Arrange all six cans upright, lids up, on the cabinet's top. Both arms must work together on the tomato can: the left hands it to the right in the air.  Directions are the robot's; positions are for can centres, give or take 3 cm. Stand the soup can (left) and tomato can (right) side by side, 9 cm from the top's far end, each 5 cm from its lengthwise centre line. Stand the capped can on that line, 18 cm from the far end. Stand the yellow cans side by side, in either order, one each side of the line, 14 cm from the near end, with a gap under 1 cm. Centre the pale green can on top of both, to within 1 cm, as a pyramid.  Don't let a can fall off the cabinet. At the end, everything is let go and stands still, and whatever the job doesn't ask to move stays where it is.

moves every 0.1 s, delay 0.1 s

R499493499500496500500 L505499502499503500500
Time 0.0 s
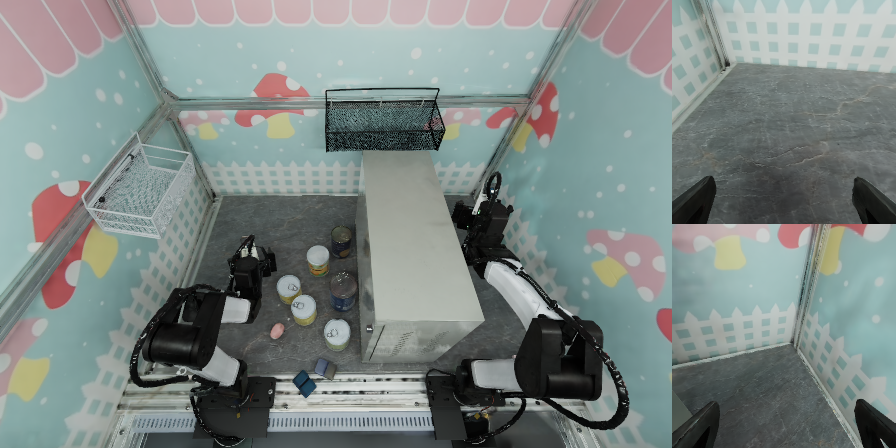C551 R608654390536525590593490465094 L432697376481533593598505519094

R497486499500491500500 L509498504499506500500
R494472497501484501500 L518495507497512499500
R491456496503478501500 L525490510497517499500
R485441494505473501500 L530486512497520499500
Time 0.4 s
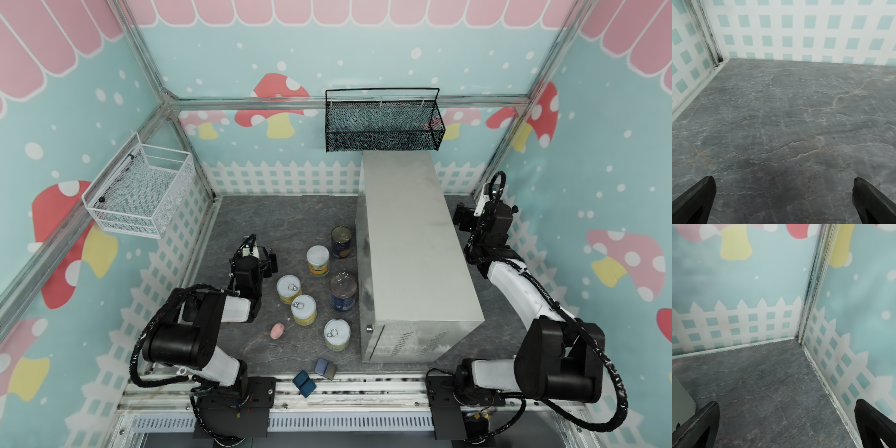C551 R609654390529529591596490472094 L434698377486536592599505514094

R480438492505470501500 L532485511497521499500
R473445489503467501500 L533486509497522500500
R470452486501466502500 L533488508496523500500
R465457482501466502500 L533487507496523500500
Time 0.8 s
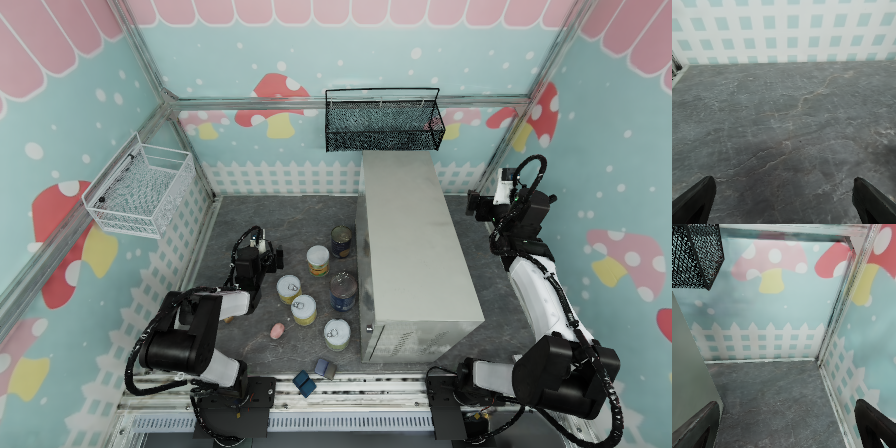C551 R607635389502525597600494499094 L444695381506541591600504492094

R461458478501467502500 L532486507496523500500
R467470482501474501500 L524488504498517500500
R465472479501475501500 L522489502498516500500
R463474477500476502500 L522490501497517500500
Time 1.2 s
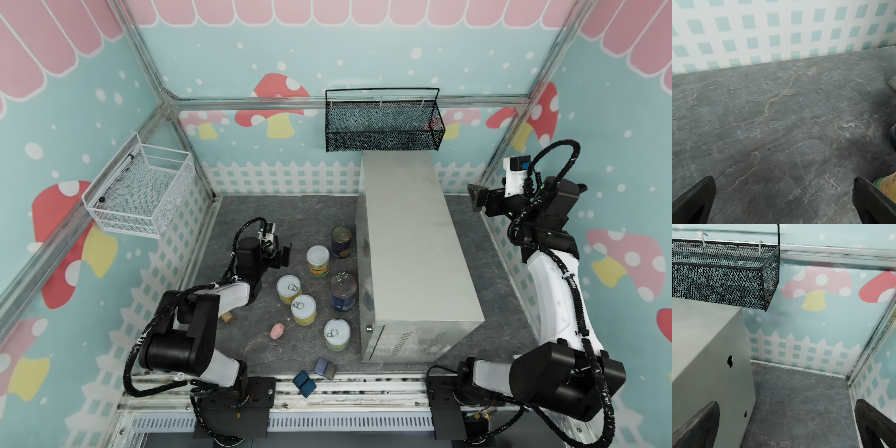C551 R599626385477524594597496525094 L451693383522544587597503475094

R467475479501479501500 L520488503498515500500
R464474476502479501500 L521487504499515500500
R461477474501479501500 L521491502498515501500
R461478473501479501500 L520494501497515501500
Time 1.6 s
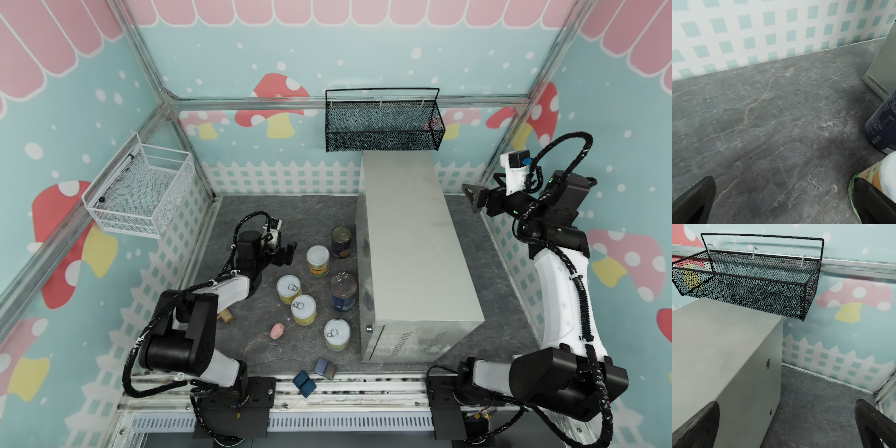C551 R591621381461523589591497540094 L456690385531546583593502464094

R457476470502479501500 L522495502497516501500
R453478468502478501500 L522498501497516501500
R451480467501478501500 L523499500496517501500
R452480466501479501500 L523498500497517501500
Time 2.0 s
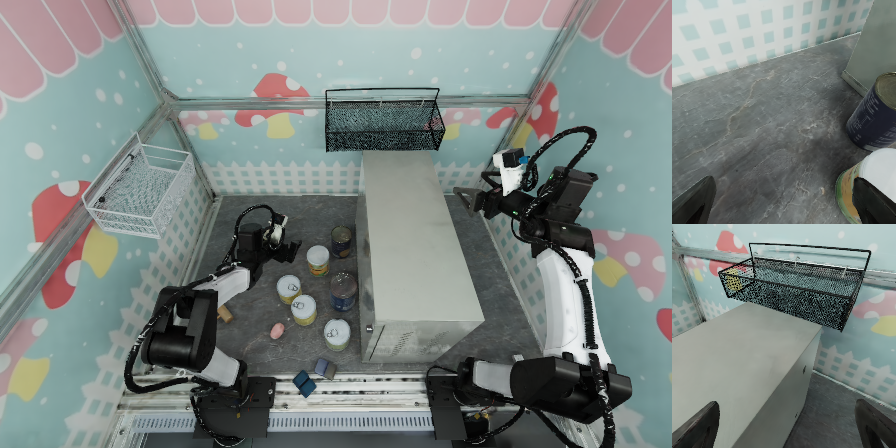C551 R579616374443522579581499558094 L461689386542549576587502451094

R453482466501480501500 L524497500497517501500
R454484465500480502500 L525497499497517501500
R455485464500481501500 L526498497497517501500
R456486464500481501500 L526498497497518501500
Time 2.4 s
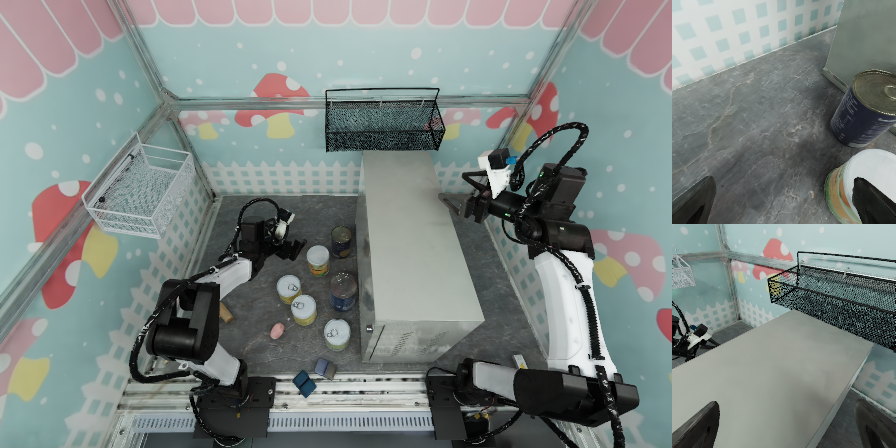C551 R565612367429521567569499572094 L467687388551552569580502440094

R457487464500482501500 L526499496497518500500
R459488463500482501500 L526499496497518500500
R460488463500483501500 L527500495497518501500
R461488463500483501500 L527499495497518501500
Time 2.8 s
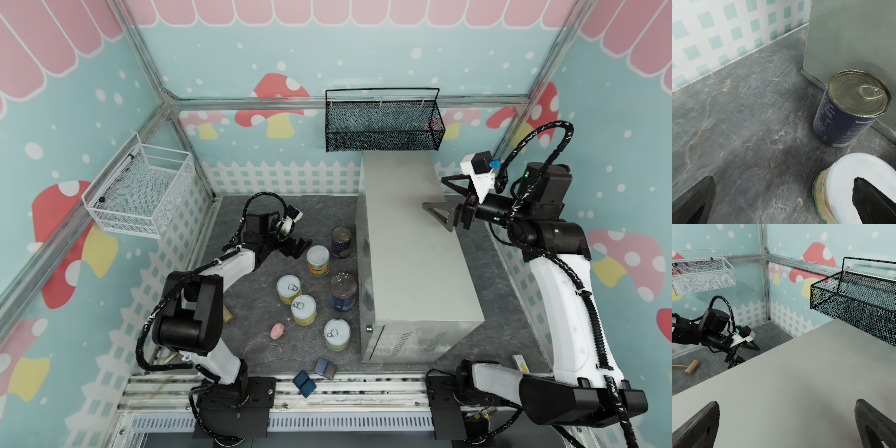C551 R552610358419521554555500583094 L473687388559554560571501429094

R461488463500484501500 L526499495497518501500
R461489463500484501500 L526499494496518500500
R463489463500485501500 L525500493496517500500
R465490464499486500500 L526501492496518500500
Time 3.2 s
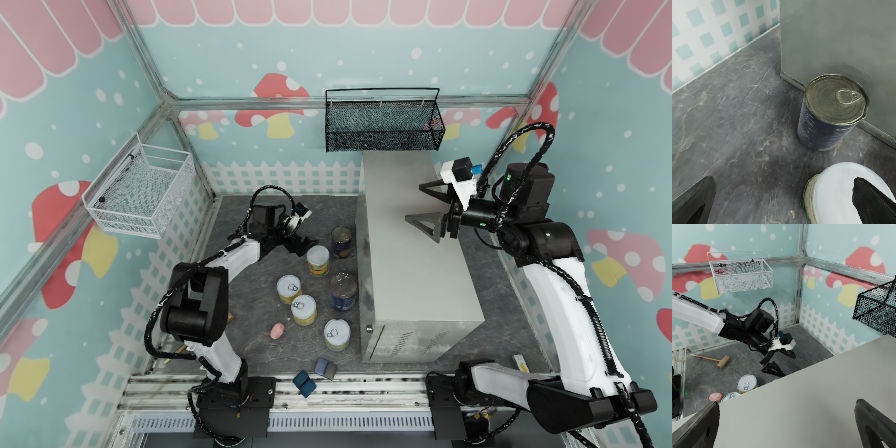C551 R538608348410521538539500592094 L479686390566556550560501420094

R468490467499487500500 L525501491496517500500
R471491470499489500500 L523501491497516500500
R478494478498492500500 L519501490497514499500
R483496483497494500500 L517500490497512499500
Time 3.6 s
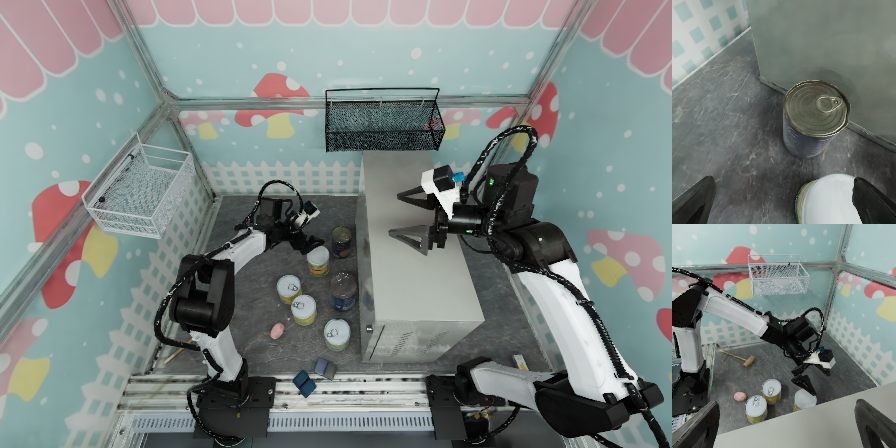C551 R528607339405521525525499597094 L485686389570558541550501413094

R486496486498496500500 L515500491497511499500
R487496487498496500500 L515499492497510499500
R488497489498496500500 L513499492497509498500
R491496492498497500500 L512500492497508498500
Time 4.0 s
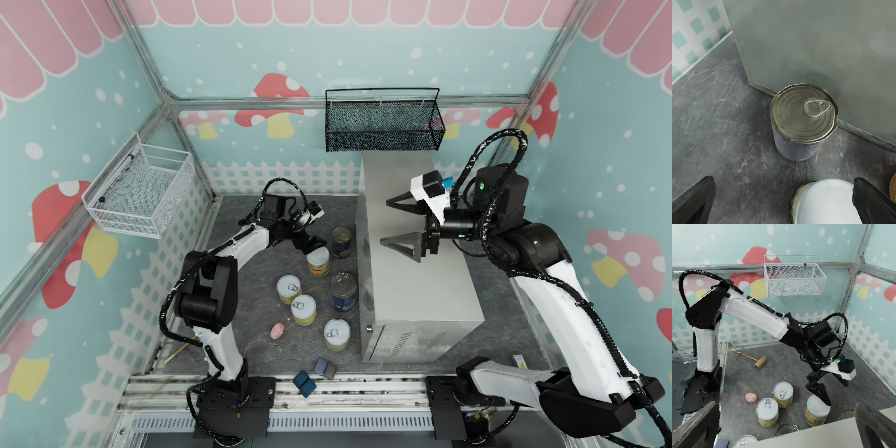C551 R523606335404521519520500598094 L487686389572559536544501410094

R492496493498498500500 L511500493497508498500
R492496493498498500500 L511500493498507498500
R492496492498497500500 L511499494498507498500
R492495493499497500500 L511499493498507498500
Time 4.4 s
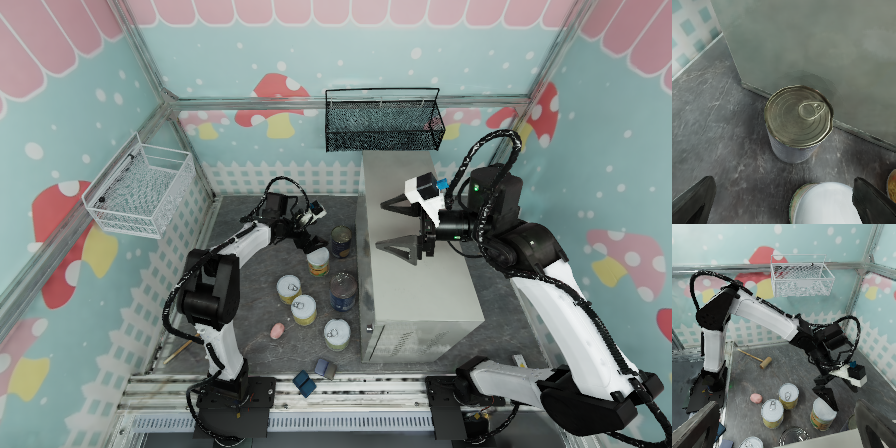C551 R521606333404522517517500599094 L489687389573560533541501409094

R495496495 L510499494498506498500
R497497496 L508499494498505497500
R499497497 L507500493498505497500
R499497497 L507500494498504497500
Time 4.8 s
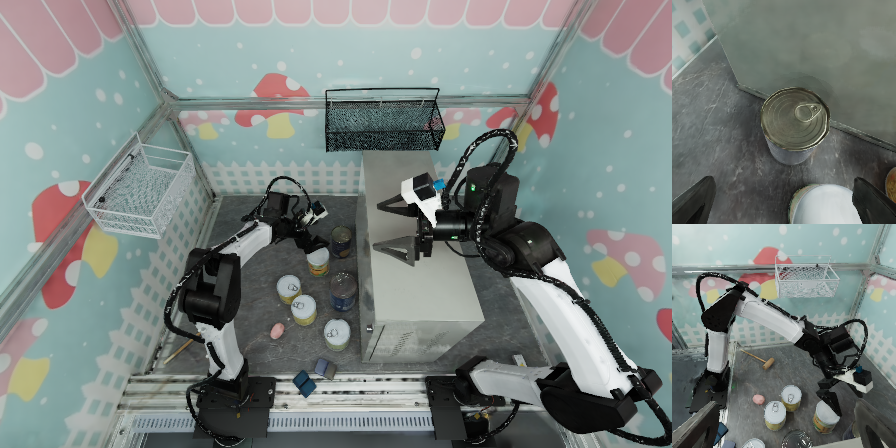C551 R520606332404522515516500599094 L489686389573560532539501408094

R499497497 L507500494498504497500
R499497497 L506500495498503498500
R499498497 L504499496498503499500
L502499498
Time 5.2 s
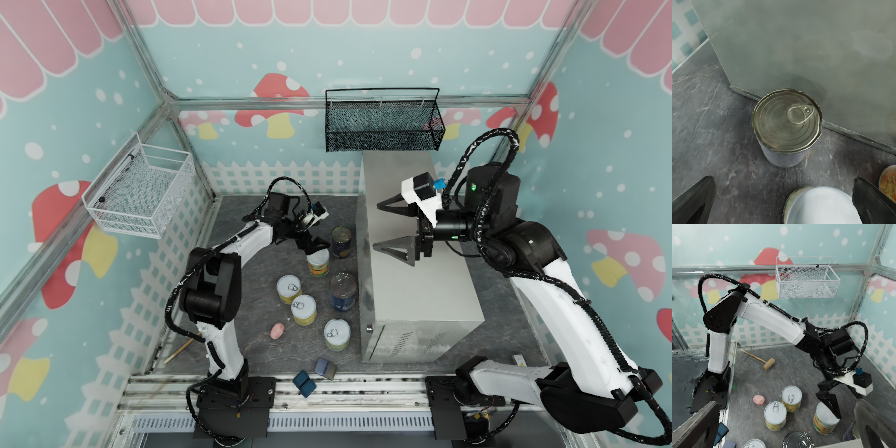C551 R520605332403521515515500599094 L491687387575559529537498407094

hold
hold
hold
hold
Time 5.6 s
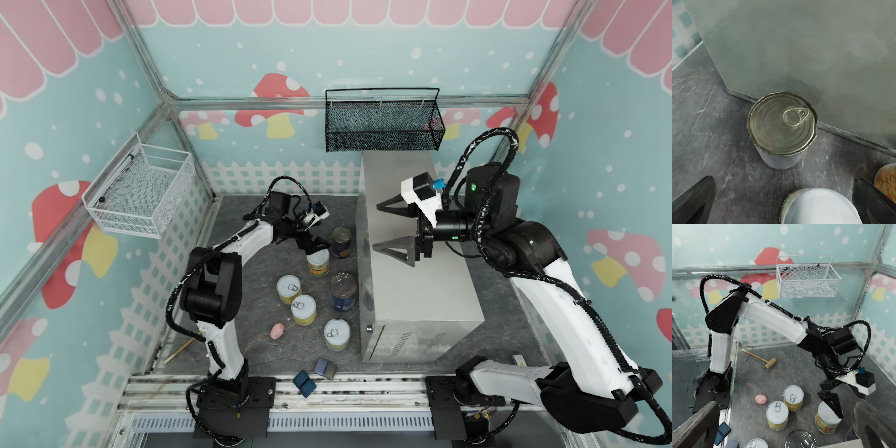C551 R519605332404522515515501599094 L491686387576559527535498407094

hold
L508508505
L516516508
L524522512
L527523514
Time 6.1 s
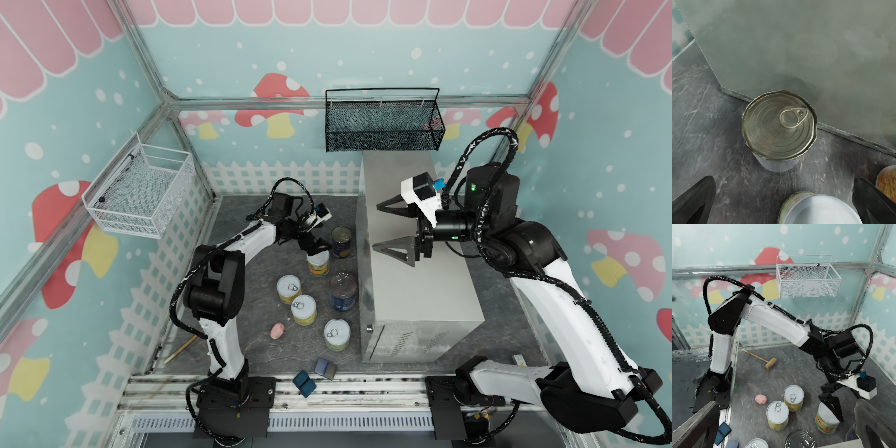C551 R519605332404522515515501599094 L494690387576560525534496406094

L524517517503496500500
L519512519505495500500
L515507520505495500500
L508502518505495500500
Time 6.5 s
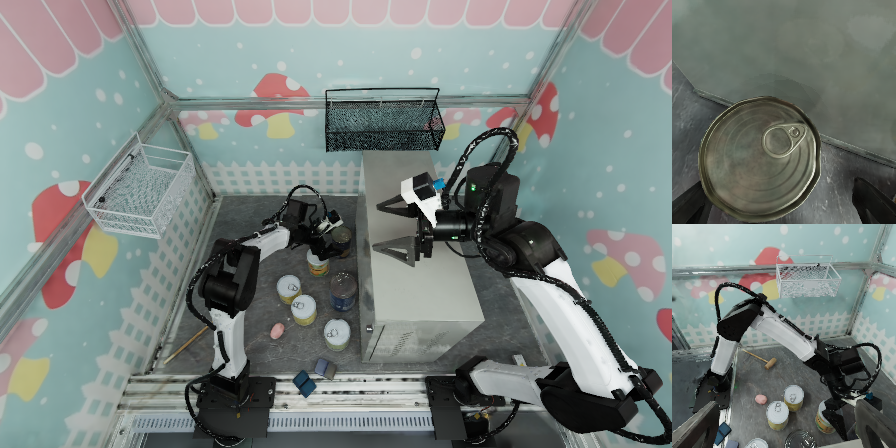C551 R519605332404522515515501599094 L503699389577560523532495406094

L508502515504495500500
L507502513504496500500
L507503512503496500500
L507505512503496501500
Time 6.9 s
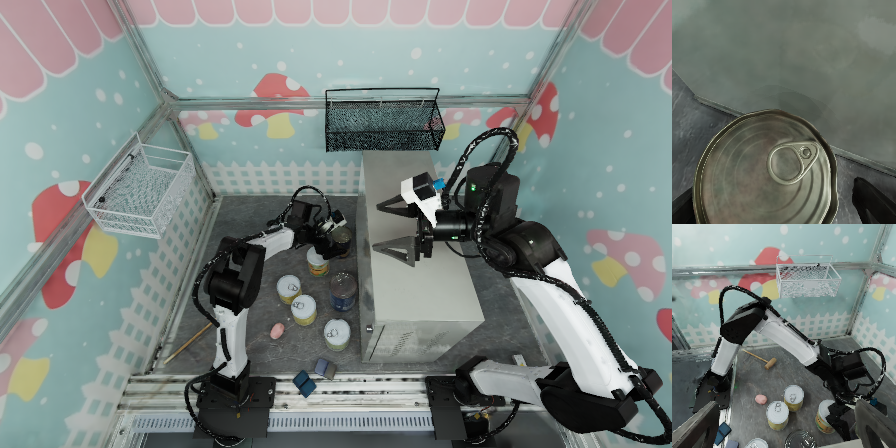C551 R519605332404522515515501599094 L506700390577559524533496406094

L506504511503496501500
L506503511503496501500
L505504511503496501500
L503504510502496501500
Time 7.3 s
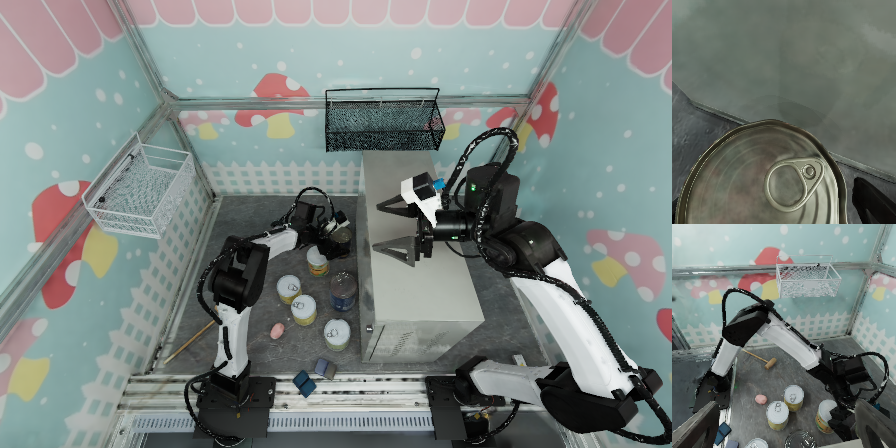C551 R519605332404522515515501599094 L508701391577559524533496406094

L501503509502496501500
L499503509502496501500
L498503509502496501500
L498503508502496502500
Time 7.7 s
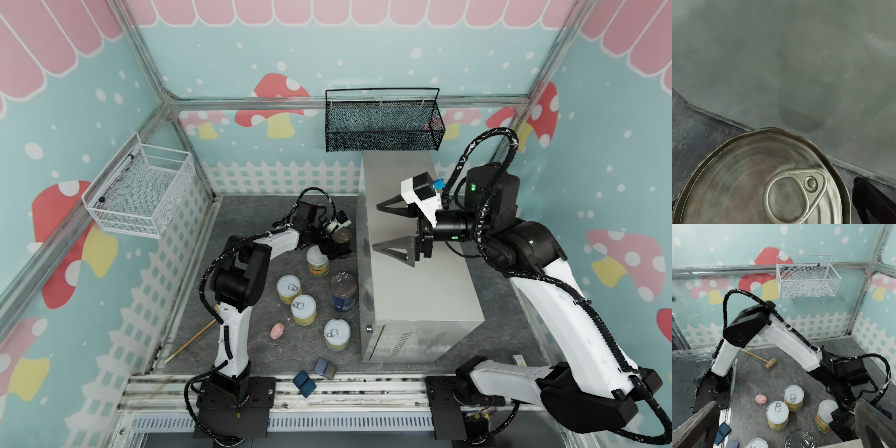C551 R519605332404522515515501599094 L509702391577558524533496406094

L498503508502496502500
L498503507502497502500
L498502506502497501500
L498503503
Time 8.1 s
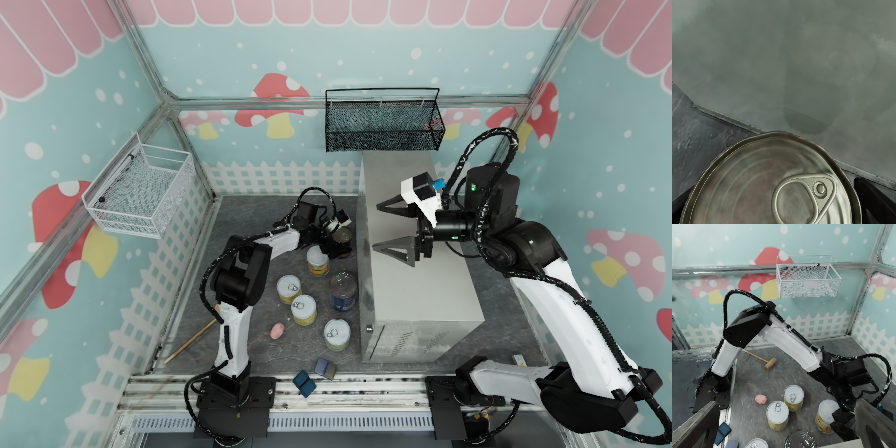C551 R519605332404522515515501599094 L509702393577558527535497406094

L498503501
L498503499
L499503497
L499503497
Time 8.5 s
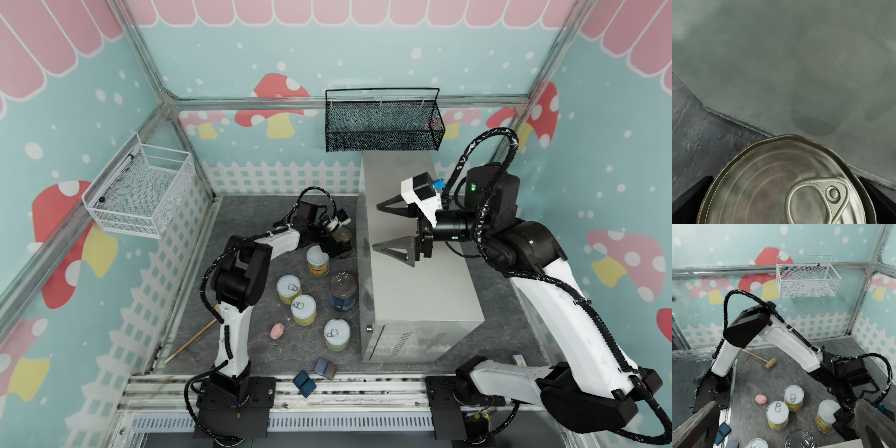C551 R519605332404522515515501599094 L509702394576558529537499407094

L499503497
L499503497
L499503497
L499503497
L499503497
L499503497499501501460
L499503497499501501460
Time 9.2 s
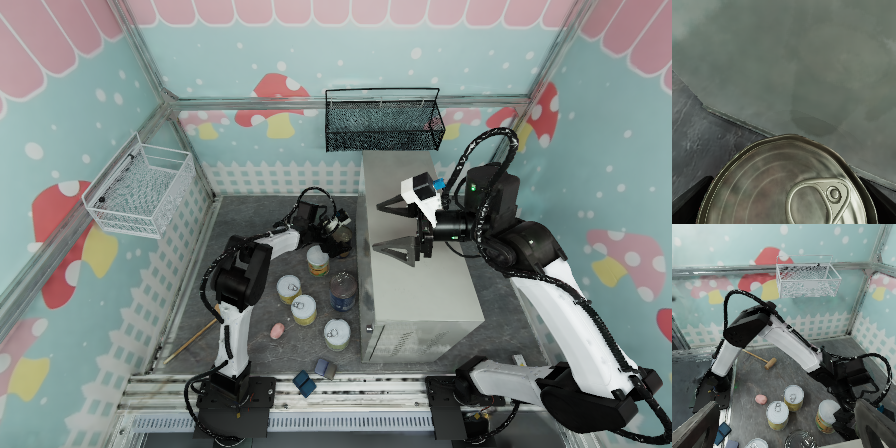C551 R519605332404522515515501599094 L509702394576558529537499407085

L499503498499501501460
L499503497499501501460
L499503497499501501460
L499503497499501501460
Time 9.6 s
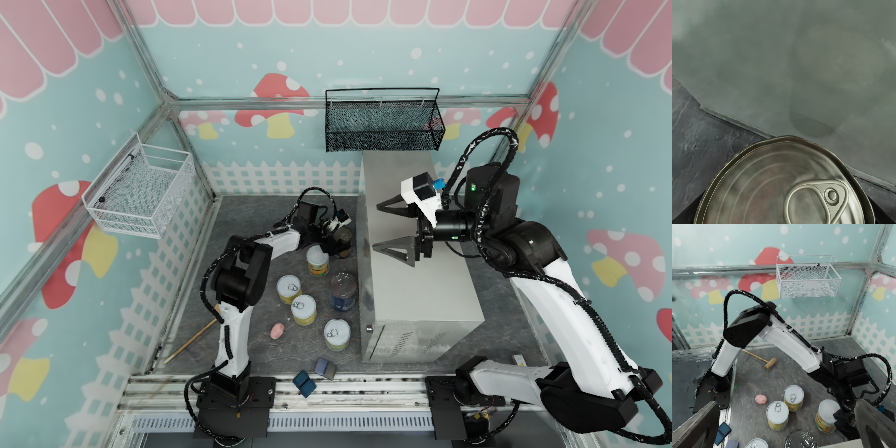C551 R519605332404522515515501599094 L509702394576558529536499407074

L499491497
L499479498
L491460504499500501490
L484441510499498500490
L479421514501496498490
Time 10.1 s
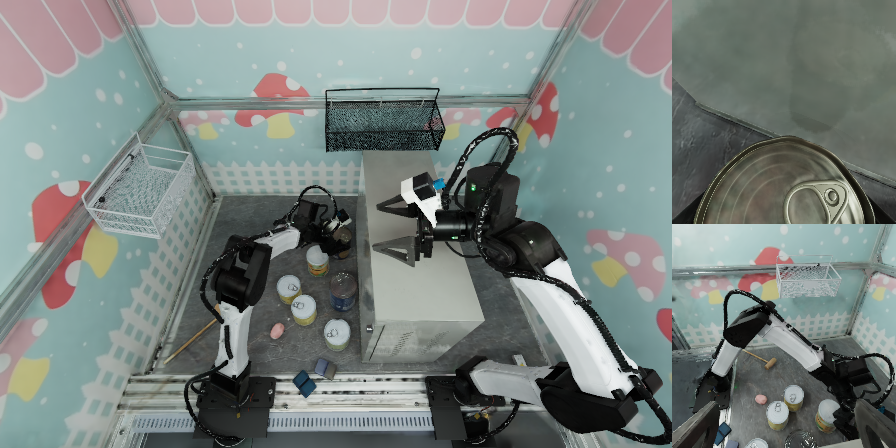C551 R519605332404522515515501599094 L507701393574563524536494407074

L485423516506497495490
L495427516511499493490
L497413515514500491490
L502414514516500490490
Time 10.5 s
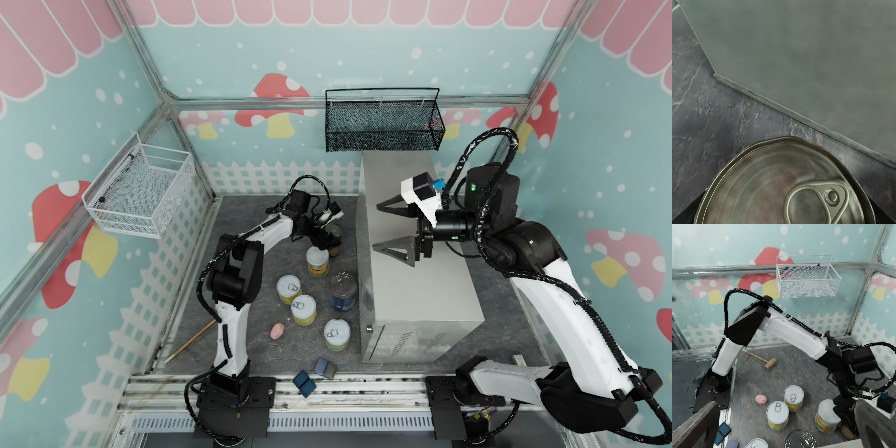C551 R519605332404522515515501599094 L500698394569569522540488409074

L505416514517501490490
L506423513517501489490
L507427513517501490490
L507427514518501489490
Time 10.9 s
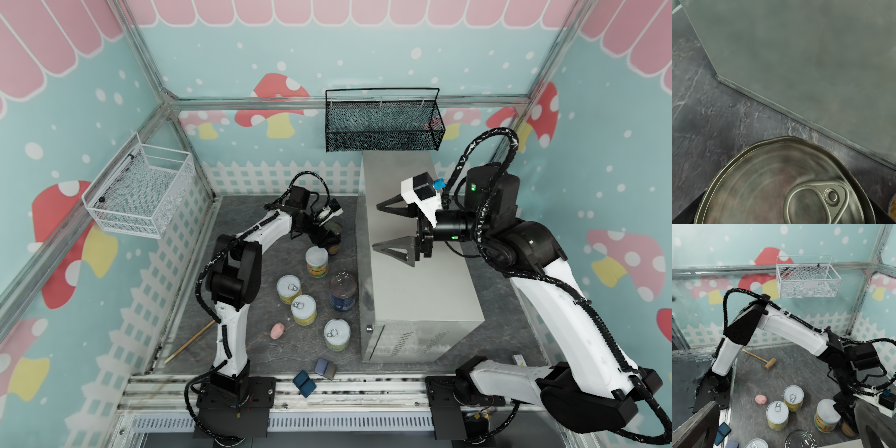C551 R519605332404522515515501599094 L499695394569569521540487409074

L507427514518501489490
L507430513517501490490
L509419502515500491490
L510416490511500492490
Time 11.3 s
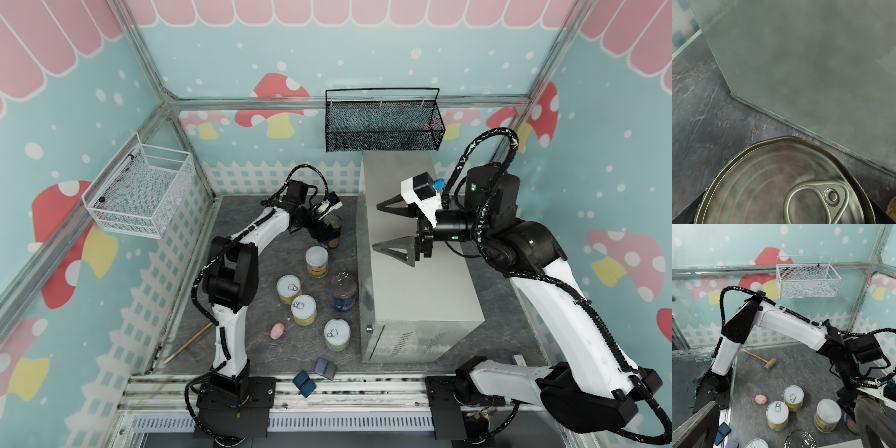C551 R519605332404522515515501599094 L500682397572563528541495409074

L511422475506499495490
L512434465
L513449457497499500490
L511460456495498502490
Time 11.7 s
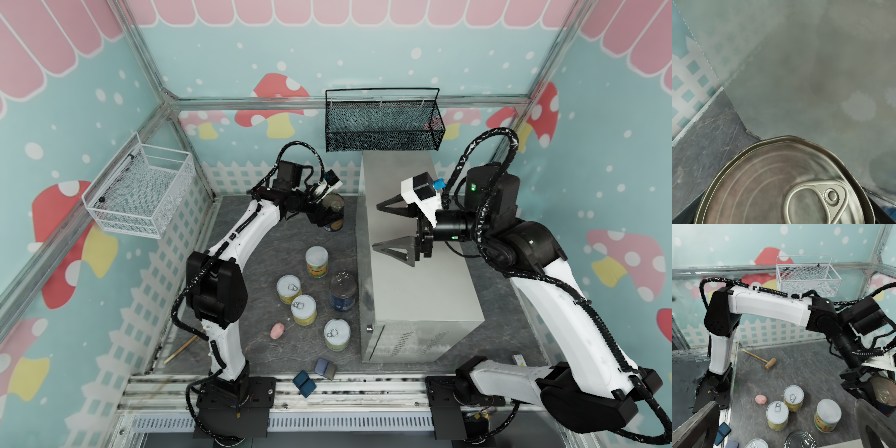C551 R519605332404522515515501599094 L503655389576555534540501408074

L505465457495496503490
L500466460496494504490
L497465460497493504490
L496464460498493504490
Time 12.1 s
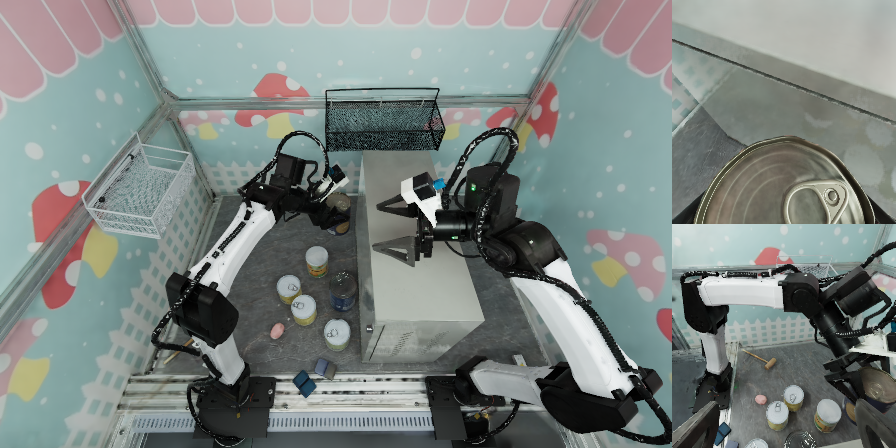C551 R519605332404522515515501599094 L505642376576556532540498408074

L496465459498493504490
L497467460498493503490
L497470461498493503490
L497472462498493503490
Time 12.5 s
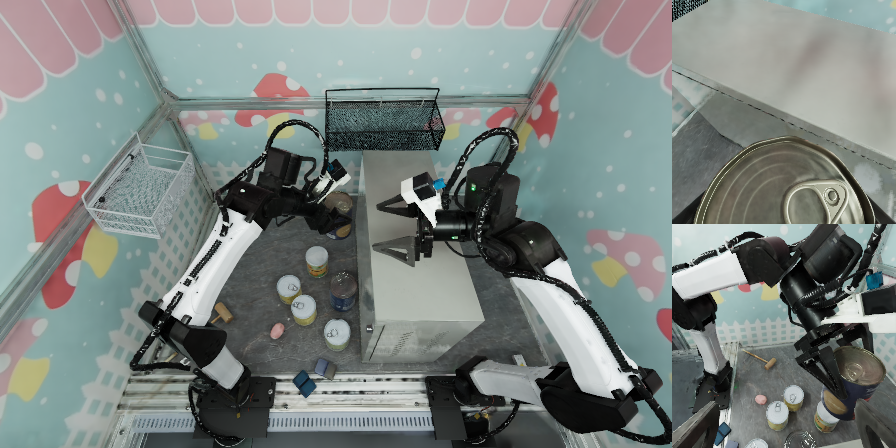C551 R519605332404522515515501599094 L504624358576555534542499409074

L497472464498492502490
L498472465499492501490
L499470468500491500490
L499468470501491498490
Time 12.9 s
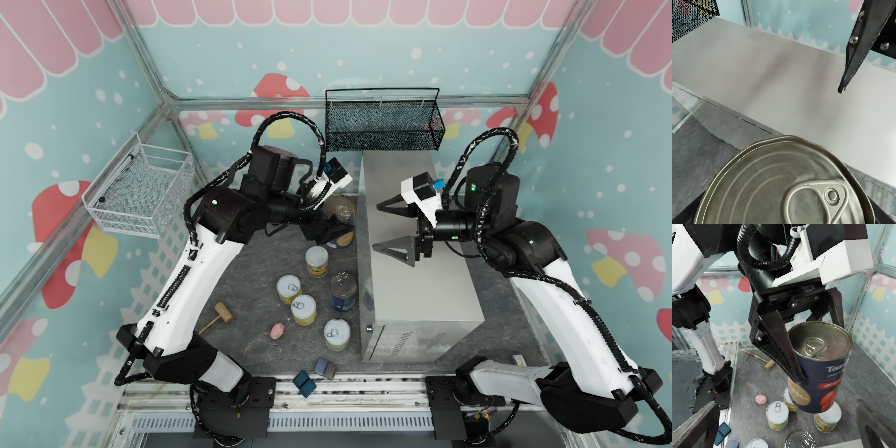C551 R519605332404522515515501599094 L504610342577553535543498410074

L505465483503490496490
L510463496504489493490
L511479510503489496490
L513499523500490500490
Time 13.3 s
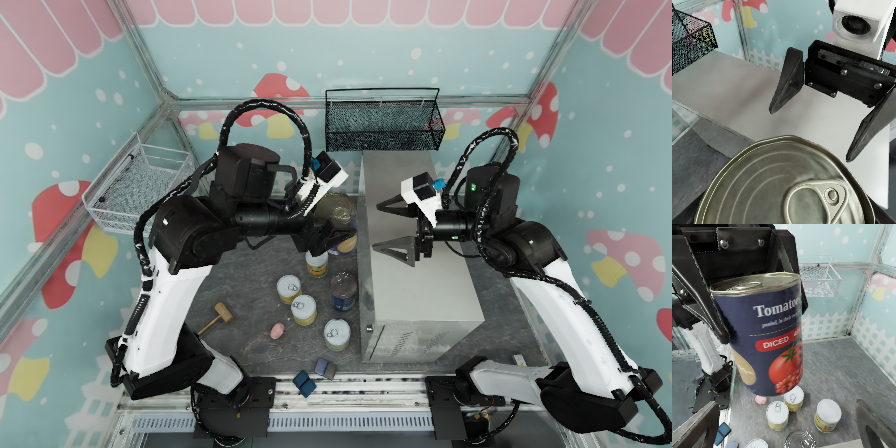C551 R519605332404522515515501599094 L503595330581544539544499410074

L515518531497490504490
L517521531497492506490
L516517529499493504490
L515513527500494503490
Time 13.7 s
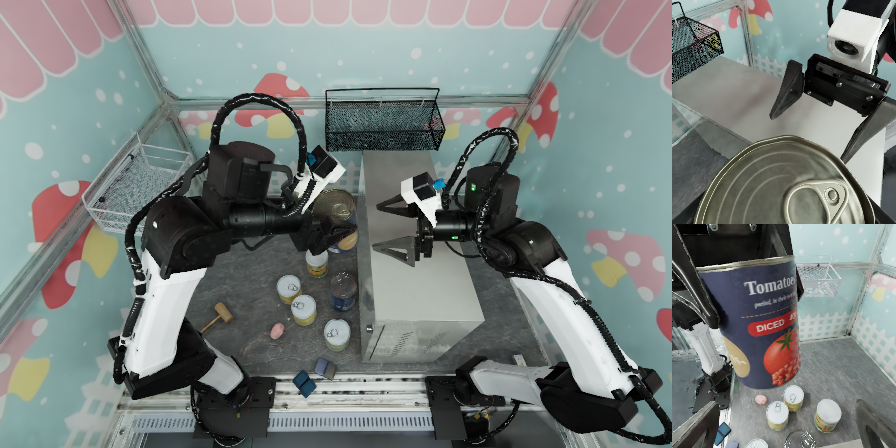C551 R519605332404522515515501599094 L504595331580545541547497412074

L513509523501494502490
L510502517503496500490
L506495510504497498490
L502492504503499498490
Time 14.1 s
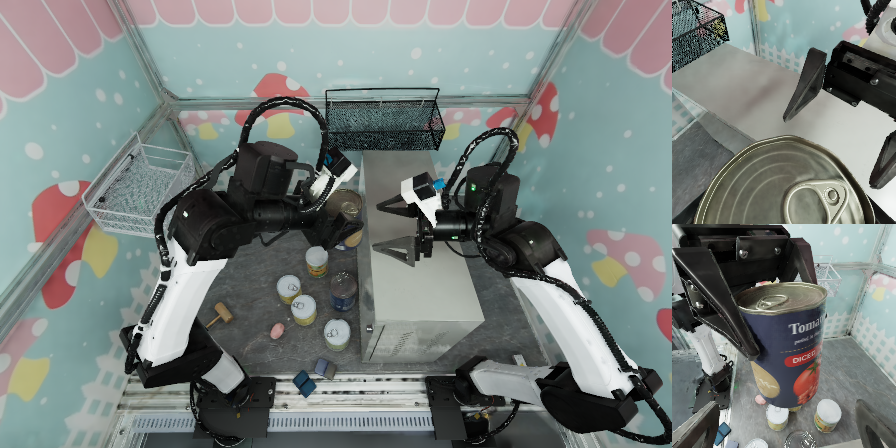C551 R519605332404522515515501599094 L507599337576548544551498414074

L500492500502500498490
L499494499
L499497498
L499499498
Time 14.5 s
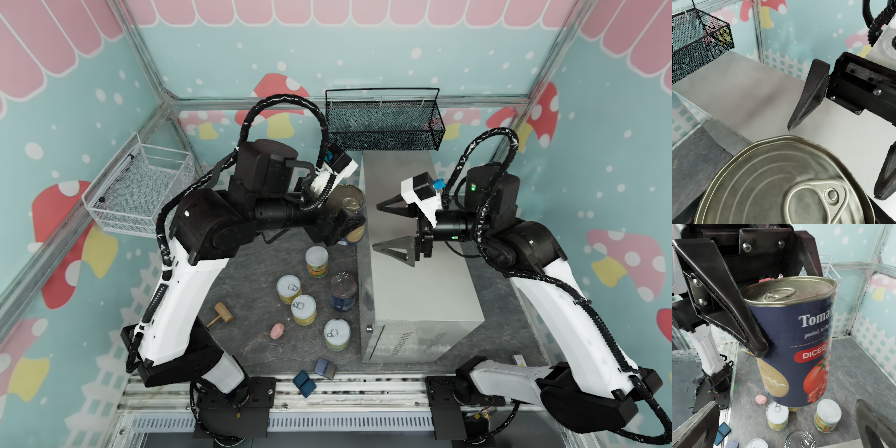C551 R519605332404522515515501599094 L507597337576546546552499414074

hold
L500502499
L500502499
L500502499
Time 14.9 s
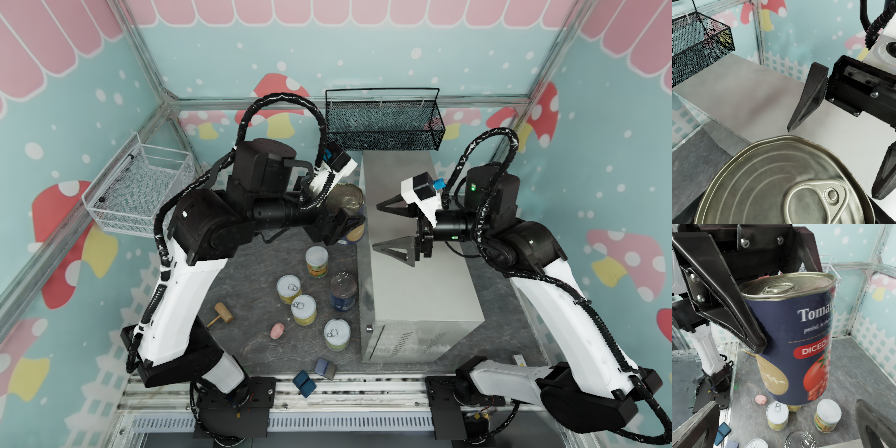C551 R519605332404522515515501599094 L507596337576545546552499414074

L500503498
L500503498
L499503498
L499503499
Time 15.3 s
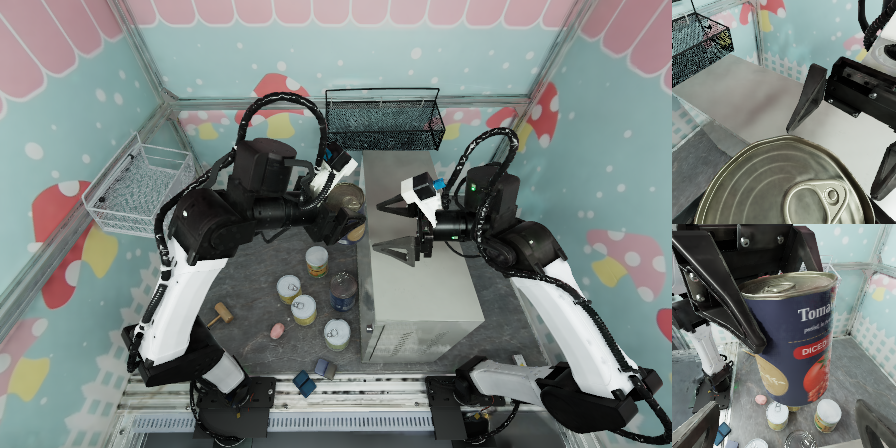C551 R519605332404522515515501599094 L507596337577545545551499414074

L499502499
L500502499
hold
hold
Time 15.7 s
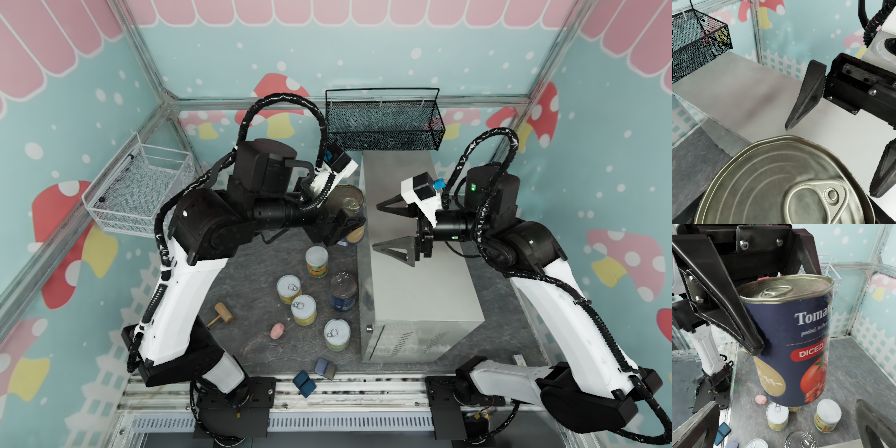C551 R519605332404522515515501599094 L507597337577546545551499414074

hold
R490502502503500495500
R480504503506501489500
R472508506506501488500
R474516510503503488500
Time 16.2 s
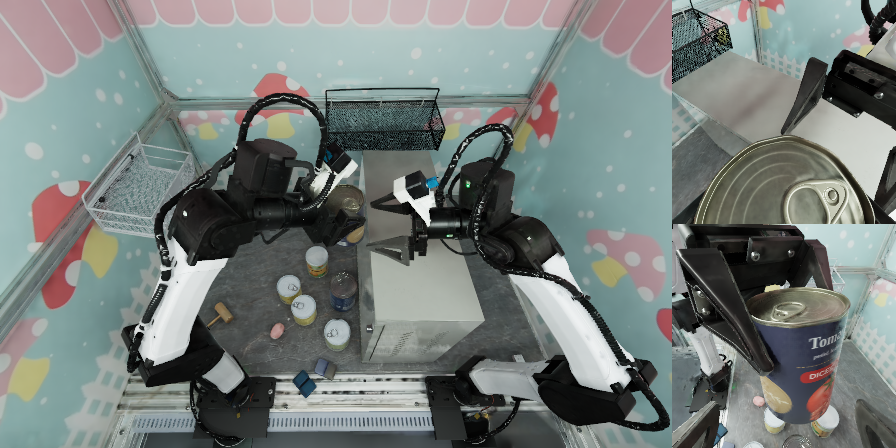C551 R513602330404525513512494599094 L507597337577546545551499414074

R480521512501504490500
R489516511500505492500
R491510508500504495500
R491506506500503497500
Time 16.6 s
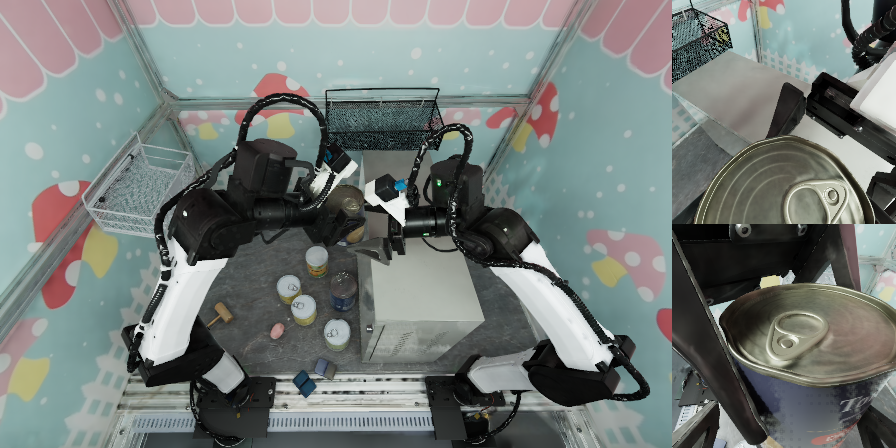C551 R507607333406531515513493599094 L507597336577546545551499414074

R490506505
R490506506
R490505506
R490502506
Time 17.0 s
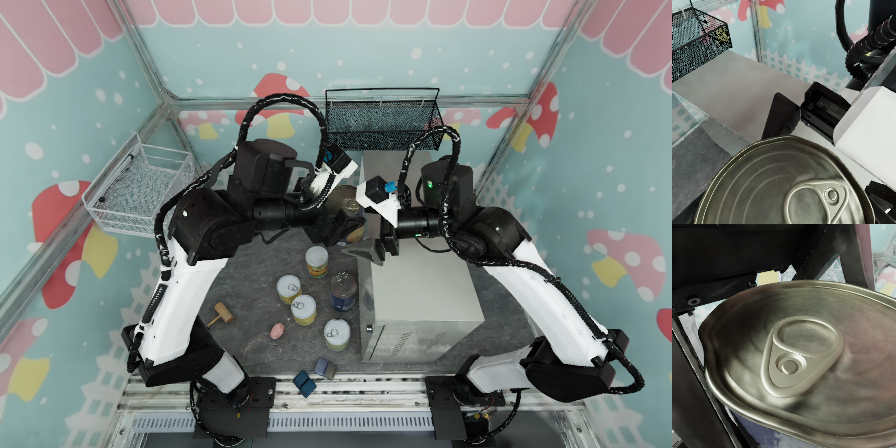C551 R505609333407534515513492599094 L507597336576546545551499414074

R490501506
R491500506
R494499505
R497498505
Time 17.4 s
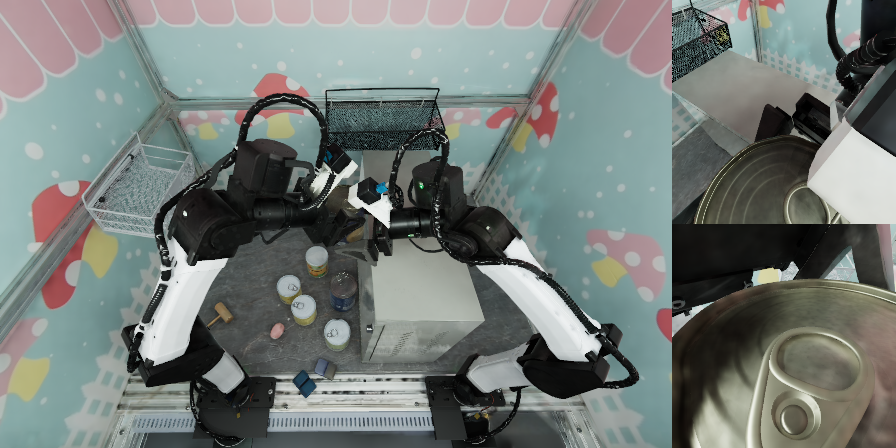C551 R502610334407534515513492599094 L507597336576546545551499414074

R498497504
R499498504
R498498504
R499499503
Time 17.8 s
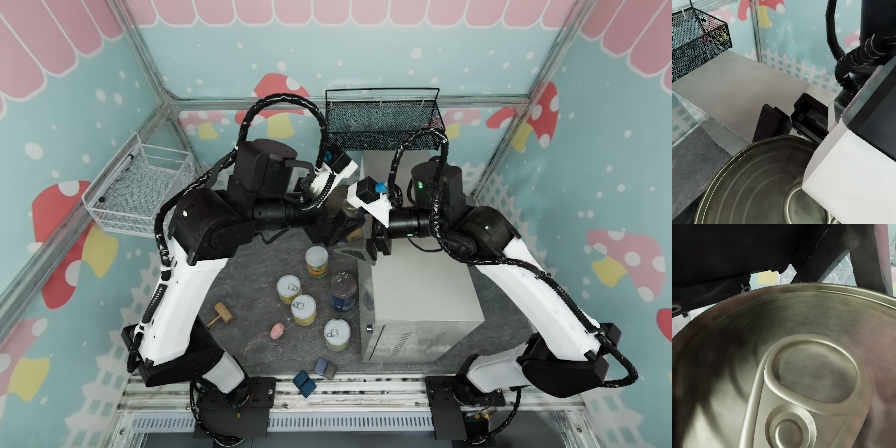C551 R502609334407534516514492599094 L507597336576546545551499414074

R499500502
hold
hold
hold
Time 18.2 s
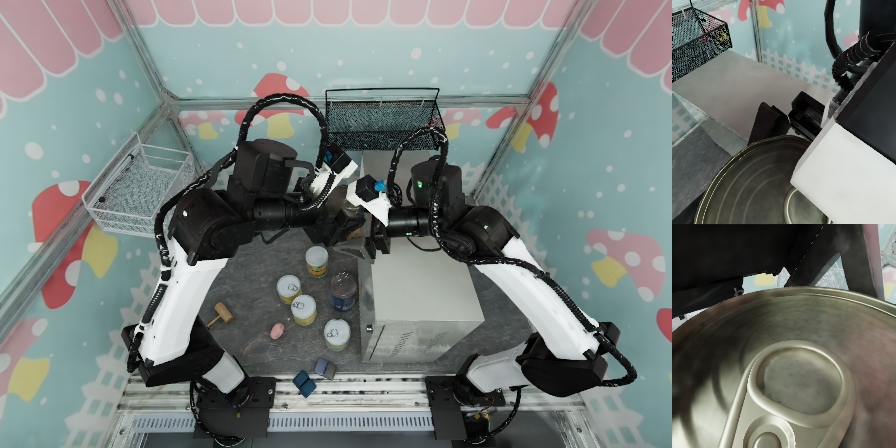C551 R501609335407533517515492599094 L507597336576546545551499414074

hold
R500501500500500500460
R500501500500500500460
R500501498500499500460
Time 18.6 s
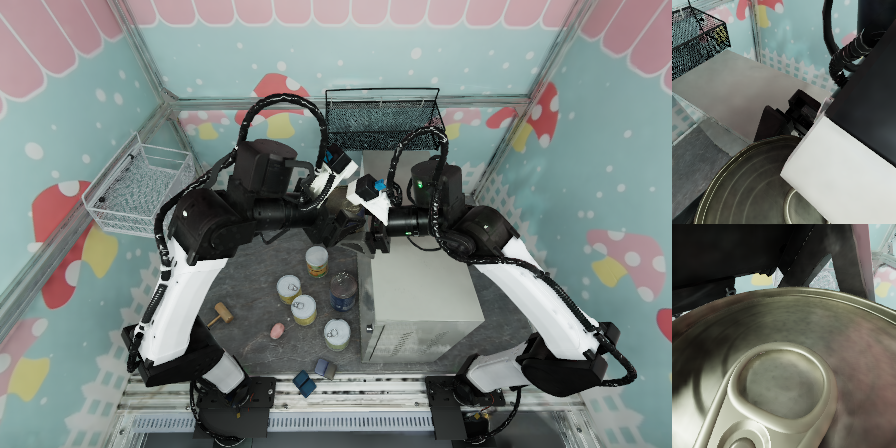C551 R502609336408534518516491598075 L507597336577547544551498414074

R499500496499498500460 L499499502
R499500496499498500460 L499499502
R499500496499498500460 L500499502
R499500497 L500499502501499500520
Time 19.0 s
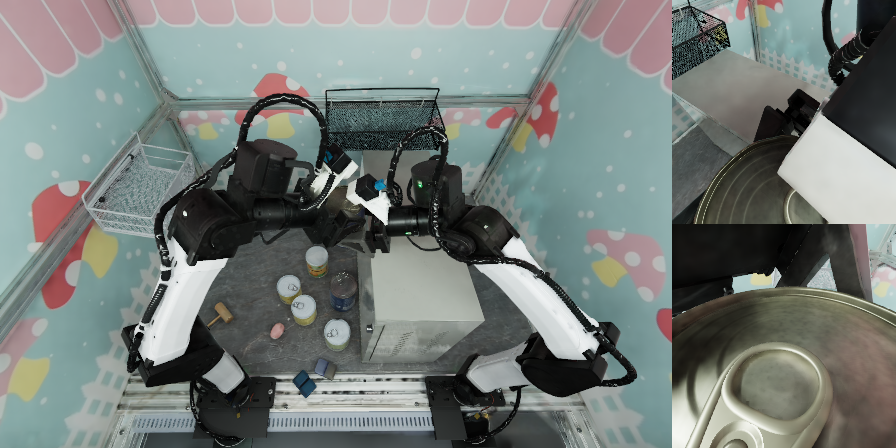C551 R502609336408534519517491598074 L507597336577547544551498414074

R499500497 L500499501501499500520
R499500497 L500499501501500499519
R500492499503499503490 L497512497496501504500
R501488500505500504490 L498515495495501504500
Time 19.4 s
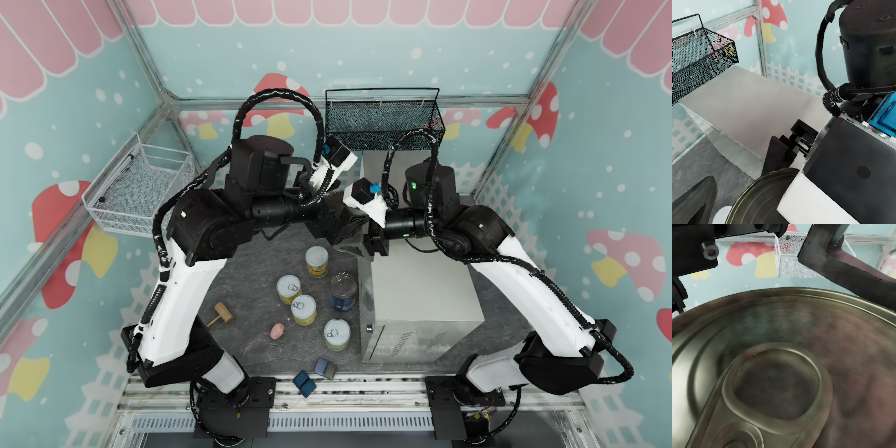C551 R501612335409537515515496599074 L508593338578541548552501415093

R501488501505500504490 L499514494495502504500
R512486499505500504490 L489511489495501504500
R522484497505500504490 L480506485495501504500
R532483500504502505490 L469502478495501504500
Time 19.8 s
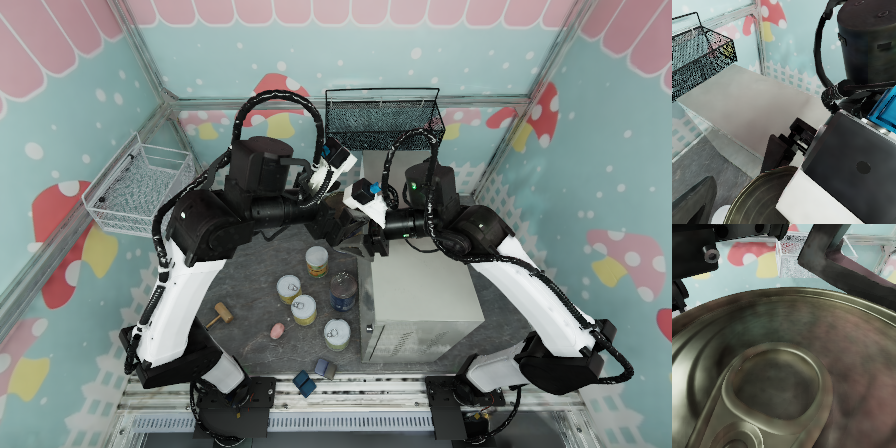C551 R502612334408537514514496599074 L506594337578542547551500414093

R540482504504504505490 L460498474496501503500
R541484504503504505490 L458498472496501504500
R537489512502505505490 L459514477495504506500
R534495519501506506490 L463530483494507508500
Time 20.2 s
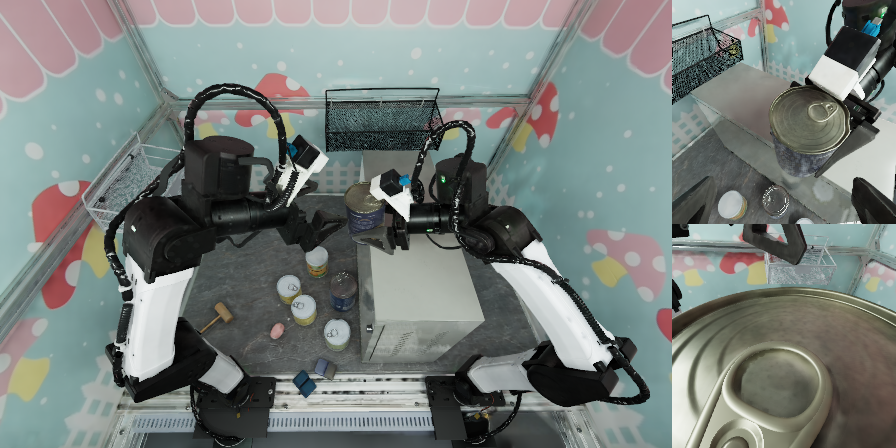C551 R514607338407531521521494598074 L494587331578538549553501415093

R530498524501506505490 L469544489492509510500
R527498529502507505490 L478546494492512509500
R525493530503508506490 L485545498493515508500
R524492531504508506490 L487547500493516507500
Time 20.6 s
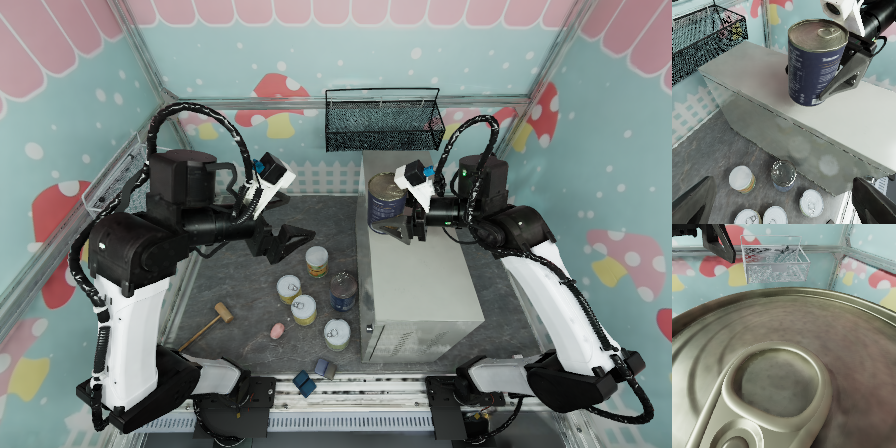C551 R524609347409529530530496595074 L482599331576547545551501414093

R524494534503508505490 L489548500494516506500
R525494536502509504490 L489547499494516505500
R523497538501509503490 L490544497495515504500
R524497539500510503490 L491542499496515502500
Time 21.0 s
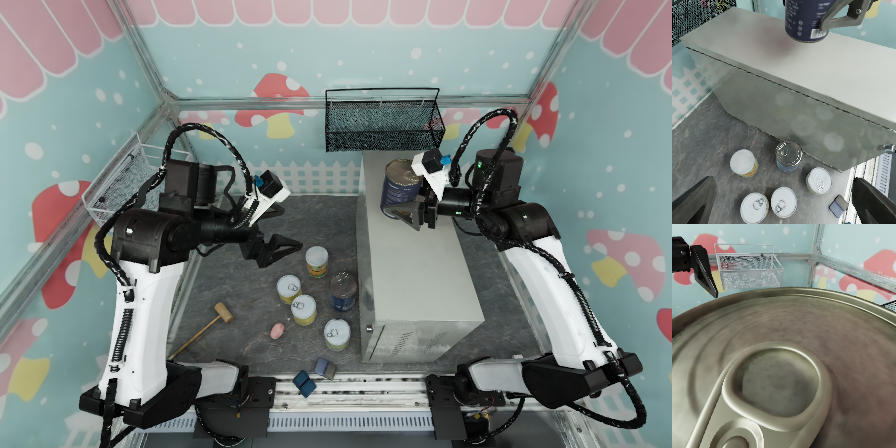C551 R531608356411525538538496592074 L477612335576553537544500410093

R525494539501510503490 L492544499496514501500
R526489537502510503490 L493543499496513501500
R526485536503511503490 L494543500496512500500
R526484536504511503490 L495542501497511499500
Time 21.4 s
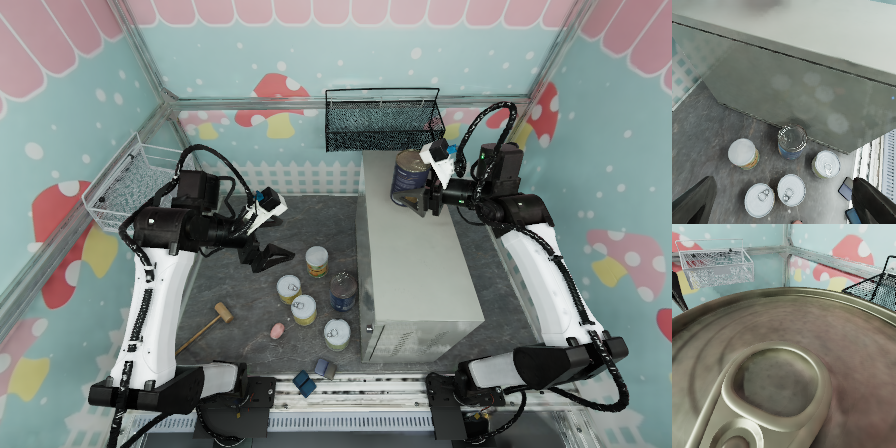C551 R540611370416526548550500587074 L473627339577558528534500406093

R526485535504511503490 L495541503498510498500
R528486538504512502490 L495540503498510497500
R529487540503513502490 L495540504499510496500
R529487540503514502490 L496540504498509496500
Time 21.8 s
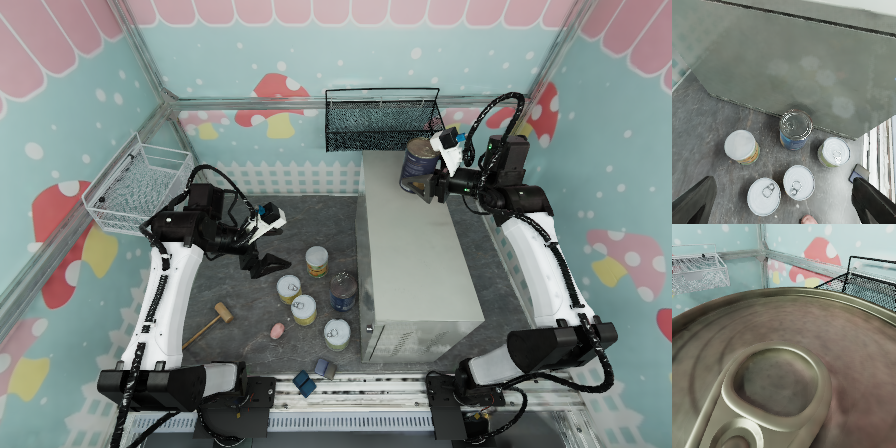C551 R547611381420525555557501582074 L470641342578558523528501404093

R529486541503515501490 L497543504496509496500
R530485541503516501490 L497544505496508495500
R530484541504516501490 L496543504495508495500
R527489542503517501490 L496544503495507494500
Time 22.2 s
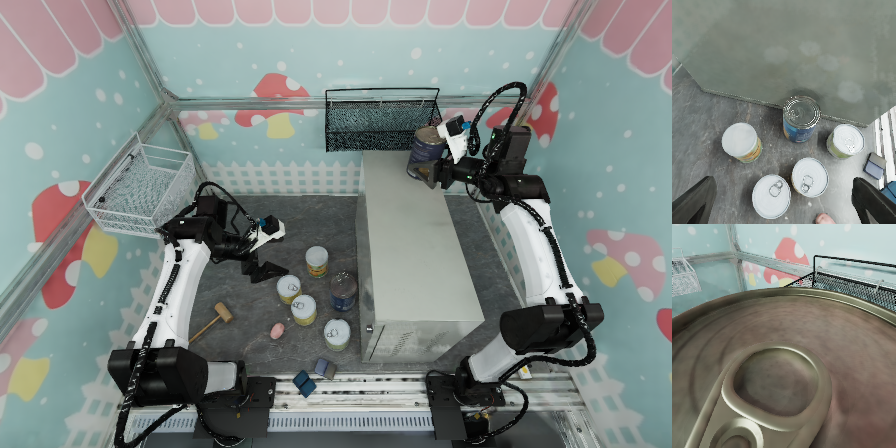C551 R553610392427525564566502575074 L467654345579558519522502402093

R522493544503518501490 L496543502496507494500
R519494545503518501490 L497543500495507494500
R514501535504515501490 L497543500495507494500
R509506525505512500490 L497544499495507493500
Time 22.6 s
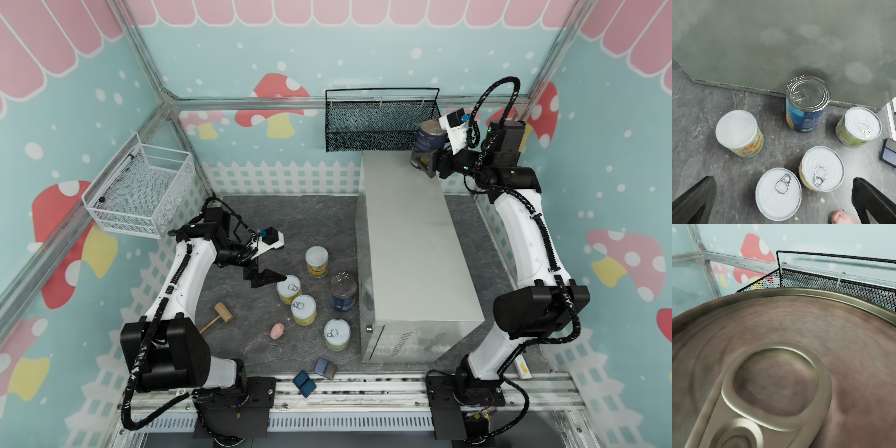C551 R558615404436527572575505566074 L465668348580558515516503401093

R504509515506508500490 L497543497494506493500
R502508509506506500490 L497543496494505493500
R503501505507505500490 L498541495495505493500
R505489502510505500490 L499538494494505492500
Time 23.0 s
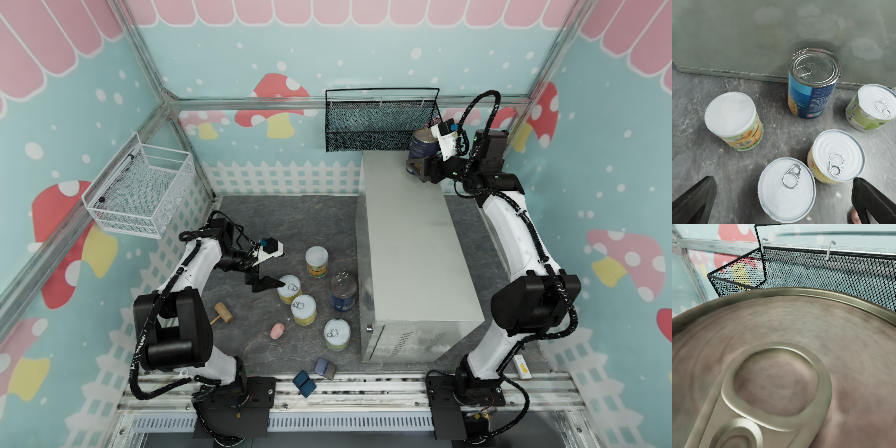C551 R557624409438528573577506563074 L462682351581557511511504401093

R506487499508505500490 L501528493494504492500
R505489498506505500490 L501523491493503493500
R505491498504505500490 L502519489493502493500
R505492498504505500490 L502518488491502492500
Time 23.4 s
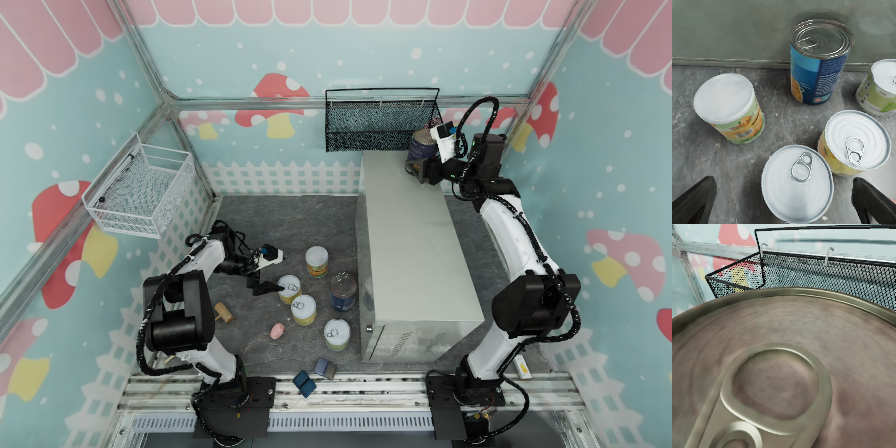C551 R557625409438525574577503563074 L461690352582557510507507401093

R505494498503504500490 L503518487490501492500
R506494498502504500490 L504515487490501492500
R506495498501504500490 L504511486490501493500
R505496497501504500490 L504509486489500492500
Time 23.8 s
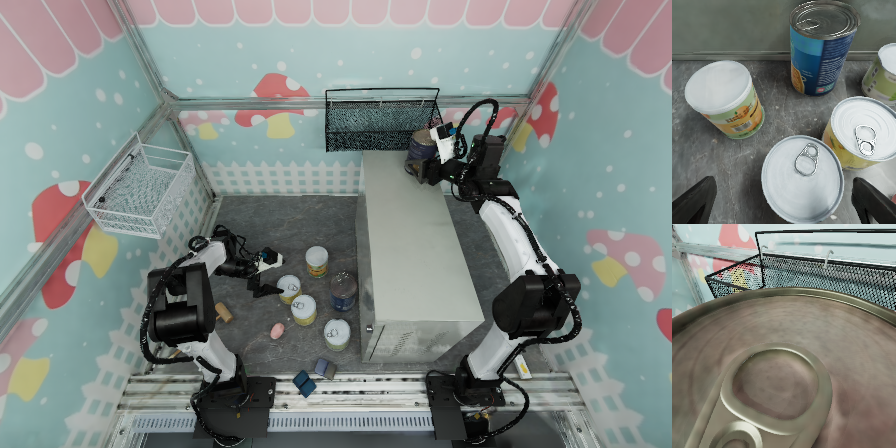C551 R557625409438524575577502563074 L460696353582556509505508400093

R505497498501504500490 L504509485488500492500
R505499498501504500490 L505507484488500492500
R505501498501504500490 L505504483488500493500
R505501497500504500490 L506502483488499493500
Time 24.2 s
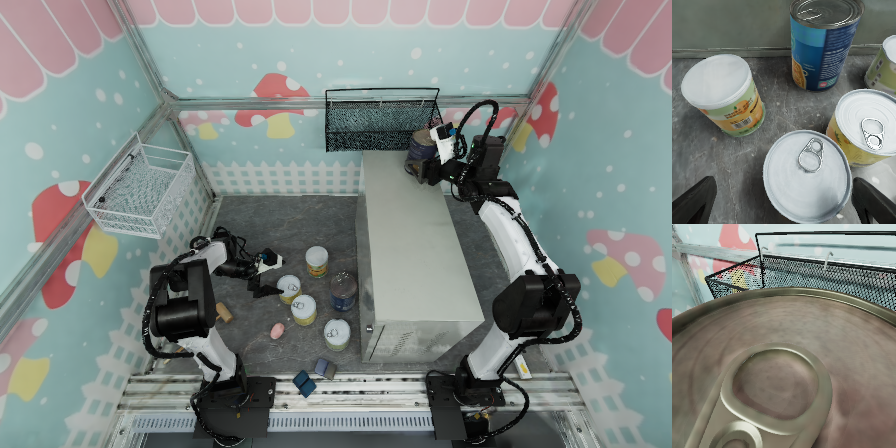C551 R557625410438522575577501563074 L460698354582556509504509401093

R505501497499504500490 L506501483487499493500
R505502498498504500520 L506501483487499493500
R505502498498504500520 L506500483487499493500
R505502498498504500518 L505500483487499493500
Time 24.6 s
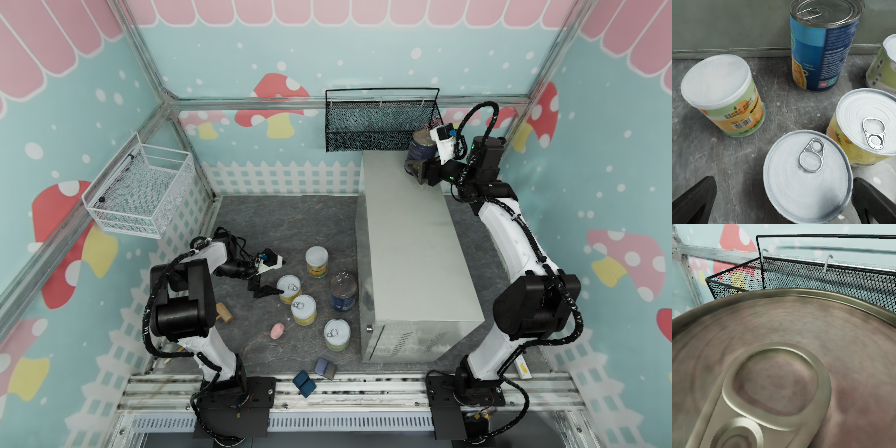C551 R557624410438521576577500563083 L460698354583555509504509401093

R505506497496504500500 L504500485489499494500
R505510499495504500500 L503499488491500496500
R504514501494504500500 L502498491494500498500
R503515502494503500500 L502498494497500499500
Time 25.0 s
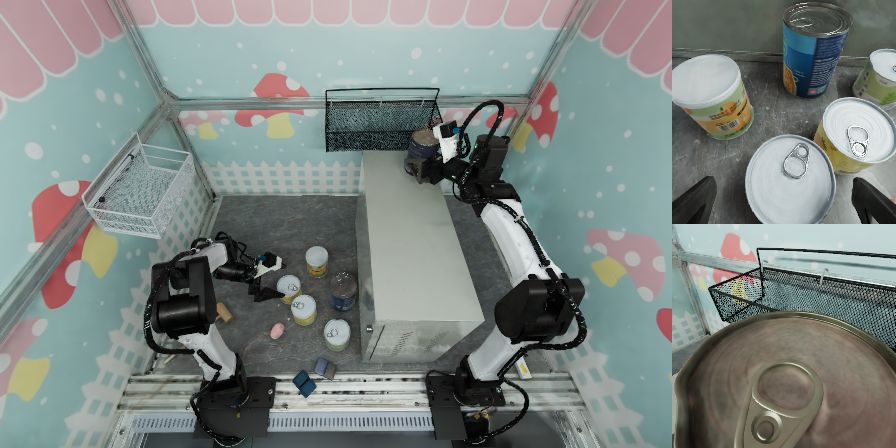C551 R558622409440519578579499561092 L461699350586551504506499400093

R502512501495502500500 L501499498
R501508500497501500500
R500505500
R500503500
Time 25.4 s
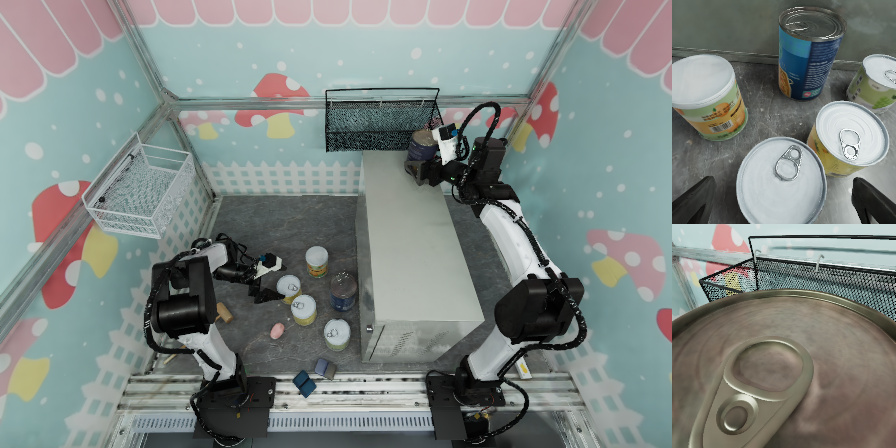C551 R558625409442523578580501560092 L461698349586551504506498400093

hold
hold
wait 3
R505496493 L503507502501506501500
R510493486 L505515504501512501500
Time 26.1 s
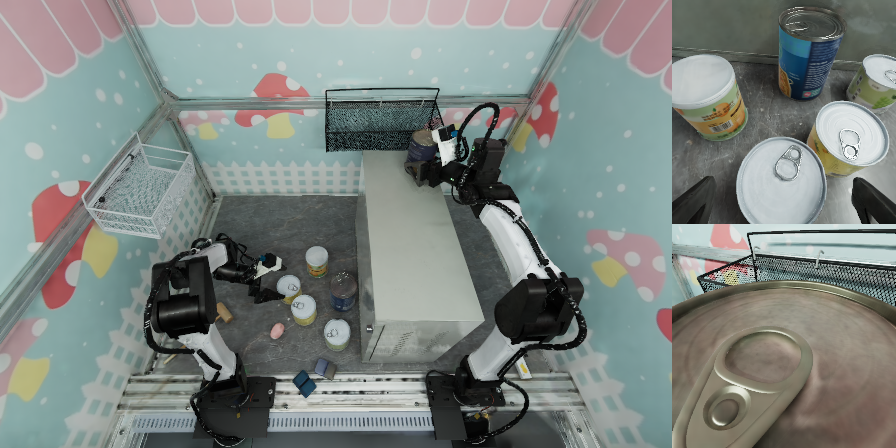C551 R558625409442523578580502560092 L461698349586551504505498400093

R518489475 L508524505500513501500
R524483467 L510531501500512501500
R524484470 L508527497500509502500
R523486470 L507527498501506502500
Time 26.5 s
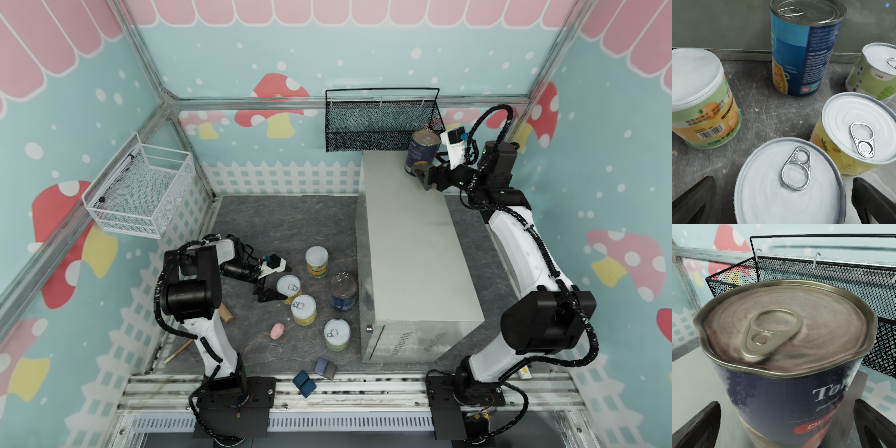C551 R564621400443522579581502559092 L464705351587549494495497400093

R522492470500499499500 L507531499502503502500
R520499474 L507530498501502502500
R523500475498502499500 L504523499
R522501477499504499500 L501513502
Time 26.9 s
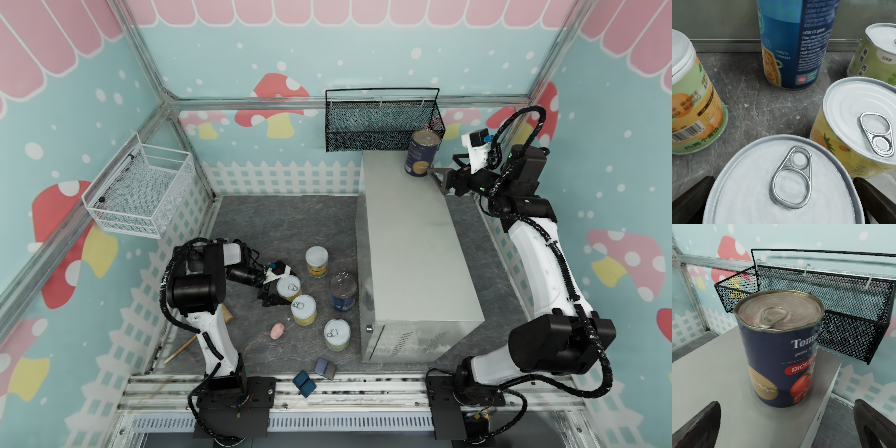C551 R571617392444521580582502557092 L466711350587550493492499400093

R523503479498505499500 L500509502
R519503484499505499500 L500508500
R516503489499505499500 L500507499
R515506492499505499500 L500507499498501502500
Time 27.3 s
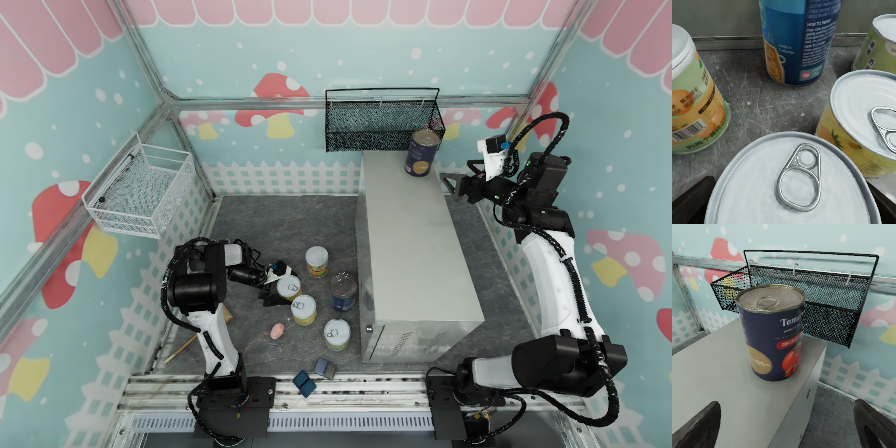C551 R577616385448521583585502553092 L466712351586550494492501400093

R515507494498505499500 L500506498498501502500
R515506495499505499500 L500505499
R514505496499505499500 L499503499
R514505497499506499500 L499503500
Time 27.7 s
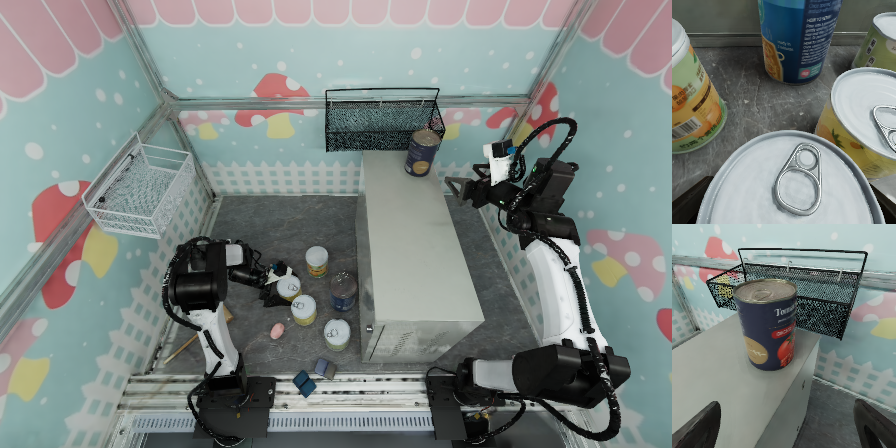C551 R579617383451521585587502550092 L467713350586550493492499400093

R514504497499506499500
R514505497499506499500
R512505499499504499500
R509504501499503500500
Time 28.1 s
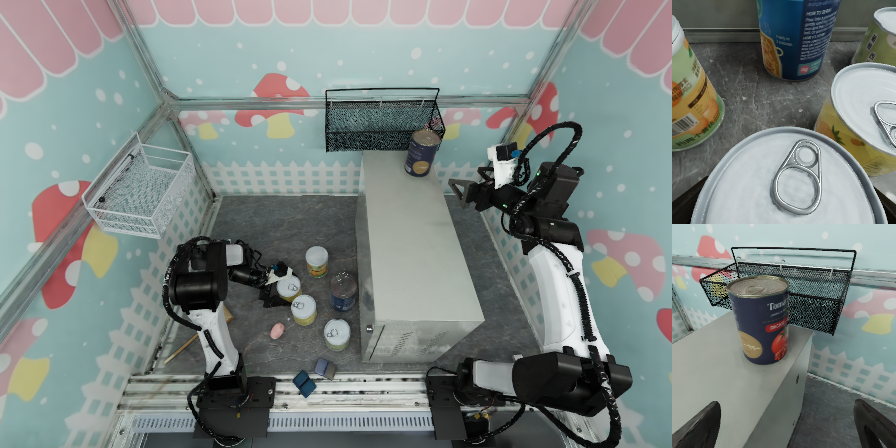C551 R581617381454521586589501546092 L466714350585551492492499400093

R507504502
R506504502
R506504502
R506504502
R506503502
R504502502
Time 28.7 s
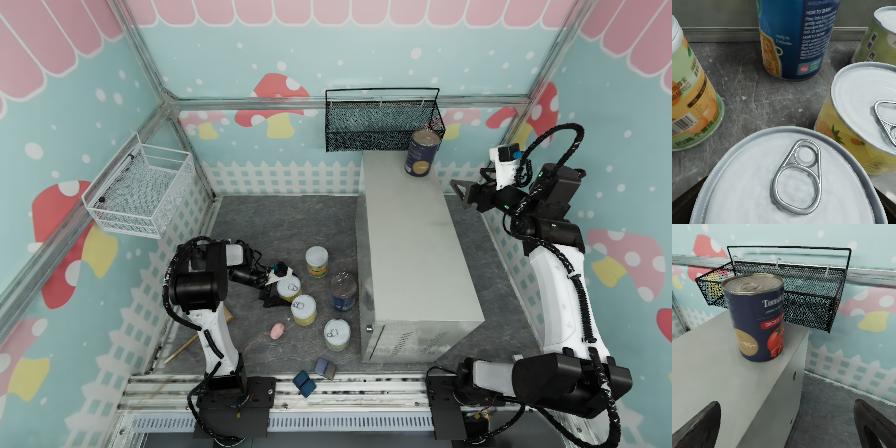C551 R583617381456522587589501545092 L466714350585551492492499400093

R502501502
R500501502
hold
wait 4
L500499500500500499460
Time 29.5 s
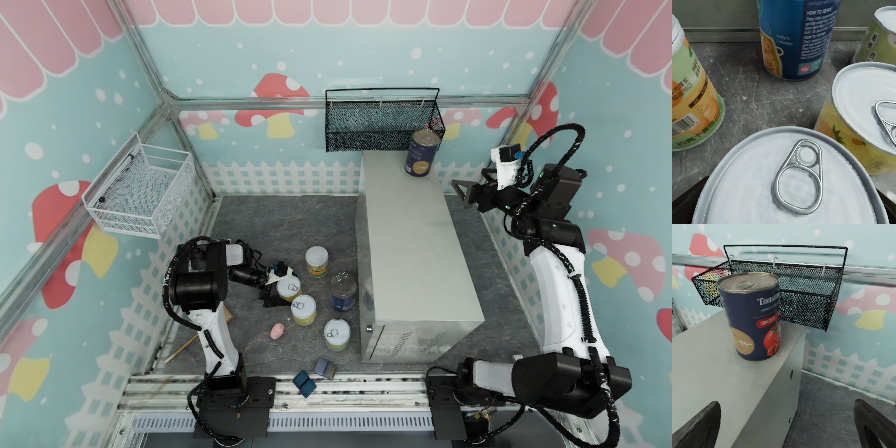C551 R584618381457522587590501544092 L466714350585551492492499400093

L500499500500500499460
L500499500500500499460
L500499500500500500460
L500499500500500500460
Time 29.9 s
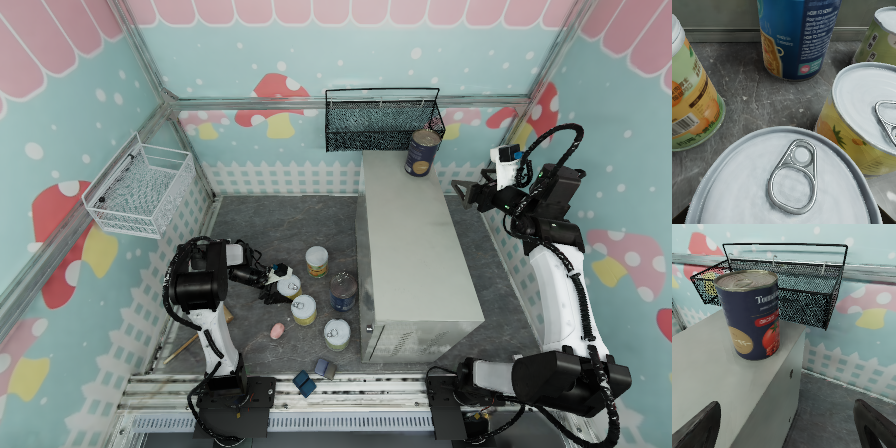C551 R584618382457522587590502544092 L466714350585551492492499400074

L500499500500500500460
L500488500
L500476500
L500458507500498500490
L500441513500496499490
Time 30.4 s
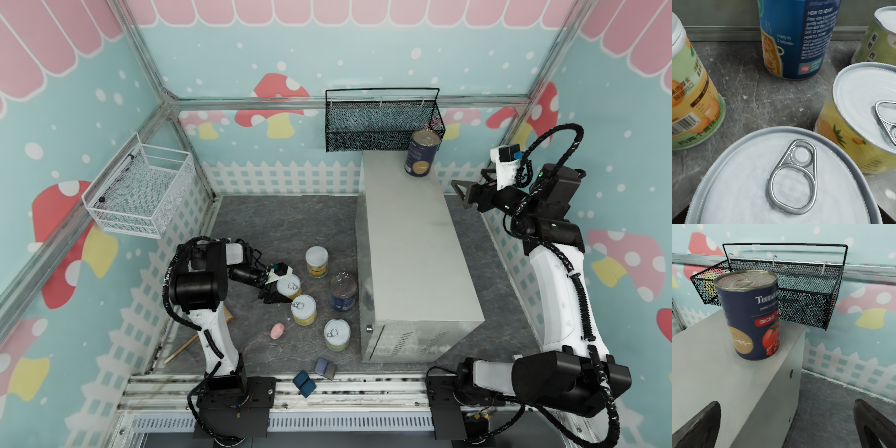C551 R584618382457522587590502544092 L466712351585553491491498400074

L503425520501494499490
L505419522500492499490
L512418514497492499490
L517419506496492498490
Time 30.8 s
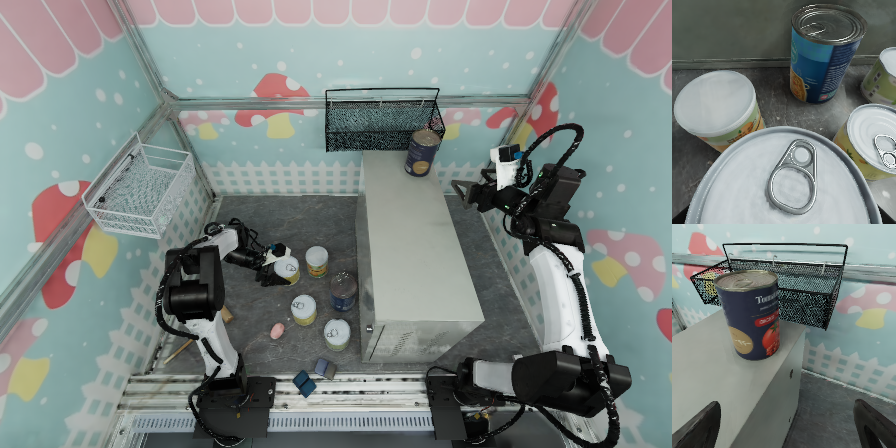C551 R584618382457522587590502544092 L466692360584555498497502400074

L523419496495492498490
L525418490496492497490
L527418485497492497490
L527418483498492497490
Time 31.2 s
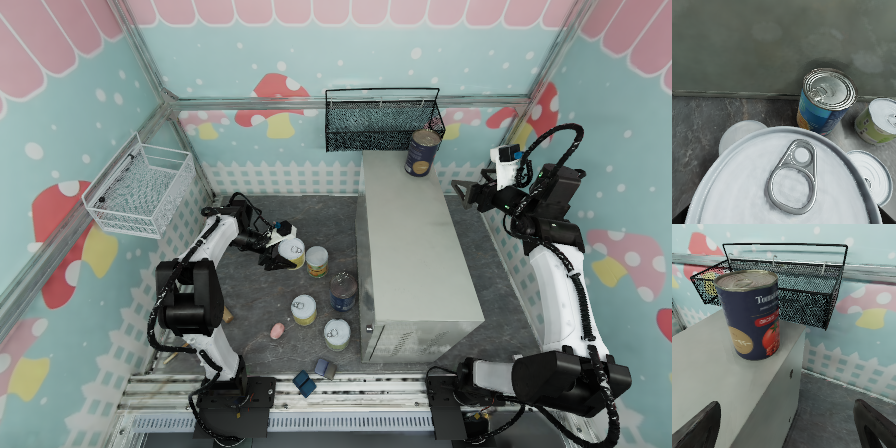C551 R584618382457522587590502544092 L472674361583555501501500400074

L528420481499492497490
L528421480500492497490
L528422479500492497490
L527422479501492497490
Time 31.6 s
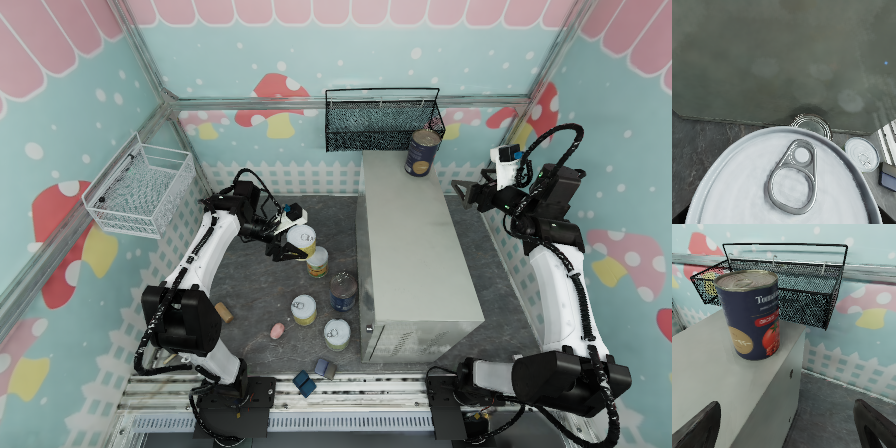C551 R584618382457522587590502544092 L483651355583555504507496400074

L528423479502491497490
L528424478502491497490
L530427477503490497490
L530429477504490496490
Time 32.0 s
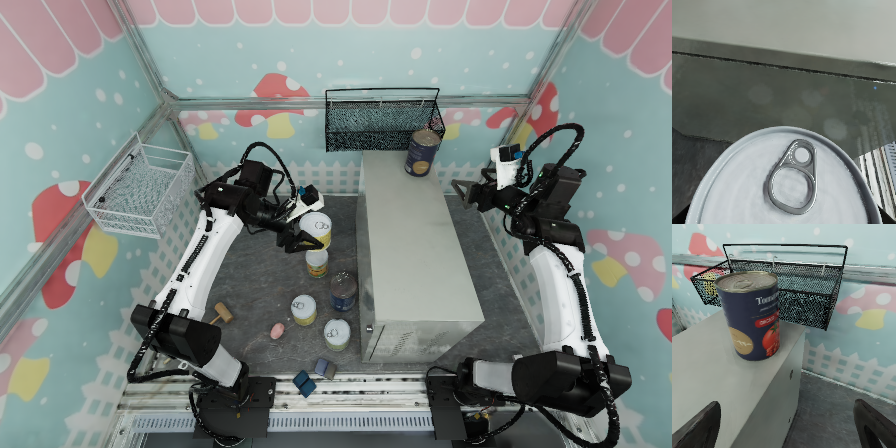C551 R584618382457522587590502544092 L494632349583556507511495401074

L534437478504489495490
L536441480504488495490
L537450486504488495490
L537456493506488494490
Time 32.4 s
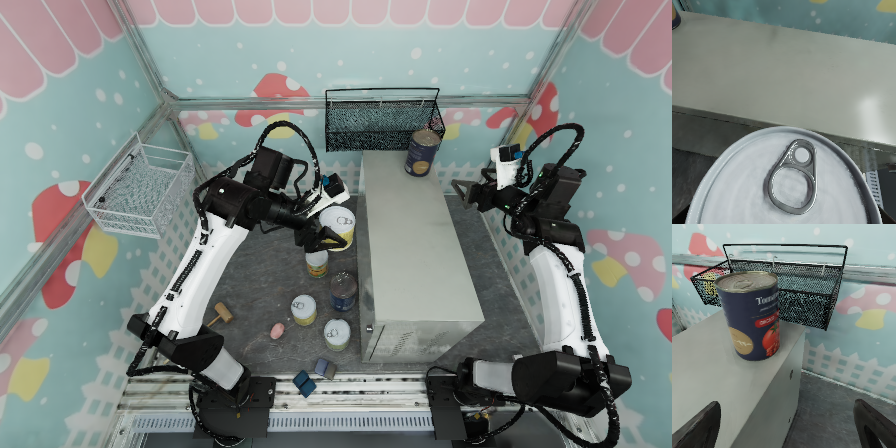C551 R584618382457522587590502544092 L507617339583556510515495401074

L533465500505488494490
L535470503506488493490
L538467504509488490490
L538464503511489489490
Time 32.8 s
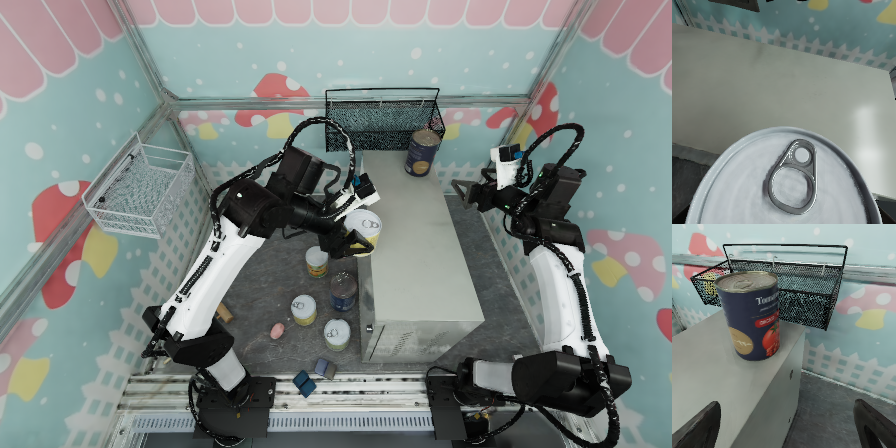C551 R584618382457522587590502544092 L517616334580559511520492402074

L541459505512489486490
L544457507513489484490
L543458509513489483490
L544460509513489482490
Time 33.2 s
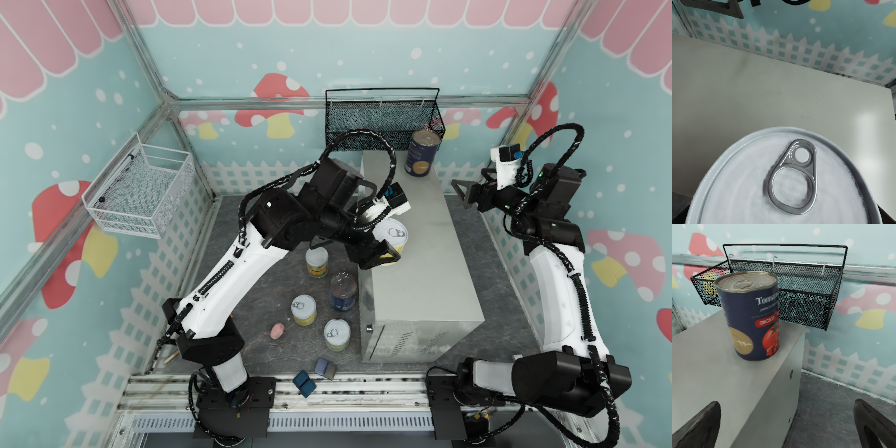C551 R584618382457522587590502544092 L531618330578561515524493403074

L546458510513488481490
L544456510513488480490
L546458512513488479490
L546460515513488478490
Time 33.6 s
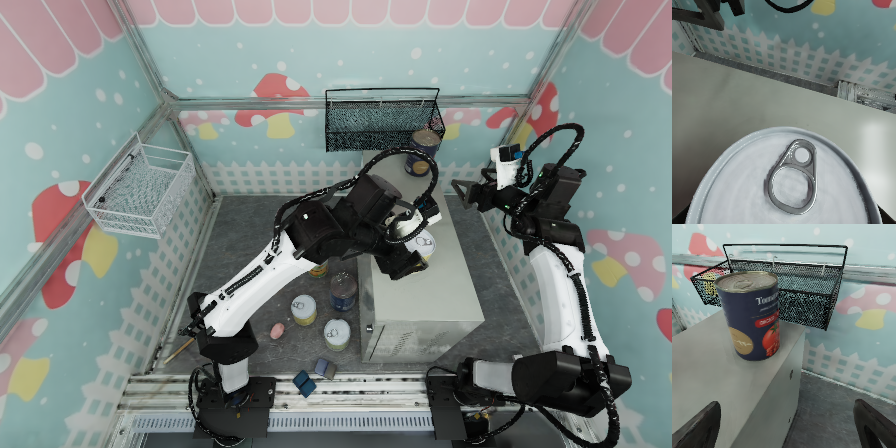C551 R584618382457522587590502544092 L545621327577561520528496404074

L543460517512487478490
L535469518510489481490
L525475519509490484490
L517476518508492485490
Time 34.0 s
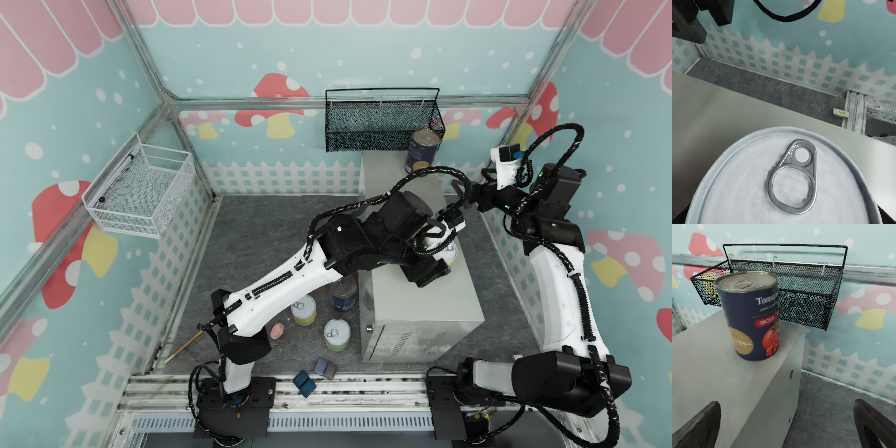C551 R584618382457522587590502544092 L554625328577559525533498406074

L512479516507493487490
L509483513506494490490
L505487510504495493490
L502487508504495494490
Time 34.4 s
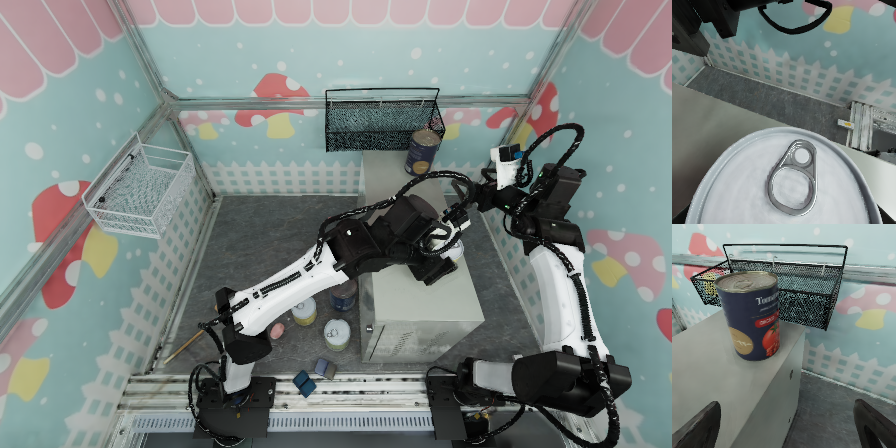C551 R584618382457522587590502544092 L558626331579555528535498406074

L502491508503496495490
L502493508503496495490
L502496508502496497490
L500497507502496498490
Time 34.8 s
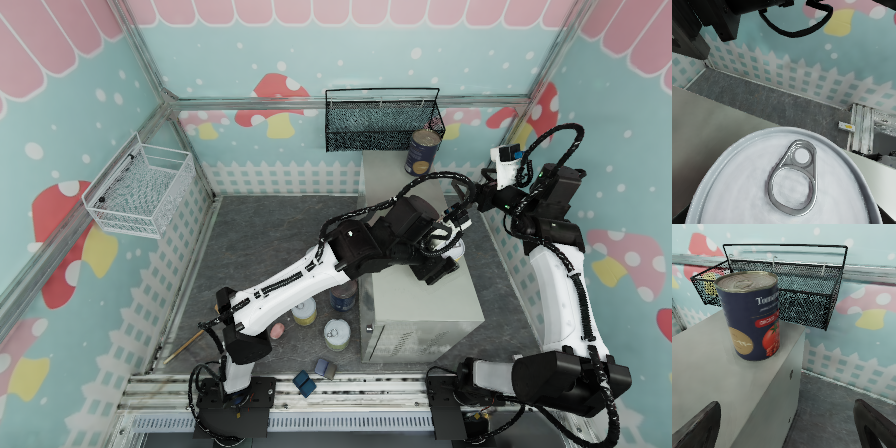C551 R584618382457522587590502544092 L559626331579553529535499406074

L500500507502496499490
L500502508502495499490
L500502507502496499490
L499502507501496499490
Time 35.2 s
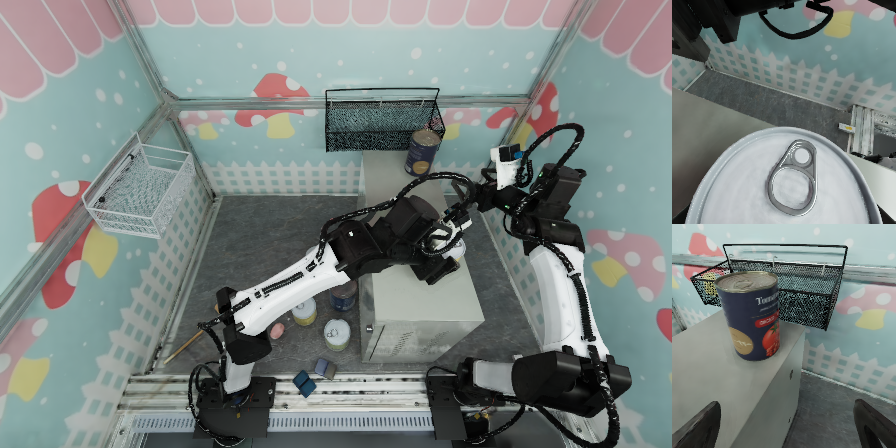C551 R584618382457522587590502544092 L560626331580553529535499406074

L498502506501496500520
L498502506501496500520
L498502506501496500518
L500494507502496497500
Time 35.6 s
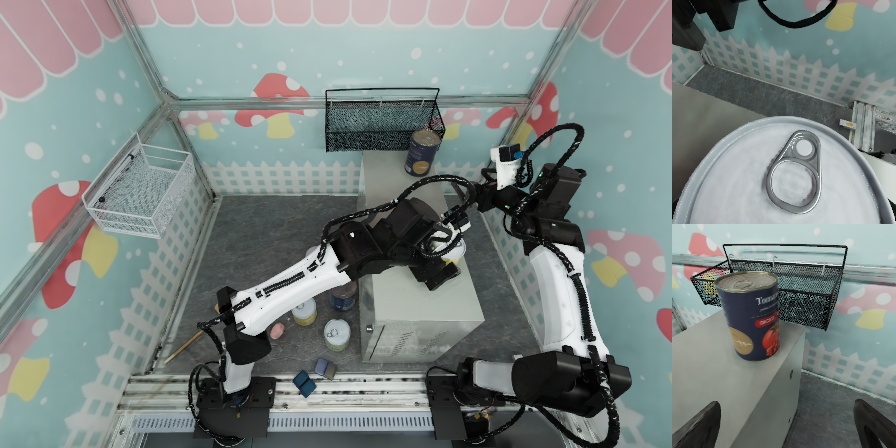C551 R584618382457522587590502544092 L559629331578556529535498407092

L501488507503496496500
L502486505503497495500
L502486504503498495500
L503487502502499495500
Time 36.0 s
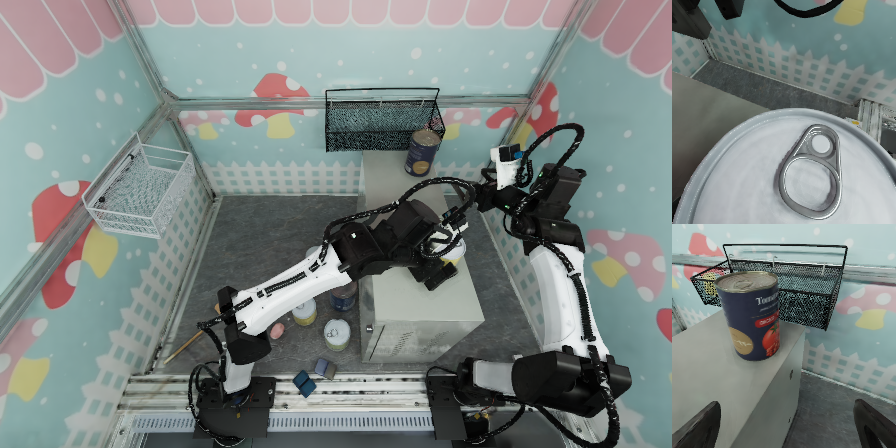C551 R584618382457522587590502544092 L558630332576556531538499408093

L502489500502500496500
L500492499
L499494499
L499496498
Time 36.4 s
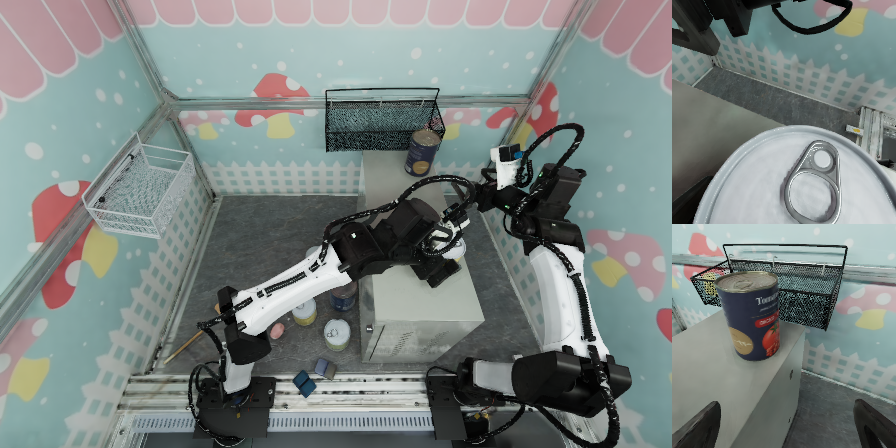C551 R584618382457522587590502544092 L560628333578553533539500408093

L498497498
L498498498
L498498498
L498498498
L498498498
L498498499
hold
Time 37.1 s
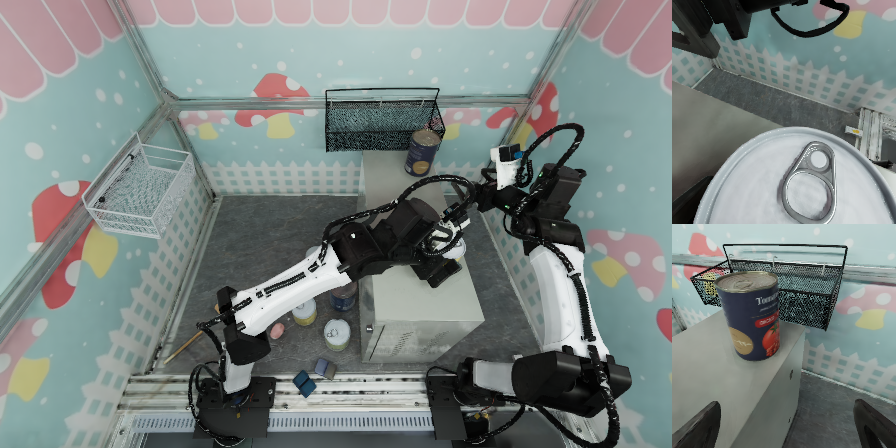C551 R584618382457522587590502544092 L559627333578553533539500408093

hold
hold
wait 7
L490498496
L481495492
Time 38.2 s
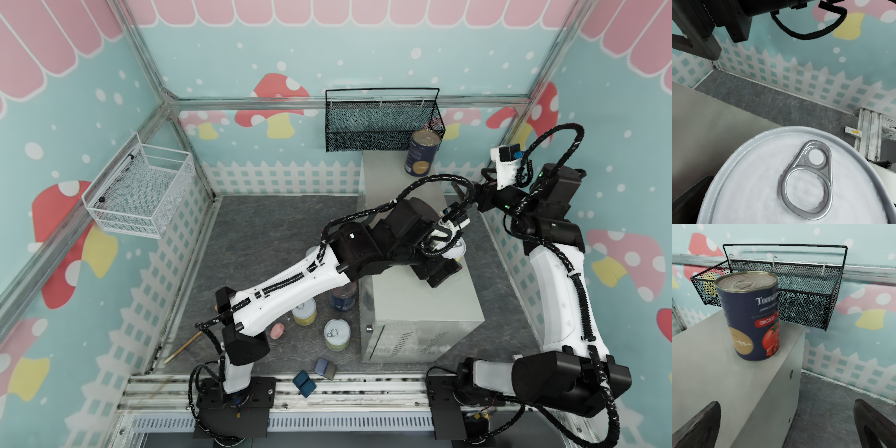C551 R584618382457522587590502544092 L559627333578553533539500408093

L469489488
L462480485
L461480484
L459485489
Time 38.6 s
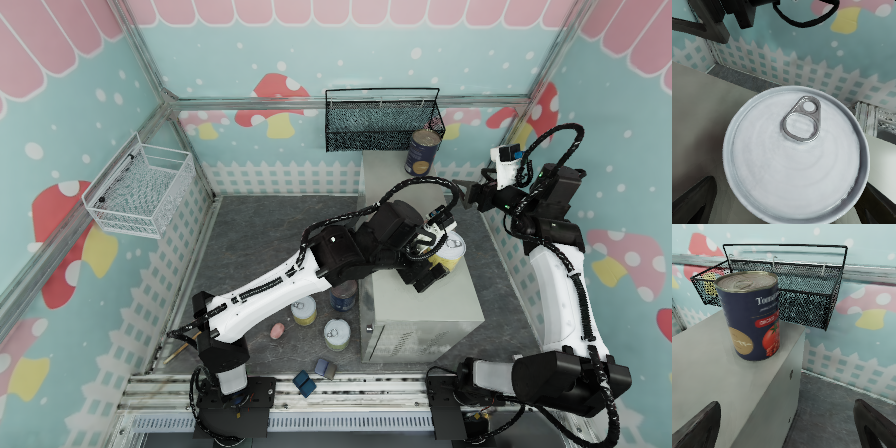C551 R584618382457522587590502544092 L548622328579551533539499408093

L458495494499501502500
L460503498499502504500
L459507502498503504500
L458510502498504503500
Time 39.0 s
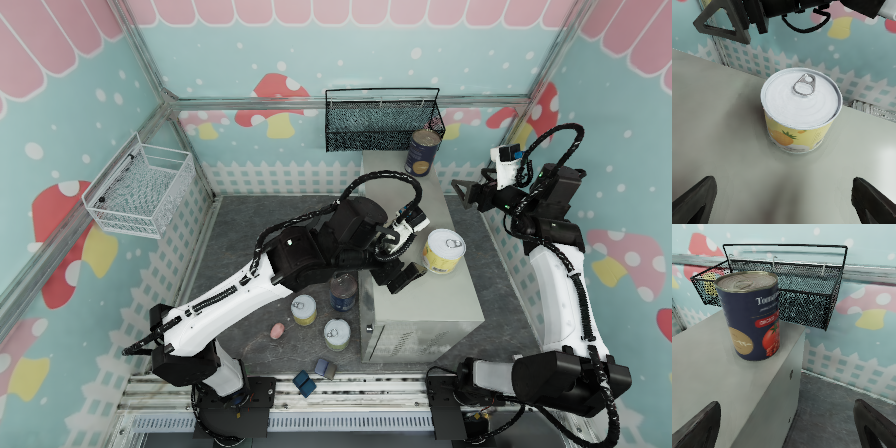C551 R584618382457522587590502544092 L534618327579550534540500408093

L460510501498504503500
L461511500498505503500
L462513499499506502500
L464517500498506503500
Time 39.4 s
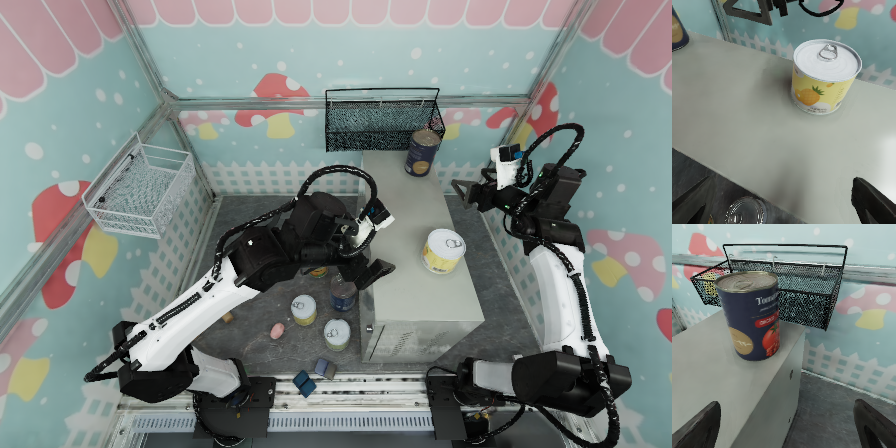C551 R584618382457522587590502544092 L519620329579551534539500408093

L465522499498507503500
L467522499498507502500
L469526498497507502500
L472527498498507502500
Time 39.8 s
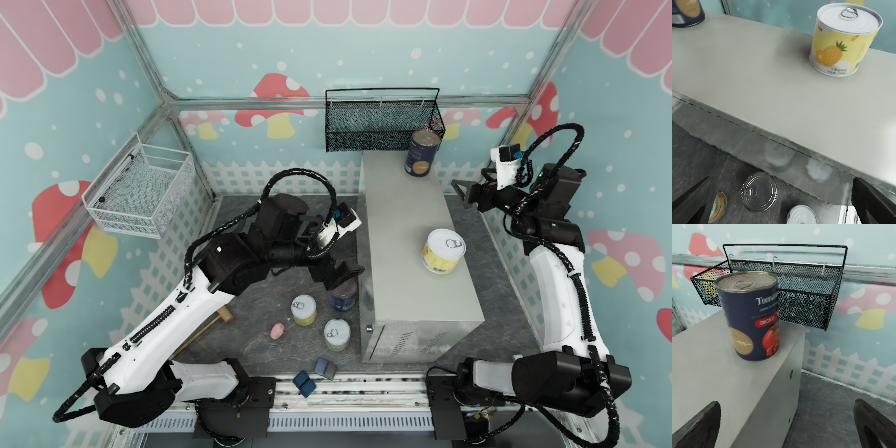C551 R584618382457522587590502544092 L505626330578552533539500408093

L474529498498508501500
L475531498498508501500
L477532499498508501500
L479533498499508500500
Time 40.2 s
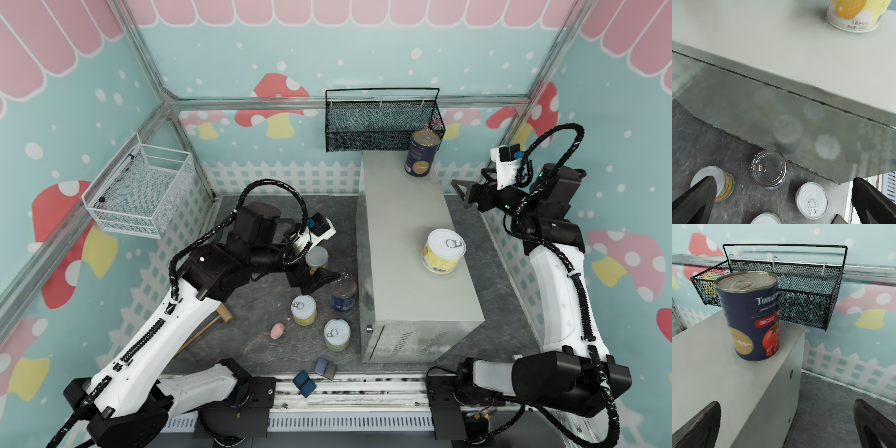C551 R584618382457522587590502544092 L496634331578554532538500408093

L481533498499508499500
L482534498499508499500
L484532499500508498500
L486531500500508498500
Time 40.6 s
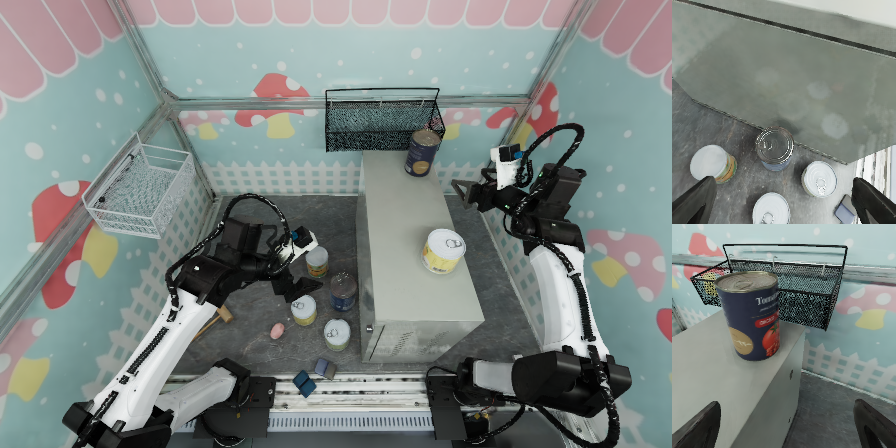C551 R584618382457522587590502544092 L486647332577556530537499407093

L486533499500508497500
L486533499500508497500
L486533498500508496500
L487533498501508496500
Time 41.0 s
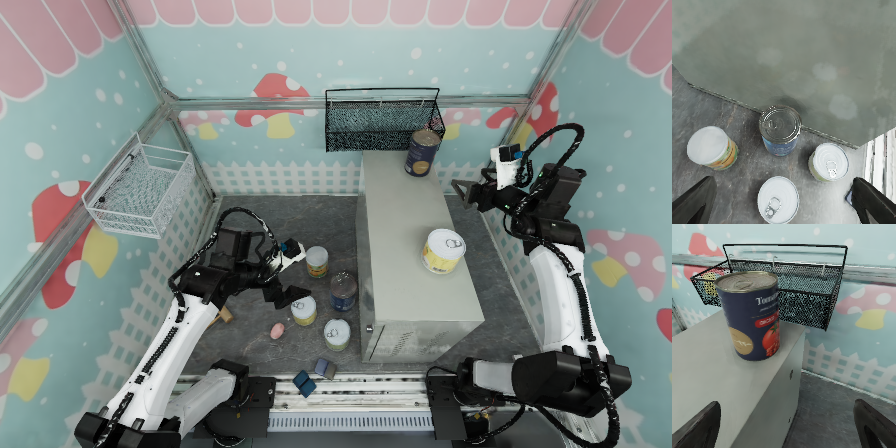C551 R584618382457522587590502544092 L478659333577557528535499406093

L487534497501508495500
L488533496501507495500
L488533495501507495500
L489534495500507495500
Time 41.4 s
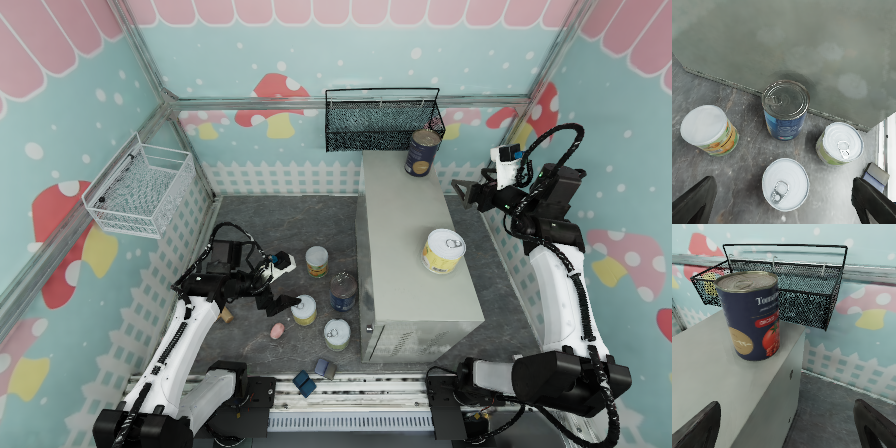C551 R584618382457522587590502544092 L473670333578557528534500406093

L490534495499507495500
L490537494499506494500
L490535493499506494500
L492531493499505493500
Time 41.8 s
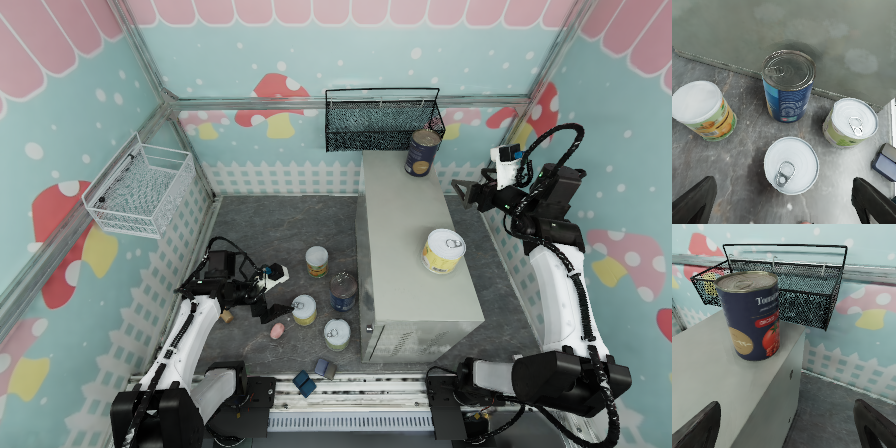C551 R584618382457522587590502544092 L467684332578557526531500405093

L496521494499505493500
L498517493499505493500
L499513493499504493500
L500513492497503492500
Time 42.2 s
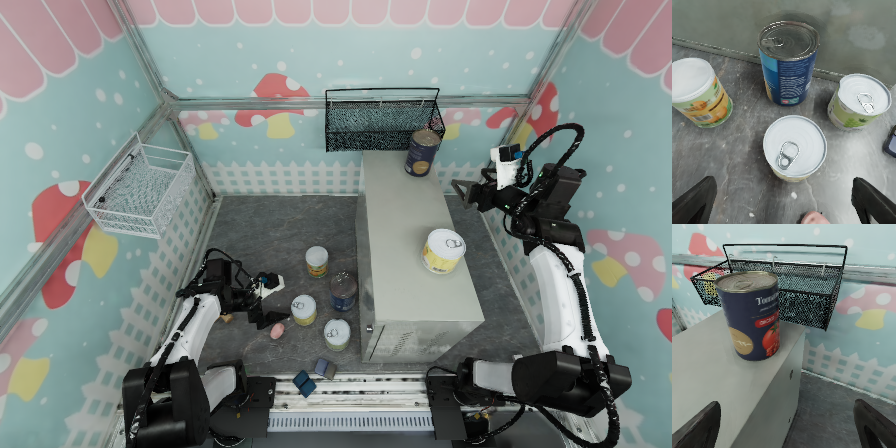C551 R584618382457522587590502544092 L463692332579556525529503404093

L501511492496502492500
L502508492496502492500
L502507492496502492500
L502506492495502492500
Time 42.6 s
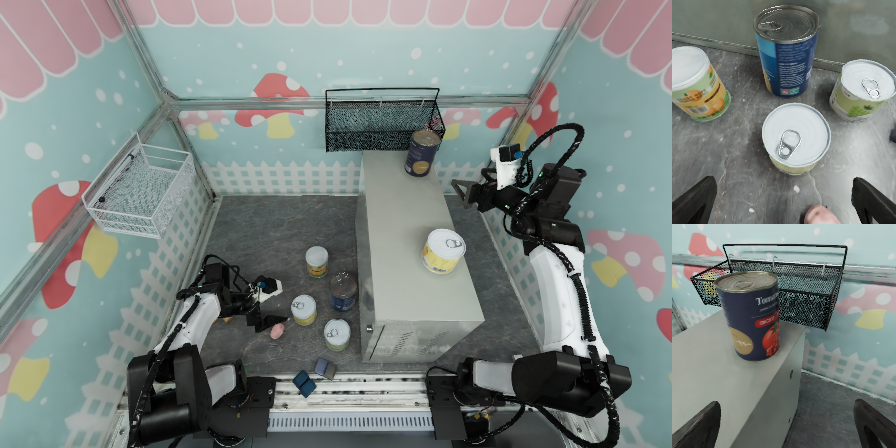C551 R584618382457522587590502544092 L462695331579556525527505404093

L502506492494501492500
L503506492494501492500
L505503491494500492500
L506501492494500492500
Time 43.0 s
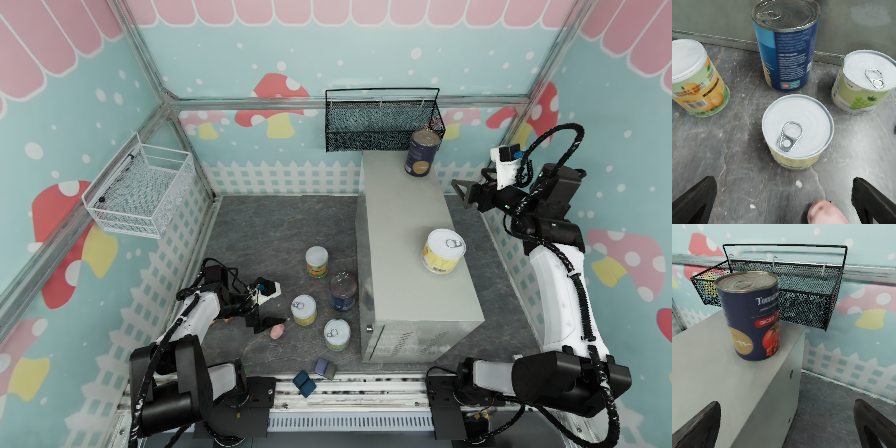C551 R584618382457522587590502544092 L461698331579556525527505404093

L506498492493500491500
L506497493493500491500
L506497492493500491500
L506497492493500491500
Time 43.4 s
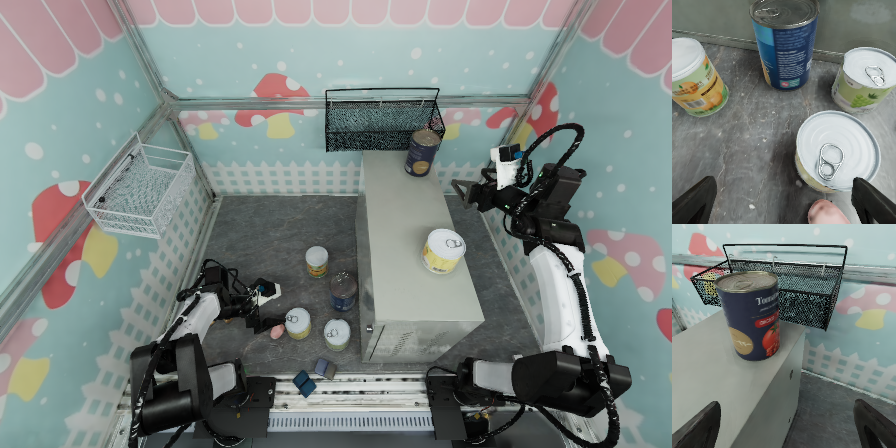C551 R584618382457522587590502544092 L461698331579555525526506404093

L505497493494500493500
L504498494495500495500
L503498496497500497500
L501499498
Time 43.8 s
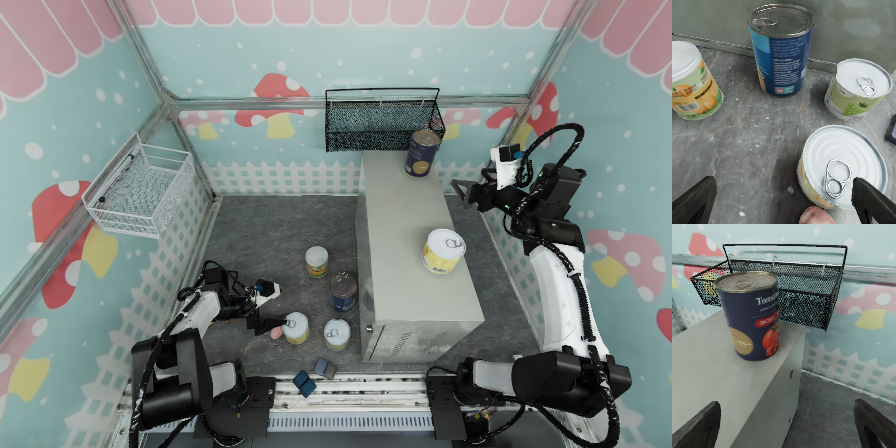C551 R584618382457522587590502544092 L462698330583551523527500404093

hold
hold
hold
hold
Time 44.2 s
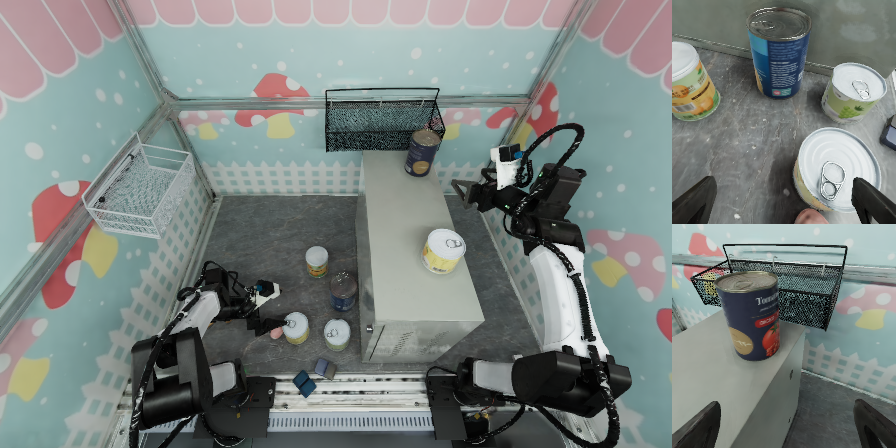C551 R584618382457522587590502544092 L462697329583551522527499404093

L502501488500503501500
L504501476500505501500
L508503467500507501500
L511503463500508501500
L515510474500506501500
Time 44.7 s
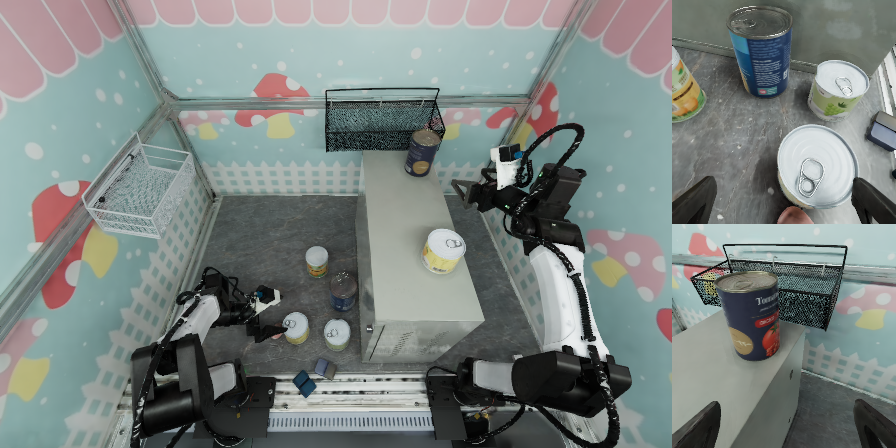C551 R584618382457522587590502544092 L464698323584551519523499403093

L516516485500504501500
L517521496
L513521506
L511518511502498501500
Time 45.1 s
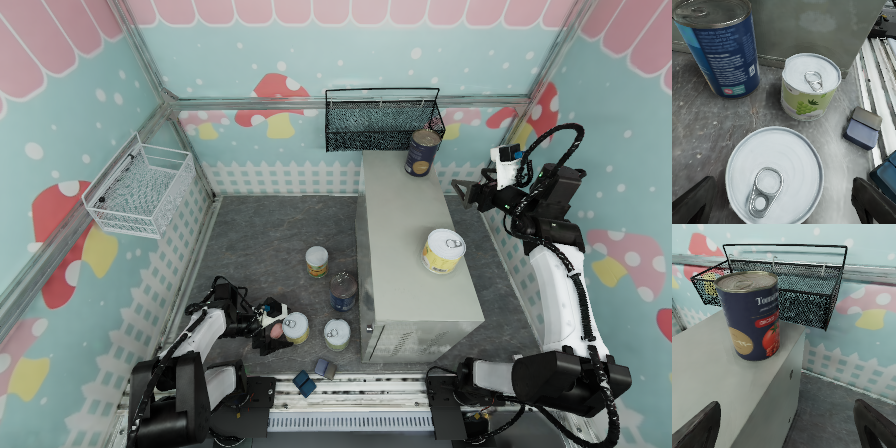C551 R584618382457522587590502544092 L469703316585550513517497401093

L506512513503498501500
L505510512503498502500
L505509511503498502500
L506510507502498502500
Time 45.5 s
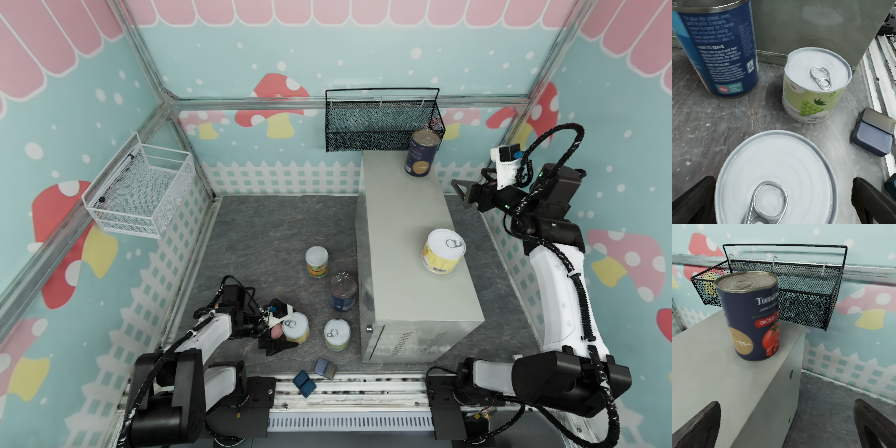C551 R584618382457522587590502544092 L472707318586550513517497402093

L504510507502498502500
L504510508502498503500
L504510508502498503500
L503510507502498503500
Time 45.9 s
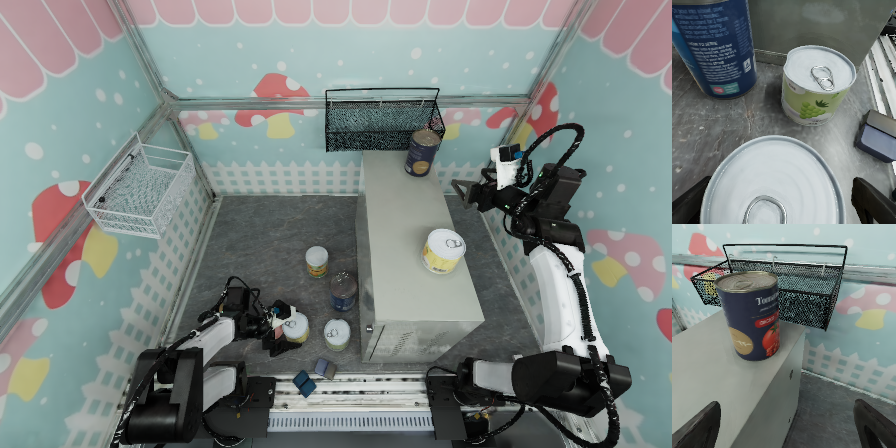C551 R584618382457522587590502544092 L474709317586549513517496402093

L501508508503498503500
L499506508503498504500
L499504507503498504500
L498504506503498504500
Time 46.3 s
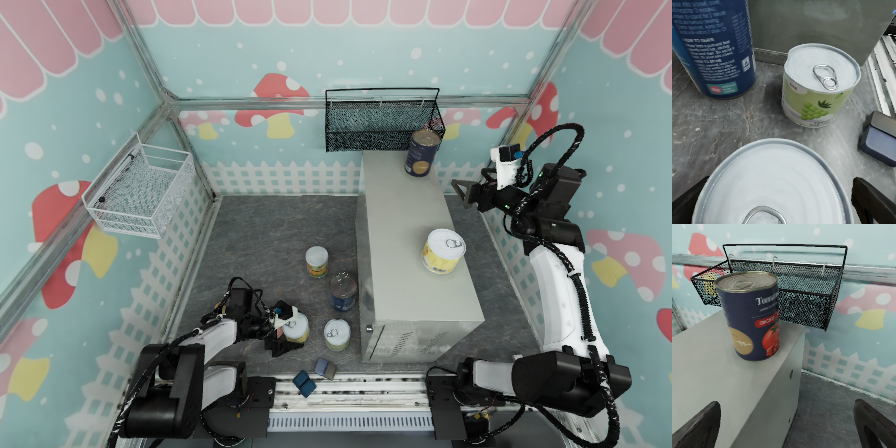C551 R584618382457522587590502544092 L475710318586549513518496402093

L498504505503499504500
L498504505503499504500
L499503505502499503500
L499502504
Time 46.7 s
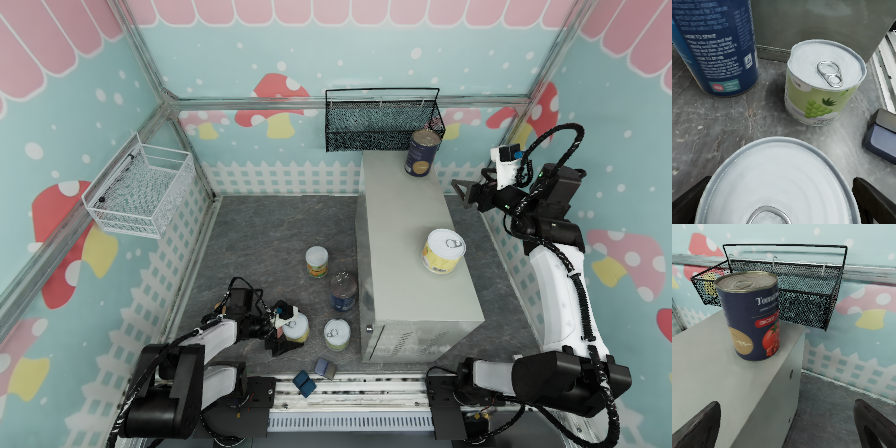C551 R584618382457522587590502544092 L475711318585550514518497402093

L499501502
hold
hold
hold
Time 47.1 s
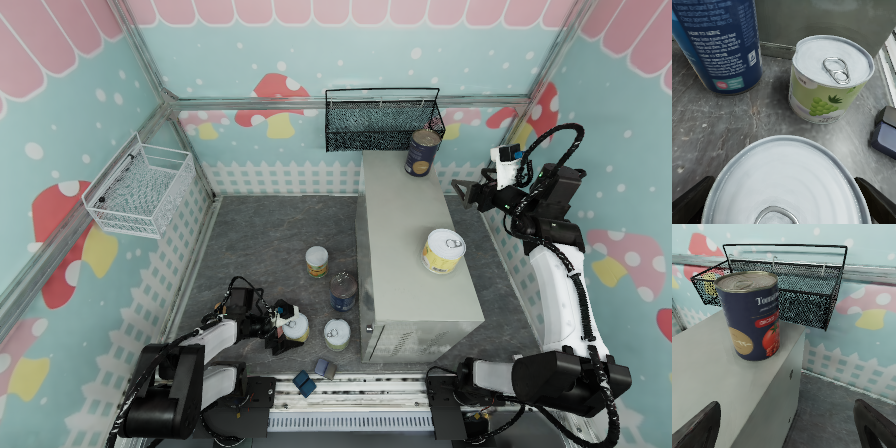C551 R584618382457522587590502544092 L474711319584551515519498402093

hold
L500499500500500500460
L500499500500500500460
L500499500500500500460
L500499500500500500460
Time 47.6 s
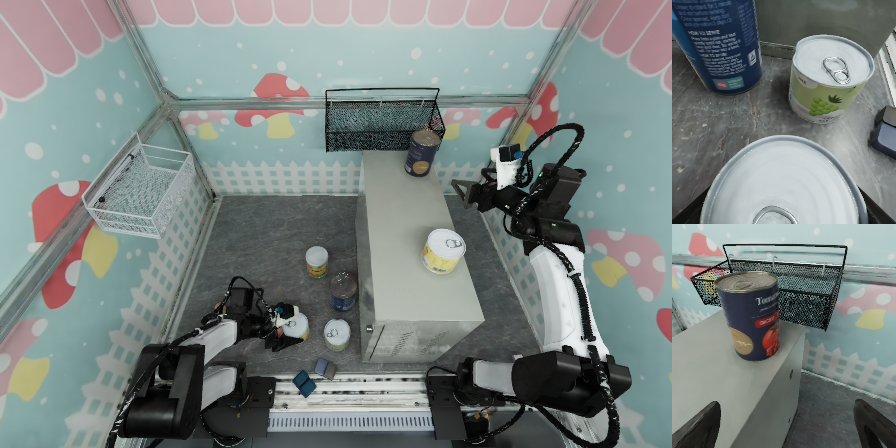C551 R584618382457522587590502544092 L474711319584551515519498402074

L500499500500500500460
hold
L501487500
L501475500
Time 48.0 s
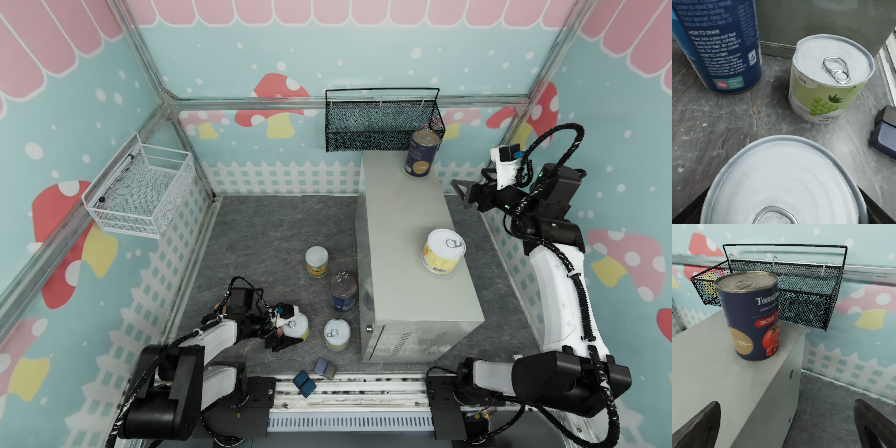C551 R584618382457522587590502544092 L474711319584552515519498402074

L505453503
L511435507
L516426508499501497490
L518426506496500497490
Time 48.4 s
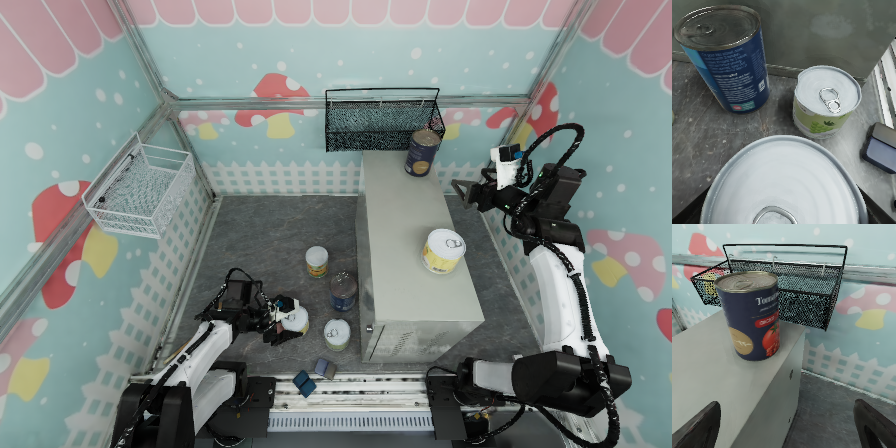C551 R584618382457522587590502544092 L476698321583552518519503402074

L518429504494498498490
L517428504494497499490
L517426505496496499490
L516424506497495499490
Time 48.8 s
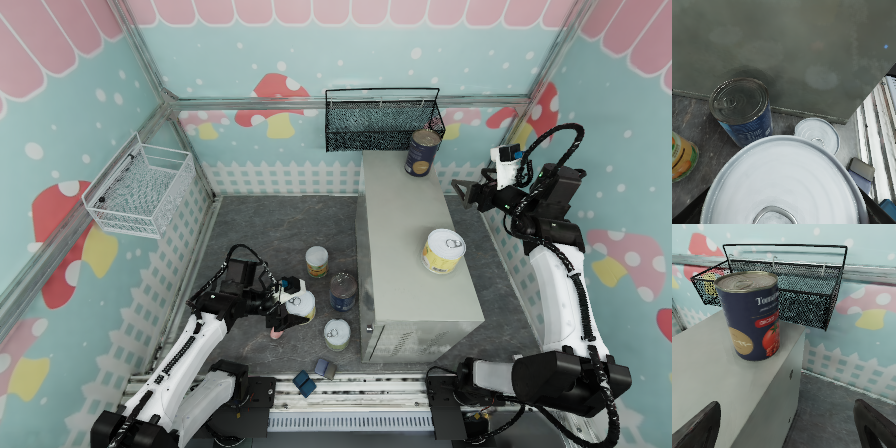C551 R584618382457522587590502544092 L482676323584553516518501402074

L516425505498495499490
L516426505498495499490
L517426505498494499490
L517425506499494498490
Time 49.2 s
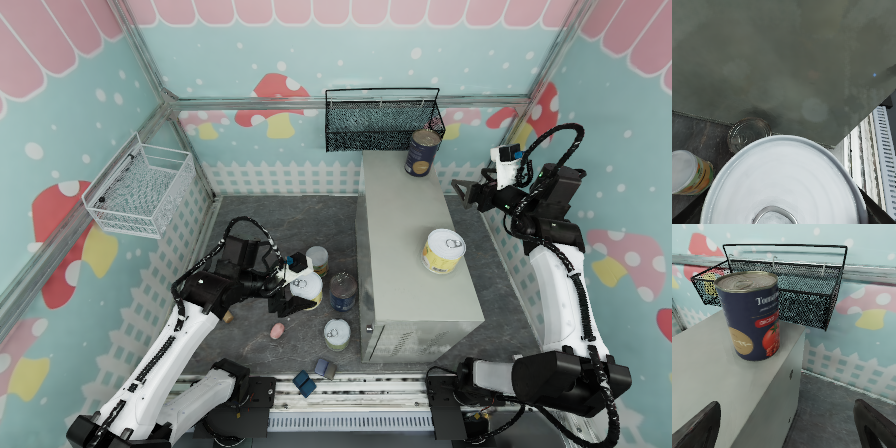C551 R584618382457522587590502544092 L487653324583553517520499402074

L519425506500493498490
L521426507501493498490
L526428506501492498490
L529429508501491497490
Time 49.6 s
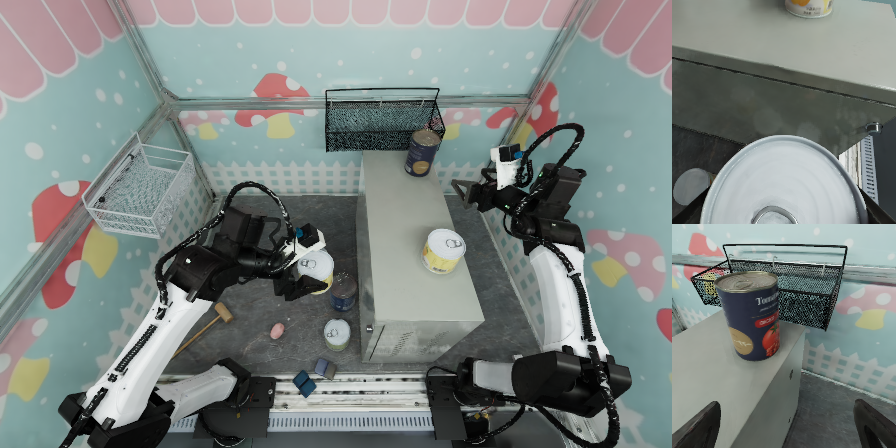C551 R584618382457522587590502544092 L494630324582554519523498403074

L535436510502491497490
L540441512502490496490
L543457513503490496490
L543468514503490496490
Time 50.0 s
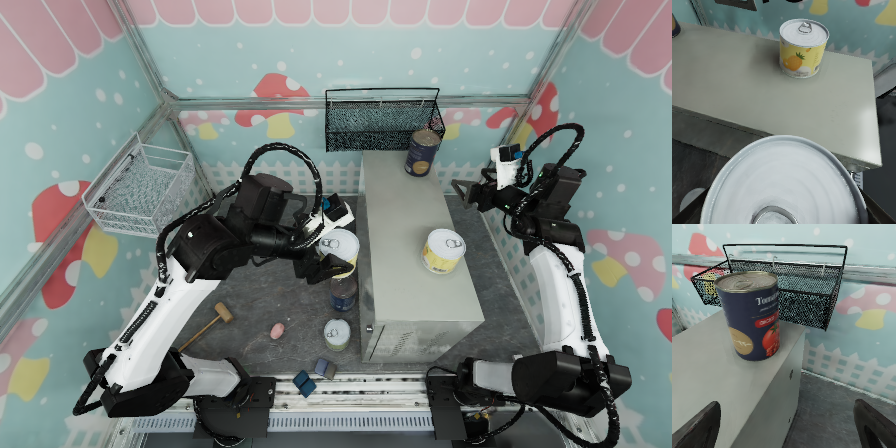C551 R584618382457522587590502544092 L507613324581554520526497403074

L539476515504490496490
L540479517505490495490
L540480517506491493490
L538481515506492492490
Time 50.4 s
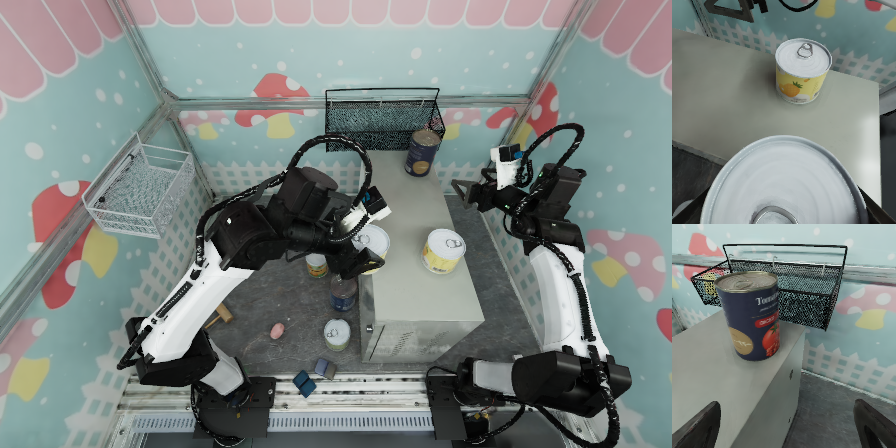C551 R584618382457522587590502544092 L521613325577559523531497405074

L532478515507493491490
L528475515508493489490
L524473515508494488490
L523472514508495488490
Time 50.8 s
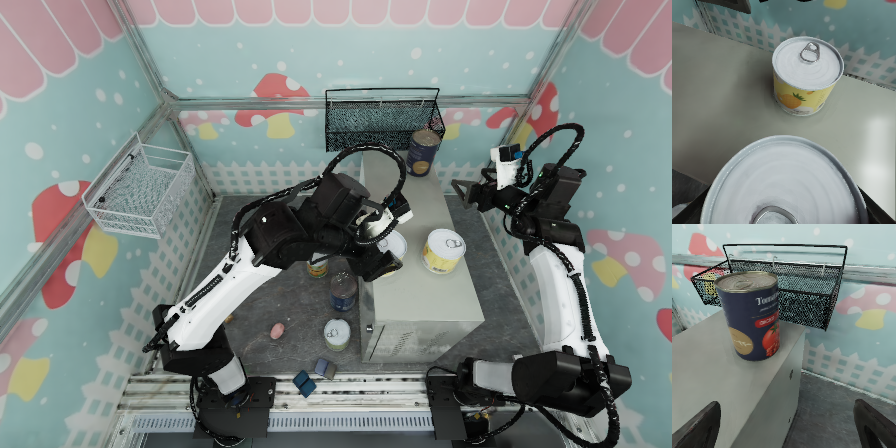C551 R584618382457522587590502544092 L528616326574562525534496406074

L523472515509496488490
L522472514509496488490
L521472512509496488490
L520471512508497487490
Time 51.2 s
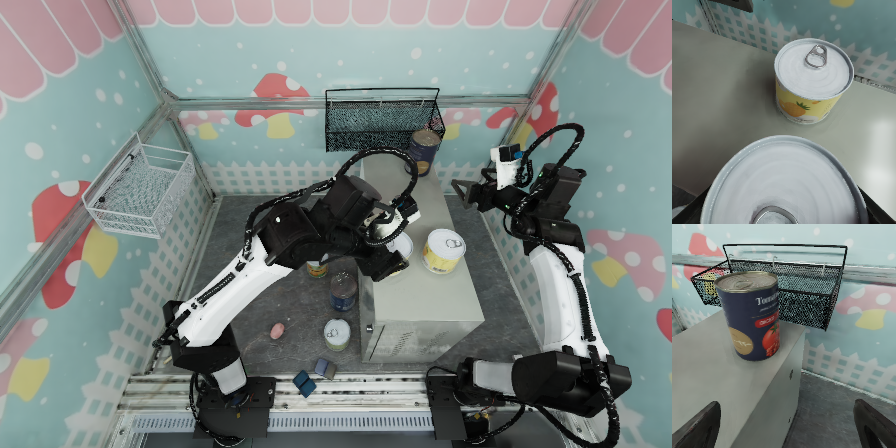C551 R584618382457522587590502544092 L531619327572564527537497407074

L520470512508497487490
L520470512508497486490
L518468511509497486490
L515468510509498487490
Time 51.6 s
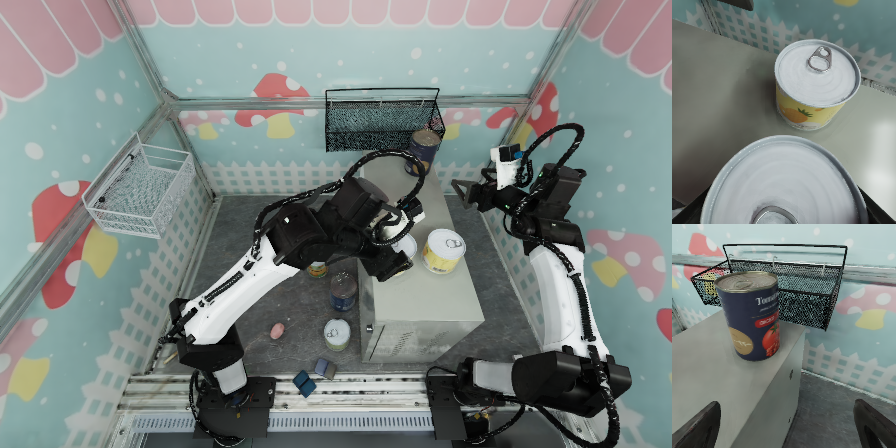C551 R584618382457522587590502544092 L533619328572563527538497407074

L514469509508498487490
L513470510508498488490
L513470510508498488490
L513470509508498488490
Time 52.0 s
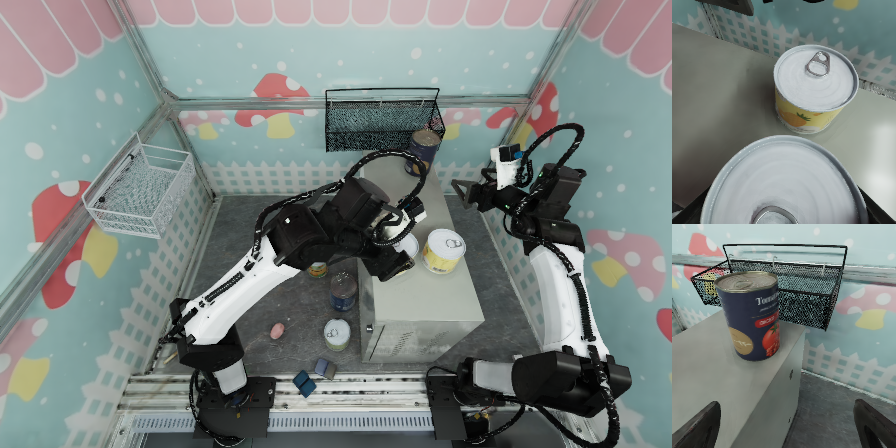C551 R584618382457522587590502544092 L534619328573563528538498408074

L512471508507499488490
L510474506506499489490
L508480505505499491490
L506486504504499494490
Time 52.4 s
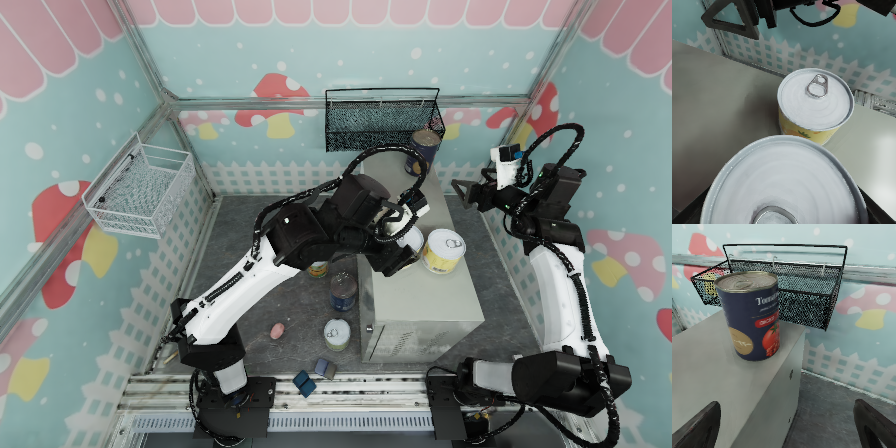C551 R584618382457522587590502544092 L536614330576556532539499408074

L503491502502500496490
L501495501
L500497500
hold
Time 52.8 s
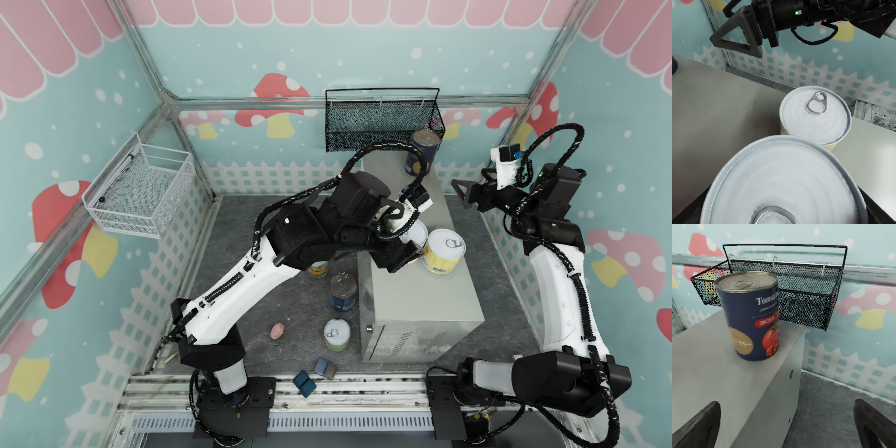C551 R584618382457522587590502544092 L537612331578553533539500408074

hold
hold
L499502499
L500502499
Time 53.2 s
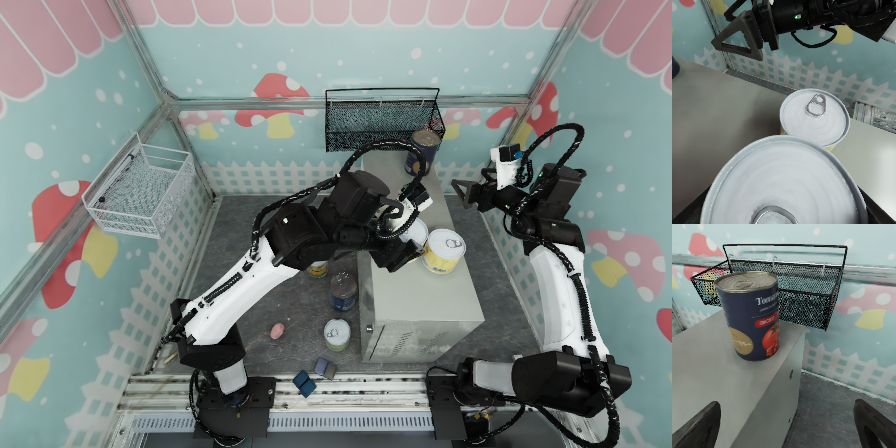C551 R584618382457522587590502544092 L537611330579552533539500408074

L506508501
L511513503
L512520504
L510524504
L505516501
L499504498502500497490
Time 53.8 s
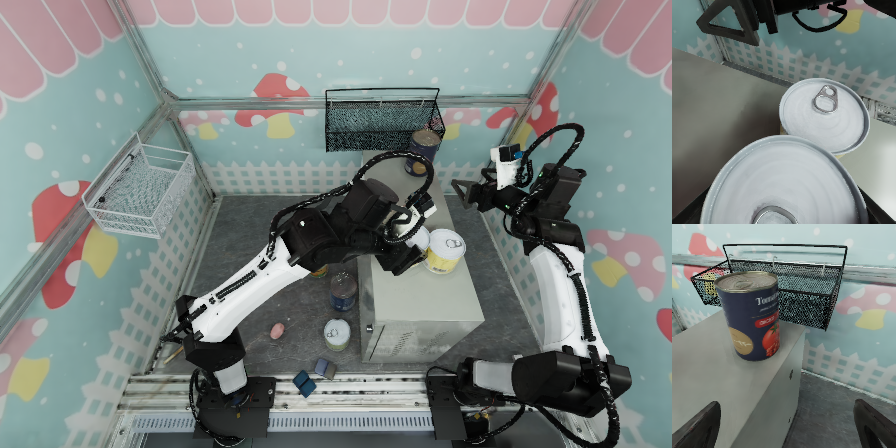C551 R584618382457522587590502544092 L541622333575558532539499408074

L496492496503500494490
L495492496503500494490
L495492496503500495490
L496494496502500496490
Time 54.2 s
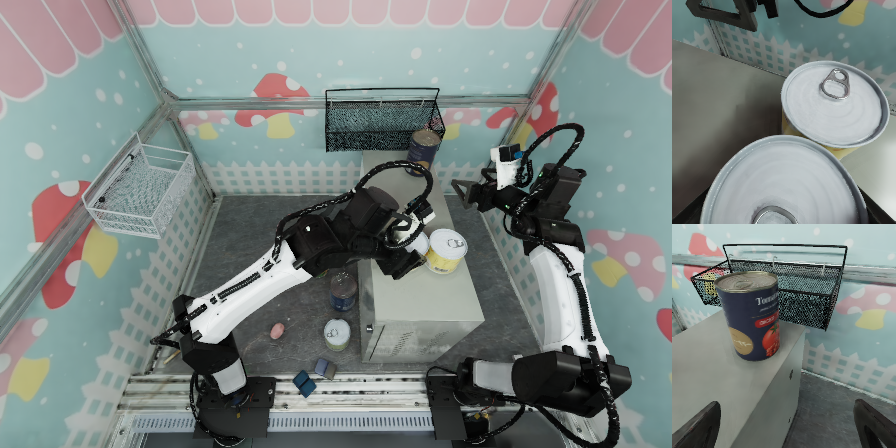C551 R584618382457522587590502544092 L541623333577556532539499408074

L496497496502500497490
L495499496
L494500495
L494501495
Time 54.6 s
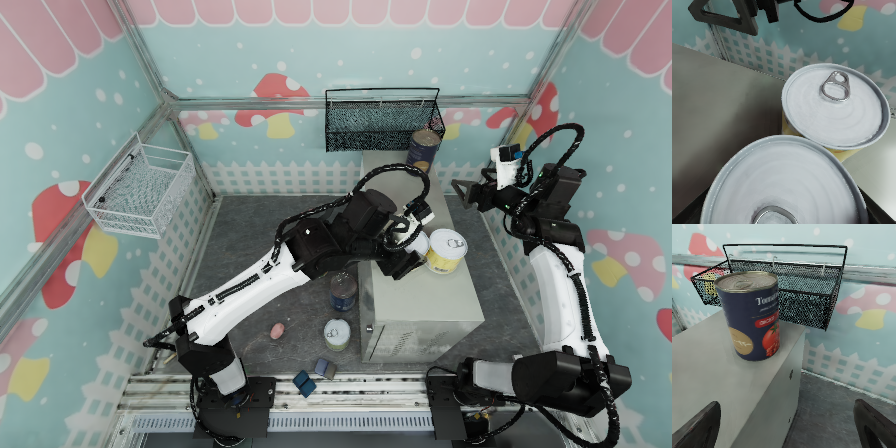C551 R584618382457522587590502544092 L542623333578553533539499408074

L494501495501500500520
L494501495500500500520
L494501495500500501518
L493507495499500503500
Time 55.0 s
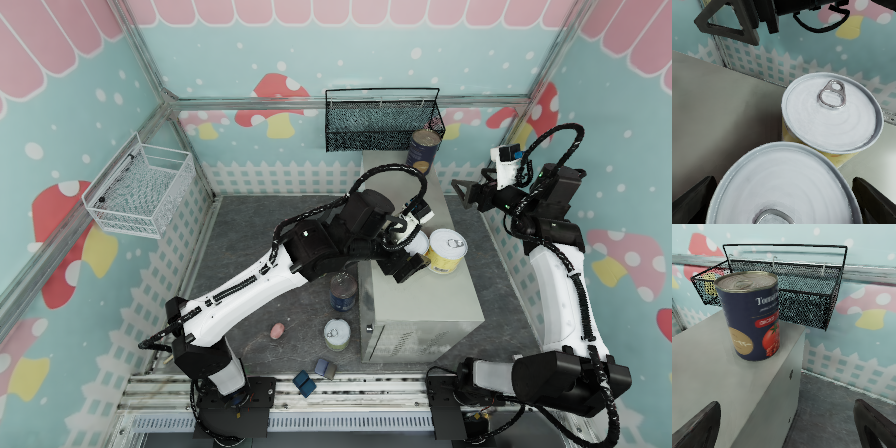C551 R584618382457522587590502544092 L542620333580548534539500408093

L494513495498500505500
L494515496498500505500
L495513497498500505500
L496509498498500504500
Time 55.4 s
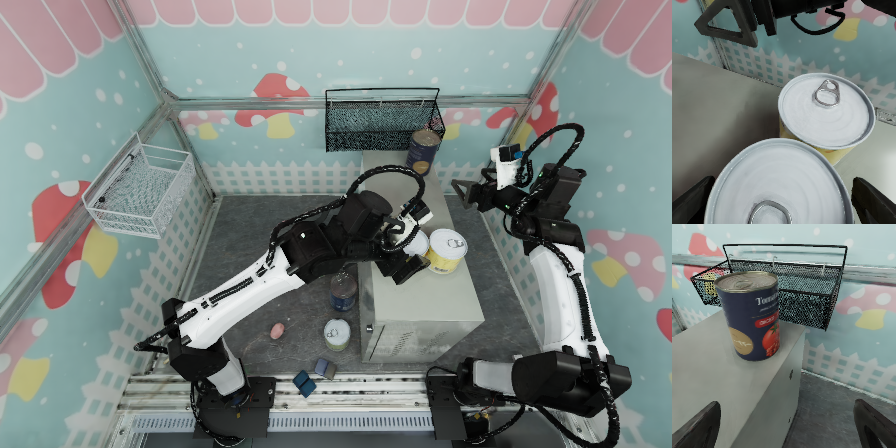C551 R584618382457522587590502544092 L541622332580550534539500408093

L497505499
L498503500
hold
hold
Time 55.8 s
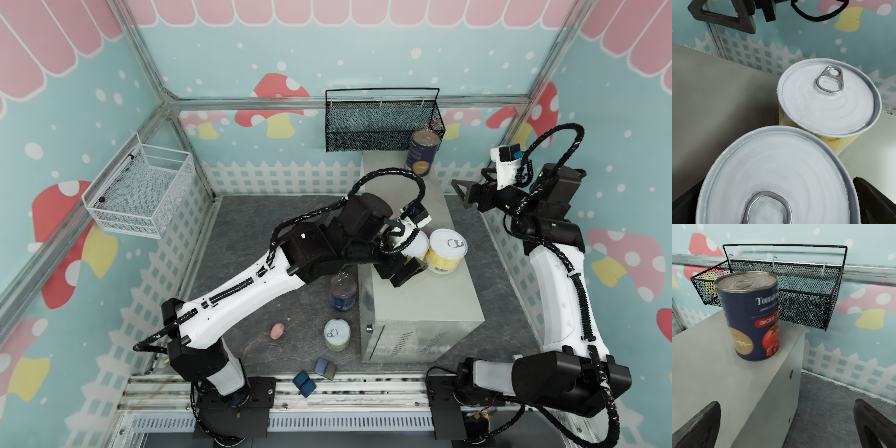C551 R584618382457522587590502544092 L540624331578553533539499408093

hold
L500498501
L500497501
L500497501
L500498501
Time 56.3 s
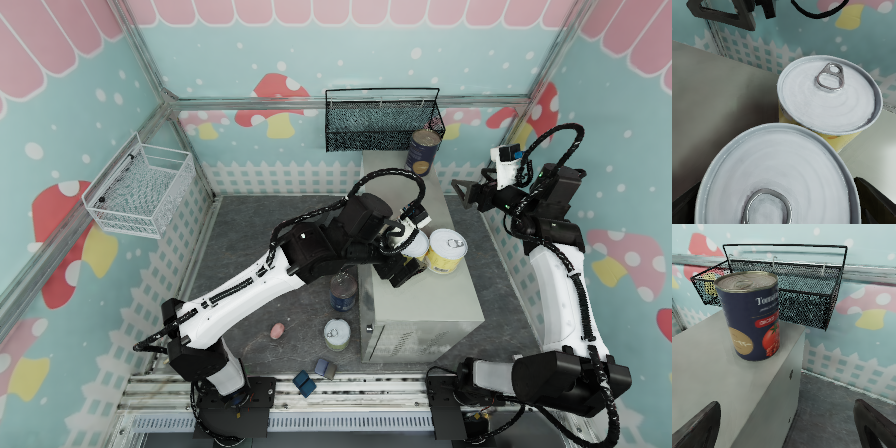C551 R584618382457522587590502544092 L540624331578553533539499408093

hold
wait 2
L491497496
L481494492
L469490486
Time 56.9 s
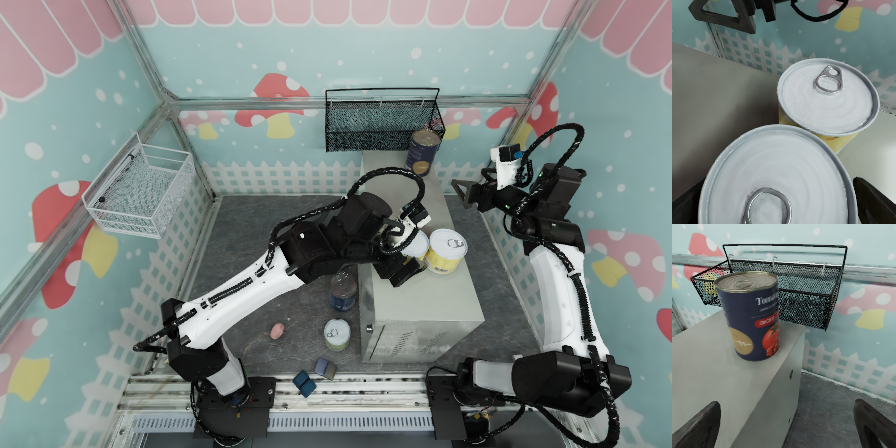C551 R584618382457522587590502544092 L539623331579552533539499408093

L459488482
L457490482
L457501491500502500500
L458514498500505500500
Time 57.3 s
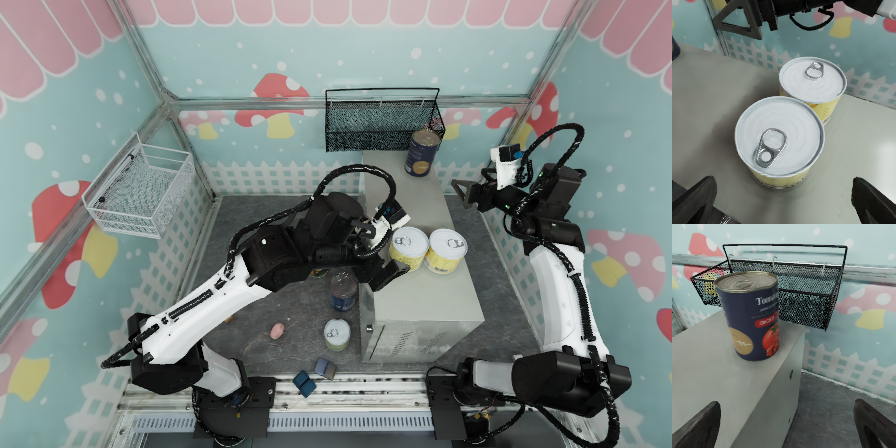C551 R584618382457522587590502544092 L525615325580548534540500408093

L462521502500506500500
L470523506501509497500
L478524507502512494500
L482526509503513492500
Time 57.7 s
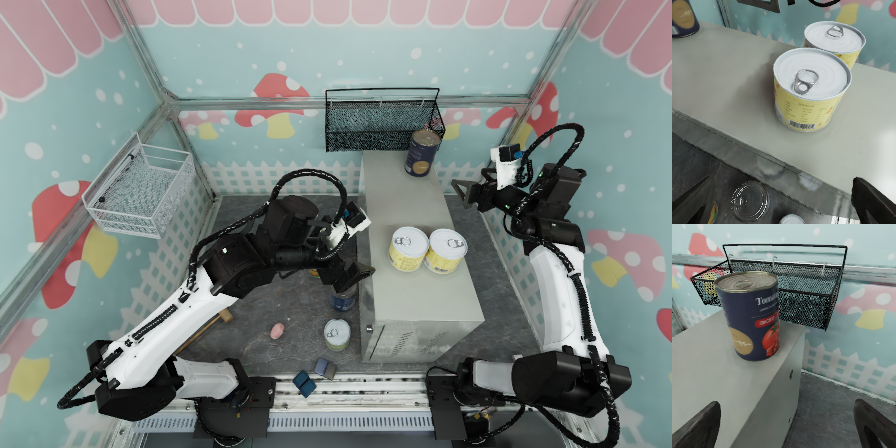C551 R584618382457522587590502544092 L510623329580550533539498408093

L489528510504514491500
L493528509505515490500
L496527509506515489500
L498528508506515489500
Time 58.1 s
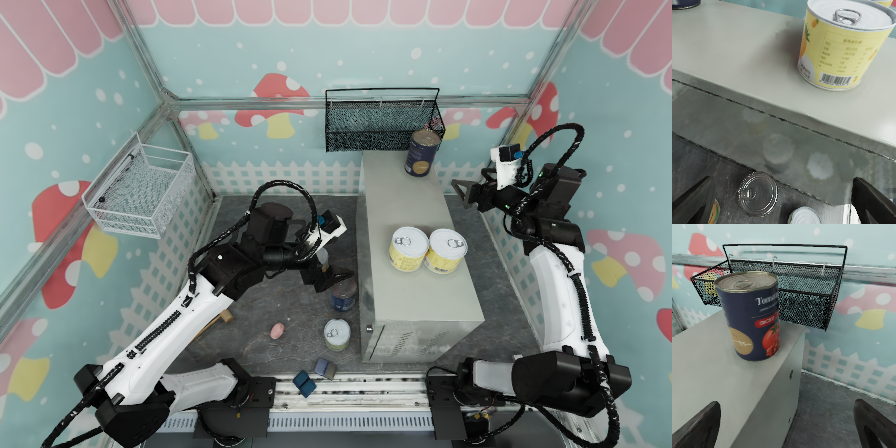C551 R584618382457522587590502544092 L503636334585546527533495406093

L499529508507515489500
L500528507507514489500
L499530507507513489500
L498531507507513489500
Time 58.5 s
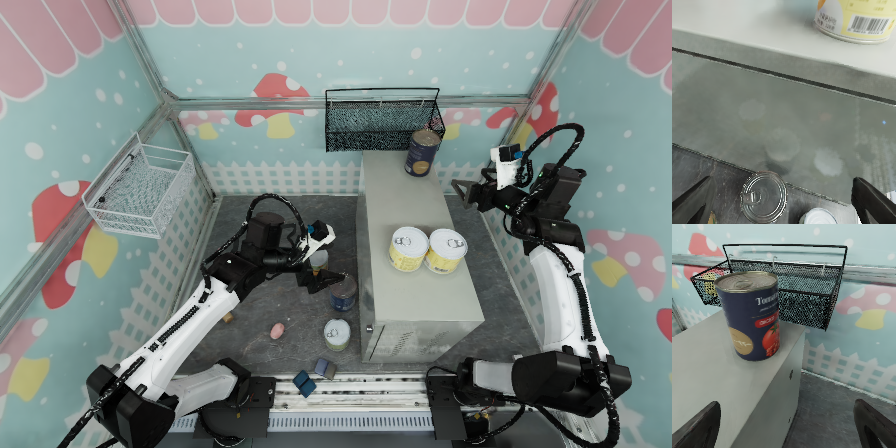C551 R584618382457522587590502544092 L501648338590539521525494403093

L497532507506513490500
L497535508505512490500
L496538506505512490500
L495539504505512490500
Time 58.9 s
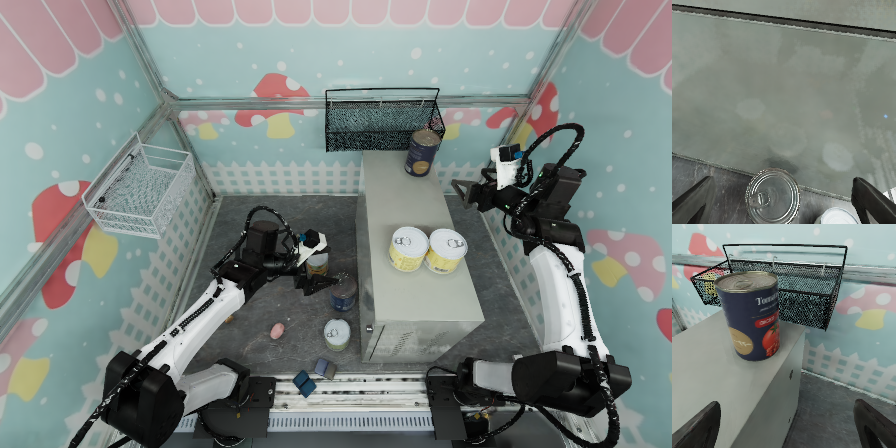C551 R584618382457522587590502544092 L498660341594531515518495402093

L494538503505512490500
L494536502505511490500
L494533500505511491500
L495525497504509492500
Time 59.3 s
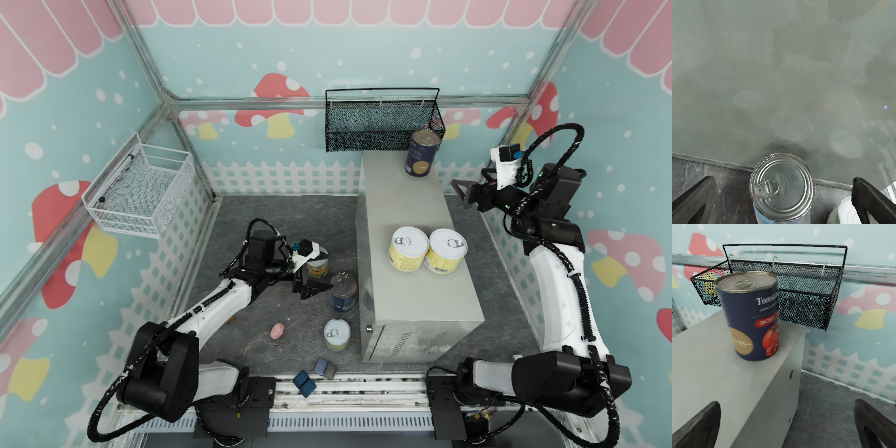C551 R584618382457522587590502544092 L496673344596525510512495401093

L495520496504508493500
L496518494503508494500
L496519494501507495500
L496519493500506496500
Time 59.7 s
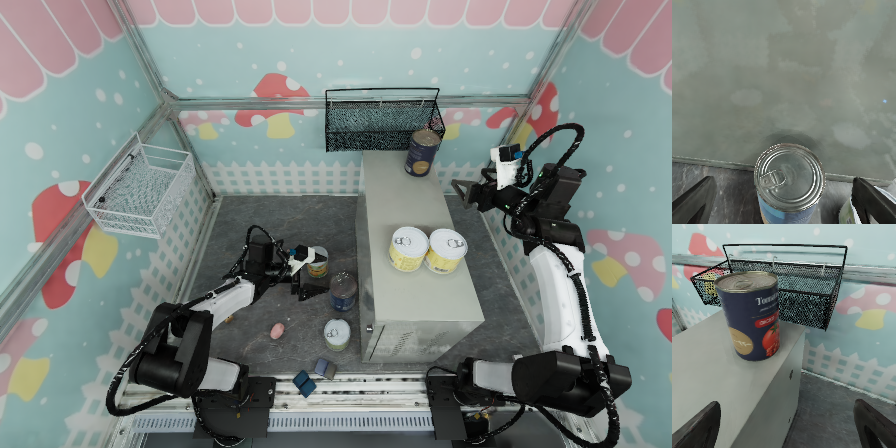C551 R584618382457522587590502544092 L494677345598520507508499400093

L496517492499506496500
L496516492499505496500
L496516492498505496500
L496517491497505497500
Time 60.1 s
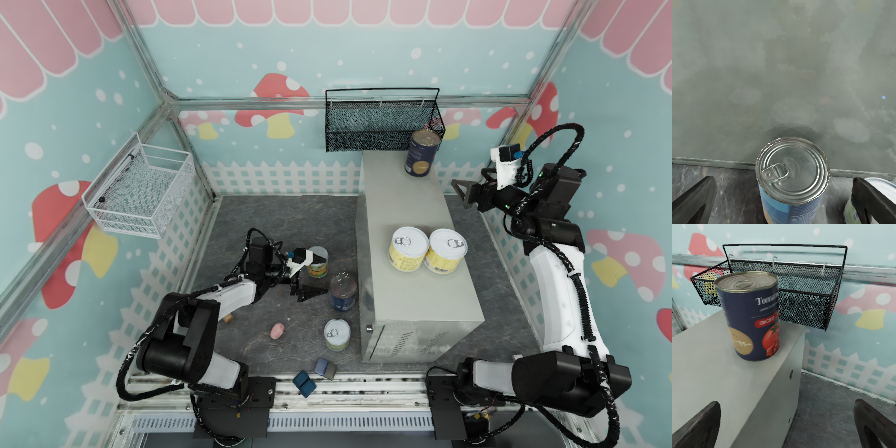C551 R584618382457522587590502544092 L494680346598518506506501400093

L497516492497505497500
L498513492497504498500
L498511491497504498500
L498509491497503498500
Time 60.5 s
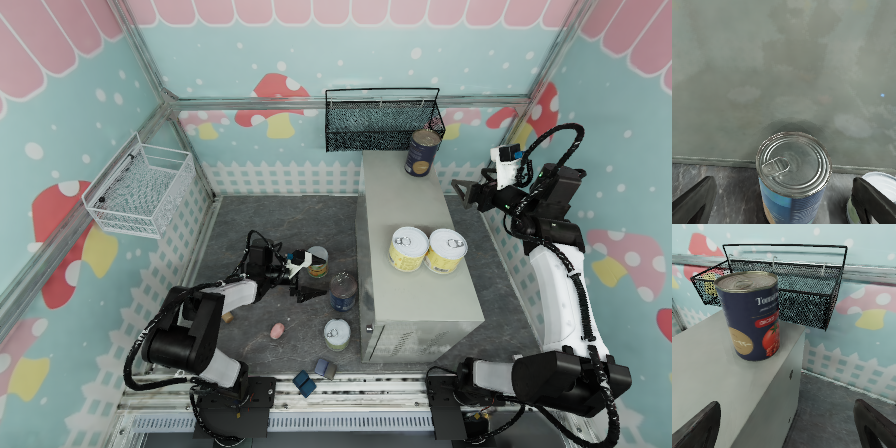C551 R584618382457522587590502544092 L493682346599516504504502400093

L498509490496503498500
L498510491495503498500
L498510491495503499500
L498509493495502499500
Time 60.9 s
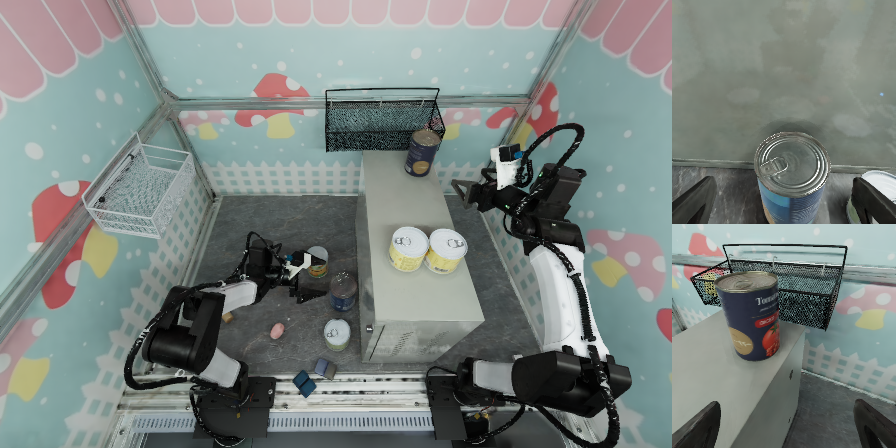C551 R584618382457522587590502544092 L493683345599515503503502400093

L499505494496502499500
L499503496
hold
hold
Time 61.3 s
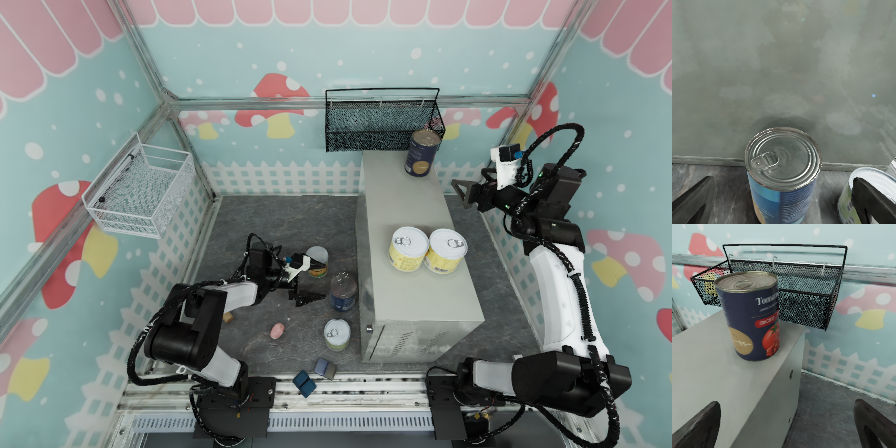C551 R584618382457522587590502544092 L493684344599514501501499400093

hold
hold
L507511503
L513520506
L519528506
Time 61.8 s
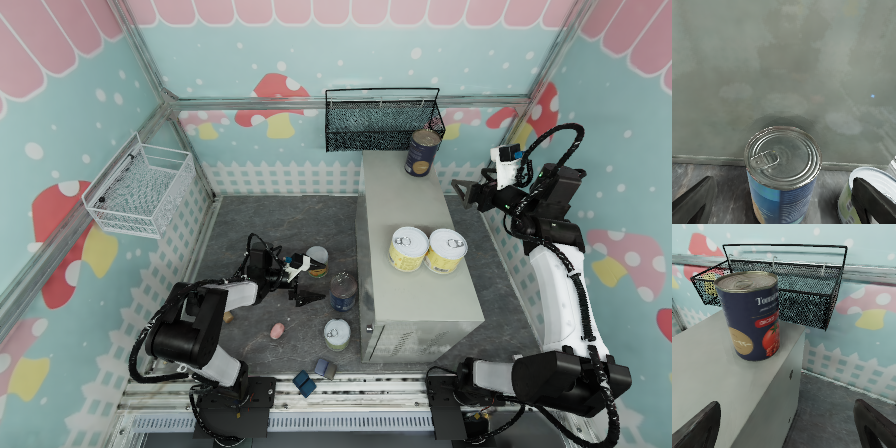C551 R584618382457522587590502544092 L493688344599514500501496400093

L523528505503498501500
L523524507506497501500
L523522509507496500500
L522519511507496499500
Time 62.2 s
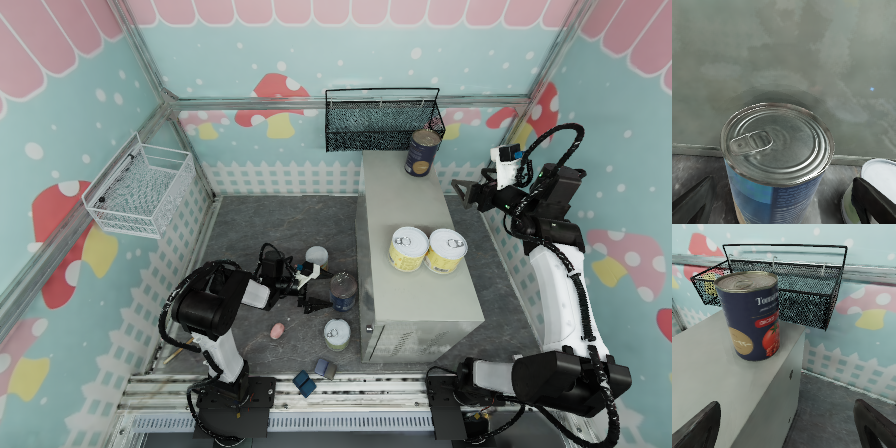C551 R584618382457522587590502544092 L499698343599516497498492400093

L520517510507496499500
L517511510507496499500
L512501511508495499500
L511499510507496499500
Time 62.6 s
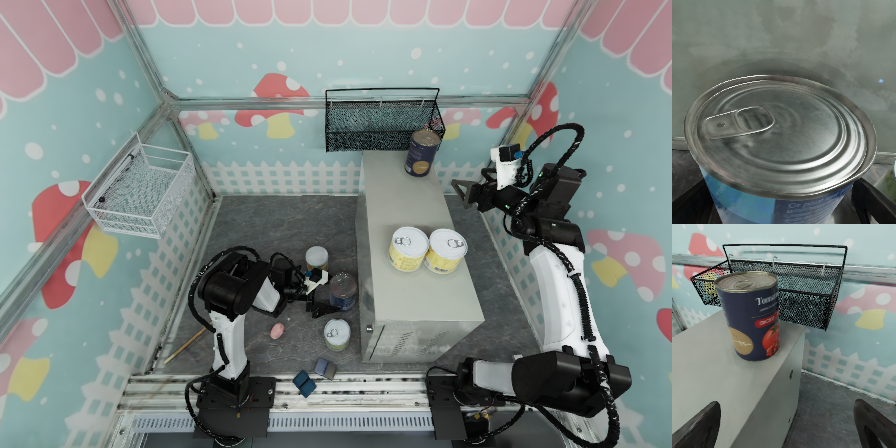C551 R584618382457522587590502544092 L504706343599516497499492400093

L510500509507496499500
L510504507505497499500
L510504507505497499500
L510502507505497499500
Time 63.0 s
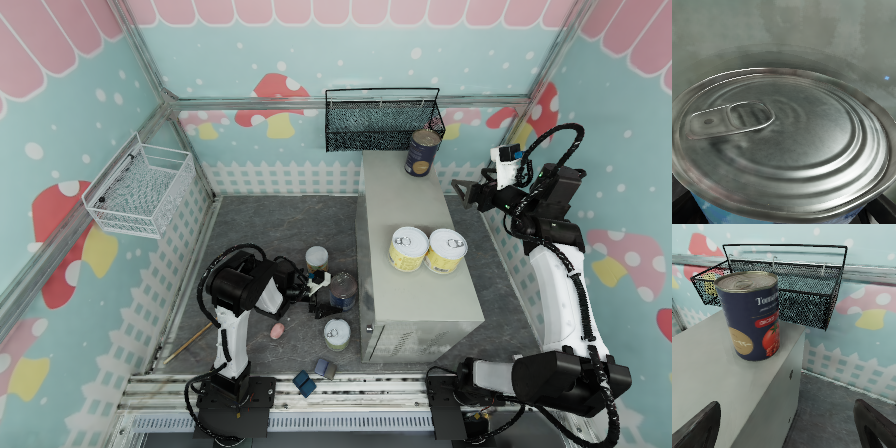C551 R584618382457522587590502544092 L506709343599516499500494400093

L510501506505497499500
L510501506504497499500
L509501506504497499500
L507499506504497499500
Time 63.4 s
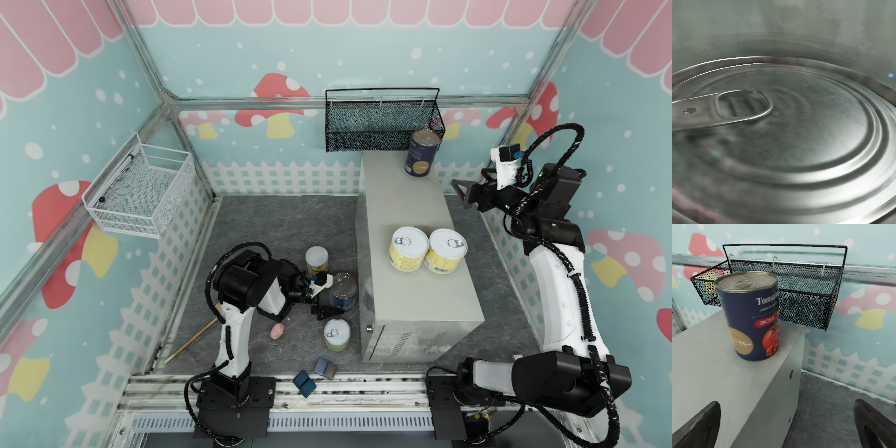C551 R584618382457522587590502544092 L507711343599516499500495400093

L506497506504497499500
L505496506504498499500
L505496506504498499500
L505496506503498500500
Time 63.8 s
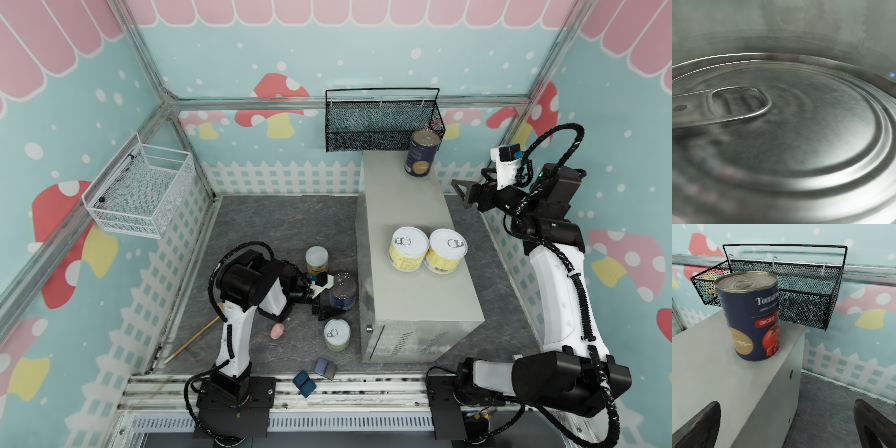C551 R584618382457522587590502544092 L508711343599516499500495400093

L504497505503498500500
L502497504
L501497503
L500497502
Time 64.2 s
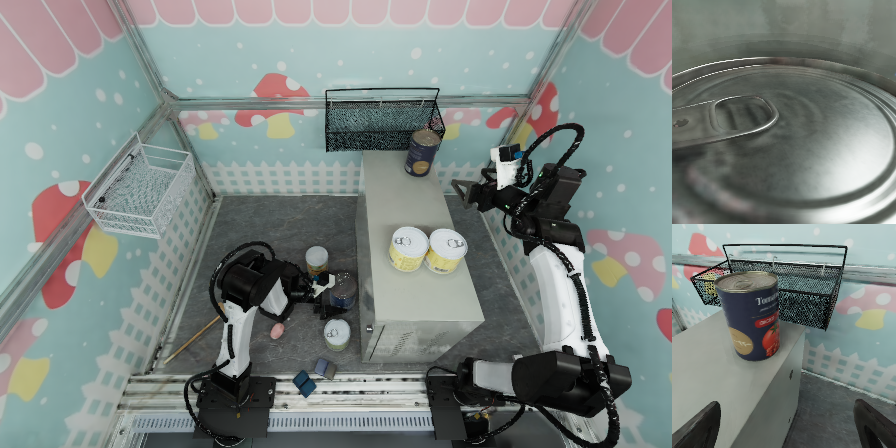C551 R584618382457522587590502544092 L509711344599516501502497400093

L500497501
L500498500
L500498500
L500498500
L500498500
L500498500
L500498500
L500498500
L500498500
L500498500
L500498500500500499460
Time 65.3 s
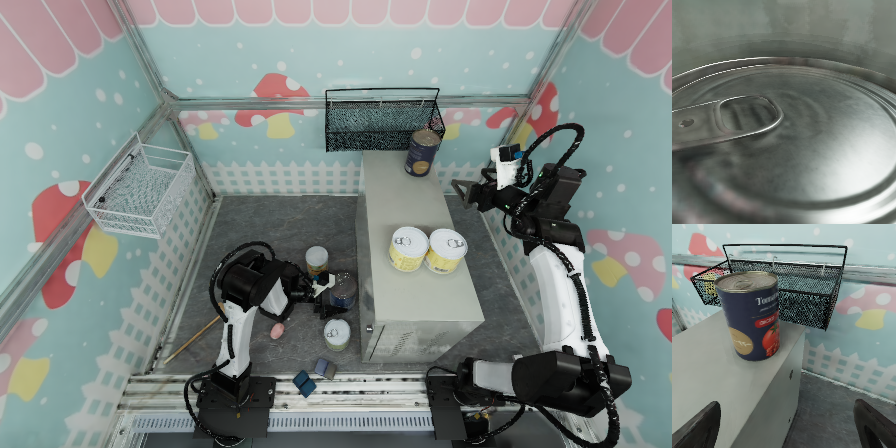C551 R584618382457522587590502544092 L509711344599516502502497400093

L500498500500500499460
L500498500500500499460
L500498500500500499460
L500498500500500499460
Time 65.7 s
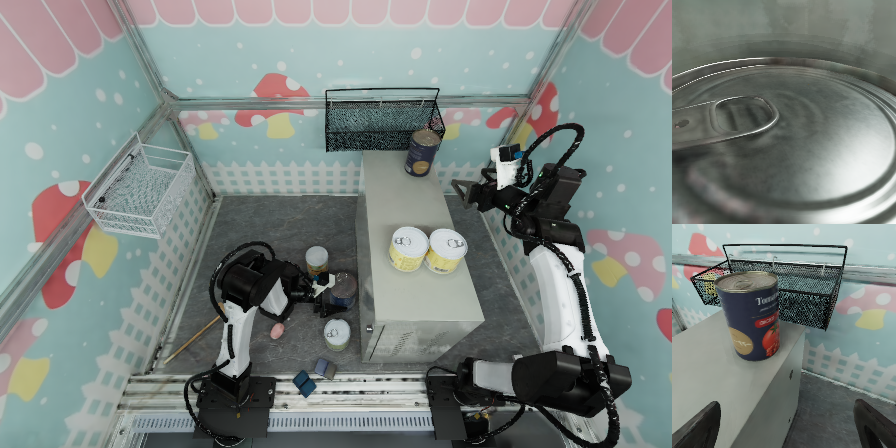C551 R584618382457522587590502544092 L509711344599516502502497400084

L500486500
L500475500
L493457499501496500490
L486441498504494500490
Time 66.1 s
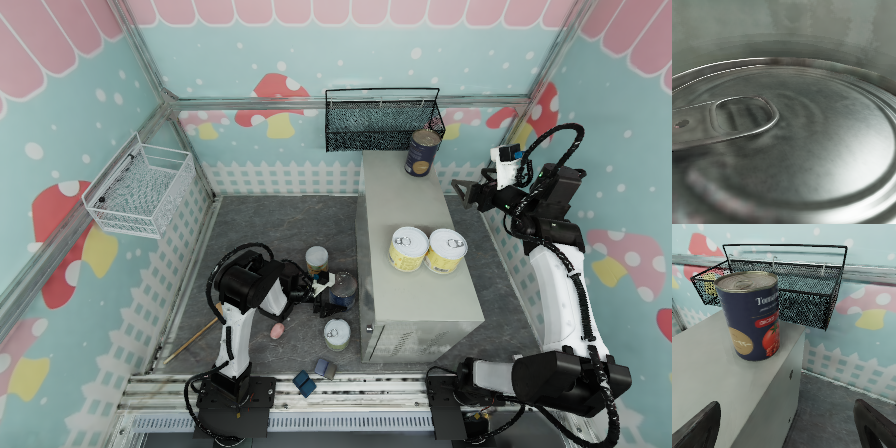C551 R584618382457522587590502544092 L508708344598518503504493400084

L479430501505489500490
L473429505505486500490
L475434514502484501490
L480439519499484501490
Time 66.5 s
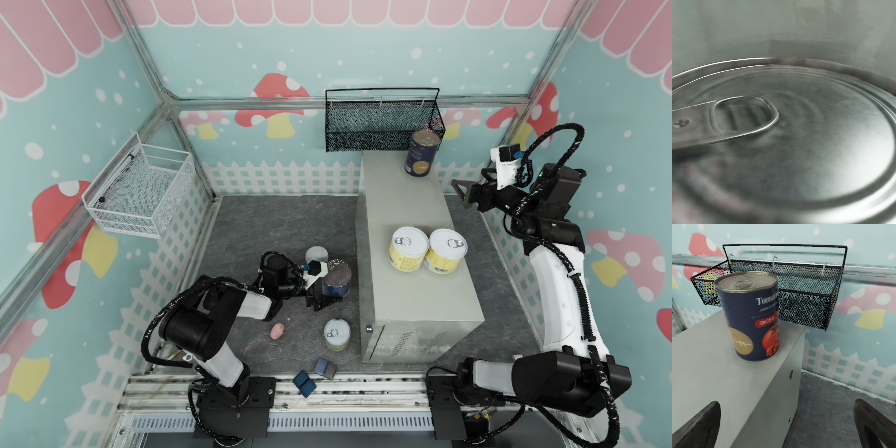C551 R584618382457522587590502544092 L501684344597516517517500401084

L489440526497486501490
L495435533499488500490
L498427538502489499490
L499422538504489498490
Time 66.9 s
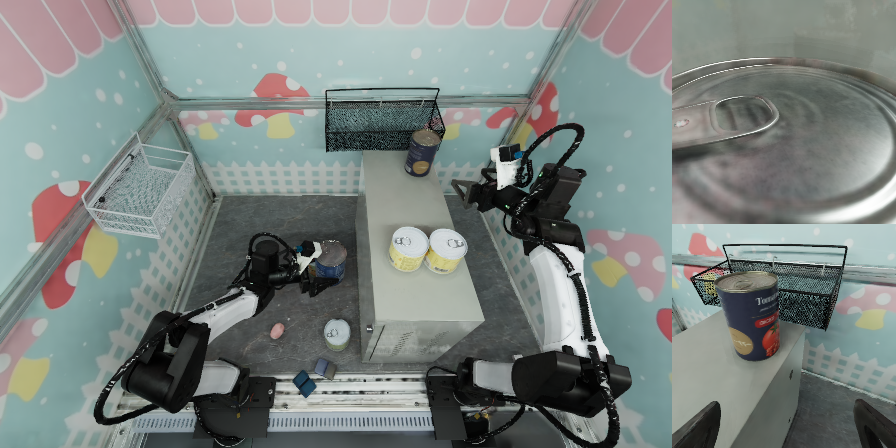C551 R584618382457522587590502544092 L499671350594519527528495404084

L499419536505489498490
L499415534506489498490
L498413532507489498490
L498412532508489498490
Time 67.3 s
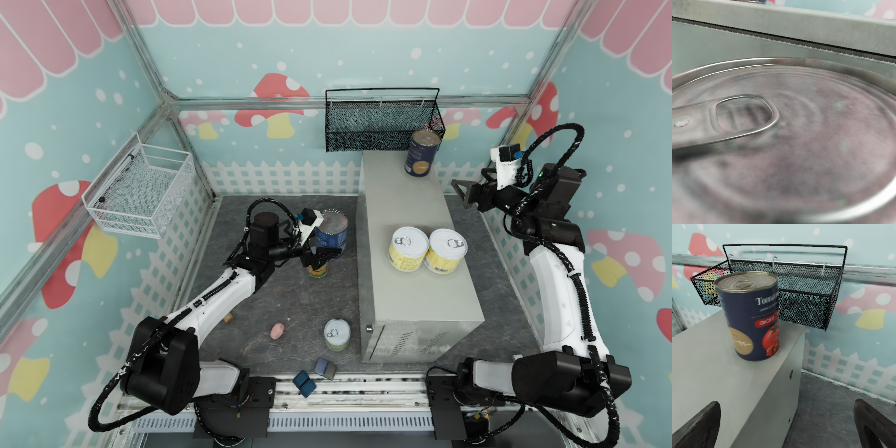C551 R584618382457522587590502544092 L499649363590521538540493409084

L500415532507489498490
L501420534506488499490
L504422535505487499490
L507421535506486498490
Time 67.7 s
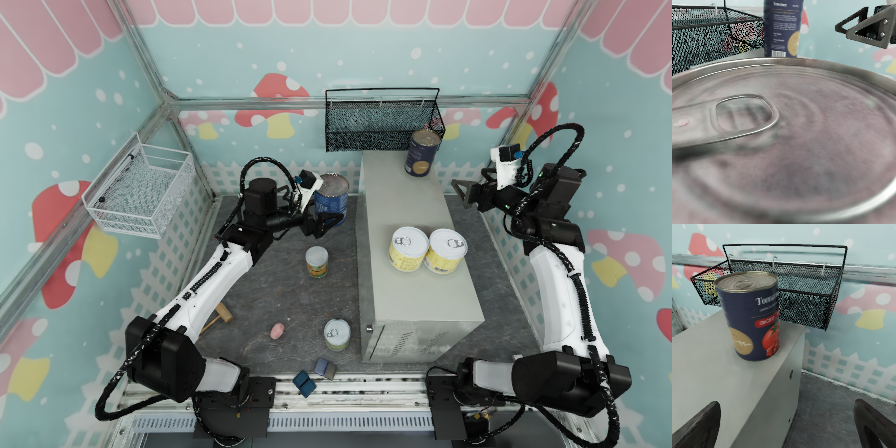C551 R584618382457522587590502544092 L499629374585521549551494414084

L514423534508486497490
L518425534509486496490
L521435532510486496490
L523443531511487495490
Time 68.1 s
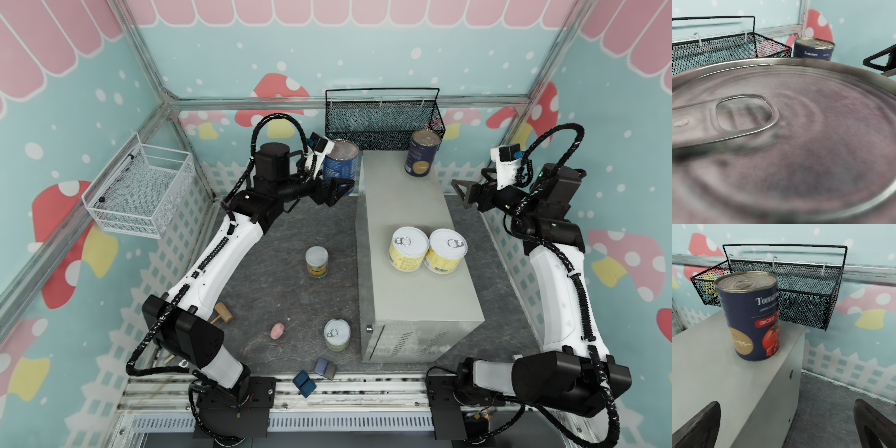C551 R584618382457522587590502544092 L506613385578522558560494421084

L520450527512488494490
L523454526514488493490
L525453525516488491490
L525449523518489490490
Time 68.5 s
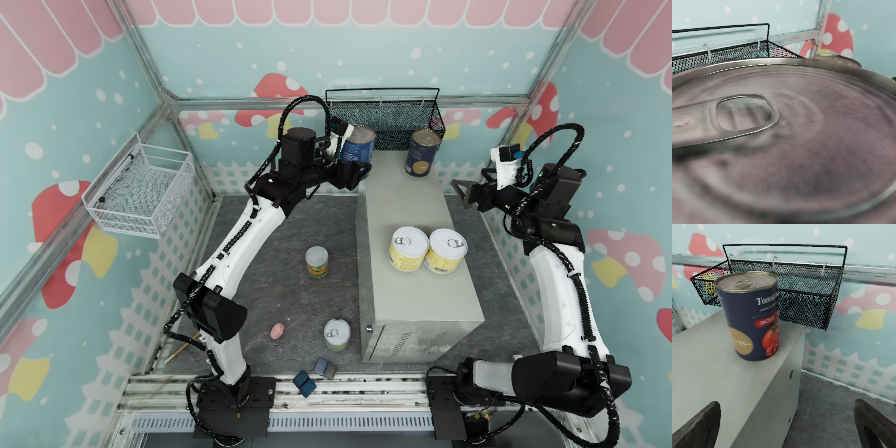C551 R584618382457522587590502544092 L516614394572524565568494427084

L527448523520489488490
L527446523522488487490
L524444522523488486490
L521448522524488485490
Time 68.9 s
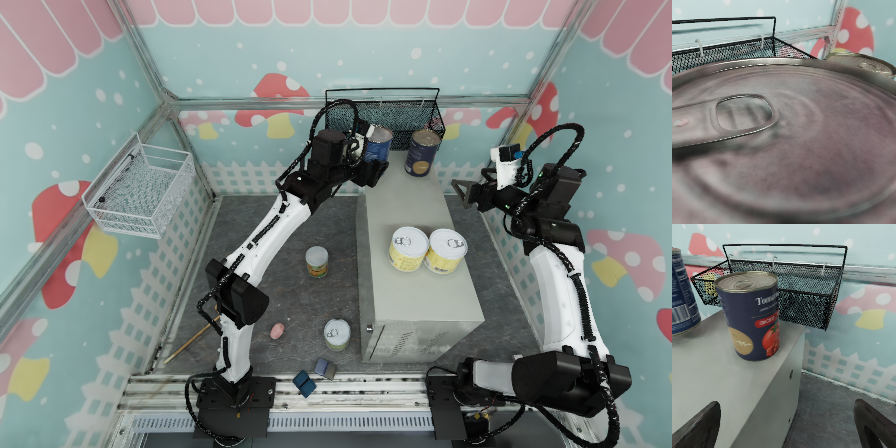C551 R584618382457522587590502544092 L528619402567524570573496432084

L516453521523489485490
L509450518523489485490
L503456514519492488490
L500466510514494492490
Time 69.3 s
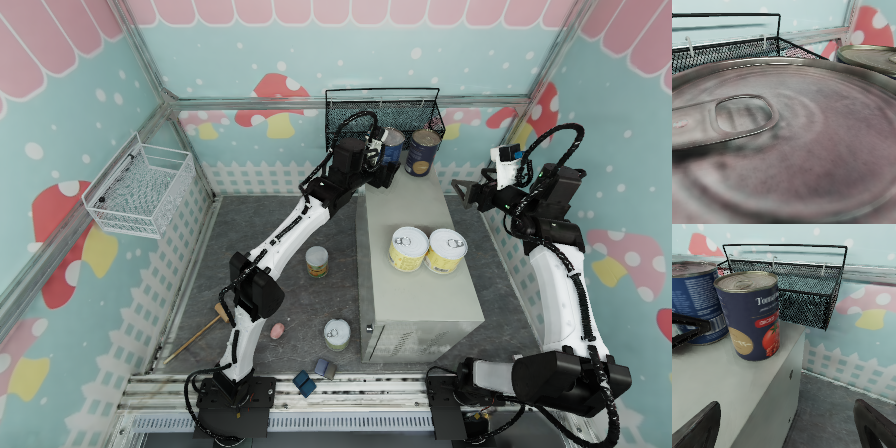C551 R584618382457522587590502544092 L535623407563520575577498436084

L498474507510496494490
L497473505510496495490
L498479506508497496490
L499485507507497497490
L500489507506497498490
L500490507506497498490
L500493508505497499490
L500495508504497499490
L501498509504497500490
L501500509503497500490
L501502509503497501490
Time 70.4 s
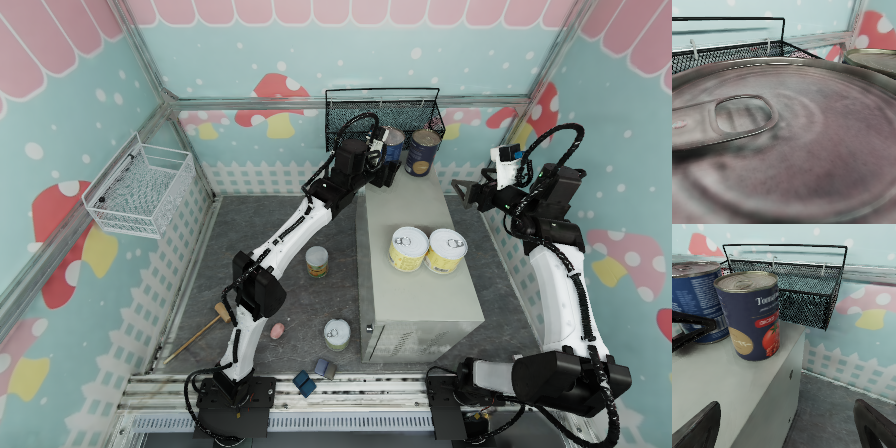C551 R584618382457522587590502544092 L535623408562518577578498437084

L501505509502497501490
L501505509502497501490
L501505509502497501490
L501505509502497501514
L501505509502497501510
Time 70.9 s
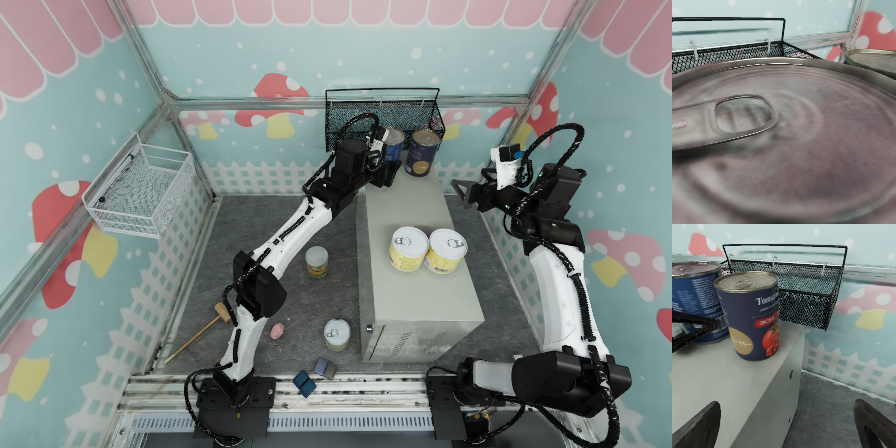C551 R584618382457522587590502544092 L535623408562518577578498438084

L501504508502497501510
L501506506
L501507504
L501505501
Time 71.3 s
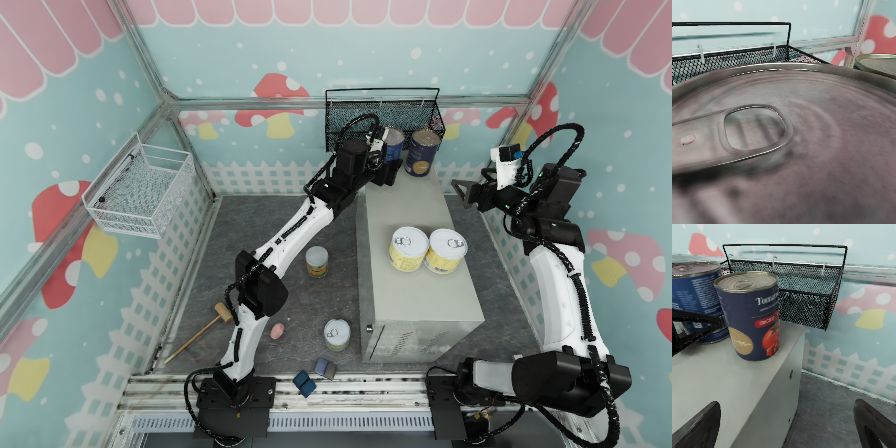C551 R584618382457522587590502544092 L535623410560516579580499440093

L501504500
L500502500
L500502500
L500502500
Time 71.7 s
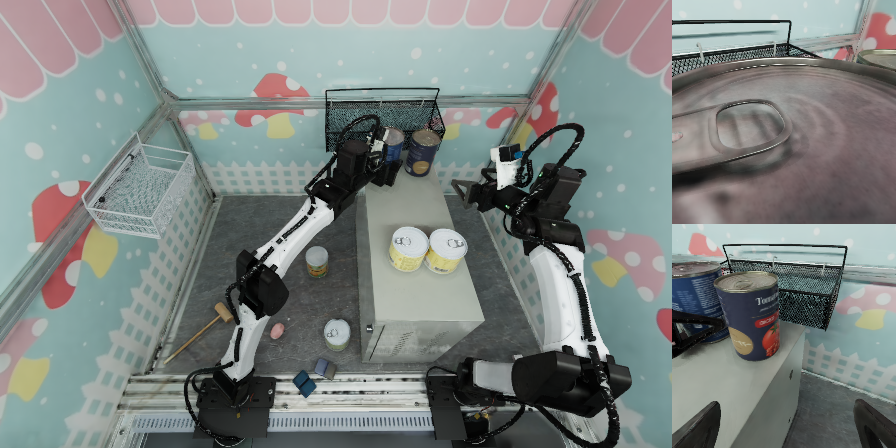C551 R584618382457522587590502544092 L535624410559516579580499440093

L500502499
L500502499
L500502499
L500502499
L500502499
L500502499
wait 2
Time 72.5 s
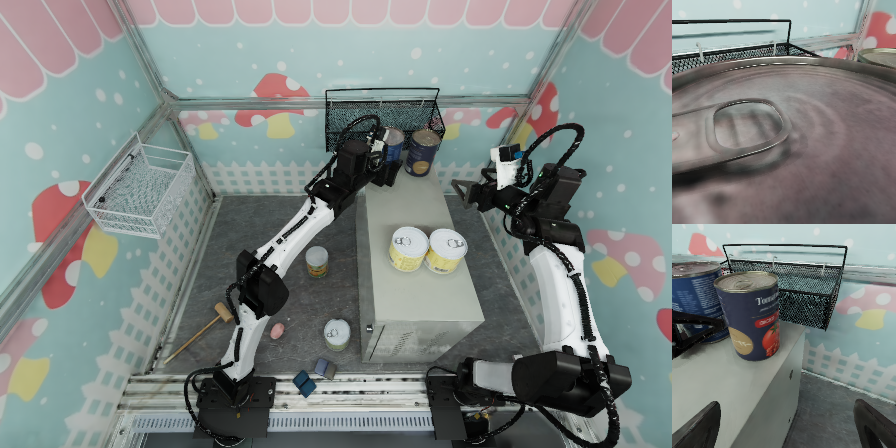C551 R584618382457522587590502544092 L535624410559516579580500440093

hold
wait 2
L494497492
L488494483
L479490472
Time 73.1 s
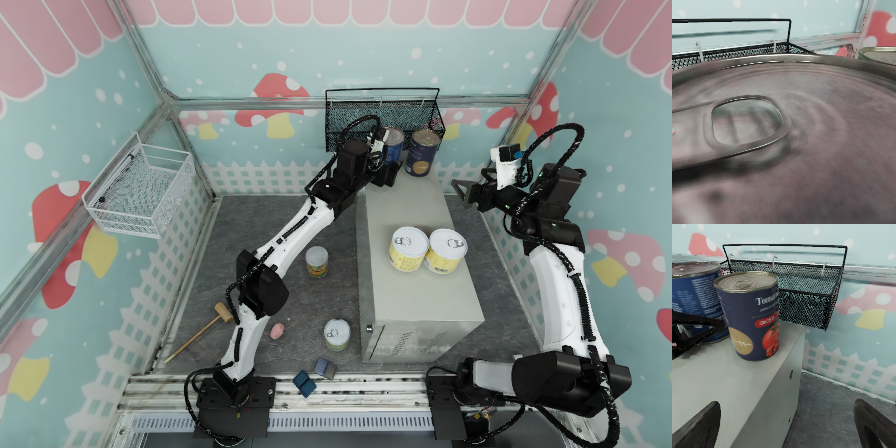C551 R584618382457522587590502544092 L535624410559516579580500440093

L473487465
L472479464
L466471465504502497500
L461471467505503496500
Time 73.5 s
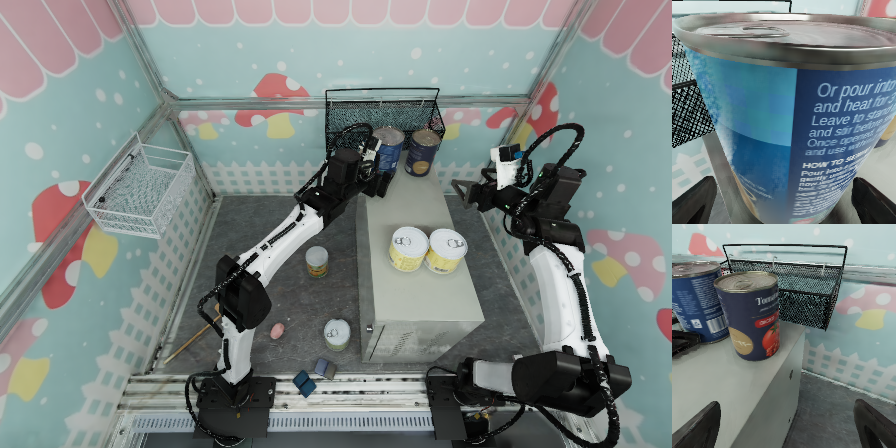C551 R584618382457522587590502544092 L527626400559523578580500440093

L460474472505503496500
L459480479505504495500
L458487482506506495500
L461494483505507496500
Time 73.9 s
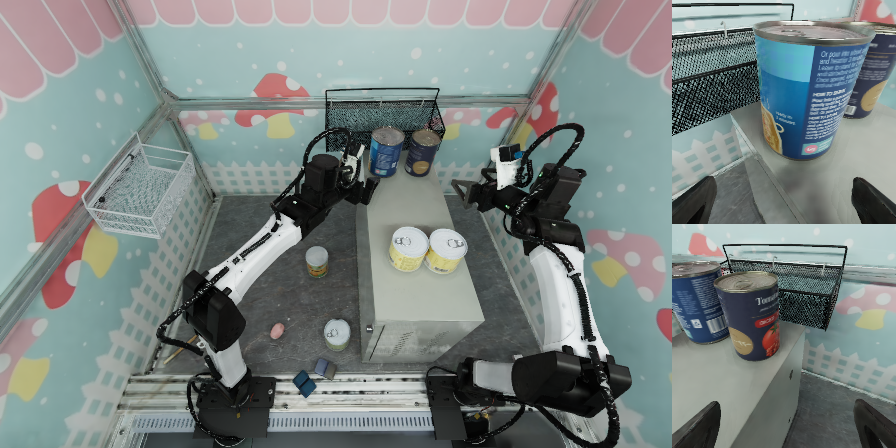C551 R584618382457522587590502544092 L515626393560523576579499438093

L465499482505508496500
L469500481506509495500
L472501481507510496500
L474504482507510496500
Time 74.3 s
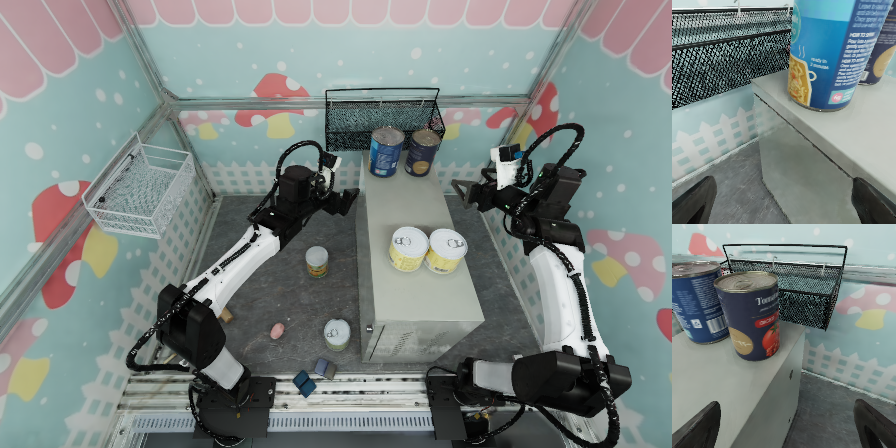C551 R584618382457522587590502544092 L503634389564525573576497435093

L476506482508510496500
L479509482507510496500
L481511482507509496500
L482512483508509497500
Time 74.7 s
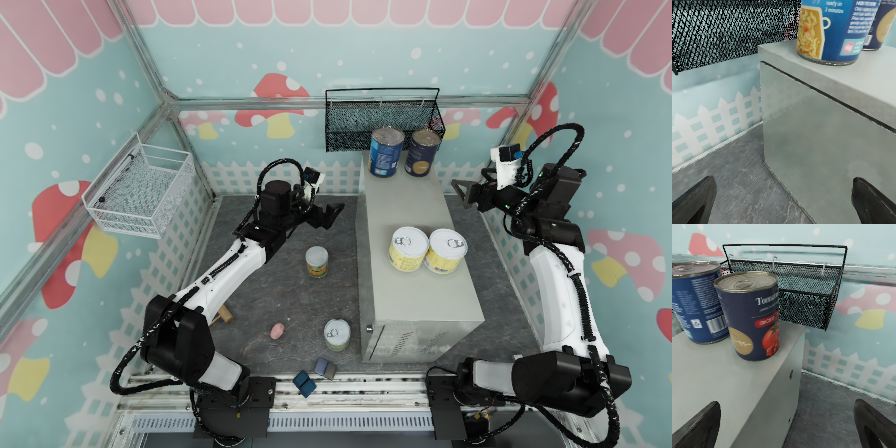C551 R584618382457522587590502544092 L494644385568525569572495430093

L484512483508509497500
L484513484508509497500
L484514484508509497500
L485514484508509497500
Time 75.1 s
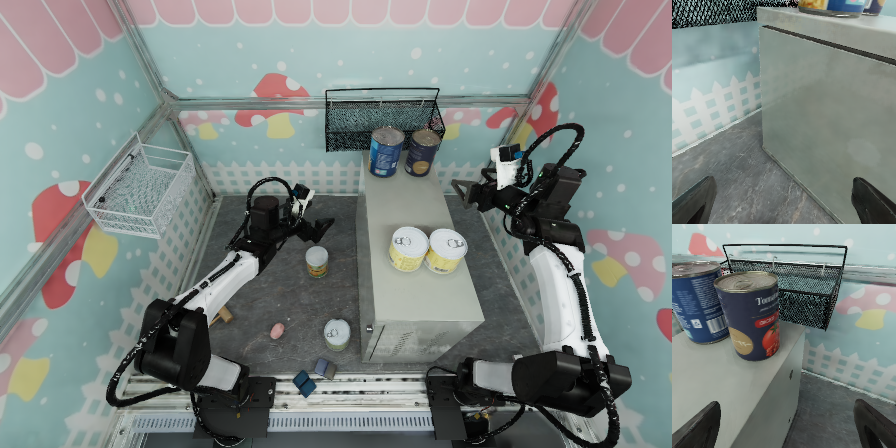C551 R584618382457522587590502544092 L488656382572525564568494427093

L486516484508509498500
L486516483509509498500
L487516483509509498500
L487520483508509498500
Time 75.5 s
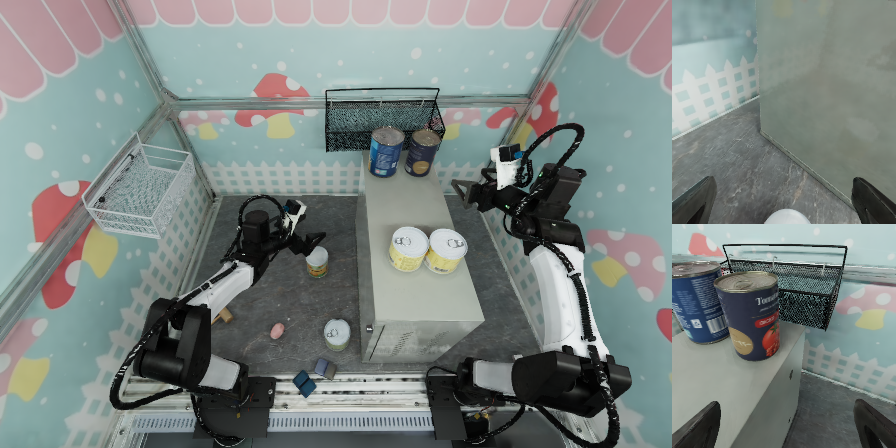C551 R584618382457522587590502544092 L483667378576525561564494423093

L487521484507509498500
L488524485506509499500
L487530485505508499500
L488530484505508499500
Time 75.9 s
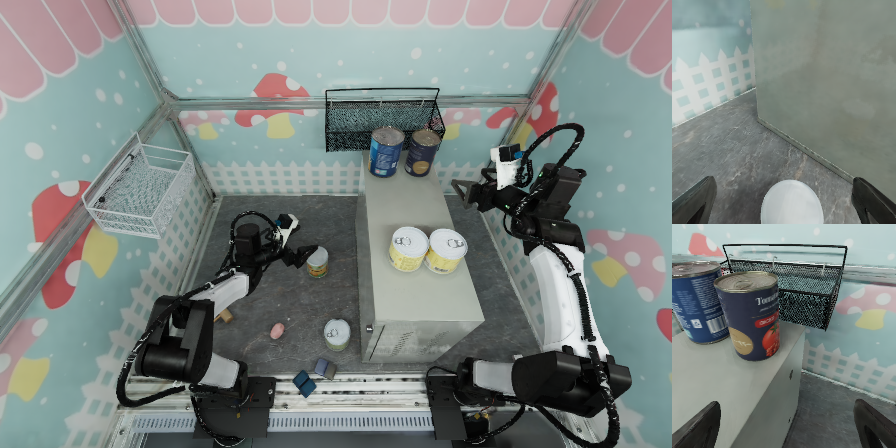C551 R584618382457522587590502544092 L478674374578523558560496420093

L489527484505508499500
L493517487505507499500
L495511489505507499500
L496509489505506499500
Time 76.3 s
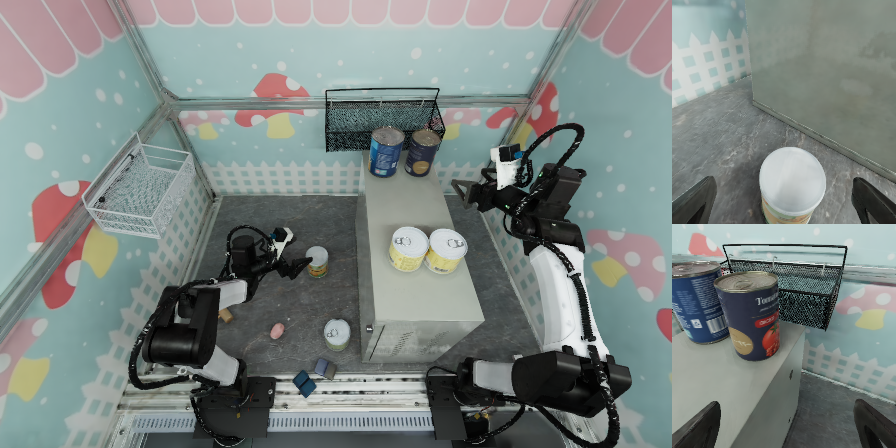C551 R584618382457522587590502544092 L475684371581522554556496417093

L495512489503505499500
L495512490502504499500
L496509491502504499500
L497508492502504499500
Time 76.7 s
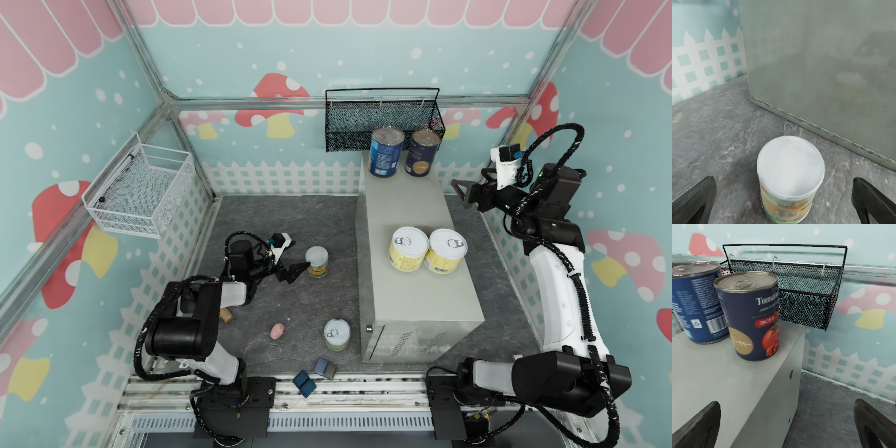C551 R584618382457522587590502544092 L473688369582522553554497416093

L497508491501504499500
L497509491501503499500
L497509491500503499500
L498506492500503499500
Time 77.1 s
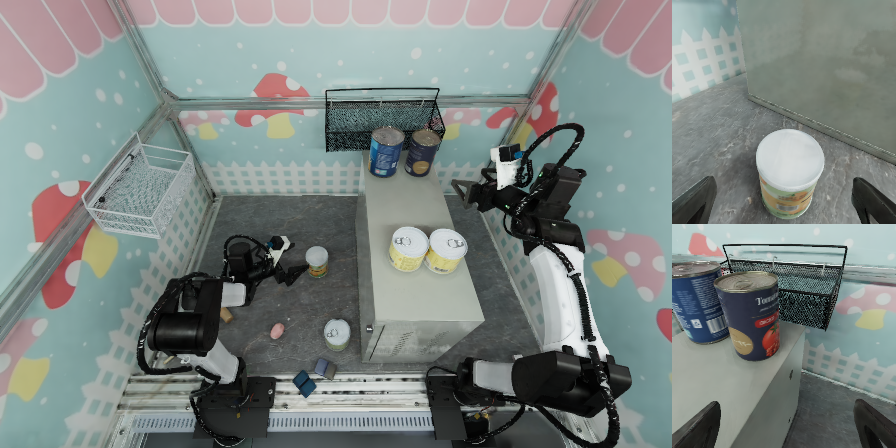C551 R584618382457522587590502544092 L472690368583521552553498416093

L498504493
L499502494
L499502494
L499503494
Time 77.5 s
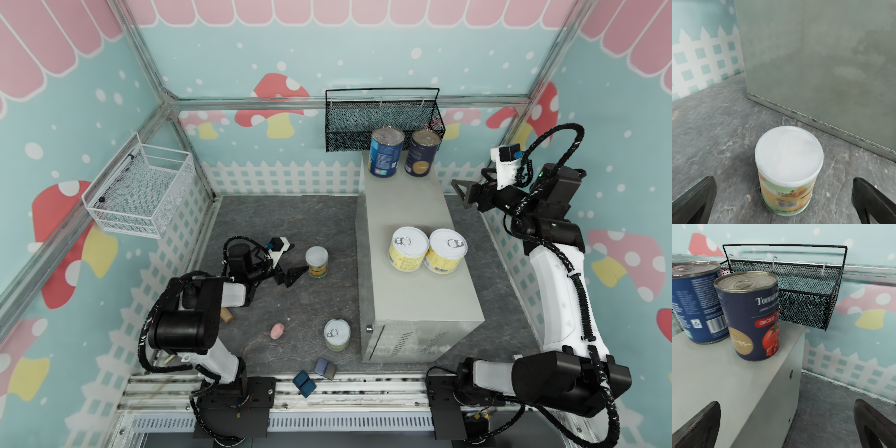C551 R584618382457522587590502544092 L472690368583521551553499415093

L499503494
L499503495
L500502497
hold
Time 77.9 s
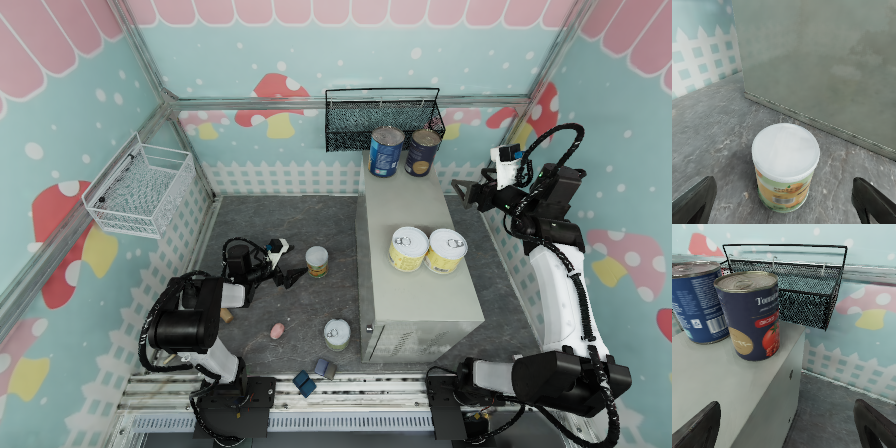C551 R584618382457522587590502544092 L472691367584521550552498414093

hold
hold
hold
L506509506
L513518511
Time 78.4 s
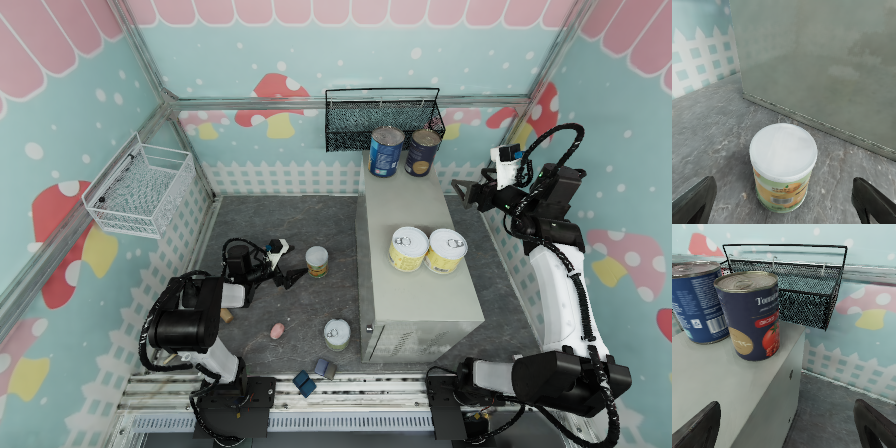C551 R584618382457522587590502544092 L472691367584520550551498414093

L520526515
L524523519
L517507519505497500500
L513502521506496500500
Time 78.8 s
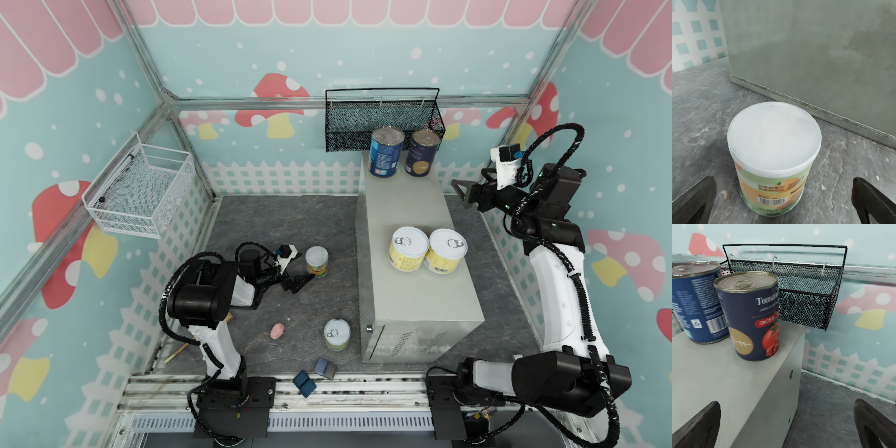C551 R584618382457522587590502544092 L479703368586523546549494413093

L512501520506496500500
L514506519504497499500
L511504514503497499500
L509501513503497499500
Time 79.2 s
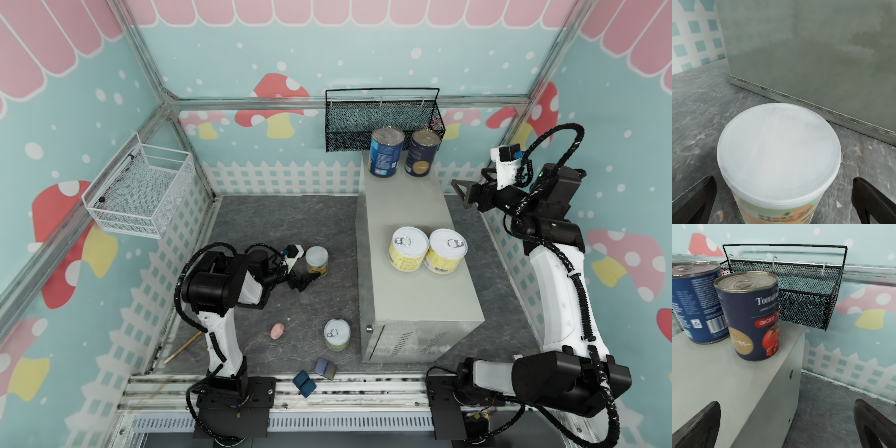C551 R584618382457522587590502544092 L482706371585522547549497413093

L508499513503496499500
L509500513502497500500
L509502511501497500500
L508501511501497500500
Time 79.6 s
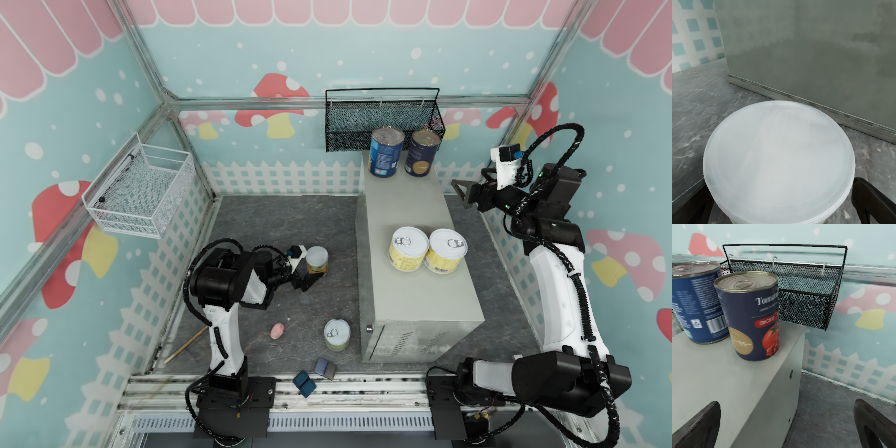C551 R584618382457522587590502544092 L484708373585521548550498413093

L508502510501497499500
L508503510
L507501509501497499500
L505498509502497499500
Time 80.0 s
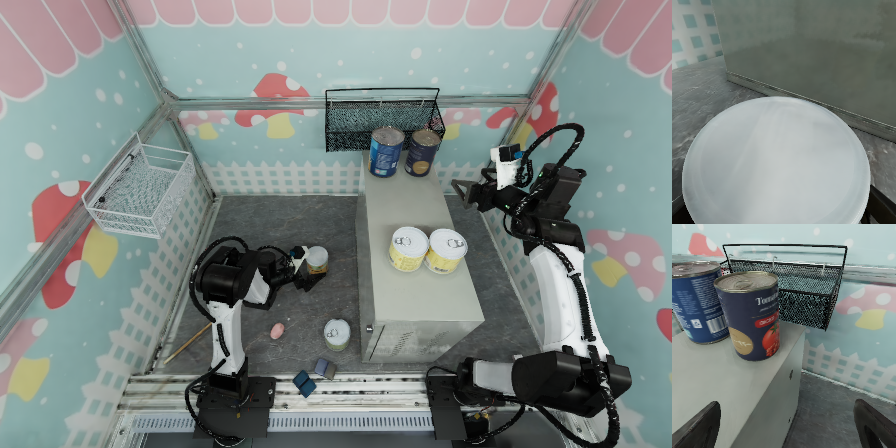C551 R584618382457522587590502544092 L486710373585522548550497413093

L503495508502498500500
L502495508
L502496507
L502497507
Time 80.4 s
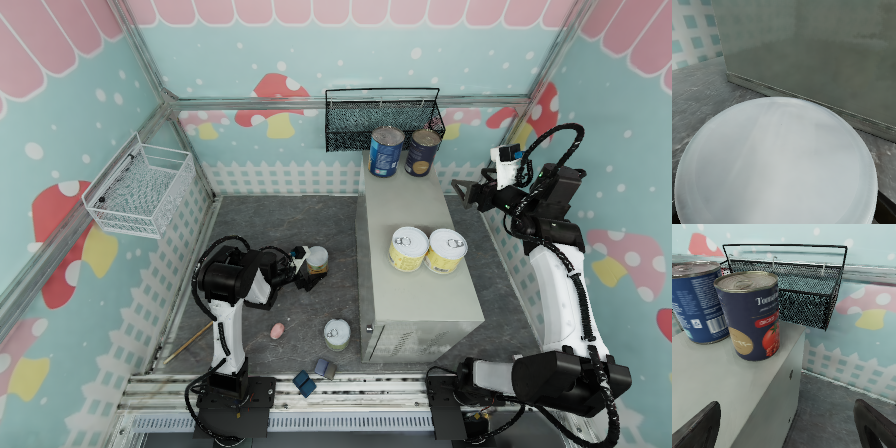C551 R584618382457522587590502544092 L486710374585521549550498414093

L502497506
L502499503
hold
hold
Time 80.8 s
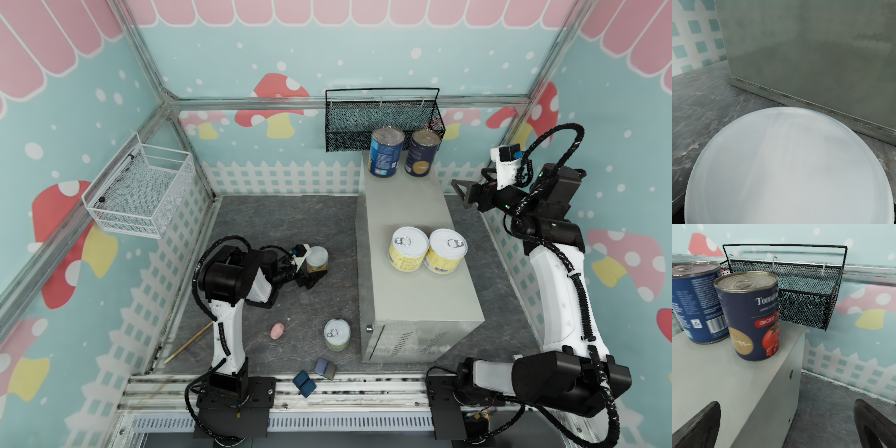C551 R584618382457522587590502544092 L487710376584521550551500414093

hold
hold
hold
hold
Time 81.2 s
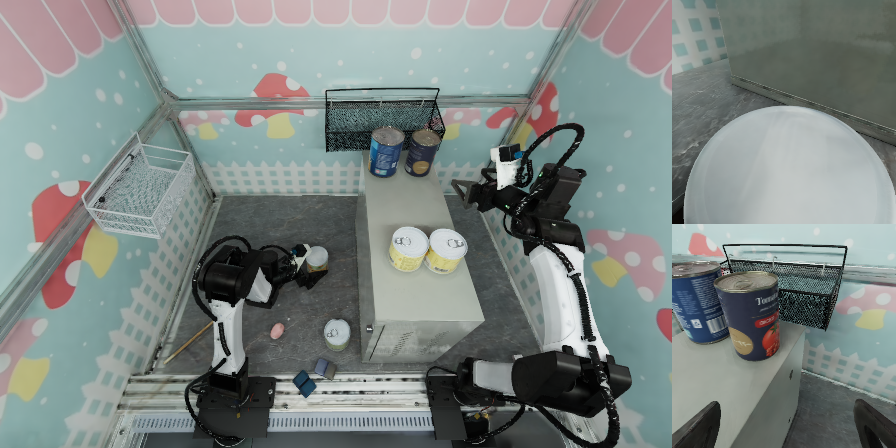C551 R584618382457522587590502544092 L487710376584521550552499414093

hold
hold
L500499500500500499460
L500499500500500499460
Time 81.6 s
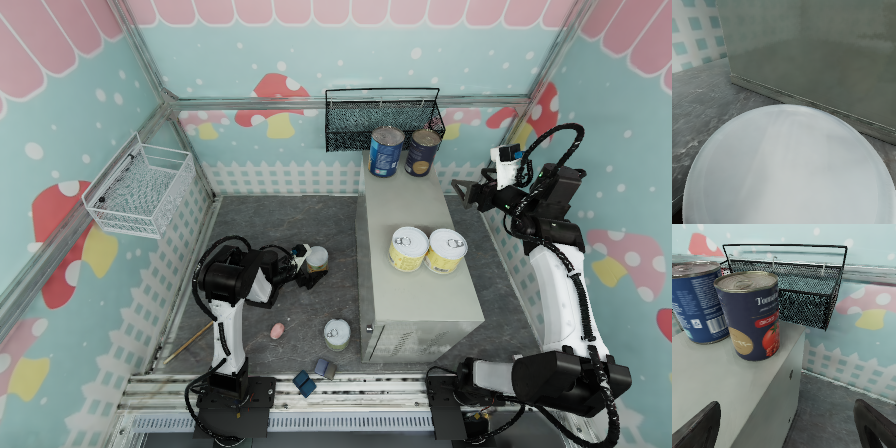C551 R584618382457522587590502544092 L487710375584521550552498414084

L500499500501500500460
L500499500501500500460
L500499500501500500460
L500499500501500500460
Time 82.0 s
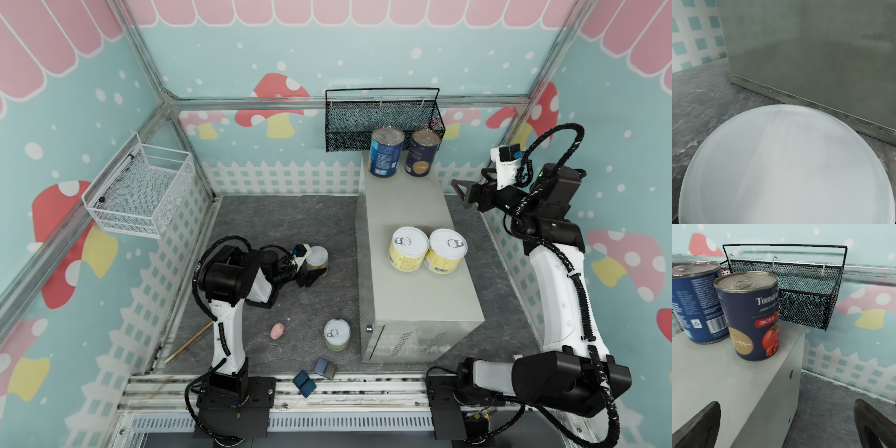C551 R584618382457522587590502544092 L487710375584521550552498414074

L500487500
L500475500
L501456501
L503438503
L506420506506500498490
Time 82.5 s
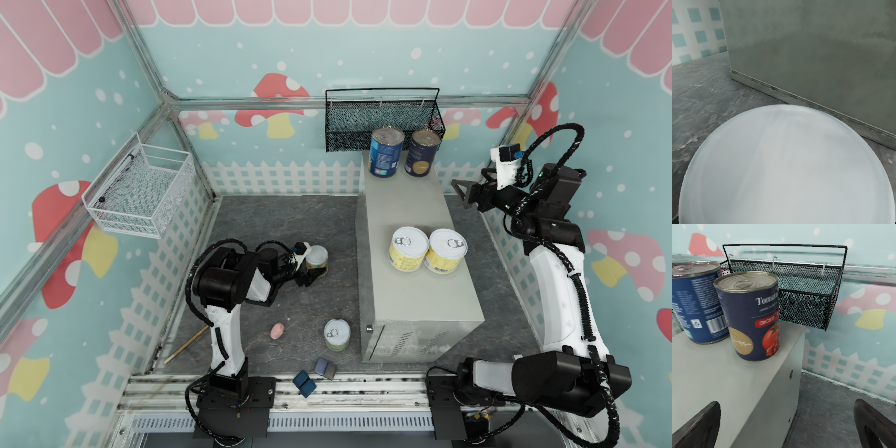C551 R584618382457522587590502544092 L486705375583525550553494415074

L508414508506500498490
L509413509505500498490
L509415508504500499490
L508417505503499499490
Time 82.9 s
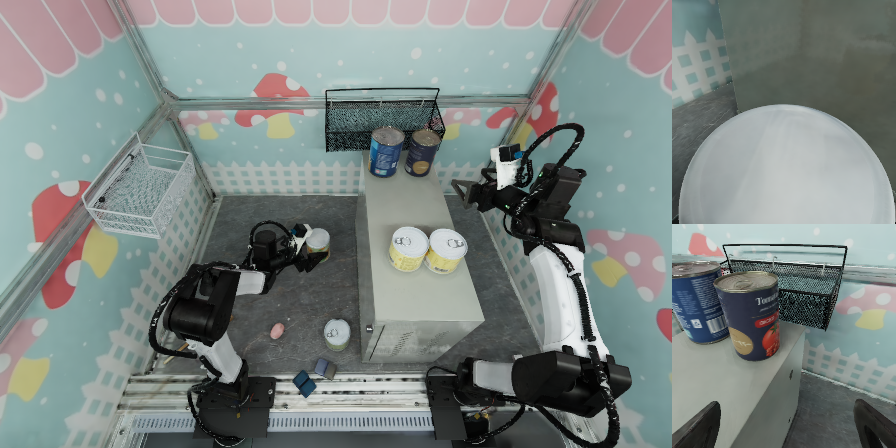C551 R584618382457522587590502544092 L489681378583523551553496415074

L508417503503499500490
L508415500503499499490
L508412499504499499490
L507409496505498499490
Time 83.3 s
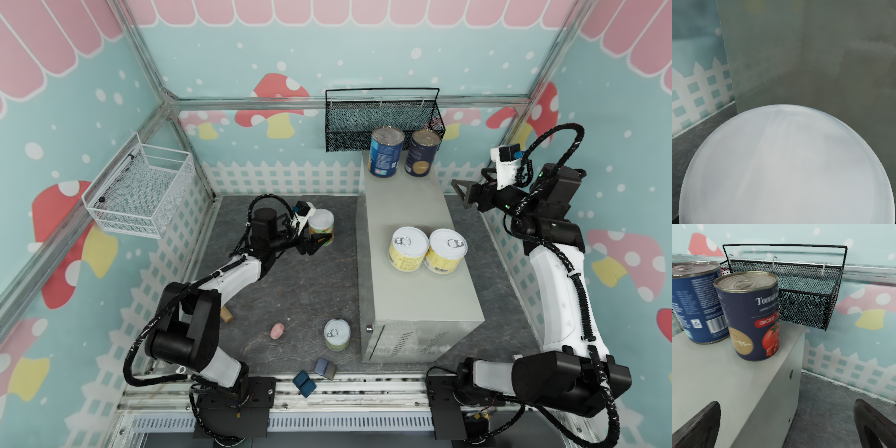C551 R584618382457522587590502544092 L492664379583524551554495416074

L504430495506499499490
L504428493506498498490
L505424492506498498490
L508410492506498498490
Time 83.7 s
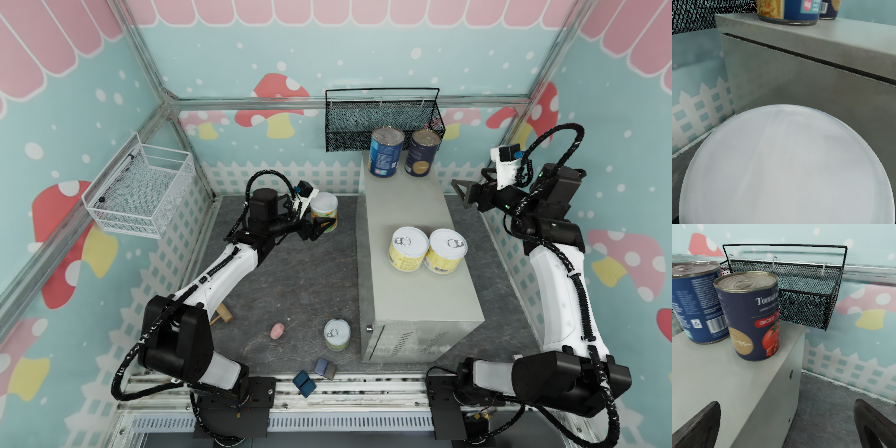C551 R584618382457522587590502544092 L494648380581527552555493417074

L505420493510499497490
L508421491509499497490
L511429490506498498490
L524424489505498498490
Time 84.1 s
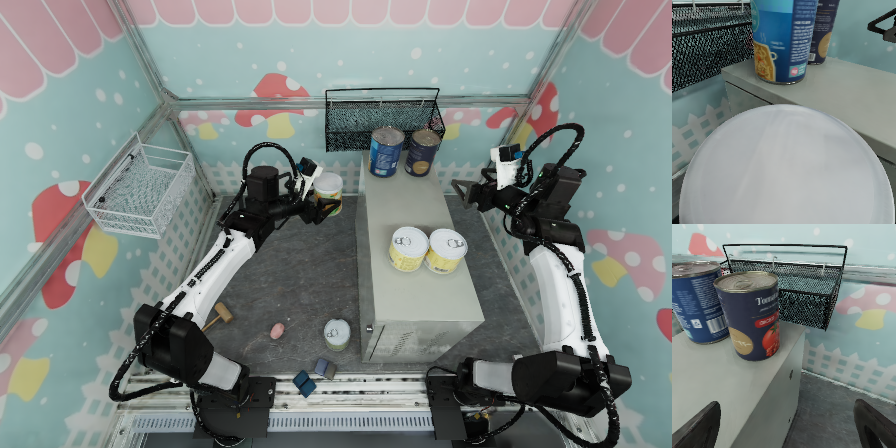C551 R584618382457522587590502544092 L498628378580526553556494418074

L533421490508499497490
L536438492507498497490
L535456496505497497490
L530469500504496498490
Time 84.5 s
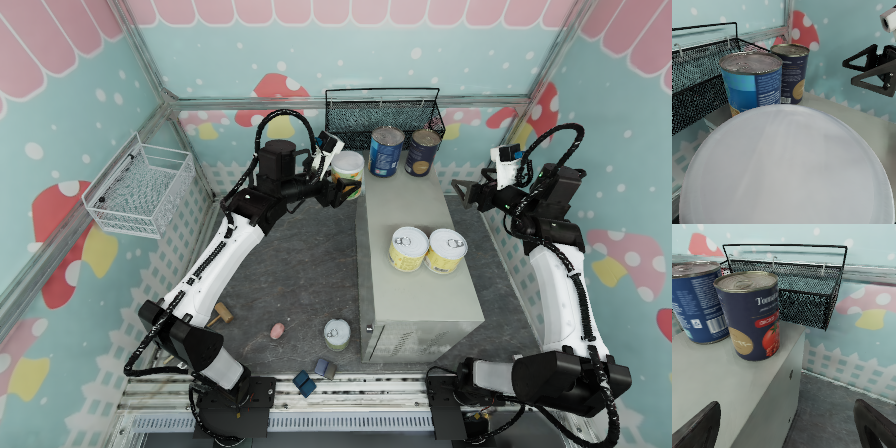C551 R584618382457522587590502544092 L512610375582524552554497416074

L531472504505496497490
L533468506507496495490
L532463506509496493490
L533462508511497492490
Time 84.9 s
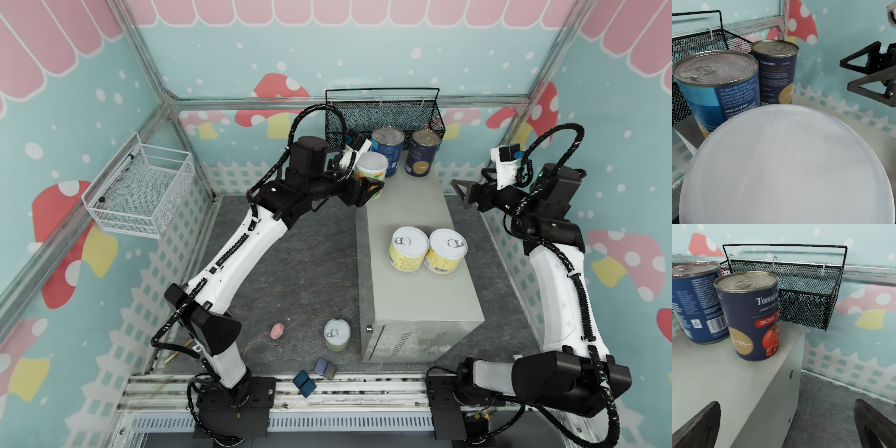C551 R584618382457522587590502544092 L523613376580529552556495417074

L533463510511497491490
L530464512512497490490
L530469514512497490490
L531471516512497489490
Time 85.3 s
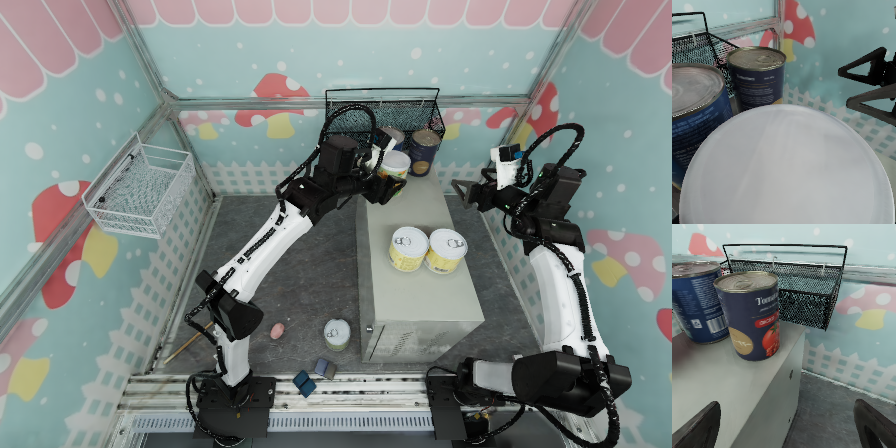C551 R584618382457522587590502544092 L536615379580529553556495417074

L529467517513497488490
L521471514513498489490
L511473509513498489490
L504472506513498490490
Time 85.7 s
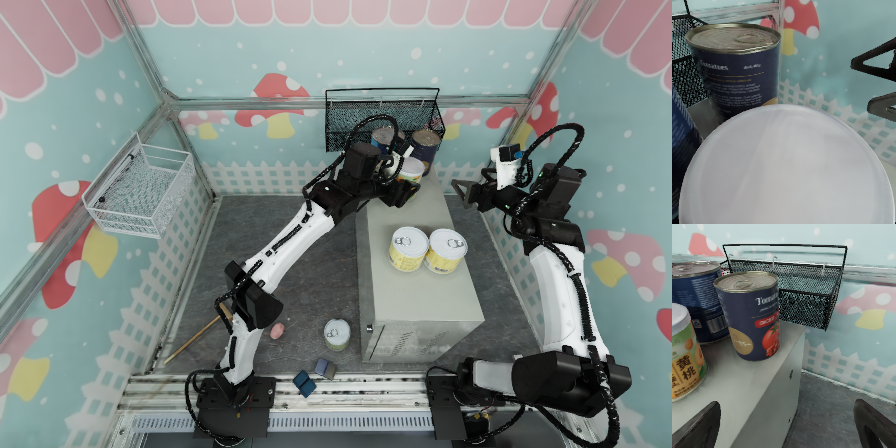C551 R584618382457522587590502544092 L547622385579529553557496418074

L502478504511499492490
L499483501508499494490
L498487499506499496490
L496487498505499497490
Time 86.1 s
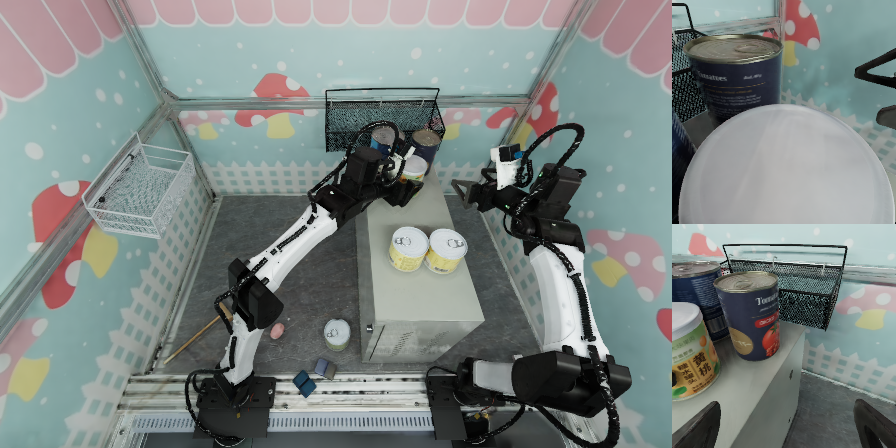C551 R584618382457522587590502544092 L549622387580523555557498418074

L496490497504499498490
L496492497503500499490
L496495497
L497497497
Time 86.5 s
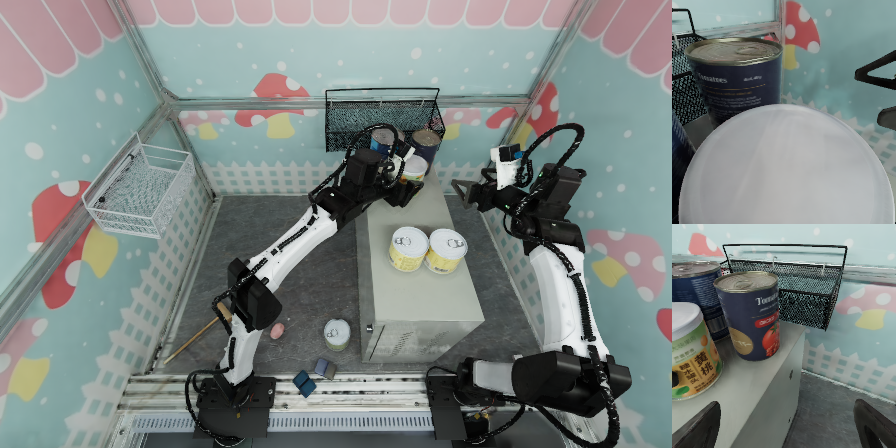C551 R584618382457522587590502544092 L549622387580522556557498418074

L497500498501500500490
L498502498
L498502498
L497502498
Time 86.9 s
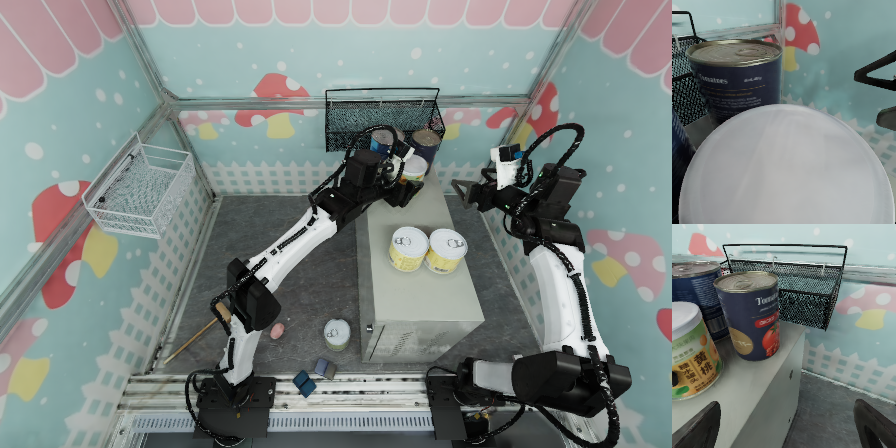C551 R584618382457522587590502544093 L549622387580520556557498418074

L497502498500500502521
L498502498500500502521
L497502498500500502519
L498501498
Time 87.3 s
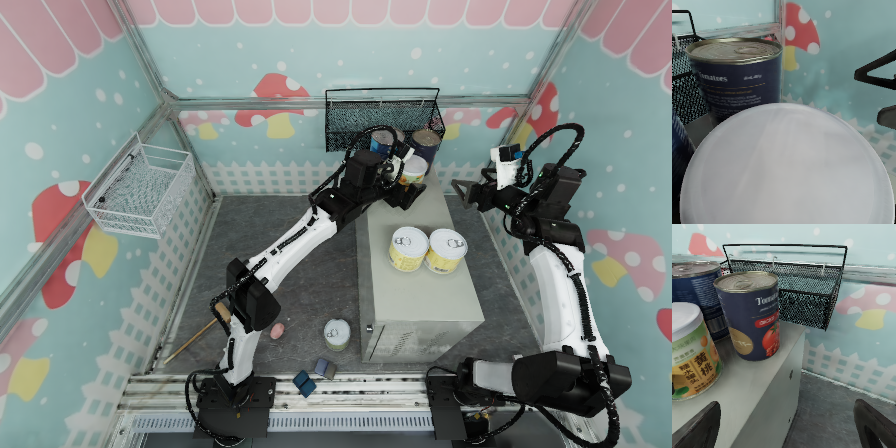C551 R584618382457522587590502544093 L549623387580521556557498418093

L498500498
L498497498
L498495498
L498495498
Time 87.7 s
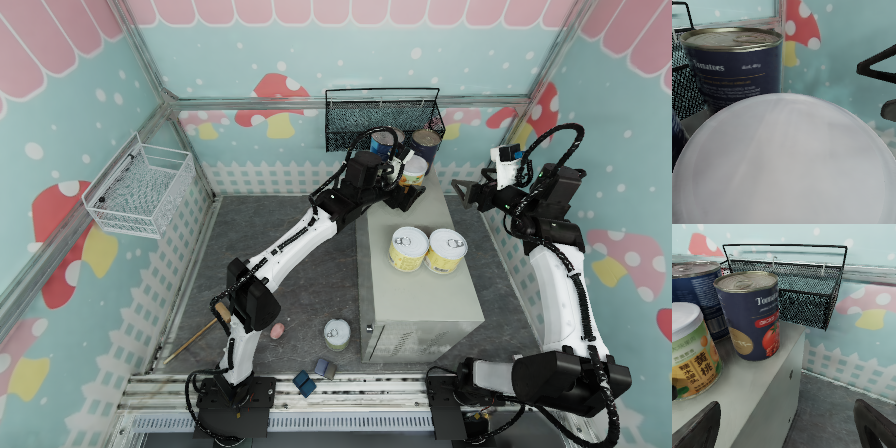C551 R584618382457522587590502544093 L549624387580523556557498418093

L498494498
L498494499
L498493498
L498493499
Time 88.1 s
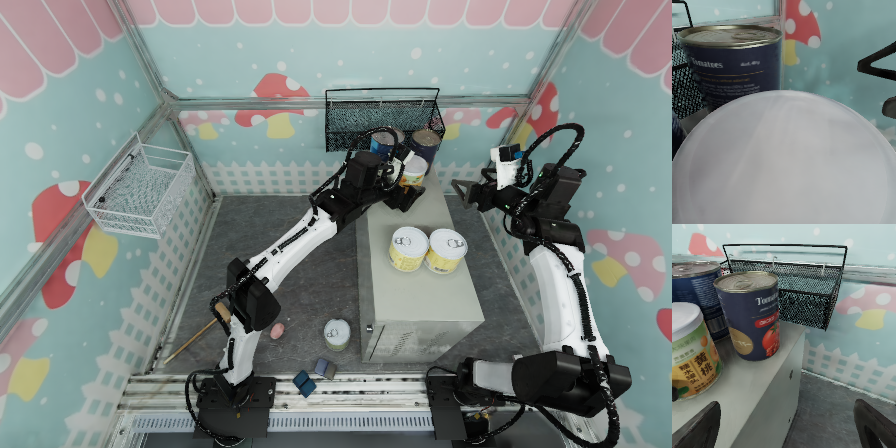C551 R584618382457522587590502544093 L549625387580523556557499418093

L498493499
L499496499
hold
hold
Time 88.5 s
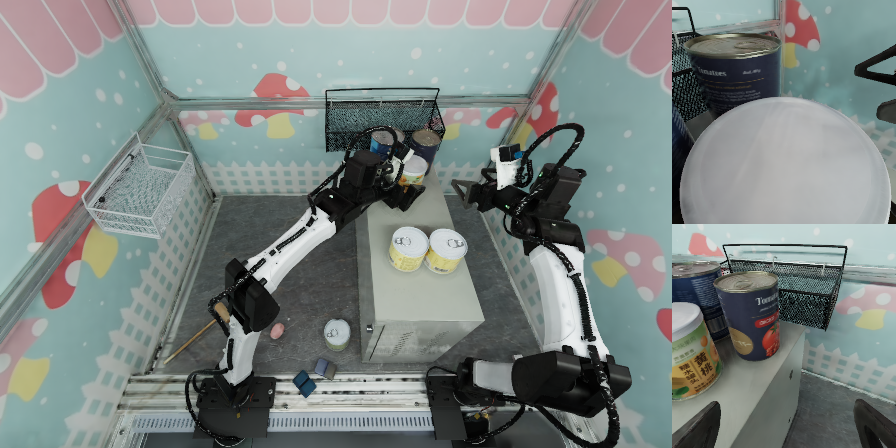C551 R584618382457522587590502544093 L548623386580522556557499418093

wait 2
L492497495
L484494489
L474489482
L467481478
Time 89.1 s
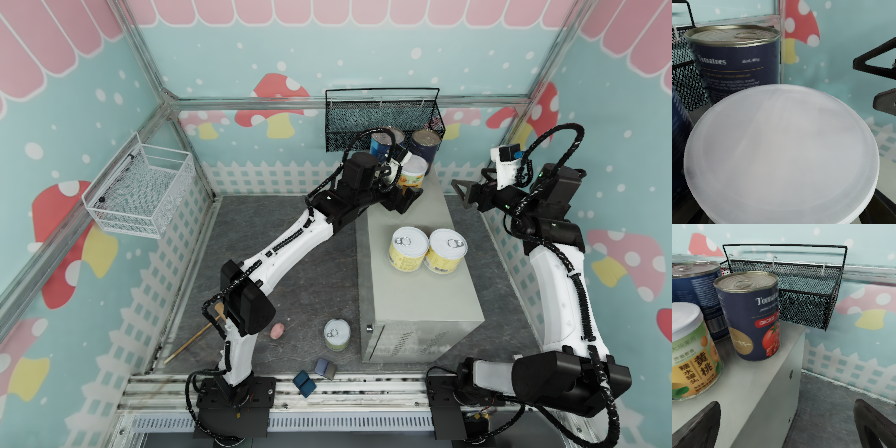C551 R584618382457522587590502544093 L545624383580524555557498418093

L467480479502500498500
L465485481502502498500
L465495483500504499500
L468503485499505501500
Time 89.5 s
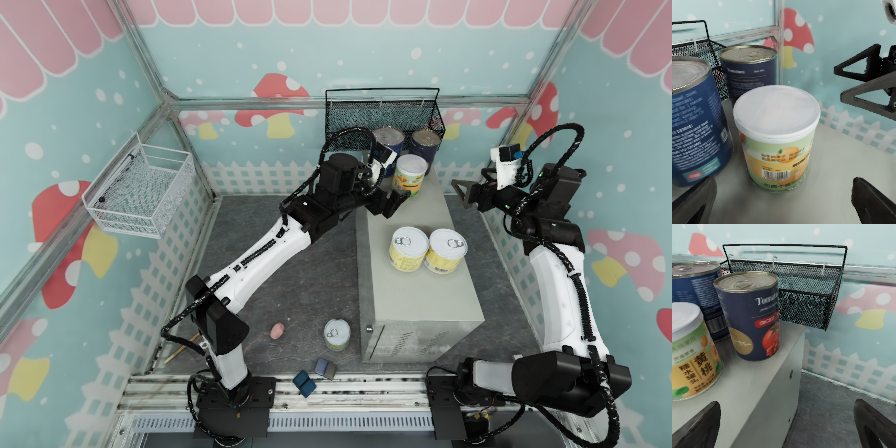C551 R584618382457522587590502544093 L532617374580522556557499418093

L470507483499507501500
L470511480499509502500
L471514480498510502500
L471517479498511502500
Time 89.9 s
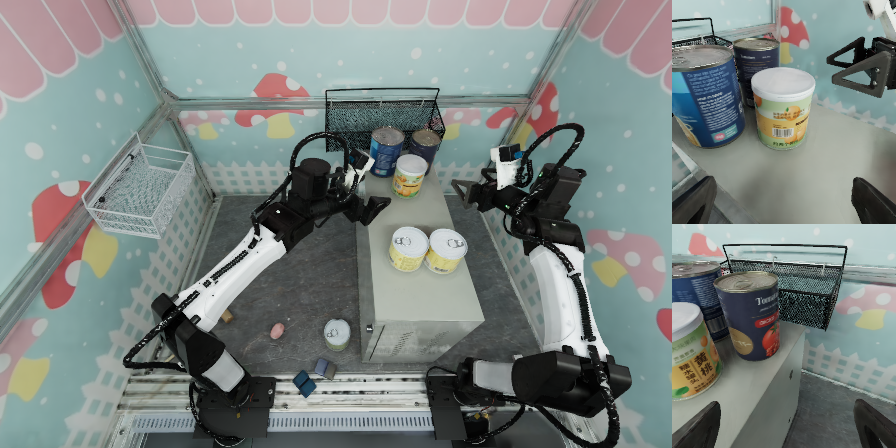C551 R584618382457522587590502544093 L521617368582522552553499416093

L472521477497512502500
L475525477497512503500
L478528476497512503500
L481532475497513503500
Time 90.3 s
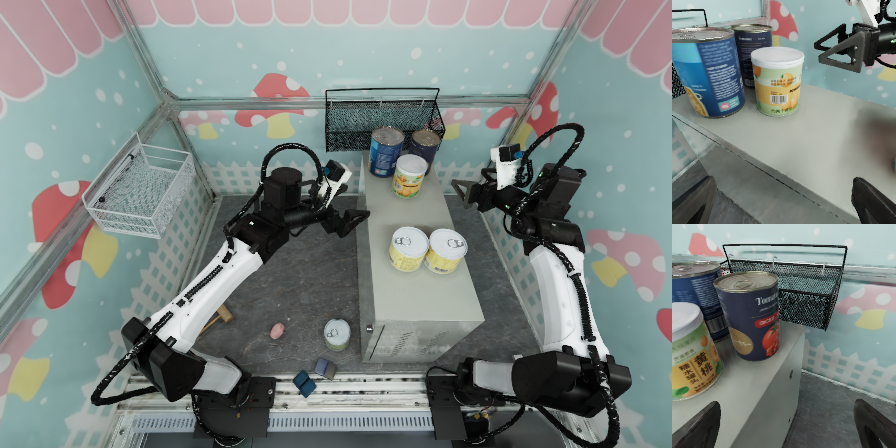C551 R584618382457522587590502544093 L510621361586523546547500412093

L483534476496513503500
L486537477496513504500
L489540477496513504500
L491541477496512503500
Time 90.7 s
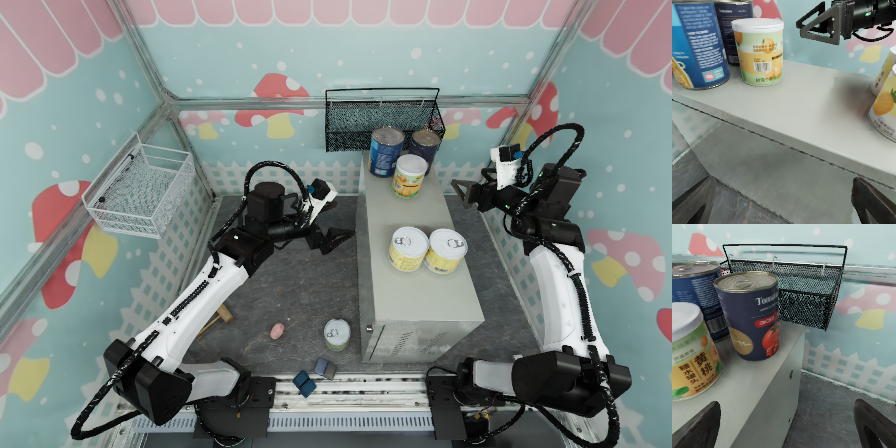C551 R584618382457522587590502544093 L505628354589526538540500408093

L493544478496512503500
L494544478497512503500
L495540481498511502500
L496540481499511502500
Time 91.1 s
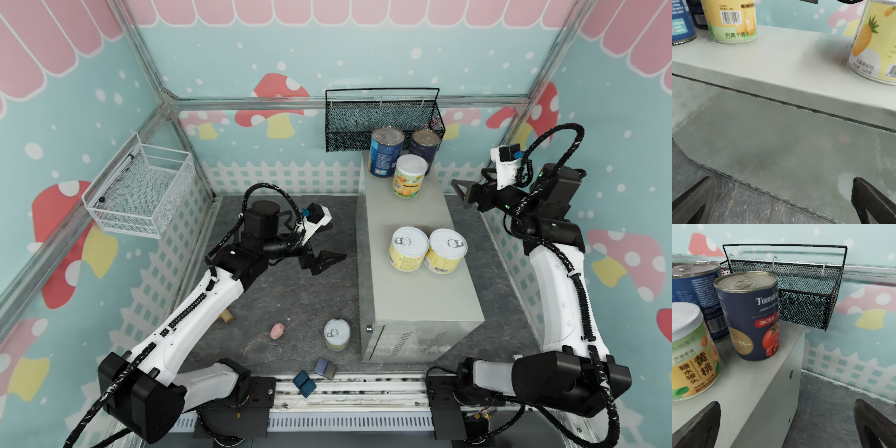C551 R584618382457522587590502544093 L501641347591531529531498405093

L496539481500511501500
L497537482500511501500
L497538481500511501500
L497539481500511501500
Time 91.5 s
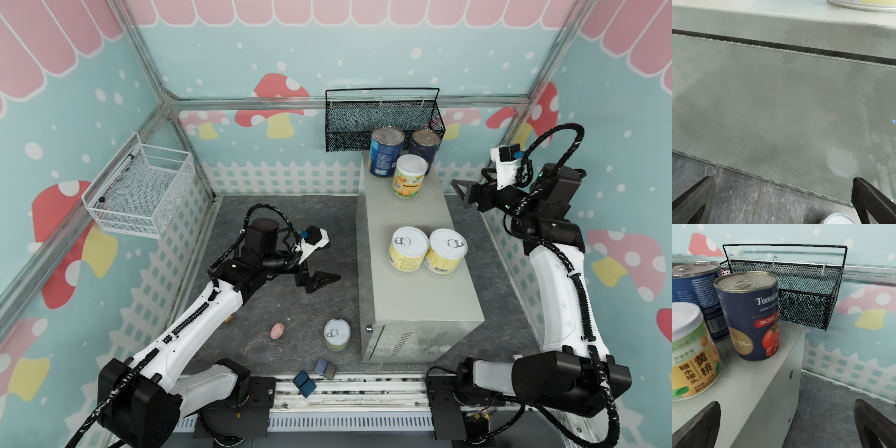C551 R584618382457522587590502544093 L499655340592534520522498403093

L497538481499510500500
L496538480499510500500
L496538480499510500500
L497536480500510500500
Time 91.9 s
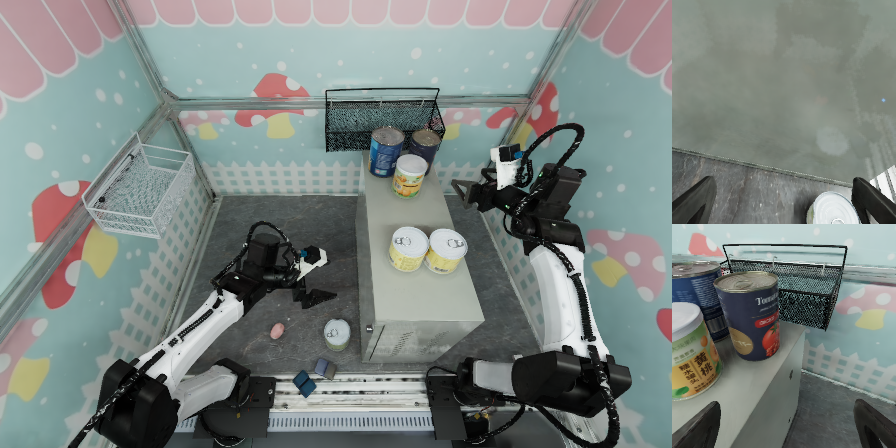C551 R584618382457522587590502544093 L498665334592536514516499401093

L496538479499510500500
L496539478499510500500
L496537478499510500500
L496537477499510500500
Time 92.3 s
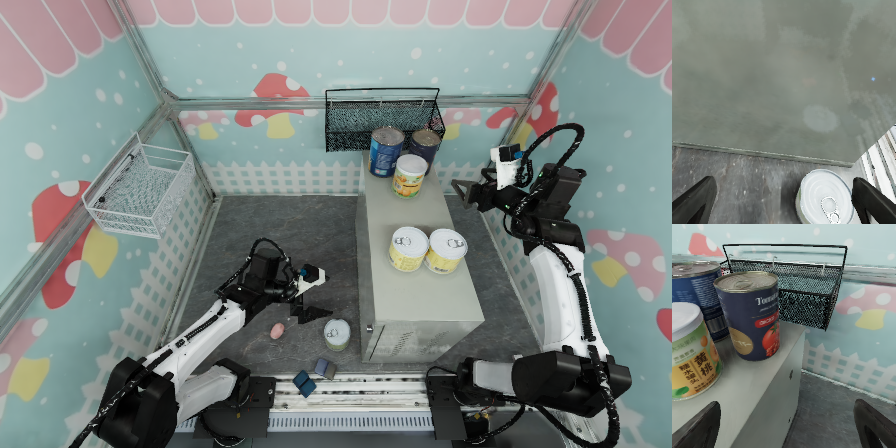C551 R584618382457522587590502544093 L496679327592539506507499400093

L496534478499509499500
L496533479498509499500
L497525483497508499500
L498521486497507499500
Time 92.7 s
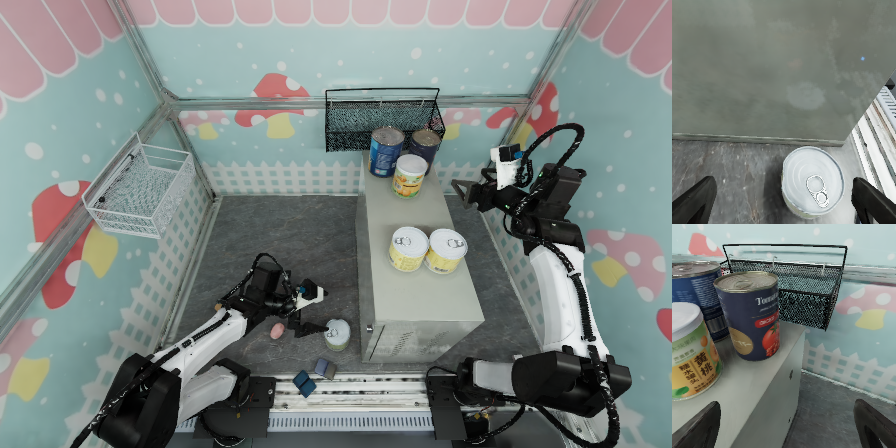C551 R584618382457522587590502544093 L495688321591541501501502400093

L498520486496506499500
L497520486494505499500
L497518486494505499500
L498515488494504499500
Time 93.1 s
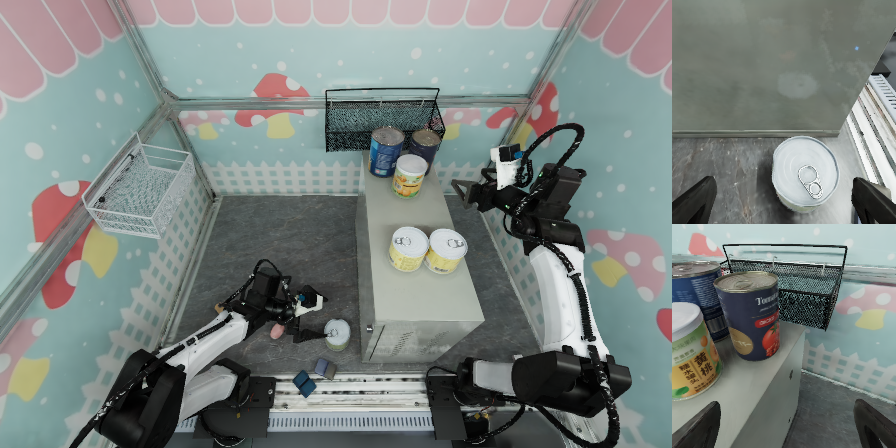C551 R584618382457522587590502544093 L494692319591541499498503400093

L498515488494504499500
L498515488493504499500
L498515488493504499500
L498514488493504499500
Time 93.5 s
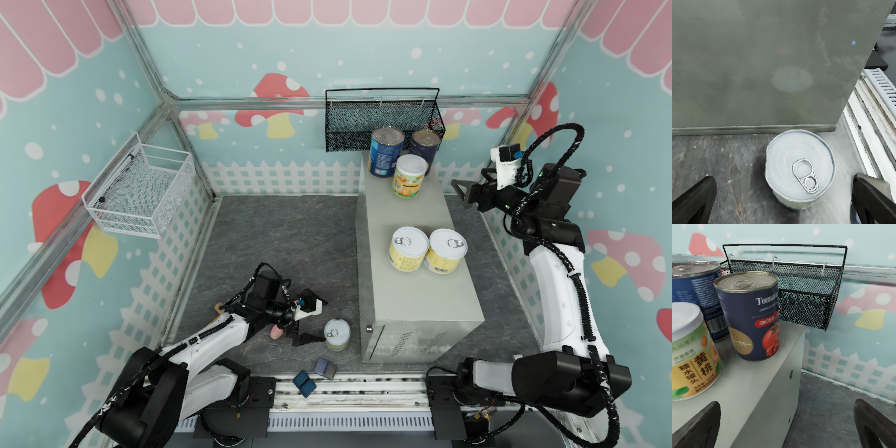C551 R584618382457522587590502544093 L494695317591542498496504400093

L499511490493503499500
L499508491493503499500
L499507492492503499500
L499507491492503499500
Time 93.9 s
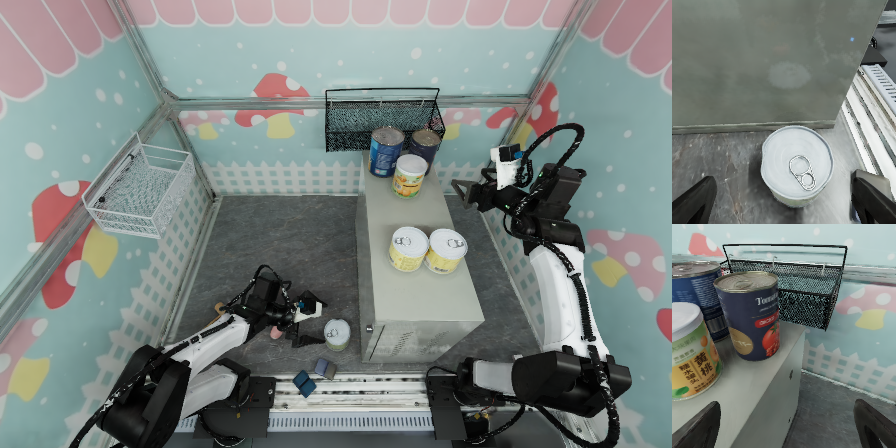C551 R584618382457522587590502544093 L494696317591542498495505400093

L499507491492503499500
L499505493493502499500
L499504494494501499500
L499503495496500500500
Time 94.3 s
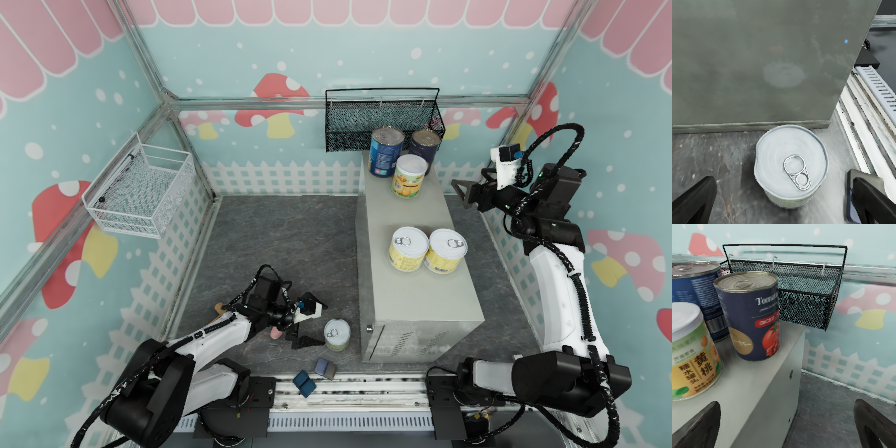C551 R584618382457522587590502544093 L494697316591540494493501400093

L499502497497500500500
hold
hold
hold
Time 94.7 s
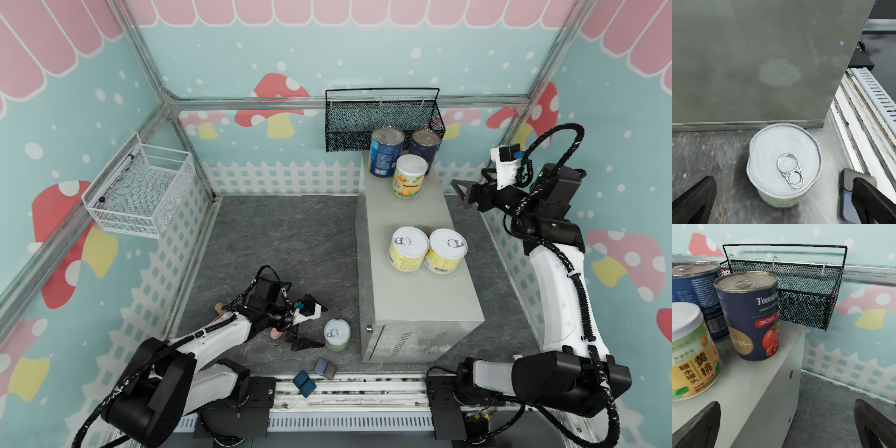C551 R584618382457522587590502544093 L493697315591540493493499400093

hold
L506508502
L512515503
L517521503
L520521504503499500500
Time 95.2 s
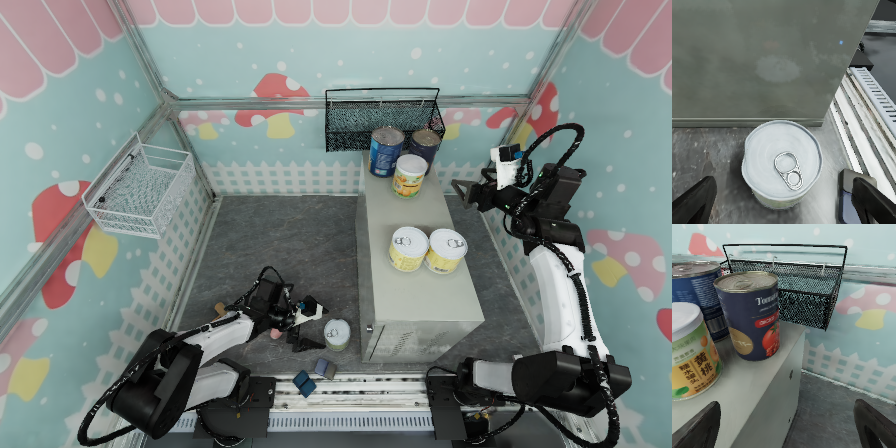C551 R584618382457522587590502544093 L495701314591540490492494401093

L521517509507498500500
L520513512508497499500
L517508514509496498500
L514506513509495498500
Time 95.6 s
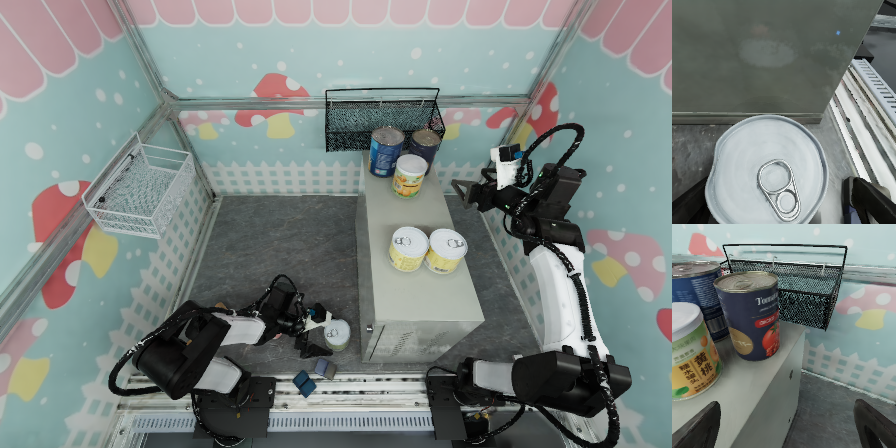C551 R584618382457522587590502544093 L500709312590541487490491401093

L512504511508496498500
L511502510508496499500
L511502509507497499500
L510503508507497499500
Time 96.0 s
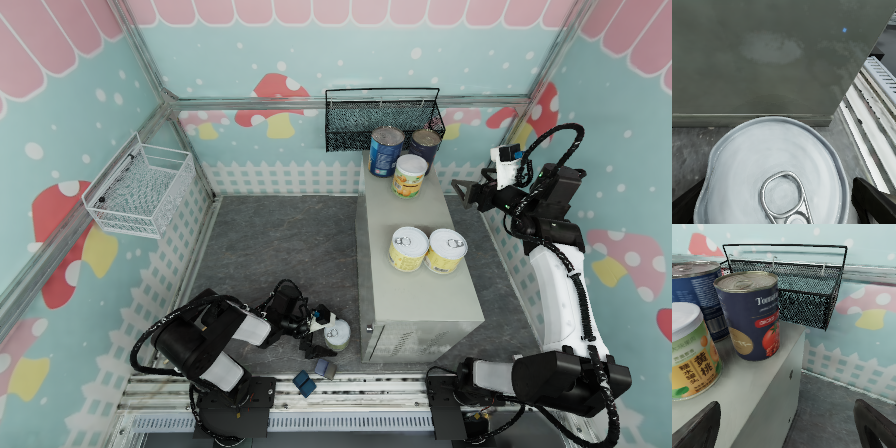C551 R584618382457522587590502544093 L503711312591540489491493401093

L509505507506497499500
L507504507506497499500
L506500508506497499500
L505497508506497499500
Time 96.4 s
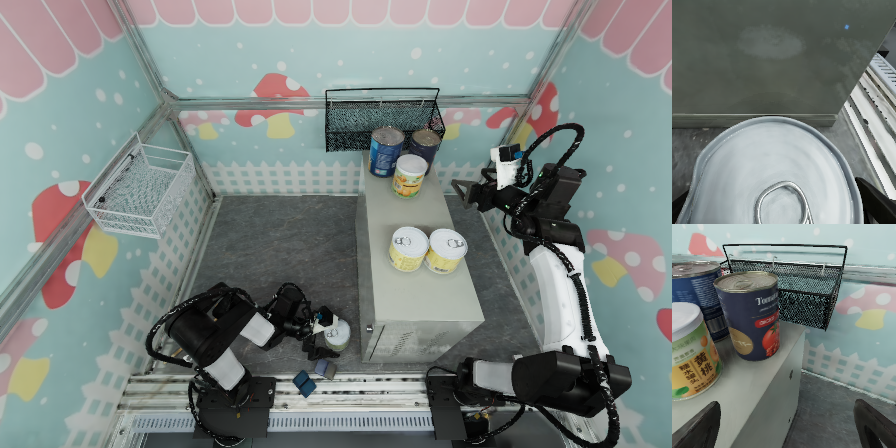C551 R584618382457522587590502544093 L504714312591541489491493401093

L504497507506497499500
L504498507505497500500
L503498506505498500500
L503499506504498500500
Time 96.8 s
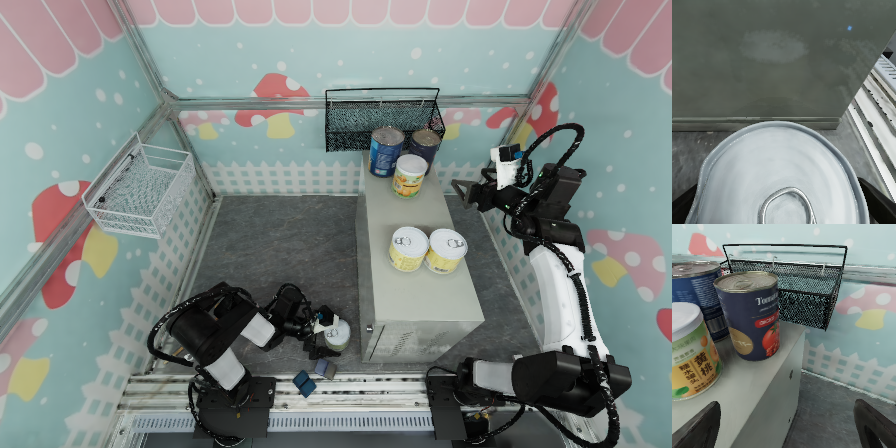C551 R584618382457522587590502544093 L505713313591540491492495400093

L502499505503498500500
L501499503
hold
hold
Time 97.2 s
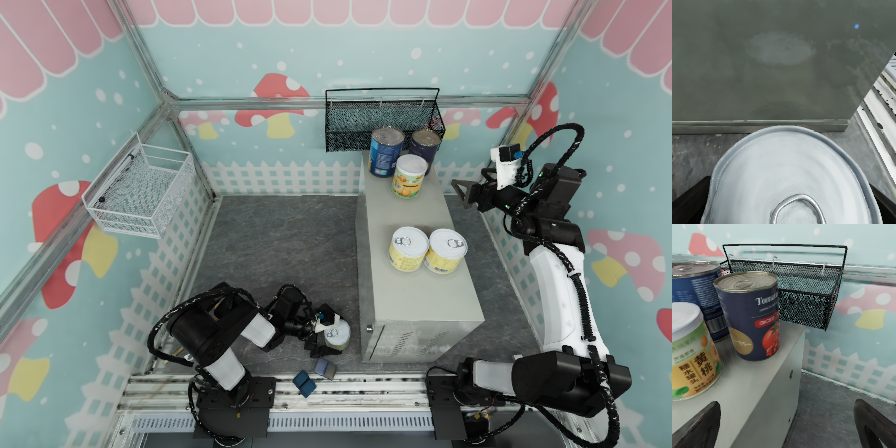C551 R584618382457522587590502544093 L505713314591541494494498400093

hold
hold
L500500499500501500460
L500500499500501500460
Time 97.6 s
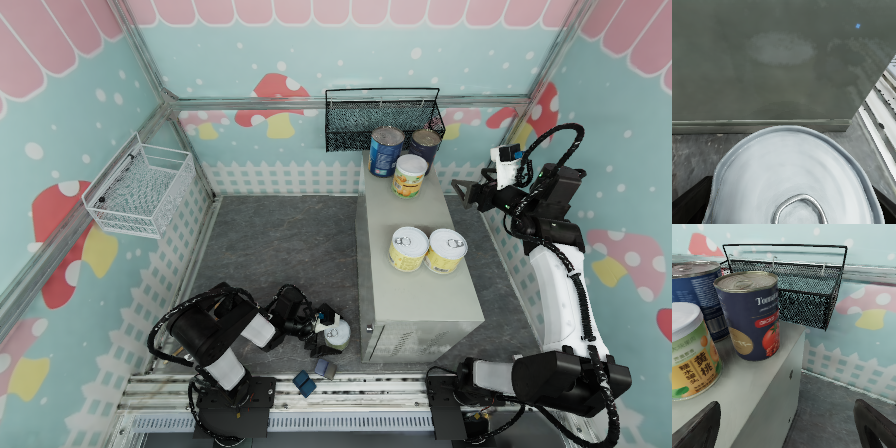C551 R584618382457522587590502544093 L505713314591541494494498400075

L500500499500501500460
L500500499500501500460
L500500499500501500460
L500500499500500500460
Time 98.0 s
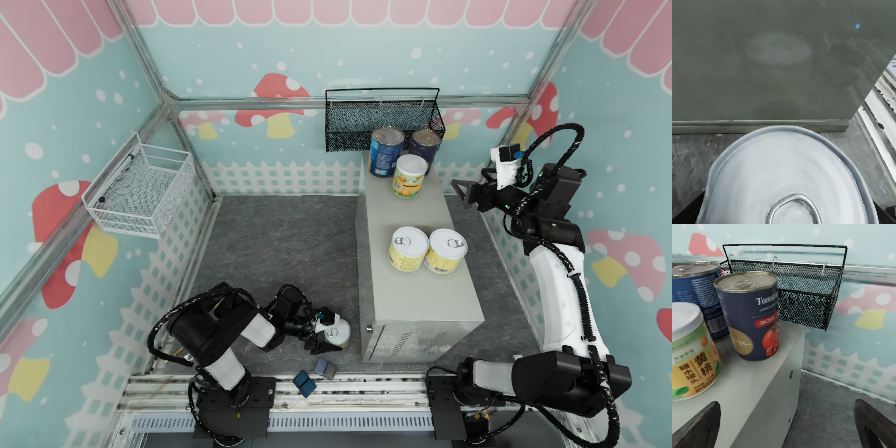C551 R584618382457522587590502544093 L505713314591541494494498400074

L500488499
L500476499
L496454502500499500490
L495435506501498498490
L493425508501496499490
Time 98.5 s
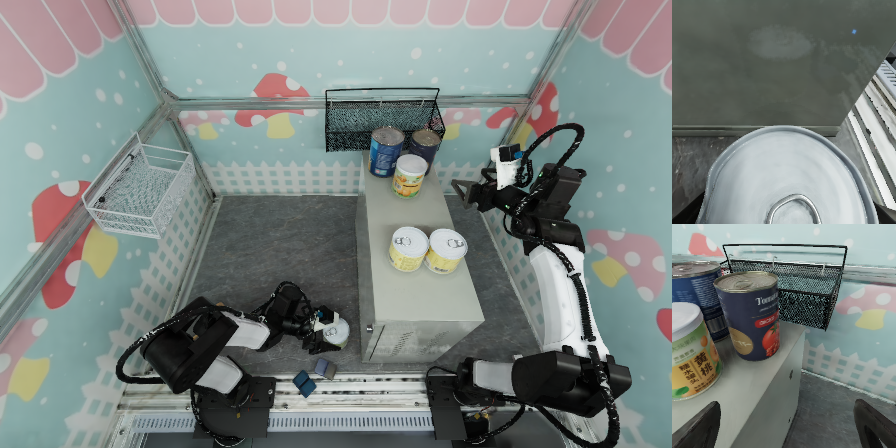C551 R584618382457522587590502544093 L504702314591541495495499400074

L489427507498494500490
L490433503495494503490
L493436502494493503490
L497433501494492503490
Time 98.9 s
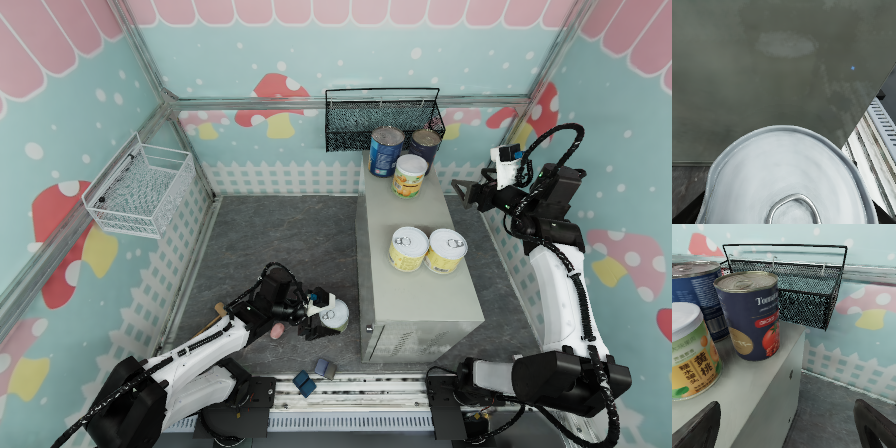C551 R584618382457522587590502544093 L503678317592539501500502400074

L499429501495491502490
L500424500497491501490
L499421500498491500490
L498421500499490499490
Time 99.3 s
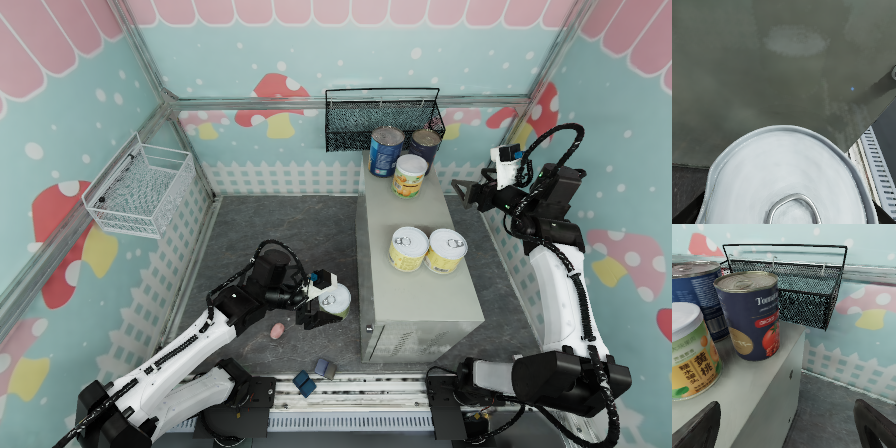C551 R584618382457522587590502544093 L503657318591542507508499400074

L497420499499489499490
L498422500499489499490
L499423501499489499490
L504425503499488499490
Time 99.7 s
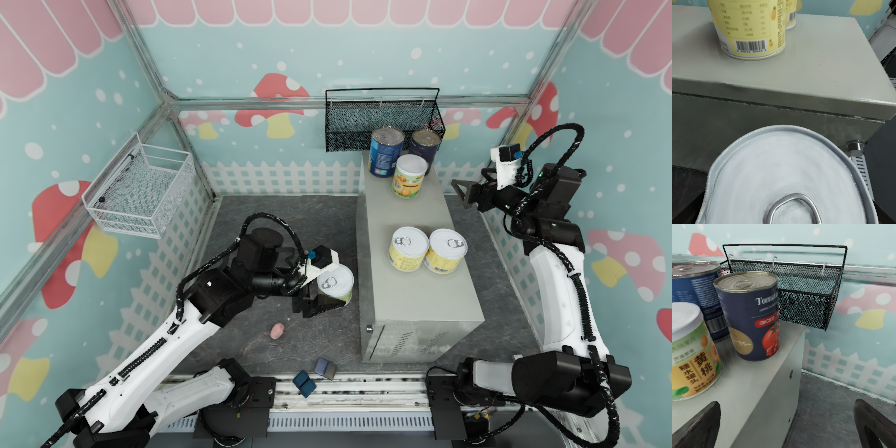C551 R584618382457522587590502544093 L503632317590542514516499401074

L509425504500488499490
L521431506500487499490
L530438510500486498490
L534448514500485498490
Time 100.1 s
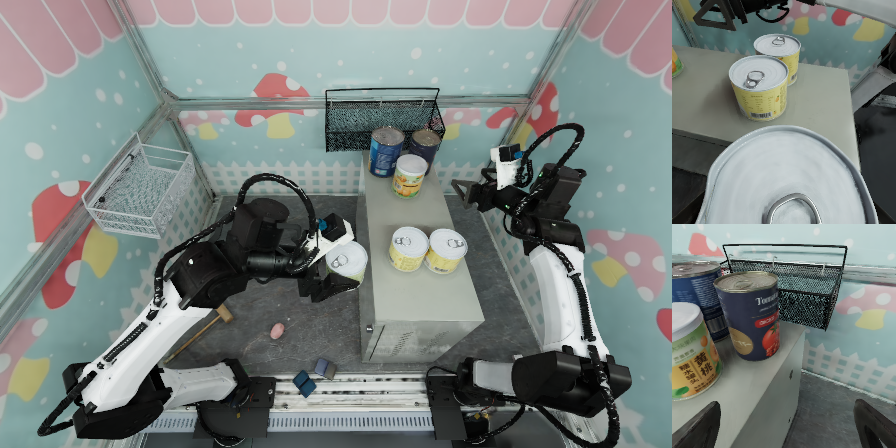C551 R584618382457522587590502544093 L511612316588544519521499402074

L534453518501485497490
L519465517502486496490
L505473512503489494490
L494480508503492494490
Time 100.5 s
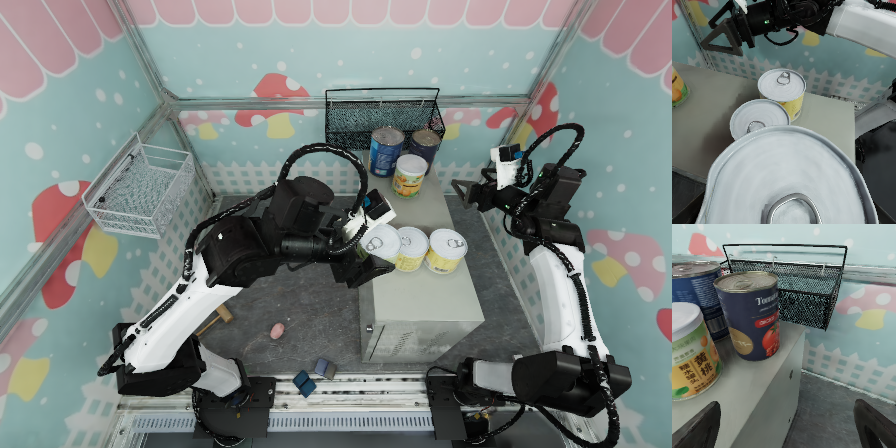C551 R584618382457522587590502544093 L522606319585547524529498404074

L493476505504495492490
L495473503504496491490
L496472503505497490490
L497472502505497490490
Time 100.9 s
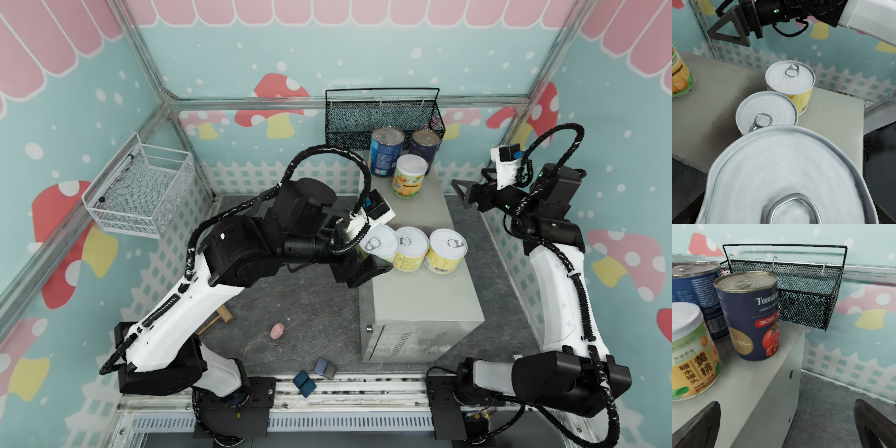C551 R584618382457522587590502544093 L521607320583550527532498405074

L498476502505498491490
L499479501504499493490
L500485501503500495490
L501492501502500497490
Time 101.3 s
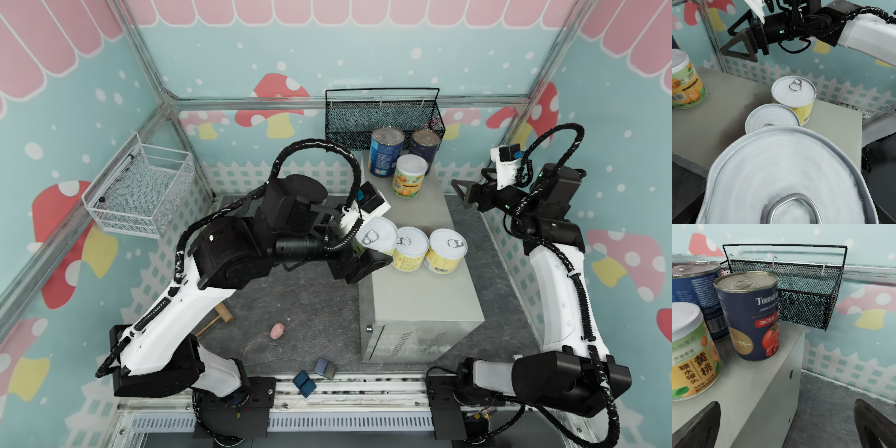C551 R584618382457522587590502544093 L519600321585542531534499406074

L502500501
L502505500
L502507500
L501507500
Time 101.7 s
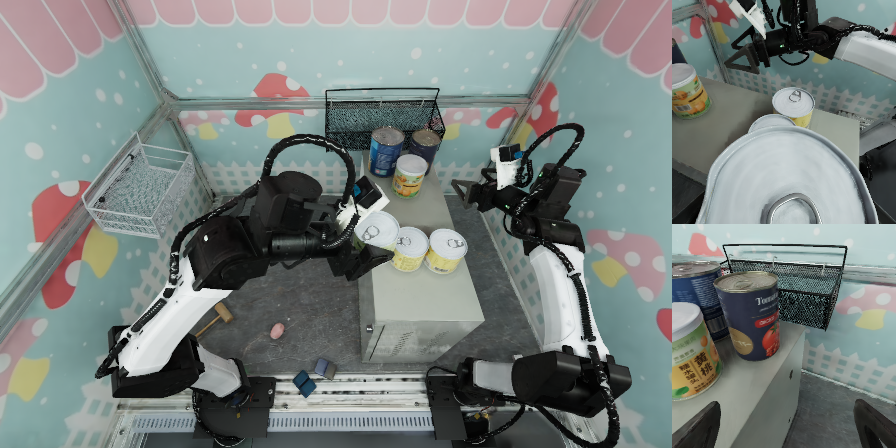C551 R584618382457522587590502544093 L520599321586540531534500406074

L501505500
L500502500
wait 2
L514500505
L528498510
L527498509
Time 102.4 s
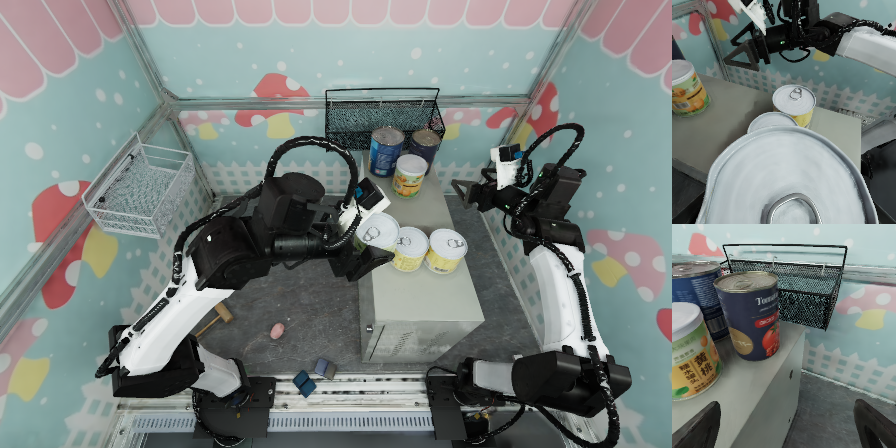C551 R584618382457522587590502544093 L522598321586540532534500406074

L534504513
L537507514
L538502514
L540506514499500499490
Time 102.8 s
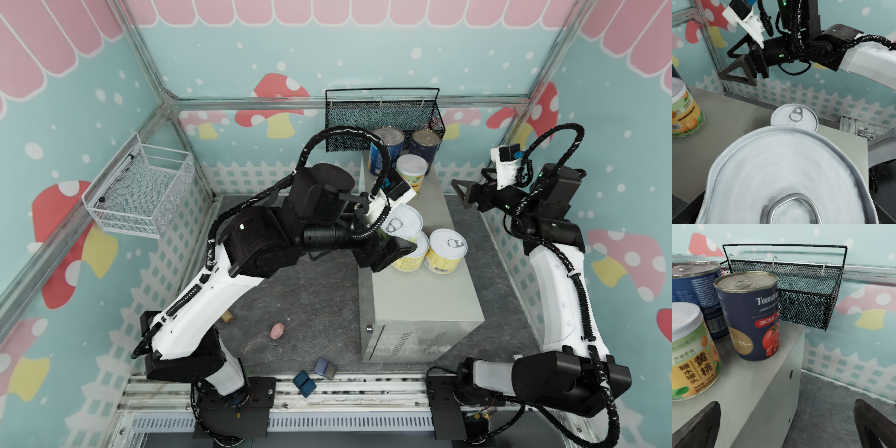C551 R584618382457522587590502544093 L532598325587539531534500406074

L538511514499500499490
L528509511
L528506510501500496490
L525504509502500495490
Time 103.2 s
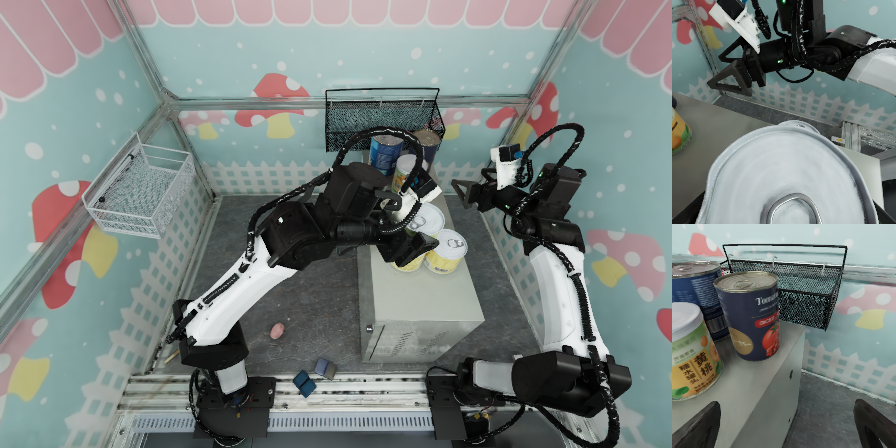C551 R584618382457522587590502544093 L542602329586540531534500406074

L520501507502500495490
L516504505501500498490
L513505504500499499490
L512508504
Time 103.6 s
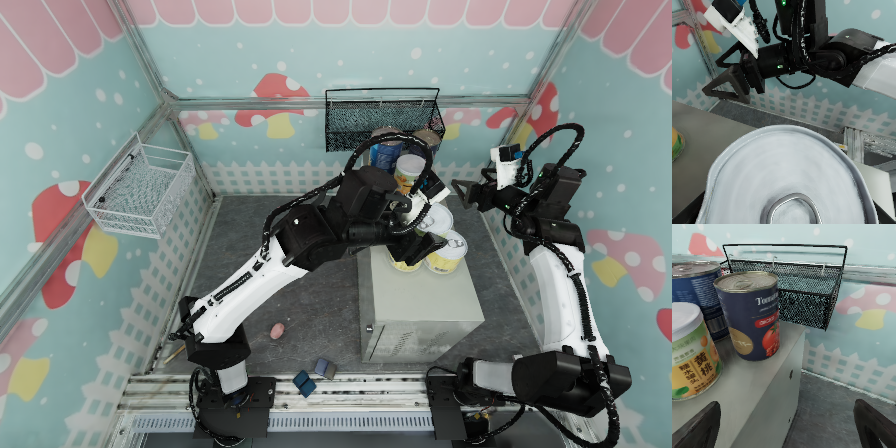C551 R584618382457522587590502544093 L546603330587537532534500406074

L512513504498500503490
L512516505498500504490
L511517505498500504490
L509516504498500504490
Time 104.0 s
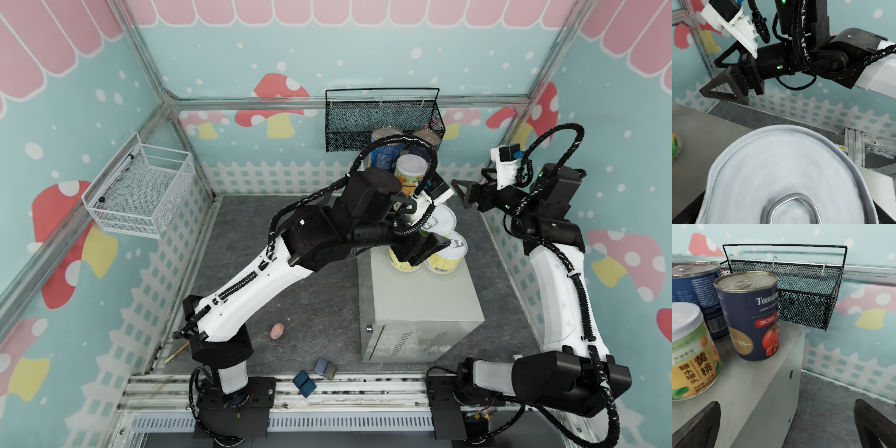C551 R584618382457522587590502544093 L548604331587538531534500406074

L508513503498500503490
L509515503498500503490
L510516503498500504490
L510516503498500504490
L509513503499500503490
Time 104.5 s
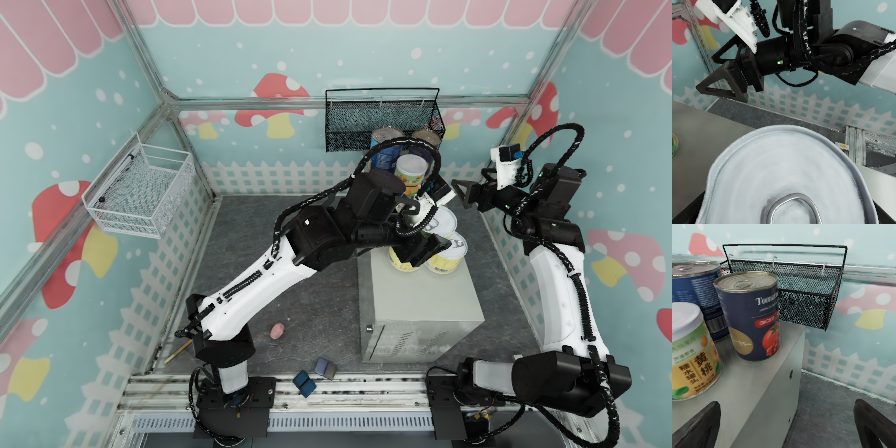C551 R584618382457522587590502544093 L549607331586540531534500406074

L507510502
L505508501
L505507501
L504507502
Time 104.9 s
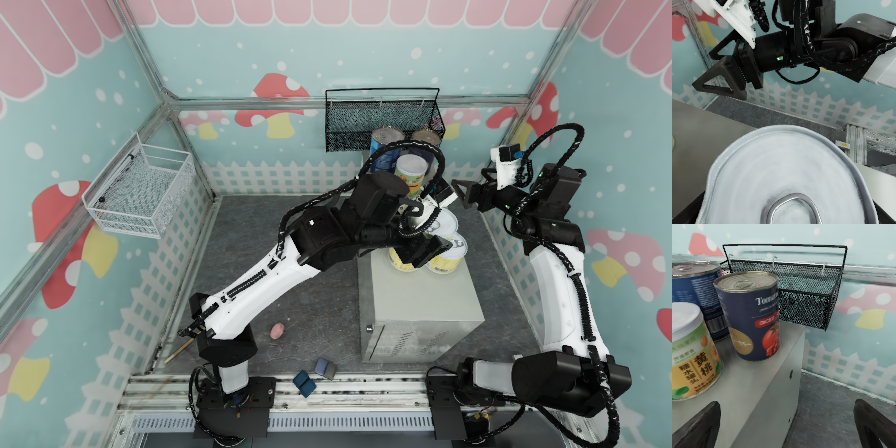C551 R584618382457522587590502544093 L550608332586541531534500406074

L503505502
hold
hold
hold
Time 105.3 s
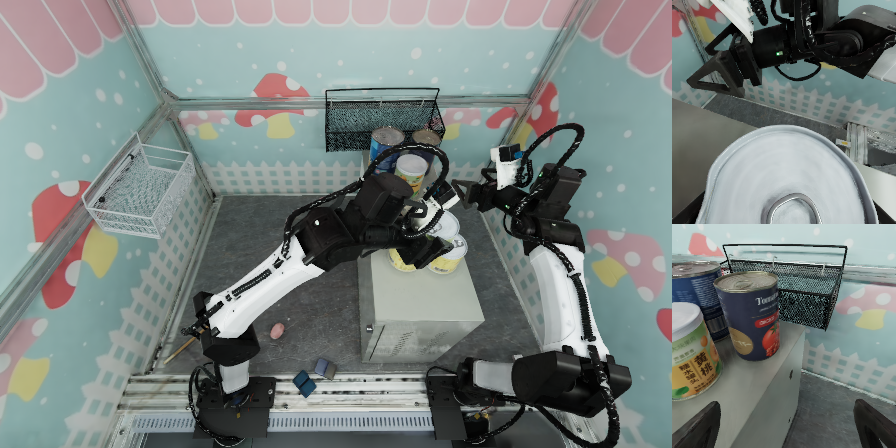C551 R584618382457522587590502544093 L551610332585542531534500406074

L499499500500500500520
L499499500500500500520
L499499500500500500518
L498504499
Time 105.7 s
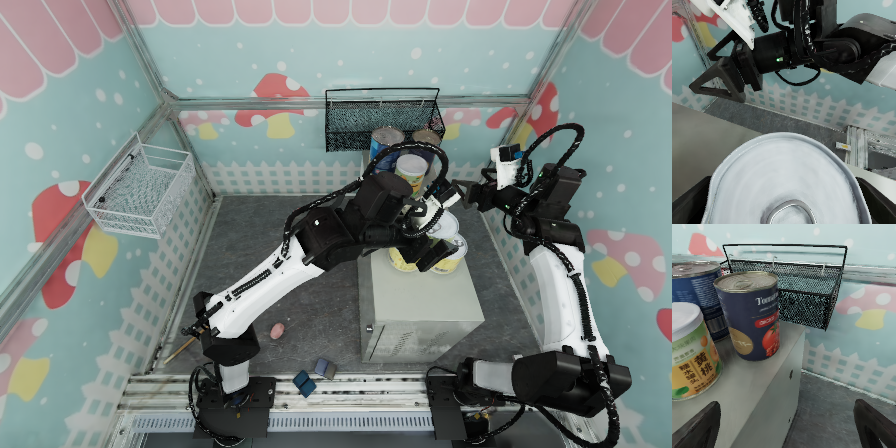C551 R584618382457522587590502544093 L551608332586539531534500406093

L497507499498500503500
L497507499498500503500
L488505495498500503500
L479502492498500503500
L466498487499500503500
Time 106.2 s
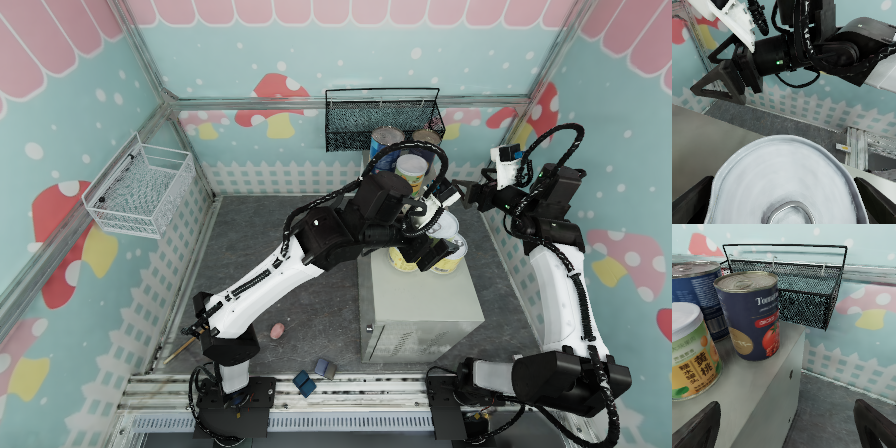C551 R584618382457522587590502544093 L551609332586540531534500406093

L456491483
L455487482
L455488483
L460495486
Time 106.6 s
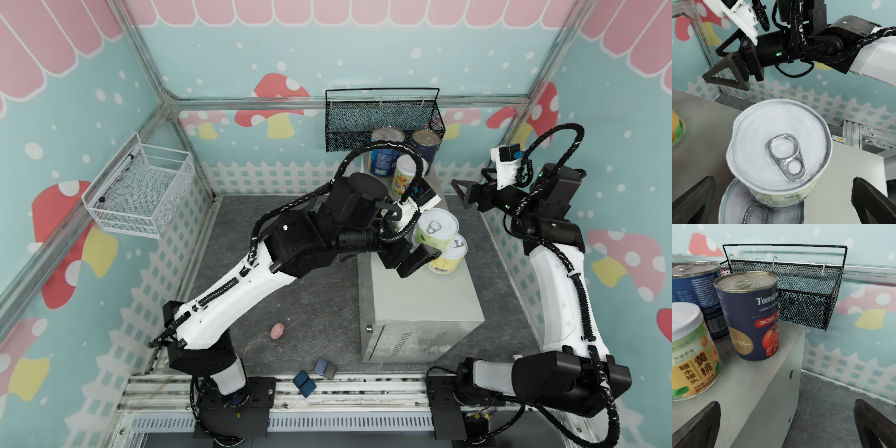C551 R584618382457522587590502544093 L538602326587538532535500406093

L466503488498501504500
L474507491498501504500
L479509492498501504500
L481510493498502504500
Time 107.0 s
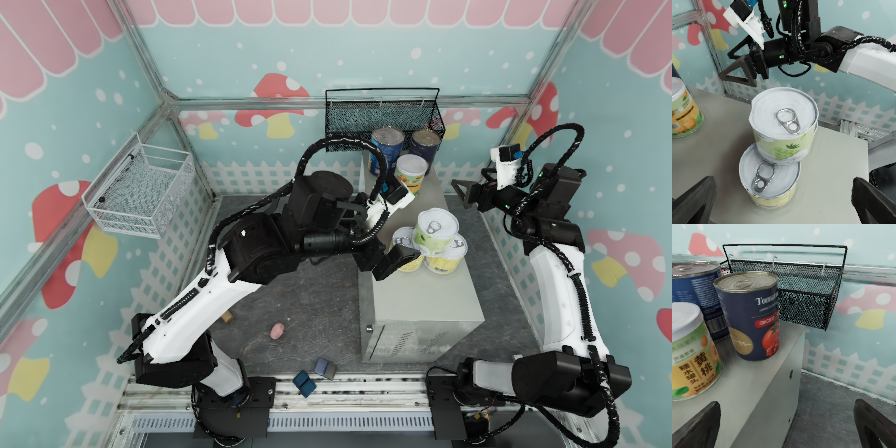C551 R584618382457522587590502544093 L529600323587538532535500406093

L483508493498502504500
L484507494498502504500
L487507493499502504500
L487507494499501503500
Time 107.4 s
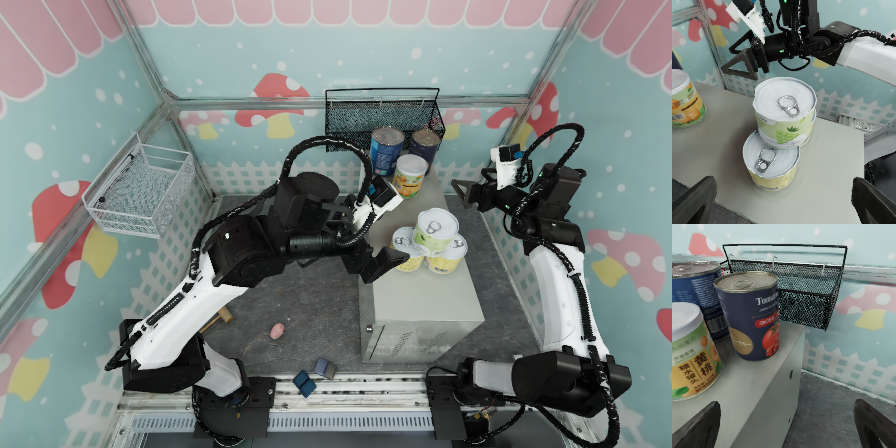C551 R584618382457522587590502544093 L525600322587539532535499406093

L487506494499501503500
L487506495499501503500
L489506496499501503500
L493508497499501503500
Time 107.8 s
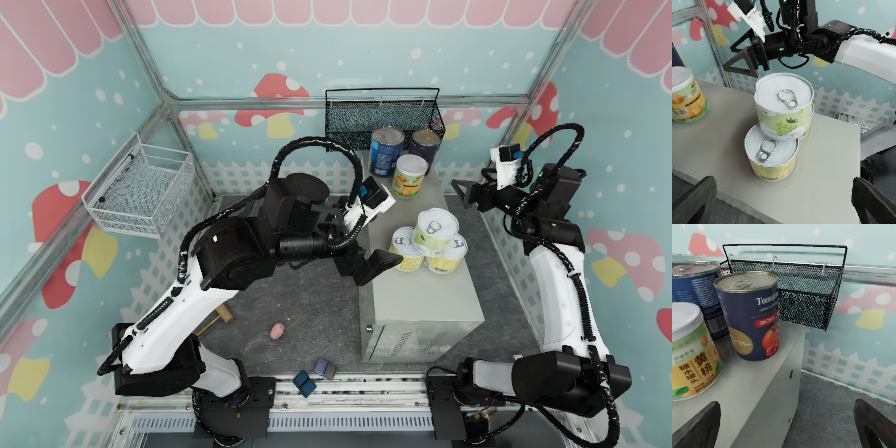C551 R584618382457522587590502544093 L522599321587539532535499406093

L495508497499501503500
L496509498498501503500
L497509498498501503500
L497509498499501503500
L497508499499501503500
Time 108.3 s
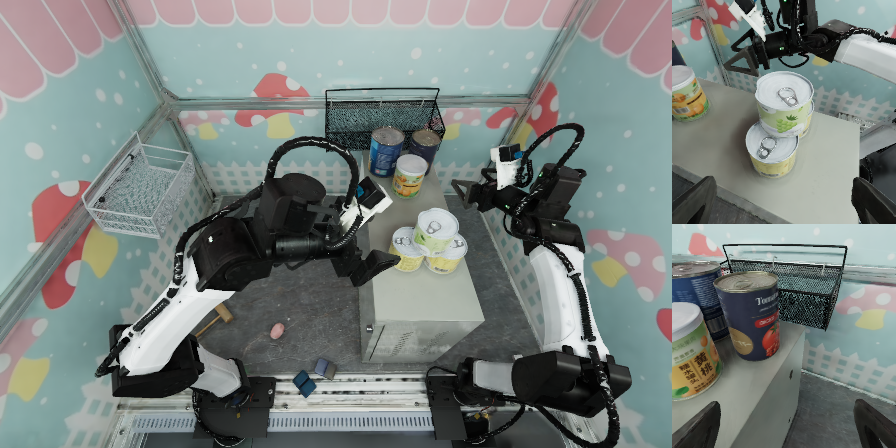C551 R584618382457522587590502544093 L521599321586539532535499406093

L497507499
L498504499
L499503499
hold
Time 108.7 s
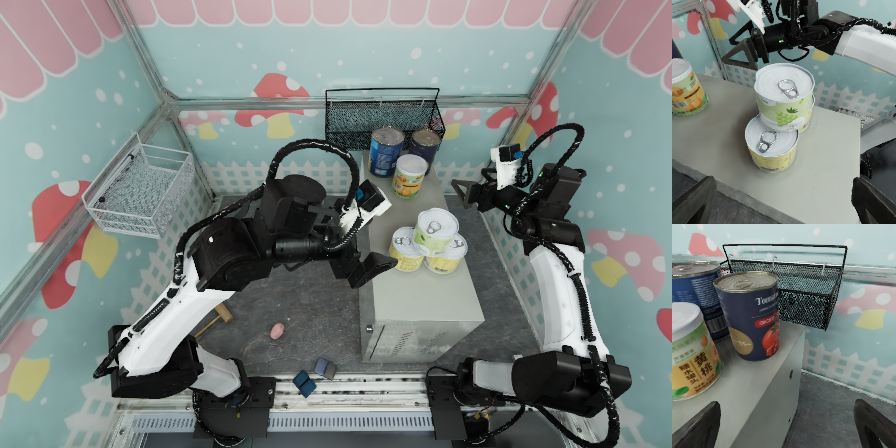C551 R584618382457522587590502544093 L520601320586541531534499406093

hold
hold
hold
hold
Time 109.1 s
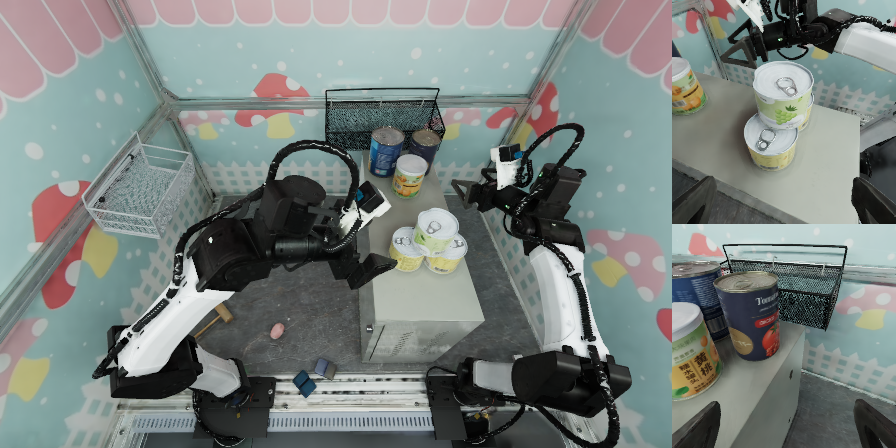C551 R584618382457522587590502544093 L520601320586541531534499406093

hold
hold
hold
hold
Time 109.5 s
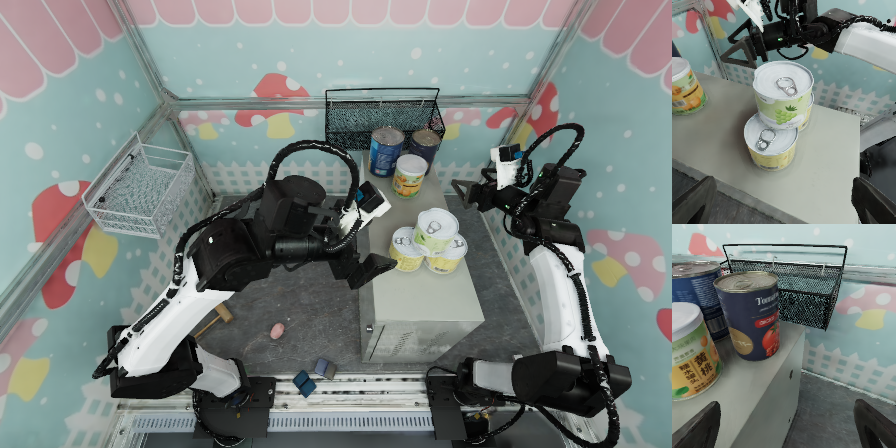C551 R584618382457522587590502544093 L520601320586541531534499406093

hold
hold
hold
hold
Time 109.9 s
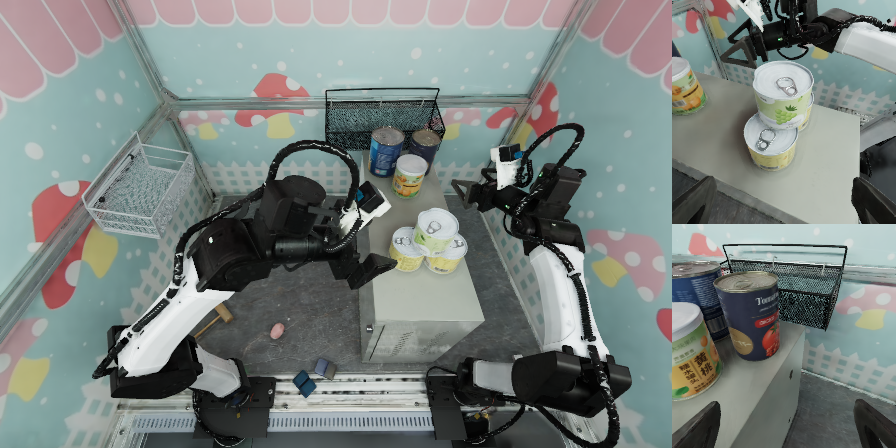C551 R584618382457522587590502544093 L520601320586541531534499406093

hold
hold
hold
hold
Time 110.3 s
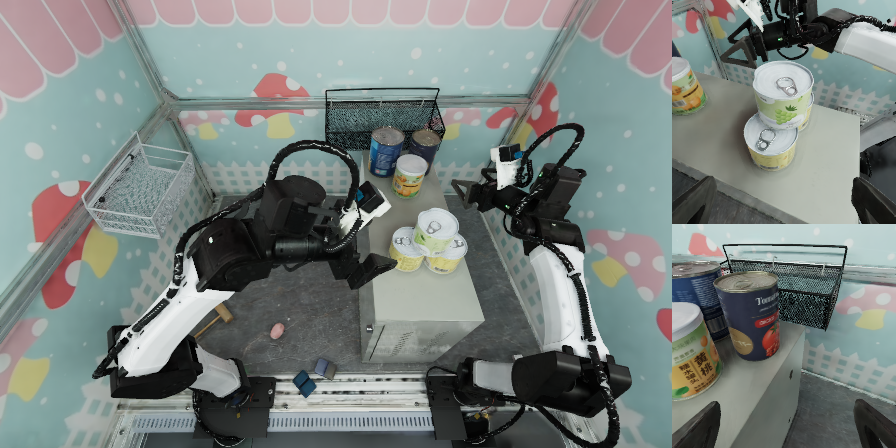C551 R584618382457522587590502544093 L520601320586541531534499406093

done
